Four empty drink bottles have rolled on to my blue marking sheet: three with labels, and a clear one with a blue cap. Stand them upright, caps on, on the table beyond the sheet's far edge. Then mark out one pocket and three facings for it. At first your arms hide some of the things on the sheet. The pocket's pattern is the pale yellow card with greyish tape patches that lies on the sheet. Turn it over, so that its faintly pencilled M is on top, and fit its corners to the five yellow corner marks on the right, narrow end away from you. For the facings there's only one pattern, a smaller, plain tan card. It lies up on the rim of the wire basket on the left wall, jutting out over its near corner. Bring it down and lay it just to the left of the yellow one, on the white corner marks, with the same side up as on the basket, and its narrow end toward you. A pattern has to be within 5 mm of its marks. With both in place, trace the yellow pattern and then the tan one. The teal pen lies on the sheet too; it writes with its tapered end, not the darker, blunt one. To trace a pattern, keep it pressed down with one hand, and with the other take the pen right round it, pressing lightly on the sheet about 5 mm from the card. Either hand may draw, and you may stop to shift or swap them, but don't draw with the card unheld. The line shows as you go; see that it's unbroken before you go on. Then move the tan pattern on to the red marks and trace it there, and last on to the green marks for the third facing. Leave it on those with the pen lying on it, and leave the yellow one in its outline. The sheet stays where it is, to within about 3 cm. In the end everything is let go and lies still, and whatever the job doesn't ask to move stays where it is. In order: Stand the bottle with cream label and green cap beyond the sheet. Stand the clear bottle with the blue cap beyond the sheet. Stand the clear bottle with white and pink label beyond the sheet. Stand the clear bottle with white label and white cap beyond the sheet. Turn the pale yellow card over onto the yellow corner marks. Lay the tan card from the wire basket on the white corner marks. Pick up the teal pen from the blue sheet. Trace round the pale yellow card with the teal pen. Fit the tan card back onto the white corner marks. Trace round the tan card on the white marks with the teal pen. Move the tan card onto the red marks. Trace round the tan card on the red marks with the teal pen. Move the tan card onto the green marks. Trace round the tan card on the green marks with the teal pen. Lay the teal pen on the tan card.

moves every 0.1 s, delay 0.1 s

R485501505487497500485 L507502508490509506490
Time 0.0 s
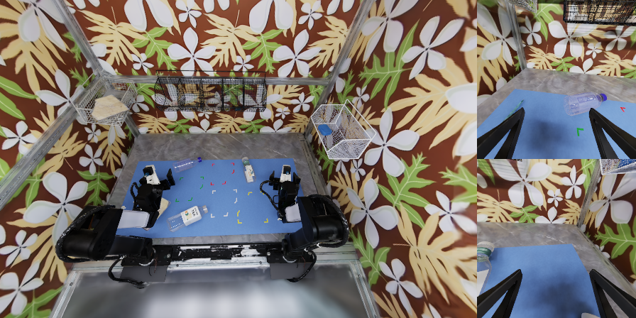C553 R563688372516519597599490486096 L408683366487511599599494514096

R471501510474495501485 L514504516479517512490
R459499515464493501492 L520503524471525517494
R458508512455494501500 L524509524465529519500
R461532502445495498500 L527527518457531521500
R462543494440495497500 L528538511453532522500
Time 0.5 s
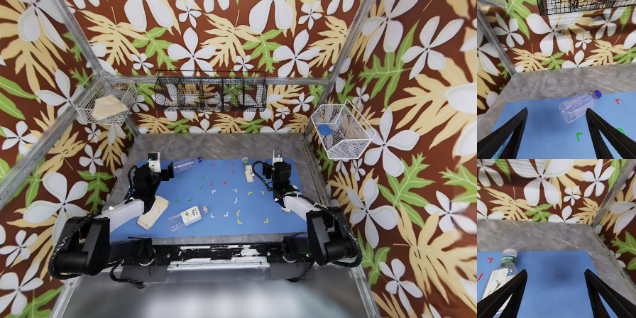C553 R546679383504545589600490500082 L413676378505533594599511491087

R462540490440494497500 L526540508452532522500
R462532487442493498500 L524536504454532522500
R462525484444493498500 L524531502455533522500
R461520482445493499500 L523527499456533521500
R461517479445492499500 L524524497456533521500
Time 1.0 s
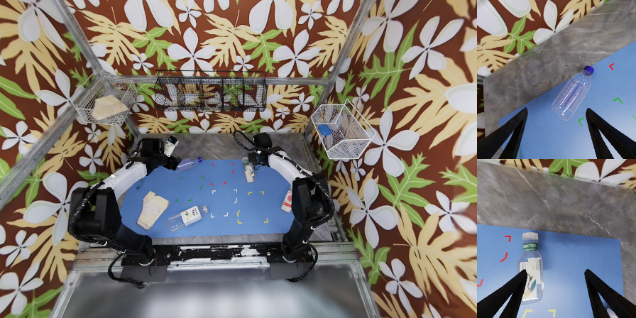C553 R530685391500585552599491515082 L419682389518573566586521454087

R462514476444492498500 L522523493455533521500
R478512469456494498500 L519521490454532521500
R493510460468497497500 L515519487454531522500
R507506452476498496500 L505517475463522517500
R506499467486499497500 L497514462472514511500
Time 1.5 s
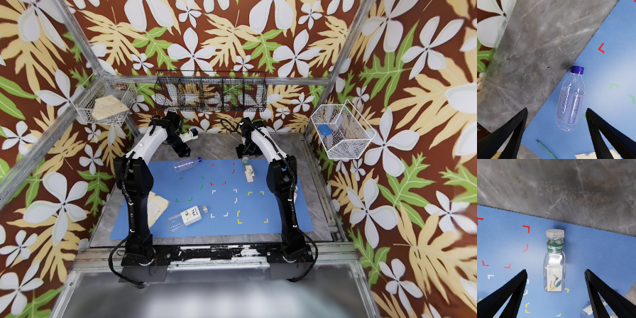C553 R518690391499600508597499524082 L431686405513596523555512417087

R502497480492499499500 L490509453478507507500
R501497486494499499500 L491502468486504504500
R500497489496499500500 L493499481492502503500
R500496493 L494499486494501502500
R499497498 L496498490496501501500
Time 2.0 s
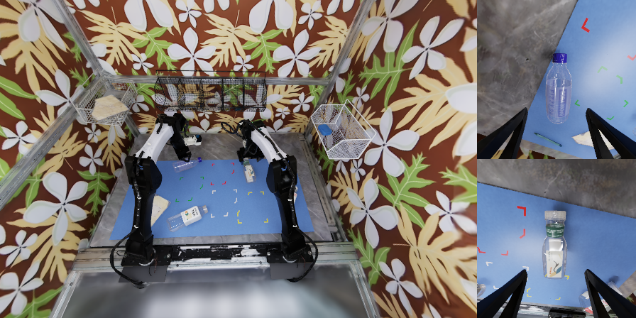C553 R519690386500600501597500524082 L430688395509599506549501413087

R499497500 L497498494
R500497501 L498497498
R500497501 L498497500
R500497502 L499497501
R500497502 L500497502
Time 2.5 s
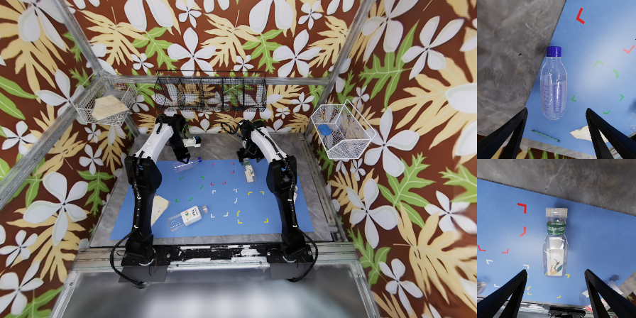C553 R519690386500600500597500524082 L429688393508600502548498413087

R500497502 L501497502
R500497502 L501497502
R500498502 L501498502
R500497502 L501498502
R500498502 L501498501
R500498501 L501498501
L501498501
L501498501
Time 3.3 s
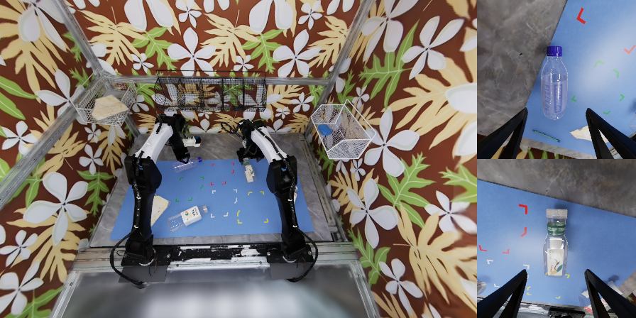C553 R519689386499600501597500525082 L429688393508600502548498413087

hold
hold
hold
hold
hold
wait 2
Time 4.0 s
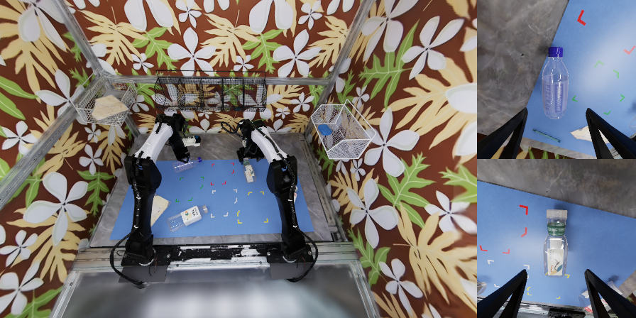C553 R518689386499600502597500525082 L429688393508600503548499413087

hold
R501516496495502498500 L499515500497501505500
R501528493492503498500 L498527500495502509500
R501530492491503498500 L498529500494502509500
R501538492490503497500 L498538500493501509500
R501541494490503497500 L499544500493501508500
R501545494489503497500 L499545499493501508500
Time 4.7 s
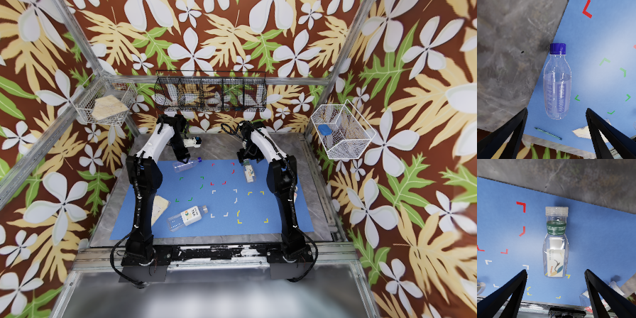C553 R519691385500600499597500524082 L428690394503600503548501412087

R501541494490502497500 L498540498493500507500
R501537495491502498500 L499538498493500506500
R501533495492502498500 L499537497493500506500
R501533495492502498500 L499537496493500506500
R502534494491502497500 L499537495492500505500
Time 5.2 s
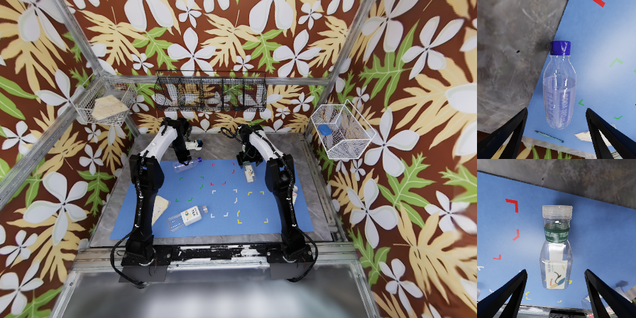C553 R518698385501600495597500524082 L427695395499600502547502412087

R502534493491502497500 L500537495492500505500
R503533493491502497500 L499536495493500505500
R502531494492502498500 L499536495493500505500
R502529494492502498500 L500533494493500505500
R503527493493502498500 L500529495494500504500
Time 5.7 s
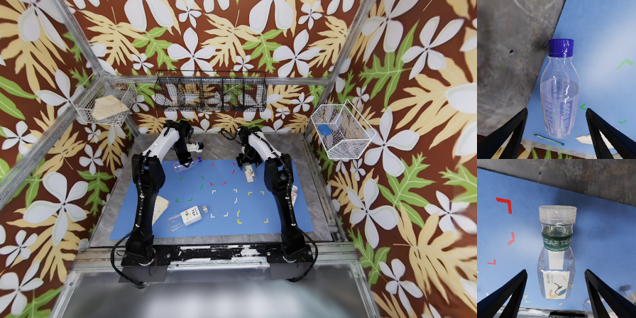C553 R518702385501600493597500523082 L427699395497600500547502412087

R503525493493502498500 L500527494493500504500
R503523493493502498500 L499527493493500504500
R503521494493502498500 L499526493493500504500
R503520494494502498500 L500525493493500503500
R502518494494502498500 L500523493494500503500
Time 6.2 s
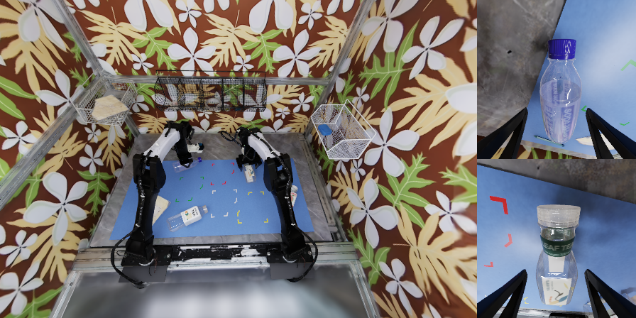C553 R518705385502600491597500523082 L427702395495600499547501412087

R502511495496501499500 L499515495496500502500
R501504497 L499505497
R501500497
R501500498 L500498501
R501500498 L500498501
R501500498
R501500498
hold
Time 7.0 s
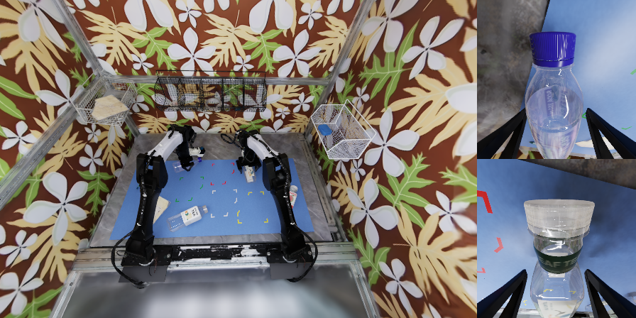C553 R518708384503599487597500522082 L428707393493600494547498412087

hold
L500498500
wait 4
L500498500
L500498500
L500497501
L500497501
L500497501
R500499500500500500460 L500497501500500500460
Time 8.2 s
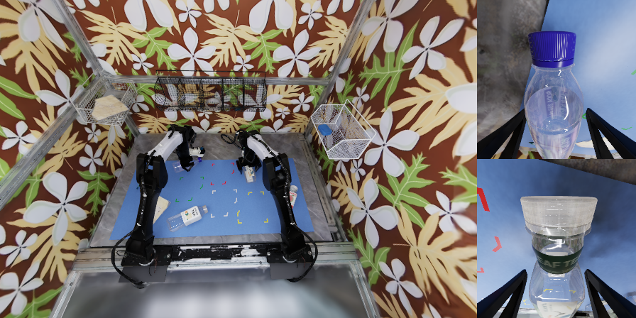C553 R519709383503599486597500522082 L428707393493600494547498412087

R499499500500500500460 L500497501500500500460
R499499500500500500466 L500497501500500500461
R500499501501500500478 L500498500500500500472
R500499501501500500478 L500500499500500500472
R500499501501500500478 L500501499500500500472
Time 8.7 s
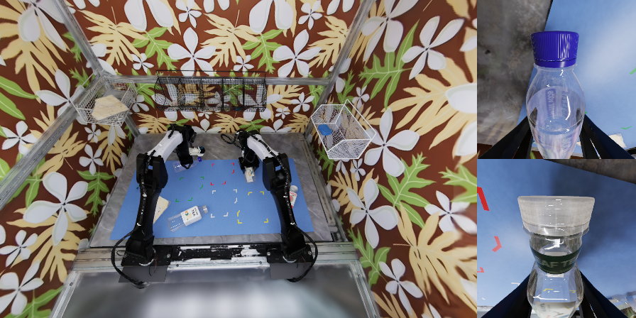C553 R519709383503599486597500522053 L428706394493600495547499412059

hold
hold
hold
hold
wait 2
L500498502
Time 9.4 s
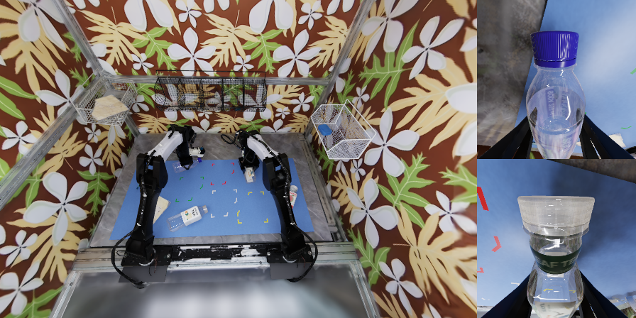C553 R519709383503599486597500522053 L427707393493600494547498412059

L500498501
L500498501
L500498501
L500498501
L500498501
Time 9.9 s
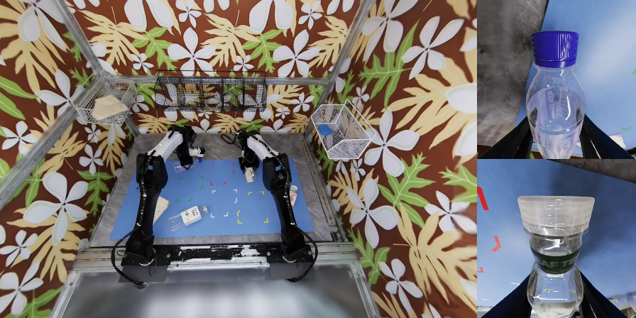C553 R519709383503599486597500522053 L427707393493600494547498412059

L500498501
L500498501
L500498501
L500498501
L500498500
L500498500
L500498500
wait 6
R493476514517496508490 L506476518519489491490
R487452527533491517490 L511451537538479482490
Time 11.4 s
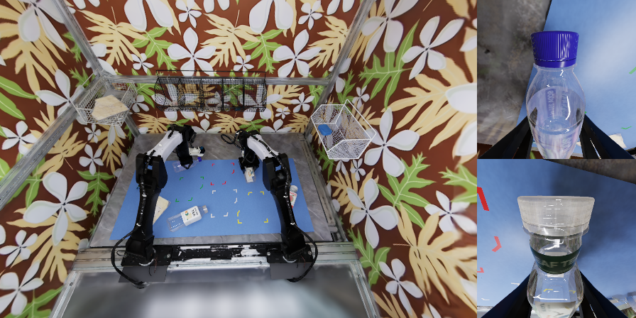C553 R519709383503599487597500522053 L428706394494600496548499412059

R477440531540490520490 L503434543549475477490
R466435536541491521490 L493424553555474474490
R449455539536493518490 L470440557554475475490
R436480535530493516490 L453461558550476476490
R425496532526492514490 L444475555548476476490
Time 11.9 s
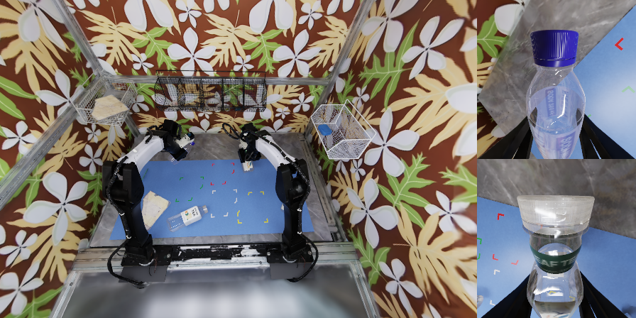C553 R511688390482594528594508532053 L422686399508589546573527437059

R423496531525492514490 L441474553548477477490
R425490535527494515490 L442464551551478477490
R427491538528495515490 L442452550554478478490
R428499536526495514490 L441449545555478479490
R429503534525494514490 L439451540554477479490
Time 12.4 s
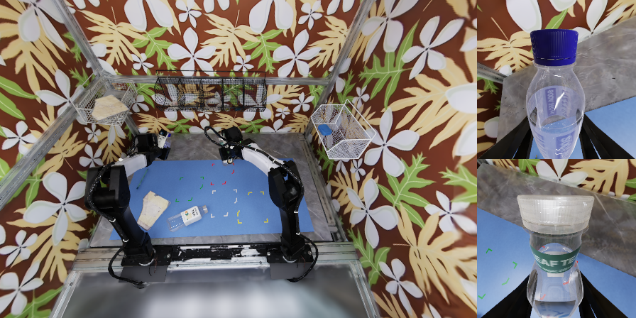C553 R481684398461575554587511548053 L394686411499551586595526485059

R429503532525494514490 L438467536551478480490
R430498532526495514490 L437484531546478480490
R429494531527494514490 L443499525538480483490
R427489532528494515490 L448504521532482486490
R426486532529493515490 L466504517522489493490
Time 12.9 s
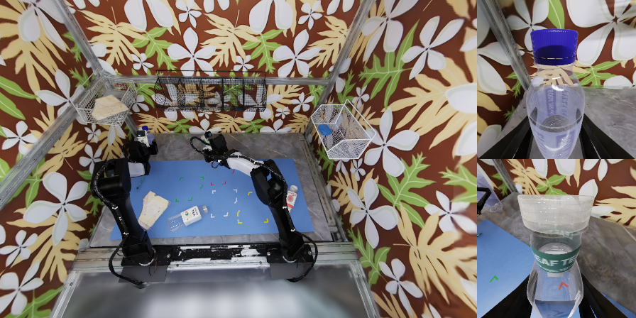C553 R458689405448557564581510557052 L374687421482516597598506517059

R428487530529493514490 L482507512514495498490
R429492528527493512490 L492514506508498501490
R431499525525493511490 L495523504505499501490
R440503521522495510490 L495520503503499500490
R449508516519496509490 L495513503503499500490
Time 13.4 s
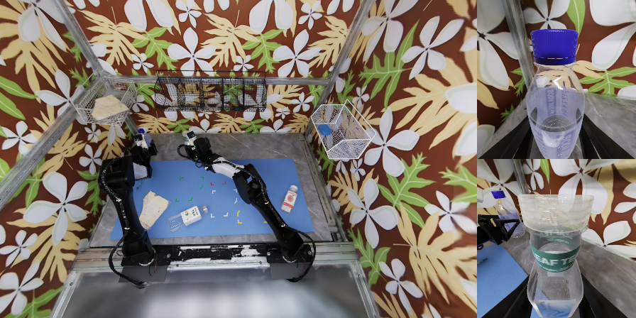C553 R431688415435528570574505567052 L369694424476508597597500524059

R469513510513498507490 L495502503505499501490
R485517505508499505490 L495500503505499501490
R496527501503500501490 L495500503505499501490
R497528501503500501490 L495501503504499501490
R498525501 L495502502504499501490
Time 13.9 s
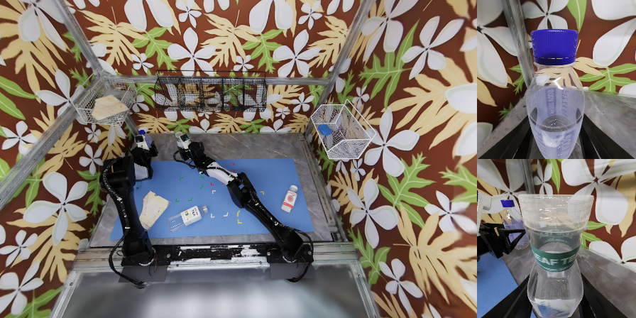C553 R421691418431515571572502569052 L369696425476507597597500524059

R498522501 L496502501
R498515501 L497500500
R498508501503500501490 L498498500
R498507501503500501490 L499497500
R498507501503500501490
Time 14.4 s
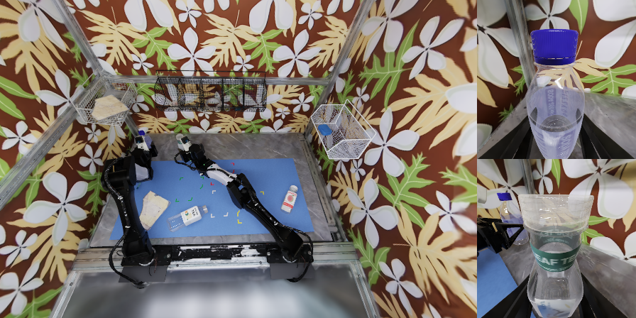C553 R421696418431516571572502569052 L368696425476504597597500524059

R498507500
R499505500
hold
R499496500
R499496500
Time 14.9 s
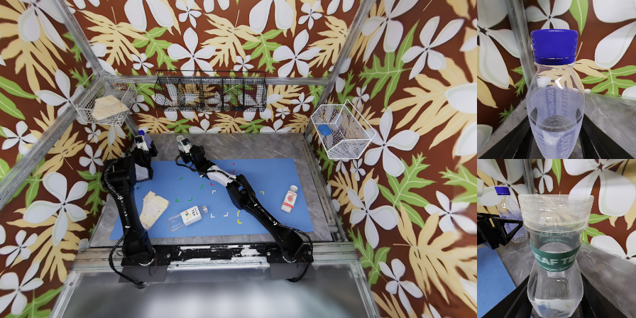C553 R421698418431515571572501570052 L368696425475504597597500525059

R499498499
hold
R500503499
R500504499
R499504499
R500504499
R500504499
R500504499
R499504499
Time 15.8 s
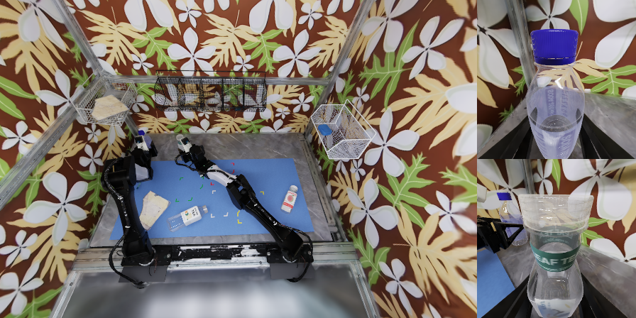C553 R421696418431513571572501569052 L368696425475504597597500525059

R500503499
R500503499
R500504499
hold
hold
hold
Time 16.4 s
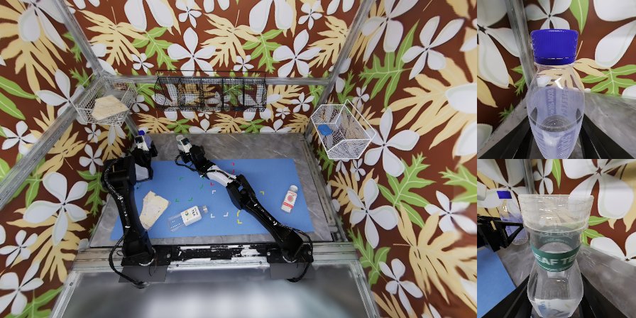C553 R421697418431514571572501569052 L368696425475505597597500525059

R504497504 L501499500500500500528
R508493508 L501499500500500500528
R513493512 L501500500500500500524
R516492516
R514490515
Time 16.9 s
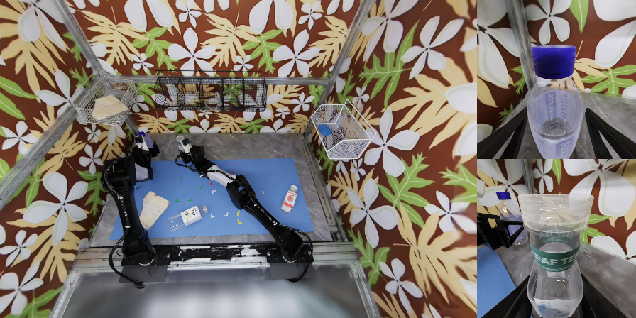C553 R421698418431515571572501570052 L368696425475505597597500525085

R516489516
R516490516
R514490515
R512490513
R511492512
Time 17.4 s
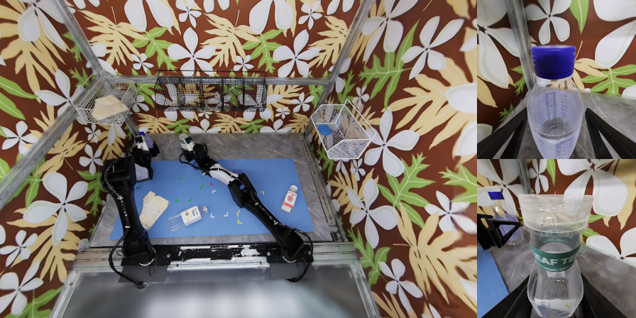C553 R425699422431515571572501570052 L368696425475505597597500525085

R511493512
R511495512
R510495511
R509495510
R506496507
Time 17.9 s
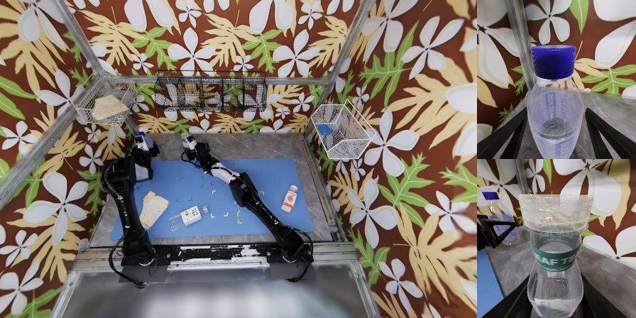C553 R427698424431515571572501569052 L368696425475505597597500525085

R504495506
R504495505
R504495505
R504496505
R503496504
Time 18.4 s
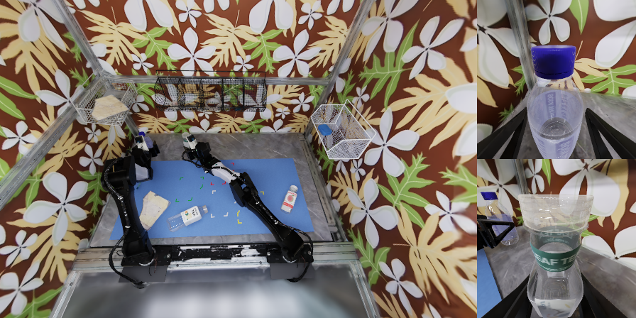C553 R428698425431515571572501569052 L368696425475505597597500525085

R502497503
hold
R498501499
R498501498
R499501499
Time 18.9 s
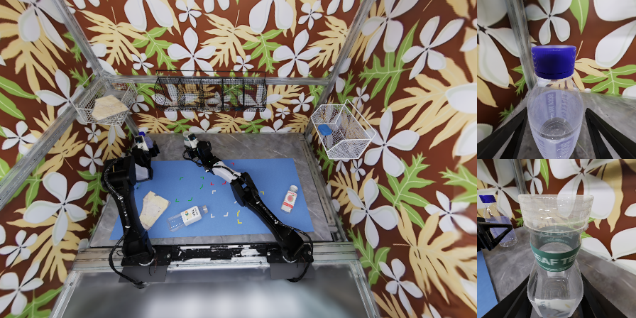C553 R428697426431514571572501569052 L368696425475505597597500525085

hold
hold
R500501499500500500534 L504499484
R500501499500500500534 L508498469
R500501500500500500526 L512493454497500499500
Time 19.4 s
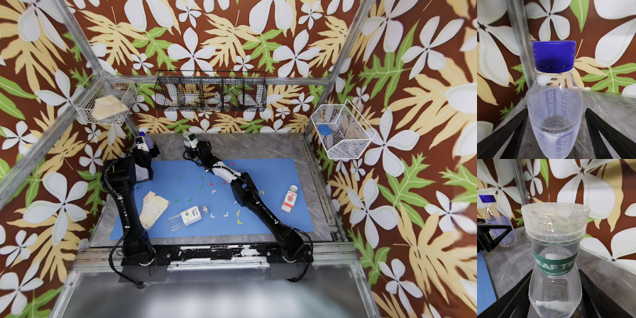C553 R428697426431514571572501569084 L369700421475509597597500525085

L513478452498500499500
R511497488 L514461449489500497500
R521496477 L515456445478500494500
R531484467499500499500 L521465440467503494500
R529444469505500504500 L527483434459505495500
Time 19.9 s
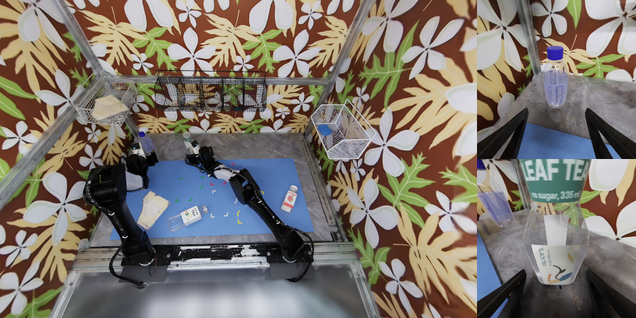C553 R434710420433525570572501569085 L375687402476521595597500525085

R533432465497500496500 L540519429451512500500
R536426462489500489500 L550544424445518504500
R544428459481502484500 L560547424446525510500
R551439457476504481500 L562536423451529513500
R565470454470509482500 L561524424455531515500
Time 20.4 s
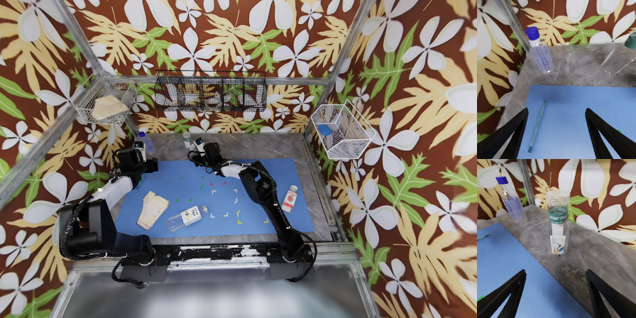C553 R449685404437542565572502569085 L393683376490565575599513502085

R577503451465514482500 L558517423457531516500
R587525449462519485500 L555514422458531517500
R591527450462523488500 L552513420459530518500
R591516451465525492500 L548512418459529519500
R589504452468526494500 L545510418460529520500
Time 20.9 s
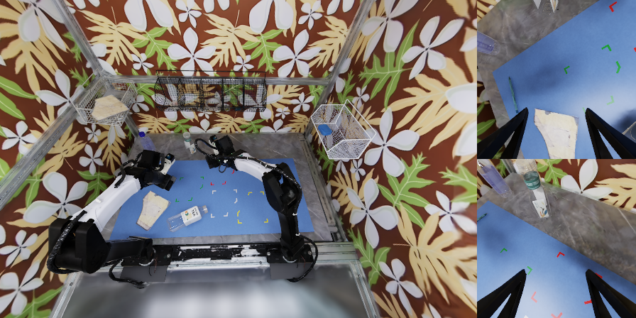C553 R475687390455572553583511554085 L418685354501589545588520457085

R587498452470526496500 L542509420460528520500
R585499450469526496500 L540509420459527521500
R584502447468525496500 L539506421460525522500
R583505444467524496500 L538503422461524522500
R582505440467524496500 L519500441471514517500
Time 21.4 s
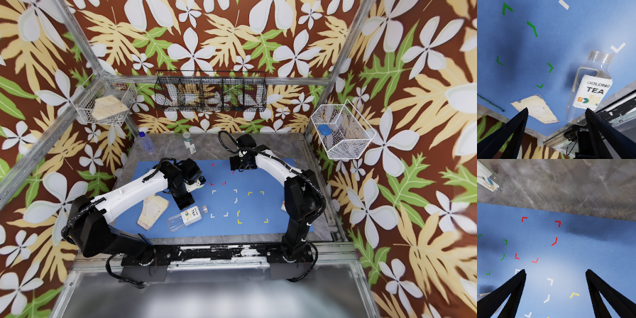C553 R508687378475590536596519519085 L442688330490599506555510417085

R581504438467523496500 L501497461480505511500
R579502437467523496500 L487494478488498507500
R578501437466522496500 L487493486492497506500
R576500436466522496500 L490494489494497504500
R574498435466521497500 L491495491494498504500
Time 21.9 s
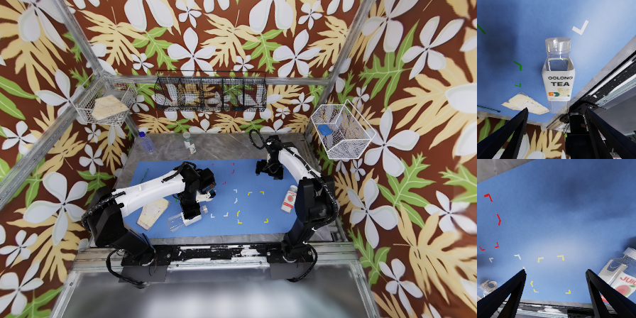C553 R542690364488599509597514480085 L447688320481598491545501411085

R572498435466520497500 L492496492495498503500
R572498436465519498500 L494497493496499503500
R546497451473511499500 L496499495497500502500
R521494466481503499500 L498500497
R500490477489497500500
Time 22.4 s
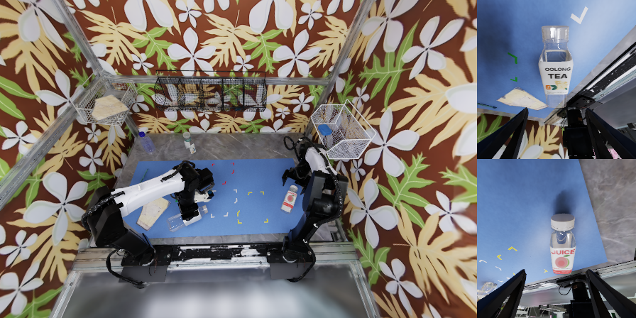C553 R571692348489597481586500450085 L445687318479597487547498412085

R495489483492497501500
R496490485493498501500
R497490486494498500500
R497492488494499500500
R498494489495499500500
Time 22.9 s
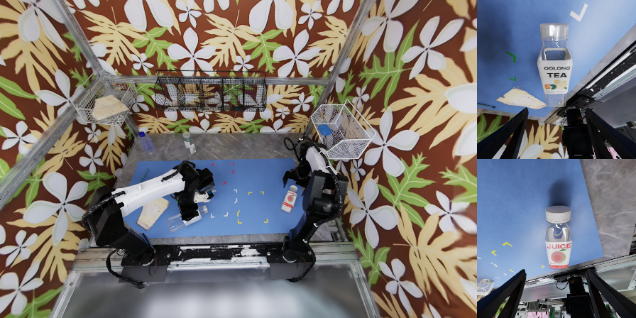C553 R570691346489596476587498452085 L445687318478597486547498412085

R499495492497500500500
R500497495
R500498498
hold
hold
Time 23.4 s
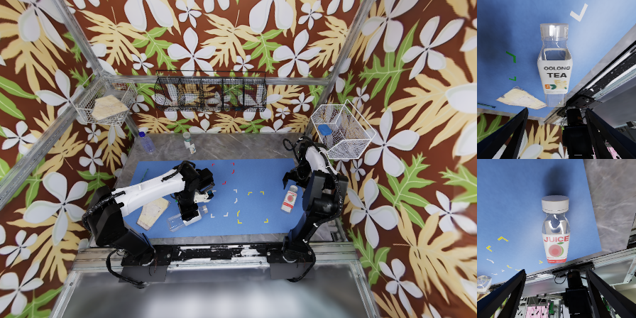C553 R570690343489595472588496452085 L445687318478597486547498412085

hold
R500514500501499500500 L500515501
R500527499 L499528501
R500529499 L498530500
R500531501 L499530501
R501529505 L501526503
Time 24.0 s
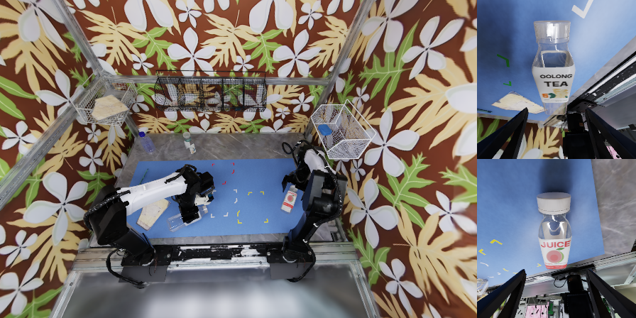C553 R570695342489595472588496453085 L445694317478596485547498412085

R501531503 L500526503501501499500
R501526502 L499520502
R501524502 L499517502
R501523502 L499515502
R500523500 L497515500
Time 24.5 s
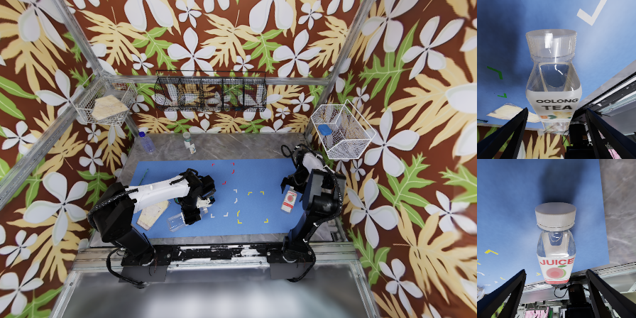C553 R570701343489596474588497453085 L445701318479597486546498411085

R500522498 L497514500
R500521498 L497513499
R500521498 L497512500
R500521498 L496513499
R500519498 L496510499
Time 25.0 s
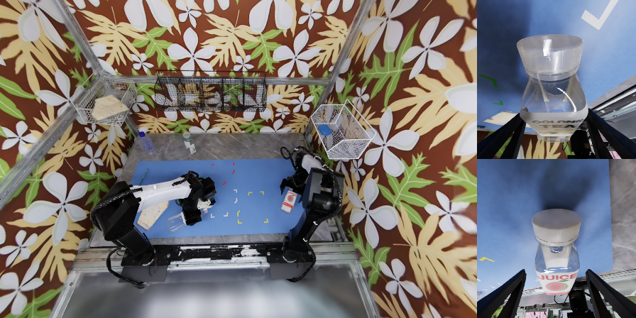C553 R570705343489596474588497453085 L446705318479597487546498411085

R500515498 L496507499
R500513497 L496504499
R499512496 L495503498
R499512496 L495503498
R499511496 L495503498
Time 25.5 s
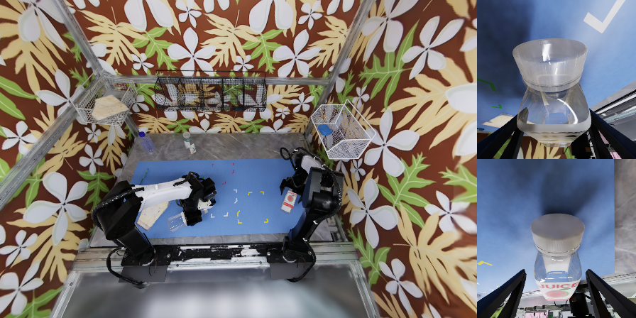C553 R570707344490596475588497453085 L446706318479597487546498411085

R499509496 L495503498
R500506498 L497502499
R500502500
hold
hold
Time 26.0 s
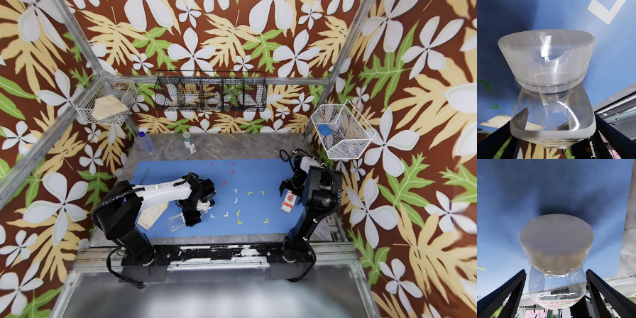C553 R570709343489596473588497453085 L445707318479597486546497411085

hold
hold
R500500500500500500460 L500500500500500500460
R500500500500500500460 L500500500500500500460
R500500500500500500462 L500500500500500500462
R500499500500500500480 L500500500500500500476
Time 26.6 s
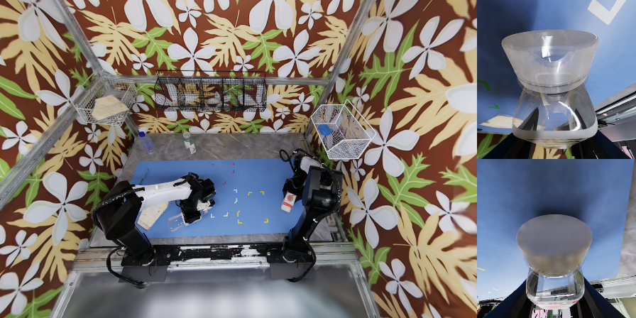C553 R570709343489596473588497453049 L445707318479597486546497411054

R500500500500500500482 L500500500500500500477
R500500500500500500482 L500500500500500500477
R500499500500500500482
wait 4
R503476501509503491490 L499476502512491496490
R506452502518507482490 L497452503523481491490
R508438517528508477490 L499439517532480484490
R509435532534508476490 L500437528535484479490
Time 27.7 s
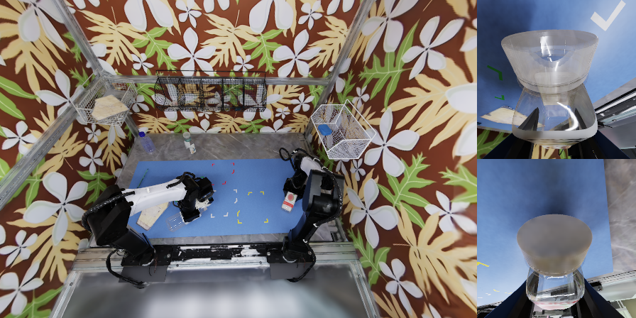C553 R571702343496598482587494452049 L445700319486599496554505416054

R511457554532508478490 L493457548531488482490
R514474575531508480490 L488474566529489483490
R515482588531507481490 L482483578528488484490
R516484593531507481490 L482483581529490484490
R516482594532507481490 L484477583531491483490
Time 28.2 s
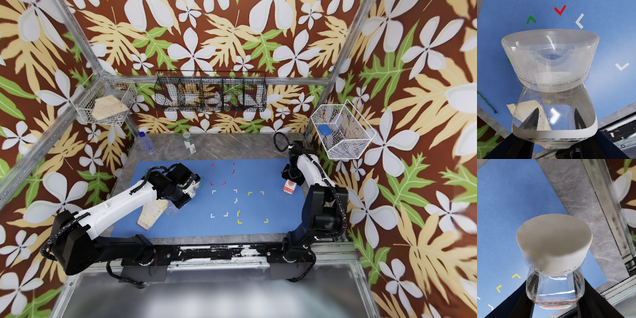C553 R572690362519597514584491446049 L438689336503596528572517433054

R515478594533507481490 L485472584533491482490
R515475594534507481490 L485470583534491482490
R515473594535507482490 L485470583534490483490
R514471593535507482490 L484471583533490483490
R514470593535507482490 L482470584533490483490
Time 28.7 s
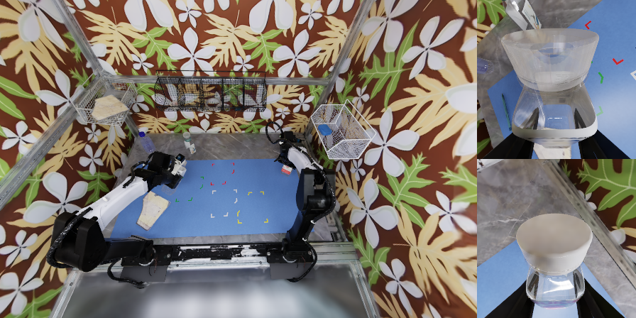C553 R576691395540582541580490441049 L424686366508580559588522458054

R512468592535507482490 L481467583534489483490
R511466591535506482490 L480464583535489483490
R511465588534506481490 L479462581535488483490
R511464586534505481490 L478458582536488483490
R510465583533505482490 L476452583537487483490
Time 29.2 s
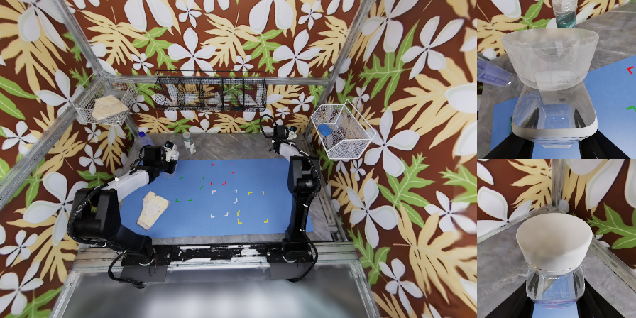C553 R579690422555560558577492436049 L413689388506565576596517478054

R509467581532505482490 L476447584538487483490
R506472571529505486490 L475447582538487484490
R503478560526504489490 L475451579536487485490
R501487537520503494490 L478460568532490488490
R499494520515502497490 L482467557528491491490
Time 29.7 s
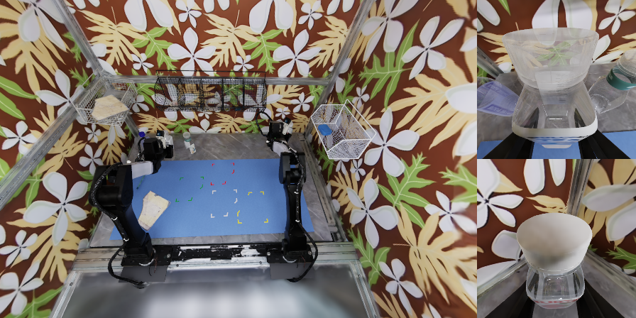C553 R581693451564533569574496433049 L402689418499539592600504500054

R498500509511502499490 L489476537521495495490
R498504506509502499490 L495482522517497498490
R498502505509502499490 L498490512512499499490
R498498505508501500490 L498496509510499499490
R497494504507501500490 L499496507508499499490
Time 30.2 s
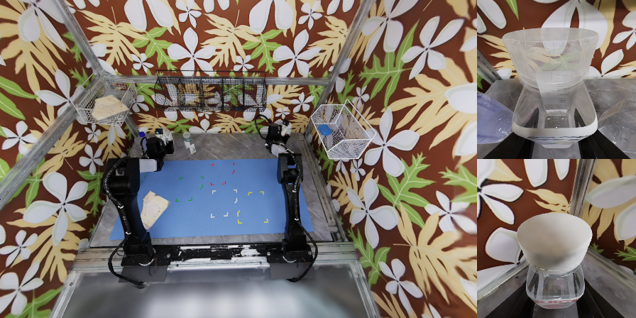C553 R581696452565531569574497432049 L399692425496531595600501504054

R497494503507501500490 L499495506507499499490
R497494503507501500490 L499495504505499499490
R497494503507501500490 L499495503504499499490
R497495503506501500490 L499495503504499499490
R498496502505501500490 L499495503504499499490
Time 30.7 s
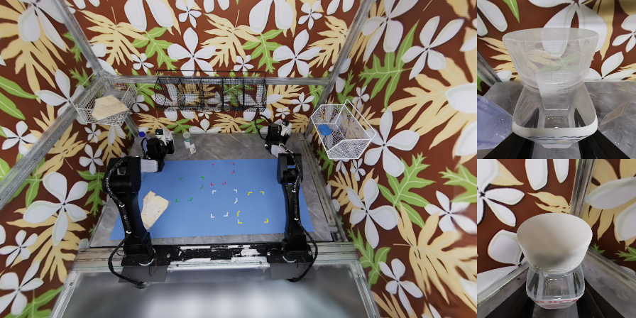C553 R581696452565529570573499432049 L399692426496528596600500504054

R500497501503501500490 L499495503504499499490
R501498501 L499495502503499499490
R501498500 L499495501
L500495501
L500495501
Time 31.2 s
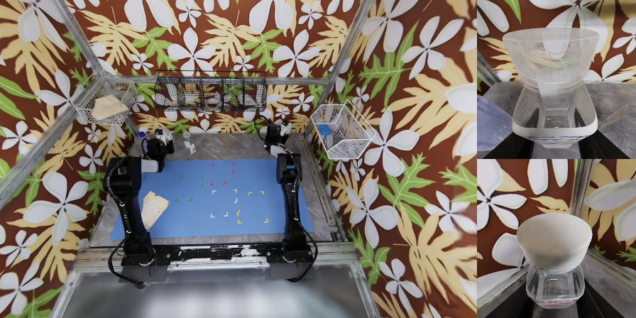C553 R581695453566527570573500432049 L399692427496527596600499505054

L500495501
L500496501
L500496501
L500497500
L500497500
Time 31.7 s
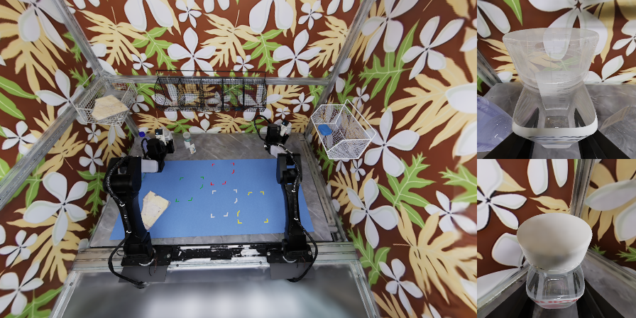C553 R581695453566527570573500432049 L399692427496526597600499505054

L500498500
L500498500
L501498500
L500498500
L500498500
L501498500
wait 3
R500499501501500500540 L500498500500500500533
R500498501501500500540 L500498500500500500533
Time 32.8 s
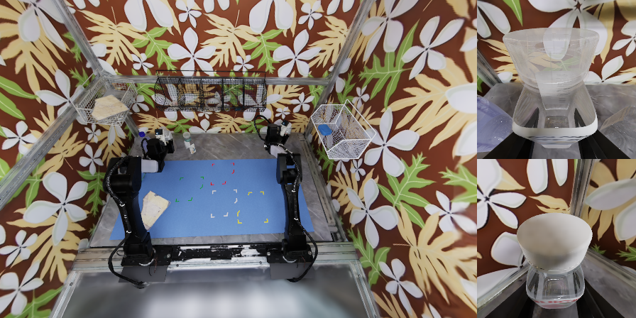C553 R581695452566527570573500431054 L399692427496526597600499505056

R500498501501500500537 L500498500500500500527
R501498501501500500510
R500498501501500500505
hold
hold
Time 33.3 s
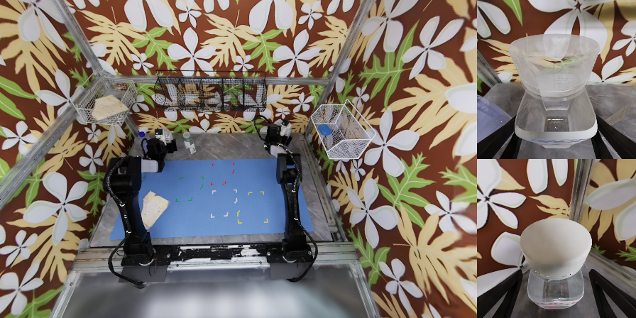C553 R581695453566527570573500431095 L399692427496526597600499505085

hold
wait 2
R490496489 L501494484
R478492477 L502491468
R467489464 L503486451497500500500
R458472460 L504478447496500500500
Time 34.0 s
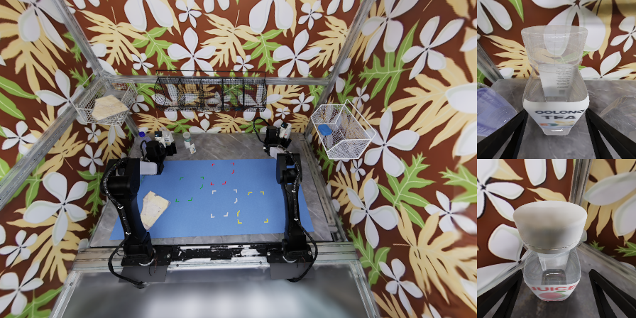C553 R577701447566530569573496432095 L399691418496529596600499505085

R451453457506500501500 L504476438484500499500
R450446452508500502500 L504482428471500499500
R450454454509497508500 L502498420462502499500
R451466459509493514500 L500519413457504500500
R452479474511485524500 L497544410454507501500
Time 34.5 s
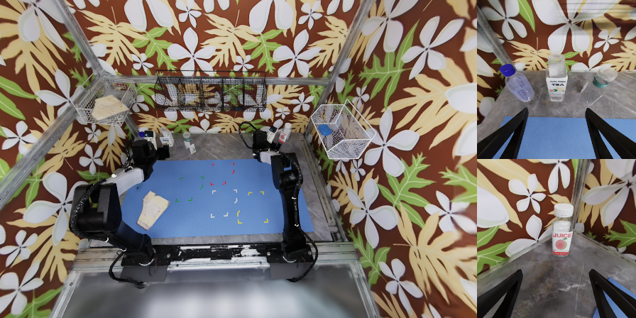C553 R557689432561529574577502436095 L400674396495542591600499505085

R452489485511477532500 L496554408455509502500
R448493490512471539500 L498551407458512503500
R441492491512466542500 L500547406461514502500
R436488485511464545500 L501542407463515502500
R431483479510462546500 L501540407463515501500
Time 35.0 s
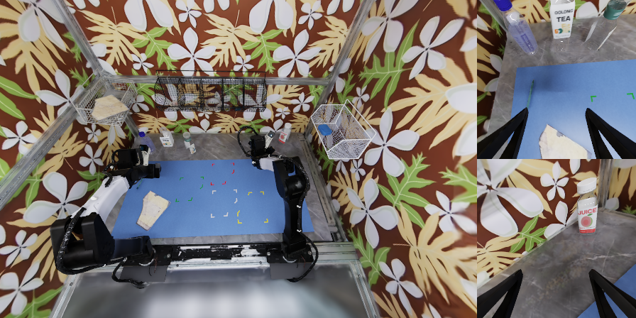C553 R539689425525538589583539460095 L396682366498576565600505498085

R429479468508460545500 L502538406464515501500
R429475461507459545500 L502536406464515501500
R432471448504457543500 L503534405464515500500
R436466440502456541500 L503531405465515500500
R441462427499454539500 L501529404465515500500
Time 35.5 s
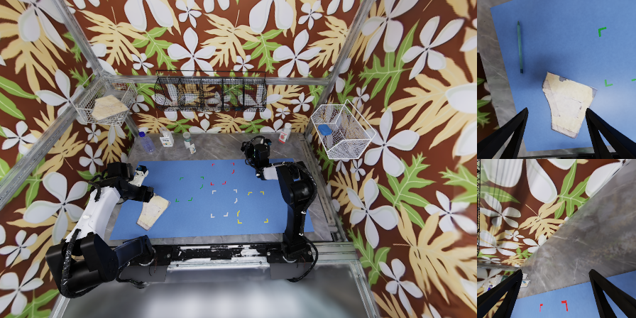C553 R516688412466533588560580493095 L393691335500594534599506484085

R445458419497453536500 L501527403464515500500
R453460409495452532500 L503519429472513499500
R460463404494451528500 L506512454480510498500
R471468398492451523500 L507507475488507497500
R479472395492452518500 L507506482491504497500
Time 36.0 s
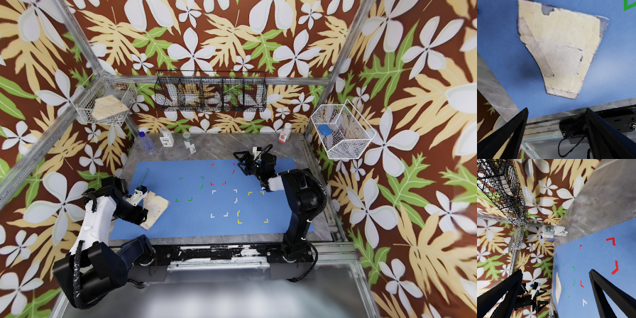C553 R499679383417515554521598505095 L391696313499600508596503472086

R486474391491452515500 L507505484492503497500
R489476390492452514500 L507505485493502497500
R494483419494464509500 L506504488494501497500
R498488448498477505500 L504503492496501497500
R499491471500487502500 L502502496497500498500
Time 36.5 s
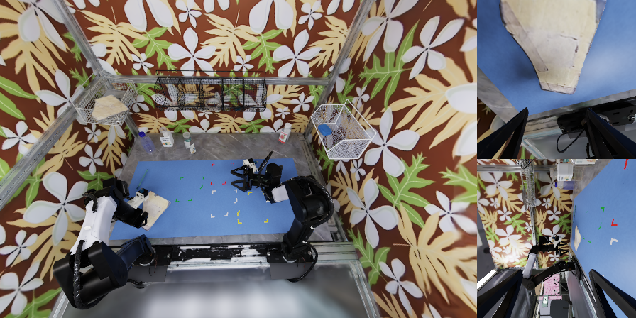C553 R495672351400501506501600498095 L392697309501600502595499469086

R500494480501492501500 L501501498
R500497484501495500500
R500498485501496500500
R500498488
R501499493
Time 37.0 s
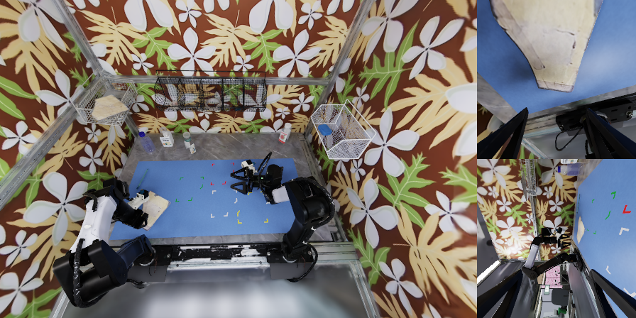C553 R495670347400500500500600498095 L393698308502600500595498469086

R501501498
hold
hold
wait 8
L500511502501500500510
L500521502501501501510
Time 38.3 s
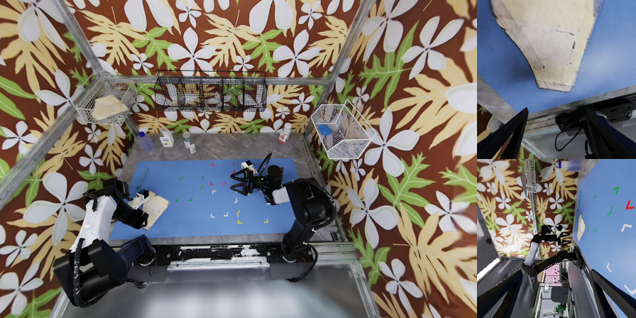C553 R495670345400500499500600499095 L393698308503600501595498469090

L500521501501501501506
L500522501
L498520504
L499521503
L499519502
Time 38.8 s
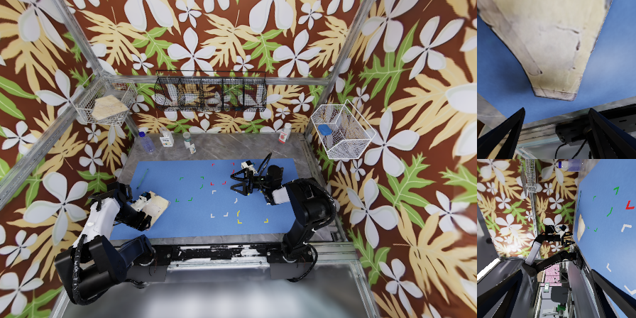C553 R495670345400500499500600499095 L393705308503600501595497469095

L499515503
L499514502
L499511501
L500511500
L500511500
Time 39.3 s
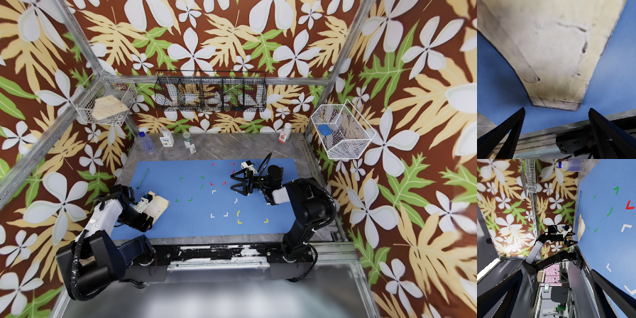C553 R495670345400500499500600499095 L393709309503600501595498469095

L500512499
L501511498
L500508499
L500506498
L501505498
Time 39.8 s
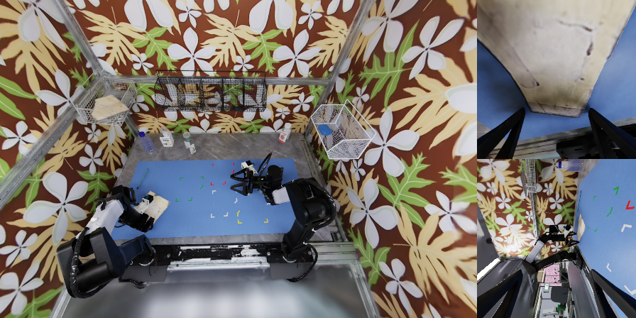C553 R495670345400500499500600499095 L392712310502600502595499469095

L501504497
L501504497
L501504497
L501503497
L500502498
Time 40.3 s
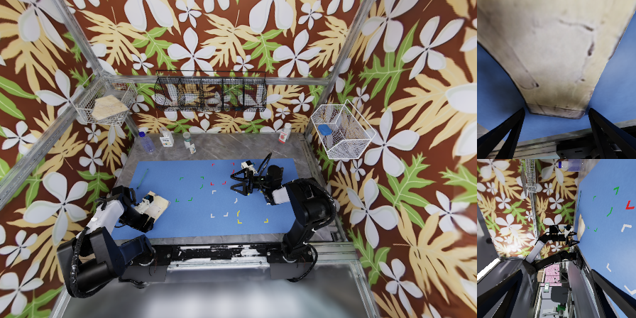C553 R495670345400500499500600499095 L393712309502600502595498469095

L500502498
L500502498
L500502498499500500495
L500502498499500500495
L500502498499500500495
L499502499499500501495
L499502498499500501495
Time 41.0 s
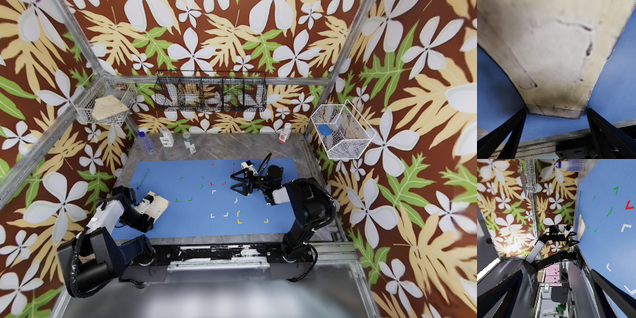C553 R495670345400500499500600499095 L393713309503600502595498469089

L499502498499500501495
L499502498499500501495
L499502499500500501495
L499502498500500501495
L499502499500500500495
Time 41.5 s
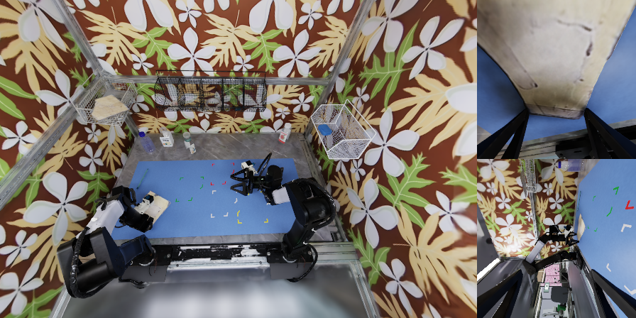C553 R495670345400500499500600499095 L393713309503600502595498469082

L499502499500500500495
L500502499499501500495
L499502499499501501495
L499502499499501501509
L499502499
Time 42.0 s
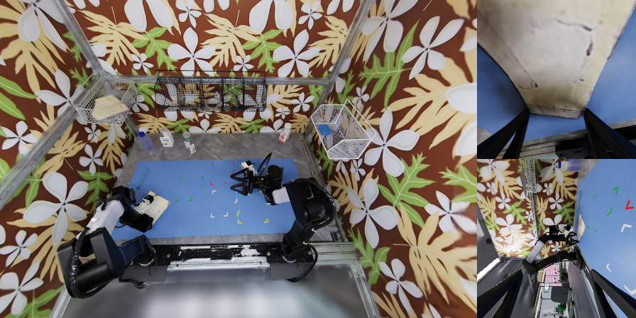C553 R495670345400500499500600499095 L393713309503600502595498469081

L499502499
L499502499
L499502499
L499502499
L499502499
L499502499
L499489499
L499476498
L499464498
L499454501
L502455505502502500500
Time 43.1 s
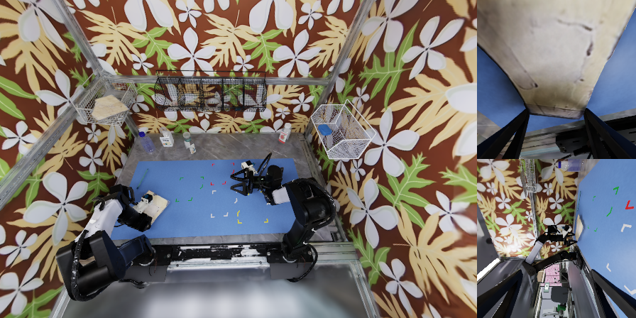C553 R495670345400500499500600499095 L392707309502600502595499469081

L505459505502504498500
L511470520508510497500
L516477535514515495500
L522485553521521493500
L523487566526523492500
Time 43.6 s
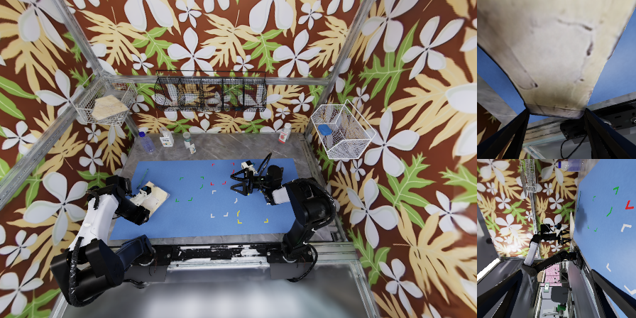C553 R495670345400500499500600499095 L395697317504599510591500458081

L525487575530525492500
L527484579534527493500
L532481578536529493500
L536480576537531492500
L542479570537533492500
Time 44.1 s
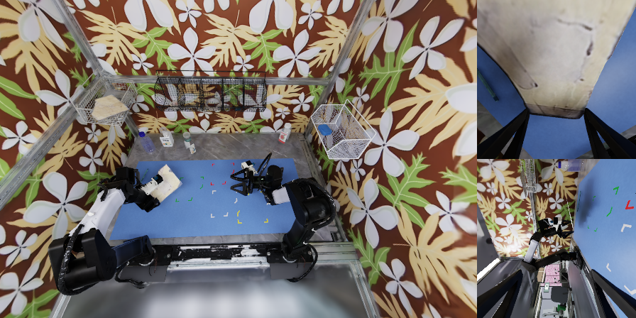C553 R495670345400500499500600499095 L403697338518593533577508436081

L547478566538534492500
L552473561540535492500
L556468558541536492500
L558464550542536492500
L559461543543537492500
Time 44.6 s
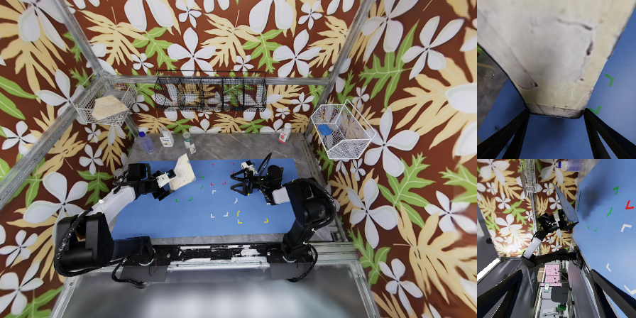C553 R495670345400500499500600499095 L419697358542574552550529418081

L560458532543537492500
L561455525544537492500
L561453515544537492500
L560453507544537492500
L557454498544537492500
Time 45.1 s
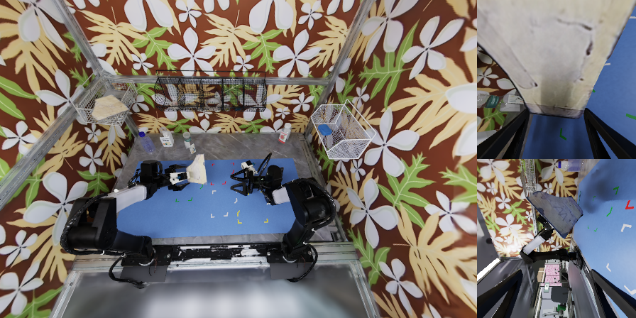C553 R495670345400500499500600499095 L440690368570547553519560422081

L555455491545537492500
L552457481545536492500
L549459474545536492500
L546461467545535491500
L543463464545535491500
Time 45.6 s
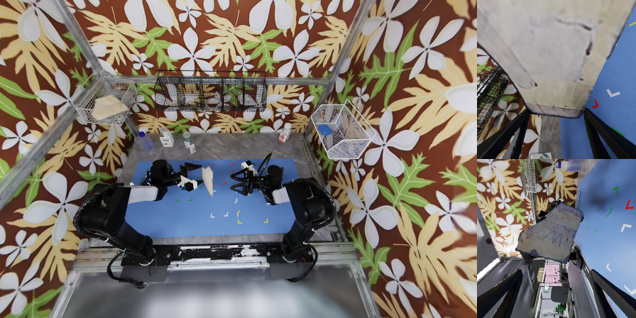C553 R495670345400500499500600499095 L463680363594518530497589455081

L540466463542532491500
L539469464540529492500
L538473475531521493500
L537477487523513495500
L525481497515506496500
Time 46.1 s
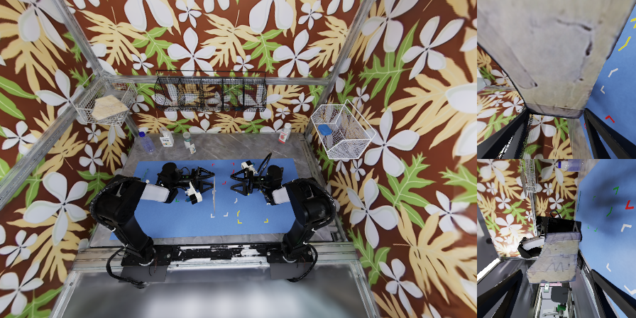C553 R495670345400500499500600499095 L479674351600505502496599490081

L513485503510502497500
L504489506507500498500
L502491508506499498500
L502491508506499498500
L502491508506499498500
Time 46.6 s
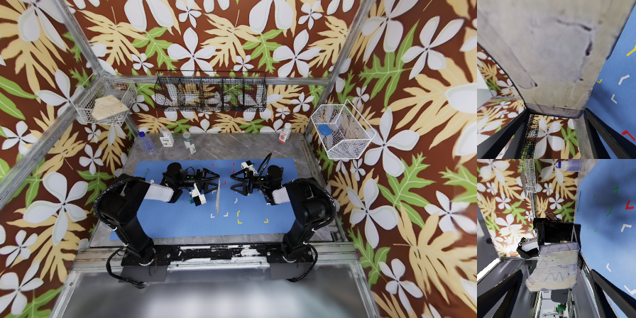C553 R495670345400500499500600499095 L482672349600503498496600495081

L501492507505499498500
L500495504503499499500
L500498502
hold
hold
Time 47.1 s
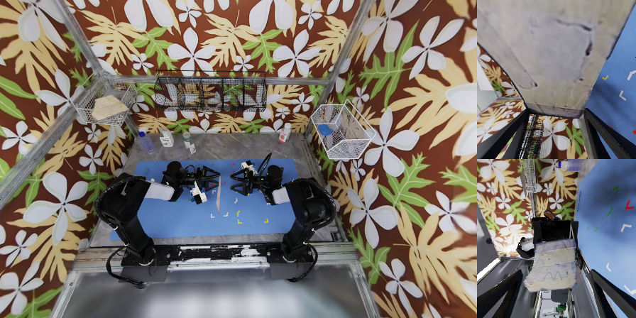C553 R495670345400500499500600499095 L483670351600502499498600500081

R491499499
R483498498
R478498498500501501500
R478497501
R482496505502503501500
R488493507503503502500
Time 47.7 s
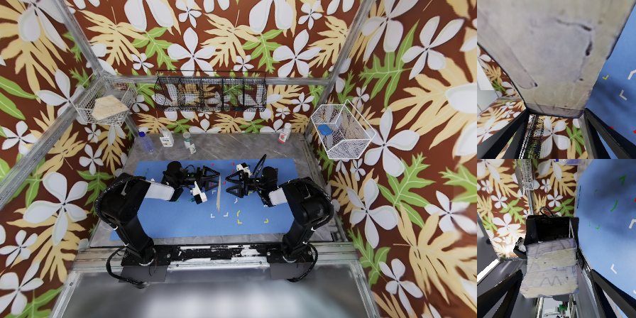C553 R489672343400501497501600496095 L483670351600502499498600500081

R490491507503502502500
R490492506503502502500
R489491505503501502500
R488491504503501502500
R488491505503501502500
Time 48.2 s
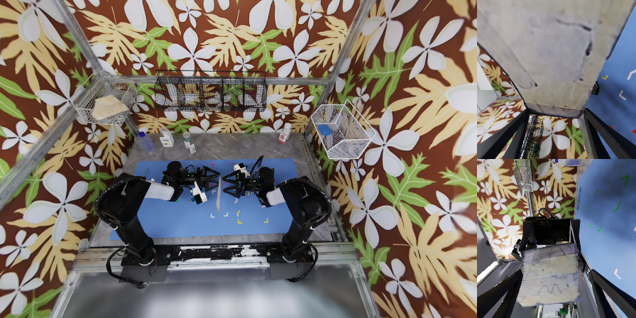C553 R486672343400500498500600496095 L483670351600502500498600499081

R488492505503501502500
R491492505503501501500
R494492505503501501500
R495492505503501501500
R496492504503501502500
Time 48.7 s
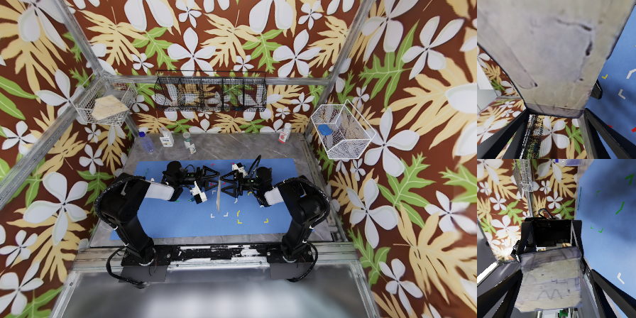C553 R484672344400500499501600496095 L483670352600502500498600499081

R496492504503501502500 L501499498
R496492504503501502500 L501499498
R496492504503501502500 L501499498
R496493503503500501500
R498495501
R499497500
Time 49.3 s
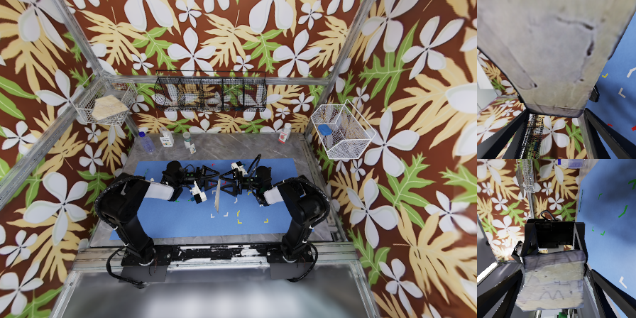C553 R483670345400499499499600498095 L482670352600502501498600499081

R502501499
R502501499
R502502499
R502502499
R502502499
R502502499
R501501498
R501502498
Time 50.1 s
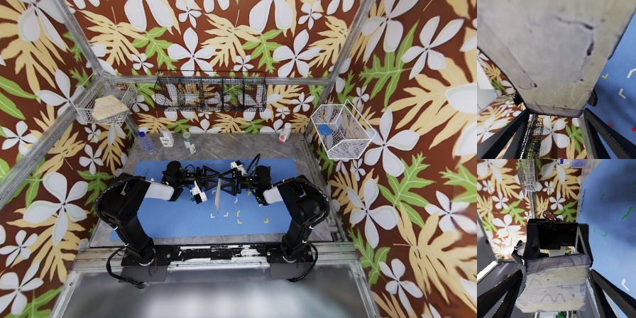C553 R482670345400499499499600499095 L482670352600502500498600500081

R501501498
hold
hold
hold
hold
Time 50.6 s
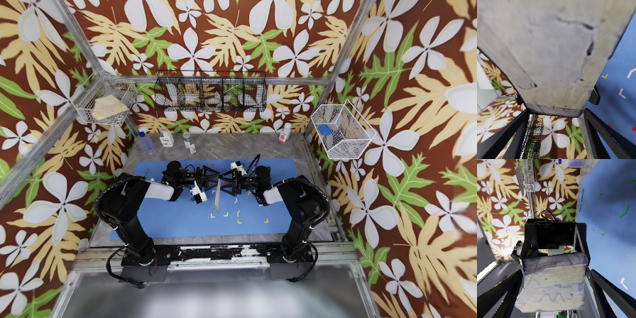C553 R483670344400500499500600498095 L482670352600502500498600500081

hold
hold
hold
hold
hold
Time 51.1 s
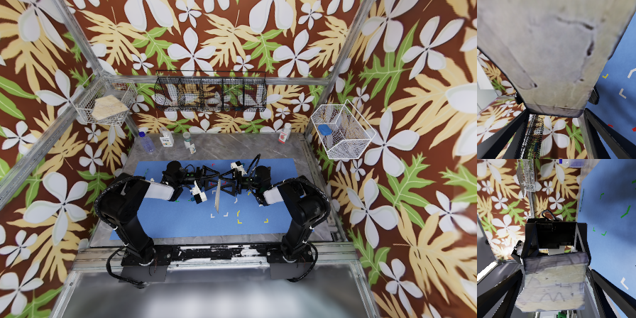C553 R483670344400500499500600499095 L482670352600502500498600500081

hold
R500500500500500500495
R500500500500500500495
R500500500500500500495
R500500500500500500495
R500501500500500500495
R500501500500500500495
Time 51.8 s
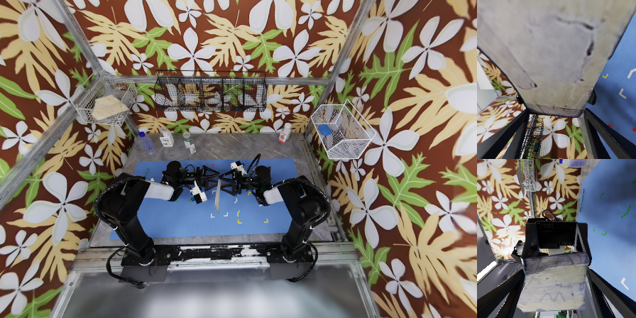C553 R483670344400499499499600499089 L482670352600502500498600500081

R500501500500500500509
hold
hold
hold
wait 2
L499500500500500500514
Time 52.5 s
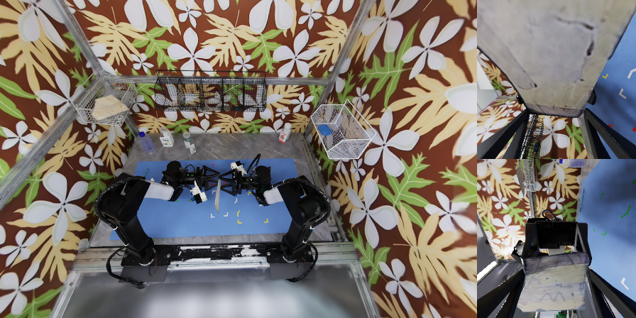C553 R483670344400499499499600499089 L483670352600502500498600500081

L499501500500500500513
L499500500500500500508
hold
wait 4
L485501500
L471501500
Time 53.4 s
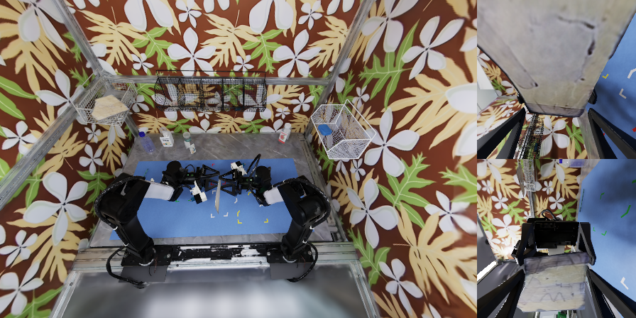C553 R483670344400499499499600499089 L482670352600502500498600500093

L464496511495496498500
L465490522491491495500
R500511517497507493500 L476480542483483490500
R500522532495515487500 L483474560475475486500
R502531544493520480500 L485469575469469482500
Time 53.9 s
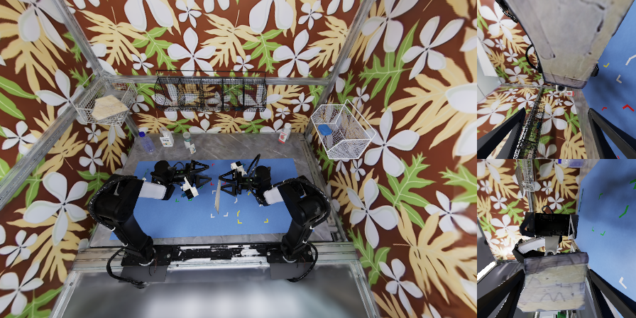C553 R483672345400502501502600498089 L471666359599498512503600491093

R506534549494523476500 L483467586466464480500
R512537543494522472500 L476468586465463476500
R518541536494521468500 L471471585464462473500
R525542525493518465500 L464471578466463468500
R531541518493515463500 L459469574469464465500
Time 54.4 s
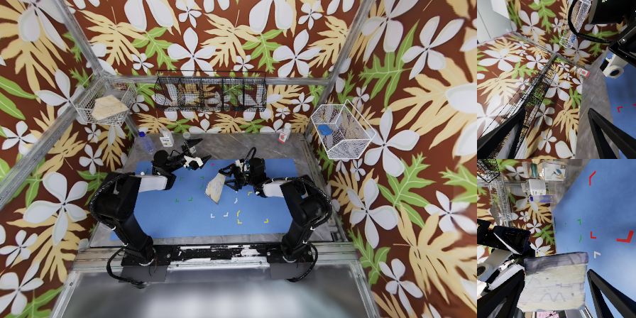C553 R484685361408531524529595488089 L465652385584485552536587467093

R537535508493510461500 L454467566473466461500
R541530500493507460500 L450464561477467458500
R546523491492503460500 L447465553481468455500
R550518483491500460500 L445465546484469454500
R553513475490497460500 L443468538488471452500
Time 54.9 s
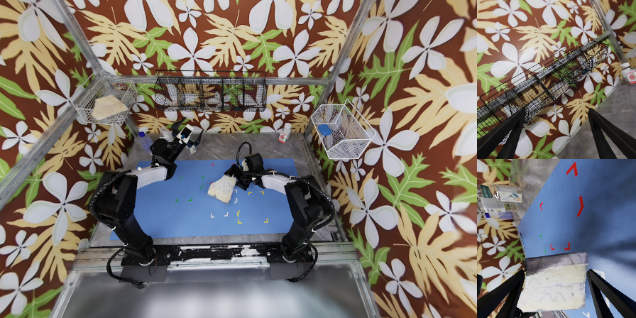C553 R495697365433569529565572477089 L449636405546472584582550472093

R556510470489495460500 L443470531492472451500
R558506464487492460500 L443472523496473450500
R560503461486490461500 L442473517500474450500
R561500458486488462500 L443477510503475450500
R561499456485487463500 L444481506506475450500
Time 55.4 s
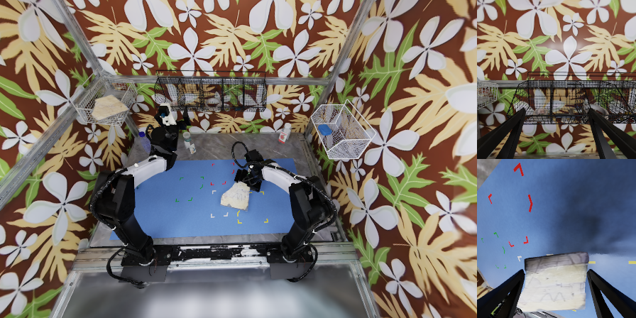C553 R513701357472595515593531479089 L428618413491462592599487504093

R552504462487489469500 L447484499509476451500
R541508470490491476500 L450487495512477453500
R527516479493494484500 L452490488515477454500
R518524484494497490500 L454492483518477455500
R513522486494499493500 L457494478521477457500
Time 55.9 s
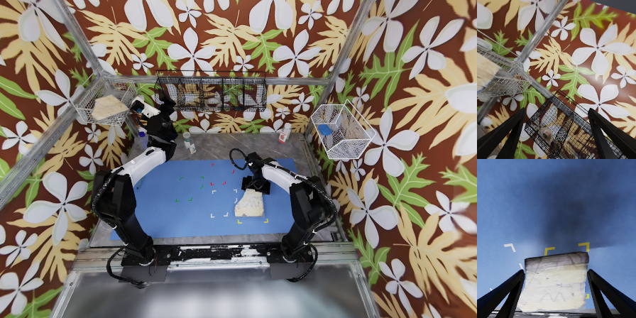C553 R525704350494600507599507488089 L411607409449463577575437519093

R509514490496500495500 L459494475522477458500
R507505493497500496500 L461495474523477459500
R507502493498500496500 L462495473523476459500
R507502491497500496500 L474504483515483471500
R507502490496500496500 L486513495506489483500
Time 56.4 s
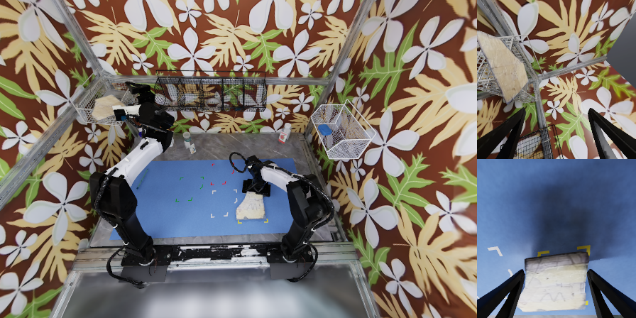C553 R526708349496600505599505488089 L396594396414479546523403500093

R507502490496500496500 L493521505497494493500
R506501492497501497500 L496517508495496498500
R504501494497500498500 L497513509495498500500
R502500496 L498510508496498501500
L499508508496499501500
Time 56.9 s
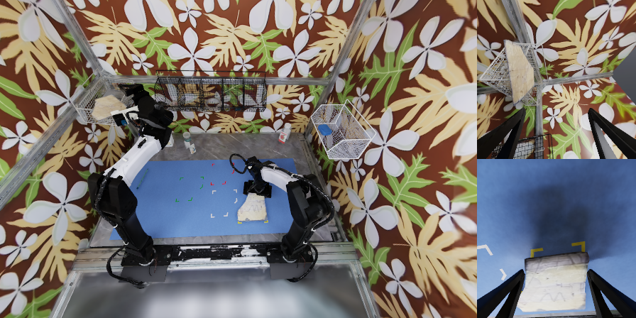C553 R528709347499600503599501488089 L394598395410485542517401500093

L500505506497499501500
L500501503
L500498500
R499500502 L500497499
L500498499
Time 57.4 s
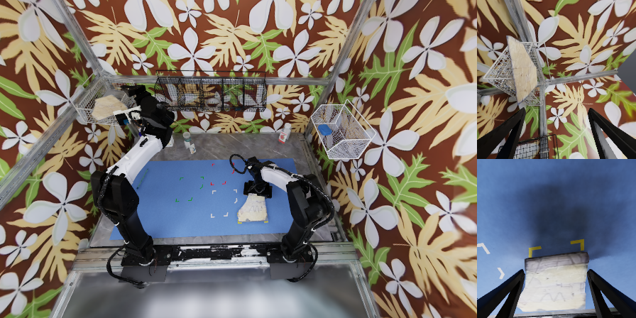C553 R528709347500600502599500488089 L394600397410486541518402504093

R499500502
R499500502
R499500501
R498499501
R498499501
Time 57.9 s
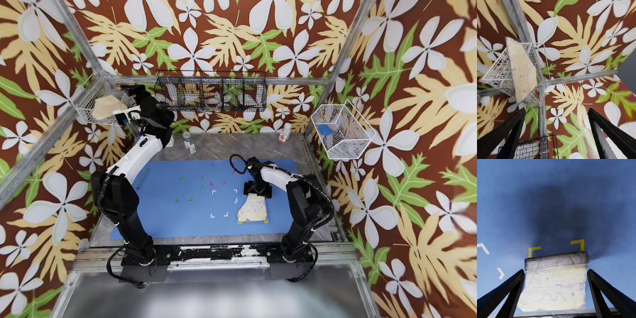C553 R528709347500600501599500488089 L394600397410485541518402504093

R499499502
R499499502
R499499502
R499499502
R499499502
R499499501
R499499501
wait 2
R499503501499500501500 L499515501500501500495
R500506501497500501500 L497530502500501500495
R500506500497500501500 L497532502499501500495
R501508500 L496532501501502500495
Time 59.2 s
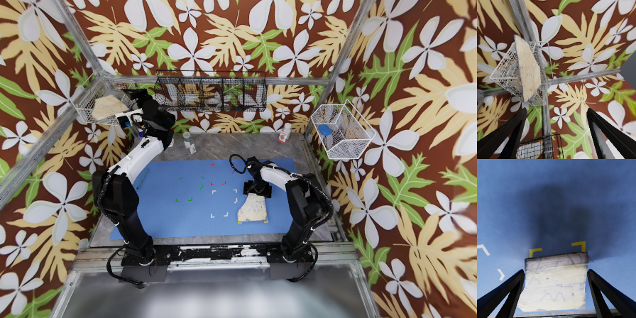C553 R528710347500600500599500489089 L394608398410487541519402509089

R501509500 L496530499504503500495
R501508499 L497525499505503500495
R501507498 L493517501505503500495
R502506496 L491509503507503499495
R503505495 L486506507505503500495
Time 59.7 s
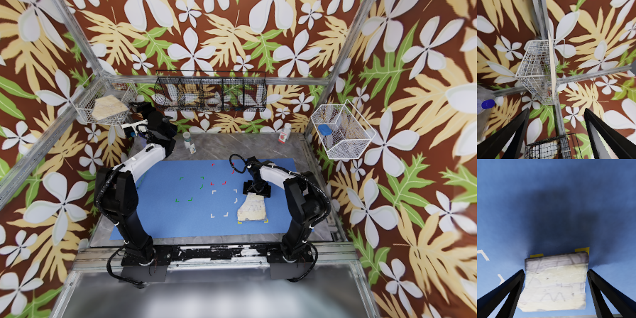C553 R527711349498600501599502489089 L391618398410486541518402507080

R503505494 L483504511503503500495
R503505494 L489502510502504501495
R503505494 L490501512501504501495
R503504495 L493499513501504501495
R502503497 L492498513501504501495
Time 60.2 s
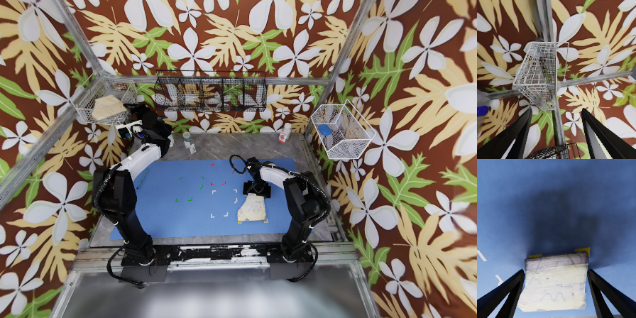C553 R527712348499600500599501489089 L385619400410486540518402505072

R501501499 L494498511500504500495
L495498509500504500495
L496498509501504500495
L495498509501503500495
L494498509501503500495
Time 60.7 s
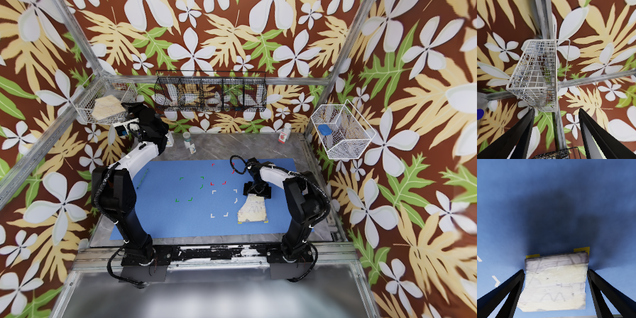C553 R528712347499600499599501489089 L382618402410486541518402506065

L494498509501503501495
L496499508501503501495
L499499507501503500495
L501498506501503500495
L502497505501503500495
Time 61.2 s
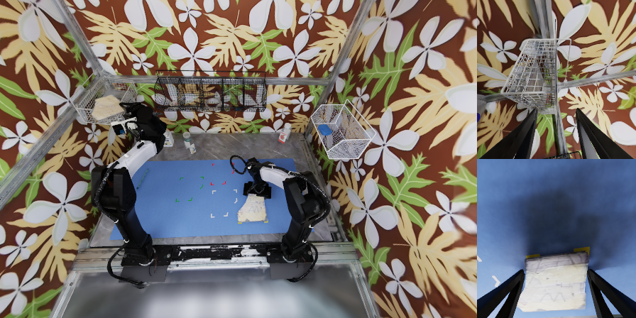C553 R528712347499600499599501489089 L380618403410486541518402506057

L502498504501503500495
L502499504501503500495
L501499503501502500495
L501499502501501500495
L500498501501501500495
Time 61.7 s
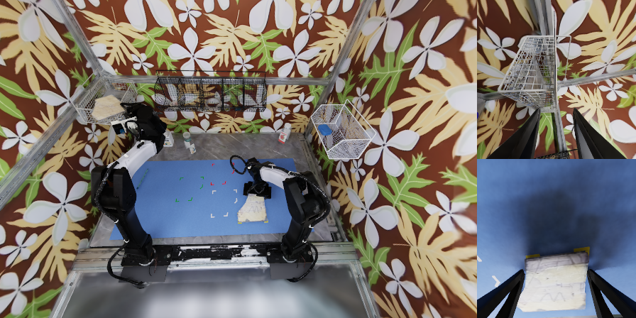C553 R528712347499600499599501489089 L380618404411486543518402505048

L500499500501500500495
L500500500500500500495
L499501500500499500495
L499501500500499500495
L499500499500499500495
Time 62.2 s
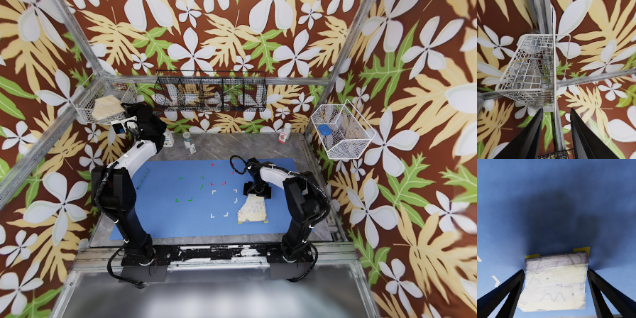C553 R528712347499600499599501489089 L381618404411485544518402504040

L500500499500500500495
L499499498500500500495
L499499498
hold
hold
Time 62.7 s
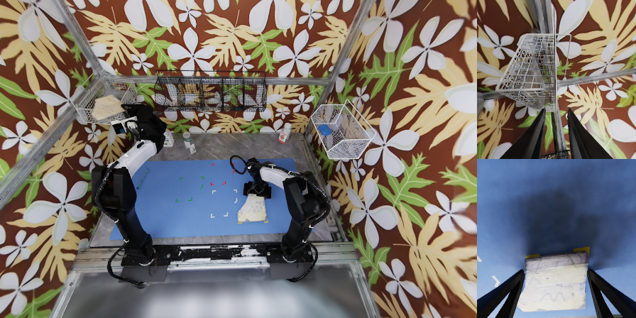C553 R528712347499600499599501489089 L380618405411485543518402505034

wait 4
R500500499500500500514 L500499499500500500466
R500500499500500500507 L500499499500500500466
R500500500500500500505 L500499499500500500485
hold
hold
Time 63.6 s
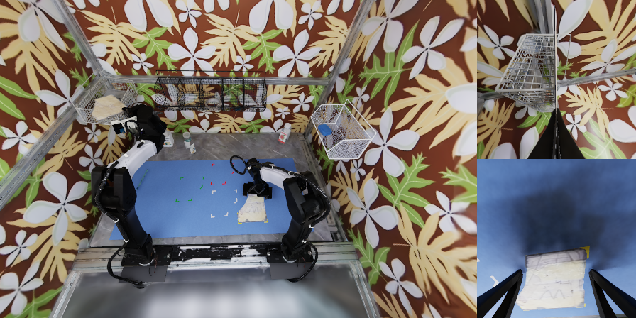C553 R528713347499600499599501489095 L380618405411485543518402505001

hold
R500490501
R500481501
R500474501
R499469504
R498469504
R499475503
R499478502
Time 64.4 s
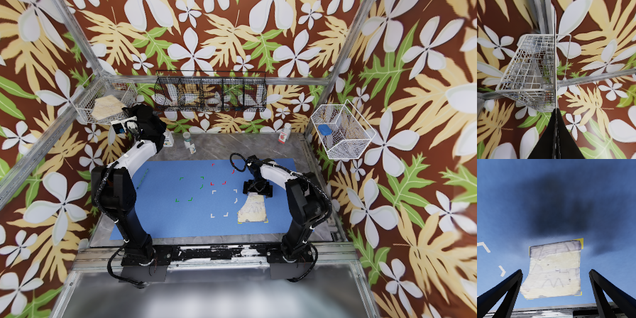C553 R528707347500600497599500489095 L380618404411485543518402505001

R499480502
R499479503
R498477504503500501500
R498477504503500501500
R498478504503500501500
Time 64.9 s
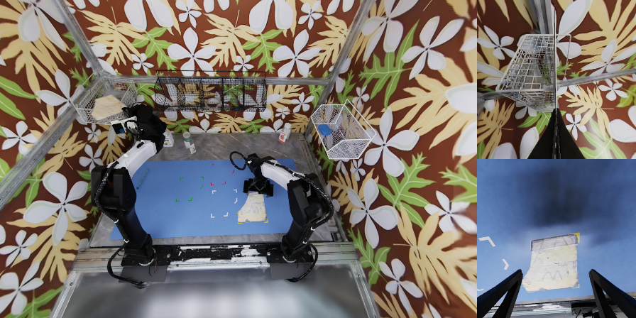C553 R528703346501600496599499488095 L380618404411486543518402505001

R499481503503500501500
R499484503503500501500
R498486503504500502500
R498487504504500502500
R498487505504500502500
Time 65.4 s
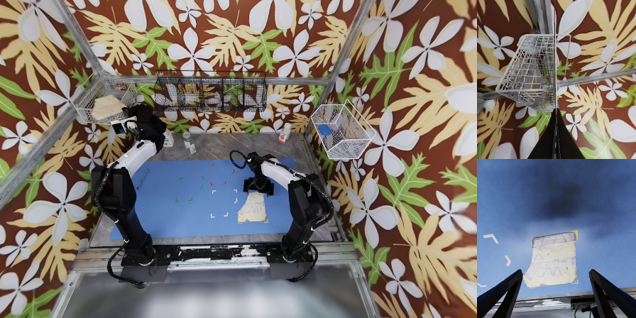C553 R528702346501600495599499488095 L380618404411486543518402505001

R498488505504500502500
R498489504504500501500
R498492503
R499497501
hold
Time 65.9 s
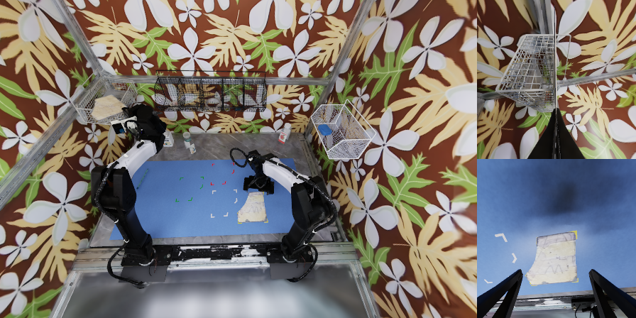C553 R528699347499600499599501488095 L380618404411486543518402505001

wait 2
L500490499
L500479499
L508474493501502500499
L515471487502504500499
L531479475501508500499
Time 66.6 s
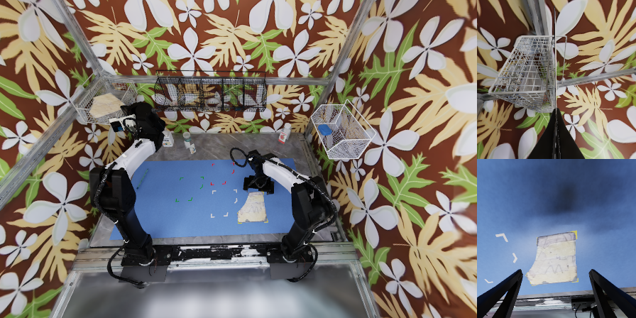C553 R528699347499600499599501488095 L380614403411486544518402505001

L545489469500512500499
L553500466498515501499
L553503466498515501499
L550505468498515500499
L549505469498515500499
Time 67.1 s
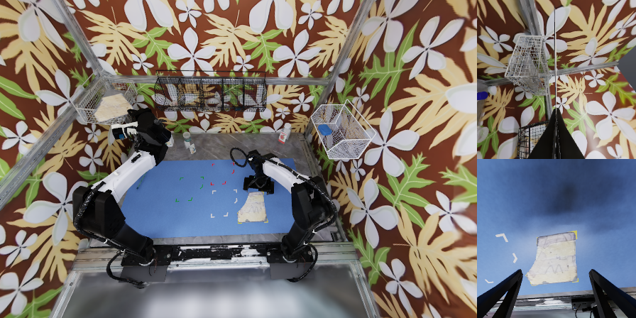C553 R528699347499600499599501488095 L400609388422485560519402500001

L547514475497519499499
L546523481496523498499
L545536492494529497499
L547545501493535496499
R498492503503489503500 L550552507492541494499
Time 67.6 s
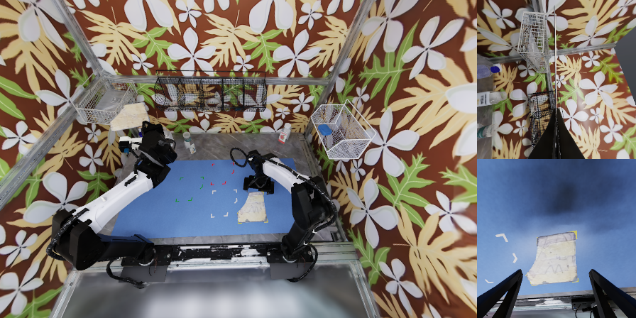C553 R528699347499600499599501488095 L416616377443489581515401497001

R495483506506479506500 L553556510491544493499
R492475508508469509500 L557556509491547493499
R488467510511464511500 L559554506492548493499
R487464511512461513500 L557552501492548494499
R487464509512460512500 L557547497493548494499
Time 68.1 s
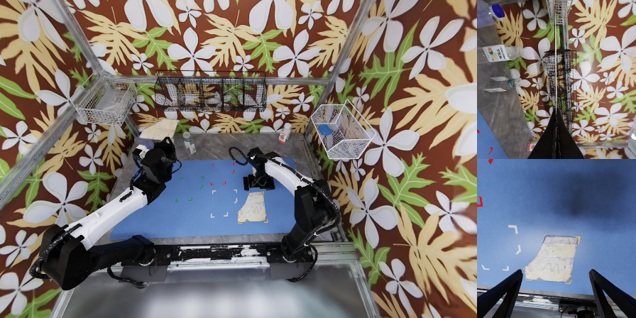C553 R526692350491599506598507518095 L433639377492504600509401505001

R487466507511459512500 L558540492495548495499
R486466506511459512500 L558535487496549495499
R486466506511458513500 L558534483497549497499
R485465505511458513500 L558535480498549499499
R482467505512458514500 L558537476498550501499
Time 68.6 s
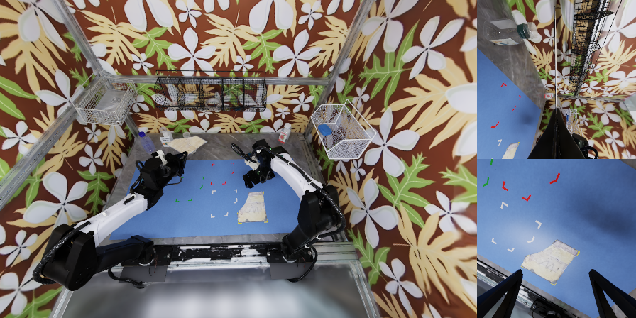C553 R523682354476597510579513560095 L449658372545515588509401513001

R479470505512457514500 L556536472500550502499
R472480507511457514500 L553533469501550503499
R466489510510457513500 L550533467502550503499
R459501513509458513500 L548534467502549503499
R455506514510458513500 L547530470503549502499
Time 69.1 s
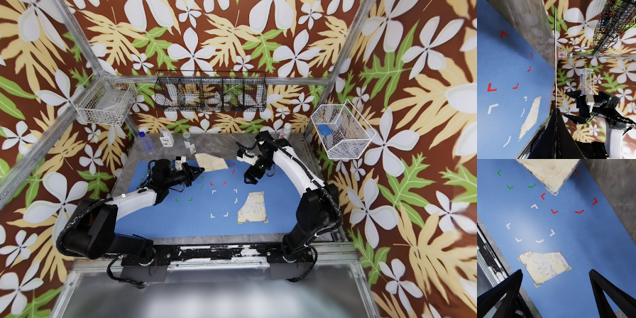C553 R516676358461592506542512590095 L466677361585525547521403515001

R464503509508469512500 L534516479505536501499
R474497504507479510500 L521505485505523499499
R485493501505488508500 L511499489504512498499
R489492500503492507500 L507499496503507499499
R490493500502494506500 L506499499503505499499
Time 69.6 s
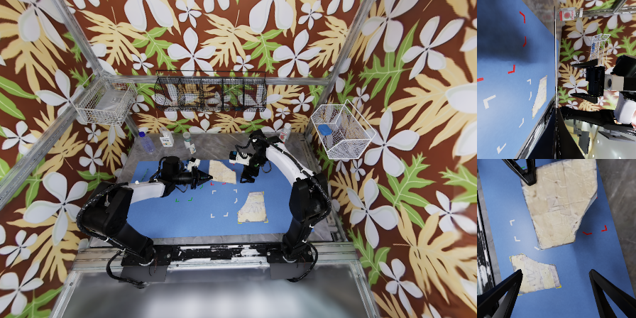C553 R509678360455589501519509598095 L473680356594525523524403507001

R490493500501496506500 L506500500502504499499
R492495500501497504500 L505500502502503499499
R495497499500498503500 L504500502
R497499499 L502499502
L501497502
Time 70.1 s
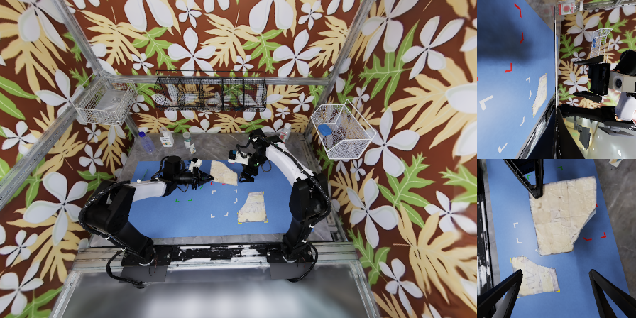C553 R507676360450587500514509599095 L474681356595524519524403505001

L500498502
hold
hold
hold
hold
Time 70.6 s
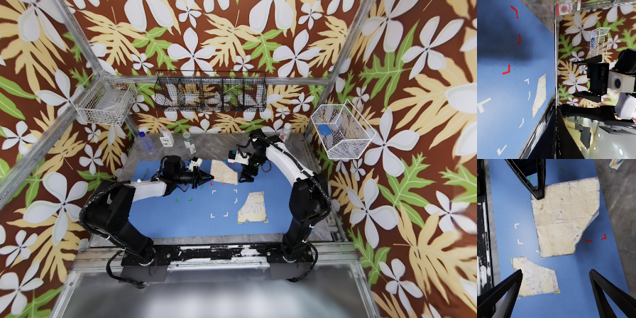C553 R507676360450586500514509599095 L474680356595523520523403503001

R496509501
R491516501
R492516501
R493520500
R495521500498503498500
R495522499498503498500
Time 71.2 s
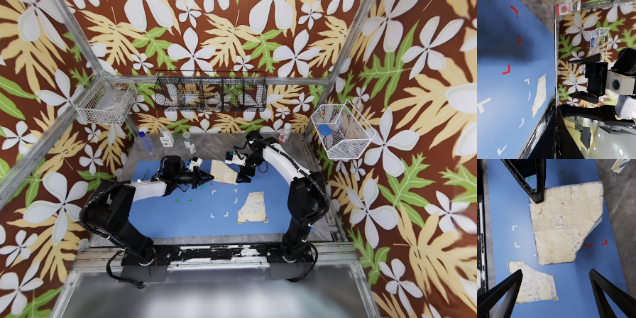C553 R503679361449586500512507599095 L474680356595523520523403503001

R497518498498503498500
R499517499499503498500
R500515500499503498500
R500516500499503497500
R499516499499503497500
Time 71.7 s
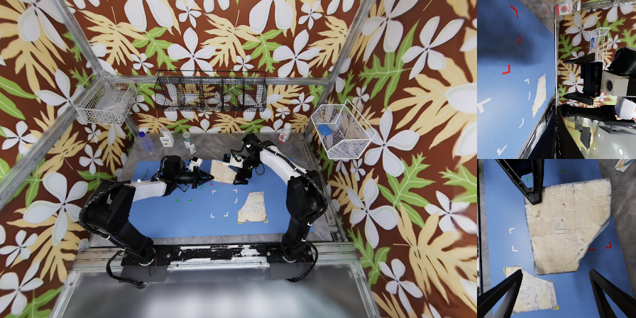C553 R500683361448586500512507599095 L474680356595523520523403503001

R500517499498503497500
R501518499498503497500
R503515500498503497500
R504513499498502497500
R505510498499502497500
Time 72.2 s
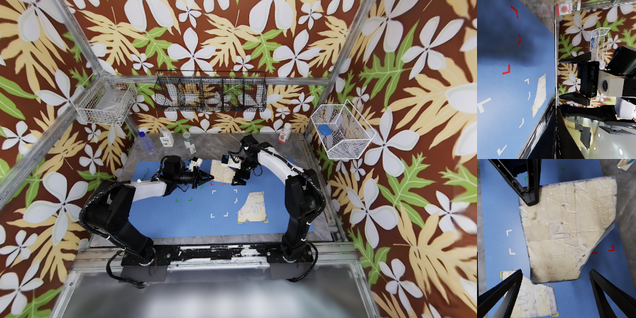C553 R499685361448586500513507599095 L474680356595523520523403503001

R505510498499502497500
R505509497499502497500
R505509497498502497500
R505507497498502497500
R503504499
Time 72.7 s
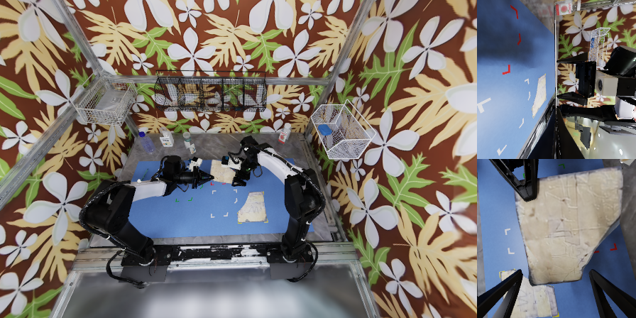C553 R499687361449586500514508599095 L474680356595523520523403503001

R502503499
R501502499
hold
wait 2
R500500499500500500495
R500500499500500500495
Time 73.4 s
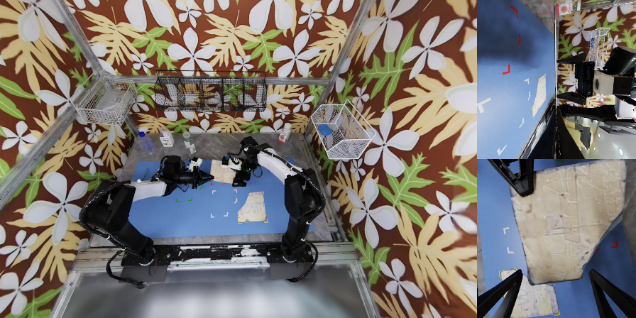C553 R500688361451587500515508599094 L474680356595523520523403503001

R500500499500500500495
R500499500500500501495
R500499501500500501495
R500498501500500501495
R500498501501500501495
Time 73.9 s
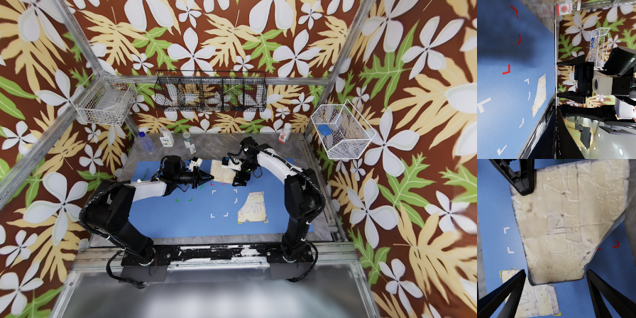C553 R500688360451587500515509599085 L474680356595523520523403503001

R500498501501500501495
R500499501500500501495
R500498501500500501495
R500498500500500500495
R499498500500500500495
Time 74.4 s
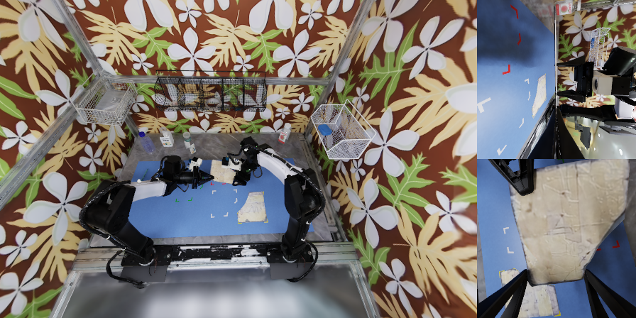C553 R500688360451587500515508599079 L474680356595523519523403504001

R500498500500500500495
R500498500500500500509
R500498500
R499498501
R500498501
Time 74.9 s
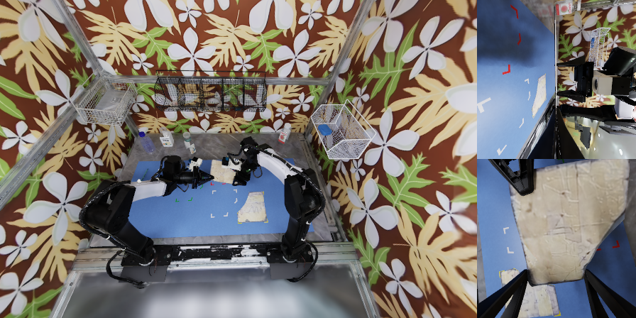C553 R500688360451587500515508599079 L474680356595523519523403504001

R500498501
R499498501
R499498501
R499498501
R499498502
R499498502
R499498501
R499498501
hold
L500501500500500501531
L500501500500500501531
L500501500500500501522
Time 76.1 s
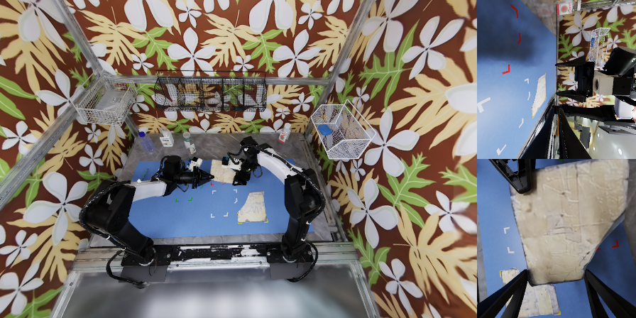C553 R500687361451587500515508599079 L474681356595524519523403505030

R501502499
R501502498 L500498501
R501502498 L500497501
R501502498 L478492498
R501502498 L455487494501500501500
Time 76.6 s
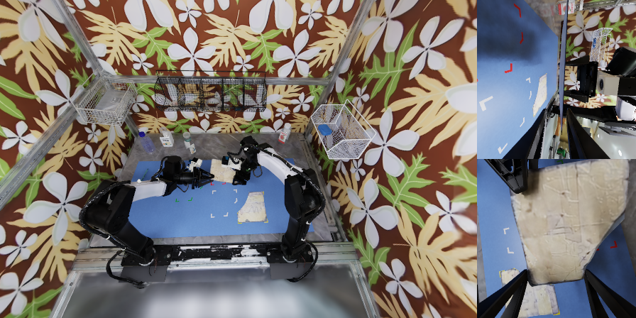C553 R500687361451587500515508599079 L474681356595525519524403505031

R501502498 L434490498503500509500
R501502499 L426496501505503517500
R493508490498510499500 L427509503505506525500
R486513481497521497500 L426523498502507530500
R479515474497530495500 L423537494498507534500
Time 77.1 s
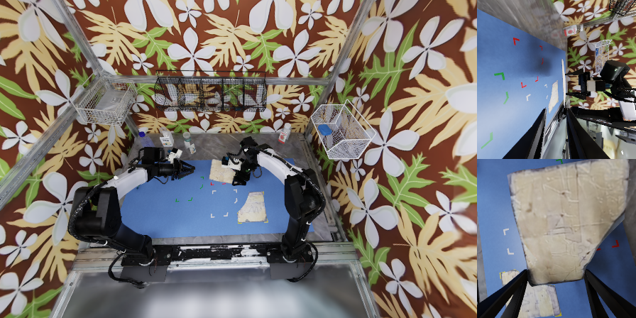C553 R499691357452588500521512597079 L444677366586541530545411495031

R476509478499535495500 L422541493497506537500
R477505488502540496500 L422537496498506538500
R479507492502543495500 L421533500500506538500
R480509491501544495500 L419532504501505538500
R480509491501545495500 L417531507501504538500
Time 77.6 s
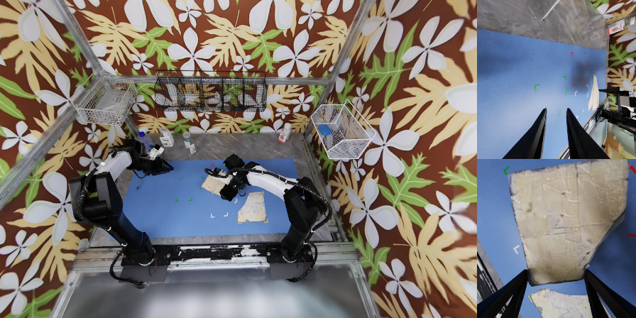C553 R489696344462592509552514584079 L416687371562572531577437491031

R482510490501545495500 L416530510502503538500
R483513489501546494500 L415528513502502538500
R483517488500546493500 L413527516503501538500
R483518488500545493500 L412525519505501539500
R482513489501545493500 L437517514504501528500
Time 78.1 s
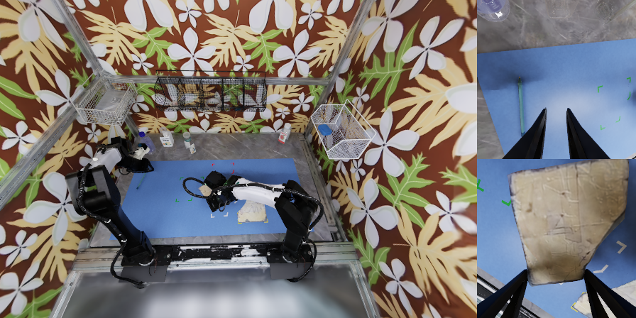C553 R479703332479596519587510548079 L381698377520592534598483487031

R482511489502545494500 L462509508502501518500
R482511487502545493500 L483503504501500509500
R485514484502544492500 L492502502500500504500
R494510492503533493500 L496502501
R503505500504522494500 L497502500
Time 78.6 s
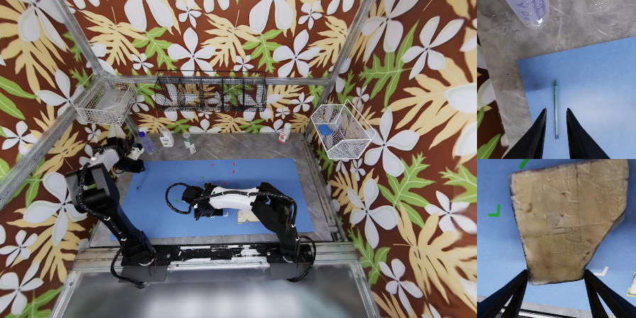C553 R469708324492597521599506509079 L372700379507593536599498486031

R510500507505513495500 L498502500
R507497510506508496500 L499502500
R504498511506505497500
R503498511506504497500
R502499509506502498500
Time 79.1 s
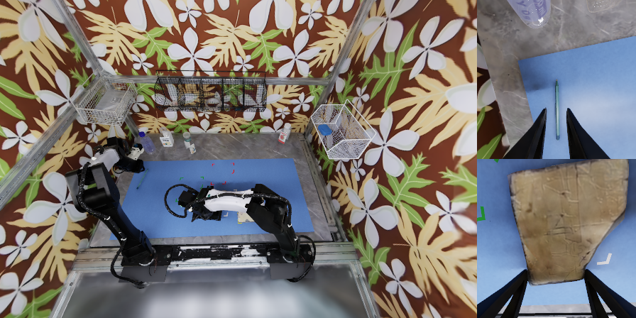C553 R470708323498597522600503494079 L372700379506593535599499486031

R503501506504501498500
R503501504502500498500
R502502502
hold
hold
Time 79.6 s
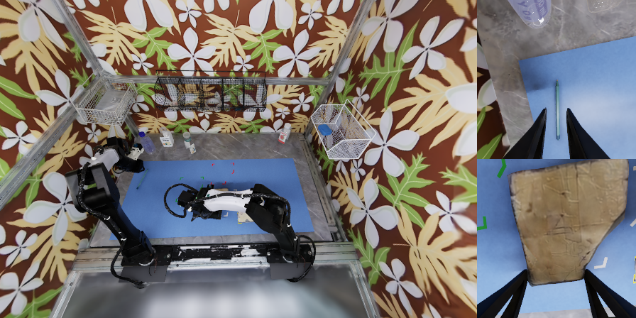C553 R470709325501597526600501493079 L372700379506593535599499486031

hold
hold
R509499500 L502508503496499500500
R519499501498500500500 L503516507491499501500
R518499500 L503515506492499501500
R519494500 L506516502491500501500
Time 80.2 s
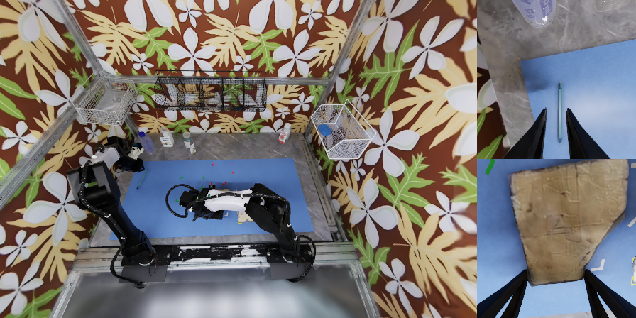C553 R475711325505597525600497492079 L370703382505595532599499488031

R515490499498498504500 L508513499492500501500
R517490498498498504500 L506511502492500501500
R511492498498498504500 L505509501494500501500
R506496498498498504500 L505510498495500500500
R503499497498498503500 L506510496496500500500
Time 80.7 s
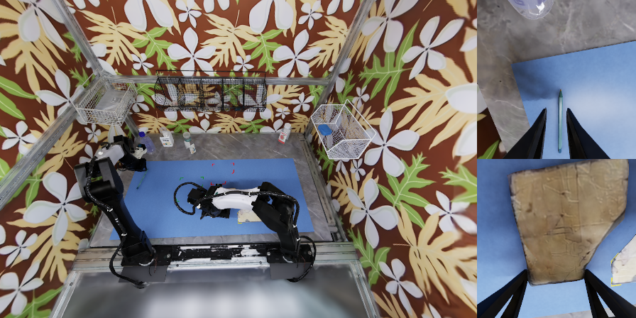C553 R480710326504597524600498492079 L371707383505597525599498488031

R504500496498498503500 L505511497497501500500
R503498497499498503500 L505509498
R502500497499499504500 L505510499
R500500497499499504500 L505511499
R499501498499499504500 L505512499
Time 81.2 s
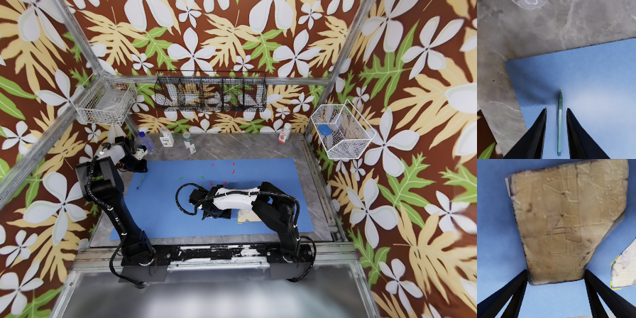C553 R482712326505597523600497492079 L371709382505597524599498489031

R498500498499499504500 L506512498
R499499497499499504500 L506511496
R500499497499499503500 L507510495
R501498496499499503500 L507509495
R500497496499499503500 L507509495
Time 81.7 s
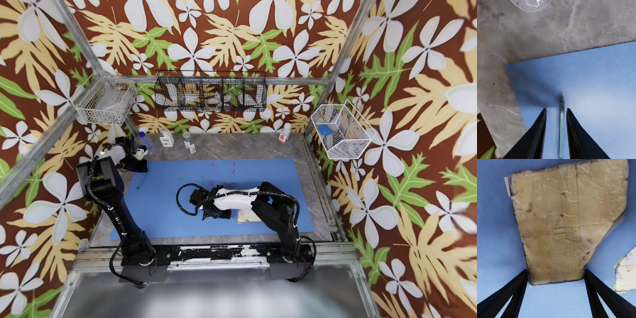C553 R481713326504597524600498492079 L370710383505597525599498489031

R500497496499499503500 L507509495497501500500
R500496497 L506507495
R499496498 L503504497
R499497499 L501501498
hold
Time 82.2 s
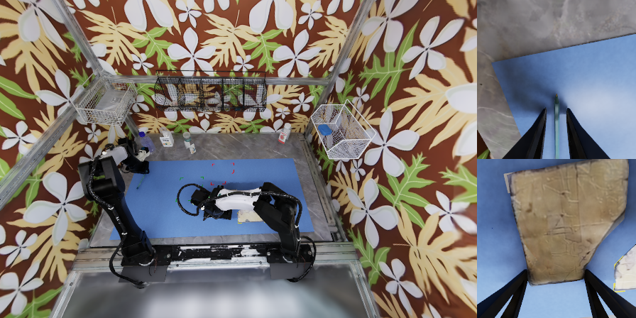C553 R482712325501597523600500493079 L372712382505597522599498487031

hold
hold
hold
hold
R500500501500500499517 L500501500
R500500501500500499517 L500503500
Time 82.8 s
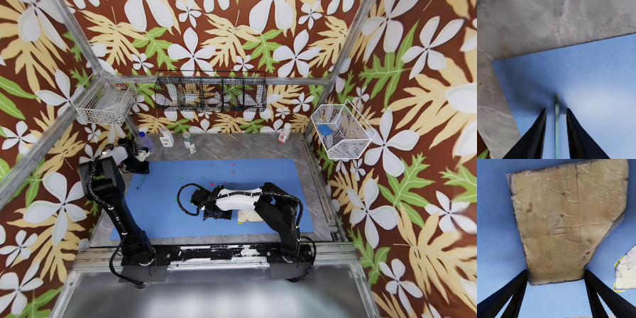C553 R482712325501597523600501493082 L372712382505597522599498488031

R500489501500500499510 L500503500
R500480501 L500503500
R499474501 L500503500
R498476502 L500503500
R499479501 L500503499
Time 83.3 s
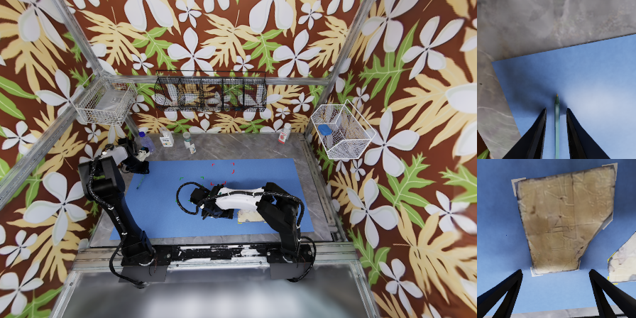C553 R481707325501597523600501493095 L372712382505597522599498488031

R501483500 L500503499
R501484500 L500503499
R499483501 L500503499
R499483501 L500503499
R498484501 L501503499
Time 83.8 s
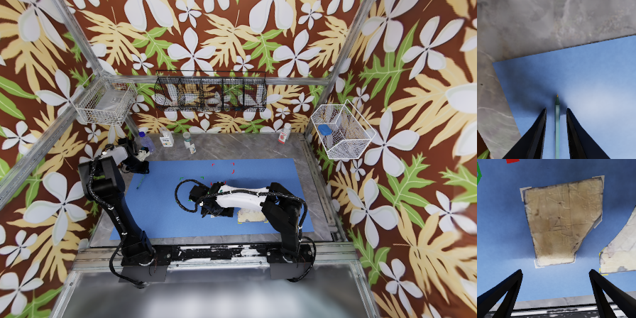C553 R482703325502597522600500493095 L372712382505597523599498488031

R499484501 L500503499
R499485501 L500503499
R499488501 L500503498
R498491501 L500503498
R498493501 L501503499
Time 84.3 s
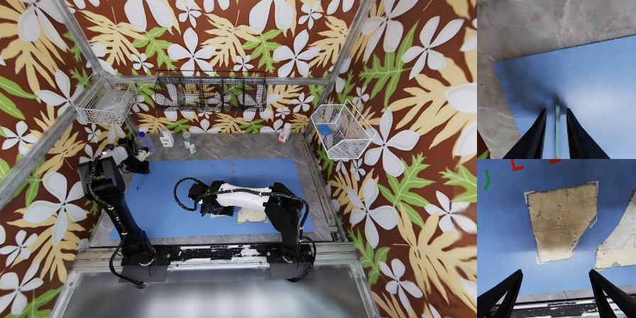C553 R482700325502598522600499493095 L372712383505597523599498488031

R497493502 L501503499
R497493502 L500503498
R497494502 L500503498
R497495502 L500503498
R499497501 L501503499
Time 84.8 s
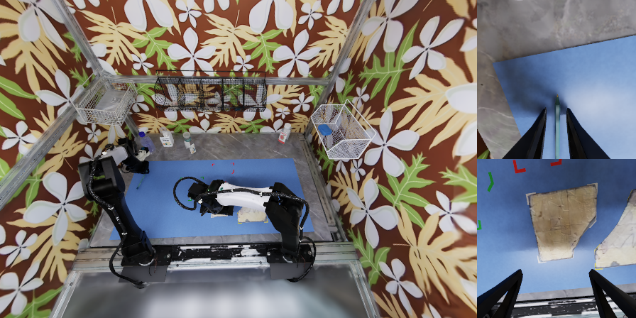C553 R482699325502597522600500493095 L372712383505597523599498488031

L501503499
L500503499
L500503498
L500503498
L501503498
L501503499499500500469
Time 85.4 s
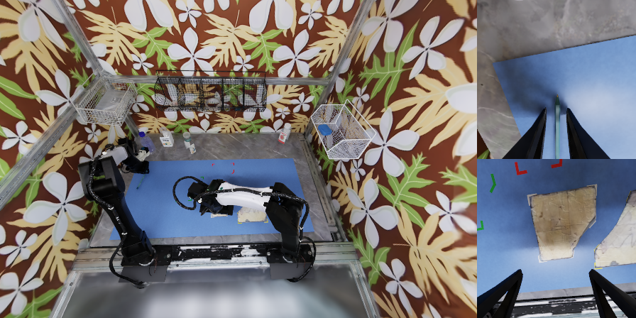C553 R481698325502597522600500493095 L372712383505597523599498488031

L501503498499500500469
L500502498499500500486
L501502497499500500494
L501502497499500500494
L501502497499500500494
L501502497
L501502497
L501502497
L501502497
L501502497
L501502497
L501502497
L501502497
R502501507497501507460 L503489494
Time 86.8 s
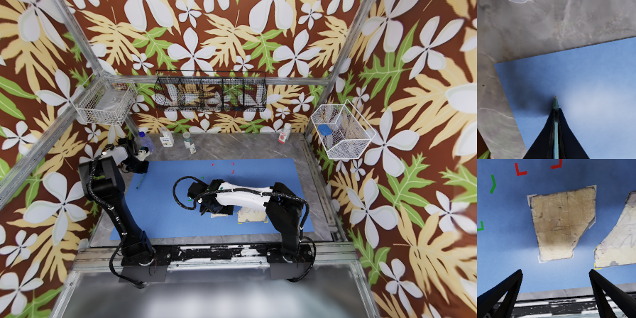C553 R482698326502597523600500493095 L372712383504597524599499488007

R504500513494502514460 L505477490
R507500518492503519460 L511466487498499499494
R506500518491502522471 L516456486499498498494
R500501513492499521480 L528455489500495496494
R497502509493497520494 L537460493501492494494
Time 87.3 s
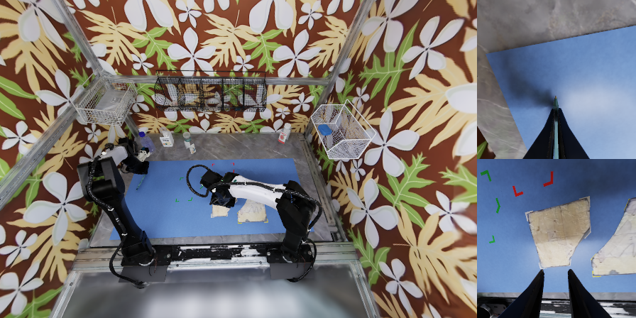C553 R486697333488598518598515486031 L375709379506598520599496489007

R495501507494496519500 L545468494500489492494
R494501502495496515500 L535477494500491492494
R495499503497496515500 L535479493500489491494
R497498504498496516500 L538478494501488490494
R500497506498497517500 L544475494501486489494
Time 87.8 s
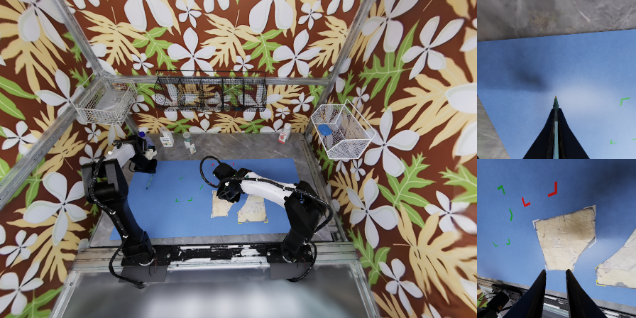C553 R487696338469594513593533485028 L390705377511598516599488501007

R499497506498497514500 L538474497502489491494
R497495506500497515500 L540474497502489490494
R498495505500496516500 L540476496501487489494
R501494505501496517500 L545477494500486488494
R500494505501496515500 L537477496501488490494
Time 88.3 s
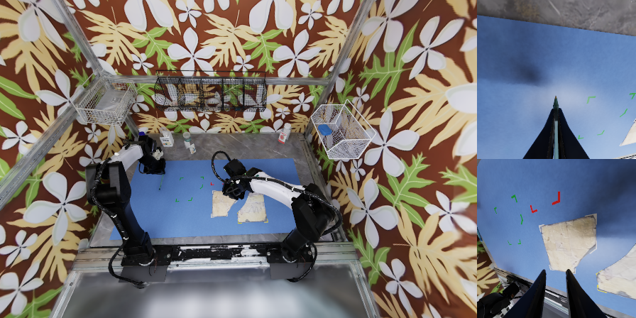C553 R491694342455588514587547484028 L406703375519597515597479514007

R498492505502495515500 L540476497501489490494
R499491505503494516500 L540475497501487489494
R502490506504495517500 L545475496501486488494
R500491504504495514500 L537476498502488490494
R499489503505494514500 L539476499502488490494
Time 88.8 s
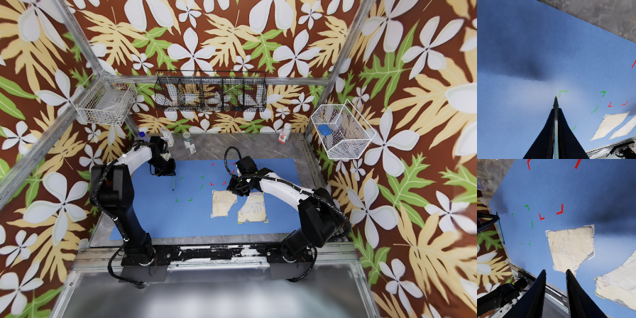C553 R494691346444581517580558486028 L420701372526596514592471526007

R499488503506494515500 L540476500502487489494
R503488504506494516500 L545476498502486488494
R502490503505495514500 L538476499502488489494
R500488503507494514500 L539475500502488489494
R500487502508493514500 L540475501502487488494
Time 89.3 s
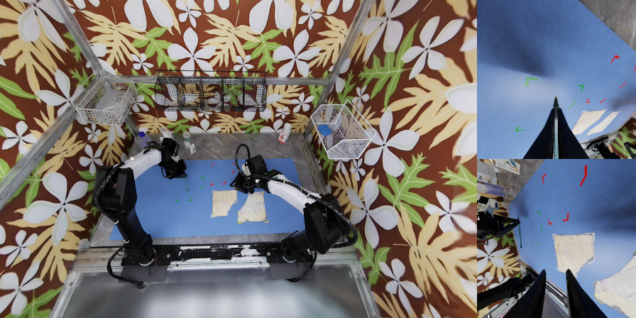C553 R497687349434572521572568491028 L436700369533593514585464538007

R503485503509494515500 L545475499502486487494
R501487503507494514500 L538476500502489489494
R497491499505494511500 L540474501502488488494
R494494497503494508500 L541474502502487488494
R493497495502494506500 L545474500502486487494
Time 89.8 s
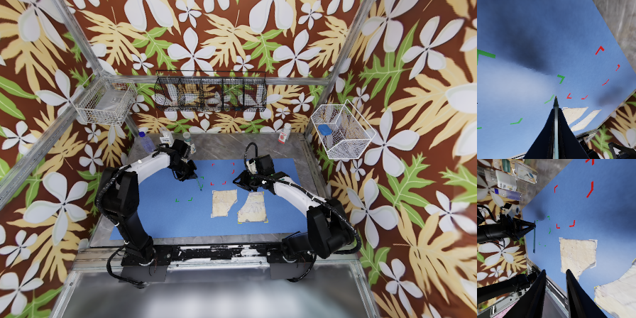C553 R500683352426563524565576497028 L450699368539591516576458551007

R495498495502495505500 L538474500502488488494
R495499496502496504500 L539473501502488487494
R496499496501496504500 L541473502502487487494
R496500497501497503500 L545473501502486486494
R497499498501498503500 L538473501503489488494
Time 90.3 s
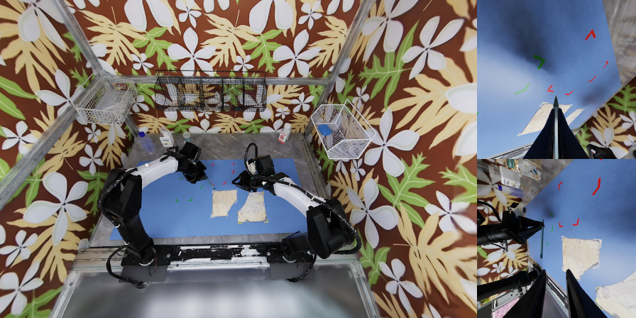C553 R499682351424560523562579500028 L467697365546587519562453563007

L533475500503491490494
L527475500504492492494
L524477499504493493494
L520478499505495494494
L517478500505496495494
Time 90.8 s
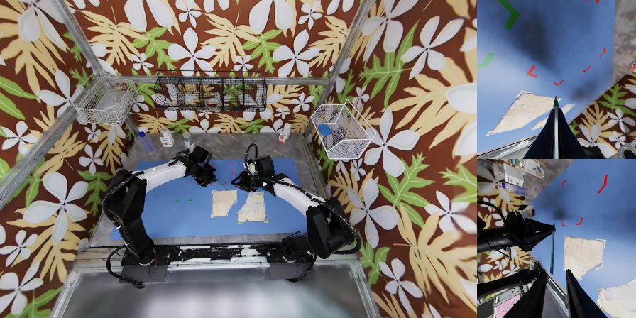C553 R498682350422559522560580501028 L479697362550584520554451568007

L513477502506497496494
L512477502506498497494
L511478501506499497494
L510478501506499497494
L510479501506499497494
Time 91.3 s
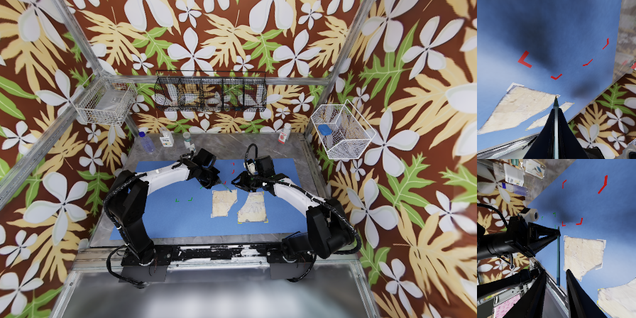C553 R498682350422559522560580501028 L482697360550584521553451569007

L510479501506499497494
L508479501506499497494
L505479503505499497494
L503479505505499497494
L502478506506499497494
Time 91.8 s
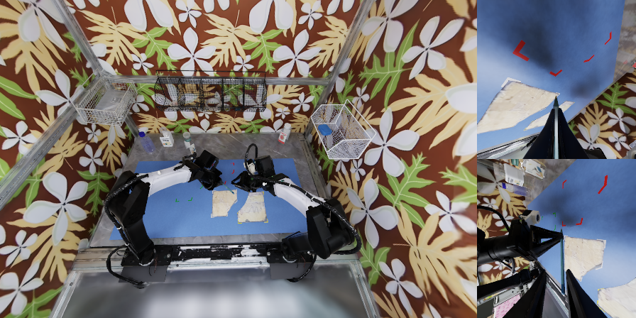C553 R498682350422559522560580501028 L485697359550584522552451569007

L502478506506499497494
L502478506506499497494
L502480505505500497494
L503486504503500497494
L502493503
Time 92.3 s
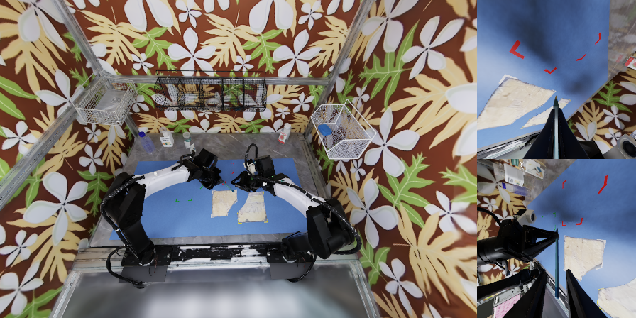C553 R498682350422559522560580501028 L485693360552582525551447568007

L502496503
L502497502
L502497502
L502498502
L501499501
hold
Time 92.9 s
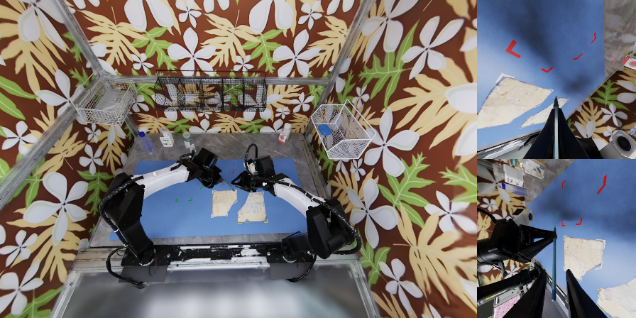C553 R498682350422559522561580501028 L485692360552581526550446567007

hold
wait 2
R493504503
R487507505
R485508506
R483511507
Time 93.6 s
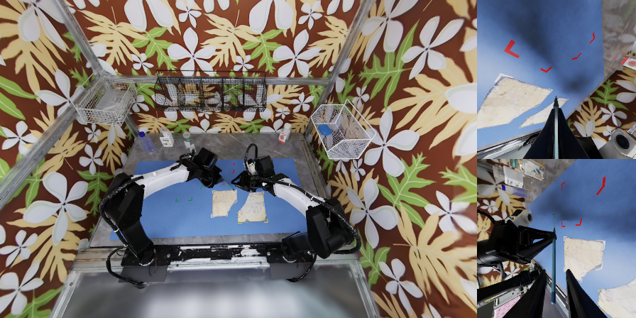C553 R497683351423559523561579500028 L485692360552581526550446567007

R484509507
R485507508
R486505507
R487505507
R487505507
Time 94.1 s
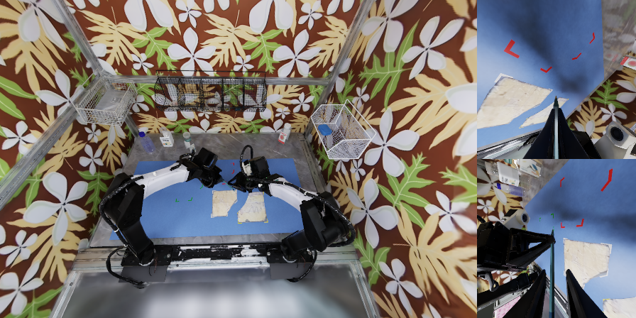C553 R494686352423560522561579499028 L485692360552581526550446567007

R486505507
R487504506
R489502506
R491500505
R492499505
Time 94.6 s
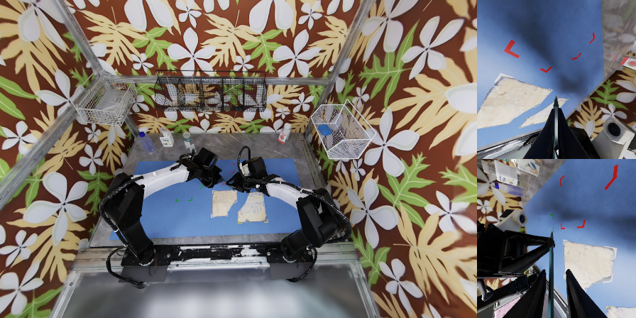C553 R492688352423560523561579499028 L485692360552581526550446567007

R493500504
R493500504
R493500504
R494499503
R496497503
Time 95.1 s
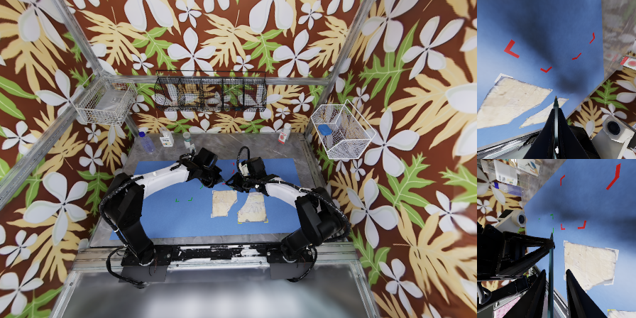C553 R491689353423560522561579499028 L485692360552581526550446567007

R497496503
R498498502
hold
hold
hold
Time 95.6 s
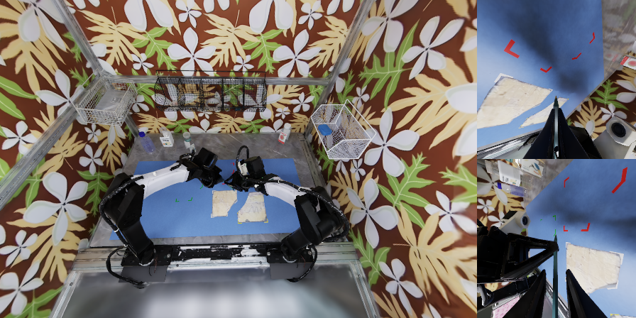C553 R490688354422559523561580501028 L485692360553581526550446567007

hold
R501501500499500499472
R501501500499501499472
R501500499500500500489
R501500499500500500494
R501500499500500500494
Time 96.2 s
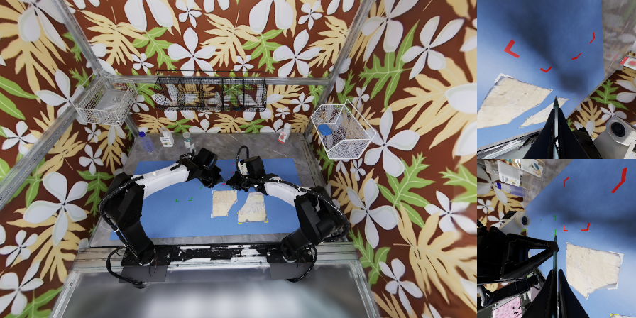C553 R490688354422559523561580501006 L485692360553581526550446567007

R501500499500500500494
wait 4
L500501500500500501524
L500501500500500501524
L500501500500500501519
hold
hold
hold
L493490498
L487480495
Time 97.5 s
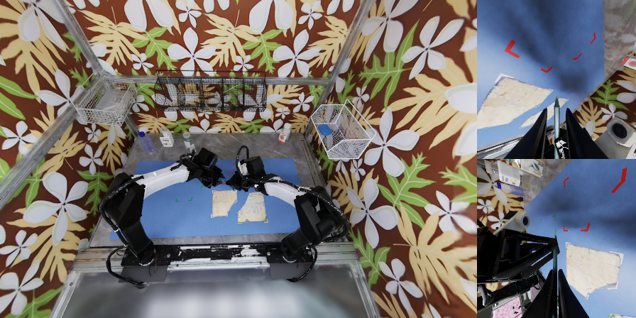C553 R490688354422559523561580501006 L485692360552581526551446567029

L484473490501502500500
L484465487503504500500
R517506475489490498494 L490471477504511501500
R534510450478480497494 L498485466503517503500
R545507443474477497494 L505499457501523505500
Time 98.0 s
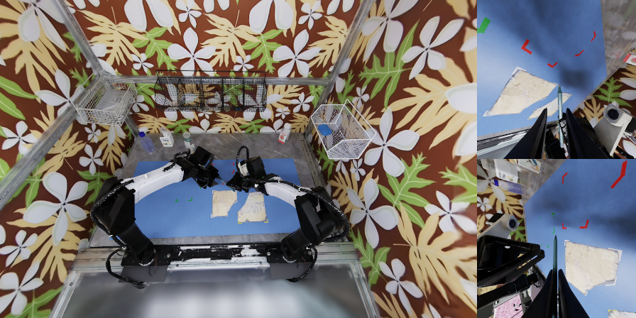C553 R492689351423561518562579499006 L481687356551583524555448565029

R547499446475477499494 L508508450500527506500
R543490452478478501494 L512510448500526506500
R542489455478478502494 L513509452501524505500
R542492457477478501494 L519507457501519503500
R542493457476478501494 L522507463502515502500
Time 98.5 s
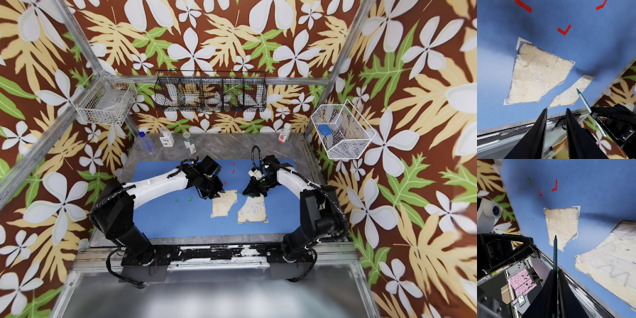C553 R512690339426566487567574493006 L486691339548587508576454546029

R540496469478484501494 L528509468501509501500
R539499481480490501494 L532512473501504501500
R526499487485493501494 L536515478
R513497489489495501494 L538513482
R503494488492495502494 L528505493502496498500
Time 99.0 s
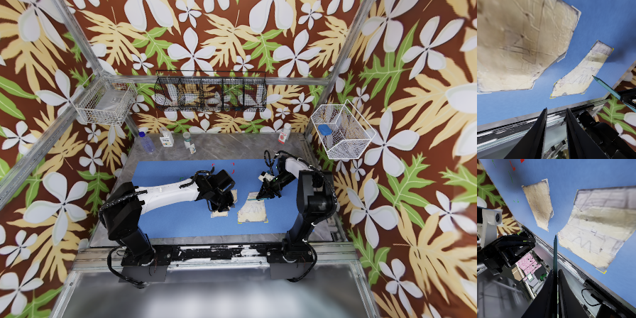C553 R527691335430563466570571487006 L499698323546589499584457535029

R499493490493497502494 L518496502503495497500
R499494493494498502494 L509491508503496497500
R499495494494498501494 L505492509502496497500
R499496495494499501494 L504492508502497497500
R499497495495499501494 L503493507502497498500
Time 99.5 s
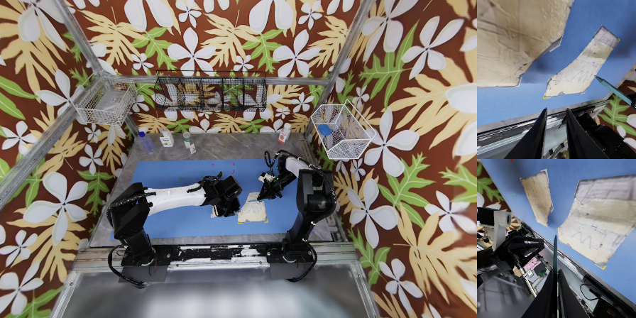C553 R527690333430561463569571487006 L504698321547588501582456535029

R499498496496500501494 L502494506
R499498498 L502494505
L501496503
L500497502
L500498500
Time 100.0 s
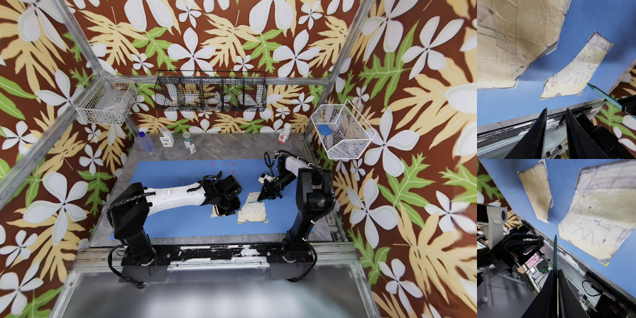C553 R527690332430560460569571485006 L504697323548588503581455537029

L500498500
L500498499
L500498499
L500498499
L500498499
L500498499
L500498499
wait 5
R499502502502500499494 L514505501500500499471
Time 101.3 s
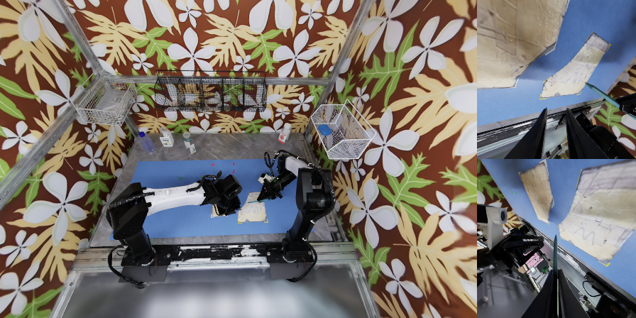C553 R527689332430559460569571485006 L504697323548588504581454536029

R499503505503501499494 L528509502500499498471
R499503506503501499494 L538512504501499498487
R495511507503502500494 L534522502
R492517508503503500494 L523527500500501501500
R489521507502503500494 L514526500
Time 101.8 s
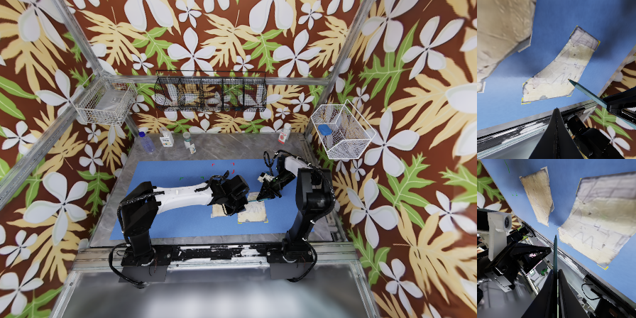C553 R526691334430561463569572487006 L514699324551586505579451536000

R491520504 L511521501
R492516499 L507520500
R492511497498501500494 L504520499
R492508494 L501522498499501502500
R493507493497500500494 L498527496498501504500
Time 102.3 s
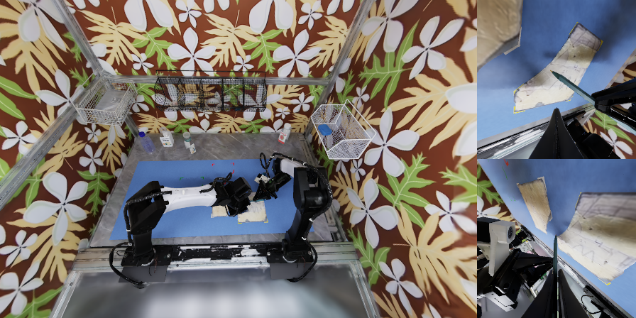C553 R522696335430561463569572487006 L517700325553585507578448536000

R494507492497500500494 L495531494497501506500
R494507492497500499494 L493532493496501506500
R494507492497500499494 L493531493497501506500
R496506493497500499494 L494527494497501505500
R499505495 L495524494497501505500
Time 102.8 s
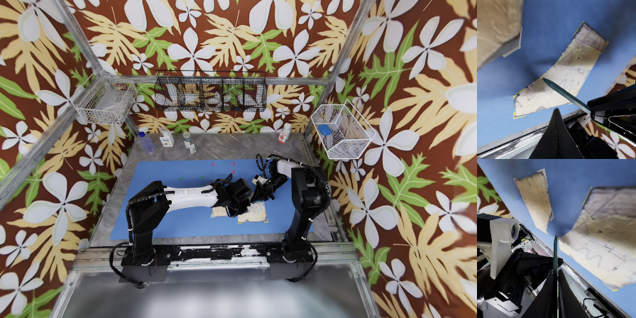C553 R519697333430561461569571488006 L516704325552585506579450536000

R500504496 L495523495497501505500
R501504496 L495522495497501505500
R501503496 L495522495497501505500
R501503496 L495521495497501505500
R500503496 L496518495498501504500
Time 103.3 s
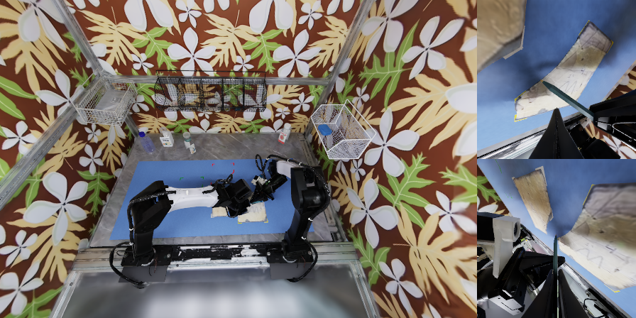C553 R519698333431560461569571487006 L516707325550587505580452537000

R500502497 L497511496
L499504497
L501500498
hold
hold
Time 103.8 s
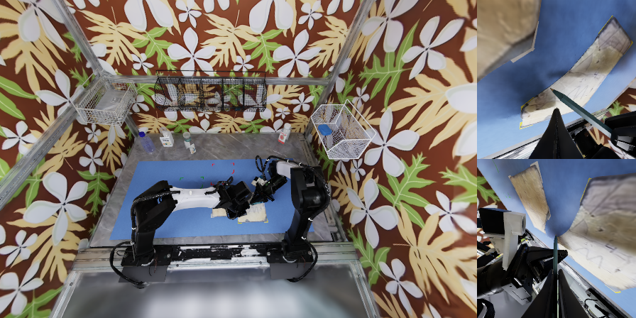C553 R519699332430560461569571486006 L515709324548588503581454537000

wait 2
R500502500 L493509498499500503500
R500504500 L487517496498500506500
R500506500 L477527492496499512500
R500506500 L470533490495499516500
R499507500 L461540487494499520500
R500509500 L462539487494499519500
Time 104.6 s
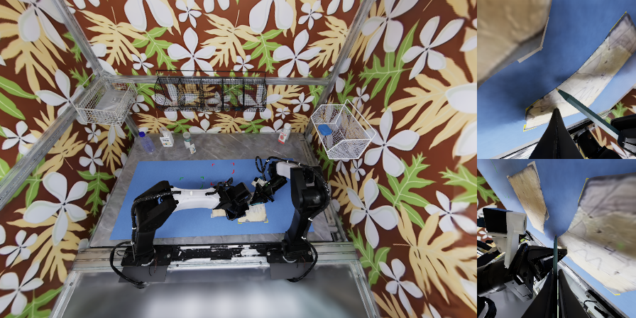C553 R519700332430560461569571486006 L514711323547588503582456537000

R502512500 L463539487494499519500
R504512500500499498494 L463538488494499519500
R507512500501498496494 L463538488494499519500
R511513502502497495494 L463539487494499519500
R515514503502497494494 L463538487494499519500
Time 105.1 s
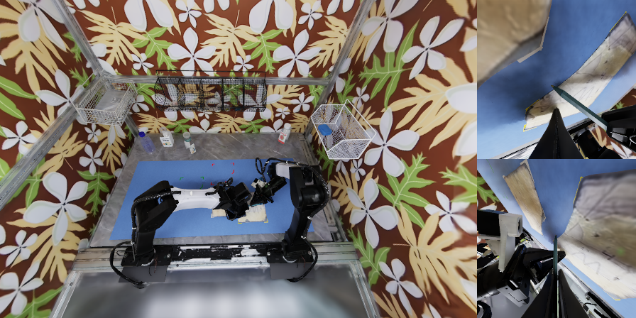C553 R519702332430559461569571485006 L514711323547588503582456537000

R520514507501496494494 L463538487494499519500
R524512512501495494494 L463538488494499519500
R528512519502495493494 L463538487494499519500
R531512524504496493494 L463538487494499519500
R527512527505496493494 L463538488494499519500
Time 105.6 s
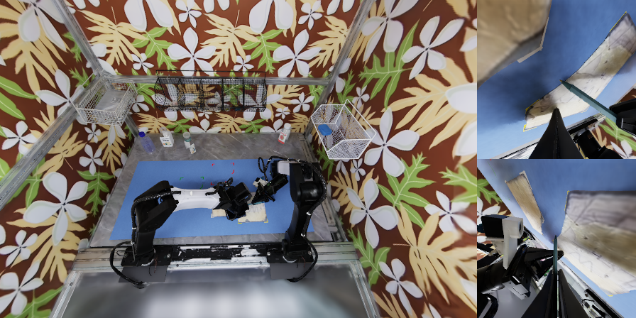C553 R523702336428556459567572481006 L514711323547588503582456537000

R523512528506496494494 L463538488494499519500
R520512528506495494494 L463538487494499519500
R520512528506496494494 L463538487494499519500
R520512529506496494494 L463538488494499519500
R520512528506496494494 L463538488494499519500
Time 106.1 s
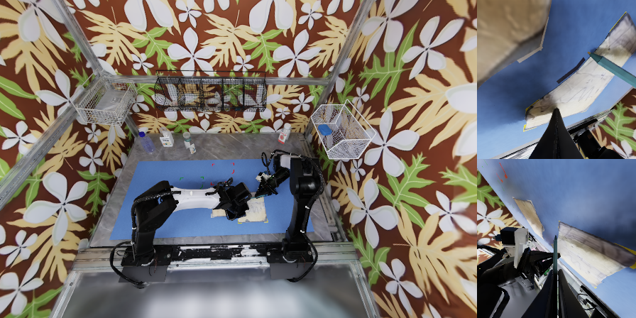C553 R526702344429557459567571481006 L514711323547588503582456537000

R520513529506496494495 L463539487494499519500
R520514530506497495494 L463539487494499519500
R512509522506497496494 L463538488494499519500
R505503515505498498495 L463538487494499519500
R502495509505498498495 L463538487494499519500
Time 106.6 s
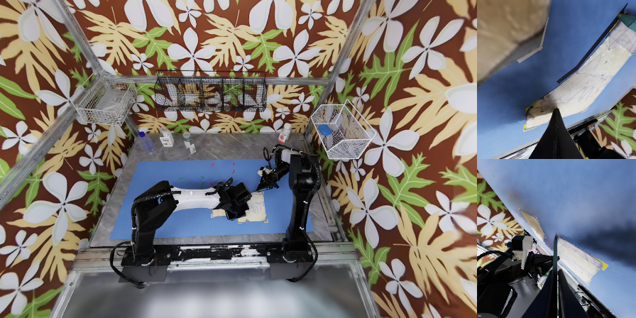C553 R528702352429557459568571481006 L514711323547588503582456537000

R502487508504498499495 L463538487494499519500
R502491510509503495494 L463538487494499519500
R501495511512507491495 L463538488494499519500
R499495507515509489495 L463538488494499519500
R498493506516510488495 L463539487494498519500
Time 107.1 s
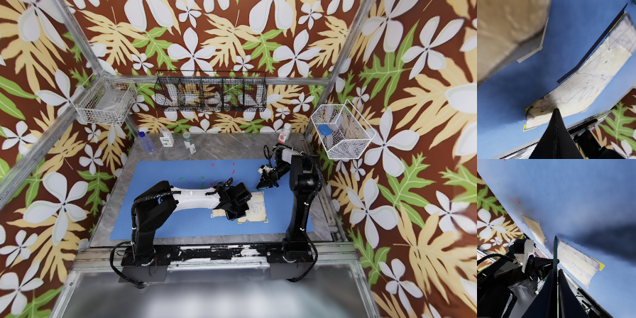C553 R528701353429562466569570483006 L514711323547588503582456537000

R498493505516510488494 L463538487494499519500
R499495505515510487494 L463538488494499519500
R500496506515510487494 L463538488494498519500
R500496506516511487494 L463538487494498519500
R501496507516511487494 L463538487494499519500
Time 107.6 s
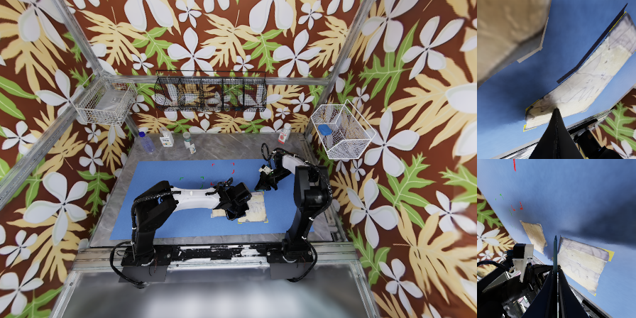C553 R525699350435575485576563485006 L514711323547588503582456537000

R501495507517512487494 L463538488494499519500
R499495507517510488494 L463539488494498519500
R499495506517509490494 L463538487494498519500
R500495509514507492494 L463538488494498519500
R503498511510505495494 L463538487494499519500
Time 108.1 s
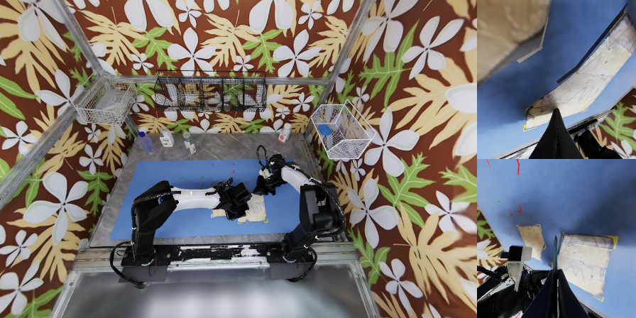C553 R523698346443582501581557486006 L514711323547588503582456537000

R504501511507503496494 L463538488494498519500
R504504508505501497494 L463538487494498519500
R504505505504500497494 L463538488494498519500
R503506504504499498494 L463538488494498519500
R503505505504499498494 L463538487494498519500
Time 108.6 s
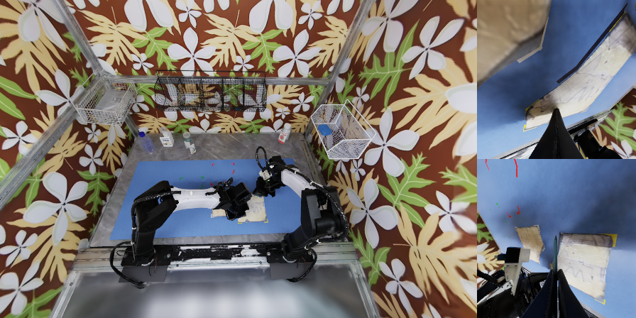C553 R523699346444582502581556485006 L514711323547588503582456537000

R503503506504499498494 L463538487494498519500
R503501508505499498494 L463538487494498519500
R502501508505499498494 L463538488494499519500
R502500508505499498494 L463538488494498519500
R503501508505499498494 L463538488494498519500
R503501506504499498494 L463538487494498519500
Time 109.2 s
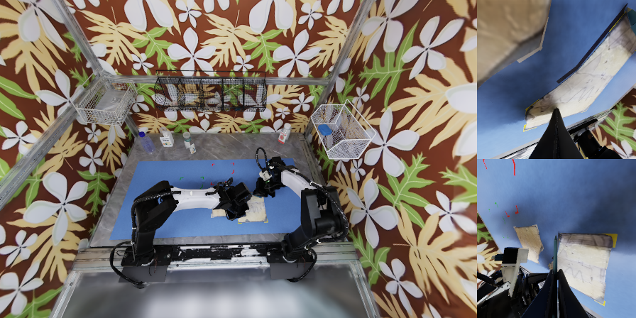C553 R523700346444583503582556486006 L514711323547588503582456537000

R502501505503499498494 L463538488494498519500
R502500503 L463538488494498519500
R501500502 L463538487494499519500
L463538487494499519500
L463538488494498519500
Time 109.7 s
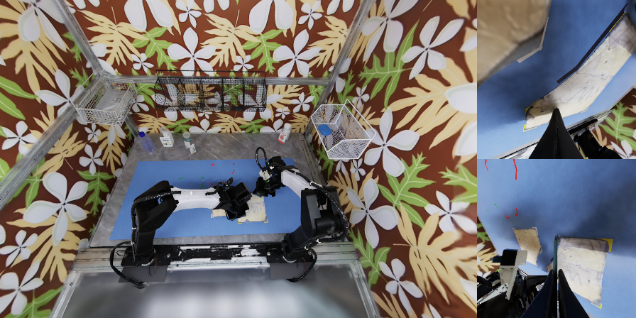C553 R524700347445583504583555489006 L514711323547588503582456537000

L463539487494498519500
L463538487494498519500
R501505500499501500494 L463538488494498519500
R502511500499501499494 L463538488494498519500
R505514496497501497494 L463539487494498519500
R508516490495502496494 L463538487494498519500
R512515489494502495494 L463538487494498519500
R515516487493502494494 L463538488494498519500
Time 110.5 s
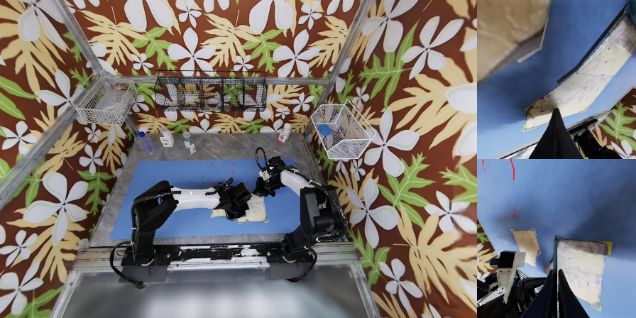C553 R524701347445583504583555488006 L514711323547588503582456537000

R521515486493500494494 L463538487494498519500
R527516486493500494494 L463538488494498519500
R533515486492500494494 L463538488494498519500
R535515486492501493494 L463538487494498519500
R536514486492501492494 L463539487494498519500
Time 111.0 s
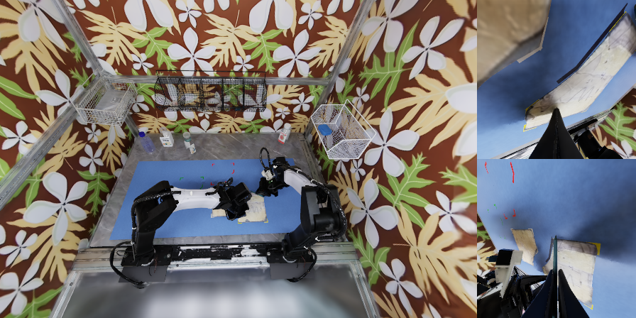C553 R528702348443582505582557491006 L514711323547588503582456537000

R537514486492501491494 L463538488494498519500
R538514486491501491494 L463538488494498519500
R539514487491500491495 L463538487494498519500
R539514486491500490494 L463538487494499519500
R539514486492500490495 L463539487494498519500
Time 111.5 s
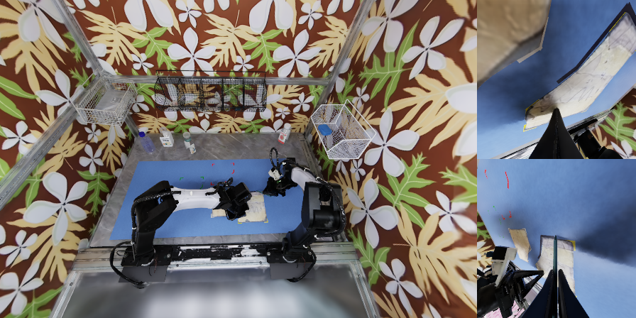C553 R537702349442581505581558491006 L514711323547588503582456537000

R539514486492501489495 L463538488494498519500
R540514488492502489495 L463538487494498519500
R526509493494502493495 L463538487494498519500
R513503497497501496495 L463538488494498519500
R507495497498501496495 L463538488494498519500
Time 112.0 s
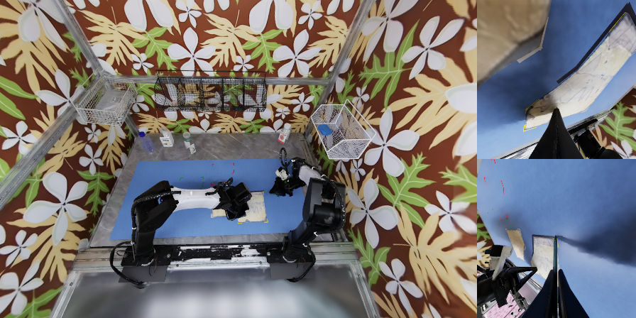C553 R545702349442581506581558490006 L514711323547588503582456537000

R505487499498501497495 L463538488494498519500
R504483493489499498495 L463538487494499519500
R502481487479498500495 L463538487494498519500
R501483489475498502495 L463538488494498519500
R500487488473497503495 L463538487494498519500
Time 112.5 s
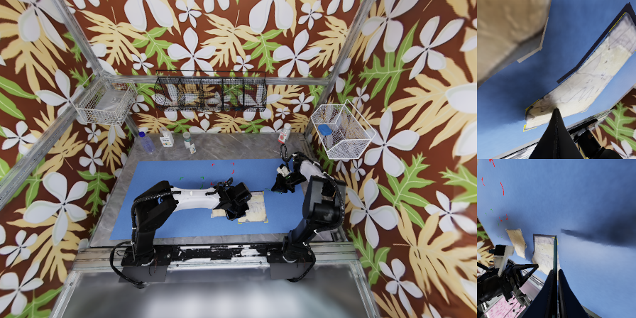C553 R547698351445583499583555487006 L514711323547588503582456537000

R499487489474497504495 L463539487494498519500
R499484492475497504495 L463538488494498519500
R499487498479497503494 L463538488494498519500
R499490501482497502494 L463538488494498519500
R498499498488498502494 L463538487494498519500
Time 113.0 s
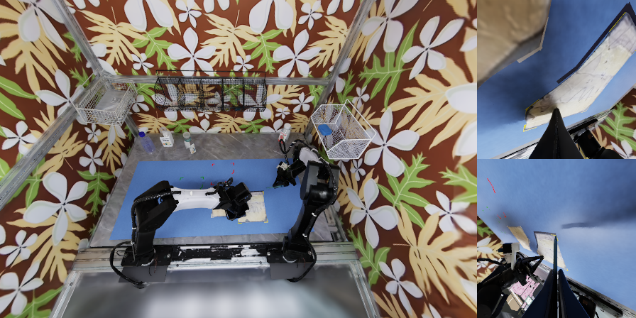C553 R549696355443580478582552477006 L514711323547588503582456537000

R497506495492499502494 L463538487494498519500
R497505490493500502494 L463538487494499519500
R497502490494500501494 L463538488494498519500
R497501491495500501494 L463538487494498519500
R497501491495500501494 L463539487494498519500
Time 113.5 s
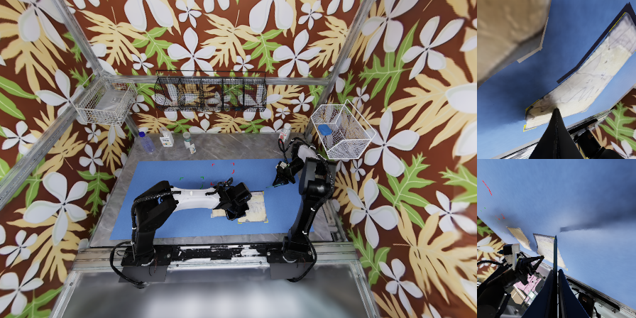C553 R549697357443578475582551475006 L514711323547588503582456537000

R497501491495500501494 L463538487494498519500
R497500490495500501494 L463538488494498519500
R497500491495500501494 L463538488494498519500
R497499493496500501494 L463538488494498519500
R498498495497500501494 L463538487494499519500
R499499496 L463538487494498519500
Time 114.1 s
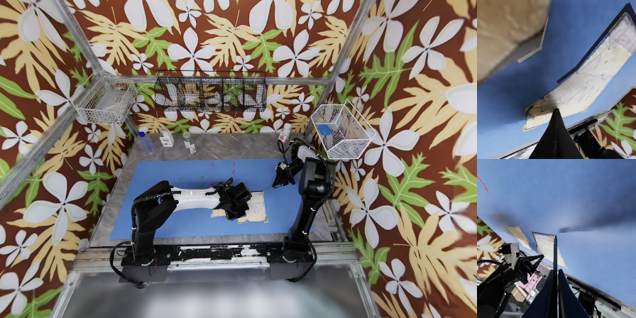C553 R549698355443577472582551474006 L514711323547588503582456537000

R499499498 L463538488494498519500
L463538488494498519500
L463538487494498519500
L463538488494498519500
L463538488494498519500
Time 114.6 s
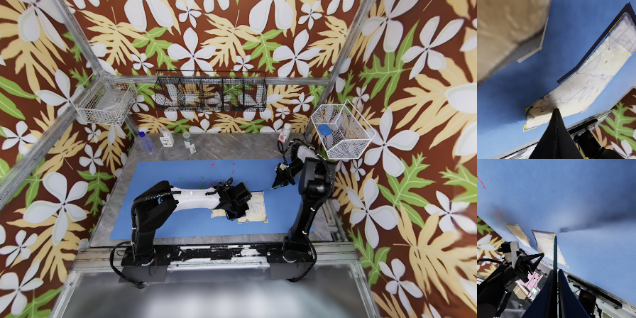C553 R548698354443577471582551473006 L514711323547588503582456537000

R500506504 L463538487494498519500
R501512506500500499494 L463538487494498519500
R503514506501499498494 L463538487494498519500
R506514507502499496494 L463538488494498519500
R510511503502499495494 L463538488494498519500
R512509499501498494494 L463538487494498519500
R512510492502498494494 L463538487494498519500
R511510485502498494494 L463538488494498519500
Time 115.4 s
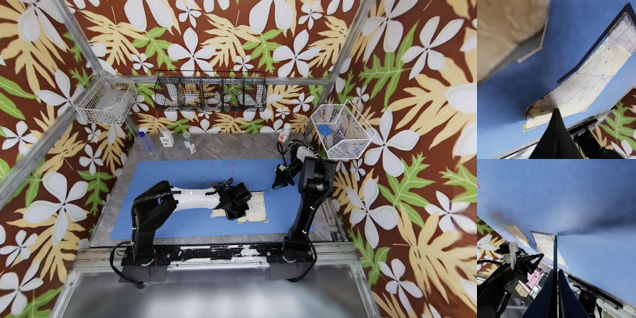C553 R548699354442575469581551472006 L514711323547588503582456537000

R511510477502498494494 L463538488494498519500
R512509472500497493494 L463538488494498519500
R512509470500497492494 L463538488494498519500
R512509470500496492494 L463538487494498519500
R513508469500496492495 L463538488494498519500
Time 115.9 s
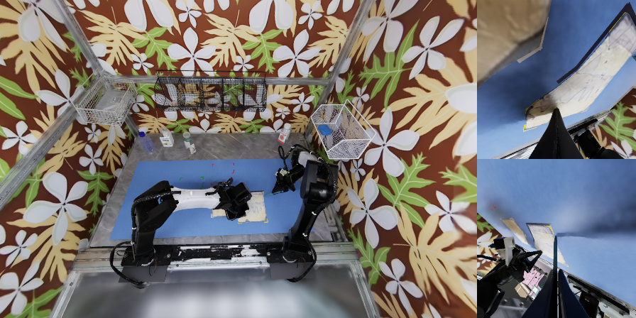C553 R548699346440575471580553472006 L514711323547588503582456537000

R514508470500496492495 L463538488494498519500
R514508470500496492495 L463538487494498519500
R514508470500496492495 L463538487494498519500
R513507470500496492495 L463539487494498519500
R513507470500496492495 L463538488494498519500
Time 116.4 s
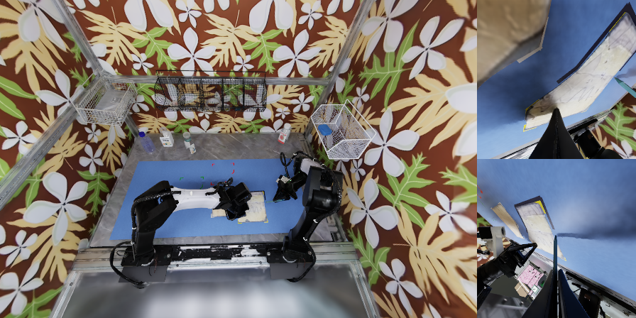C553 R548699335440574471580553472006 L514711323547588503582456537000

R513506469499496492495 L463538488494498519500
R512506469499496492495 L463538487494498519500
R512505468499496492495 L463538487494498519500
R511505467499496493495 L463538487494498519500
R511504467499496493495 L463538488494498519500
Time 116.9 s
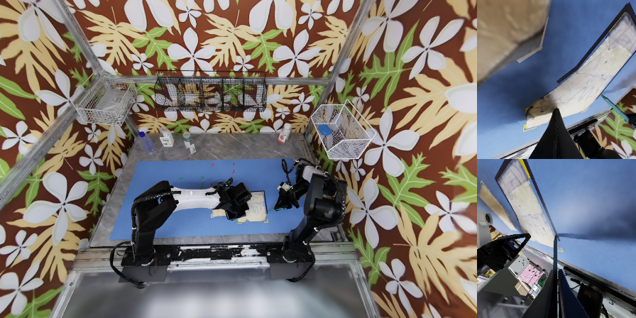C553 R548699325440574470580553472006 L514711323547588503582456537000

R511504467499496493495 L463538488494498519500
R511503467499495493495 L463538488494498519500
R511503467498495494495 L463538487494498519500
R510503467498496494495 L463538487494498519500
R509503468499497494495 L463538488494498519500
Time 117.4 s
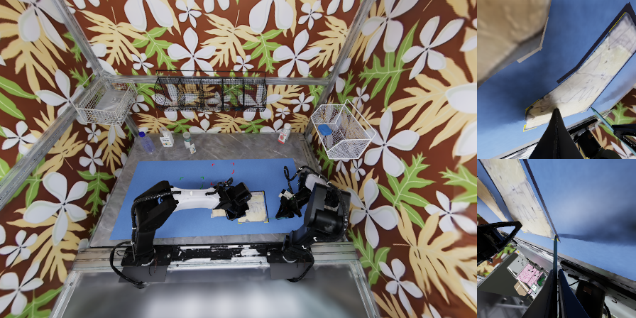C553 R549699315441574469580552472006 L514711323547588503582456537000

R506503481501498495495 L463538487494498519500
R503503495503499497495 L463538487494498519500
R502495501503499498495 L463538488494498519500
R501487502502499499495 L463538488494498519500
R500483501493510499495 L463538487494498519500
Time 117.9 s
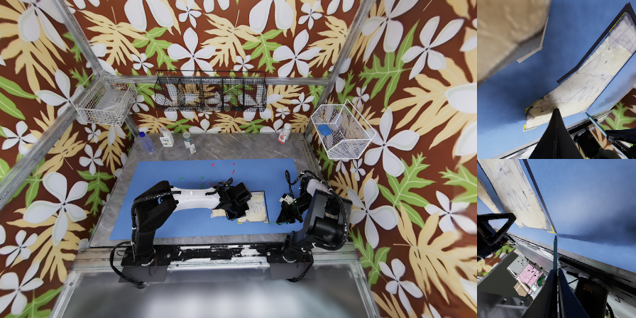C553 R548699310441574469580552471006 L514711323547588503582456537000

R498480502484521500495 L463538487494498519500
R499484503480527500495 L485515494497500508500
R500487505479529501495 L507492501500501496500
R501494505485522501495 L505477499499505497500
R501499505491516501495 L502463497499508498500
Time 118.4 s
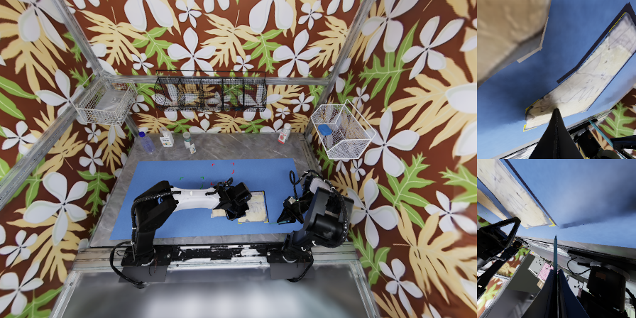C553 R548695310433568469570543443006 L514711323547588502582456536000

R501500504496509501495 L513461515501516491500
R501500503498506500495 L525462533503523483500
R500500503499504500495 L529471551503524480500
R500499503500504500494 L527486559503522482500
R500499503500503500494 L520503547502516488500
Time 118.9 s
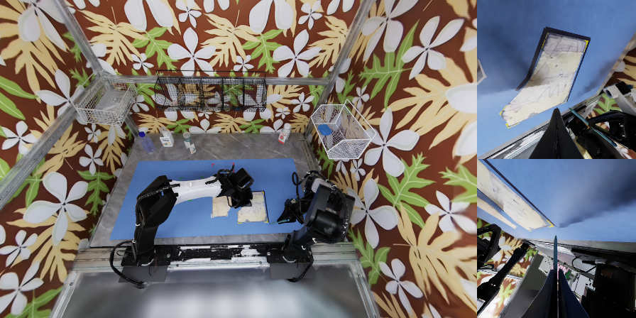C553 R548695310431566470566541437006 L522701338560580495579442518000

R501499502 L517508534502512490500
R501500502 L509514516500507494500
L505518508499503497500
L503511503
L503503503
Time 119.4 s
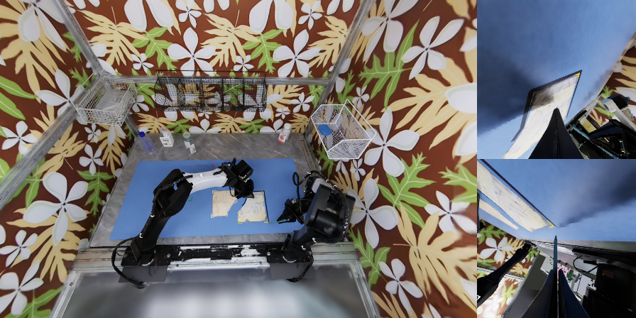C553 R548695311430566472565541435006 L525709345562578490578439512000

L502499503
L501498503
L501498502
L501498502
L500499502
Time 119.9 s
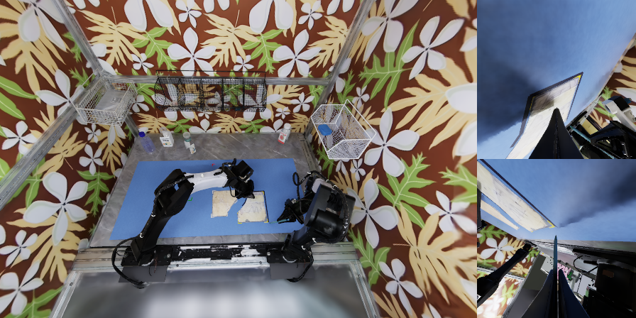C553 R549695311430566472564541435006 L525709345563577490577438511000

L500499502
L499500503
L499500502
hold
hold
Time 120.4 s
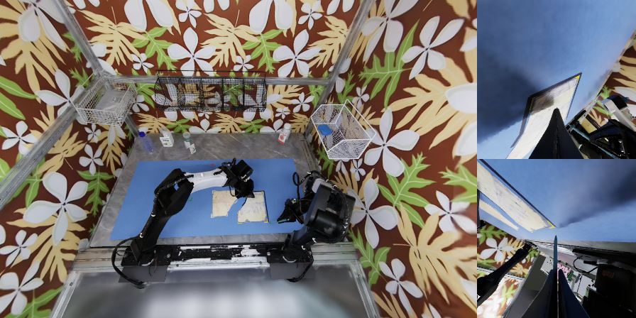C553 R549695311430566472564541435006 L525709346564576489577437512000

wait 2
R500502501 L495510498499499504500
R500504501 L490521496498499507500
R500507502 L475541490495498515500
R500508501 L461557484492497523500
R500511500500500500494 L462553484493497522500
R500513499 L464552484493497522500
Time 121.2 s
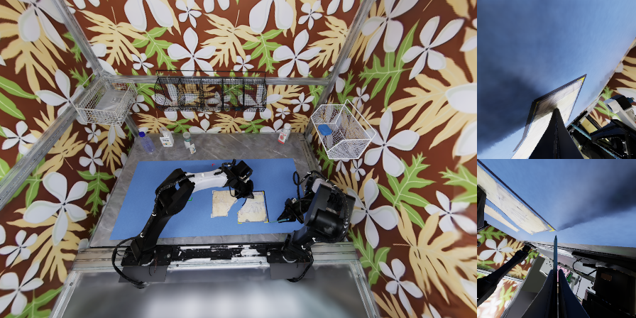C553 R549697312431567474565542436006 L525711346563577489577438512000

R503512499499499499494 L464551484493497522500
R505511500500499498494 L464551484493497522500
R501507502501500499494 L464551484493497522500
R497506503502501499494 L464551485493497522500
R489506505502503500494 L464551485493497522500
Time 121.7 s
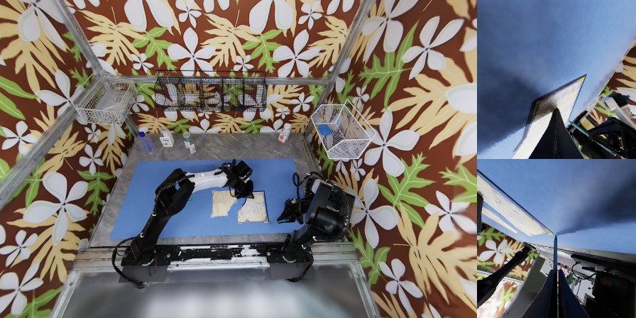C553 R549699312431567474564542436006 L525711346563577489577438512000

R481507506502504500494 L464551484493497522500
R476506505502503499494 L464551485493496522500
R475506505 L464551485493496522500
R476506505 L464551484493497522500
R476506505 L464551484493496522500
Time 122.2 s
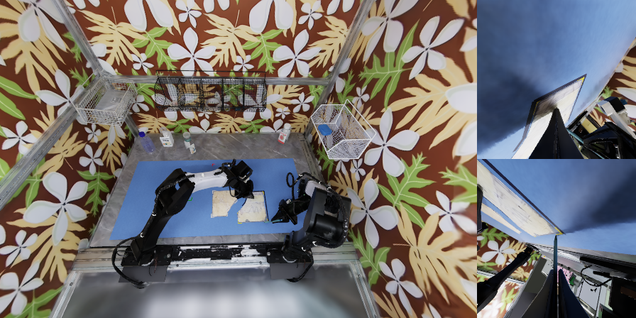C553 R541699312430567476563543435006 L525711346563577489577438512000

R476506504500502500494 L464551485493496522500
R476506504 L464551484493496522500
R476506504 L464551484493496522500
R476506503 L464552484493496522500
R476506503500503499495 L464551485493496522500
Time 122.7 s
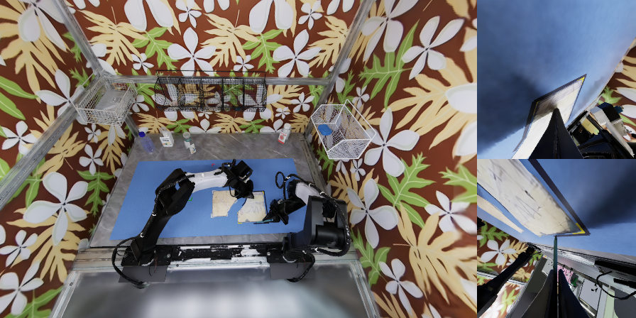C553 R532699312429566475563543435006 L525711346563577489577438512000

R476506504500503498495 L464551485493496522500
R476506504500503498495 L464552484493496522500
R476506505500503498495 L464551485493496522500
R476506505500503499495 L464551484493496522500
R476506505 L464551485493496522500
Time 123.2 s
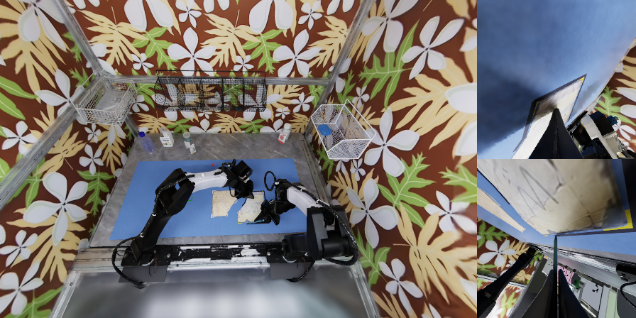C553 R521699311430566475563542435006 L525711346563577489577438512000

R476506505501502498495 L464551484493496522500
R476507505502502497495 L464551485493496522500
R478509503502501496495 L464551484493496522500
R480511502501501496495 L464552484493496522500
R486508501500500497495 L464551485493496522500
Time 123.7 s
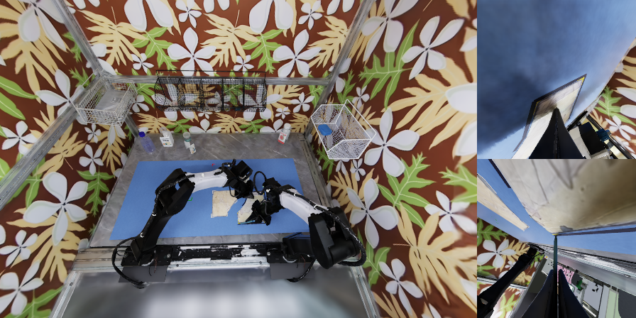C553 R513699311430566474564542436006 L525711346563577489577438512000

R492506501499500498495 L464551485493496522500
R496497502 L464551484493497522500
R496489502501500500495 L464551484493497522500
R495486503499507500495 L464551484493496522500
R494485506498515500495 L464551484493496522500
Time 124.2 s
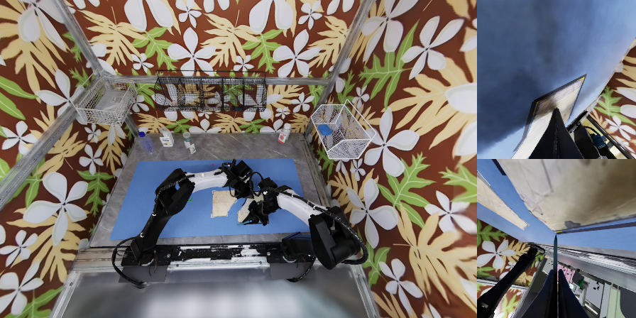C553 R510697310430566473563540433006 L525711346563577489577438512000

R494488505499516501495 L464551485493496522500
R496494502500515502495 L464551485493496522500
R498506499500508501495 L464551484493496522500
R499514499500503500495 L464551485493496522500
R498512502 L464551485493496522500
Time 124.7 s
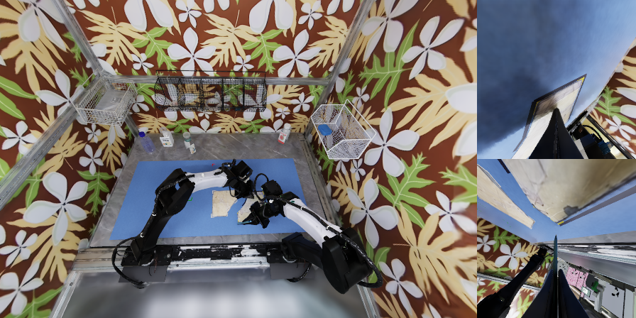C553 R510695309426565482552539424006 L525711346563577489577438512000

R497508503 L464551484493496522500
R497503505504499500495 L464551485493496522500
R497503504504499500495 L464551485493496522500
R497503503503499500495 L464552484493496522500
R497503503503499500495 L464551484493497522500
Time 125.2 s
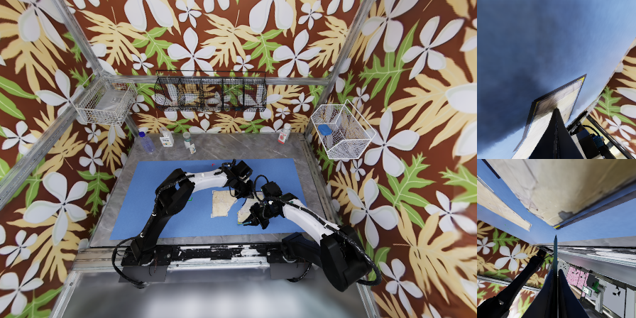C553 R510696309426565482552538423006 L525711346563577489577438512000

R498503503 L464551485493496522500
R499502503 L464551485493496522500
R500502502 L464551485493496522500
L464551484493496522500
L464551484493496522500
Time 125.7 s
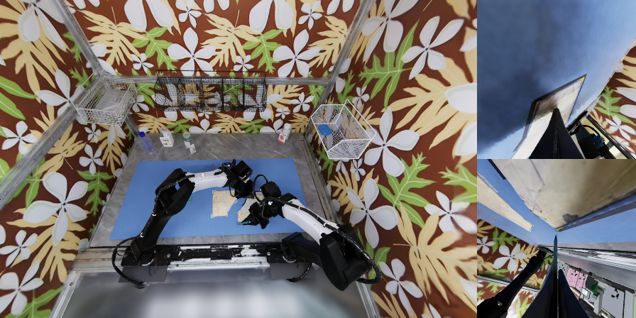C553 R509697310426565483552540425006 L525711346563577489577438512000

L464551485493496522500
L464551485493496522500
R502506498499501499495 L464551485493496522500
R503513497 L464551485493496522500
R506515496498501496495 L464551485493496522500
R508514497498502495495 L464551485493496522500
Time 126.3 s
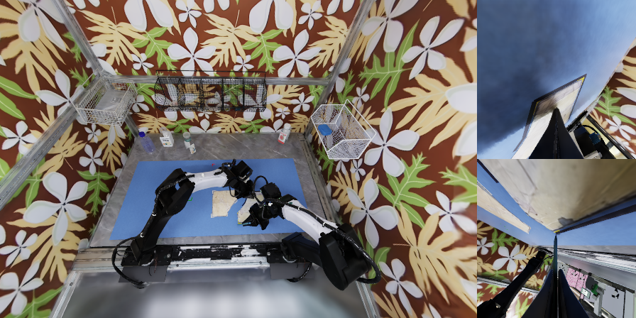C553 R509699309426565483552540425006 L525711346563577489577438512000

R508512502500502494495 L464551484493496522500
R507510506501502495495 L464551484493496522500
R507510513502501495495 L464551484493496522500
R507510518502500495495 L464551485493496522500
R507509525503500495495 L464552484493496522500
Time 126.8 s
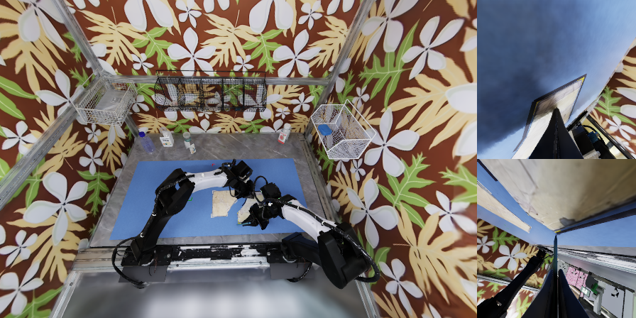C553 R509699309425563481552539424006 L525711346563577489577438512000

R508509530505500494495 L464551484493496522500
R509510533507501493495 L464551485493496522500
R510511536509501492494 L464551485493496522500
R510511537509501491495 L464552484493496522500
R511511536509500491494 L464551485493496522500
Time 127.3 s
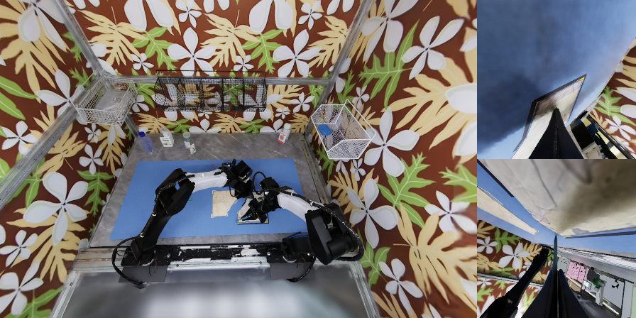C553 R508699316424561478552536422006 L525711346563577489577438512000

R517512532508500490495 L464551485493496522500
R523513528507499490495 L464551484493496522500
R527513526506499489495 L464551484493496522500
R528513525506499489495 L464552484493496522500
R529514525506499489494 L464552484493496522500
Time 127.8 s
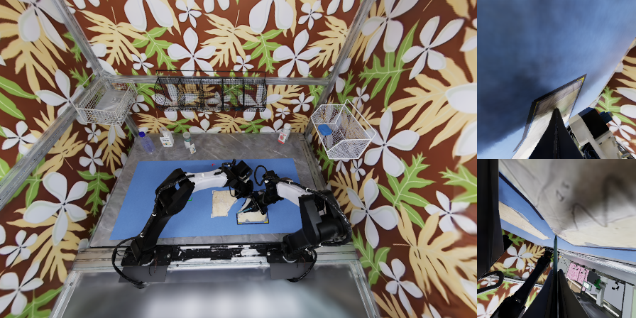C553 R511699326424561480551538423006 L525711346563576489577438512000

R529514526505500488494 L463551484493496522500
R519508520505500492495 L463551484493496522500
R509503514505499495495 L463551484493496522500
R506495510505499496495 L464551484493496522500
R504487510504499497495 L464551484493496522500
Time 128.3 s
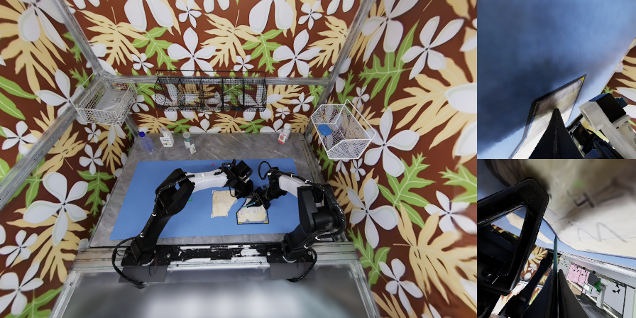C553 R515699330424562481551539423006 L525711346563576489577438512000

R500473506504496498495 L463551484493496522500
R495461499502494500495 L464551484493496522500
R495466499503495501495 L485520491496498509500
R497476499503496501495 L506489499500500496500
R500488499 L501475500501497498500
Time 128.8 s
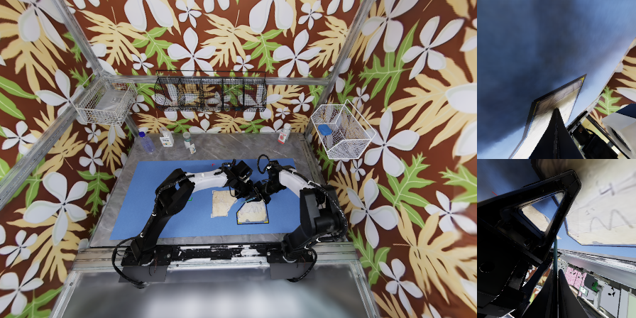C553 R514691333426565481554541427006 L525711346564576488577438512000

R500492499 L494462502502494502500
R500492501 L484460502505488502500
R500492502 L477458502509483501500
R500492502 L468465498510480501500
R500492502 L464474496509478502500
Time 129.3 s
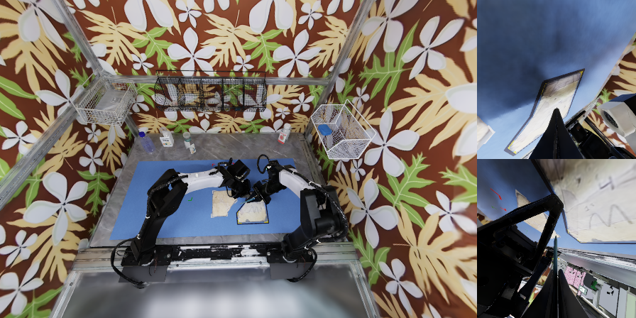C553 R514691332426565480555541427006 L519706345562579495578440518000

R500493501 L461482495508477503500
R500495500 L458485494509476503500
R500497499502499501495 L457484492509476503500
R499496500504498502495 L456482492510476503500
R488498502509488506495 L455482492510475503500
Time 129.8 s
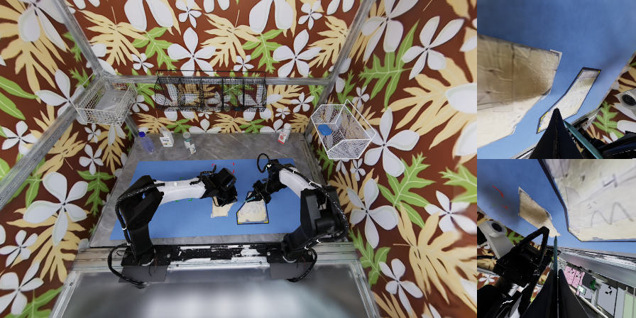C553 R514689333426564480556542429006 L499704337553584515576445535000

R477499505512478509495 L452484492510475504500
R468502506513472511495 L454487487509478503500
R465506506511470512495 L456488483508482503500
R467507503509471512495 L471489489507487501500
R468506503508471512495 L484490497505491500500
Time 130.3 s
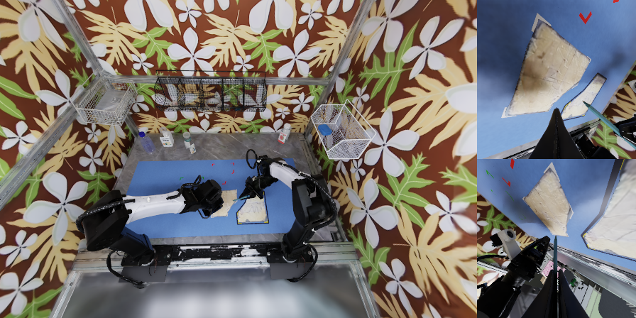C553 R505690335428562468569556454006 L484702330545584530571446545000

R469506502508472512495 L493492504504494500500
R470506501507472511495 L495494503503495501500
R469507503506475510495 L495494502503496501500
R467509508505478508495 L495494502503496500500
R478508504502486505495 L496494501503497500500
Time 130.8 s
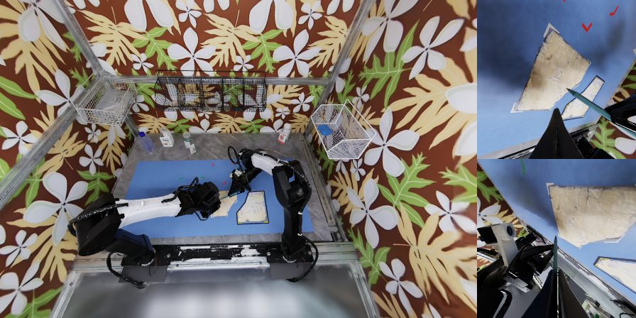C553 R491691339436559452572569488006 L482701330543584534569446547000

R490507499499493503495 L497496500
R500506494496498501495 L498499500
R502506495496499500495 L498501499
R501506496496500500495 L499502499
R501506497496500499495
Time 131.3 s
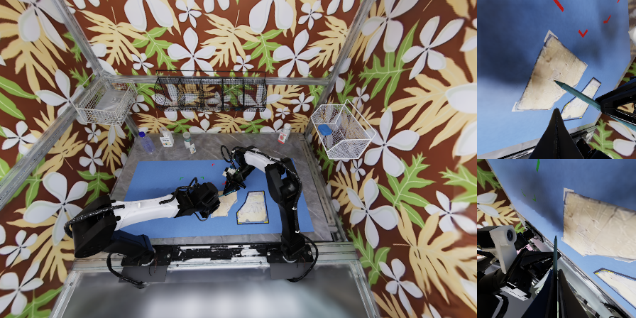C553 R487692340438559448570572498006 L482700330542583537568444547000

R500507497496501499495
R500506498496501499495
R500503498
R500501498
hold
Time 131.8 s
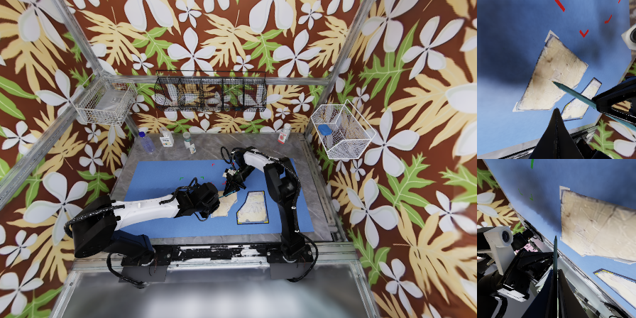C553 R487693340438558446570571497006 L482700330542583537568445548000

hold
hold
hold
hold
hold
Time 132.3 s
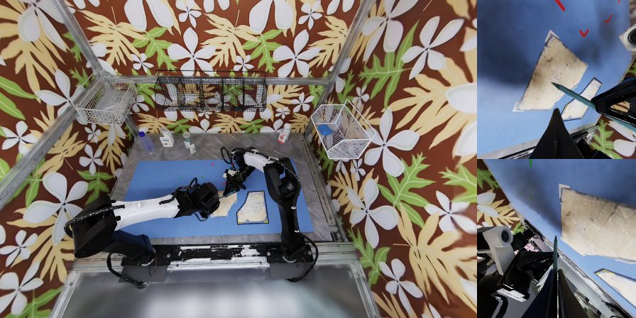C553 R487693339438557446570571495006 L482700330542583537568445548000

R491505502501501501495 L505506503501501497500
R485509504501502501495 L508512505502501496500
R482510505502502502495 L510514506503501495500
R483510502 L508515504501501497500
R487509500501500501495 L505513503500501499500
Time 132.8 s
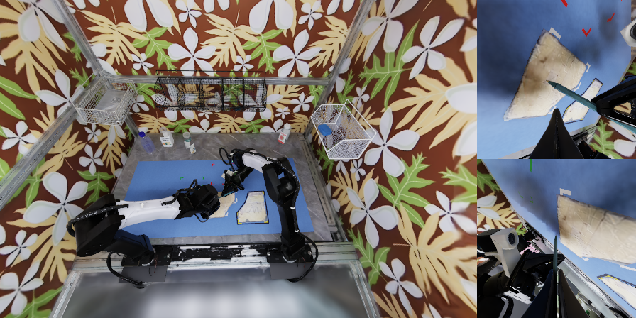C553 R484695340437557447570571494006 L482703330544582538567443547000

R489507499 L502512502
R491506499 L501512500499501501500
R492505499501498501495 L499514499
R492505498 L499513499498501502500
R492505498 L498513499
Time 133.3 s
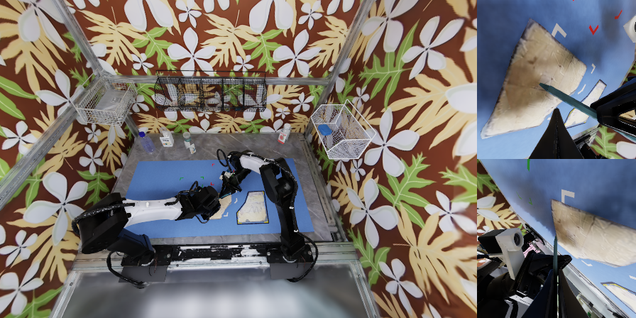C553 R482697339437557446570571493006 L482707330544582538567443547000

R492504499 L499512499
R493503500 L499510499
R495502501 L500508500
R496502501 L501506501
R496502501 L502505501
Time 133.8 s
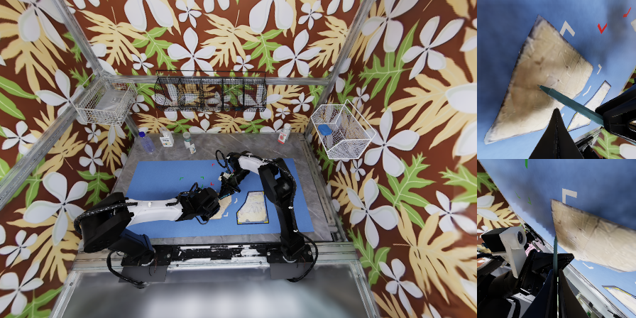C553 R481698338438557446570571493006 L482709330543582537568443547000

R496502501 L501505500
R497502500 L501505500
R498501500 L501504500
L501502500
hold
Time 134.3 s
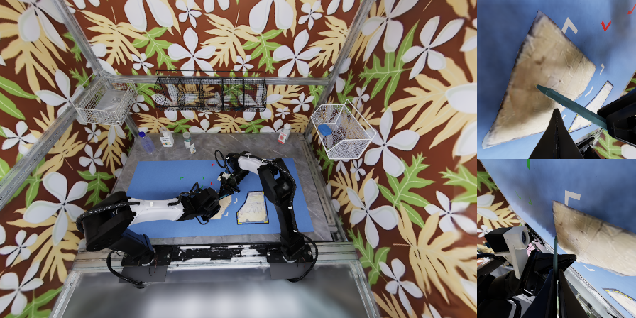C553 R480698338438557446570572495006 L482710330543583536568444547000

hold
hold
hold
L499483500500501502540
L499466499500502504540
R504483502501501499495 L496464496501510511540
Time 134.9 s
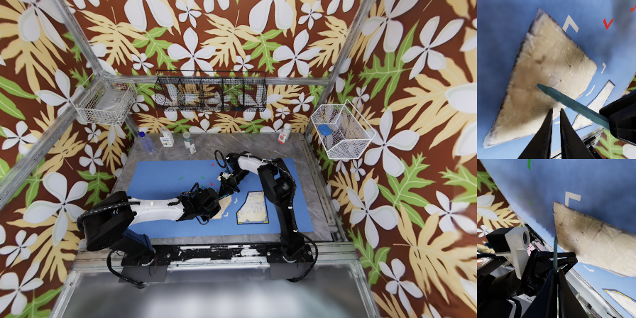C553 R480698338438557446570572495006 L482708330543583535570445546038

R508465503502503498495 L490472489502517519522
R527464511507511496495 L483487483502523527515
R545465520513519495495 L479494481502525531505
R560472528518525493495 L478497481503527533500
R564482534521528491495 L476499482504527535500
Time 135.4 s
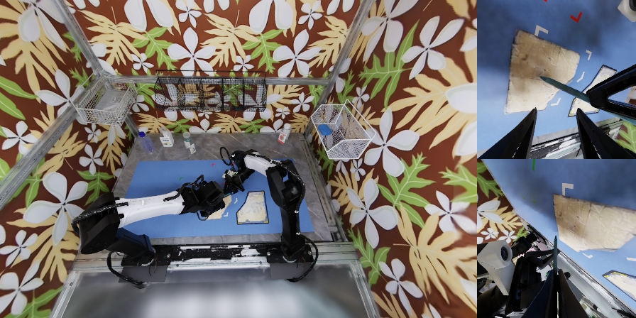C553 R488691339434560455571570489006 L482699327533590529587459527059

R562490536522527490495 L474499483504527535500
R561493535522527489495 L474497485505527535500
R562492537522527489495 L477497491504519526500
R564491538523528488495 L481497496503512518500
R545492530518520491495 L483497499502505511500
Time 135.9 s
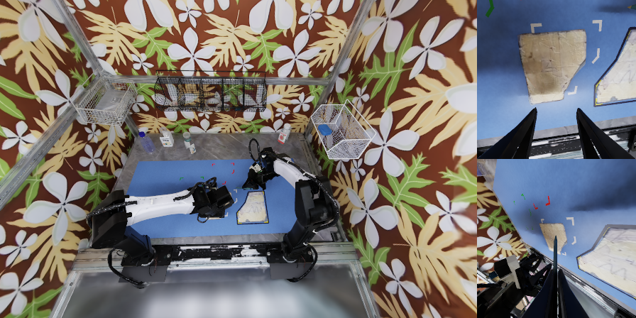C553 R514688350431573497571566476006 L478699321510596525599491495059

R525493521513511493495 L489496501502502508500
R510495515509504495495 L492496502502501505500
R506496511507502496495 L494495502503500504500
R505495509506502497495 L495496502502500503500
R505495508505502497495 L497497501
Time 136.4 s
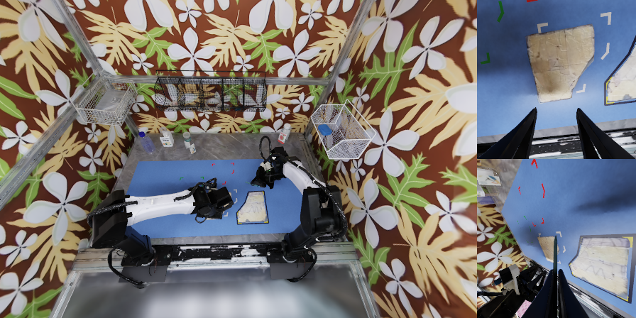C553 R520687354435575507571565473006 L475699321505596526600497493059

R504495507505502497495 L499498501
R503494505504501498495
R502494504503501499495
R501496502
R500498502
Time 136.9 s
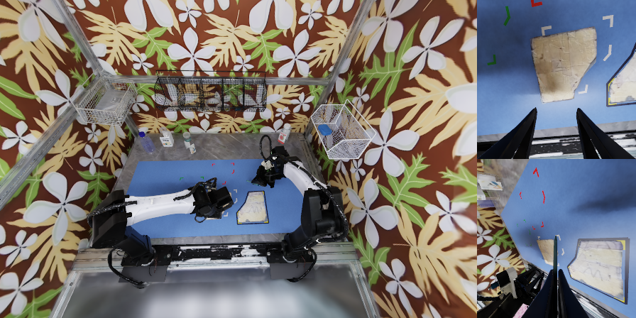C553 R521687355437577511573564474006 L474698321504596527600498493059

R500498502
R500498501
R500498501
R499498501
R499498501
R499498501
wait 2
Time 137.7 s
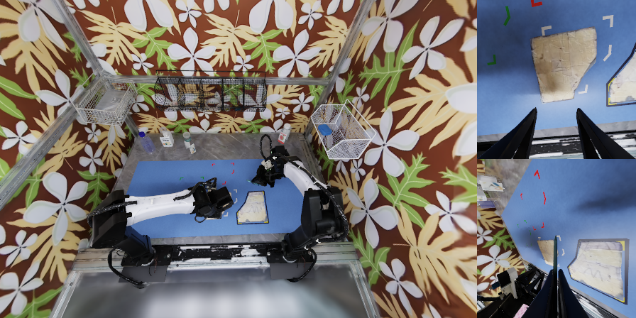C553 R521686356437577511573564475006 L474698321504596527600498493059

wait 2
L501510499500499500536
L501520499500499500536
L500521499500499500521
L499525499
L501523500
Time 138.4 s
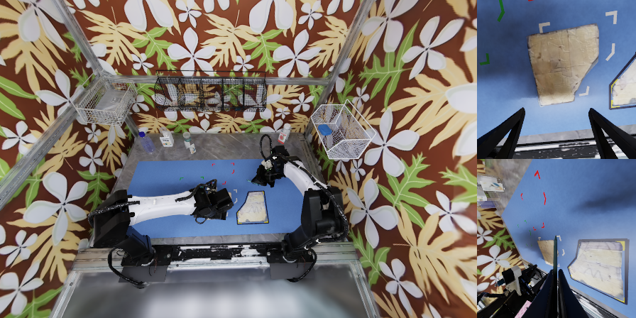C553 R521686356437577511573564475006 L475702321505596527600497493095

L501522500
L500521500
L499518500
L499516500
L498513499
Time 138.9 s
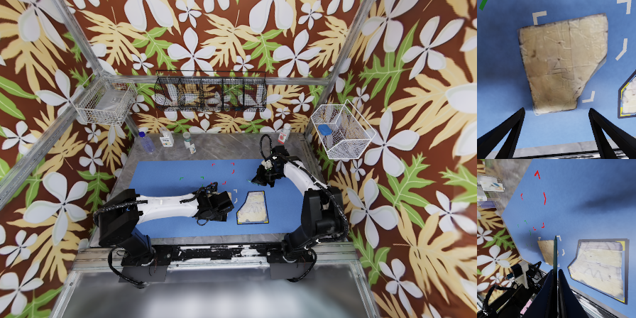C553 R521686356437577511573564475006 L475708322506596528600496493095

L498513499
L497514499
L497516498
L496514498
L496511498
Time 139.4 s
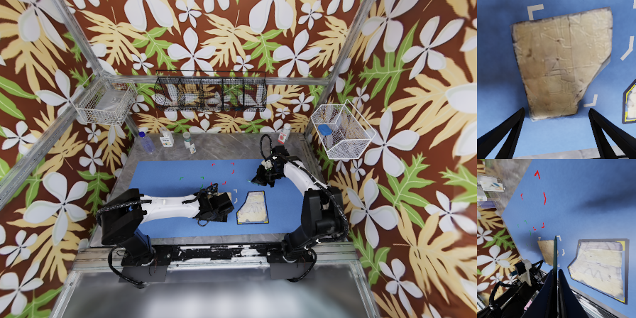C553 R521686356437577511573564475006 L476711322506596528600496493095

L496508499
L496507498
L495507498499499503500
L495507498499499503500
L495507498
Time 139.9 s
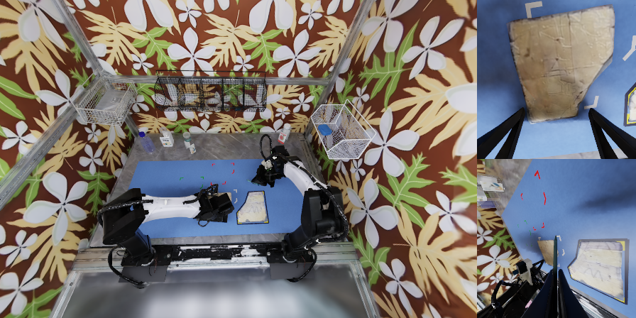C553 R521686356437577511573564475006 L476712322506596528600495493095

L496504498
L497503499
L497503499
L497503498
L497503499
L497503498
L497503498499500501495
L497503498499500501495
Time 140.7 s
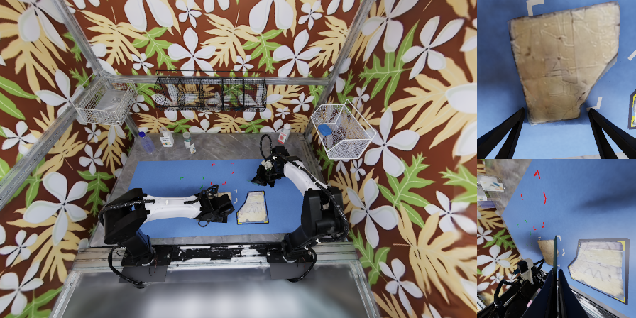C553 R521686356437577511573564475006 L476712322505596528600497494094

L498503498499500501495
L499502498499500500495
L500502498498500500495
L500502498498500500495
L501502498498500499495
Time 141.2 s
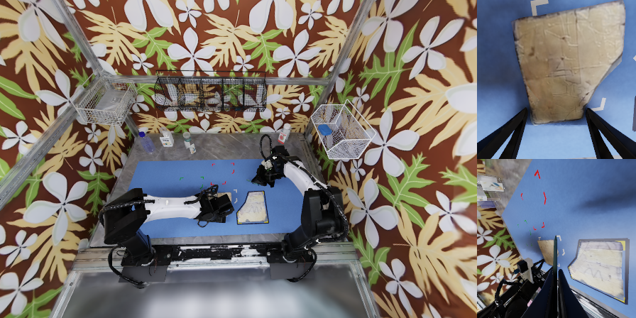C553 R521686356437577511573564475006 L474712322503596529600498494086

L502502498498500499495
L503502497498500499495
L503502497498500499495
L503502497498500499495
L502502497498500499495
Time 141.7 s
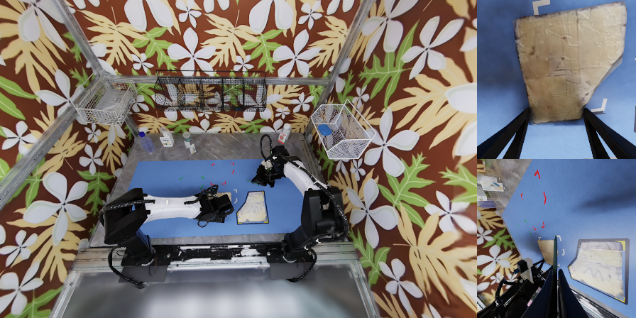C553 R521686356437577511573564475006 L474712322503596529600499495079

L503502497498501499495
L503502497498501499495
L503502497498501499509
L502502497
L503502497
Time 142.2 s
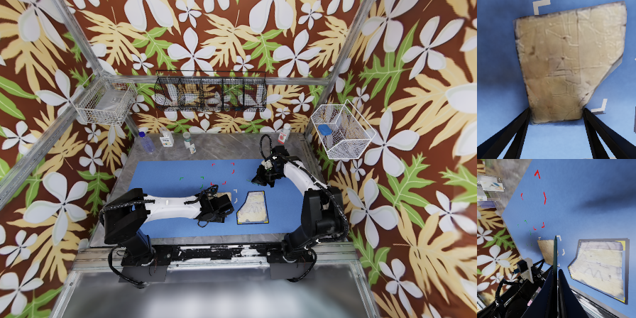C553 R521686356437577511573564475006 L474712322503596529600499495079

L503502497
L503502497
L502502497
L503502497
L503502497
L503490498499499499500
L503478499500498500500
L503478499
L505479501
L506483502
L507485503501501497500
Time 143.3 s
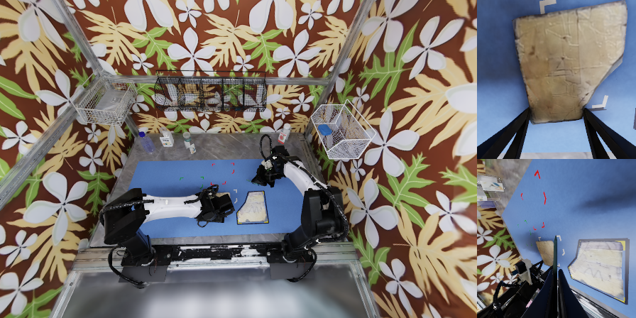C553 R521686356437577511573564475006 L473711321499596527600502497079

L509485504502501496500
L510485504502501495500
L509486504502501495500
L506489502502501496500
L504492501501501497500
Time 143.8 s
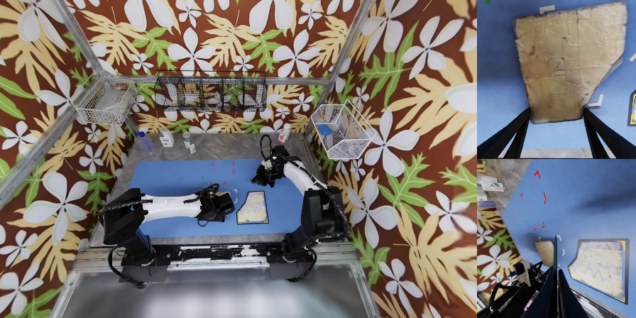C553 R521686356437577511573564475006 L474709321500596528600501497079

L502496501
hold
hold
hold
hold
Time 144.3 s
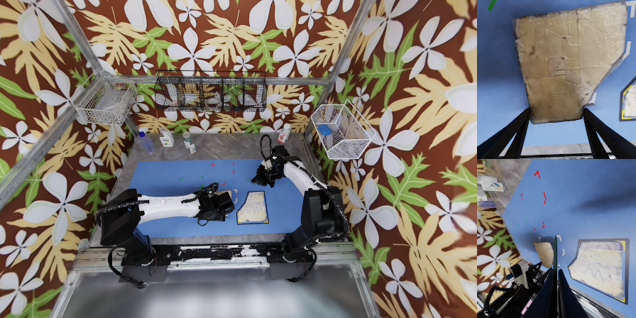C553 R521686356437577511573564475006 L475707322502596529600499496079

L508500504
L514501507
L518502509499500500500
L511508506498500502500
L505513503497500504500
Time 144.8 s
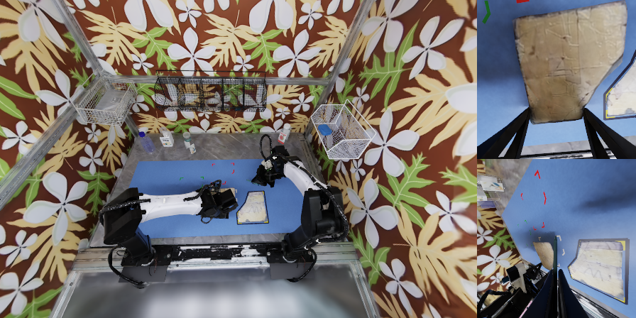C553 R521686356437577511573564475006 L480705324506595530600495495079

L503514502497500504500
L504514503498500503500
L503513503498500503500
L501514502
L501515502
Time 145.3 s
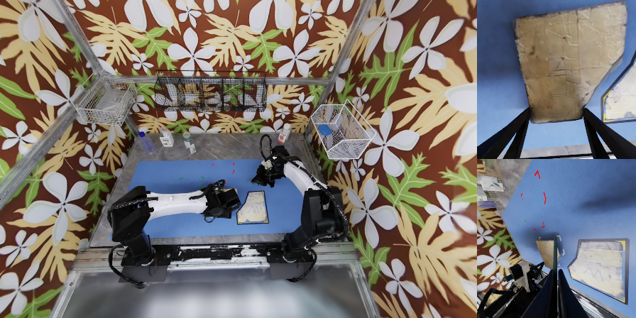C553 R521686356437577511573564475006 L482706325504596528600497495079

L499517502
L499517502
L498516501
L497515501
L495514500499499503500
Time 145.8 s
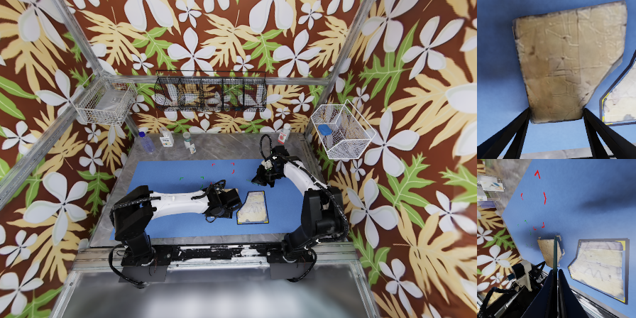C553 R521686356437577511573564475006 L483707325505596528600496494079

L495514500498499503500
L495514500498499503500
L495514500498499503500
L495512500499499503500
L495508500
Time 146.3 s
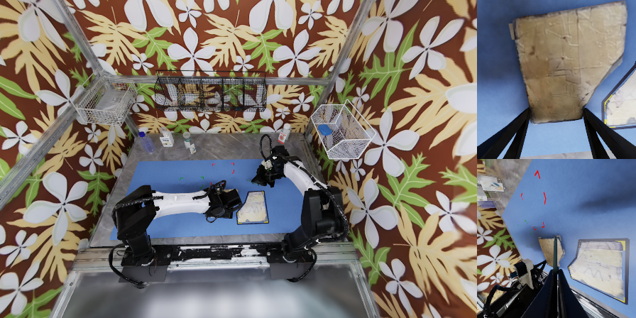C553 R521686356437577511573564475006 L483710325504596527600498495079

L497504500
hold
hold
hold
hold
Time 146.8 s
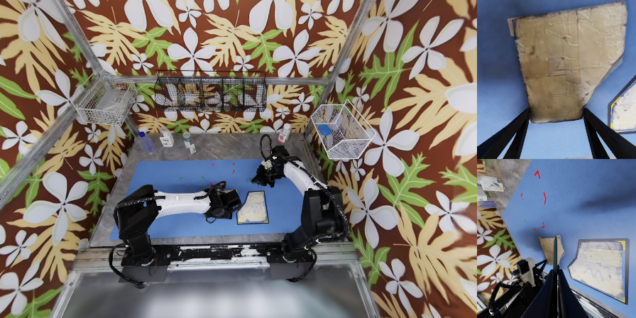C553 R521686356437577511573564475006 L482711325503596527600498495079

L497500501499500500500
L496500502498500500500
L497499502
hold
L501499498
L501499497
L501498498
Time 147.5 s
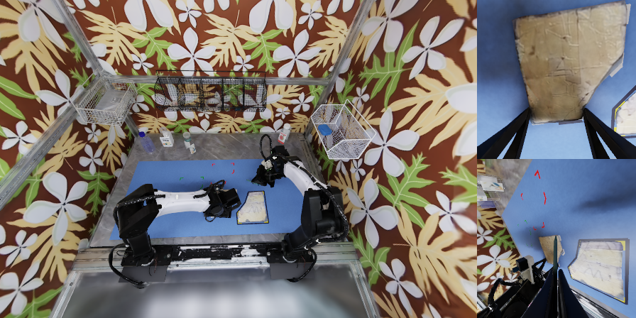C553 R521686356437577511573564475006 L481711326502597526600498496079

L501499498
L501498498
L500498499
hold
hold
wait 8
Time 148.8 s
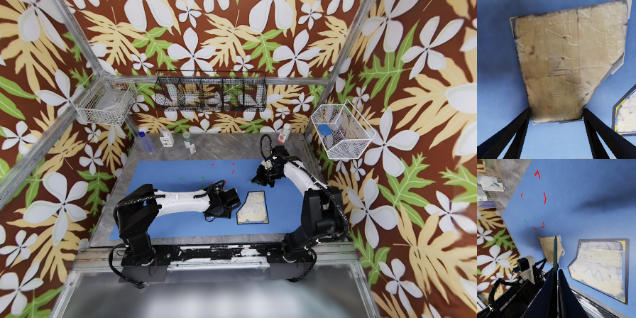C553 R521686356437577511573564475006 L481711326503597525600499495079

L501498500
hold
L501498501
L501499501
L502499501
L502499501
L502499501
L502499501501499499517
L502499501501499499517
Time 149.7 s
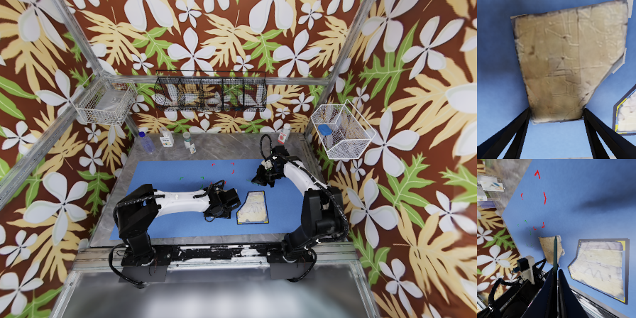C553 R521686356437577511573564475006 L481711325502597525600499495082

L501499502500499499511
L501499502
L501499501
L502499501
L501486501
L501472501
L501460500
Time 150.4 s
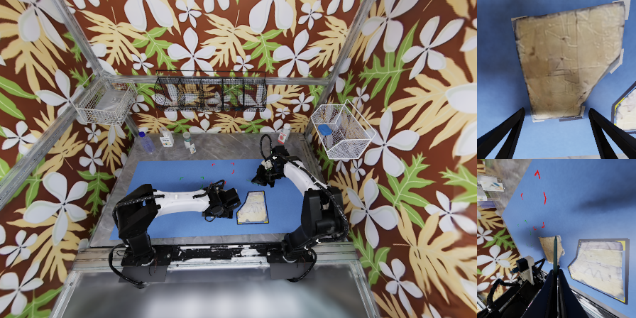C553 R521686356437577511573564475006 L482708326503597525600498495095

L498456499
L494473497
L490490495498500504500
L489503494497500505500
L492505495498500504500
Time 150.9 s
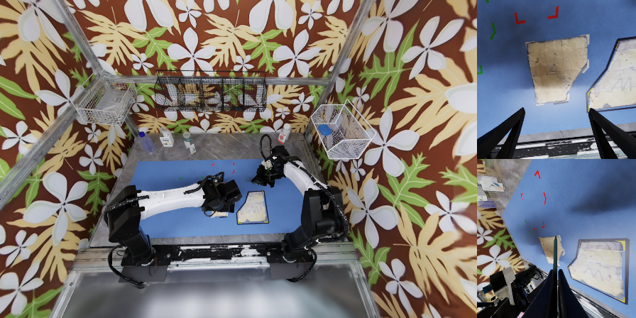C553 R521686356437577511573564475006 L483696327507596527600495495095

L494505496498500503500
L495505497498500503500
L496504497
L497504498
L498504498
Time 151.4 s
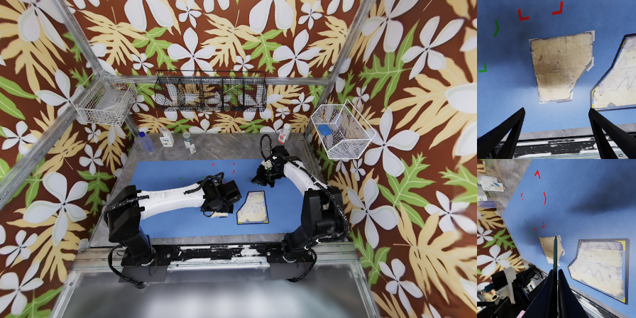C553 R521686356437577511573564475006 L482696326504597526600497495095

L499504499
L499504500
L499503500
L499503500
L499503500
L499503500
L499503500
L499503500
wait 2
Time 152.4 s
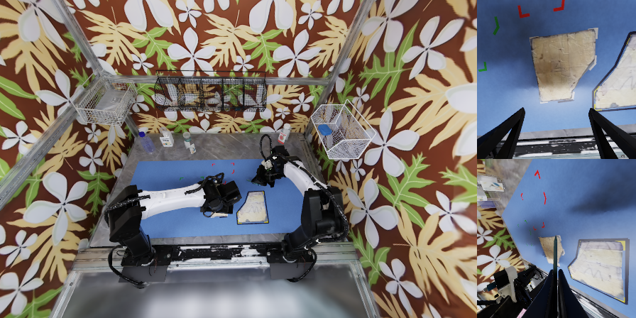C553 R521686356437577511573564475006 L481697326503597525600498495095

hold
hold
R482502487494489504495 L513499506500487482460
R463504473487478508495 L525498513500475465460
R451508469483472510495 L524495516500467457460
R449511467481471510495 L525485520502465453460
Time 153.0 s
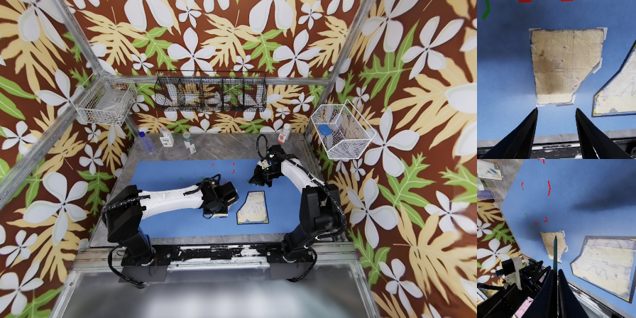C553 R515686353433575500573565479006 L481702326510597523599487509053

R456510469482474509495 L523480521503467454460
R459507471483476508495 L520482520503469456470
R460506473484477508495 L515489517503476464487
R461507475484478508495 L513495514504482471500
R459512478486481507495 L509506509503490483500
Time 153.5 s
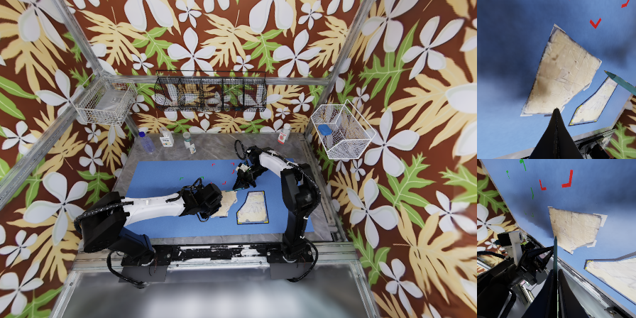C553 R496690345433565465572569491006 L481706329536587533576452544000

R456517482487484506495 L504516504502496492500
R461520482491489503495 L506508505502499495500
R467522483493494501495 L507503505502500496500
R482516487495498499495 L508494506503500495500
R491511493495500499495 L506495505502500496500
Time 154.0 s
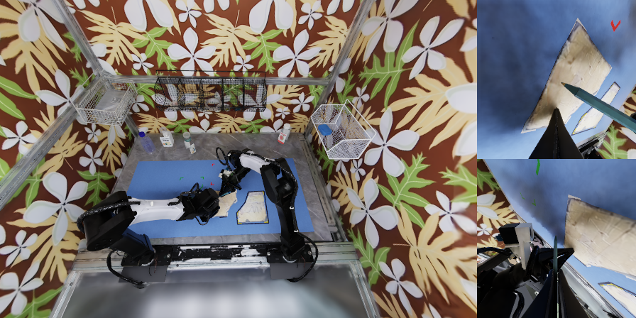C553 R480696339438559448569572500006 L480712329540585535570448548000

R498510496495501498495 L505495505502500496500
R500509495494501498495 L505495504502500497500
R500509495494501498495 L504495503502500497500
R500508495494501499495 L504496502
R500507495495500499495 L502497501
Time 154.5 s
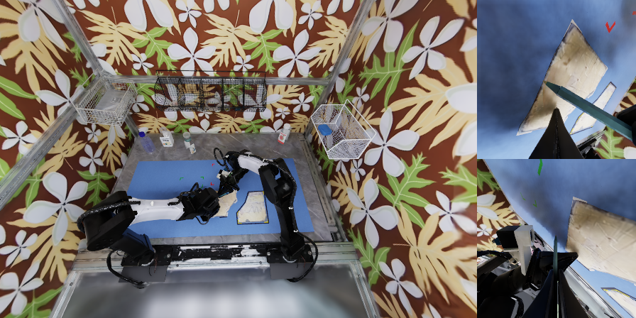C553 R479697339438558448569572498006 L481711330542583536569445547000

R501505496497500499495 L501498501
R501502496
R501500497
R501500497
R501500497
R501500497
R501500498
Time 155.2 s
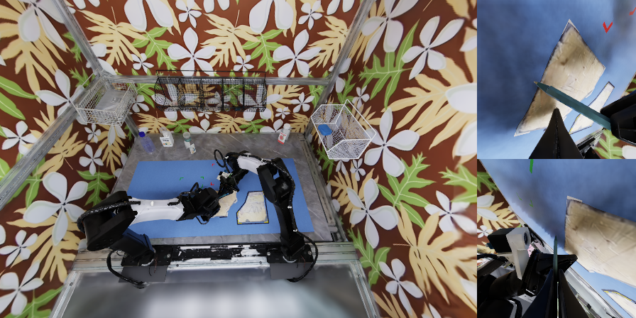C553 R479698339438557446570571496006 L481711330542583536569445547000

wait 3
R500501500 L494506496498500503500
R500503500 L488514491496500506500
R499506500 L474527481491500513500
R499507500 L461538472486500520500
R500511501 L463536473487500519500
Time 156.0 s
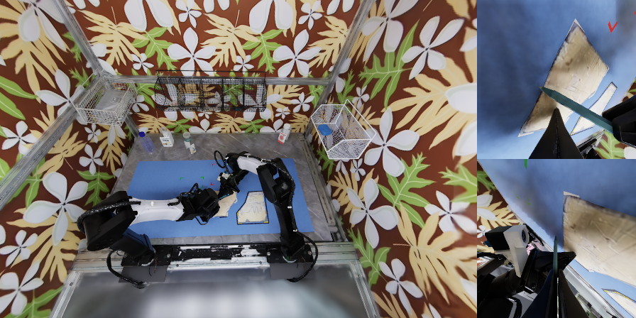C553 R480699338439557445570571495006 L481712329542584536569445547000

R501515502501500499495 L464535473487500519500
R504517502502500497495 L464535474487500518500
R506519503502499495495 L464535474487500518500
R509519507503500494495 L464535473487500518500
R511519511503500494495 L464535474487500518500
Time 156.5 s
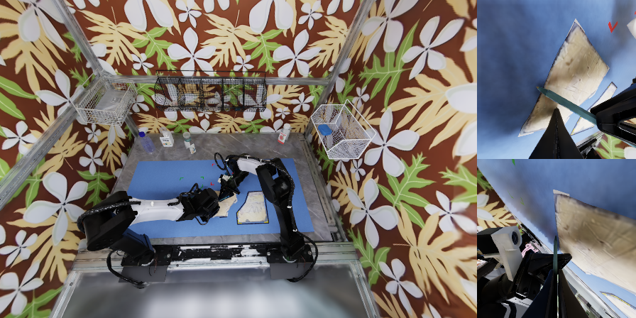C553 R480702337439557445571570495006 L481712329542584536569446547000

R512518517503499494495 L464535474487500518500
R512518522502498494495 L464535473487500518500
R511516529503498494495 L464535473487500518500
R512516534505498495495 L464535473487500518500
R513517535506498495495 L464535474487500518500
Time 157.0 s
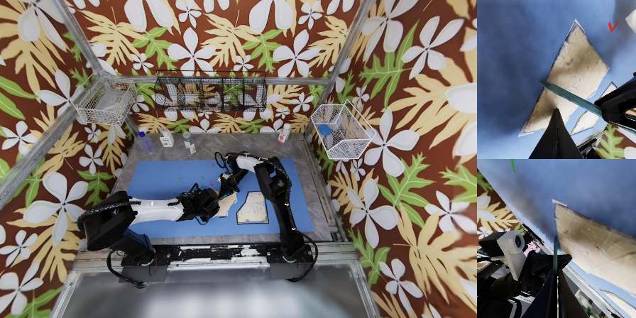C553 R480702341439555443571570491006 L481712329542584536569446547000

R513517534506498495495 L464535474487500518500
R512517532505498494495 L464535473487500518500
R512516531505498494495 L464535473487500518500
R512517533506498494495 L464535473487500518500
R512518535506498495495 L464535474487500518500
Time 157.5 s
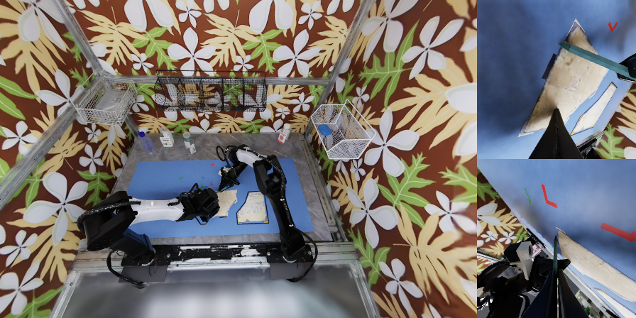C553 R480702351439555443571570491006 L481712329542584536569446548000

R505511526506498498495 L464535474487500518500
R498503516505498500495 L464535474487500518500
R499495508504498500495 L464535474487500518500
R499487506504499501495 L464535473487500518500
R496489511507506500495 L464535473487500518500
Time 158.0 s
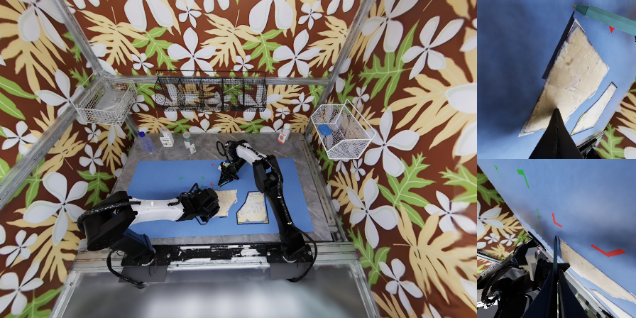C553 R479701358438556445570571493006 L480712329542584536569446548000

R492495516510513500495 L464535474487500518500
R491493515512516499495 L464535473487500518500
R490487515515517499495 L464535473487500518500
R490486516516518499495 L464535474487500518500
R490486515516519498495 L464535474487500518500
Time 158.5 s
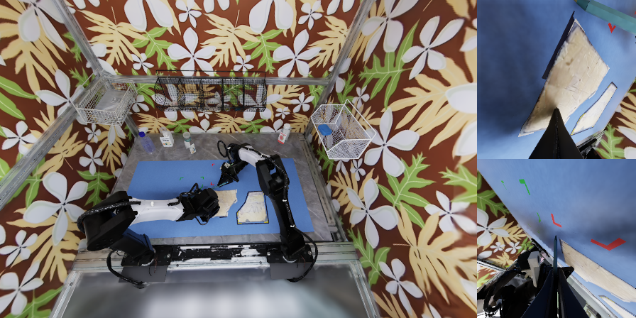C553 R478701356433560457571569485006 L480712329542584536569446548000

R490485516516521498495 L464535474487500518500
R490485518517523498495 L464535474487500518500
R491484512517523498495 L464535473487500518500
R492483509517522499495 L464535473487500518500
R495492506513514499495 L464535474487500518500
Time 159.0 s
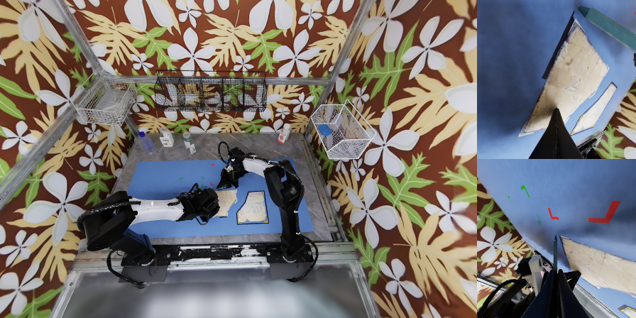C553 R478699351430568478571565474006 L480712329542584536569446548000

R497500506509506500495 L464535474487500518500
R498502512508503501495 L464535474487500518500
R499501512507502501495 L464535474487500518500
R499499513507502501495 L464535474487500518500
R498497513507502501495 L464535474487500518500
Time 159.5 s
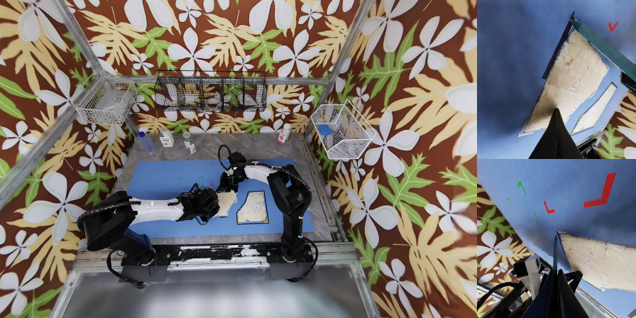C553 R477700349430569482571566474006 L480712329542584536569446548000

R499497513507502500495 L464535474487500518500
R499497512506502500495 L464535473487500518500
R499497511506502500495 L464535473487500518500
R499497508504502501495 L464535474487500518500
R500497506503501501495 L464535474487500518500
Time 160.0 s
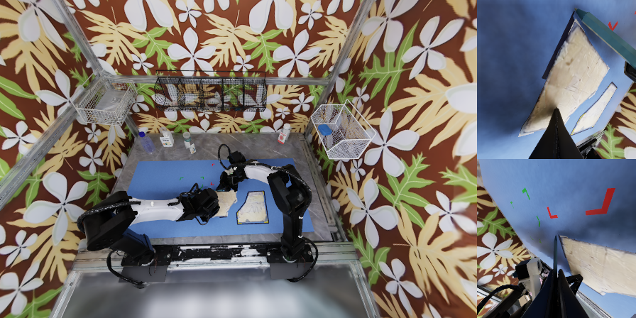C553 R477700351429569485570566475006 L480712329542584536569446548000

R500497503 L464535474487500518500
R500498500 L464535474487500518500
R500498499 L464535474487500518500
R501498499 L464535473487500518500
R501498499 L464535474487500518500
R500498500 L464535474487500518500
R500497499 L464535473487500518500
R500498500 L464535474487500518500
L464535474487500518500
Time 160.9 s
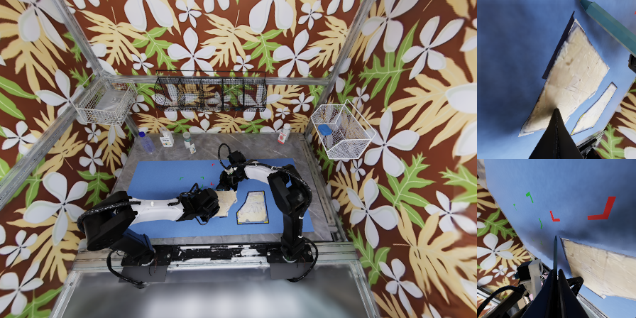C553 R477700352429569487570567476006 L480712329542584536569446548000

L464535474487500518500
L464535473487500518500
L464535474487500518500
R501507498499500499495 L464535474487500518500
R502514498498500498495 L464535474487500518500
R506519495497501495495 L464535474487500518500
R510523494496501493495 L464535473487500518500
R514521494495502493495 L464535474487500518500
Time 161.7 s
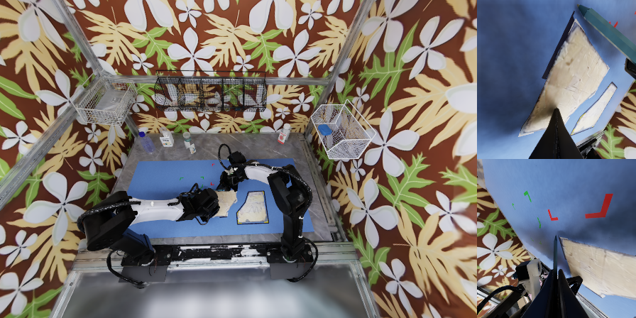C553 R478701351430570487571566475006 L480712329542584536569446548000

R517516494495502493495 L464535474487500518500
R524516493495501493495 L464535474487500518500
R531515493495500493495 L464535474487500518500
R535515493495500493495 L464535474487500518500
R536515492496500493495 L464535474487500518500
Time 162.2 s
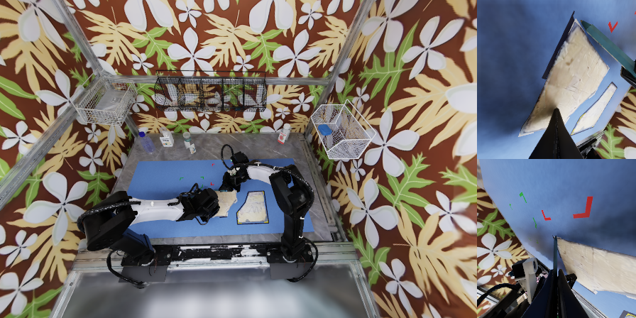C553 R482701351430570486571566475006 L480712329542584536569446548000

R535515491496500494495 L464535473487500518500
R535515491496500494495 L464535474487500518500
R535514491495500494495 L464535474487500518500
R534514491495500493495 L464535474487500518500
R534514490495499493495 L464535473487500518500
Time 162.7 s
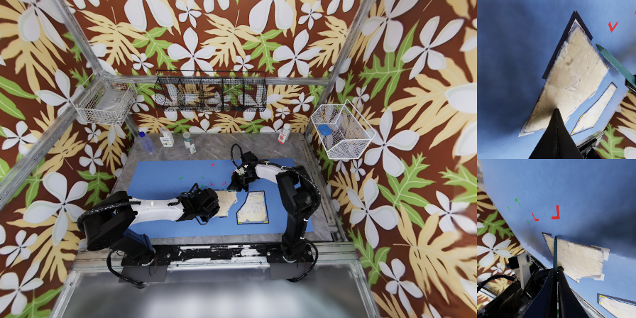C553 R492701352430570487570567476006 L480712329542584536569446548000

R533513490495499494495 L464535473487500518500
R534513490495499494495 L464535474487500518500
R534513490495499494495 L464535474487500518500
R533514490495499494495 L464535474487500518500
R533514490495499494495 L464535474487500518500
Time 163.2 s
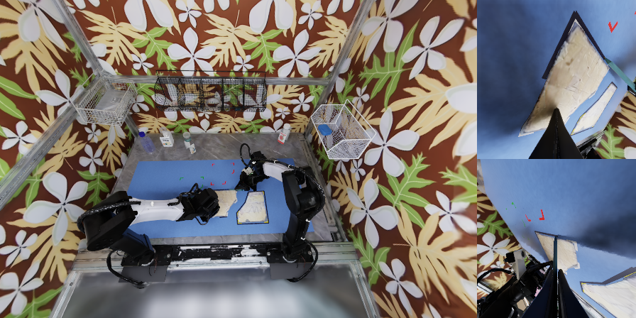C553 R501701353430570487571567476006 L480712329542584536569446548000

R533514490495498494495 L464535474487500518500
R533514490494498493495 L464535473487500518500
R533515492494499493495 L464535473487500518500
R533516494494500492495 L464535474487500518500
R520510497497500496495 L464535474487500518500
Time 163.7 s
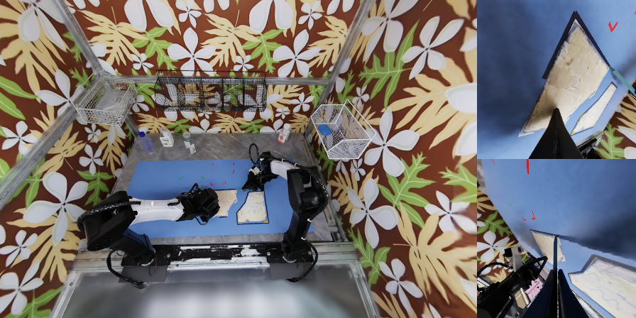C553 R511701353429569487570567476006 L480712329542584536569446548000

R506503500499499499495 L464535474487500518500
R499495500499498500495 L464535473487500518500
R498487501499499500495 L464535473487500518500
R494473498498504501495 L464535474487500518500
R490462494497508501495 L464535474487500518500
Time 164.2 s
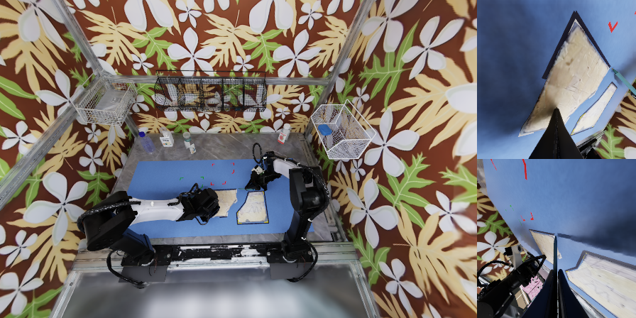C553 R513699354429569488570567476006 L480712329542584536569446548000

R485465488498512503495 L484516488494501509500
R482477482498513504495 L505496502501501499500
R482494475495514504495 L503484496499507501500
R482501475494514504495 L499473489496514504500
R482500478495514504495 L504470500496528503500
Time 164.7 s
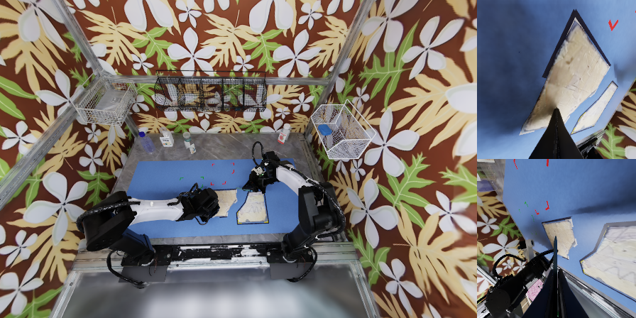C553 R509690346426568497565569469006 L480711329542584534571447546000

R483498480496515504495 L511472513497539500500
R484497483497516504495 L510487526497540500500
R485498485497518503495 L508500528496539502500
R480497486499519504495 L508511525497530502500
R475496486500521505495 L509514524499522500500
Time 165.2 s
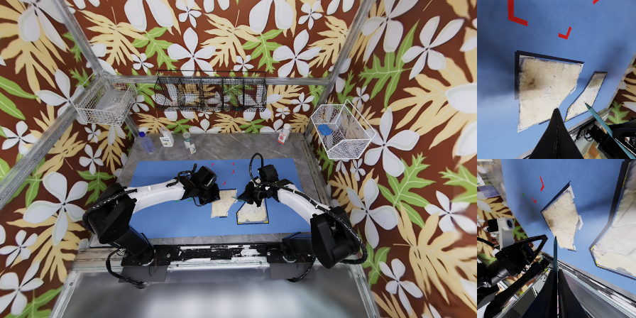C553 R502689332424564507556571456006 L482702343551585515583447518000

R465497490501517506495 L506522511498512500500
R458498496502514506495 L503528503497505501500
R455502507502509505495 L503521499497502501500
R455506511501506504495 L503514499
R459510516501505502495 L503509499
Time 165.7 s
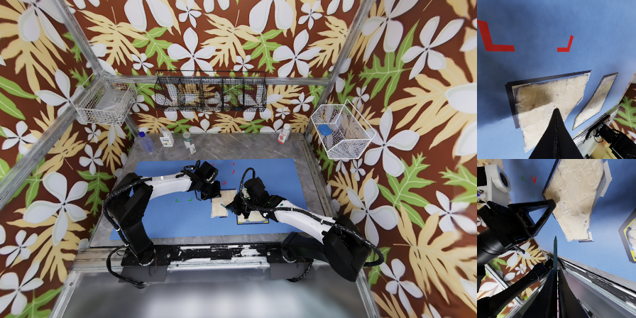C553 R490690324422561512550573453006 L482708346551585510584448513000

R459507518502503503495 L502507499
R463505523503502503495 L502508498
R468510524502501502495 L501507497
R478507519 L501504498
R485502513502501501495
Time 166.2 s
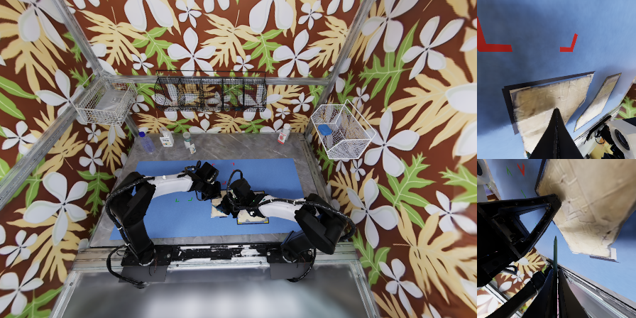C553 R478699327424564510552569450006 L482710346551586508585448513000

R489495509503501502495
R490494509503501503495
R491496508503501502495
R492497507503501502495
R493498506
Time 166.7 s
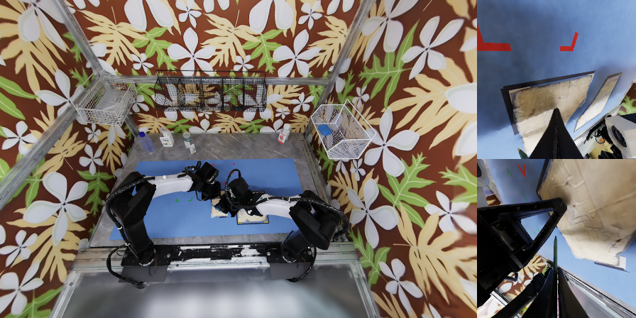C553 R477699329423563511551571451006 L483710345551586508585448513000

R495499504
R498499502
hold
hold
hold
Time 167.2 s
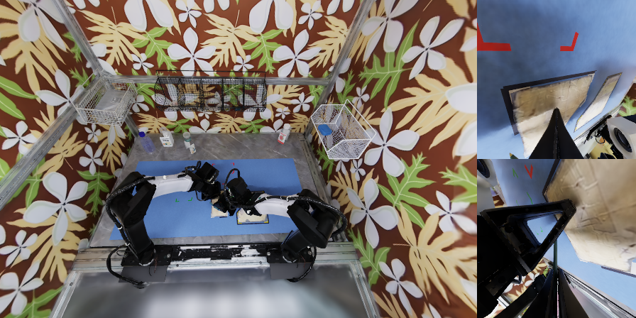C553 R475698330423562512550572452006 L483710345551586508585448513000

hold
R500503499 L495507497498500503500
R500505499 L491514494497500506500
R500508499 L479526485493499511500
R500510499 L469535478490498517500
R503515497498501498495 L470533479490498516500
R506519495497501497495 L472532479491498515500
R511523491495501494495 L472531479491498515500
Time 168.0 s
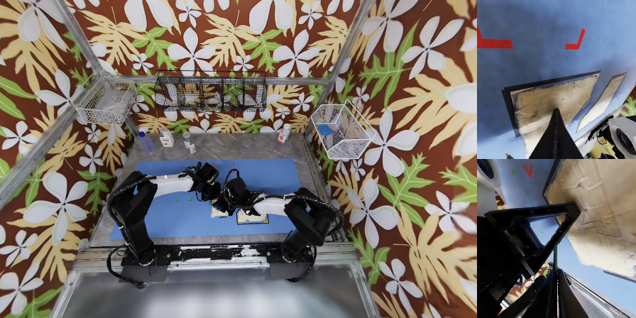C553 R474699330422561513549573452006 L482712345550586507585449513000

R516527487494501492495 L472531479491498515500
R514522485494501493495 L471532479491498515500
R511517482494500494495 L471531480491498515500
R512516476494501495495 L471531480491498515500
R514517470494501495495 L471531479491498515500
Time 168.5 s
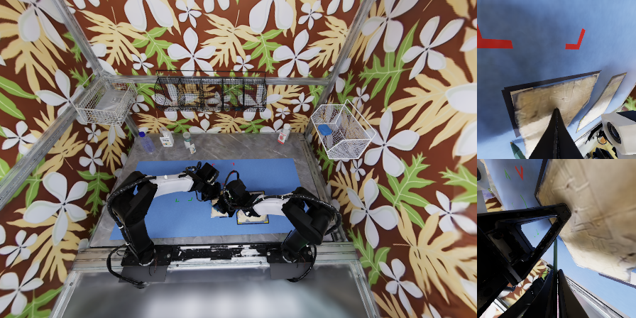C553 R474702329423563513550571451006 L482712345550586507585449513000

R516517466494501494495 L472531479491498515500
R516516466494501494495 L472532479491498515500
R516517467494502494495 L471531479491498515500
R517517468495502494495 L471531480491498515500
R517517469495502493495 L471531480491498515500
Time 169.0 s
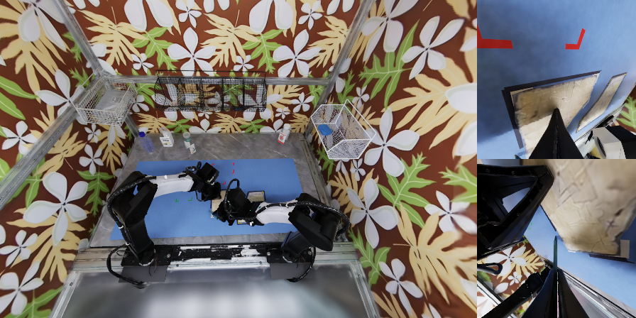C553 R475702320423562513550571451006 L482712345550586507585449513000

R518517470495502493495 L471531479491498515500
R518517469495501493495 L472531479491498515500
R518518468495500493495 L472531479491498515500
R512512481497500496495 L471531479491498515500
R507506494499501498495 L471531480491498515500
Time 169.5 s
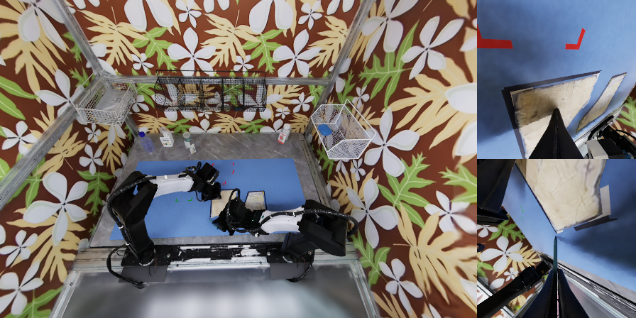C553 R476702309423563511551571451006 L482712345550586507585449513000

R505496501500501499495 L471531480491498515500
R503487501501500500495 L471532479491498515500
R509488495496489494495 L472531479491498515500
R514492489492477489495 L472531479491498515500
R511494497493478489495 L471532479491498515500
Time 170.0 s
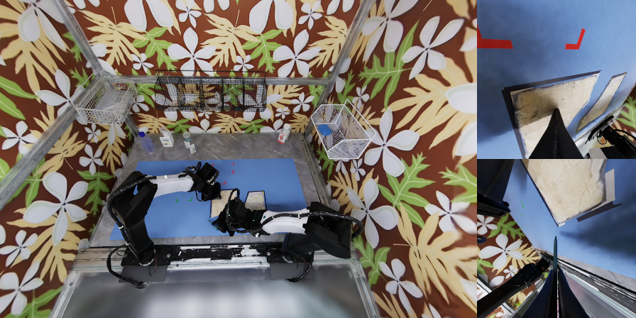C553 R476697310423564506554570453006 L482712345550586507585449513000

R508498502495482492495 L471531479491498515500
R507511499496489493495 L471531479491498515500
R507518498497495495495 L471531479491498515500
R507516496498497496495 L471532479491498515500
R507510497498498498495 L471531479491498515500
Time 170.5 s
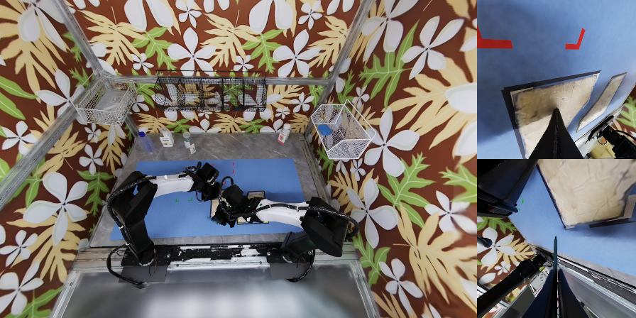C553 R475697312427568496563565458006 L482712345550586507585449513000

R506507497 L471531479491498515500
R506507497 L471532479491498515500
R506507497 L471531479491498515500
R506507497 L471531479491498515500
R506507497 L471531479491498515500
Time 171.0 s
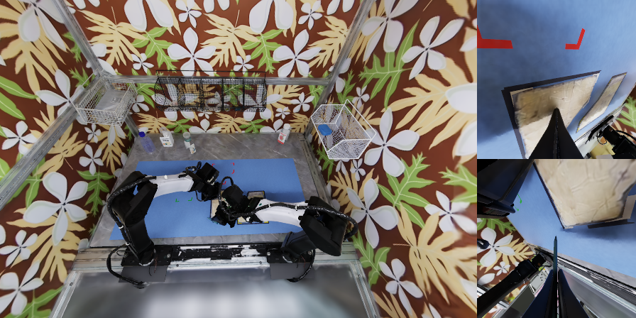C553 R476697312427568495563565458006 L482712345550586507585449513000

R505506497 L471532479491498515500
R503504498 L471531479491498515500
R502502498 L472531479491498515500
R501501499 L472531479491498515500
L471531479491498515500
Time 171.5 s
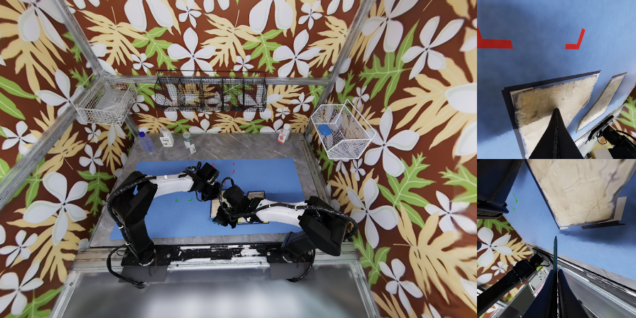C553 R477699311428569494564564458006 L482712345550586507585449513000

L471531480491498515500
L471532480491498515500
R503508499499500498495 L471531479491498515500
R505515498499501497495 L472531479491498515500
R509520495498501495495 L472532479491498515500
R512519495497502493495 L471532479491498515500
R517519494496502491495 L471531480491498515500
R522521493495502490495 L471531480491498515500
R530521492494501490495 L471531479491498515500
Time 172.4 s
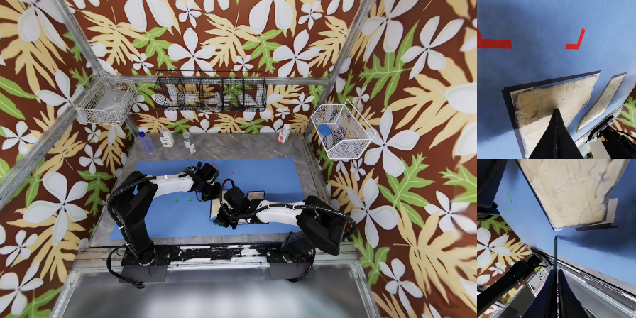C553 R478701311428569493565564458006 L482712345550586507585449513000

R536520491494500490495 L472531479491498515500
R541519491494501489495 L472531479491498515500
R542519490494501489495 L471532479491498515500
R542519490494501489495 L471531480491498515500
R541519490494501489495 L471531480491498515500
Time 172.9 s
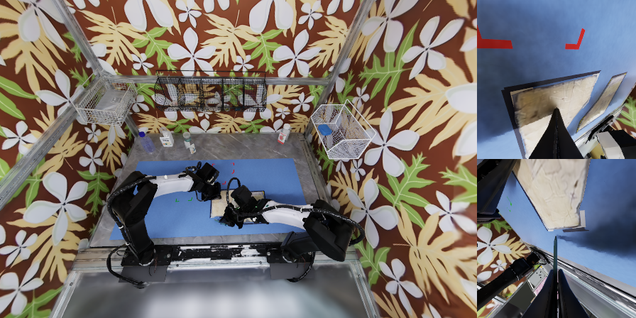C553 R486701311427568493564564458006 L482712345550586507585449513000

R540519490494501489495 L471531479491498515500
R540519489494501489495 L472531479491498515500
R540518489494500490495 L472531479491498515500
R540518488493500490495 L471531479491498515500
R539517490494501490495 L471532480491498515500
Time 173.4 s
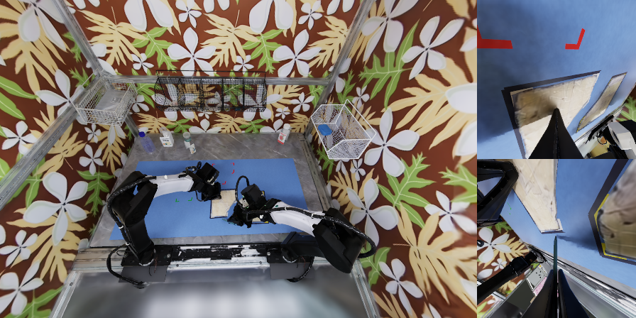C553 R495701313427568493564565459006 L482712345550586507585449513000

R537516491494502490495 L471532480491498515500
R524510497497502493495 L471531479491498515500
R509504502499501497495 L472531479491498515500
R502495502500500498495 L472532479491498515500
R501486503500501499495 L471532479491498515500
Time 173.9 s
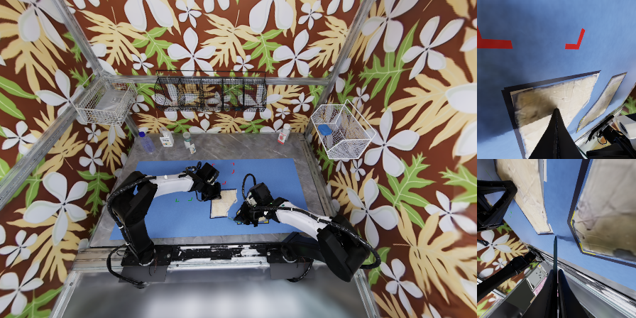C553 R500701314427568493564565458006 L482712345550586507585449513000

R504480501500490511495 L471531480491498515500
R505474501502480525495 L471531480491498515500
R505489503500485520495 L471531479491498515500
R501505500498491509495 L472531479491498515500
R497503497499495504495 L472532479491498515500
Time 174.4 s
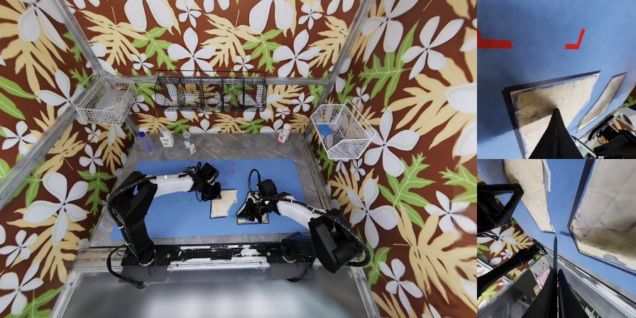C553 R504700316421559485560570460006 L482712345550586507585449513000

R497499499501498503495 L471531479491498515500
R497496499501498503495 L471531480491498515500
R498496498501498502495 L471531479491498515500
R498496498 L472531479491498515500
R498496498 L471531479490498515500
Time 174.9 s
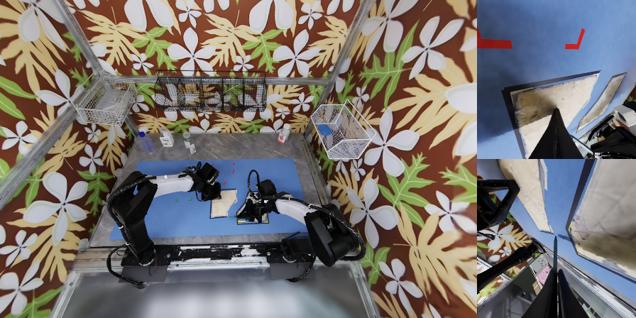C553 R504701316421559484560570462006 L482712345550586507585449513000

R498496498 L471531479491498515500
R498497499 L471531479491498515500
R499497499 L472532479491498515500
R499498499 L471531479491498515500
R499498500 L471531479490498515500
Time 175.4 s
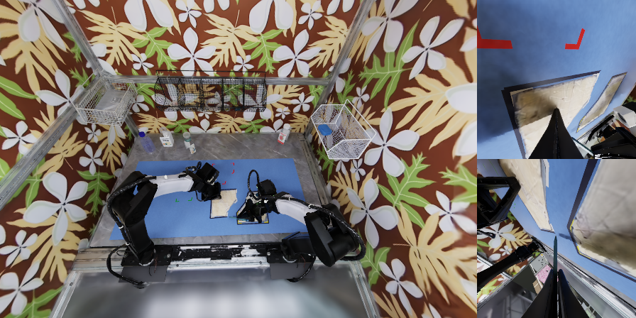C553 R504701316420558483559571462006 L482712345550586507585449513000

R499498500 L471531479491498515500
R499498501 L471531479491498515500
R499498501 L472531479490498515500
R500499502 L472532479490498515500
R500499502 L472531479491498515500
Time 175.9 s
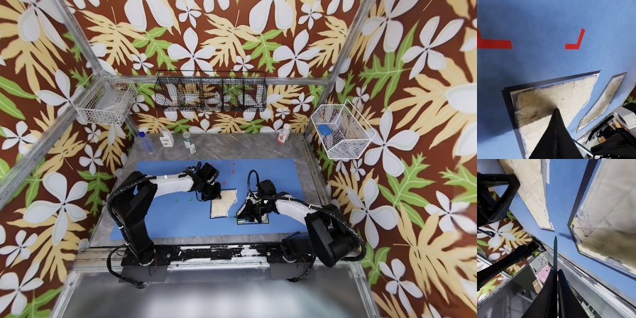C553 R503700315420557483559571462006 L482712345550586507585449513000

L472531479491498515500
R500499502 L472531479491498515500
L471531479490498515500
L471531479491498515500
L471531479491498515500
L472531479490498515500
R501506500499501500495 L471532479490498515500
R502511499499501499495 L471531479491498515500
R505515497498502496495 L472531479490498515500
R509519493496502494495 L472531479490498515500
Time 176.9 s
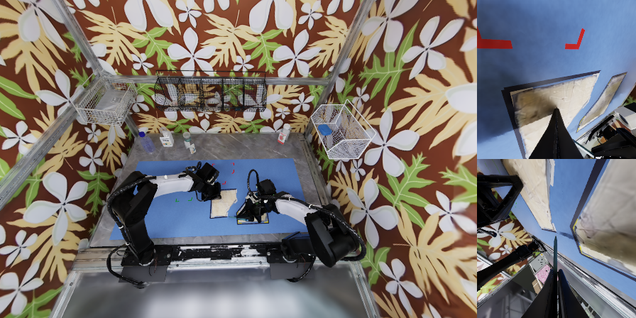C553 R503700316420557483559572463006 L482712345550586507585449513000

R509517495496502494495 L472531479491498515500
R509515499498502495495 L472531479491498515500
R509513509498500496495 L472531479491498515500
R509512518498499496495 L471531479490498515500
R512512521498499496495 L471532479490498515500
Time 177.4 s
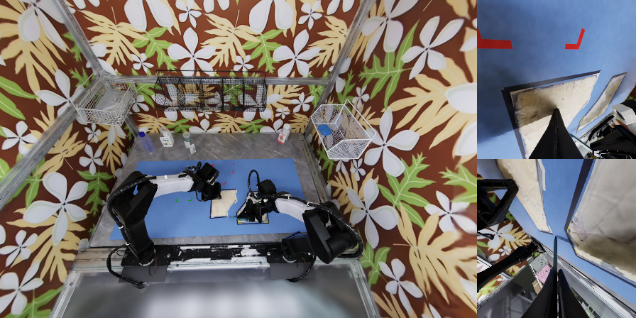C553 R504702317420557482559571462006 L482712345550586507585449513000

R515512520499500495495 L471532479490498515500
R518512515499500494495 L472531478490498515500
R518511512498499494495 L472531479491498515500
R520511511498498494495 L472531478490498515500
R522512509497498494495 L472532479490498515500
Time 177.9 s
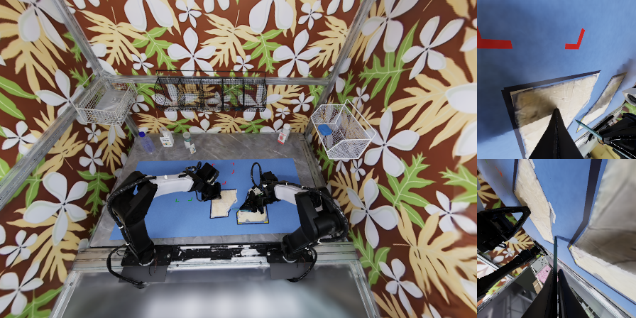C553 R507702327420557483559571462006 L482712345550586507585449513000

R523512508497498494495 L472531479491498515500
R524513507497498494495 L472531479490498515500
R524513508497499493495 L472531479490498515500
R524514509497499493495 L471531479491498515500
R517512513497500494495 L472531479490498515500
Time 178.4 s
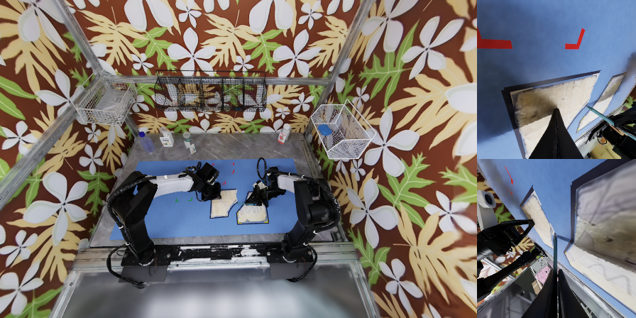C553 R514702335420558484559572463006 L482712345550586507585449513000

R510511517497500496495 L472531479490498515500
R506511518497500496495 L472532479490498515500
R505512518496500496495 L472531479490498515500
R505512517496500496495 L472531479491498515500
R506512516495500496495 L472531479490498515500
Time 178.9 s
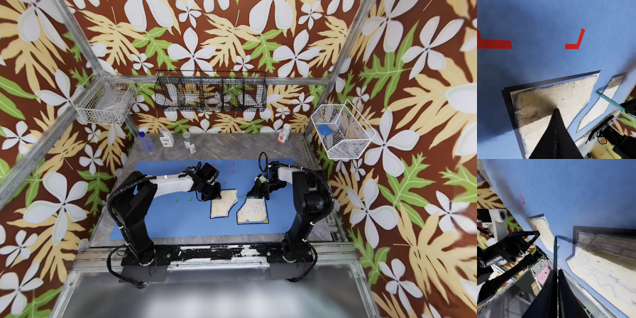C553 R515702345420558485559572464006 L482712345550586507585449513000

R506512516495500496495 L472531479490498515500
R506512516495500495495 L472531479490498515500
R506513516495500495495 L472531479491498515500
R505513516495500496495 L472531479490498515500
R501508508495500498495 L472531479490498515500
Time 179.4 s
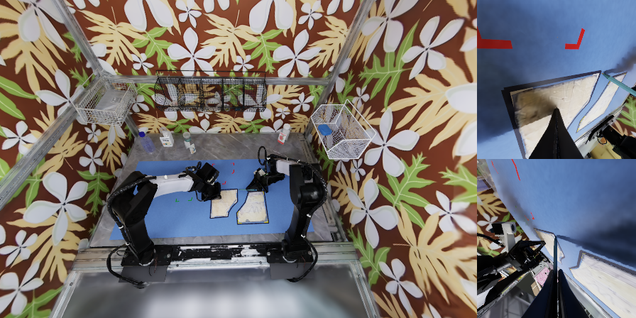C553 R515702354420559485560572465006 L482712345550586507585449513000

R497503501495500500495 L471532479490498515500
R497494495495500501495 L472531479490498515500
R497486495495500501495 L472531479491498515500
R501477494496502498495 L472531478490498515500
R504469493498503495495 L472531479490498515500
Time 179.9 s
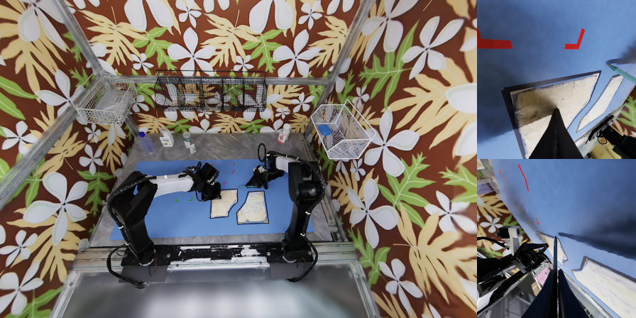C553 R514700358420558485559572465006 L482712345550586507585449513000

R509470495504505490495 L488512489495499506500
R513477501510507486495 L504493499500501497500
R516487501512508483495 L495483497500499503500
R518496500512509481495 L485473496500497509500
R516498493511508483495 L479469488506498521500
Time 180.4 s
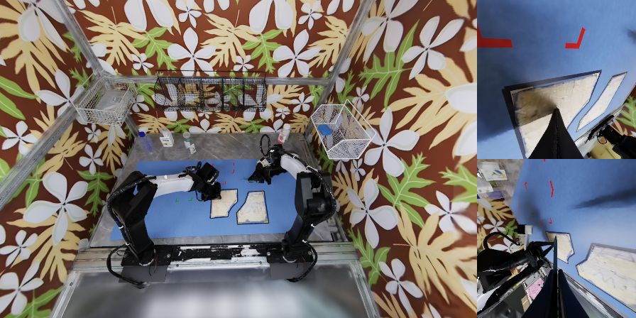C553 R518687359427568501566571473006 L481711344548588504587452514000

R513496490511507486495 L478467482515500529500
R509499491507505490495 L480472471519503534500
R506504496503504493495 L477478465519502537500
R504510499499503495495 L487481464518504532500
R503513497497503496495 L500480464517506525500
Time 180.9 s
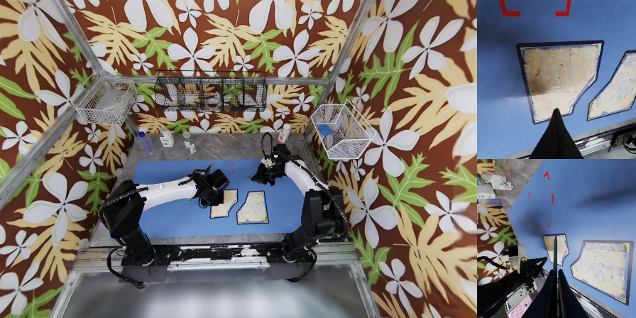C553 R520683356434574512571567479006 L480703332520597515598479499000

R502512496497502497495 L500482479513504516500
R502511496497502497495 L493488495509499510500
R501509497497502498495 L484495507506494507500
R501505499 L484497510504494506500
R500503500 L488497508504495504500
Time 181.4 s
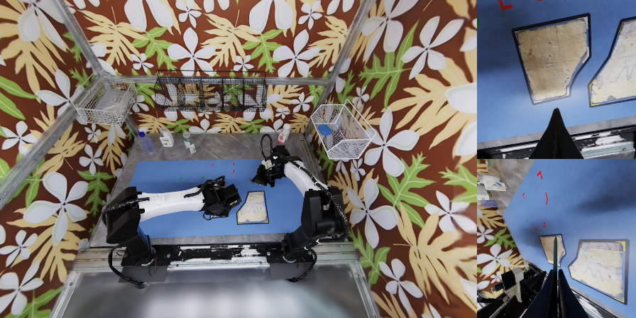C553 R521686356436576512572565476006 L484699323509597524599494488000

L490497507503496503500
L493497506503497502500
L496497504502498501500
L498498502
L500498501
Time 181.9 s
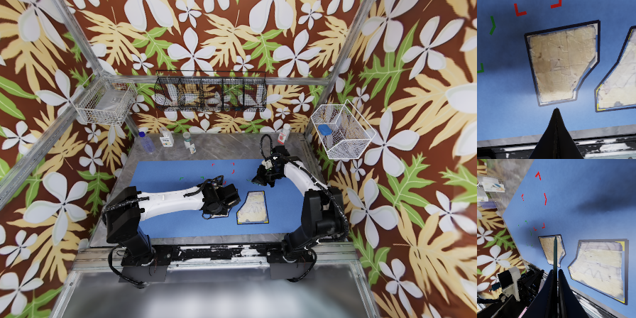C553 R521686356437576512572564475006 L481699325504596527600498492000

L501498500
L501498500
L501498500
L501498500
L501498500
L501498499
L501498499
L501498499
L501498499
L501498499
L501499499
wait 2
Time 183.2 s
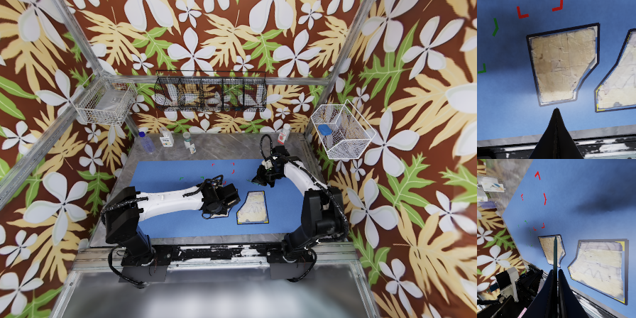C553 R521686356437576512573564475006 L481698325505596528600497492000

hold
L501501499500500500540
L501501499500500500540
L501501499500500500540
L501501500500500500540
L501501500500500500540
L500501500500500500532
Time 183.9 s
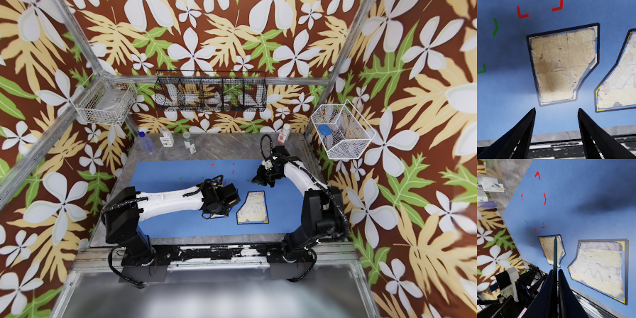C553 R521686356437576512573564475006 L481698325505596528600497492072

L500501500500500500516
L500501500500500500507
hold
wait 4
L500511500
L500521500
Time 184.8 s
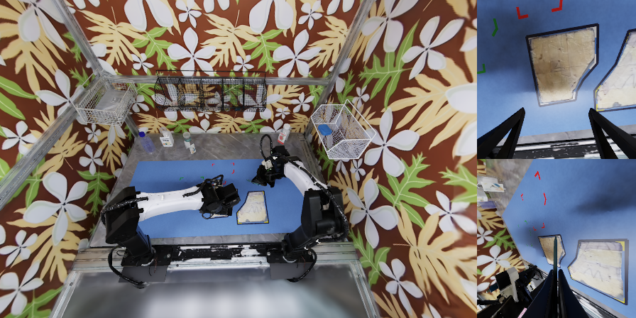C553 R521686356437576512573564475006 L481698325505596528600497492095

L499522499
L498526499
L500526500
L499526500498499502500
L499525499498499503500
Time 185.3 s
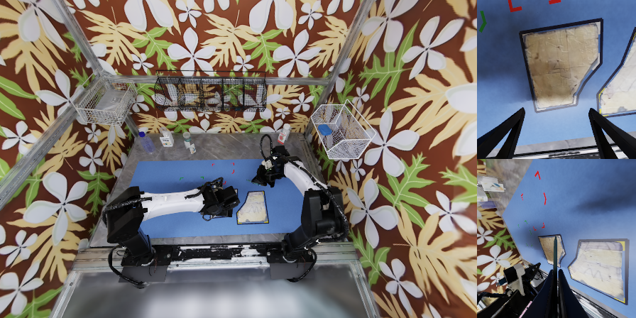C553 R521686356436576512572564475006 L482703325506596528600496492095

L498522499
L498521498
L496517498
L496517497
L496518497
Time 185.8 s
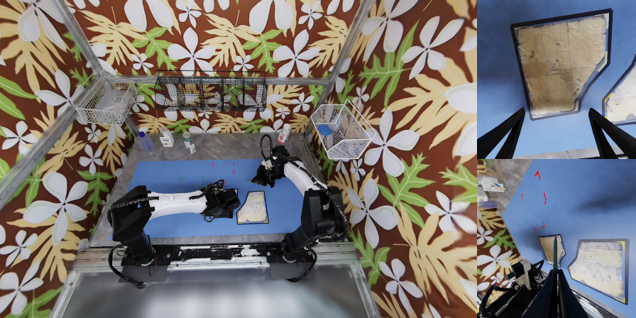C553 R521686356436576512572564475006 L482708325506596528600495493095

L496520497499500503500
L495519498499500503500
L495515498499500503500
L496512499499500503500
L496511498499500503500
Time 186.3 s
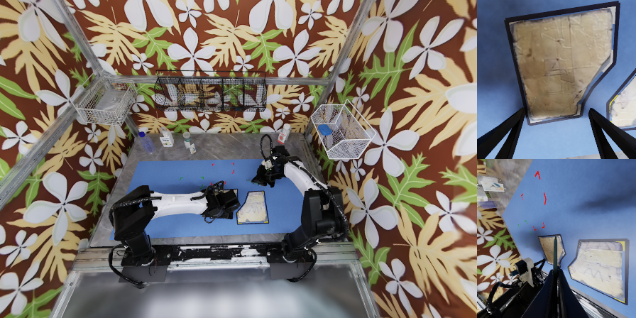C553 R521686356436576512572564475006 L482710325507596529600495493095

L495511498498500503500
L495510498498500503500
L494509498498500503500
L496506498
L498503499
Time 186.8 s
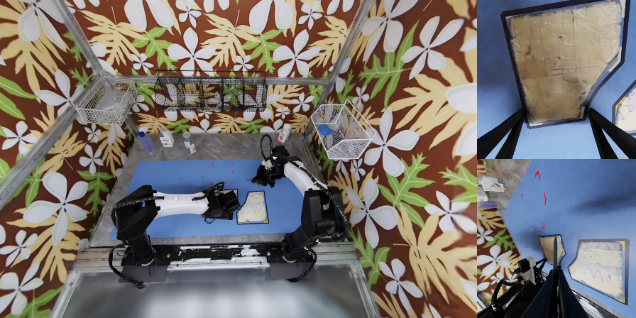C553 R521686356436576511572564475006 L482712325505596528600497493095

L498502499
L498502499
L498502499499500501495
L498502499500500501495
L498502499499500501495
L499502499499501501495
L499502499499501501495
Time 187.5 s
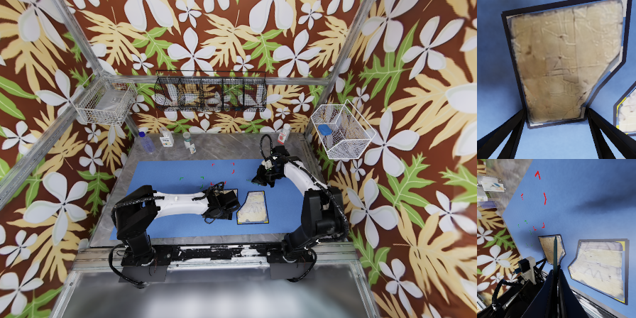C553 R521686356436576511572564475006 L481712325505596528600497493090

L499502499499500501495
L500502499499500500495
L501502499499500500495
L501502499499500500495
L501502499499500500495
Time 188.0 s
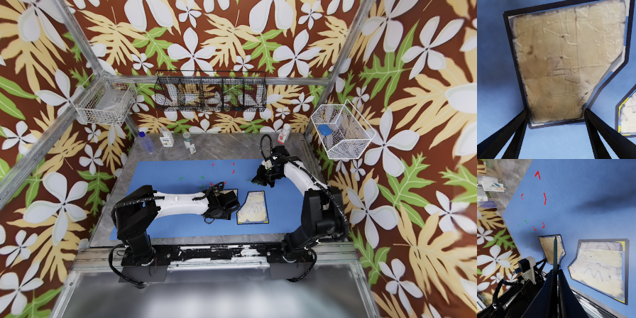C553 R521686356436576511572564475006 L481712325504596528600498493082

L501502499499500500495
L501501499499500500495
L501502499499500500495
L501502499499500500495
L500502499499500500509
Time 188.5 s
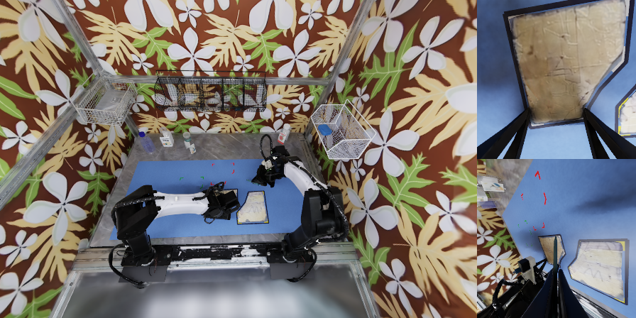C553 R521686356436576511572564475006 L481712325504596528600498493079

L500501499
L501502498
L500502498
L501502499
L500502499
L501501499
L501502499
L500488499
L500474499
L499470511
L499468526
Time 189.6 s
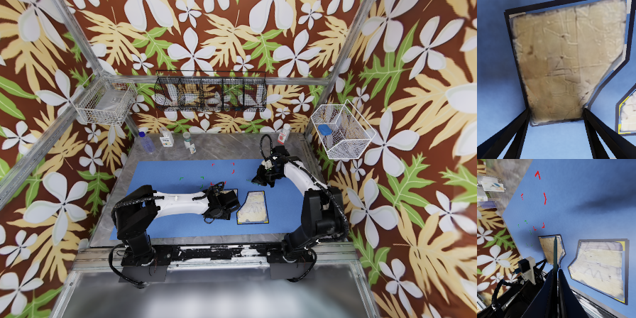C553 R521686356436576511572564475006 L481711325503596526600499493079

L498474540502501498500
L497481547503501499500
L498488539503503500500
L500492538502504500500
L501491537502504499500
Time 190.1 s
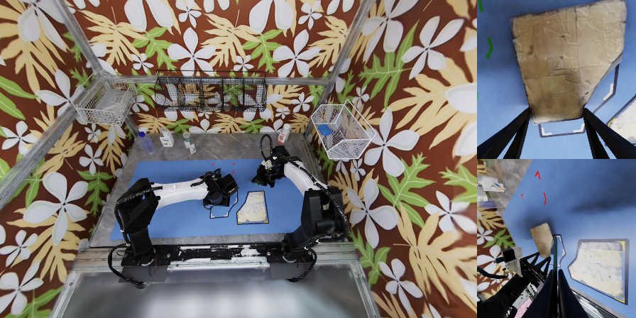C553 R521686356436576511572564475006 L479707339502597526600499496079

L502489539503503498500
L503488528503503498500
L504489523503503498500
L505490521503503498500
L504492522503502498500
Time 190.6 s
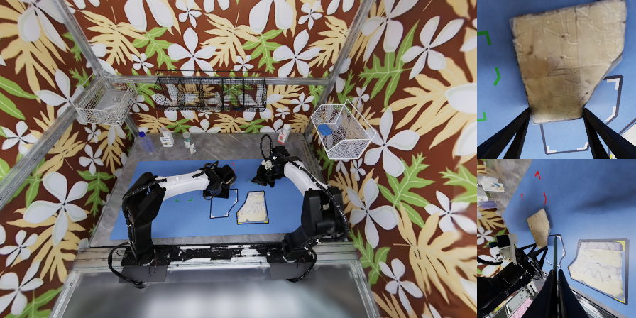C553 R521686356436576511572564475006 L478708349502597525600499494079

L503492522504502499500
L504491520504502498500
L505489519504502498500
L505489518504501497500
L505489519504501497500
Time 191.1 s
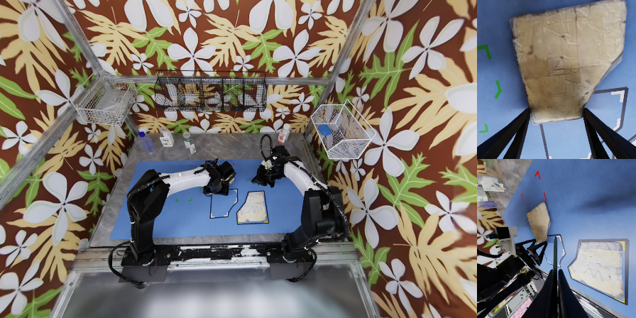C553 R521686356436576511572564475006 L477709354502597525600500493079

L505489518504501498500
L505489515504501498500
L505488512504501498500
L505487510504500497500
L505487510504500497500
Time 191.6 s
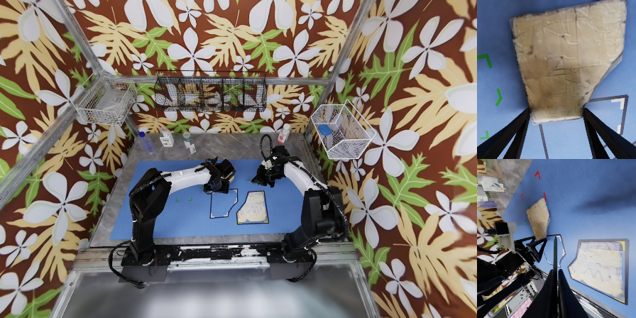C553 R521686356436576511572564475006 L477710356502597524600500493079

L505487510504500497500
L504488509504500498500
L502491506503500499500
L501494503
L500495502
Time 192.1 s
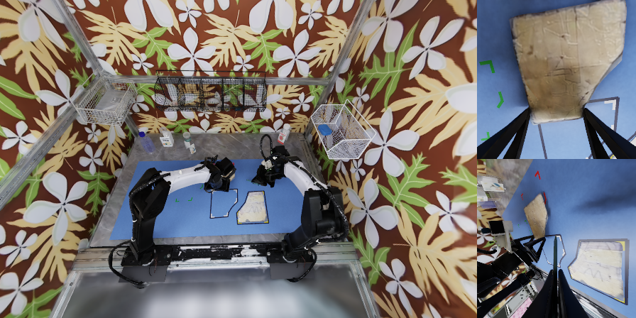C553 R521686356436576511572564475006 L478708358504596526600498492079

L499495502
L499495502
L499496501
L499496501
L500496501
L500496500
L500497500
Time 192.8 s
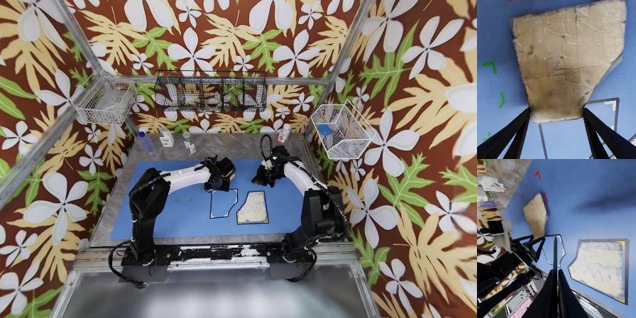C553 R521686356436576511572564475006 L478708358503596527600499493079

L501498500
hold
hold
hold
L499501509
L499502519
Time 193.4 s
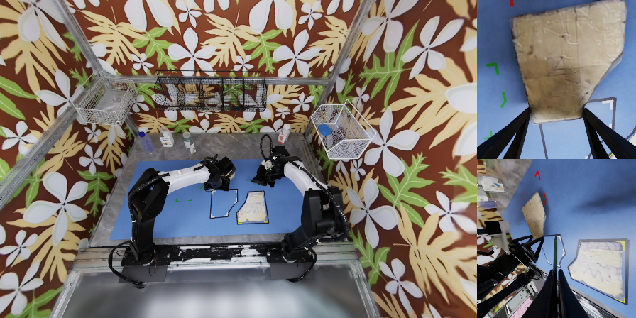C553 R521686356436576511572564475006 L478707358504596528600498493079

L499502518
L497510518
L496519512496500503500
L497522512495500503500
L497520508495500503500
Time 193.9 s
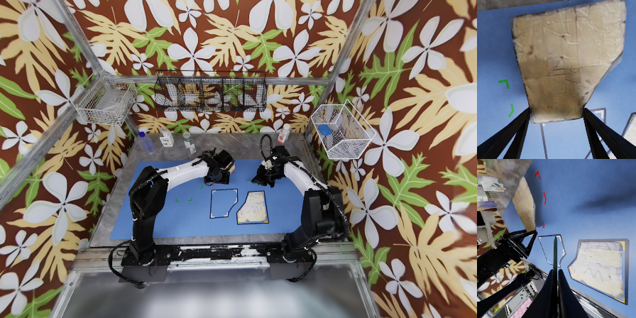C553 R521686356436576511572564475006 L478703366505595532600496494079

L498519506496501502500
L499521503495501502500
L499523503495501502500
L500525502495501502500
L499526499495501502500
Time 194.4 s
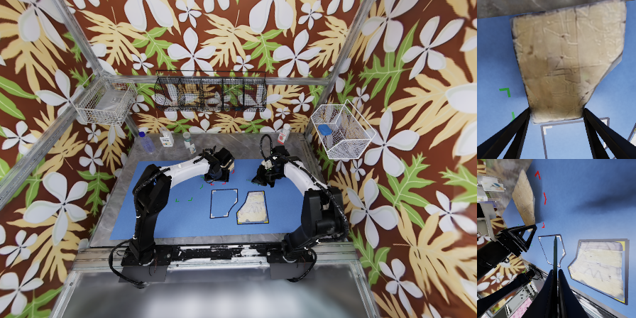C553 R521686356436576511572564475006 L477705370504595531600498495079

L501526498496501501500
L501524498496501501500
L501523498496501501500
L499523496496501501500
L499523496495501501500
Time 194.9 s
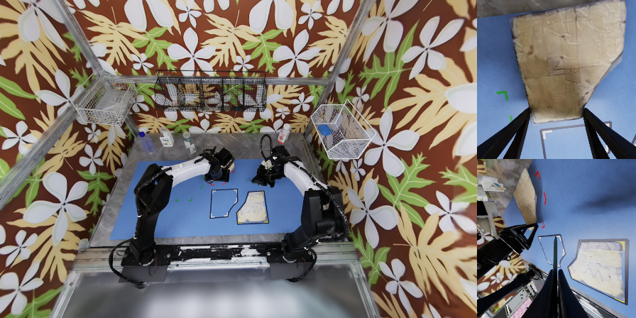C553 R521686356436576511572564475006 L478706371504595532600497494079

L499522496495501501500
L498523495495501502500
L498520495495501502500
L498514495497500501500
L499505497
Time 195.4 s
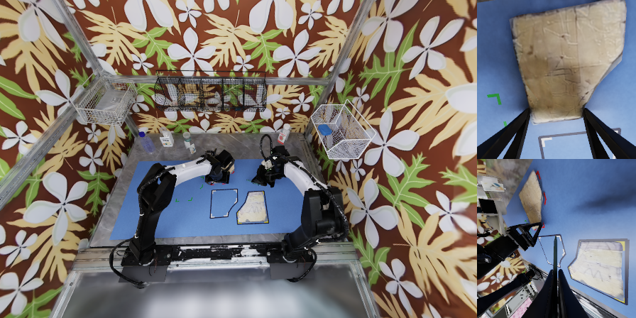C553 R521686356436576511572564475006 L477711370503596529600498494079

hold
L501498501
L501497501
L500497501
L500497501
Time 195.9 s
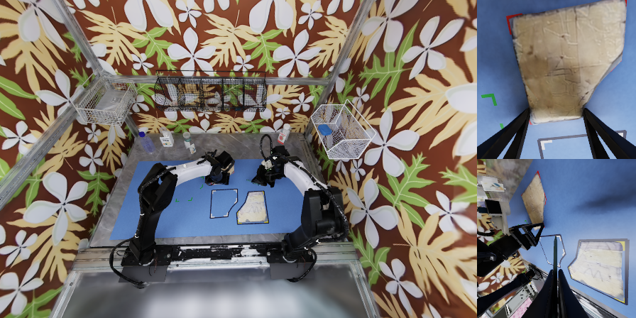C553 R521686356436576511572564475006 L477712369503596528600498494079

L500498500
L500498500
L500498500
L500498500
L500498500
L500498500
L500498500
L500498500
L500498500
L500498500
L500498500
L500498501
L501498501500501500517
L501498501500501500517
L501498501500500500511
L501498501
L501497501
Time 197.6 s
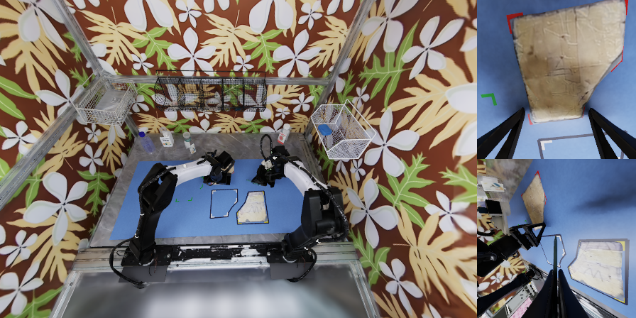C553 R521686356436576511572564475006 L477712369503596528600498494095

L501497501
L501484501
L501470501
L500459500
L499453499
L497467497
L496484495
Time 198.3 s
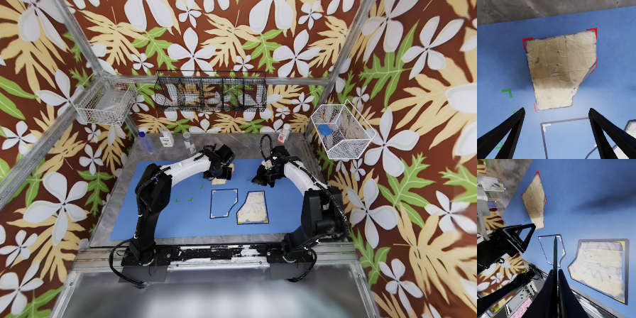C553 R521686356436576511572564475006 L479700371505595530600496494095

L495500493497501502500
L496505494497501502500
L497504496
L498504497
L498504497
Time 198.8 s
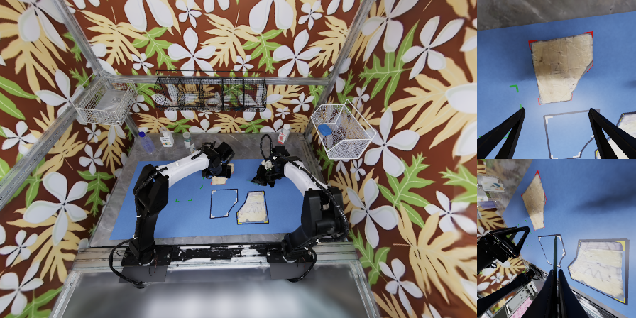C553 R521686356436576511572564475006 L478697370504596529600497494095

L499503497
L499503498
L499503498
L499502499
hold
hold
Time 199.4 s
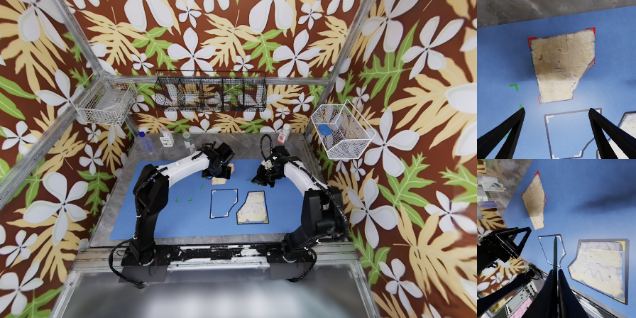C553 R521686356436576511572564475006 L477698369504596528600498493095

hold
hold
L509497508506500489460
L518494516511502478460
L517492518513502473460
L518486521515502471460
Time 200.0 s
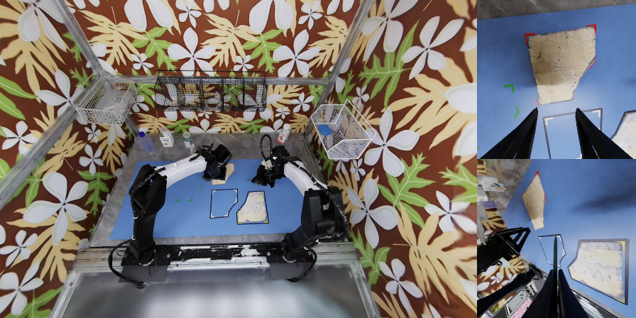C553 R521686356436576511572564475006 L477700369511595529599490494053

R500499501499502501495 L518483521516502470460
R499498502497505502495 L517484519516502469470
R479500512488511505495 L514486517516502470487
R459501522480516509495 L512487517516502471500
R443501529476516510495 L510493516514501475500
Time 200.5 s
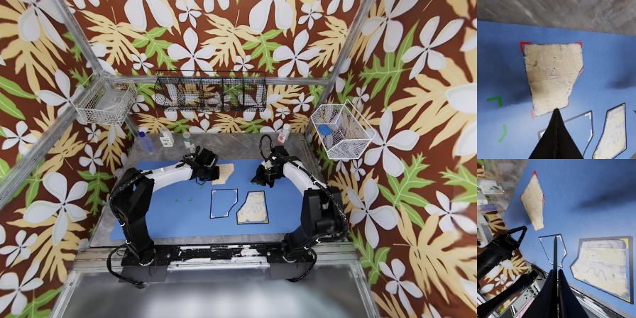C553 R518687356436576509570563467006 L475702371537584540593463492000

R440498534476517511495 L508499514513500478500
R442495534477517511495 L505511509508500486500
R443495533477517511495 L502521503503499493500
R443497532477516510495 L505513505502500496500
R442498532478515510495 L507509505
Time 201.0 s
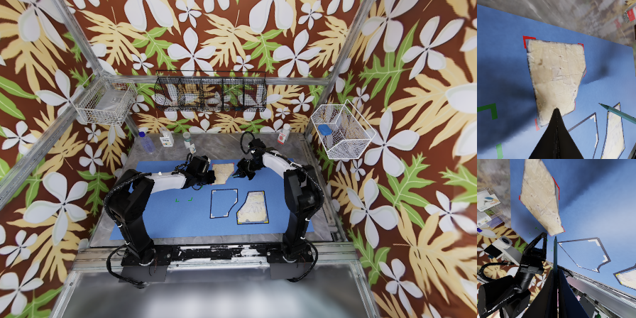C553 R495690367429570497557555439006 L473708371548575546586450490000

R446501531482512508495 L506506505
R450504530487510507495 L506504504
R458510524493506504495 L505505504
R465514519498502502495 L505505503
R478509513 L504505502
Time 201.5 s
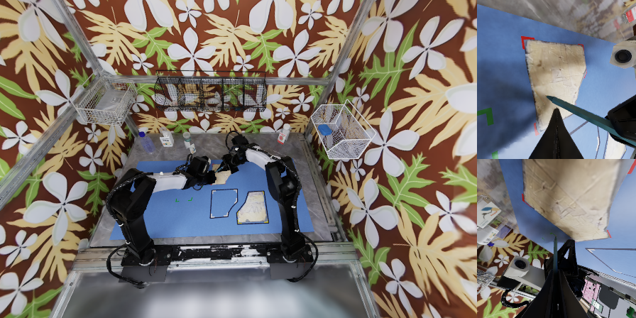C553 R475694376424565492547546424006 L474709372549574546586450489000

R489503510 L503503502
R496498509 L502500501
R498496509
R498496508
R498497508
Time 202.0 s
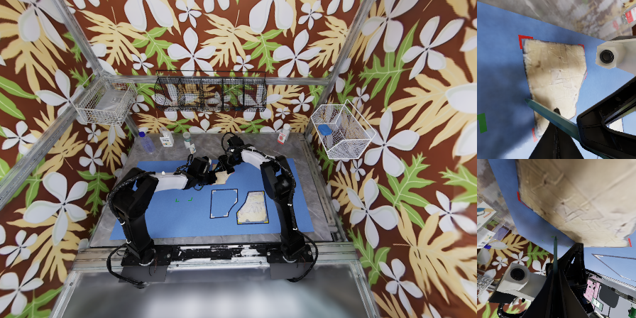C553 R472697377424564491547545424006 L475710373550573546585448489000

R499498507
R500500505
R501502503
R501503502
R501503501
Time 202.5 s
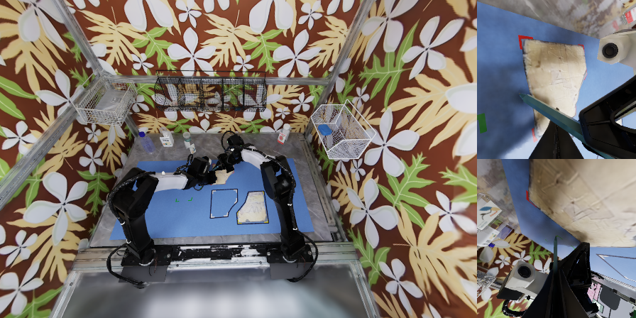C553 R471695378423564492546547425006 L475710373550573546585448490000

hold
hold
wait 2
R500502500 L496511493496500503500
R500504500 L491522486492499506500
R500506500 L479541470484499512500
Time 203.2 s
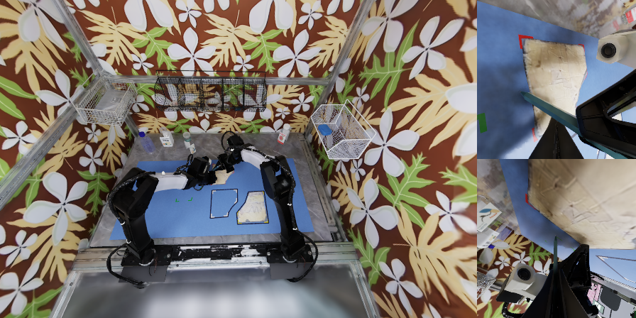C553 R471696378424564493546547424006 L474710372550574546585449490000

R500509500 L467558456477498517500
R502514498498500499495 L468554458479498516500
R503519496497501498495 L470552459479498515500
R507523493495501496495 L471552459479498515500
R510527490494502494495 L471552459479498515500
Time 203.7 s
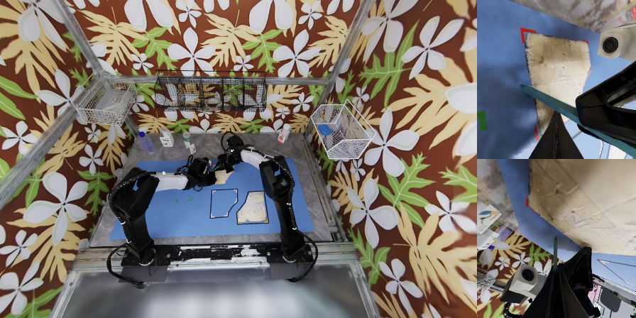C553 R471699379424564493546547424006 L474712372549574545586449491000

R513525494495502494495 L471552459479498515500
R515524498495502494495 L470552459479498515500
R515524504495502494495 L470552459479498515500
R515524510494501493495 L471552459479498515500
R515524516494501493495 L471552459479498515500
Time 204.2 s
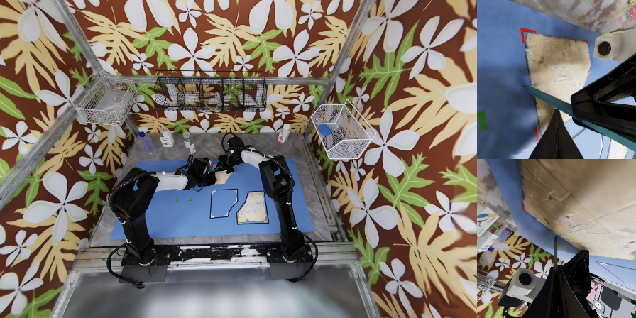C553 R471699380423563492545546424006 L474712372549574545585449491000

R515525520496501492495 L471552459479498515500
R516525518496502492495 L470552459479498515500
R516525518496502491495 L470552459479498515500
R516526518496501491495 L470552459479498516500
R516526519495501491495 L471552459479498516500
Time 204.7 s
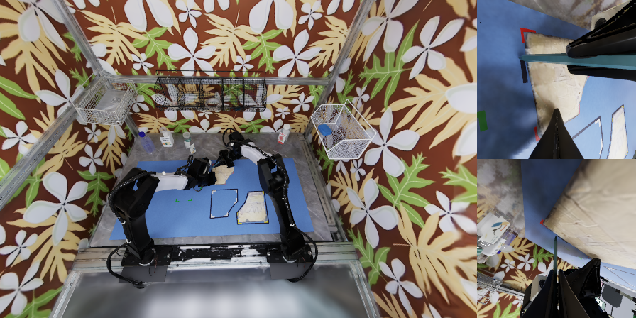C553 R471699390422562491545545423006 L474712372549574545585449491000

R516526520496501491495 L470552459479498516500
R515526520496502491495 L469552460479498516500
R507516513499501494495 L469552460479498516500
R498505505500499497495 L470552460479498516500
R498496500500499498495 L470552459479498516500
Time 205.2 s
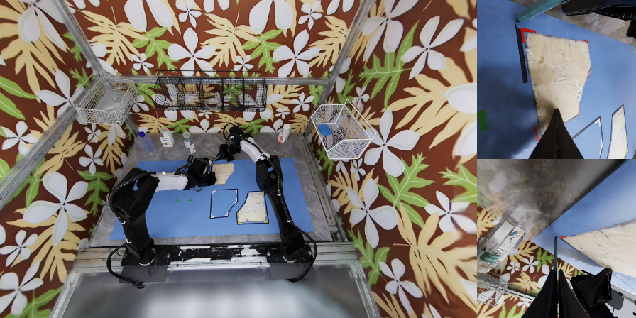C553 R471699399423563493545546423006 L474712372549574545585449491000

R497486499501499499495 L470552459479498516500
R500486497511491501495 L469552460479498516500
R501489496522484502495 L469552460479498516500
R502493493522483502495 L470552460479498516500
R503493491520485502495 L470552459479498516500
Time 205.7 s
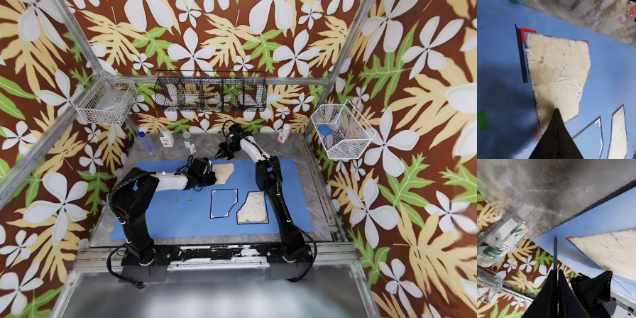C553 R471700399423564493551554433006 L474712372549574545585449491000

R502490493513491502495 L470552460479498516500
R502495492506496501495 L469552460479498516500
R502494494503498500495 L470552460479498516500
R501493495 L470552460479498516500
R501493495 L470552460479498516500
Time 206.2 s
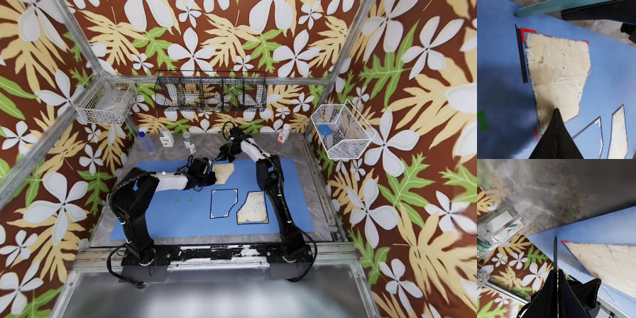C553 R471700398423563494554560441006 L474712372549574545585449491000

R501493495 L469552460479498516500
R501493495 L470552460479498516500
R501493495 L470552460479498516500
R501493495 L470552460479498516500
R501493496 L469552460479498516500
R501493497 L469552460479498516500
R500494498 L470552460479498516500
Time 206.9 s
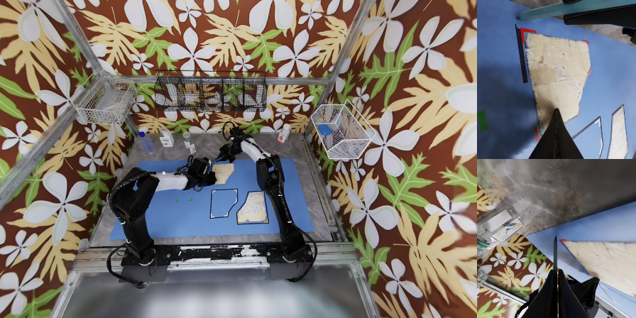C553 R472700398423564494555560441006 L474712372549574545585449491000

R499494499 L470552459479498516500
R498495500 L470552460479498516500
R498497500 L469552460479498516500
R498498500 L469552460479498516500
L470552460479498516500
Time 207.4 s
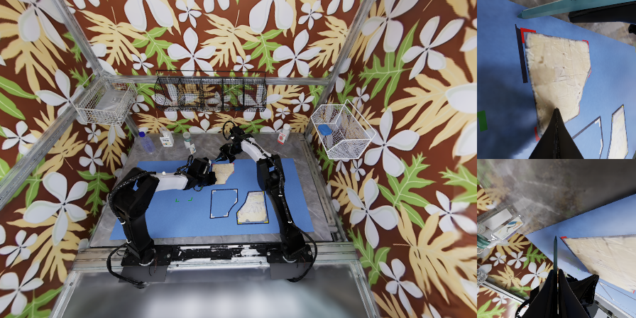C553 R472699397423564494555560442006 L474712372549574545585449491000

L470552459479498516500
L470552460479498516500
L470552460479498516500
L469552460479498516500
L470552460479498516500
R500506500 L469552460479498516500
R500513499499500499495 L470552460479498516500
R503520496497501497495 L470552460479498516500
R506525494495502495495 L470552459479498516500
R512521495495502495495 L470552460479498516500
R518517497495503494495 L469552460479498516500
R526517497495502494495 L469552460479498516500
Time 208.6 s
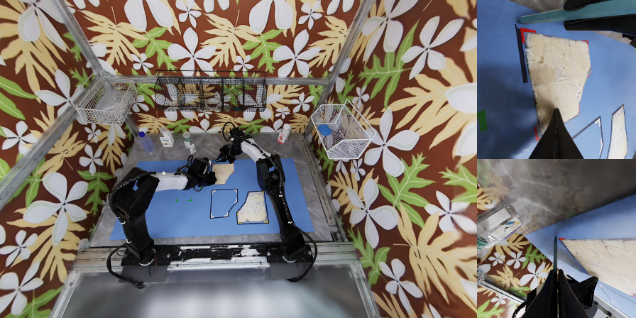C553 R472700397423564494555561442006 L474712372549574545585449491000

R531516496495502494495 L470552460479498516500
R536516497495502495495 L470552459479498516500
R539516498495502495495 L470552459479498516500
R538516498495501495495 L470552460479498516500
R537516497495501495495 L469552460479498516500
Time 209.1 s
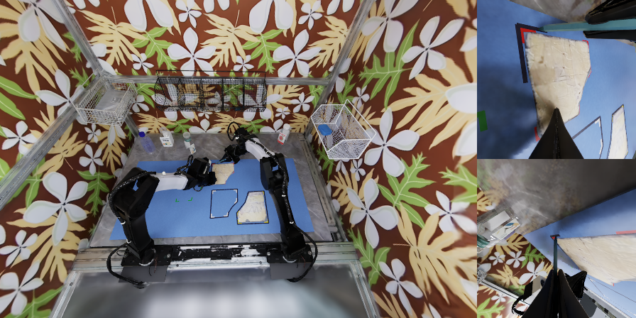C553 R480700397424564494555560442006 L474712372549574545585449491000

R536517495495501495495 L469552460479498516500
R537517494495501495495 L470552460479498516500
R537517495495501495495 L470552460479498516500
R537517495495501495495 L470552460479498516500
R537518495495501495495 L469552460479498516500
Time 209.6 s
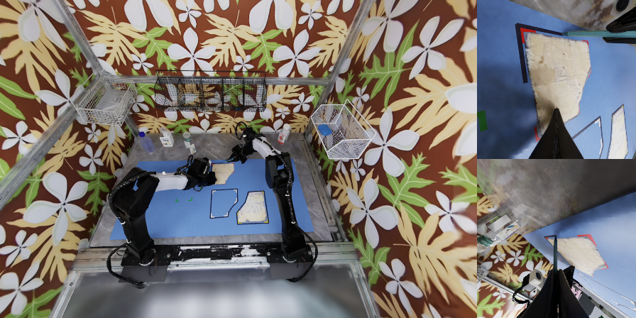C553 R489700397424564494555560442006 L474712372549574545585449491000

R537519494495501495495 L470552460479498516500
R537520495494501495495 L470552460479498516500
R537521495494501494495 L470552460479498516500
R537522494493501494495 L469552460479498516500
R537523494493501494495 L470552460479498516500
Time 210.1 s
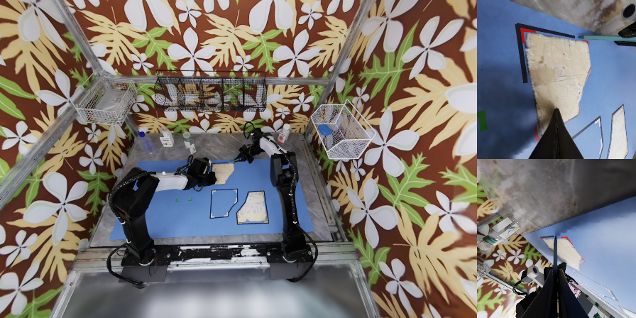C553 R500700398423564494555561443006 L474712372549574545585449491000

R537524495493501494495 L470552460479498516500
R538524497493501493495 L470552460479498516500
R523515499496501496495 L469552460479498516500
R507506502499500500495 L470552460479498516500
R497497500499499503495 L470552460479498516500
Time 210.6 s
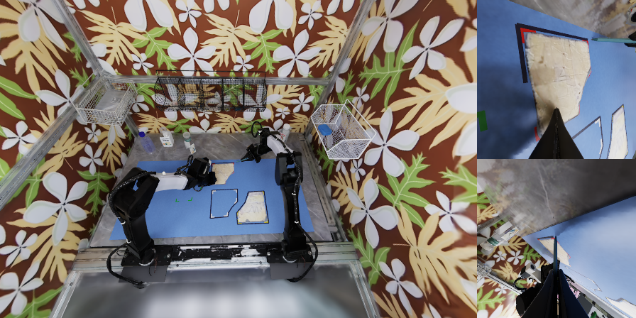C553 R509700399424565495555560442006 L474712372549574545585449491000

R494488500499498503495 L470552460479498516500
R492480501502502503495 L469552460479498516500
R490477501503506501495 L469552460479498516500
R489480494503509500495 L484529478489499508500
R488479493504510500495 L498506496498500501500
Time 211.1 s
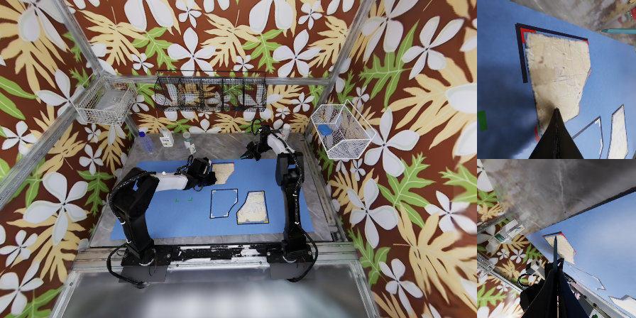C553 R506693398423564499553563443006 L474712372549574545585449491000

R489487492505511499495 L499495495497501501500
R490496494505512498495 L498485492496502502500
R491504492504513498495 L499482495492506503500
R491507492504513497495 L501478498490510503500
R492505493505514497495 L505475509490512502500
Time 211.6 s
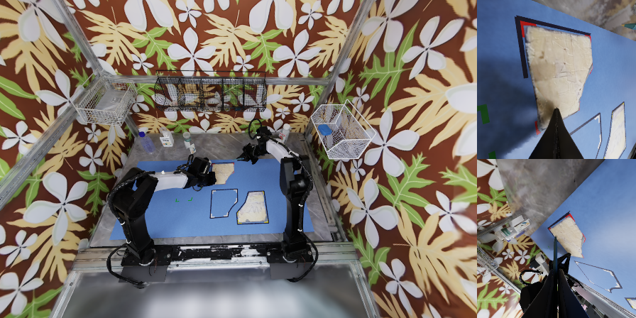C553 R502688390424565510549565442006 L474710370549578540586450491000

R491502494506515497495 L503480515490512502500
R490500493507518497495 L499495513488511503500
R489500490508520497495 L498505508486511504500
R488500487508523497495 L497508505486511504500
R487500486509525497495 L499504506487512504500
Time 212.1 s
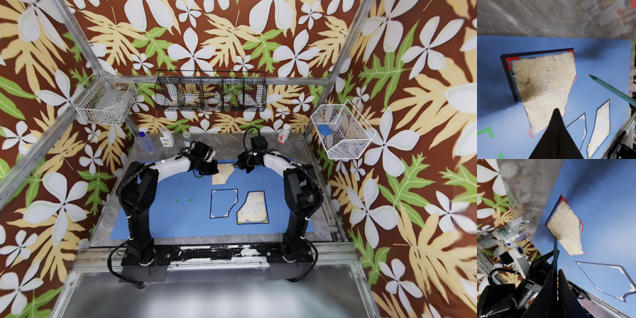C553 R497688380430567524543567439006 L477703380552581527585449486000

R479501483509525497495 L500502509489511503500
R471503479509524498495 L500501511489511502500
R459508485506517499495 L501507514492509501500
R452512494503512499495 L501512517494508501500
R453516509502508500495 L499520510496505501500
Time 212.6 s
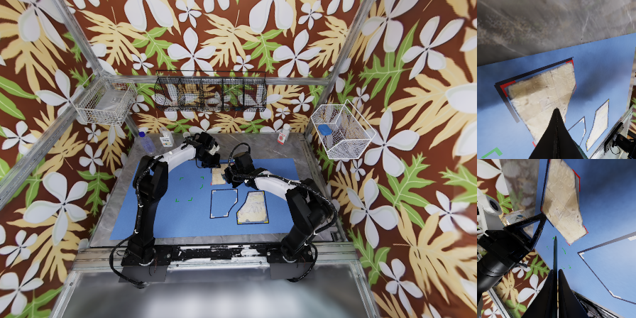C553 R482688364436567539537570439006 L479703388553584514584449481000

R454522518501505499495 L498525504497503501500
R467526529500504499495 L497518498497501500500
R478528535500504499495 L497510499
R490522529500504499495 L498506499
R497517520500504499495 L497505499
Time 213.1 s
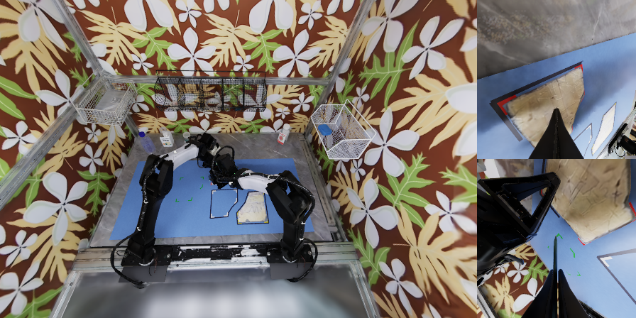C553 R466695367437567538538570439006 L479709390553584511584450481000

R502511514501504499495 L497506499
R502509513501504500495 L497506498
R502509513501504500495 L497505499
R502509513501504500495 L498504499
R502509511500504499495 L499503499
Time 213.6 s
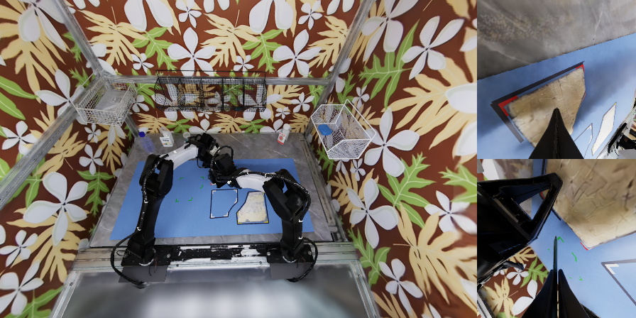C553 R466696369437567539537570439006 L478710390553584510584449481000

R502507508
R500503504
hold
hold
hold
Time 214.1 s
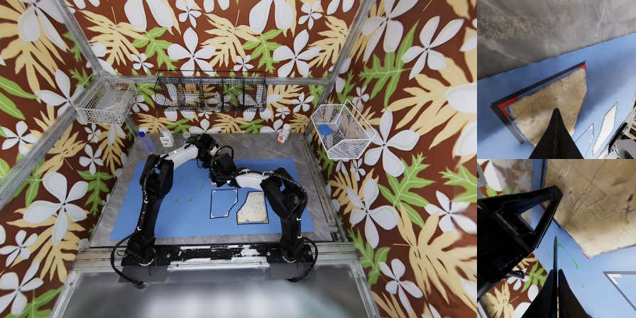C553 R466698371439568541536570438006 L478710390553584510584449481000

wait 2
R500504499 L496509495498500503500
R501506500 L492518492496500505500
R501508500 L483535482491499510500
R501510500 L475549475487498515500
R503514498499499499495 L476546477488498515500
R505519495497499498495 L478545477488498515500
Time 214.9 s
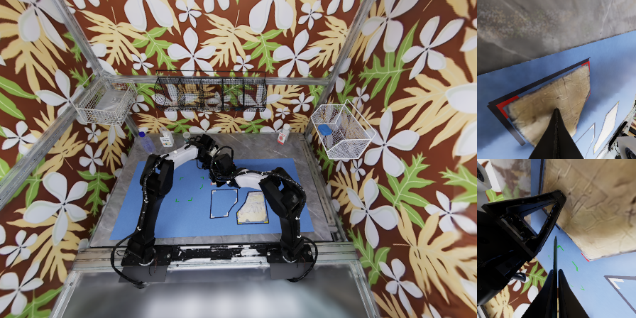C553 R466699372439567542535570438006 L478712389553584508584449481000

R509524489495499496495 L478545477488498515500
R512529484492499494495 L478545477488498515500
R509523480493499495495 L478544477488498515500
R506519477493499495495 L477545477488498515500
R507519471494499495495 L478545477488498515500
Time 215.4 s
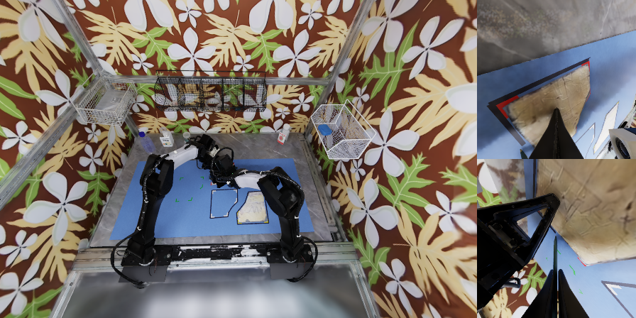C553 R466702372439568541535570438006 L478712389553584508584449481000

R509519465494500495495 L478545477488498515500
R511518458493499495495 L478545477488498515500
R512517455492499495495 L478545477488498515500
R512518454491499494495 L478545477488498515500
R512518455492499494495 L477545477488498515500
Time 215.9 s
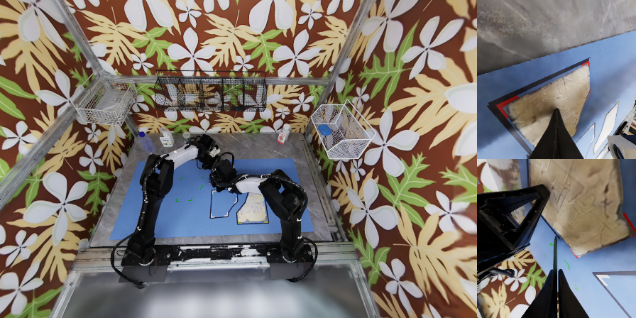C553 R467702366440567544534571439006 L478712389553584508584449481000

R513518455492499494495 L478545477488498515500
R514518454492499494495 L478545477488498515500
R514518454492498494495 L478545477488498515500
R514518454492498494495 L478545477488498515500
R510512469494498496495 L478545477488498515500
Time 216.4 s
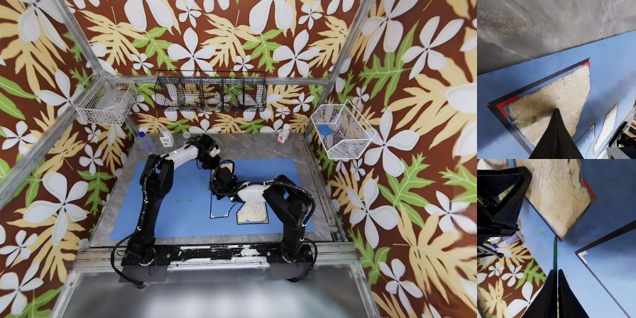C553 R468702355440567543535571439006 L478712389553584508584449481000

R507506484497498498495 L478545477488498515500
R505497492498498499495 L478545477488498515500
R504487493 L478545477488498515500
R504484485495483503495 L478545477488498515500
R504481477491468507495 L478545477488498515500
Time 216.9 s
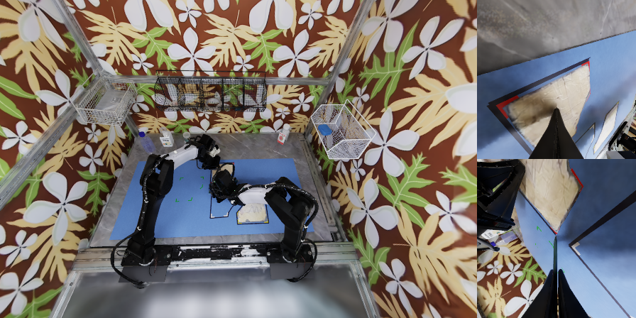C553 R468702353439568542536570438006 L478712389553584508584449481000

R507481487492468509495 L478545477488498515500
R508481496495473509495 L478545477488498515500
R504491496498483506495 L478545477488498515500
R502504495499491502495 L478545477488498515500
R500510491498494500495 L478545477488498515500
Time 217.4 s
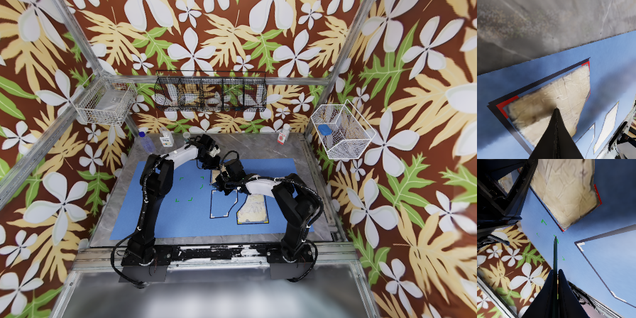C553 R472697356427564523542569442006 L478712389553584508584449481000

R499509491498495499495 L478545477488498515500
R499505491499496500495 L478545477488498515500
R499502492500496500495 L478545477488498515500
R500501492500496501495 L478544477488498515500
R500501492500496500495 L478545477488498515500
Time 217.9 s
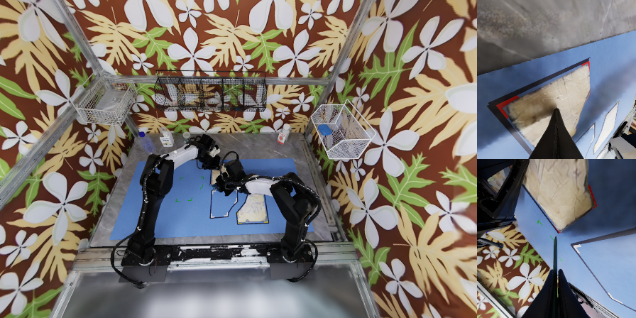C553 R472699356427565521544568441006 L478712389553584508584449481000

R500502493500497500495 L478545477488498515500
R501502494 L477545477488498515500
R501502494 L478545477488498515500
R501501495 L478545477488498515500
R500499497 L478545477488498515500
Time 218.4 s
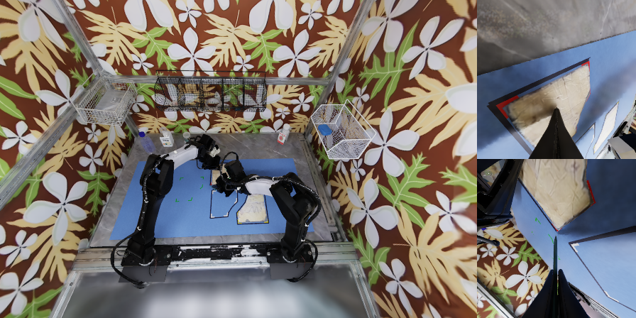C553 R472700354427565519545568442006 L478712389553584508584449481000

R499498499 L478545477488498515500
R499497500 L478545477488498515500
R499497500 L478545477488498515500
R500497500 L478545477488498515500
R500497501 L478545477488498515500
R500497501 L478544477488498515500
R500497501 L477545477488498515500
R500497501 L478544477488498515500
R500498501 L478545477488498515500
L478545477488498515500
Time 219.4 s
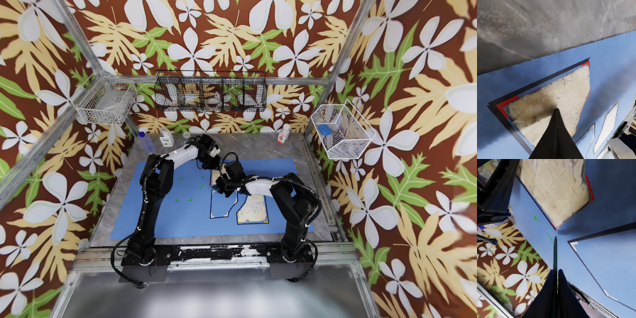C553 R472700354426565519545568443006 L478712389553584508584449481000

L477545477488498515500
L478545477488498515500
R501508499499500499495 L478545477488498515500
R501515497498501498495 L478545477488498515500
R505522494496501496495 L478545477488498515500
R509528490493502494495 L478545477488498515500
R513525492493502493495 L477545477488498515500
R516522495493502493495 L478545477488498515500
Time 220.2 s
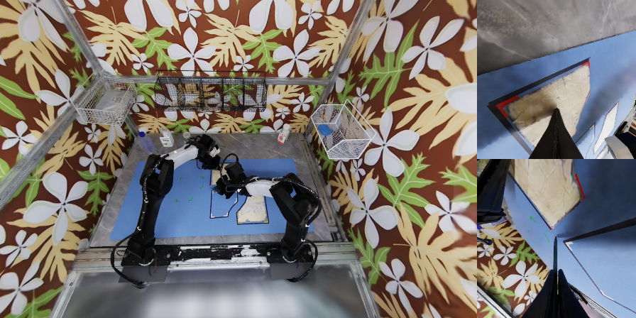C553 R473701352427566518546567442006 L478712389553584508584449481000

R523522495493502494495 L478545477488498515500
R529522493493501494495 L478545477488498515500
R535521493493501494495 L477545477488498515500
R536521494493501493495 L478545477488498515500
R536521494493501493495 L478545477488498515500
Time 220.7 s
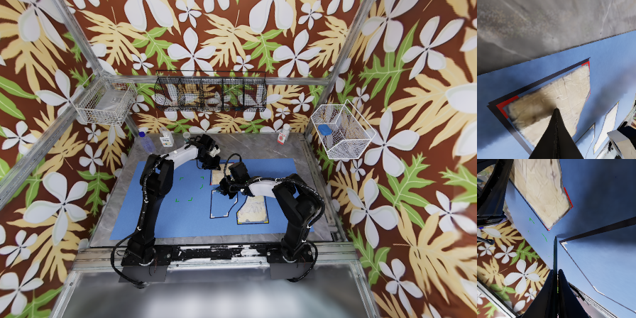C553 R478701352426565517546568442006 L478712389553584508584449481000

R536520494493501493495 L478545477488498515500
R536520493493501493495 L477545477488498515500
R536520493493501493495 L478545477488498515500
R535520493493501493495 L478545477488498515500
R535520493493501494495 L478545477488498515500
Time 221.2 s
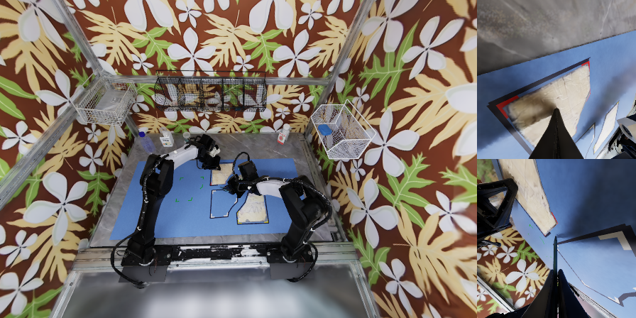C553 R486701354426565517546568442006 L478712389553584508584449481000

R535519494493502494495 L477545477488498515500
R535519494493503494495 L478545477488498515500
R521513499495501496495 L478545477488498515500
R507506503498500499495 L478545477488498515500
R501497503499499499495 L478545477488498515500
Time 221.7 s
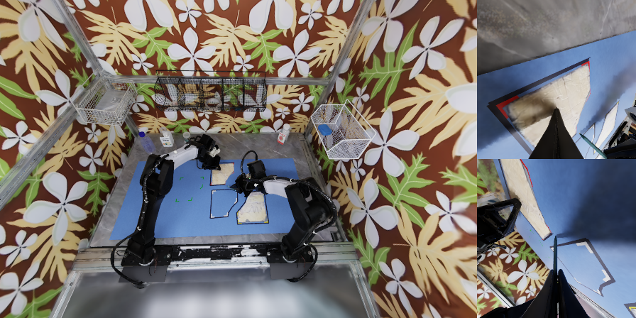C553 R495701355426565518545568442006 L478712389553584508584449481000

R499488505500500500495 L478545477488498515500
R503486494495485504495 L478545477488498515500
R508485482491470509495 L478545477488498515500
R511488493492469511495 L478545477488498515500
R512499501491473509495 L477545477488498515500
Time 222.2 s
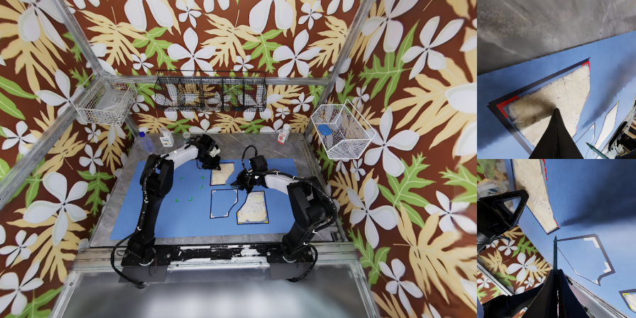C553 R496695358421561505551570451006 L478712389553584508584449481000

R507513501491484505495 L478545477488498515500
R503519501493493502495 L478545477488498515500
R501515496494498501495 L478545477488498515500
R501511497495499501495 L478545477488498515500
R501509497496500502495 L478545477488498515500
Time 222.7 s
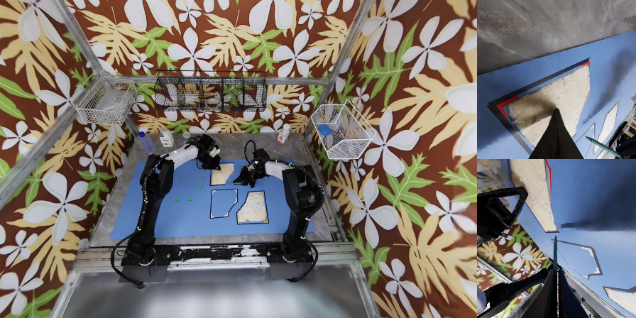C553 R498698360420559495555570454006 L478712389553584508584449481000

R501509497495500501495 L478545477488498515500
R501509497495499501495 L478545477488498515500
R501509496495499501495 L478545477488498515500
R501507496495500501495 L478545477488498515500
R500504497497500501495 L477545477488498515500
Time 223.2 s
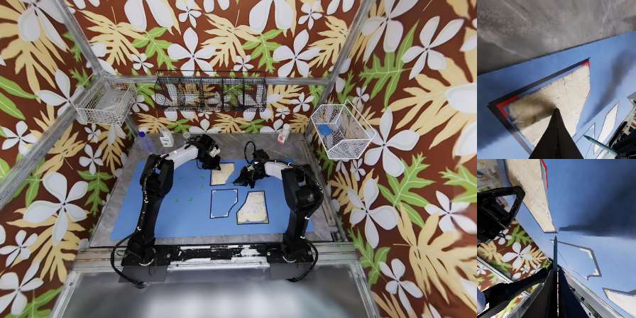C553 R498700359419559493555569453006 L478712389553584508584449481000

L478545477488498515500
L477545477488498515500
L478545477488498515500
R501502499 L478545477488498515500
R501502500 L478545477488498515500
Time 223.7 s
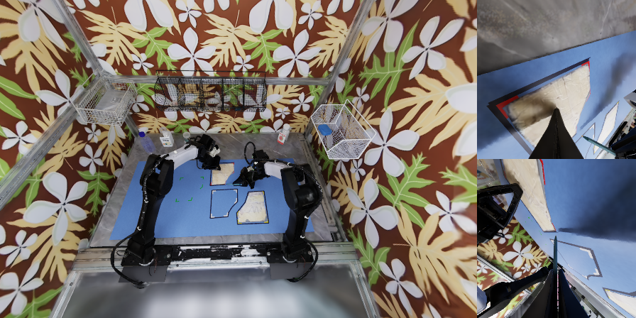C553 R498699359419558492554569452006 L478712389553584508584449481000

R501501499 L478545477488498515500
L477545477488498515500
L478545477488498515500
L478545477488498515500
L478545477488498515500
L478545477488498515500
R501506500499500499495 L478545477488498515500
R502512499498501498495 L478545477488498515500
R505517497497501496495 L478545477488498515500
R507519495496502494495 L478545477488498515500
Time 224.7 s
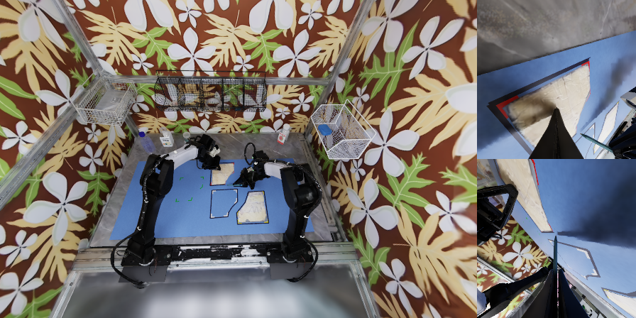C553 R498701359419558491554568451006 L478712389553584508584449481000

R509517500498502493495 L477545477488498515500
R511518504499502493495 L477545477488498515500
R512518514499502493495 L478545477488498515500
R512517523498501493495 L478545477488498515500
R515517528499501491495 L478545477488498515500
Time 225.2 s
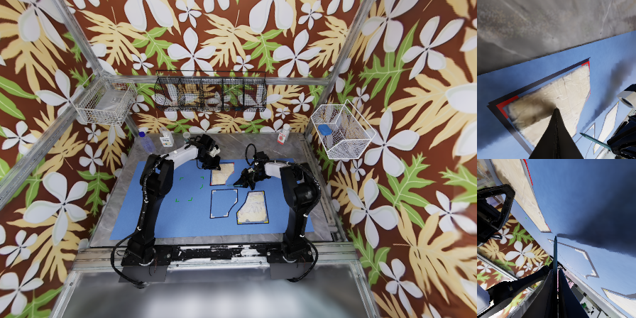C553 R498701359417555489552568448006 L478712389553584508584449481000

R519518529501501490495 L478545477488498515500
R522518525502500489495 L478544477488498515500
R522518524503500489495 L477545477488498515500
R525518523503500489495 L477545477488498515500
R527519520502500489495 L478545477488498515500
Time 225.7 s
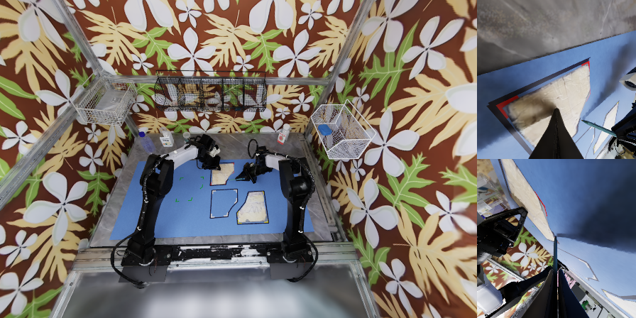C553 R501701369417554489551568447006 L478712389553584508584449481000

R528519520501500489495 L478545477488498515500
R529519519501499489495 L478545477488498515500
R529519519501499489495 L478545477488498515500
R529519519501500489495 L478545477488498515500
R521519521501500489495 L478545477488498515500
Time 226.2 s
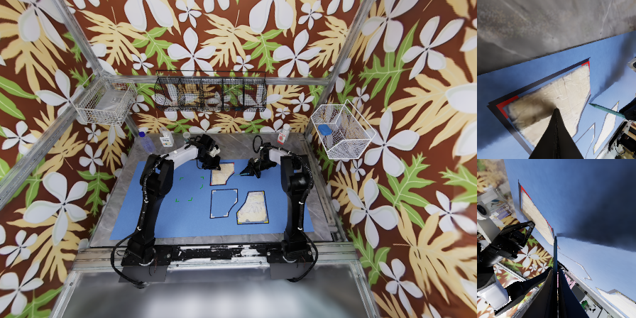C553 R507701377417554490551568447006 L478712389553584508584449481000

R513518523502499490495 L478545477488498515500
R509518525502498490495 L478545477488498515500
R508519525502498490495 L478545477488498515500
R508519524501499490495 L478544477488498515500
R508520523500499491495 L478545477488498515500
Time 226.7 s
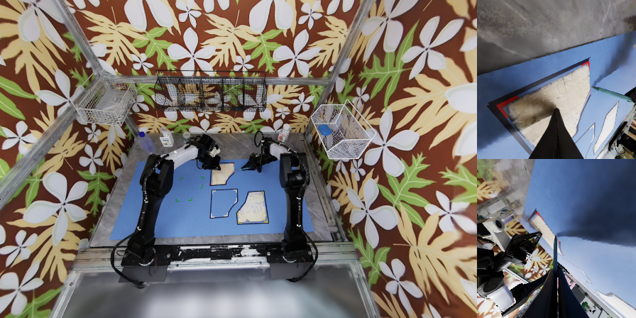C553 R509701386417555490551568448006 L478712389553584508584449481000

R509520522500499491495 L477545477488498515500
R509520523500499491495 L478545477488498515500
R509520523500499491495 L478545477488498515500
R509521525501499491495 L478545477488498515500
R504513520503499493495 L478545477488498515500
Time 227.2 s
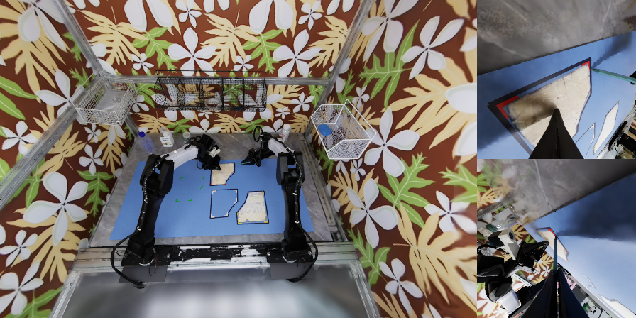C553 R508701396417555490551568448006 L478712389553584508584449481000

R499505513504498496495 L478545477488498515500
R499495507503498496495 L477545477488498515500
R498487505503498497495 L478545477488498515500
R501474497506498496495 L478545477488498515500
R504464488508498495495 L478545477488498515500
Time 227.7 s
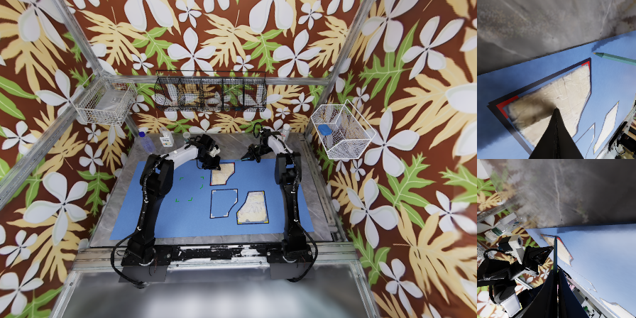C553 R508699400418557492553569450006 L478712389553584508584449481000

R507467481511498493495 L490516490495499507500
R508465480516498493495 L502487502501499500500
R509471479518498493495 L494476499503494508500
R509479479517498492495 L485465495504489517500
R510486478516498491495 L478462481510482531500
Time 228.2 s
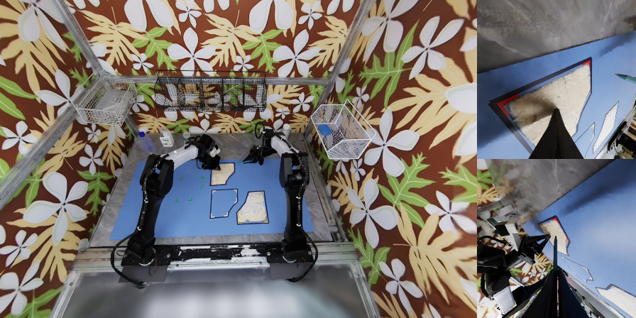C553 R511693390422562494557568453006 L477711389551586508585451483000

R511487476517497491495 L477458468515477540500
R512486474517497491495 L496459451517484537500
R512484473517497491495 L511463443515491532500
R512483473518497491495 L506475464511493521500
R512484471517497490495 L493483486508492513500
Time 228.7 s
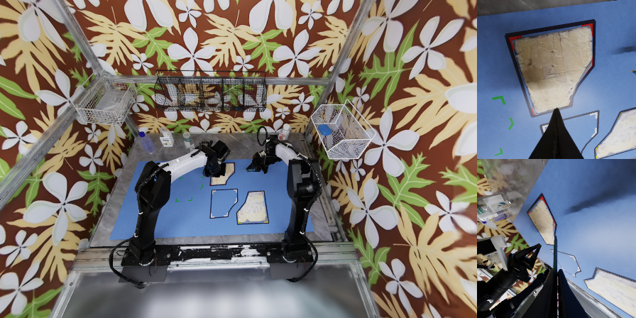C553 R516691375427568499563567460006 L480702370514597520599488488000

R512486470516497490495 L482485504507491507500
R512487470516497490495 L480484510507492505500
R510488469515497491495 L487484507506494503500
R509488467514497492495 L492483504506496502500
R505489480511497494495 L495484503505497501500
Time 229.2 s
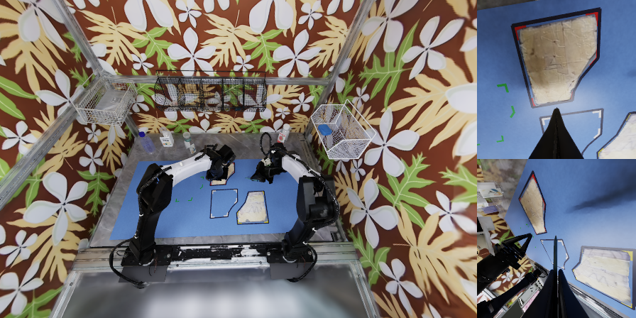C553 R520688360433574506569565468006 L479702368505597524600497492000

R502491493509497496495 L497487502504498500500
R500495503507498497495 L499494501
R500497503506498497495
R500497503506498497495 L501503499
R500497502505498498495 L502503499
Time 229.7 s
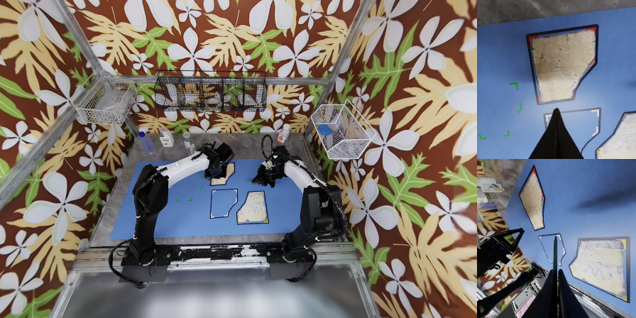C553 R522687356435575509571564471006 L477698369503596528600498495000

R499496502505498498495 L502503499
R500496501504499499495 L502502500
R500496501503499499495 L501502500
L501503500
L501502500
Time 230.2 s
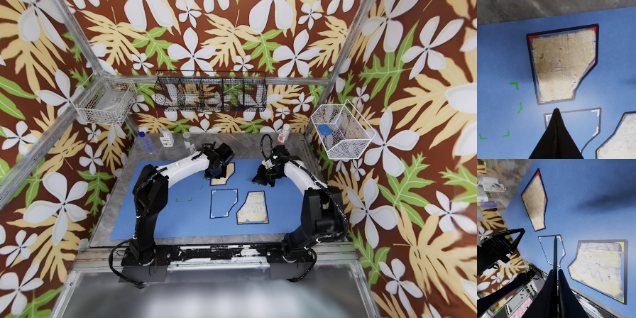C553 R521686356436576511573564475006 L477698369503596528600498495000

L501502500
L501502499
L501502500
L501502500
L501502500
L501502500
L501502500
L501502500
L501502500
L501502500
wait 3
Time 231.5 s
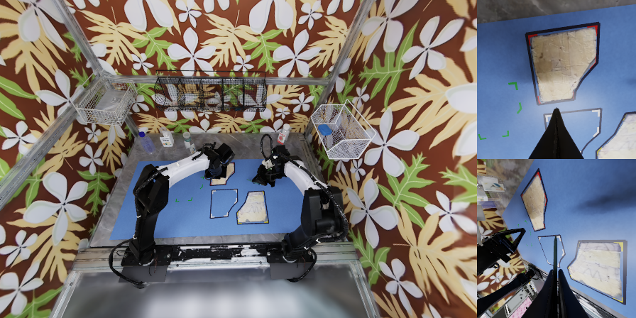C553 R522686356437576511573564475006 L477698369503596527600498495000

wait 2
L500499500500500500540
L500499500500500500540
L500499500500500500540
L500499501500500500540
L500499500500500500540
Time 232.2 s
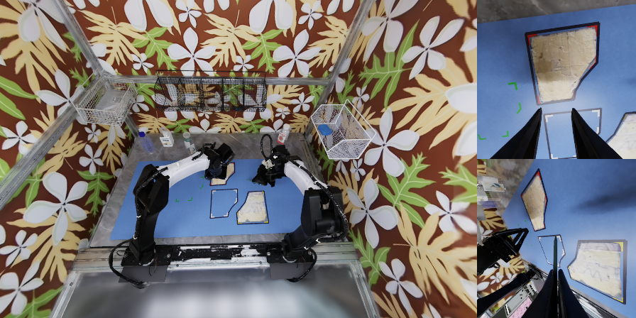C553 R522686356436576511573564475006 L477698369503596527600498495063

L500500500500500500533
L500501499500500500516
L500501500500500500507
L499501500
L499501500
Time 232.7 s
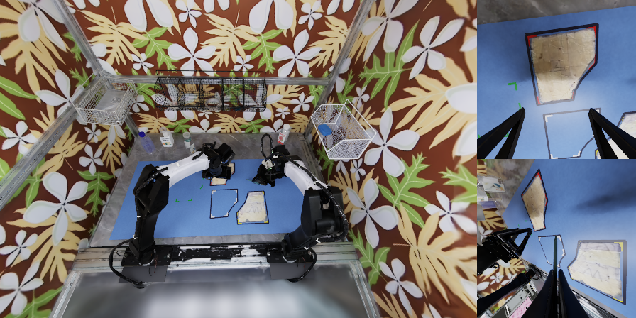C553 R522686356436576511573564475006 L478698369504596528600498495095

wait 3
L500511499
L500521499
L499521499
L500523501
L502520503
L502518503
L502517502
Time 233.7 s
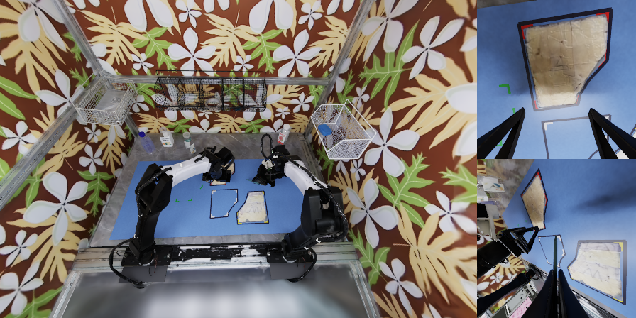C553 R522686356437576511573564475006 L477705368503596526600499495095

L501515502
L502513502
L501510501
L501510501
L500510501
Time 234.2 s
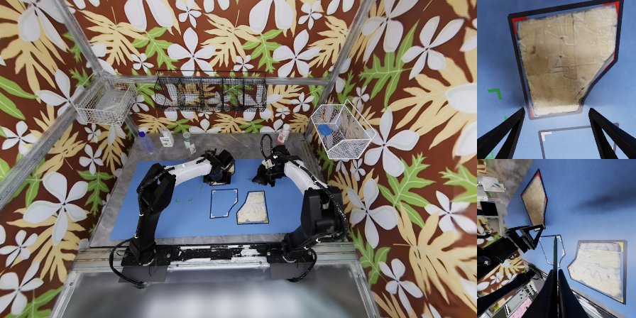C553 R522686356437576511573564475006 L477709369503596527600498495095

L500512500
L499511500
L499509500
L499506500
L500504500
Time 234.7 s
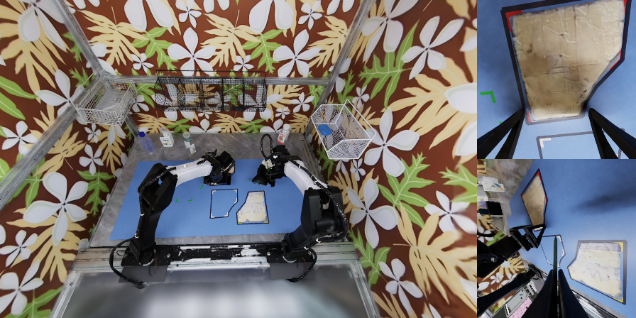C553 R522686356437576511573564475006 L478712369504596527600498495095

L499504500
L499504500
L499504500
L499503499
L499503499
hold
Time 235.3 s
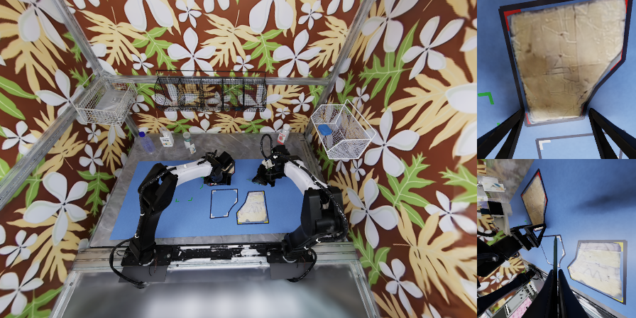C553 R522686356437576511573564475006 L478712369504596527600498495095

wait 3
L499501499500501500495
L499501499500501500495
L499501499499501500495
L499502498499500500495
L499502498499500500495
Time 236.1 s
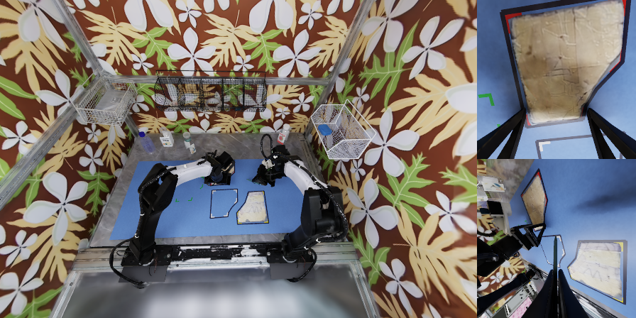C553 R521686356436576511573564475006 L478712369504596528600498495090

L499501497499500500495
L499502497498500500495
L499502497498501500495
L499502497498501500495
L499501497498500500495
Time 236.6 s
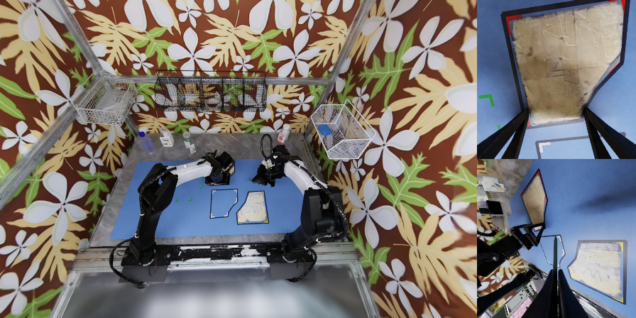C553 R521686356436576511573564475006 L478712370504596529600498495081

L499501497498500500495
L499501497499500501495
L499501498499500500495
L499501498499500500495
L499501498499500500509
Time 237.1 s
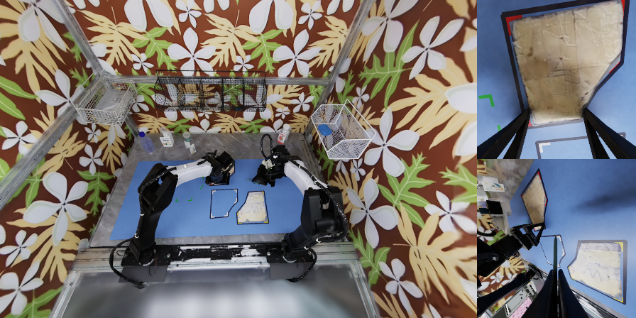C553 R521686356436576511573564475006 L478712370504596529600498495079

L499501497
L498501497
L498501497
L498501497
L498501497
L498501497
L498501497
L498489497
L498476497
L490471493
L482467490
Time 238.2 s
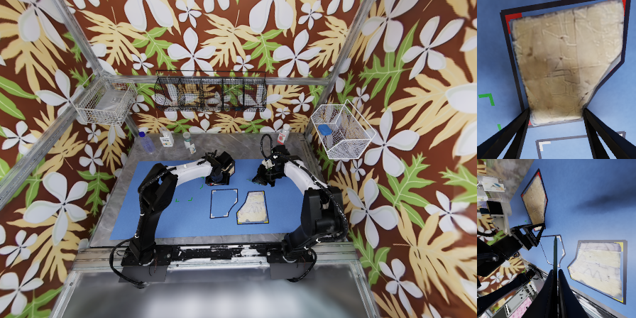C553 R521686356436576511573564475006 L477712369503596527600498494079

L471469486502501499500
L463472486503502498500
L471475492505502497500
L474478496506502496500
L476480496508502496500
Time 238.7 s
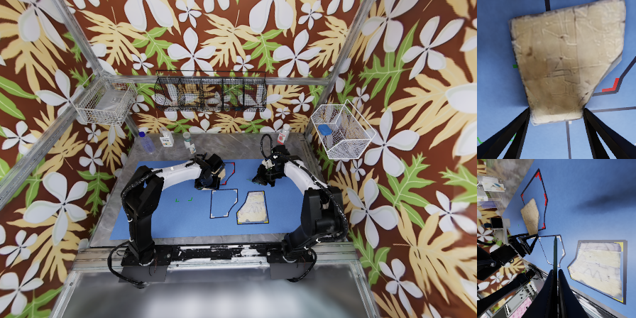C553 R521686356436576511573564475006 L464710360500598522600501494079

L479481497507502496500
L477480498507502496500
L480480501508502495500
L479482499508502496500
L487482503507502496500
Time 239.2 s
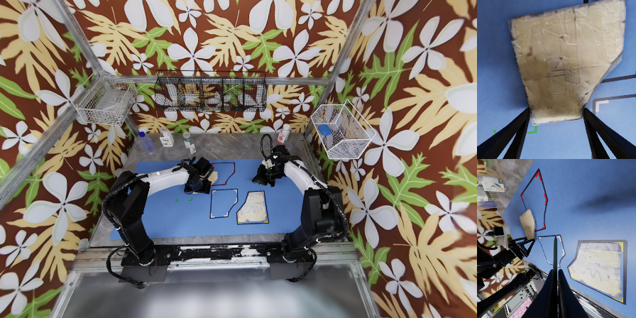C553 R521686356436576511573564475006 L453710353501597522600500493079

L492483505507502496500
L494485506507502496500
L492487504507501497500
L492486505507501497500
L495485507507501497500
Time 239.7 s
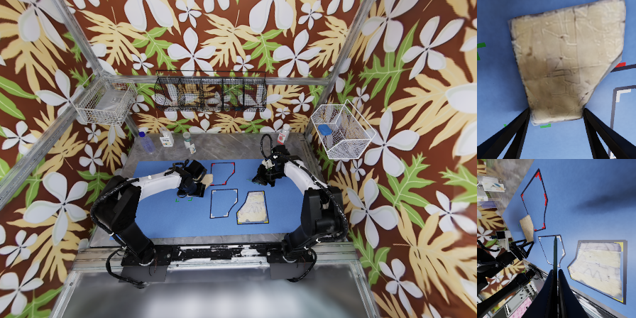C553 R521686356436576511573564475006 L447711350502597522600500491079

L496485508507501497500
L496485507507500497500
L495486506507500497500
L496485506506500497500
L498485508506500497500
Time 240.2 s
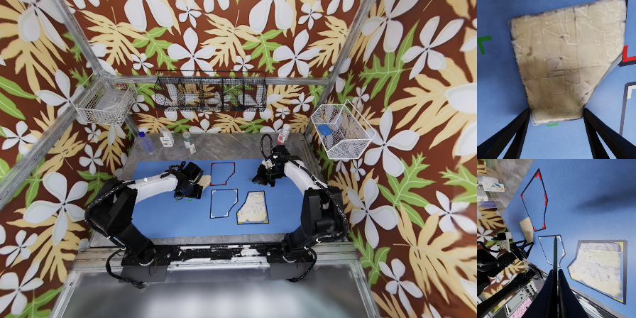C553 R521686356436576511573564475006 L444711348503597523600499491079

L501484510506500497500
L502484510506500497500
L502484510506500498500
L502484510506500498500
L502486509505500498500
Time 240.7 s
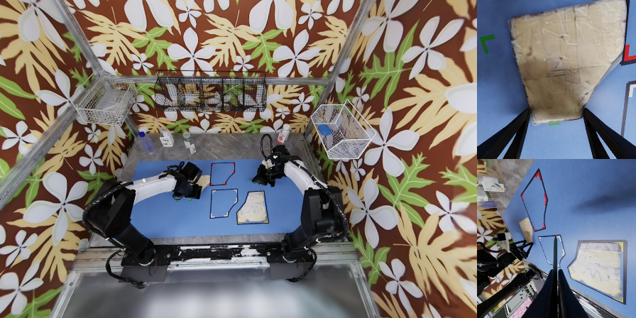C553 R521686356436576511573564475006 L443710349504597525600499491079

L502490508504500498500
L502494506
L502495505
L502496504
L502497504
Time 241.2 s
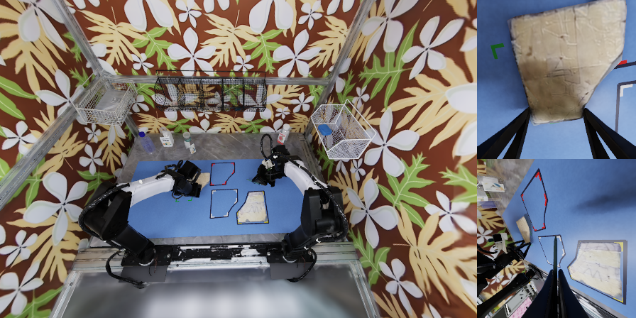C553 R521686356436576511573564475006 L444708350505596527600498491079

L501498502
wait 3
L491501494499499501500
L483501490
L484502489
L481506484497500502500
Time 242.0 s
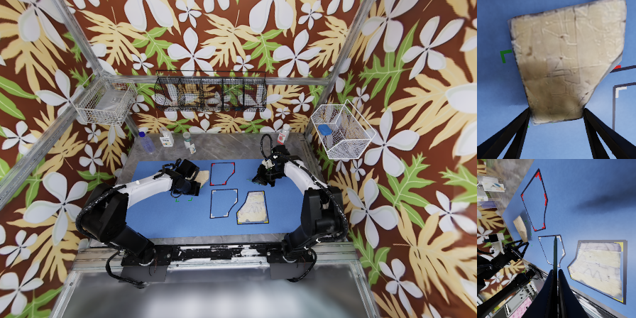C553 R521686356436576511573564475006 L441705351506595531600497492079

L483509483495500502500
L482511481495500502500
L486509483495500501500
L490511484495501501500
L492513486495501501500
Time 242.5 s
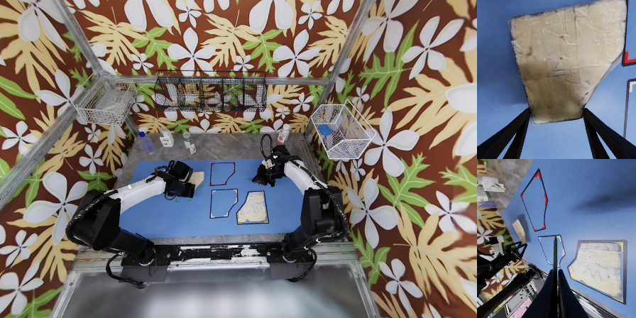C553 R521686356436576511573564475006 L436706348505595530600497493079

L493515486495501501500
L495516488496501501500
L497516491497501500500
L498516493
L499514494
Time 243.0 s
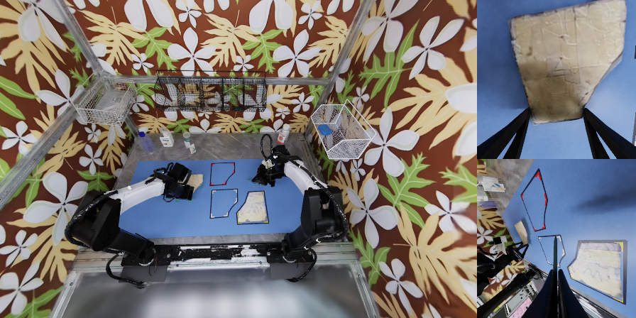C553 R521686356436576511573564475006 L435708346504596529600498493079

L499512493497500500500
L499511493497500501500
L498512492496500501500
L498512491496500501500
L498512491496500501500
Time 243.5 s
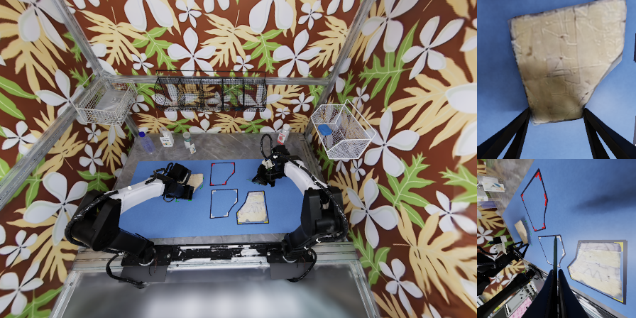C553 R521686356436576511573564475006 L435709347505595530600497493079

L498511492496500501500
L499508494497500501500
L500504497
L501502498
hold
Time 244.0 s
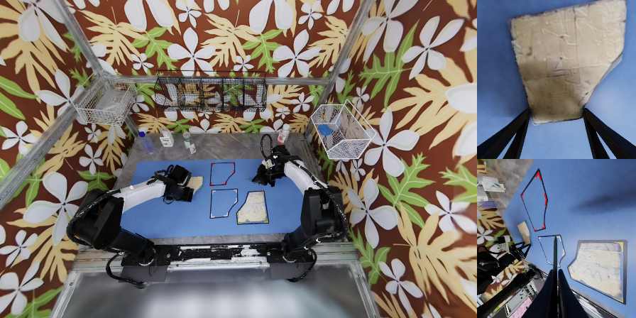C553 R521686356436576511573564475006 L434711345504596527600498493079

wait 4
L501500500499500500500
L502500499
hold
L502498500
L501498500
L501498500
L501498500
L501498501
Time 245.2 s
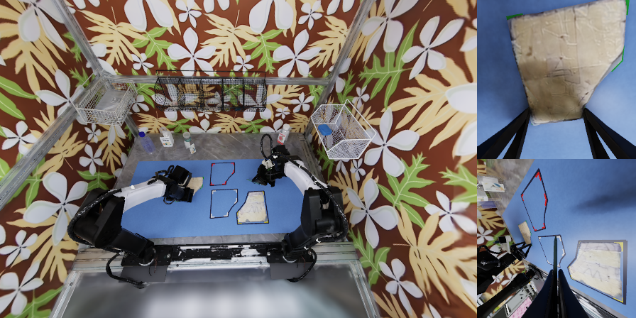C553 R521686356436576511573564475006 L434712344504597526600498493079

L501498501
L501498502
L501498502
L501498502
L501498502
L501499501
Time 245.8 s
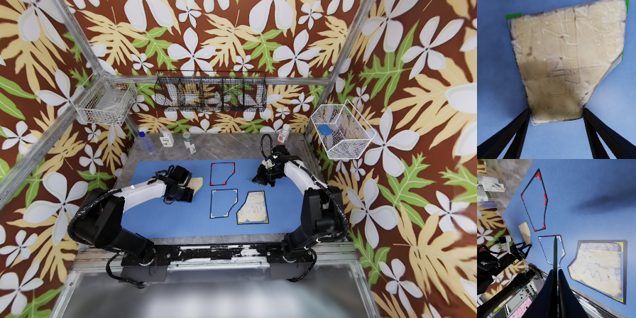C553 R521686356436576511573564475006 L434712344503597525600498493079

hold
hold
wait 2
L500500501499500499517
L500500501499500499517
L499500501500500500511
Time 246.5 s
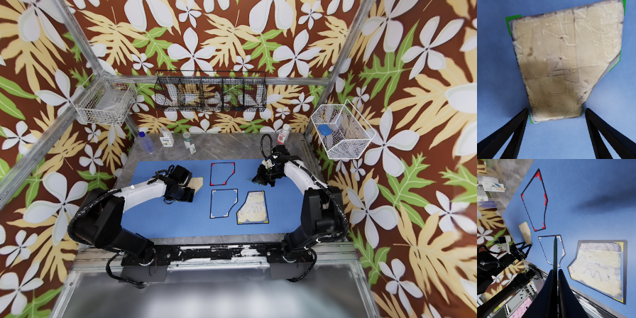C553 R521686356436576511573564475006 L435711345504597526600497493095

hold
L499501499
L498501499
L498488499
L498474499
L499460500
L499452500
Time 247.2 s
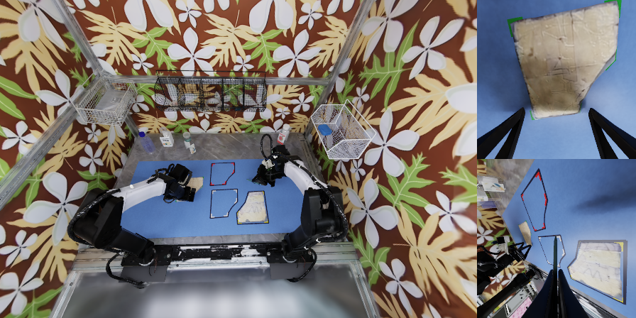C553 R521686356436576511573564475006 L435707345504597525600498493095

L498465497
L496482493
L496496490497501501500
L497498493
L499497496
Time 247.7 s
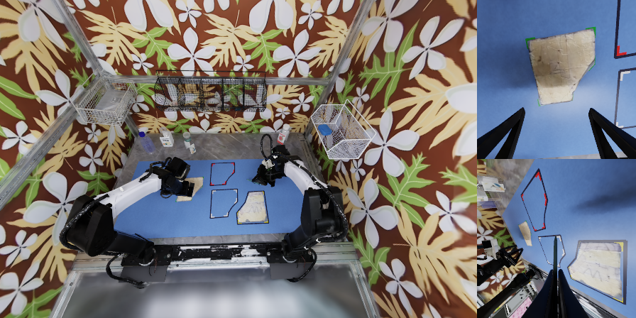C553 R521686356436576511573564475006 L435699345504597525600498493095

L500497498
L500496499
L500497500
L500498500
hold
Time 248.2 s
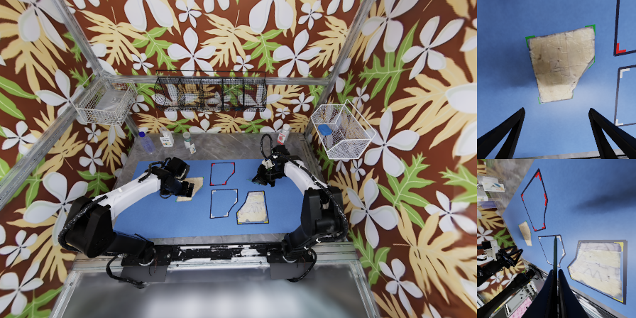C553 R521686356436576511573564475006 L435698345505597525600497492095

hold
hold
R476500503496503504495 L507499508504488484460
R453500507493506507495 L513498516508477468460
R435501505491504508495 L510499517509469461460
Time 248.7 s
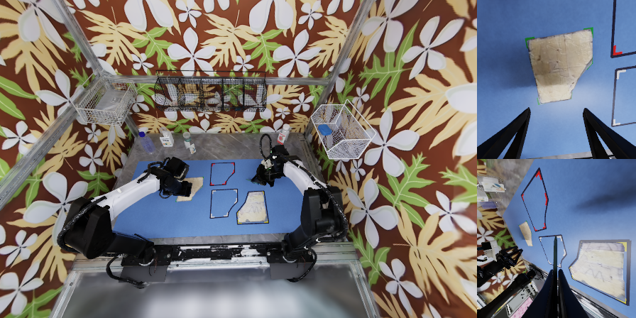C553 R516686356435576509572565473006 L435698345512595528599488499057

R431500505491504509495 L508499517509468460460
R433498506491504509495 L506499517509470462460
R433497507492503509495 L502498517510471464471
R433497506491503508495 L500503515510476471487
R432498505491502508495 L499508514510482478500
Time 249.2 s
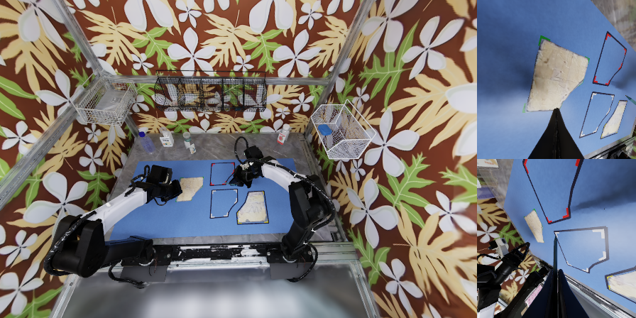C553 R488689354429571498567566466006 L433701347534582546579449533000

R432498503491502508495 L500521507504489488500
R433499503491501508495 L499531499499495495500
R433499502491501508495 L500524500498498498500
R433499502490501507495 L500515501
R433500502491501507495 L501503505502498498500
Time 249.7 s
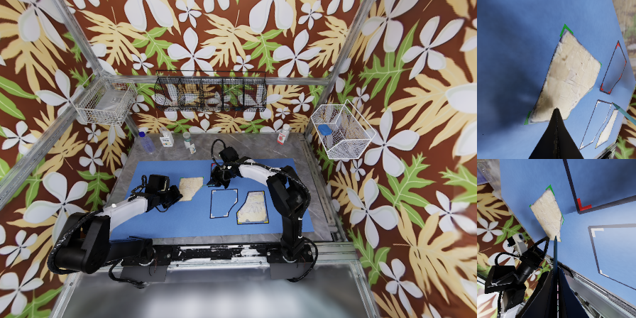C553 R464691352425565488564566460006 L433710346536580548573444540000

R433500501491501507495 L501501505502498498500
R439504502493500506495 L500503503
R444507504494500505495 L500504501
R454512508498500503495 L500504500
R462517510500500502495 L500503500
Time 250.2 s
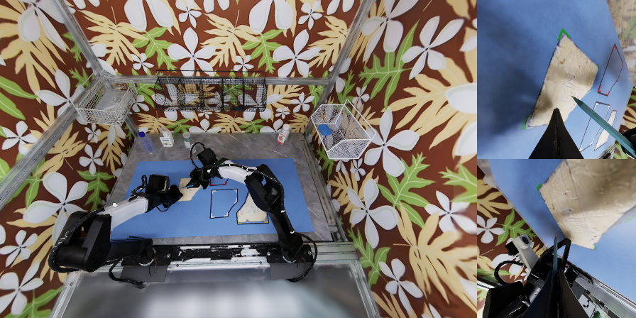C553 R437694351421559480560565455006 L433710347536579550572442539000

R477513508
R489507507
R496501506
R497498506
R497498506
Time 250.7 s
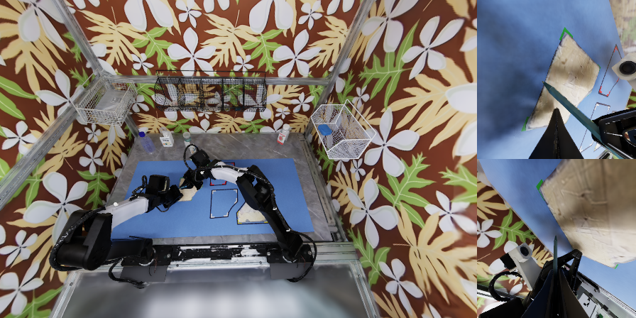C553 R432698352421558479561565454006 L433710347536579550571442540000

R498499506
R498499505
R499501505
R500502503
R500502503
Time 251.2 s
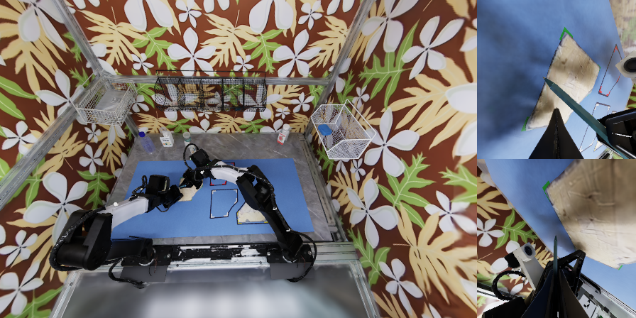C553 R431697353421558480560567455006 L433710347536579550571442540000

R500502502
R500502501
hold
hold
hold
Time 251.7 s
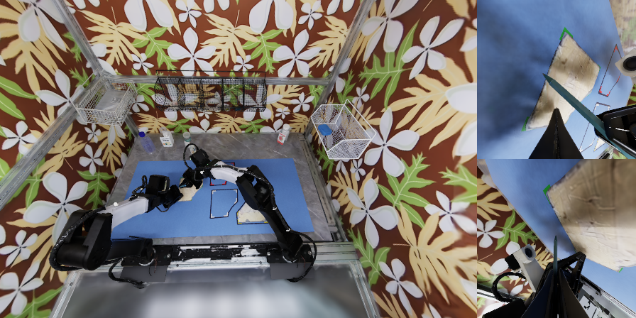C553 R431697353421558481560567455006 L433710347536579550571442540000

R501503499 L498507493497500501500
R501506499 L496515486493500502500
R500508498 L492524475488499504500
R501511498 L489530465483499506500
R502513497 L487535458480499508500
R504518495498500498495 L487533459481499507500
R506523494497500496495 L488533459481499507500
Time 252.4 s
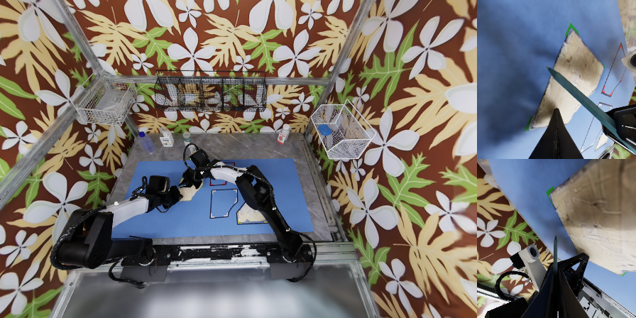C553 R430698354420557482558568456006 L432712346536580548571443541000

R510529492495501493495 L488533459481499507500
R514533491494502491495 L488533459481499507500
R516530496495502491495 L488533459481499507500
R519530502495503491495 L488533459481499507500
R520530507495502491495 L488533459481499507500
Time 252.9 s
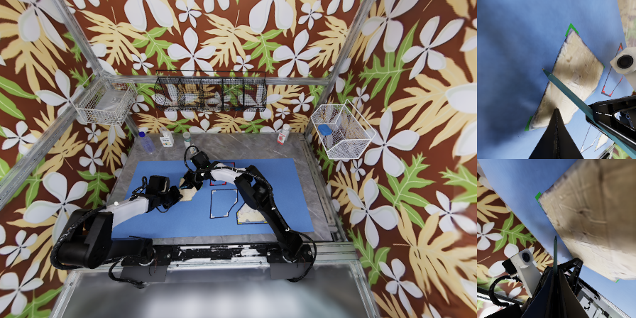C553 R431701354421558481559567455006 L432712346536580548571443541000

R519531511494501490495 L488533459481499507500
R519531518494501490495 L488533459481499507500
R519531523495502489495 L488533459481499507500
R520531523495503489495 L488533459481499507500
R520531522495503488495 L488533459481499507500
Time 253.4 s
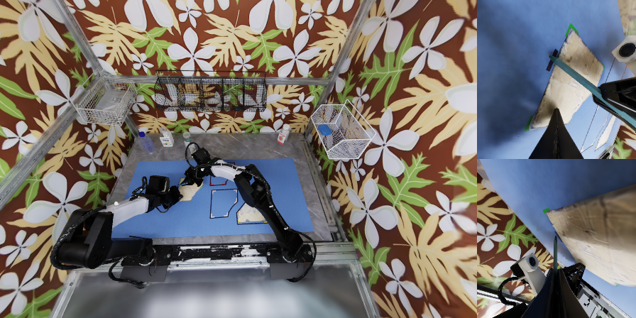C553 R431701360420556479559567454006 L432712346536580548571443541000

R520532521495503488495 L488533459481499507500
R520532522496503488495 L488533459481499507500
R520532524496503489495 L488533459481499507500
R519531526497504489495 L488533459481499507500
R510519517499502493495 L488533459481499507500
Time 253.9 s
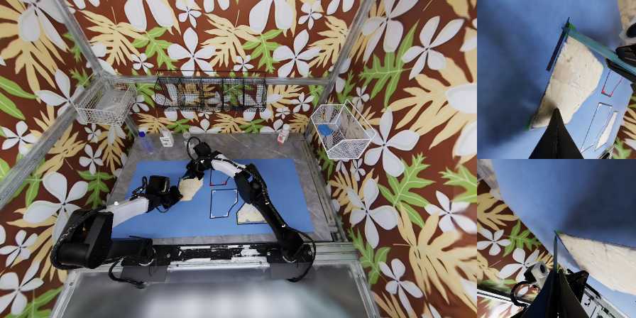C553 R431701370420556479559567454006 L432712346536580548571443541000

R501506507501500496495 L488533459481499507500
R500507499500500496495 L488533459481499507500
R500497498500499498495 L488533459481499507500
R501488498500499499495 L488533459481499507500
R501487497 L488533459481499507500
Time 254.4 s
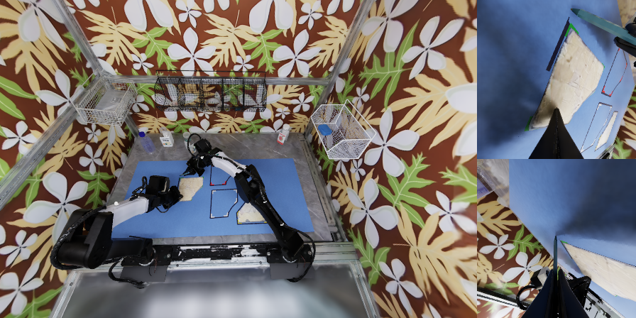C553 R430700374420557482559567454006 L432712346536580548571443541000

R498487502505505499495 L488533459481499507500
R496491505508511497495 L488533459481499507500
R496490503508511497495 L488533459481499507500
R493479497509509498495 L488533459481499507500
R495479495508508498495 L488533459481499507500
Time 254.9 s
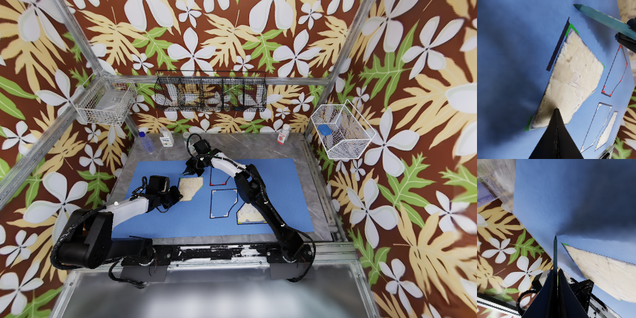C553 R429701375421561491557567453006 L432712346536580548571443541000

R498479494506506499495 L488533459481499507500
R500482494504503500495 L488533459481499507500
R500485495 L488533459481499507500
R501487494501500501495 L488533459481499507500
R502490493 L488533459481499507500
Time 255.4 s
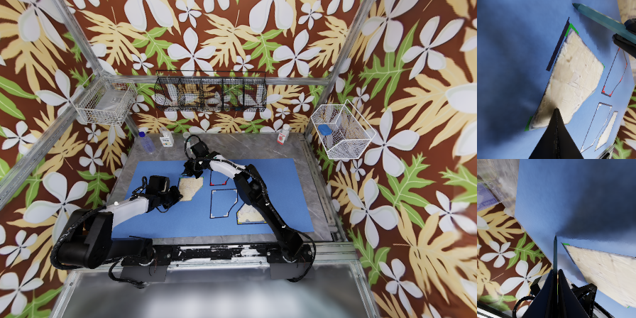C553 R429701373422563496557567453006 L432712346536580548571443541000

R502492492500499500495 L488533459481499507500
R502492492 L488533459481499507500
R502492492 L488533459481499507500
R502492492 L488533459481499507500
R502492492 L488533459481499507500
R502492492 L488533459481499507500
R502492492 L488533459481499507500
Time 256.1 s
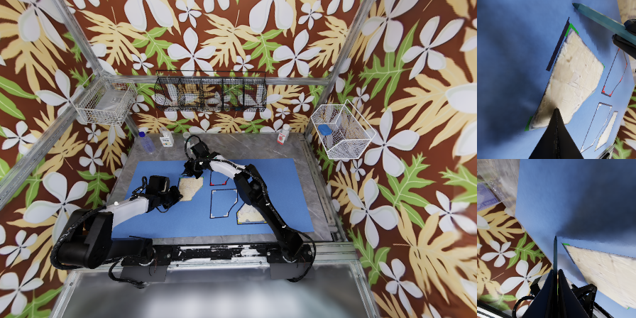C553 R429701373422562496556568453006 L432712346536580548571443541000

R502492492 L488533459481499507500
R501492494 L488533459481499507500
R500492496 L488533459481499507500
R500493499 L488533459481499507500
R500493501 L488533459481499507500
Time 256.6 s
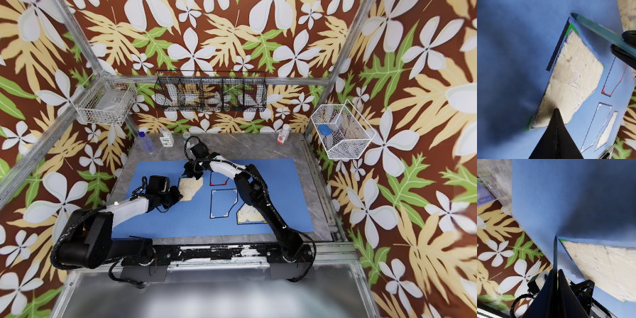C553 R430701371423563494558566452006 L432712346536580548571443541000

R499494502 L488533459481499507500
R499496502 L488533459481499507500
R499499502 L488533459481499507500
R500499502 L488533459481499507500
L488533459481499507500
L488533459481499507500
L488533459481499507500
L488533459481499507500
L488533459481499507500
L488533459481499507500
L488533459481499507500
R501508500500500499495 L488533459481499507500
R502516498499500498495 L488533459481499507500
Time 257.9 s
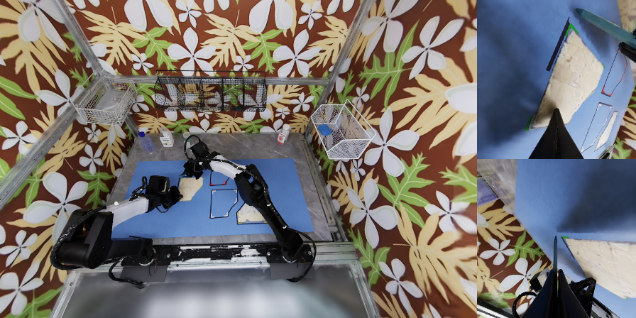C553 R429699371422563495557567453006 L432712346536580548571443541000

R506525495497501495495 L488533459481499507500
R510533493494501493495 L488533459481499507500
R512524498496502494495 L488533459481499507500
R514518503497502495495 L488533459481499507500
R521518503497502496495 L488533459481499507500
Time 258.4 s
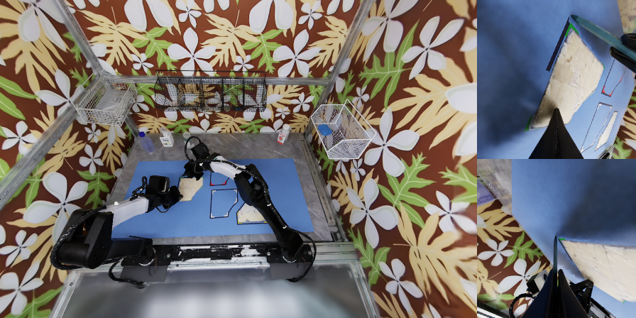C553 R430701371422563495558567453006 L432712346536580548571443541000

R527517501497501496495 L488533459481499507500
R534517501496501495495 L488533459481499507500
R535517501495501495495 L488533459481499507500
R534517499495501495495 L488533459481499507500
R533517496495501495495 L488533459481499507500
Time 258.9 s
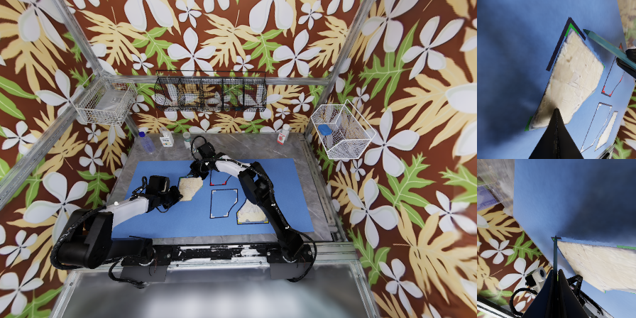C553 R439701372422563495557568454006 L432712346536580548571443541000

R533518495495501495495 L488533459481499507500
R533518495495501495495 L488533459481499507500
R533518496495500495495 L488533459481499507500
R533518495495500495495 L488533459481499507500
R534518494494500494495 L488533459481499507500
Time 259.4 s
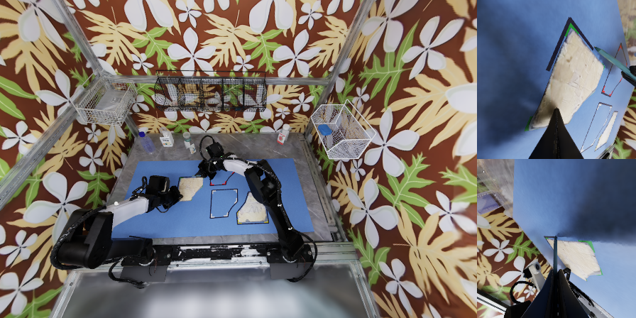C553 R448701372422563496557568454006 L432712346536580548571443541000

R535519492493501494495 L488533459481499507500
R535519491493501494495 L488533459481499507500
R536520490492501494495 L488533459481499507500
R535520491492500494495 L488533459481499507500
R535520491492500494495 L488533459481499507500
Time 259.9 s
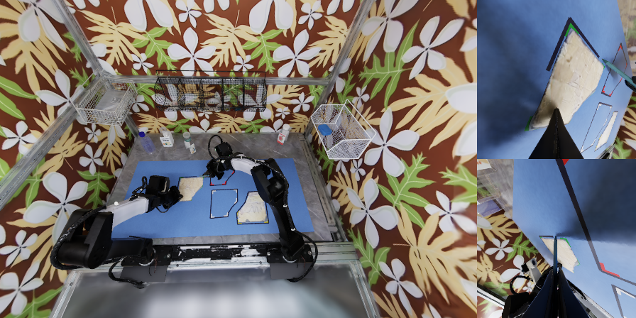C553 R459701373423563496558567454006 L432712346536580548571443541000

R535520491492501494495 L488533459481499507500
R535520491492502493495 L488533459481499507500
R519514493495500496495 L488533459481499507500
R504508496498499499495 L488533459481499507500
R497498496498498501495 L488533459481499507500
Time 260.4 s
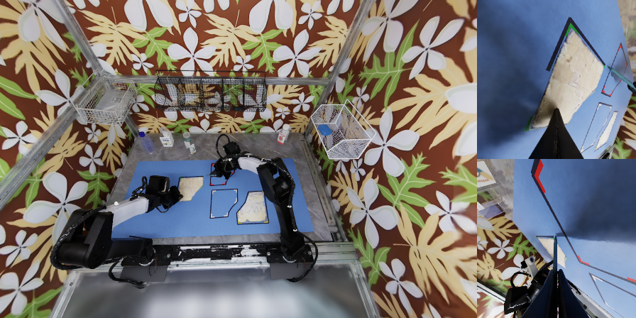C553 R467701373423564496558567453006 L432712346536580548571443541000

R496488498499498501495 L488533459481499507500
R493475492499501500495 L488533459481499507500
R490462486499504499495 L488533459481499507500
R490466486500503500495 L496515480491501503500
R492478488499501500495 L505497502502503498500
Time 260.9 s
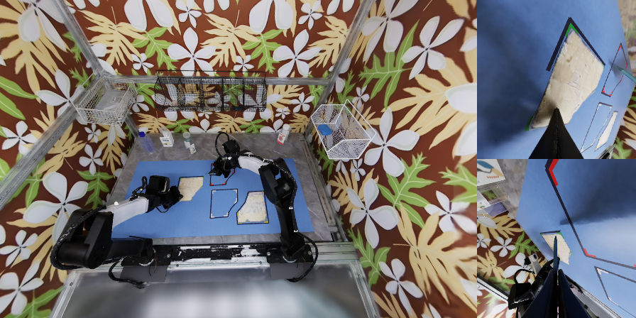C553 R464691371422562499556570456006 L432712346536580548571443541000

R498500493496501499495 L504485495498505499500
R501514497494501497495 L502474488494506501500
R501514502495504497495 L504472498494512502500
R500513508497506497495 L506475512497517501500
R491510496500513497495 L505489516493520501500
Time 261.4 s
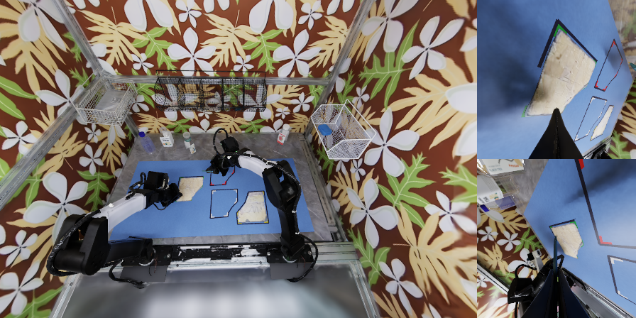C553 R463687371421561500555571457006 L433705347539581544573444539000

R481507482503518497495 L504498512490520502500
R474506458503520497495 L505499511490520501500
R468497449505520498495 L505497511491520501500
R467495451506518498495 L505498513491520501500
R468499456505517498495 L504498515491519501500
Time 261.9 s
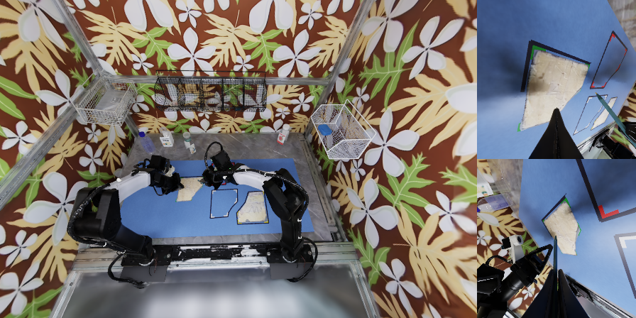C553 R454689351426565515553571453006 L434703357545586524582449527000

R460509472502512497495 L504504519494517500500
R453517483500508497495 L504509521496514500500
R449522502499505498495 L503519511497509500500
R448528513498503498495 L502524501496504500500
R458533520498502497495 L502517496498502499500
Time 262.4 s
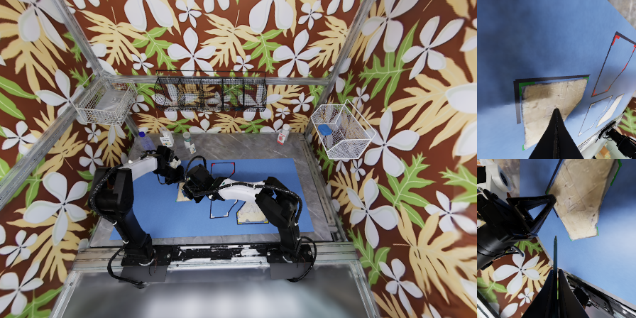C553 R437688342426564520551573454006 L434707366547587514585451519000

R468535524498502497495 L502510496
R482530516497502497495 L502504497
R493526509497502496495 L502502498
R499522503497502496495 L502503496
R499519502497502497495 L502503496
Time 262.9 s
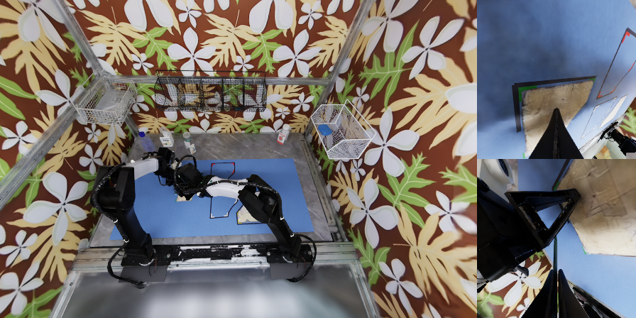C553 R427693347426564520550573454006 L434710366548587514585451518000

R499519503497502497495 L501503496
R500519503497502497495 L501502498
R500518502498502497495
R501514501498501497495
R501506501
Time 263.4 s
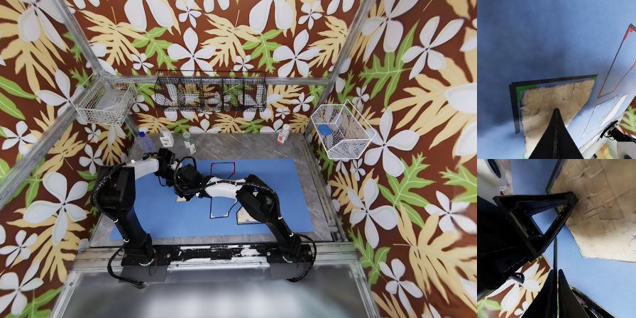C553 R427698347428566519552571452006 L435711365548587512585450518000

hold
R500498501
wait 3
R500502501 L498505497498500502500
R501504502 L496510494496500504500
R501507503 L490519486492500507500
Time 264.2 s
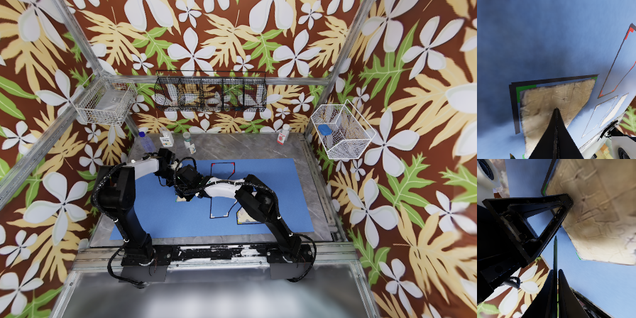C553 R427698347428567519552570452006 L435711365548587512585451518000

R501510503 L485526479490499511500
R503516500500500499495 L485525480490499510500
R504521497499500498495 L486524480490499510500
R509527493497500495495 L487524480490499510500
R514534490495500492495 L487524480490499510500
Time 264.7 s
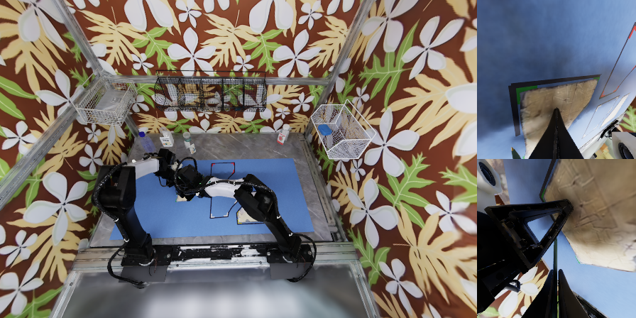C553 R427700348428567520552570451006 L435712365548587512585451518000

R510527485495499494495 L487524480490499510500
R506519480496499496495 L486524480490499510500
R507519475496499496495 L486524480490499510500
R509518470496500495495 L486524480490499510500
R510518462496499494495 L487524480490499510500
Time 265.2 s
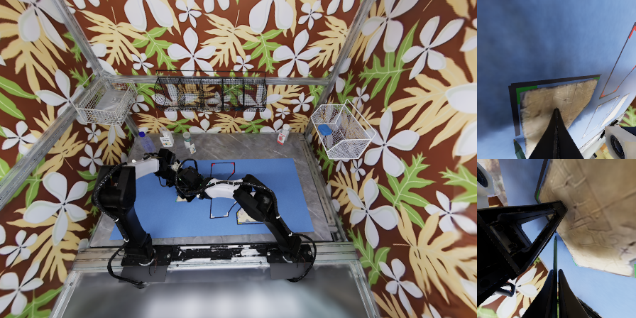C553 R427702347428566522551571451006 L435712365548587512585451518000

R512518457495499494495 L486524480490499510500
R513517454494498494495 L486524480490499510500
R514517454494498494495 L486524480490499510500
R514517456494498493495 L487524480490499510500
R515517457494498493495 L487524480490499510500
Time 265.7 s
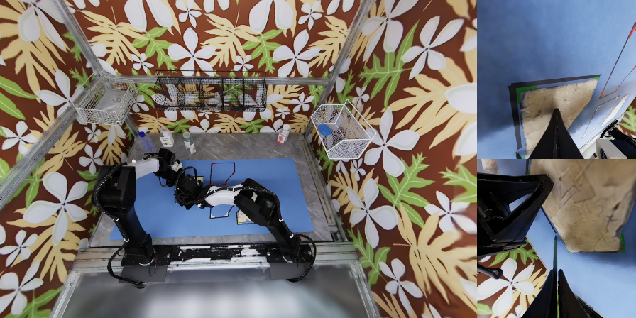C553 R428702339428566523550572452006 L435712365548587512585451518000

R515517456494497493495 L486524480490499510500
R516517455494496493495 L486524480490499510500
R512512470495497495495 L486524480490499510500
R508507485497498497495 L487524480490499510500
R506497493498498498495 L487524480490499510500
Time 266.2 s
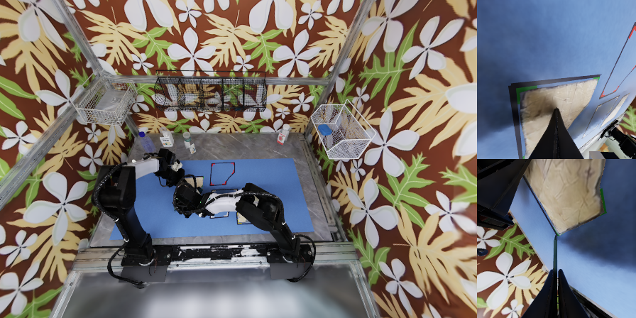C553 R428702330428566523550572452006 L435712365548587512585451518000

R504486494499498499495 L487524480490499510500
R508485486494483499495 L486524480490499510500
R512484479489468499495 L486524480490499510500
R512481488489466502495 L486524480490499510500
R510478500491471504495 L486524480490499510500
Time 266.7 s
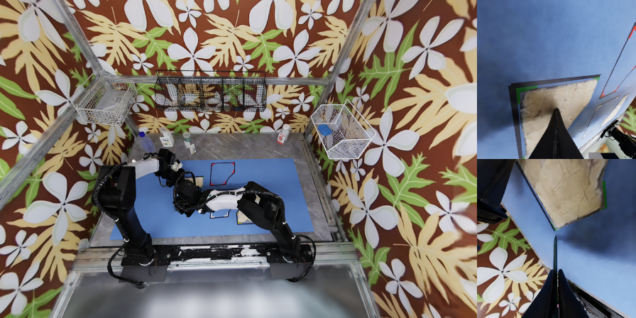C553 R430701329427568509558568454006 L435712365548587512585451518000

R504488500496482504495 L486524480490499510500
R500501497499491502495 L487524480490499510500
R500511490499494500495 L487524480490499510500
R500512488499495499495 L487524480490499510500
R500509488499495500495 L486524480490499510500
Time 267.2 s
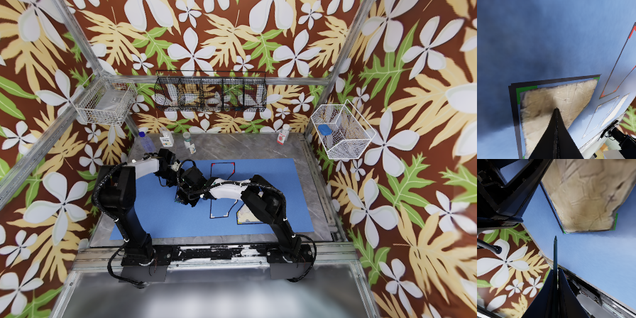C553 R431697334425566497561568458006 L435712365548587512585451518000

R500506489500495500495 L486524480490499510500
R500506489500495500495 L486524480490499510500
R500506489500496500495 L487524480490499510500
R500506490499496500495 L487524480490499510500
R500506492 L486524480490499510500
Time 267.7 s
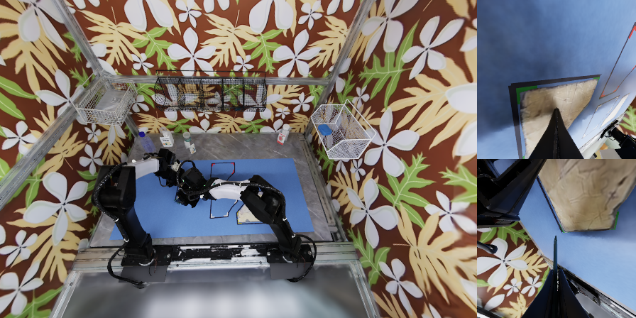C553 R431698332425566495562567460006 L435712365548587512585451518000

R500503496 L486524480490499510500
R501502499 L486524480490499510500
L486524480490499510500
L486524480490499510500
L487524480490499510500
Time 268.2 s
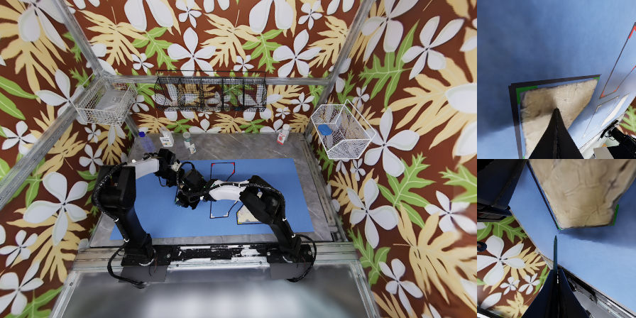C553 R431699331425566493563567461006 L435712365548587512585451518000

L486524480490499510500
R502508500500501499495 L487524480490499510500
R504516499499501497495 L486524480490499510500
R509524497498502494495 L486524480490499510500
R512527495497502492495 L486524480490499510500
R514520499497502493495 L486524480490499510500
R517517502497503493495 L487524480490499510500
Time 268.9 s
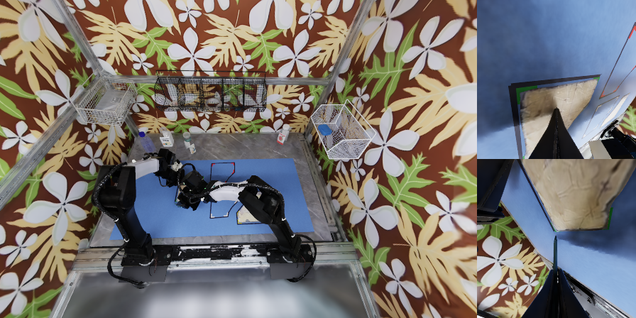C553 R432701331425566493563567461006 L435712365548587512585451518000

R524517502497502492495 L487524480490499510500
R531516502497502492495 L487524480490499510500
R538516501496502492495 L486524480490499510500
R542514501495503491495 L486524480490499510500
R544514502495504490495 L486524480490499510500
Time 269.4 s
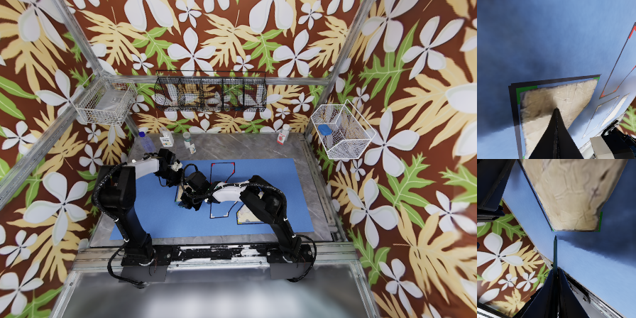C553 R436702331423563492561570463006 L435712365548587512585451518000

R543514502495504490495 L487524480490499510500
R543515501495504490495 L487524480490499510500
R543515501495504490495 L486524480490499510500
R543515501495504489495 L486524480490499510500
R544515500495503489495 L486524480490499510500
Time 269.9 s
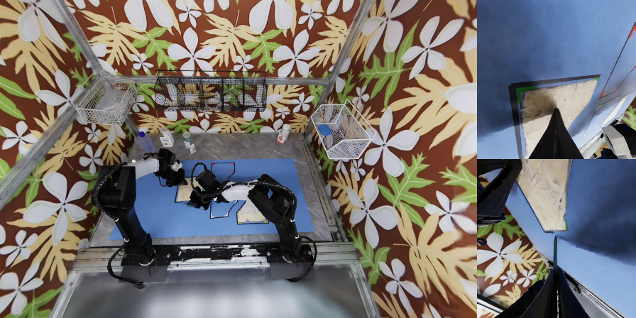C553 R446702332423563492561570463006 L435712365548587512585451518000

R545516500494504488495 L487524480490499510500
R546517500494505488495 L487524480490499510500
R531511501496504492495 L486524480490499510500
R515504501498503495495 L486524480490499510500
R507494502499502497495 L486524480490499510500
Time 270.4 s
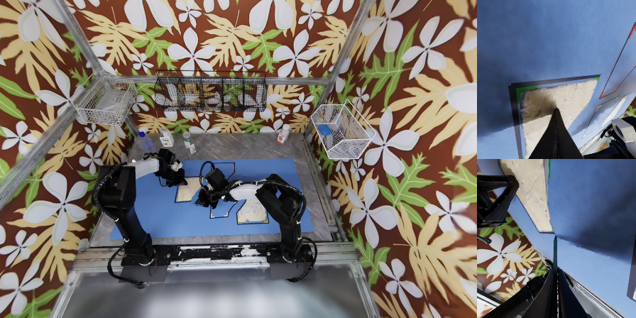C553 R453702333423564492561569462006 L435712365548587512585451518000

R505485502499502497495 L487524480490499510500
R511483496495489500495 L486524480490499510500
R516481490490476503495 L486524480490499510500
R514482500491475506495 L486524480490499510500
R508486510493480507495 L487524480490499510500
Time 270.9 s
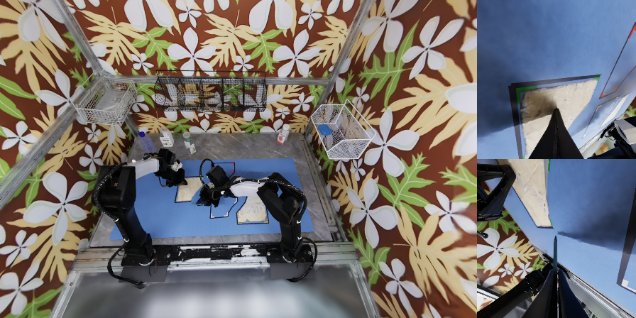C553 R455699333425563481565568466006 L435712365548587512585451518000

R505500507495489504495 L487524480490499510500
R503508503496496501495 L486524480490499510500
R502504500 L486524480490499510500
L486524480490499510500
R500496501 L487524480490499510500
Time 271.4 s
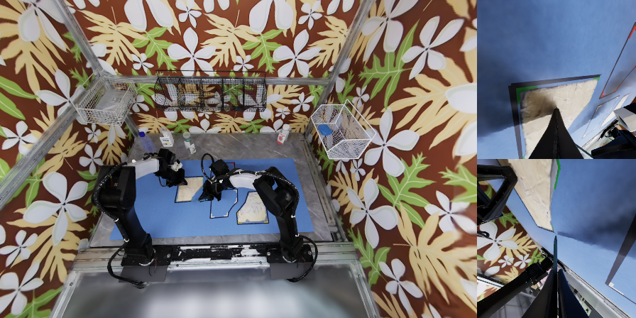C553 R457700337425560471566569470006 L435712365548587512585451518000

R500496501 L487524480490499510500
R500496501 L486524480490499510500
R501497501 L486524480490499510500
R500497501 L486524480490499510500
R500498501 L486524480490499510500
R500498500 L487524480490499510500
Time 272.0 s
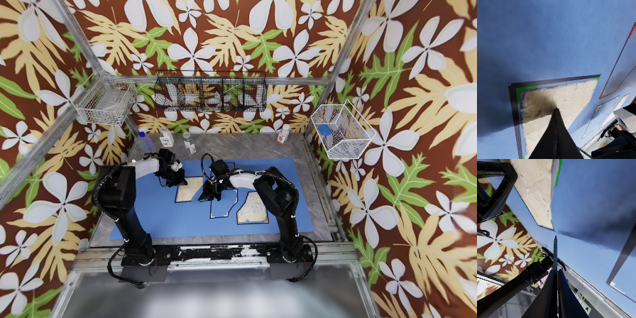C553 R456700336425559470566569470006 L435712365548587512585451518000

R500498501 L487524480490499510500
R499498501 L486524480490499510500
R499498502 L486524480490499510500
R499498502 L486524480490499510500
L486524480490499510500
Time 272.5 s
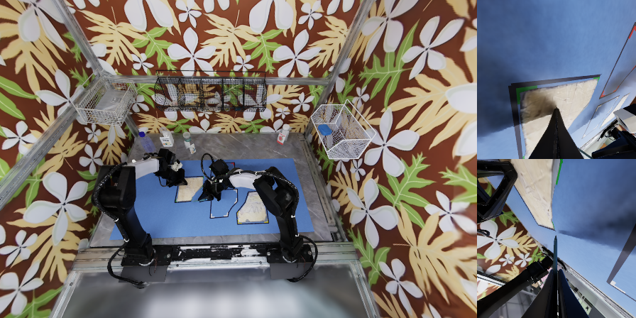C553 R456699336425559470566569470006 L435712365548587512585451518000

L487524480490499510500
L487524480490499510500
R502508499500500499495 L486524480490499510500
R503515499500500497495 L486524480490499510500
R507521497499501495495 L486524480490499510500
R511525496498502492495 L487524480490499510500
R513522501499502493495 L486524480490499510500
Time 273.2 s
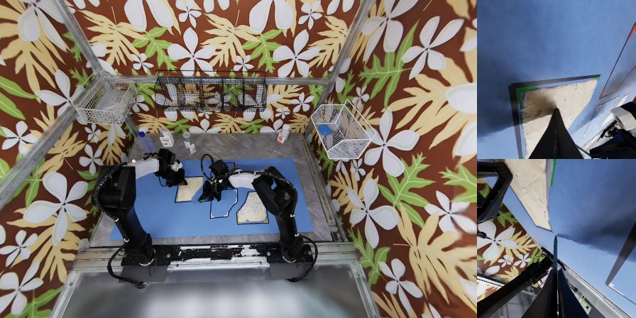C553 R456701336425559469567568469006 L435712365548587512585451518000

R515524505499503492495 L487524480490499510500
R516524514499502492495 L486524480490499510500
R517523523498502492495 L487524480490499510500
R519523527498503491495 L486524480490499510500
R523524527499503490495 L486524480490499510500
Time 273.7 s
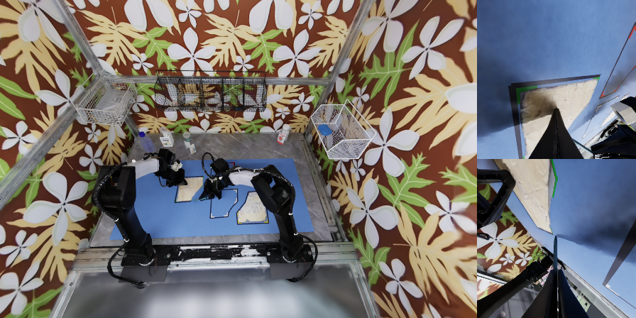C553 R457701340425557467566569469006 L435712365548587512585451518000

R525523521499503490495 L486524480490499510500
R524523519499502490495 L487524480490499510500
R526523517499502489495 L487524480490499510500
R528523516498502489495 L487524480490499510500
R530523515498502489495 L486524480490499510500
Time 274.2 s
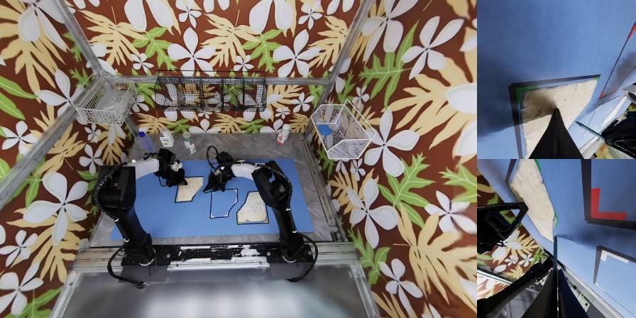C553 R461701349424557468565569469006 L435712365548587512585451518000

R531523515498502490495 L486524480490499510500
R530522514498502490495 L486524480490499510500
R530522514498502490495 L486524480490499510500
R523521517499502490495 L487524480490499510500
R516520520499502491495 L487524480490499510500
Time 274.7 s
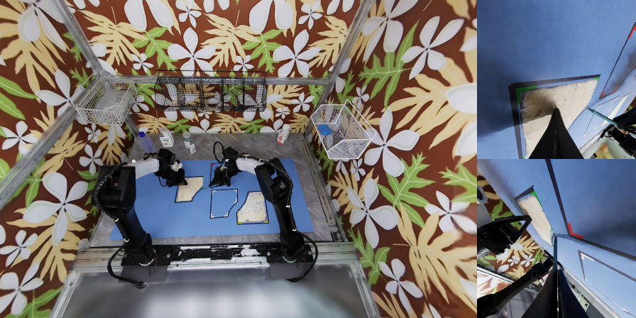C553 R468701357424557469565569469006 L435712365548587512585451518000

R512521521499501491495 L486524480490499510500
R511521521499501491495 L486524480490499510500
R512522521499501490495 L486524480490499510500
R513522520499501490495 L487524480490499510500
R513522520498501490495 L487524480490499510500
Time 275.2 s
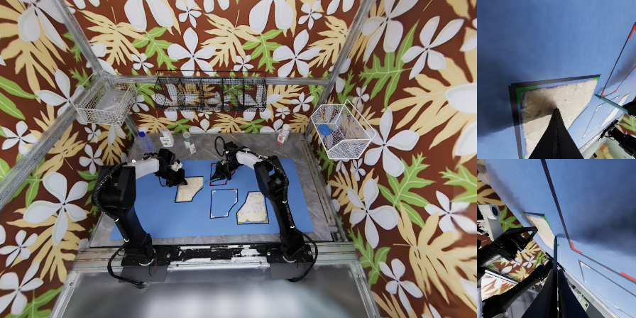C553 R468701366424557469565569469006 L435712365548587512585451518000

R513522519497501490495 L486524480490499510500
R512522521498502491495 L486524480490499510500
R511522521499502491495 L486524480490499510500
R504513513500501494495 L486524480490499510500
R496504506500499497495 L487524480490499510500
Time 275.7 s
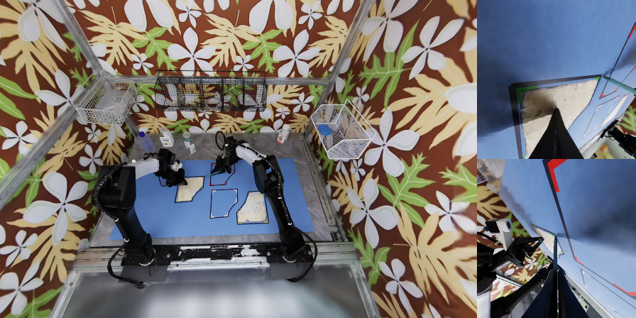C553 R467701376424558470565570469006 L435712365548587512585451518000

R496496499500499498495 L487524480490499510500
R497487498500499499495 L486524480490499510500
R499478499506500496495 L486524480490499510500
R499470501512501494495 L486524480490499510500
R497473503522502491495 L495503487494501504500
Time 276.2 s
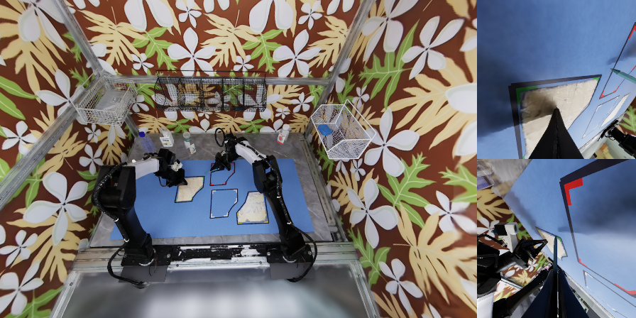C553 R467699379425560472566570471006 L435712365548587512585451518000

R493472505531502491495 L503482494499503499500
R491478502536502489495 L496470487503510502500
R491485504539503489495 L488460482508516507500
R492490505540504487495 L482456479516522509500
R494491506542505487495 L476459478521526512500
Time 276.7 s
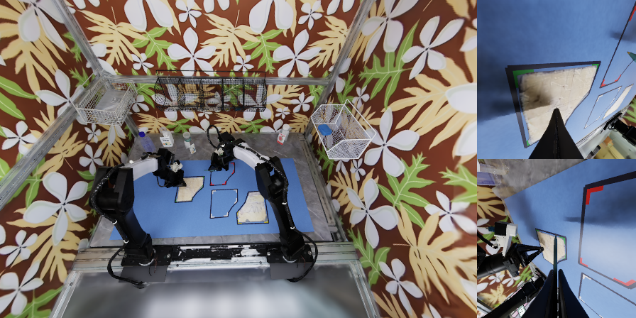C553 R465695375434575496576565497006 L433705360547588509588452506000

R493487508544505487495 L472470471520527513500
R493483507546504487495 L471480464517527514500
R493479508547504488495 L472483462516527514500
R493477507547504488495 L473482463517527513500
R495476507547505489495 L475481464517528513500
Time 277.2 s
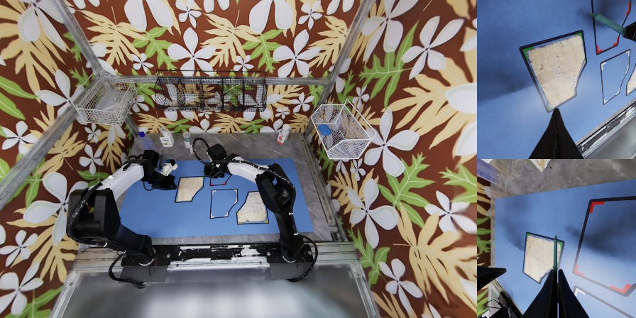C553 R461697370448580530585546525006 L424696347540590516589466468000

R495474506548505489495 L475481465517528512500
R495472505548506490495 L476482464517529512500
R495468504548506491495 L477483462517529512500
R494479495540503491495 L476482465516523512500
R495490485532501491495 L475481470516516511500
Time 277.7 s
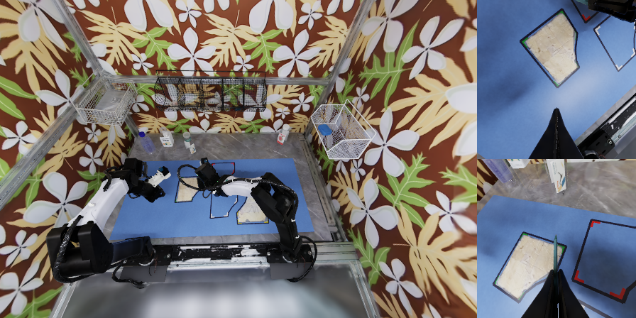C553 R457699365458565564589514544006 L415689335535590524577487437000

R498489491523502495495 L482487480511510508500
R501488499515503499495 L491494487506507505500
R504486507511505502495 L499500493501505503500
R506490507507505502495 L500501496500503502500
R507493505505504501495 L499500497
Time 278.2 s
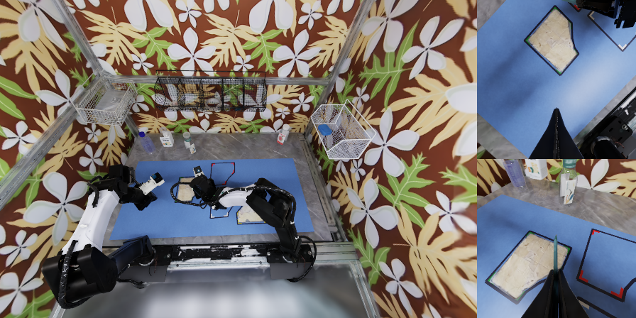C553 R455698361458556572587502549006 L411686330532590530572497431000

R507495504504504501495 L499499498
R506495503504503501495
R503495502503502501495
R501494501
R499494501
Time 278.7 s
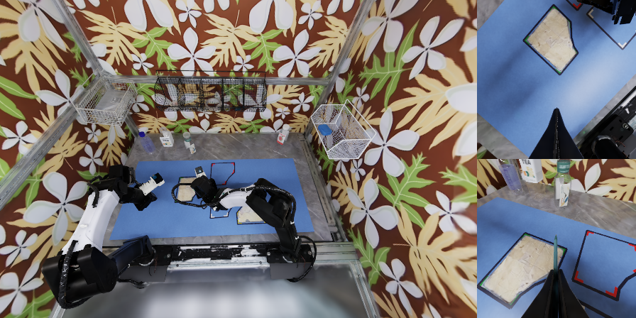C553 R457698362461553575589500546006 L410686330532590529571497430000

R500495500
R500496500
R499496499
R499497499
R499498499
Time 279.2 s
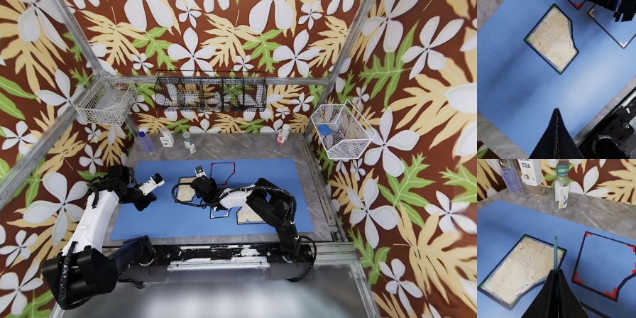C553 R457697362461552576589501545006 L410685330531590529571498430000

hold
hold
hold
R485500498
R470500496
R460500496
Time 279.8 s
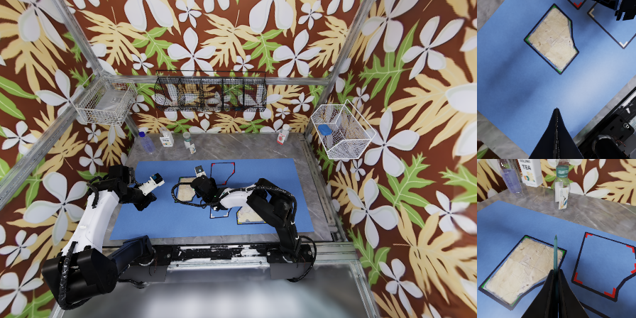C553 R455694362460551576589501546006 L410685330531590529571498430000

R453508494
R457521492496501497495
R467525494495503495495
R474530495496503495495
R478533495497503496495
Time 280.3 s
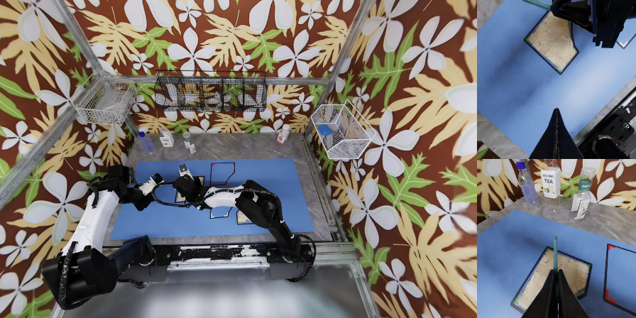C553 R437692360458550576588503547006 L410685330531590529571498430000

R485540496497502496495
R491544496497502496495
R496540497498502497495
R497533499
R496528499
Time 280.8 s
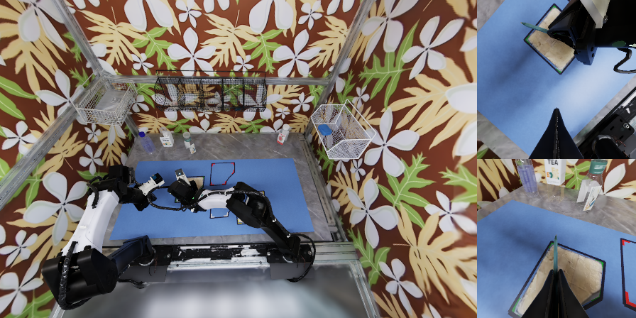C553 R434701360460553575589501547006 L410685330531590529571498430000

R496527498
R498529498
R499531497
R500533497
R500534496498501498495
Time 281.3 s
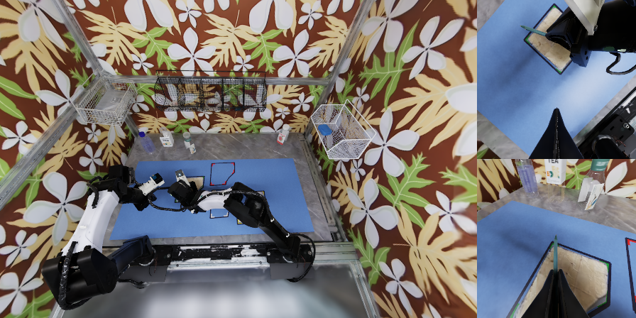C553 R433703360459551576589502546006 L410685330531590529571498430000

R501532496498501498495
R501529496498501498495
R501526496498501498495
R501525496498501498495
R501526496498501497495
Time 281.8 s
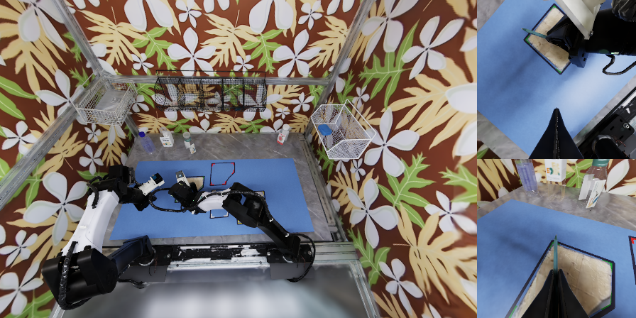C553 R433704360459551576589502546006 L410685330531590529571498430000

R502526496498501497495
R502524496498501497495
R501514497
R500503499
R500497500
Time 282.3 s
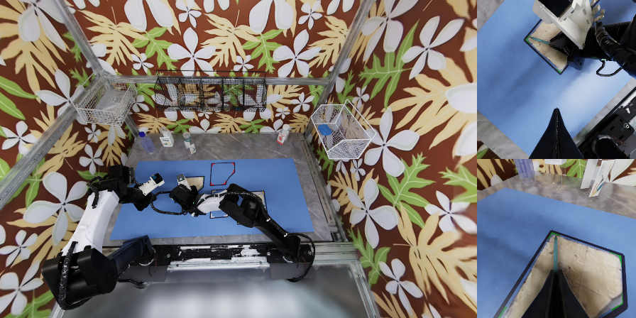C553 R433712359461553575589501546006 L410685330531590529571498430000

R500497501
R500497501
R500497500
R499497500
R499498500
R499498500
R499498500
R499498500
R499498500
R499498500
R500498500
R500498500
R500498500
R500498500
R500498501
R500498500
R500498500500500500519
R500498500500500500519
R500498500500500500515
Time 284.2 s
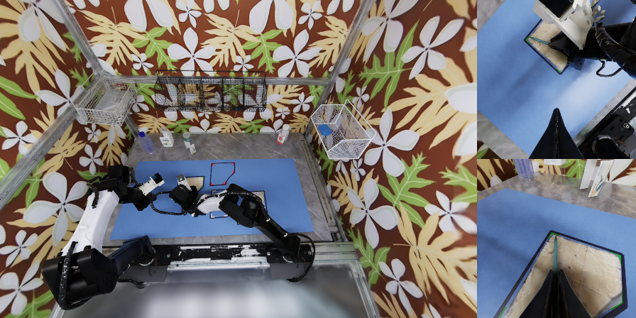C553 R433711359461553575589501545016 L410685330531590530571498430000

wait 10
R499498501
R499498501
hold
R499498500
R499498501
hold
hold
hold
hold
hold
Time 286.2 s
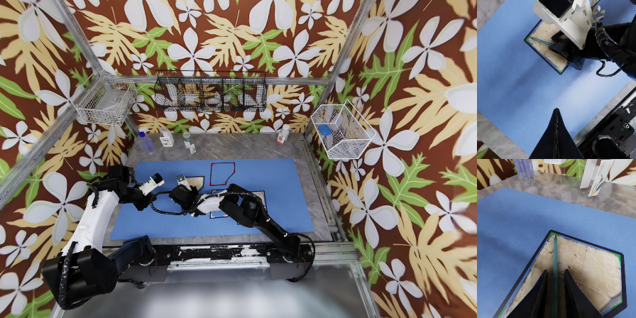C553 R433712359462554575589500545023 L410685330531590530571498430000

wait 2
R500486500 L500500500500500500540
R500473500 L500500500500500500540
R505463499499499500500 L500500500500500500540
R510458498 L500500500500500500540
R522465496497497499500 L500500500500500500535
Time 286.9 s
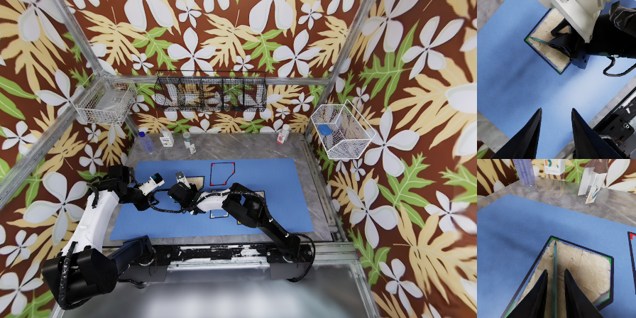C553 R434703359461553575589501545023 L410685330531590530571498430054

R534478494495495496500 L500500500500500500517
R535498492493494493500
R539507493492493491500
R540509492492492491500
R542508490491492491500
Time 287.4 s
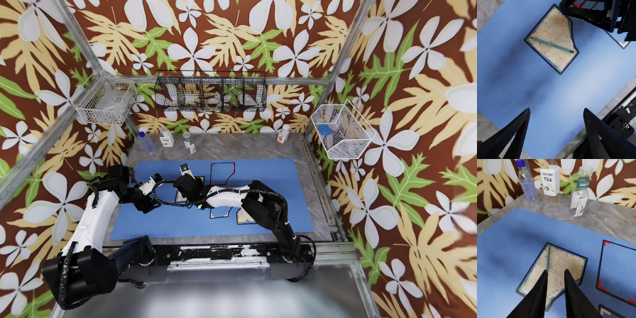C553 R445689357458556572587503549023 L410685330531590530571498430079

R542501490492491492500
R540499490492491493500
R539503488492491493500
R528510490493493493500
R523514490493493493500
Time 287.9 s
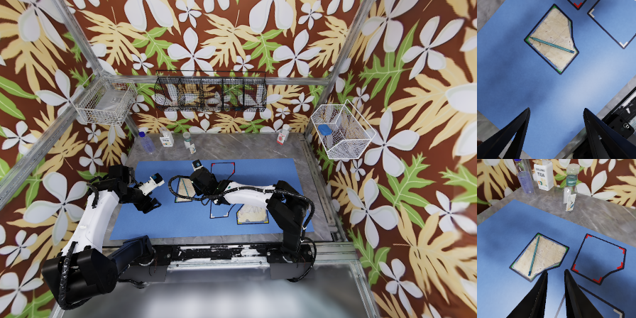C553 R460681356455561566584503554023 L410685330531590530571498430079

R521516490493493493500
R523516491493494493500
R522513493494495494500
R517511493495495495500
R515514493495495495500
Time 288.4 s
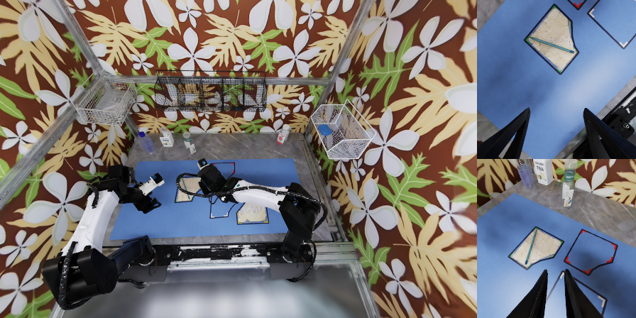C553 R465680354454564562582503558023 L410685330531590530571498430079

R514516493495496494500
R514516494495496495500
R514515494495497495500
R513515494495497495500
R510515495496497496500
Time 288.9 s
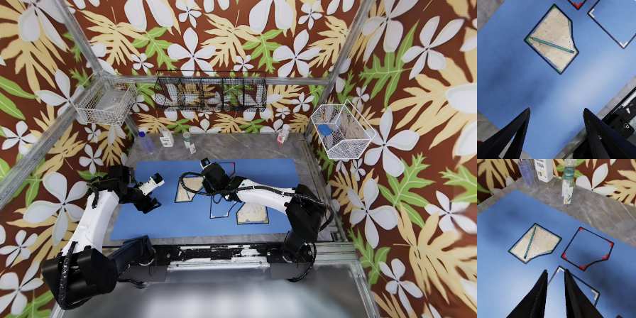C553 R469678353454566559580502560023 L410685330531590530571498430079

R507517495496497496500
R506518496496498496500
R506517497497498496500
R505517497497498497500
R505515497497499497500
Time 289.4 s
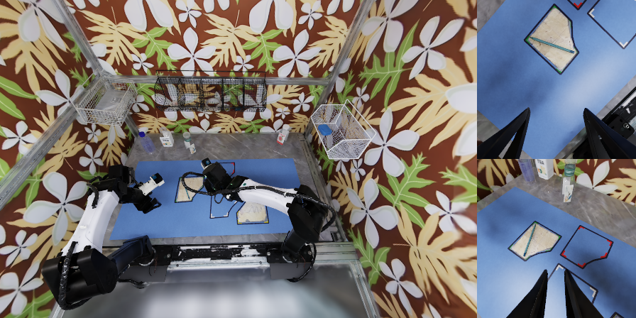C553 R470680353454568558579502561023 L410685330531590530571498430079

R502509498
R499504500
R499503500
R499503501
R500503501
R500503501
R500503501
R500503501
R500502501
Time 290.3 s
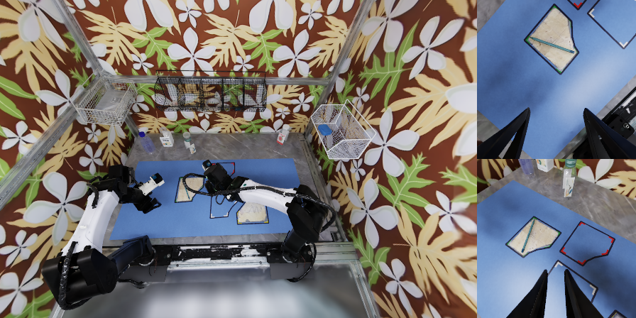C553 R471682352455570556579502561023 L410685330531590530571498430079

hold
hold
hold
hold
hold
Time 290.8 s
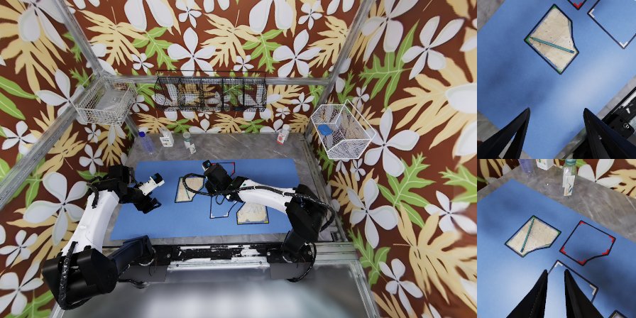C553 R471683352456570556579501561023 L410685330531590530571498430079

hold
hold
hold
hold
hold
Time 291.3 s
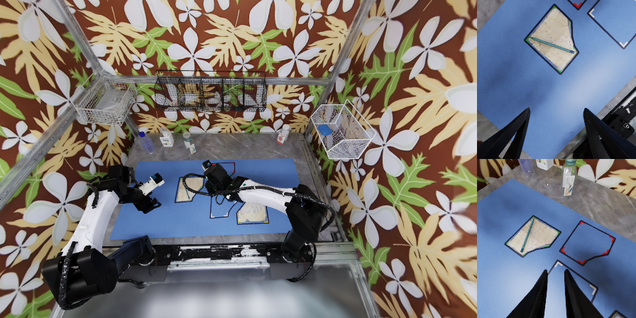C553 R471683352456570556579501561023 L410685330531590530571498430079

hold
hold
hold
hold
hold
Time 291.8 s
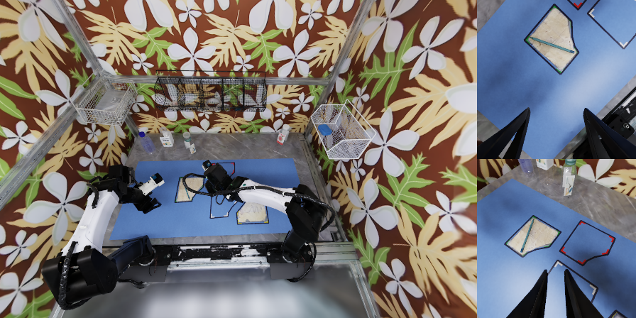C553 R471683352456570556579501561023 L410685330531590530571498430079

done
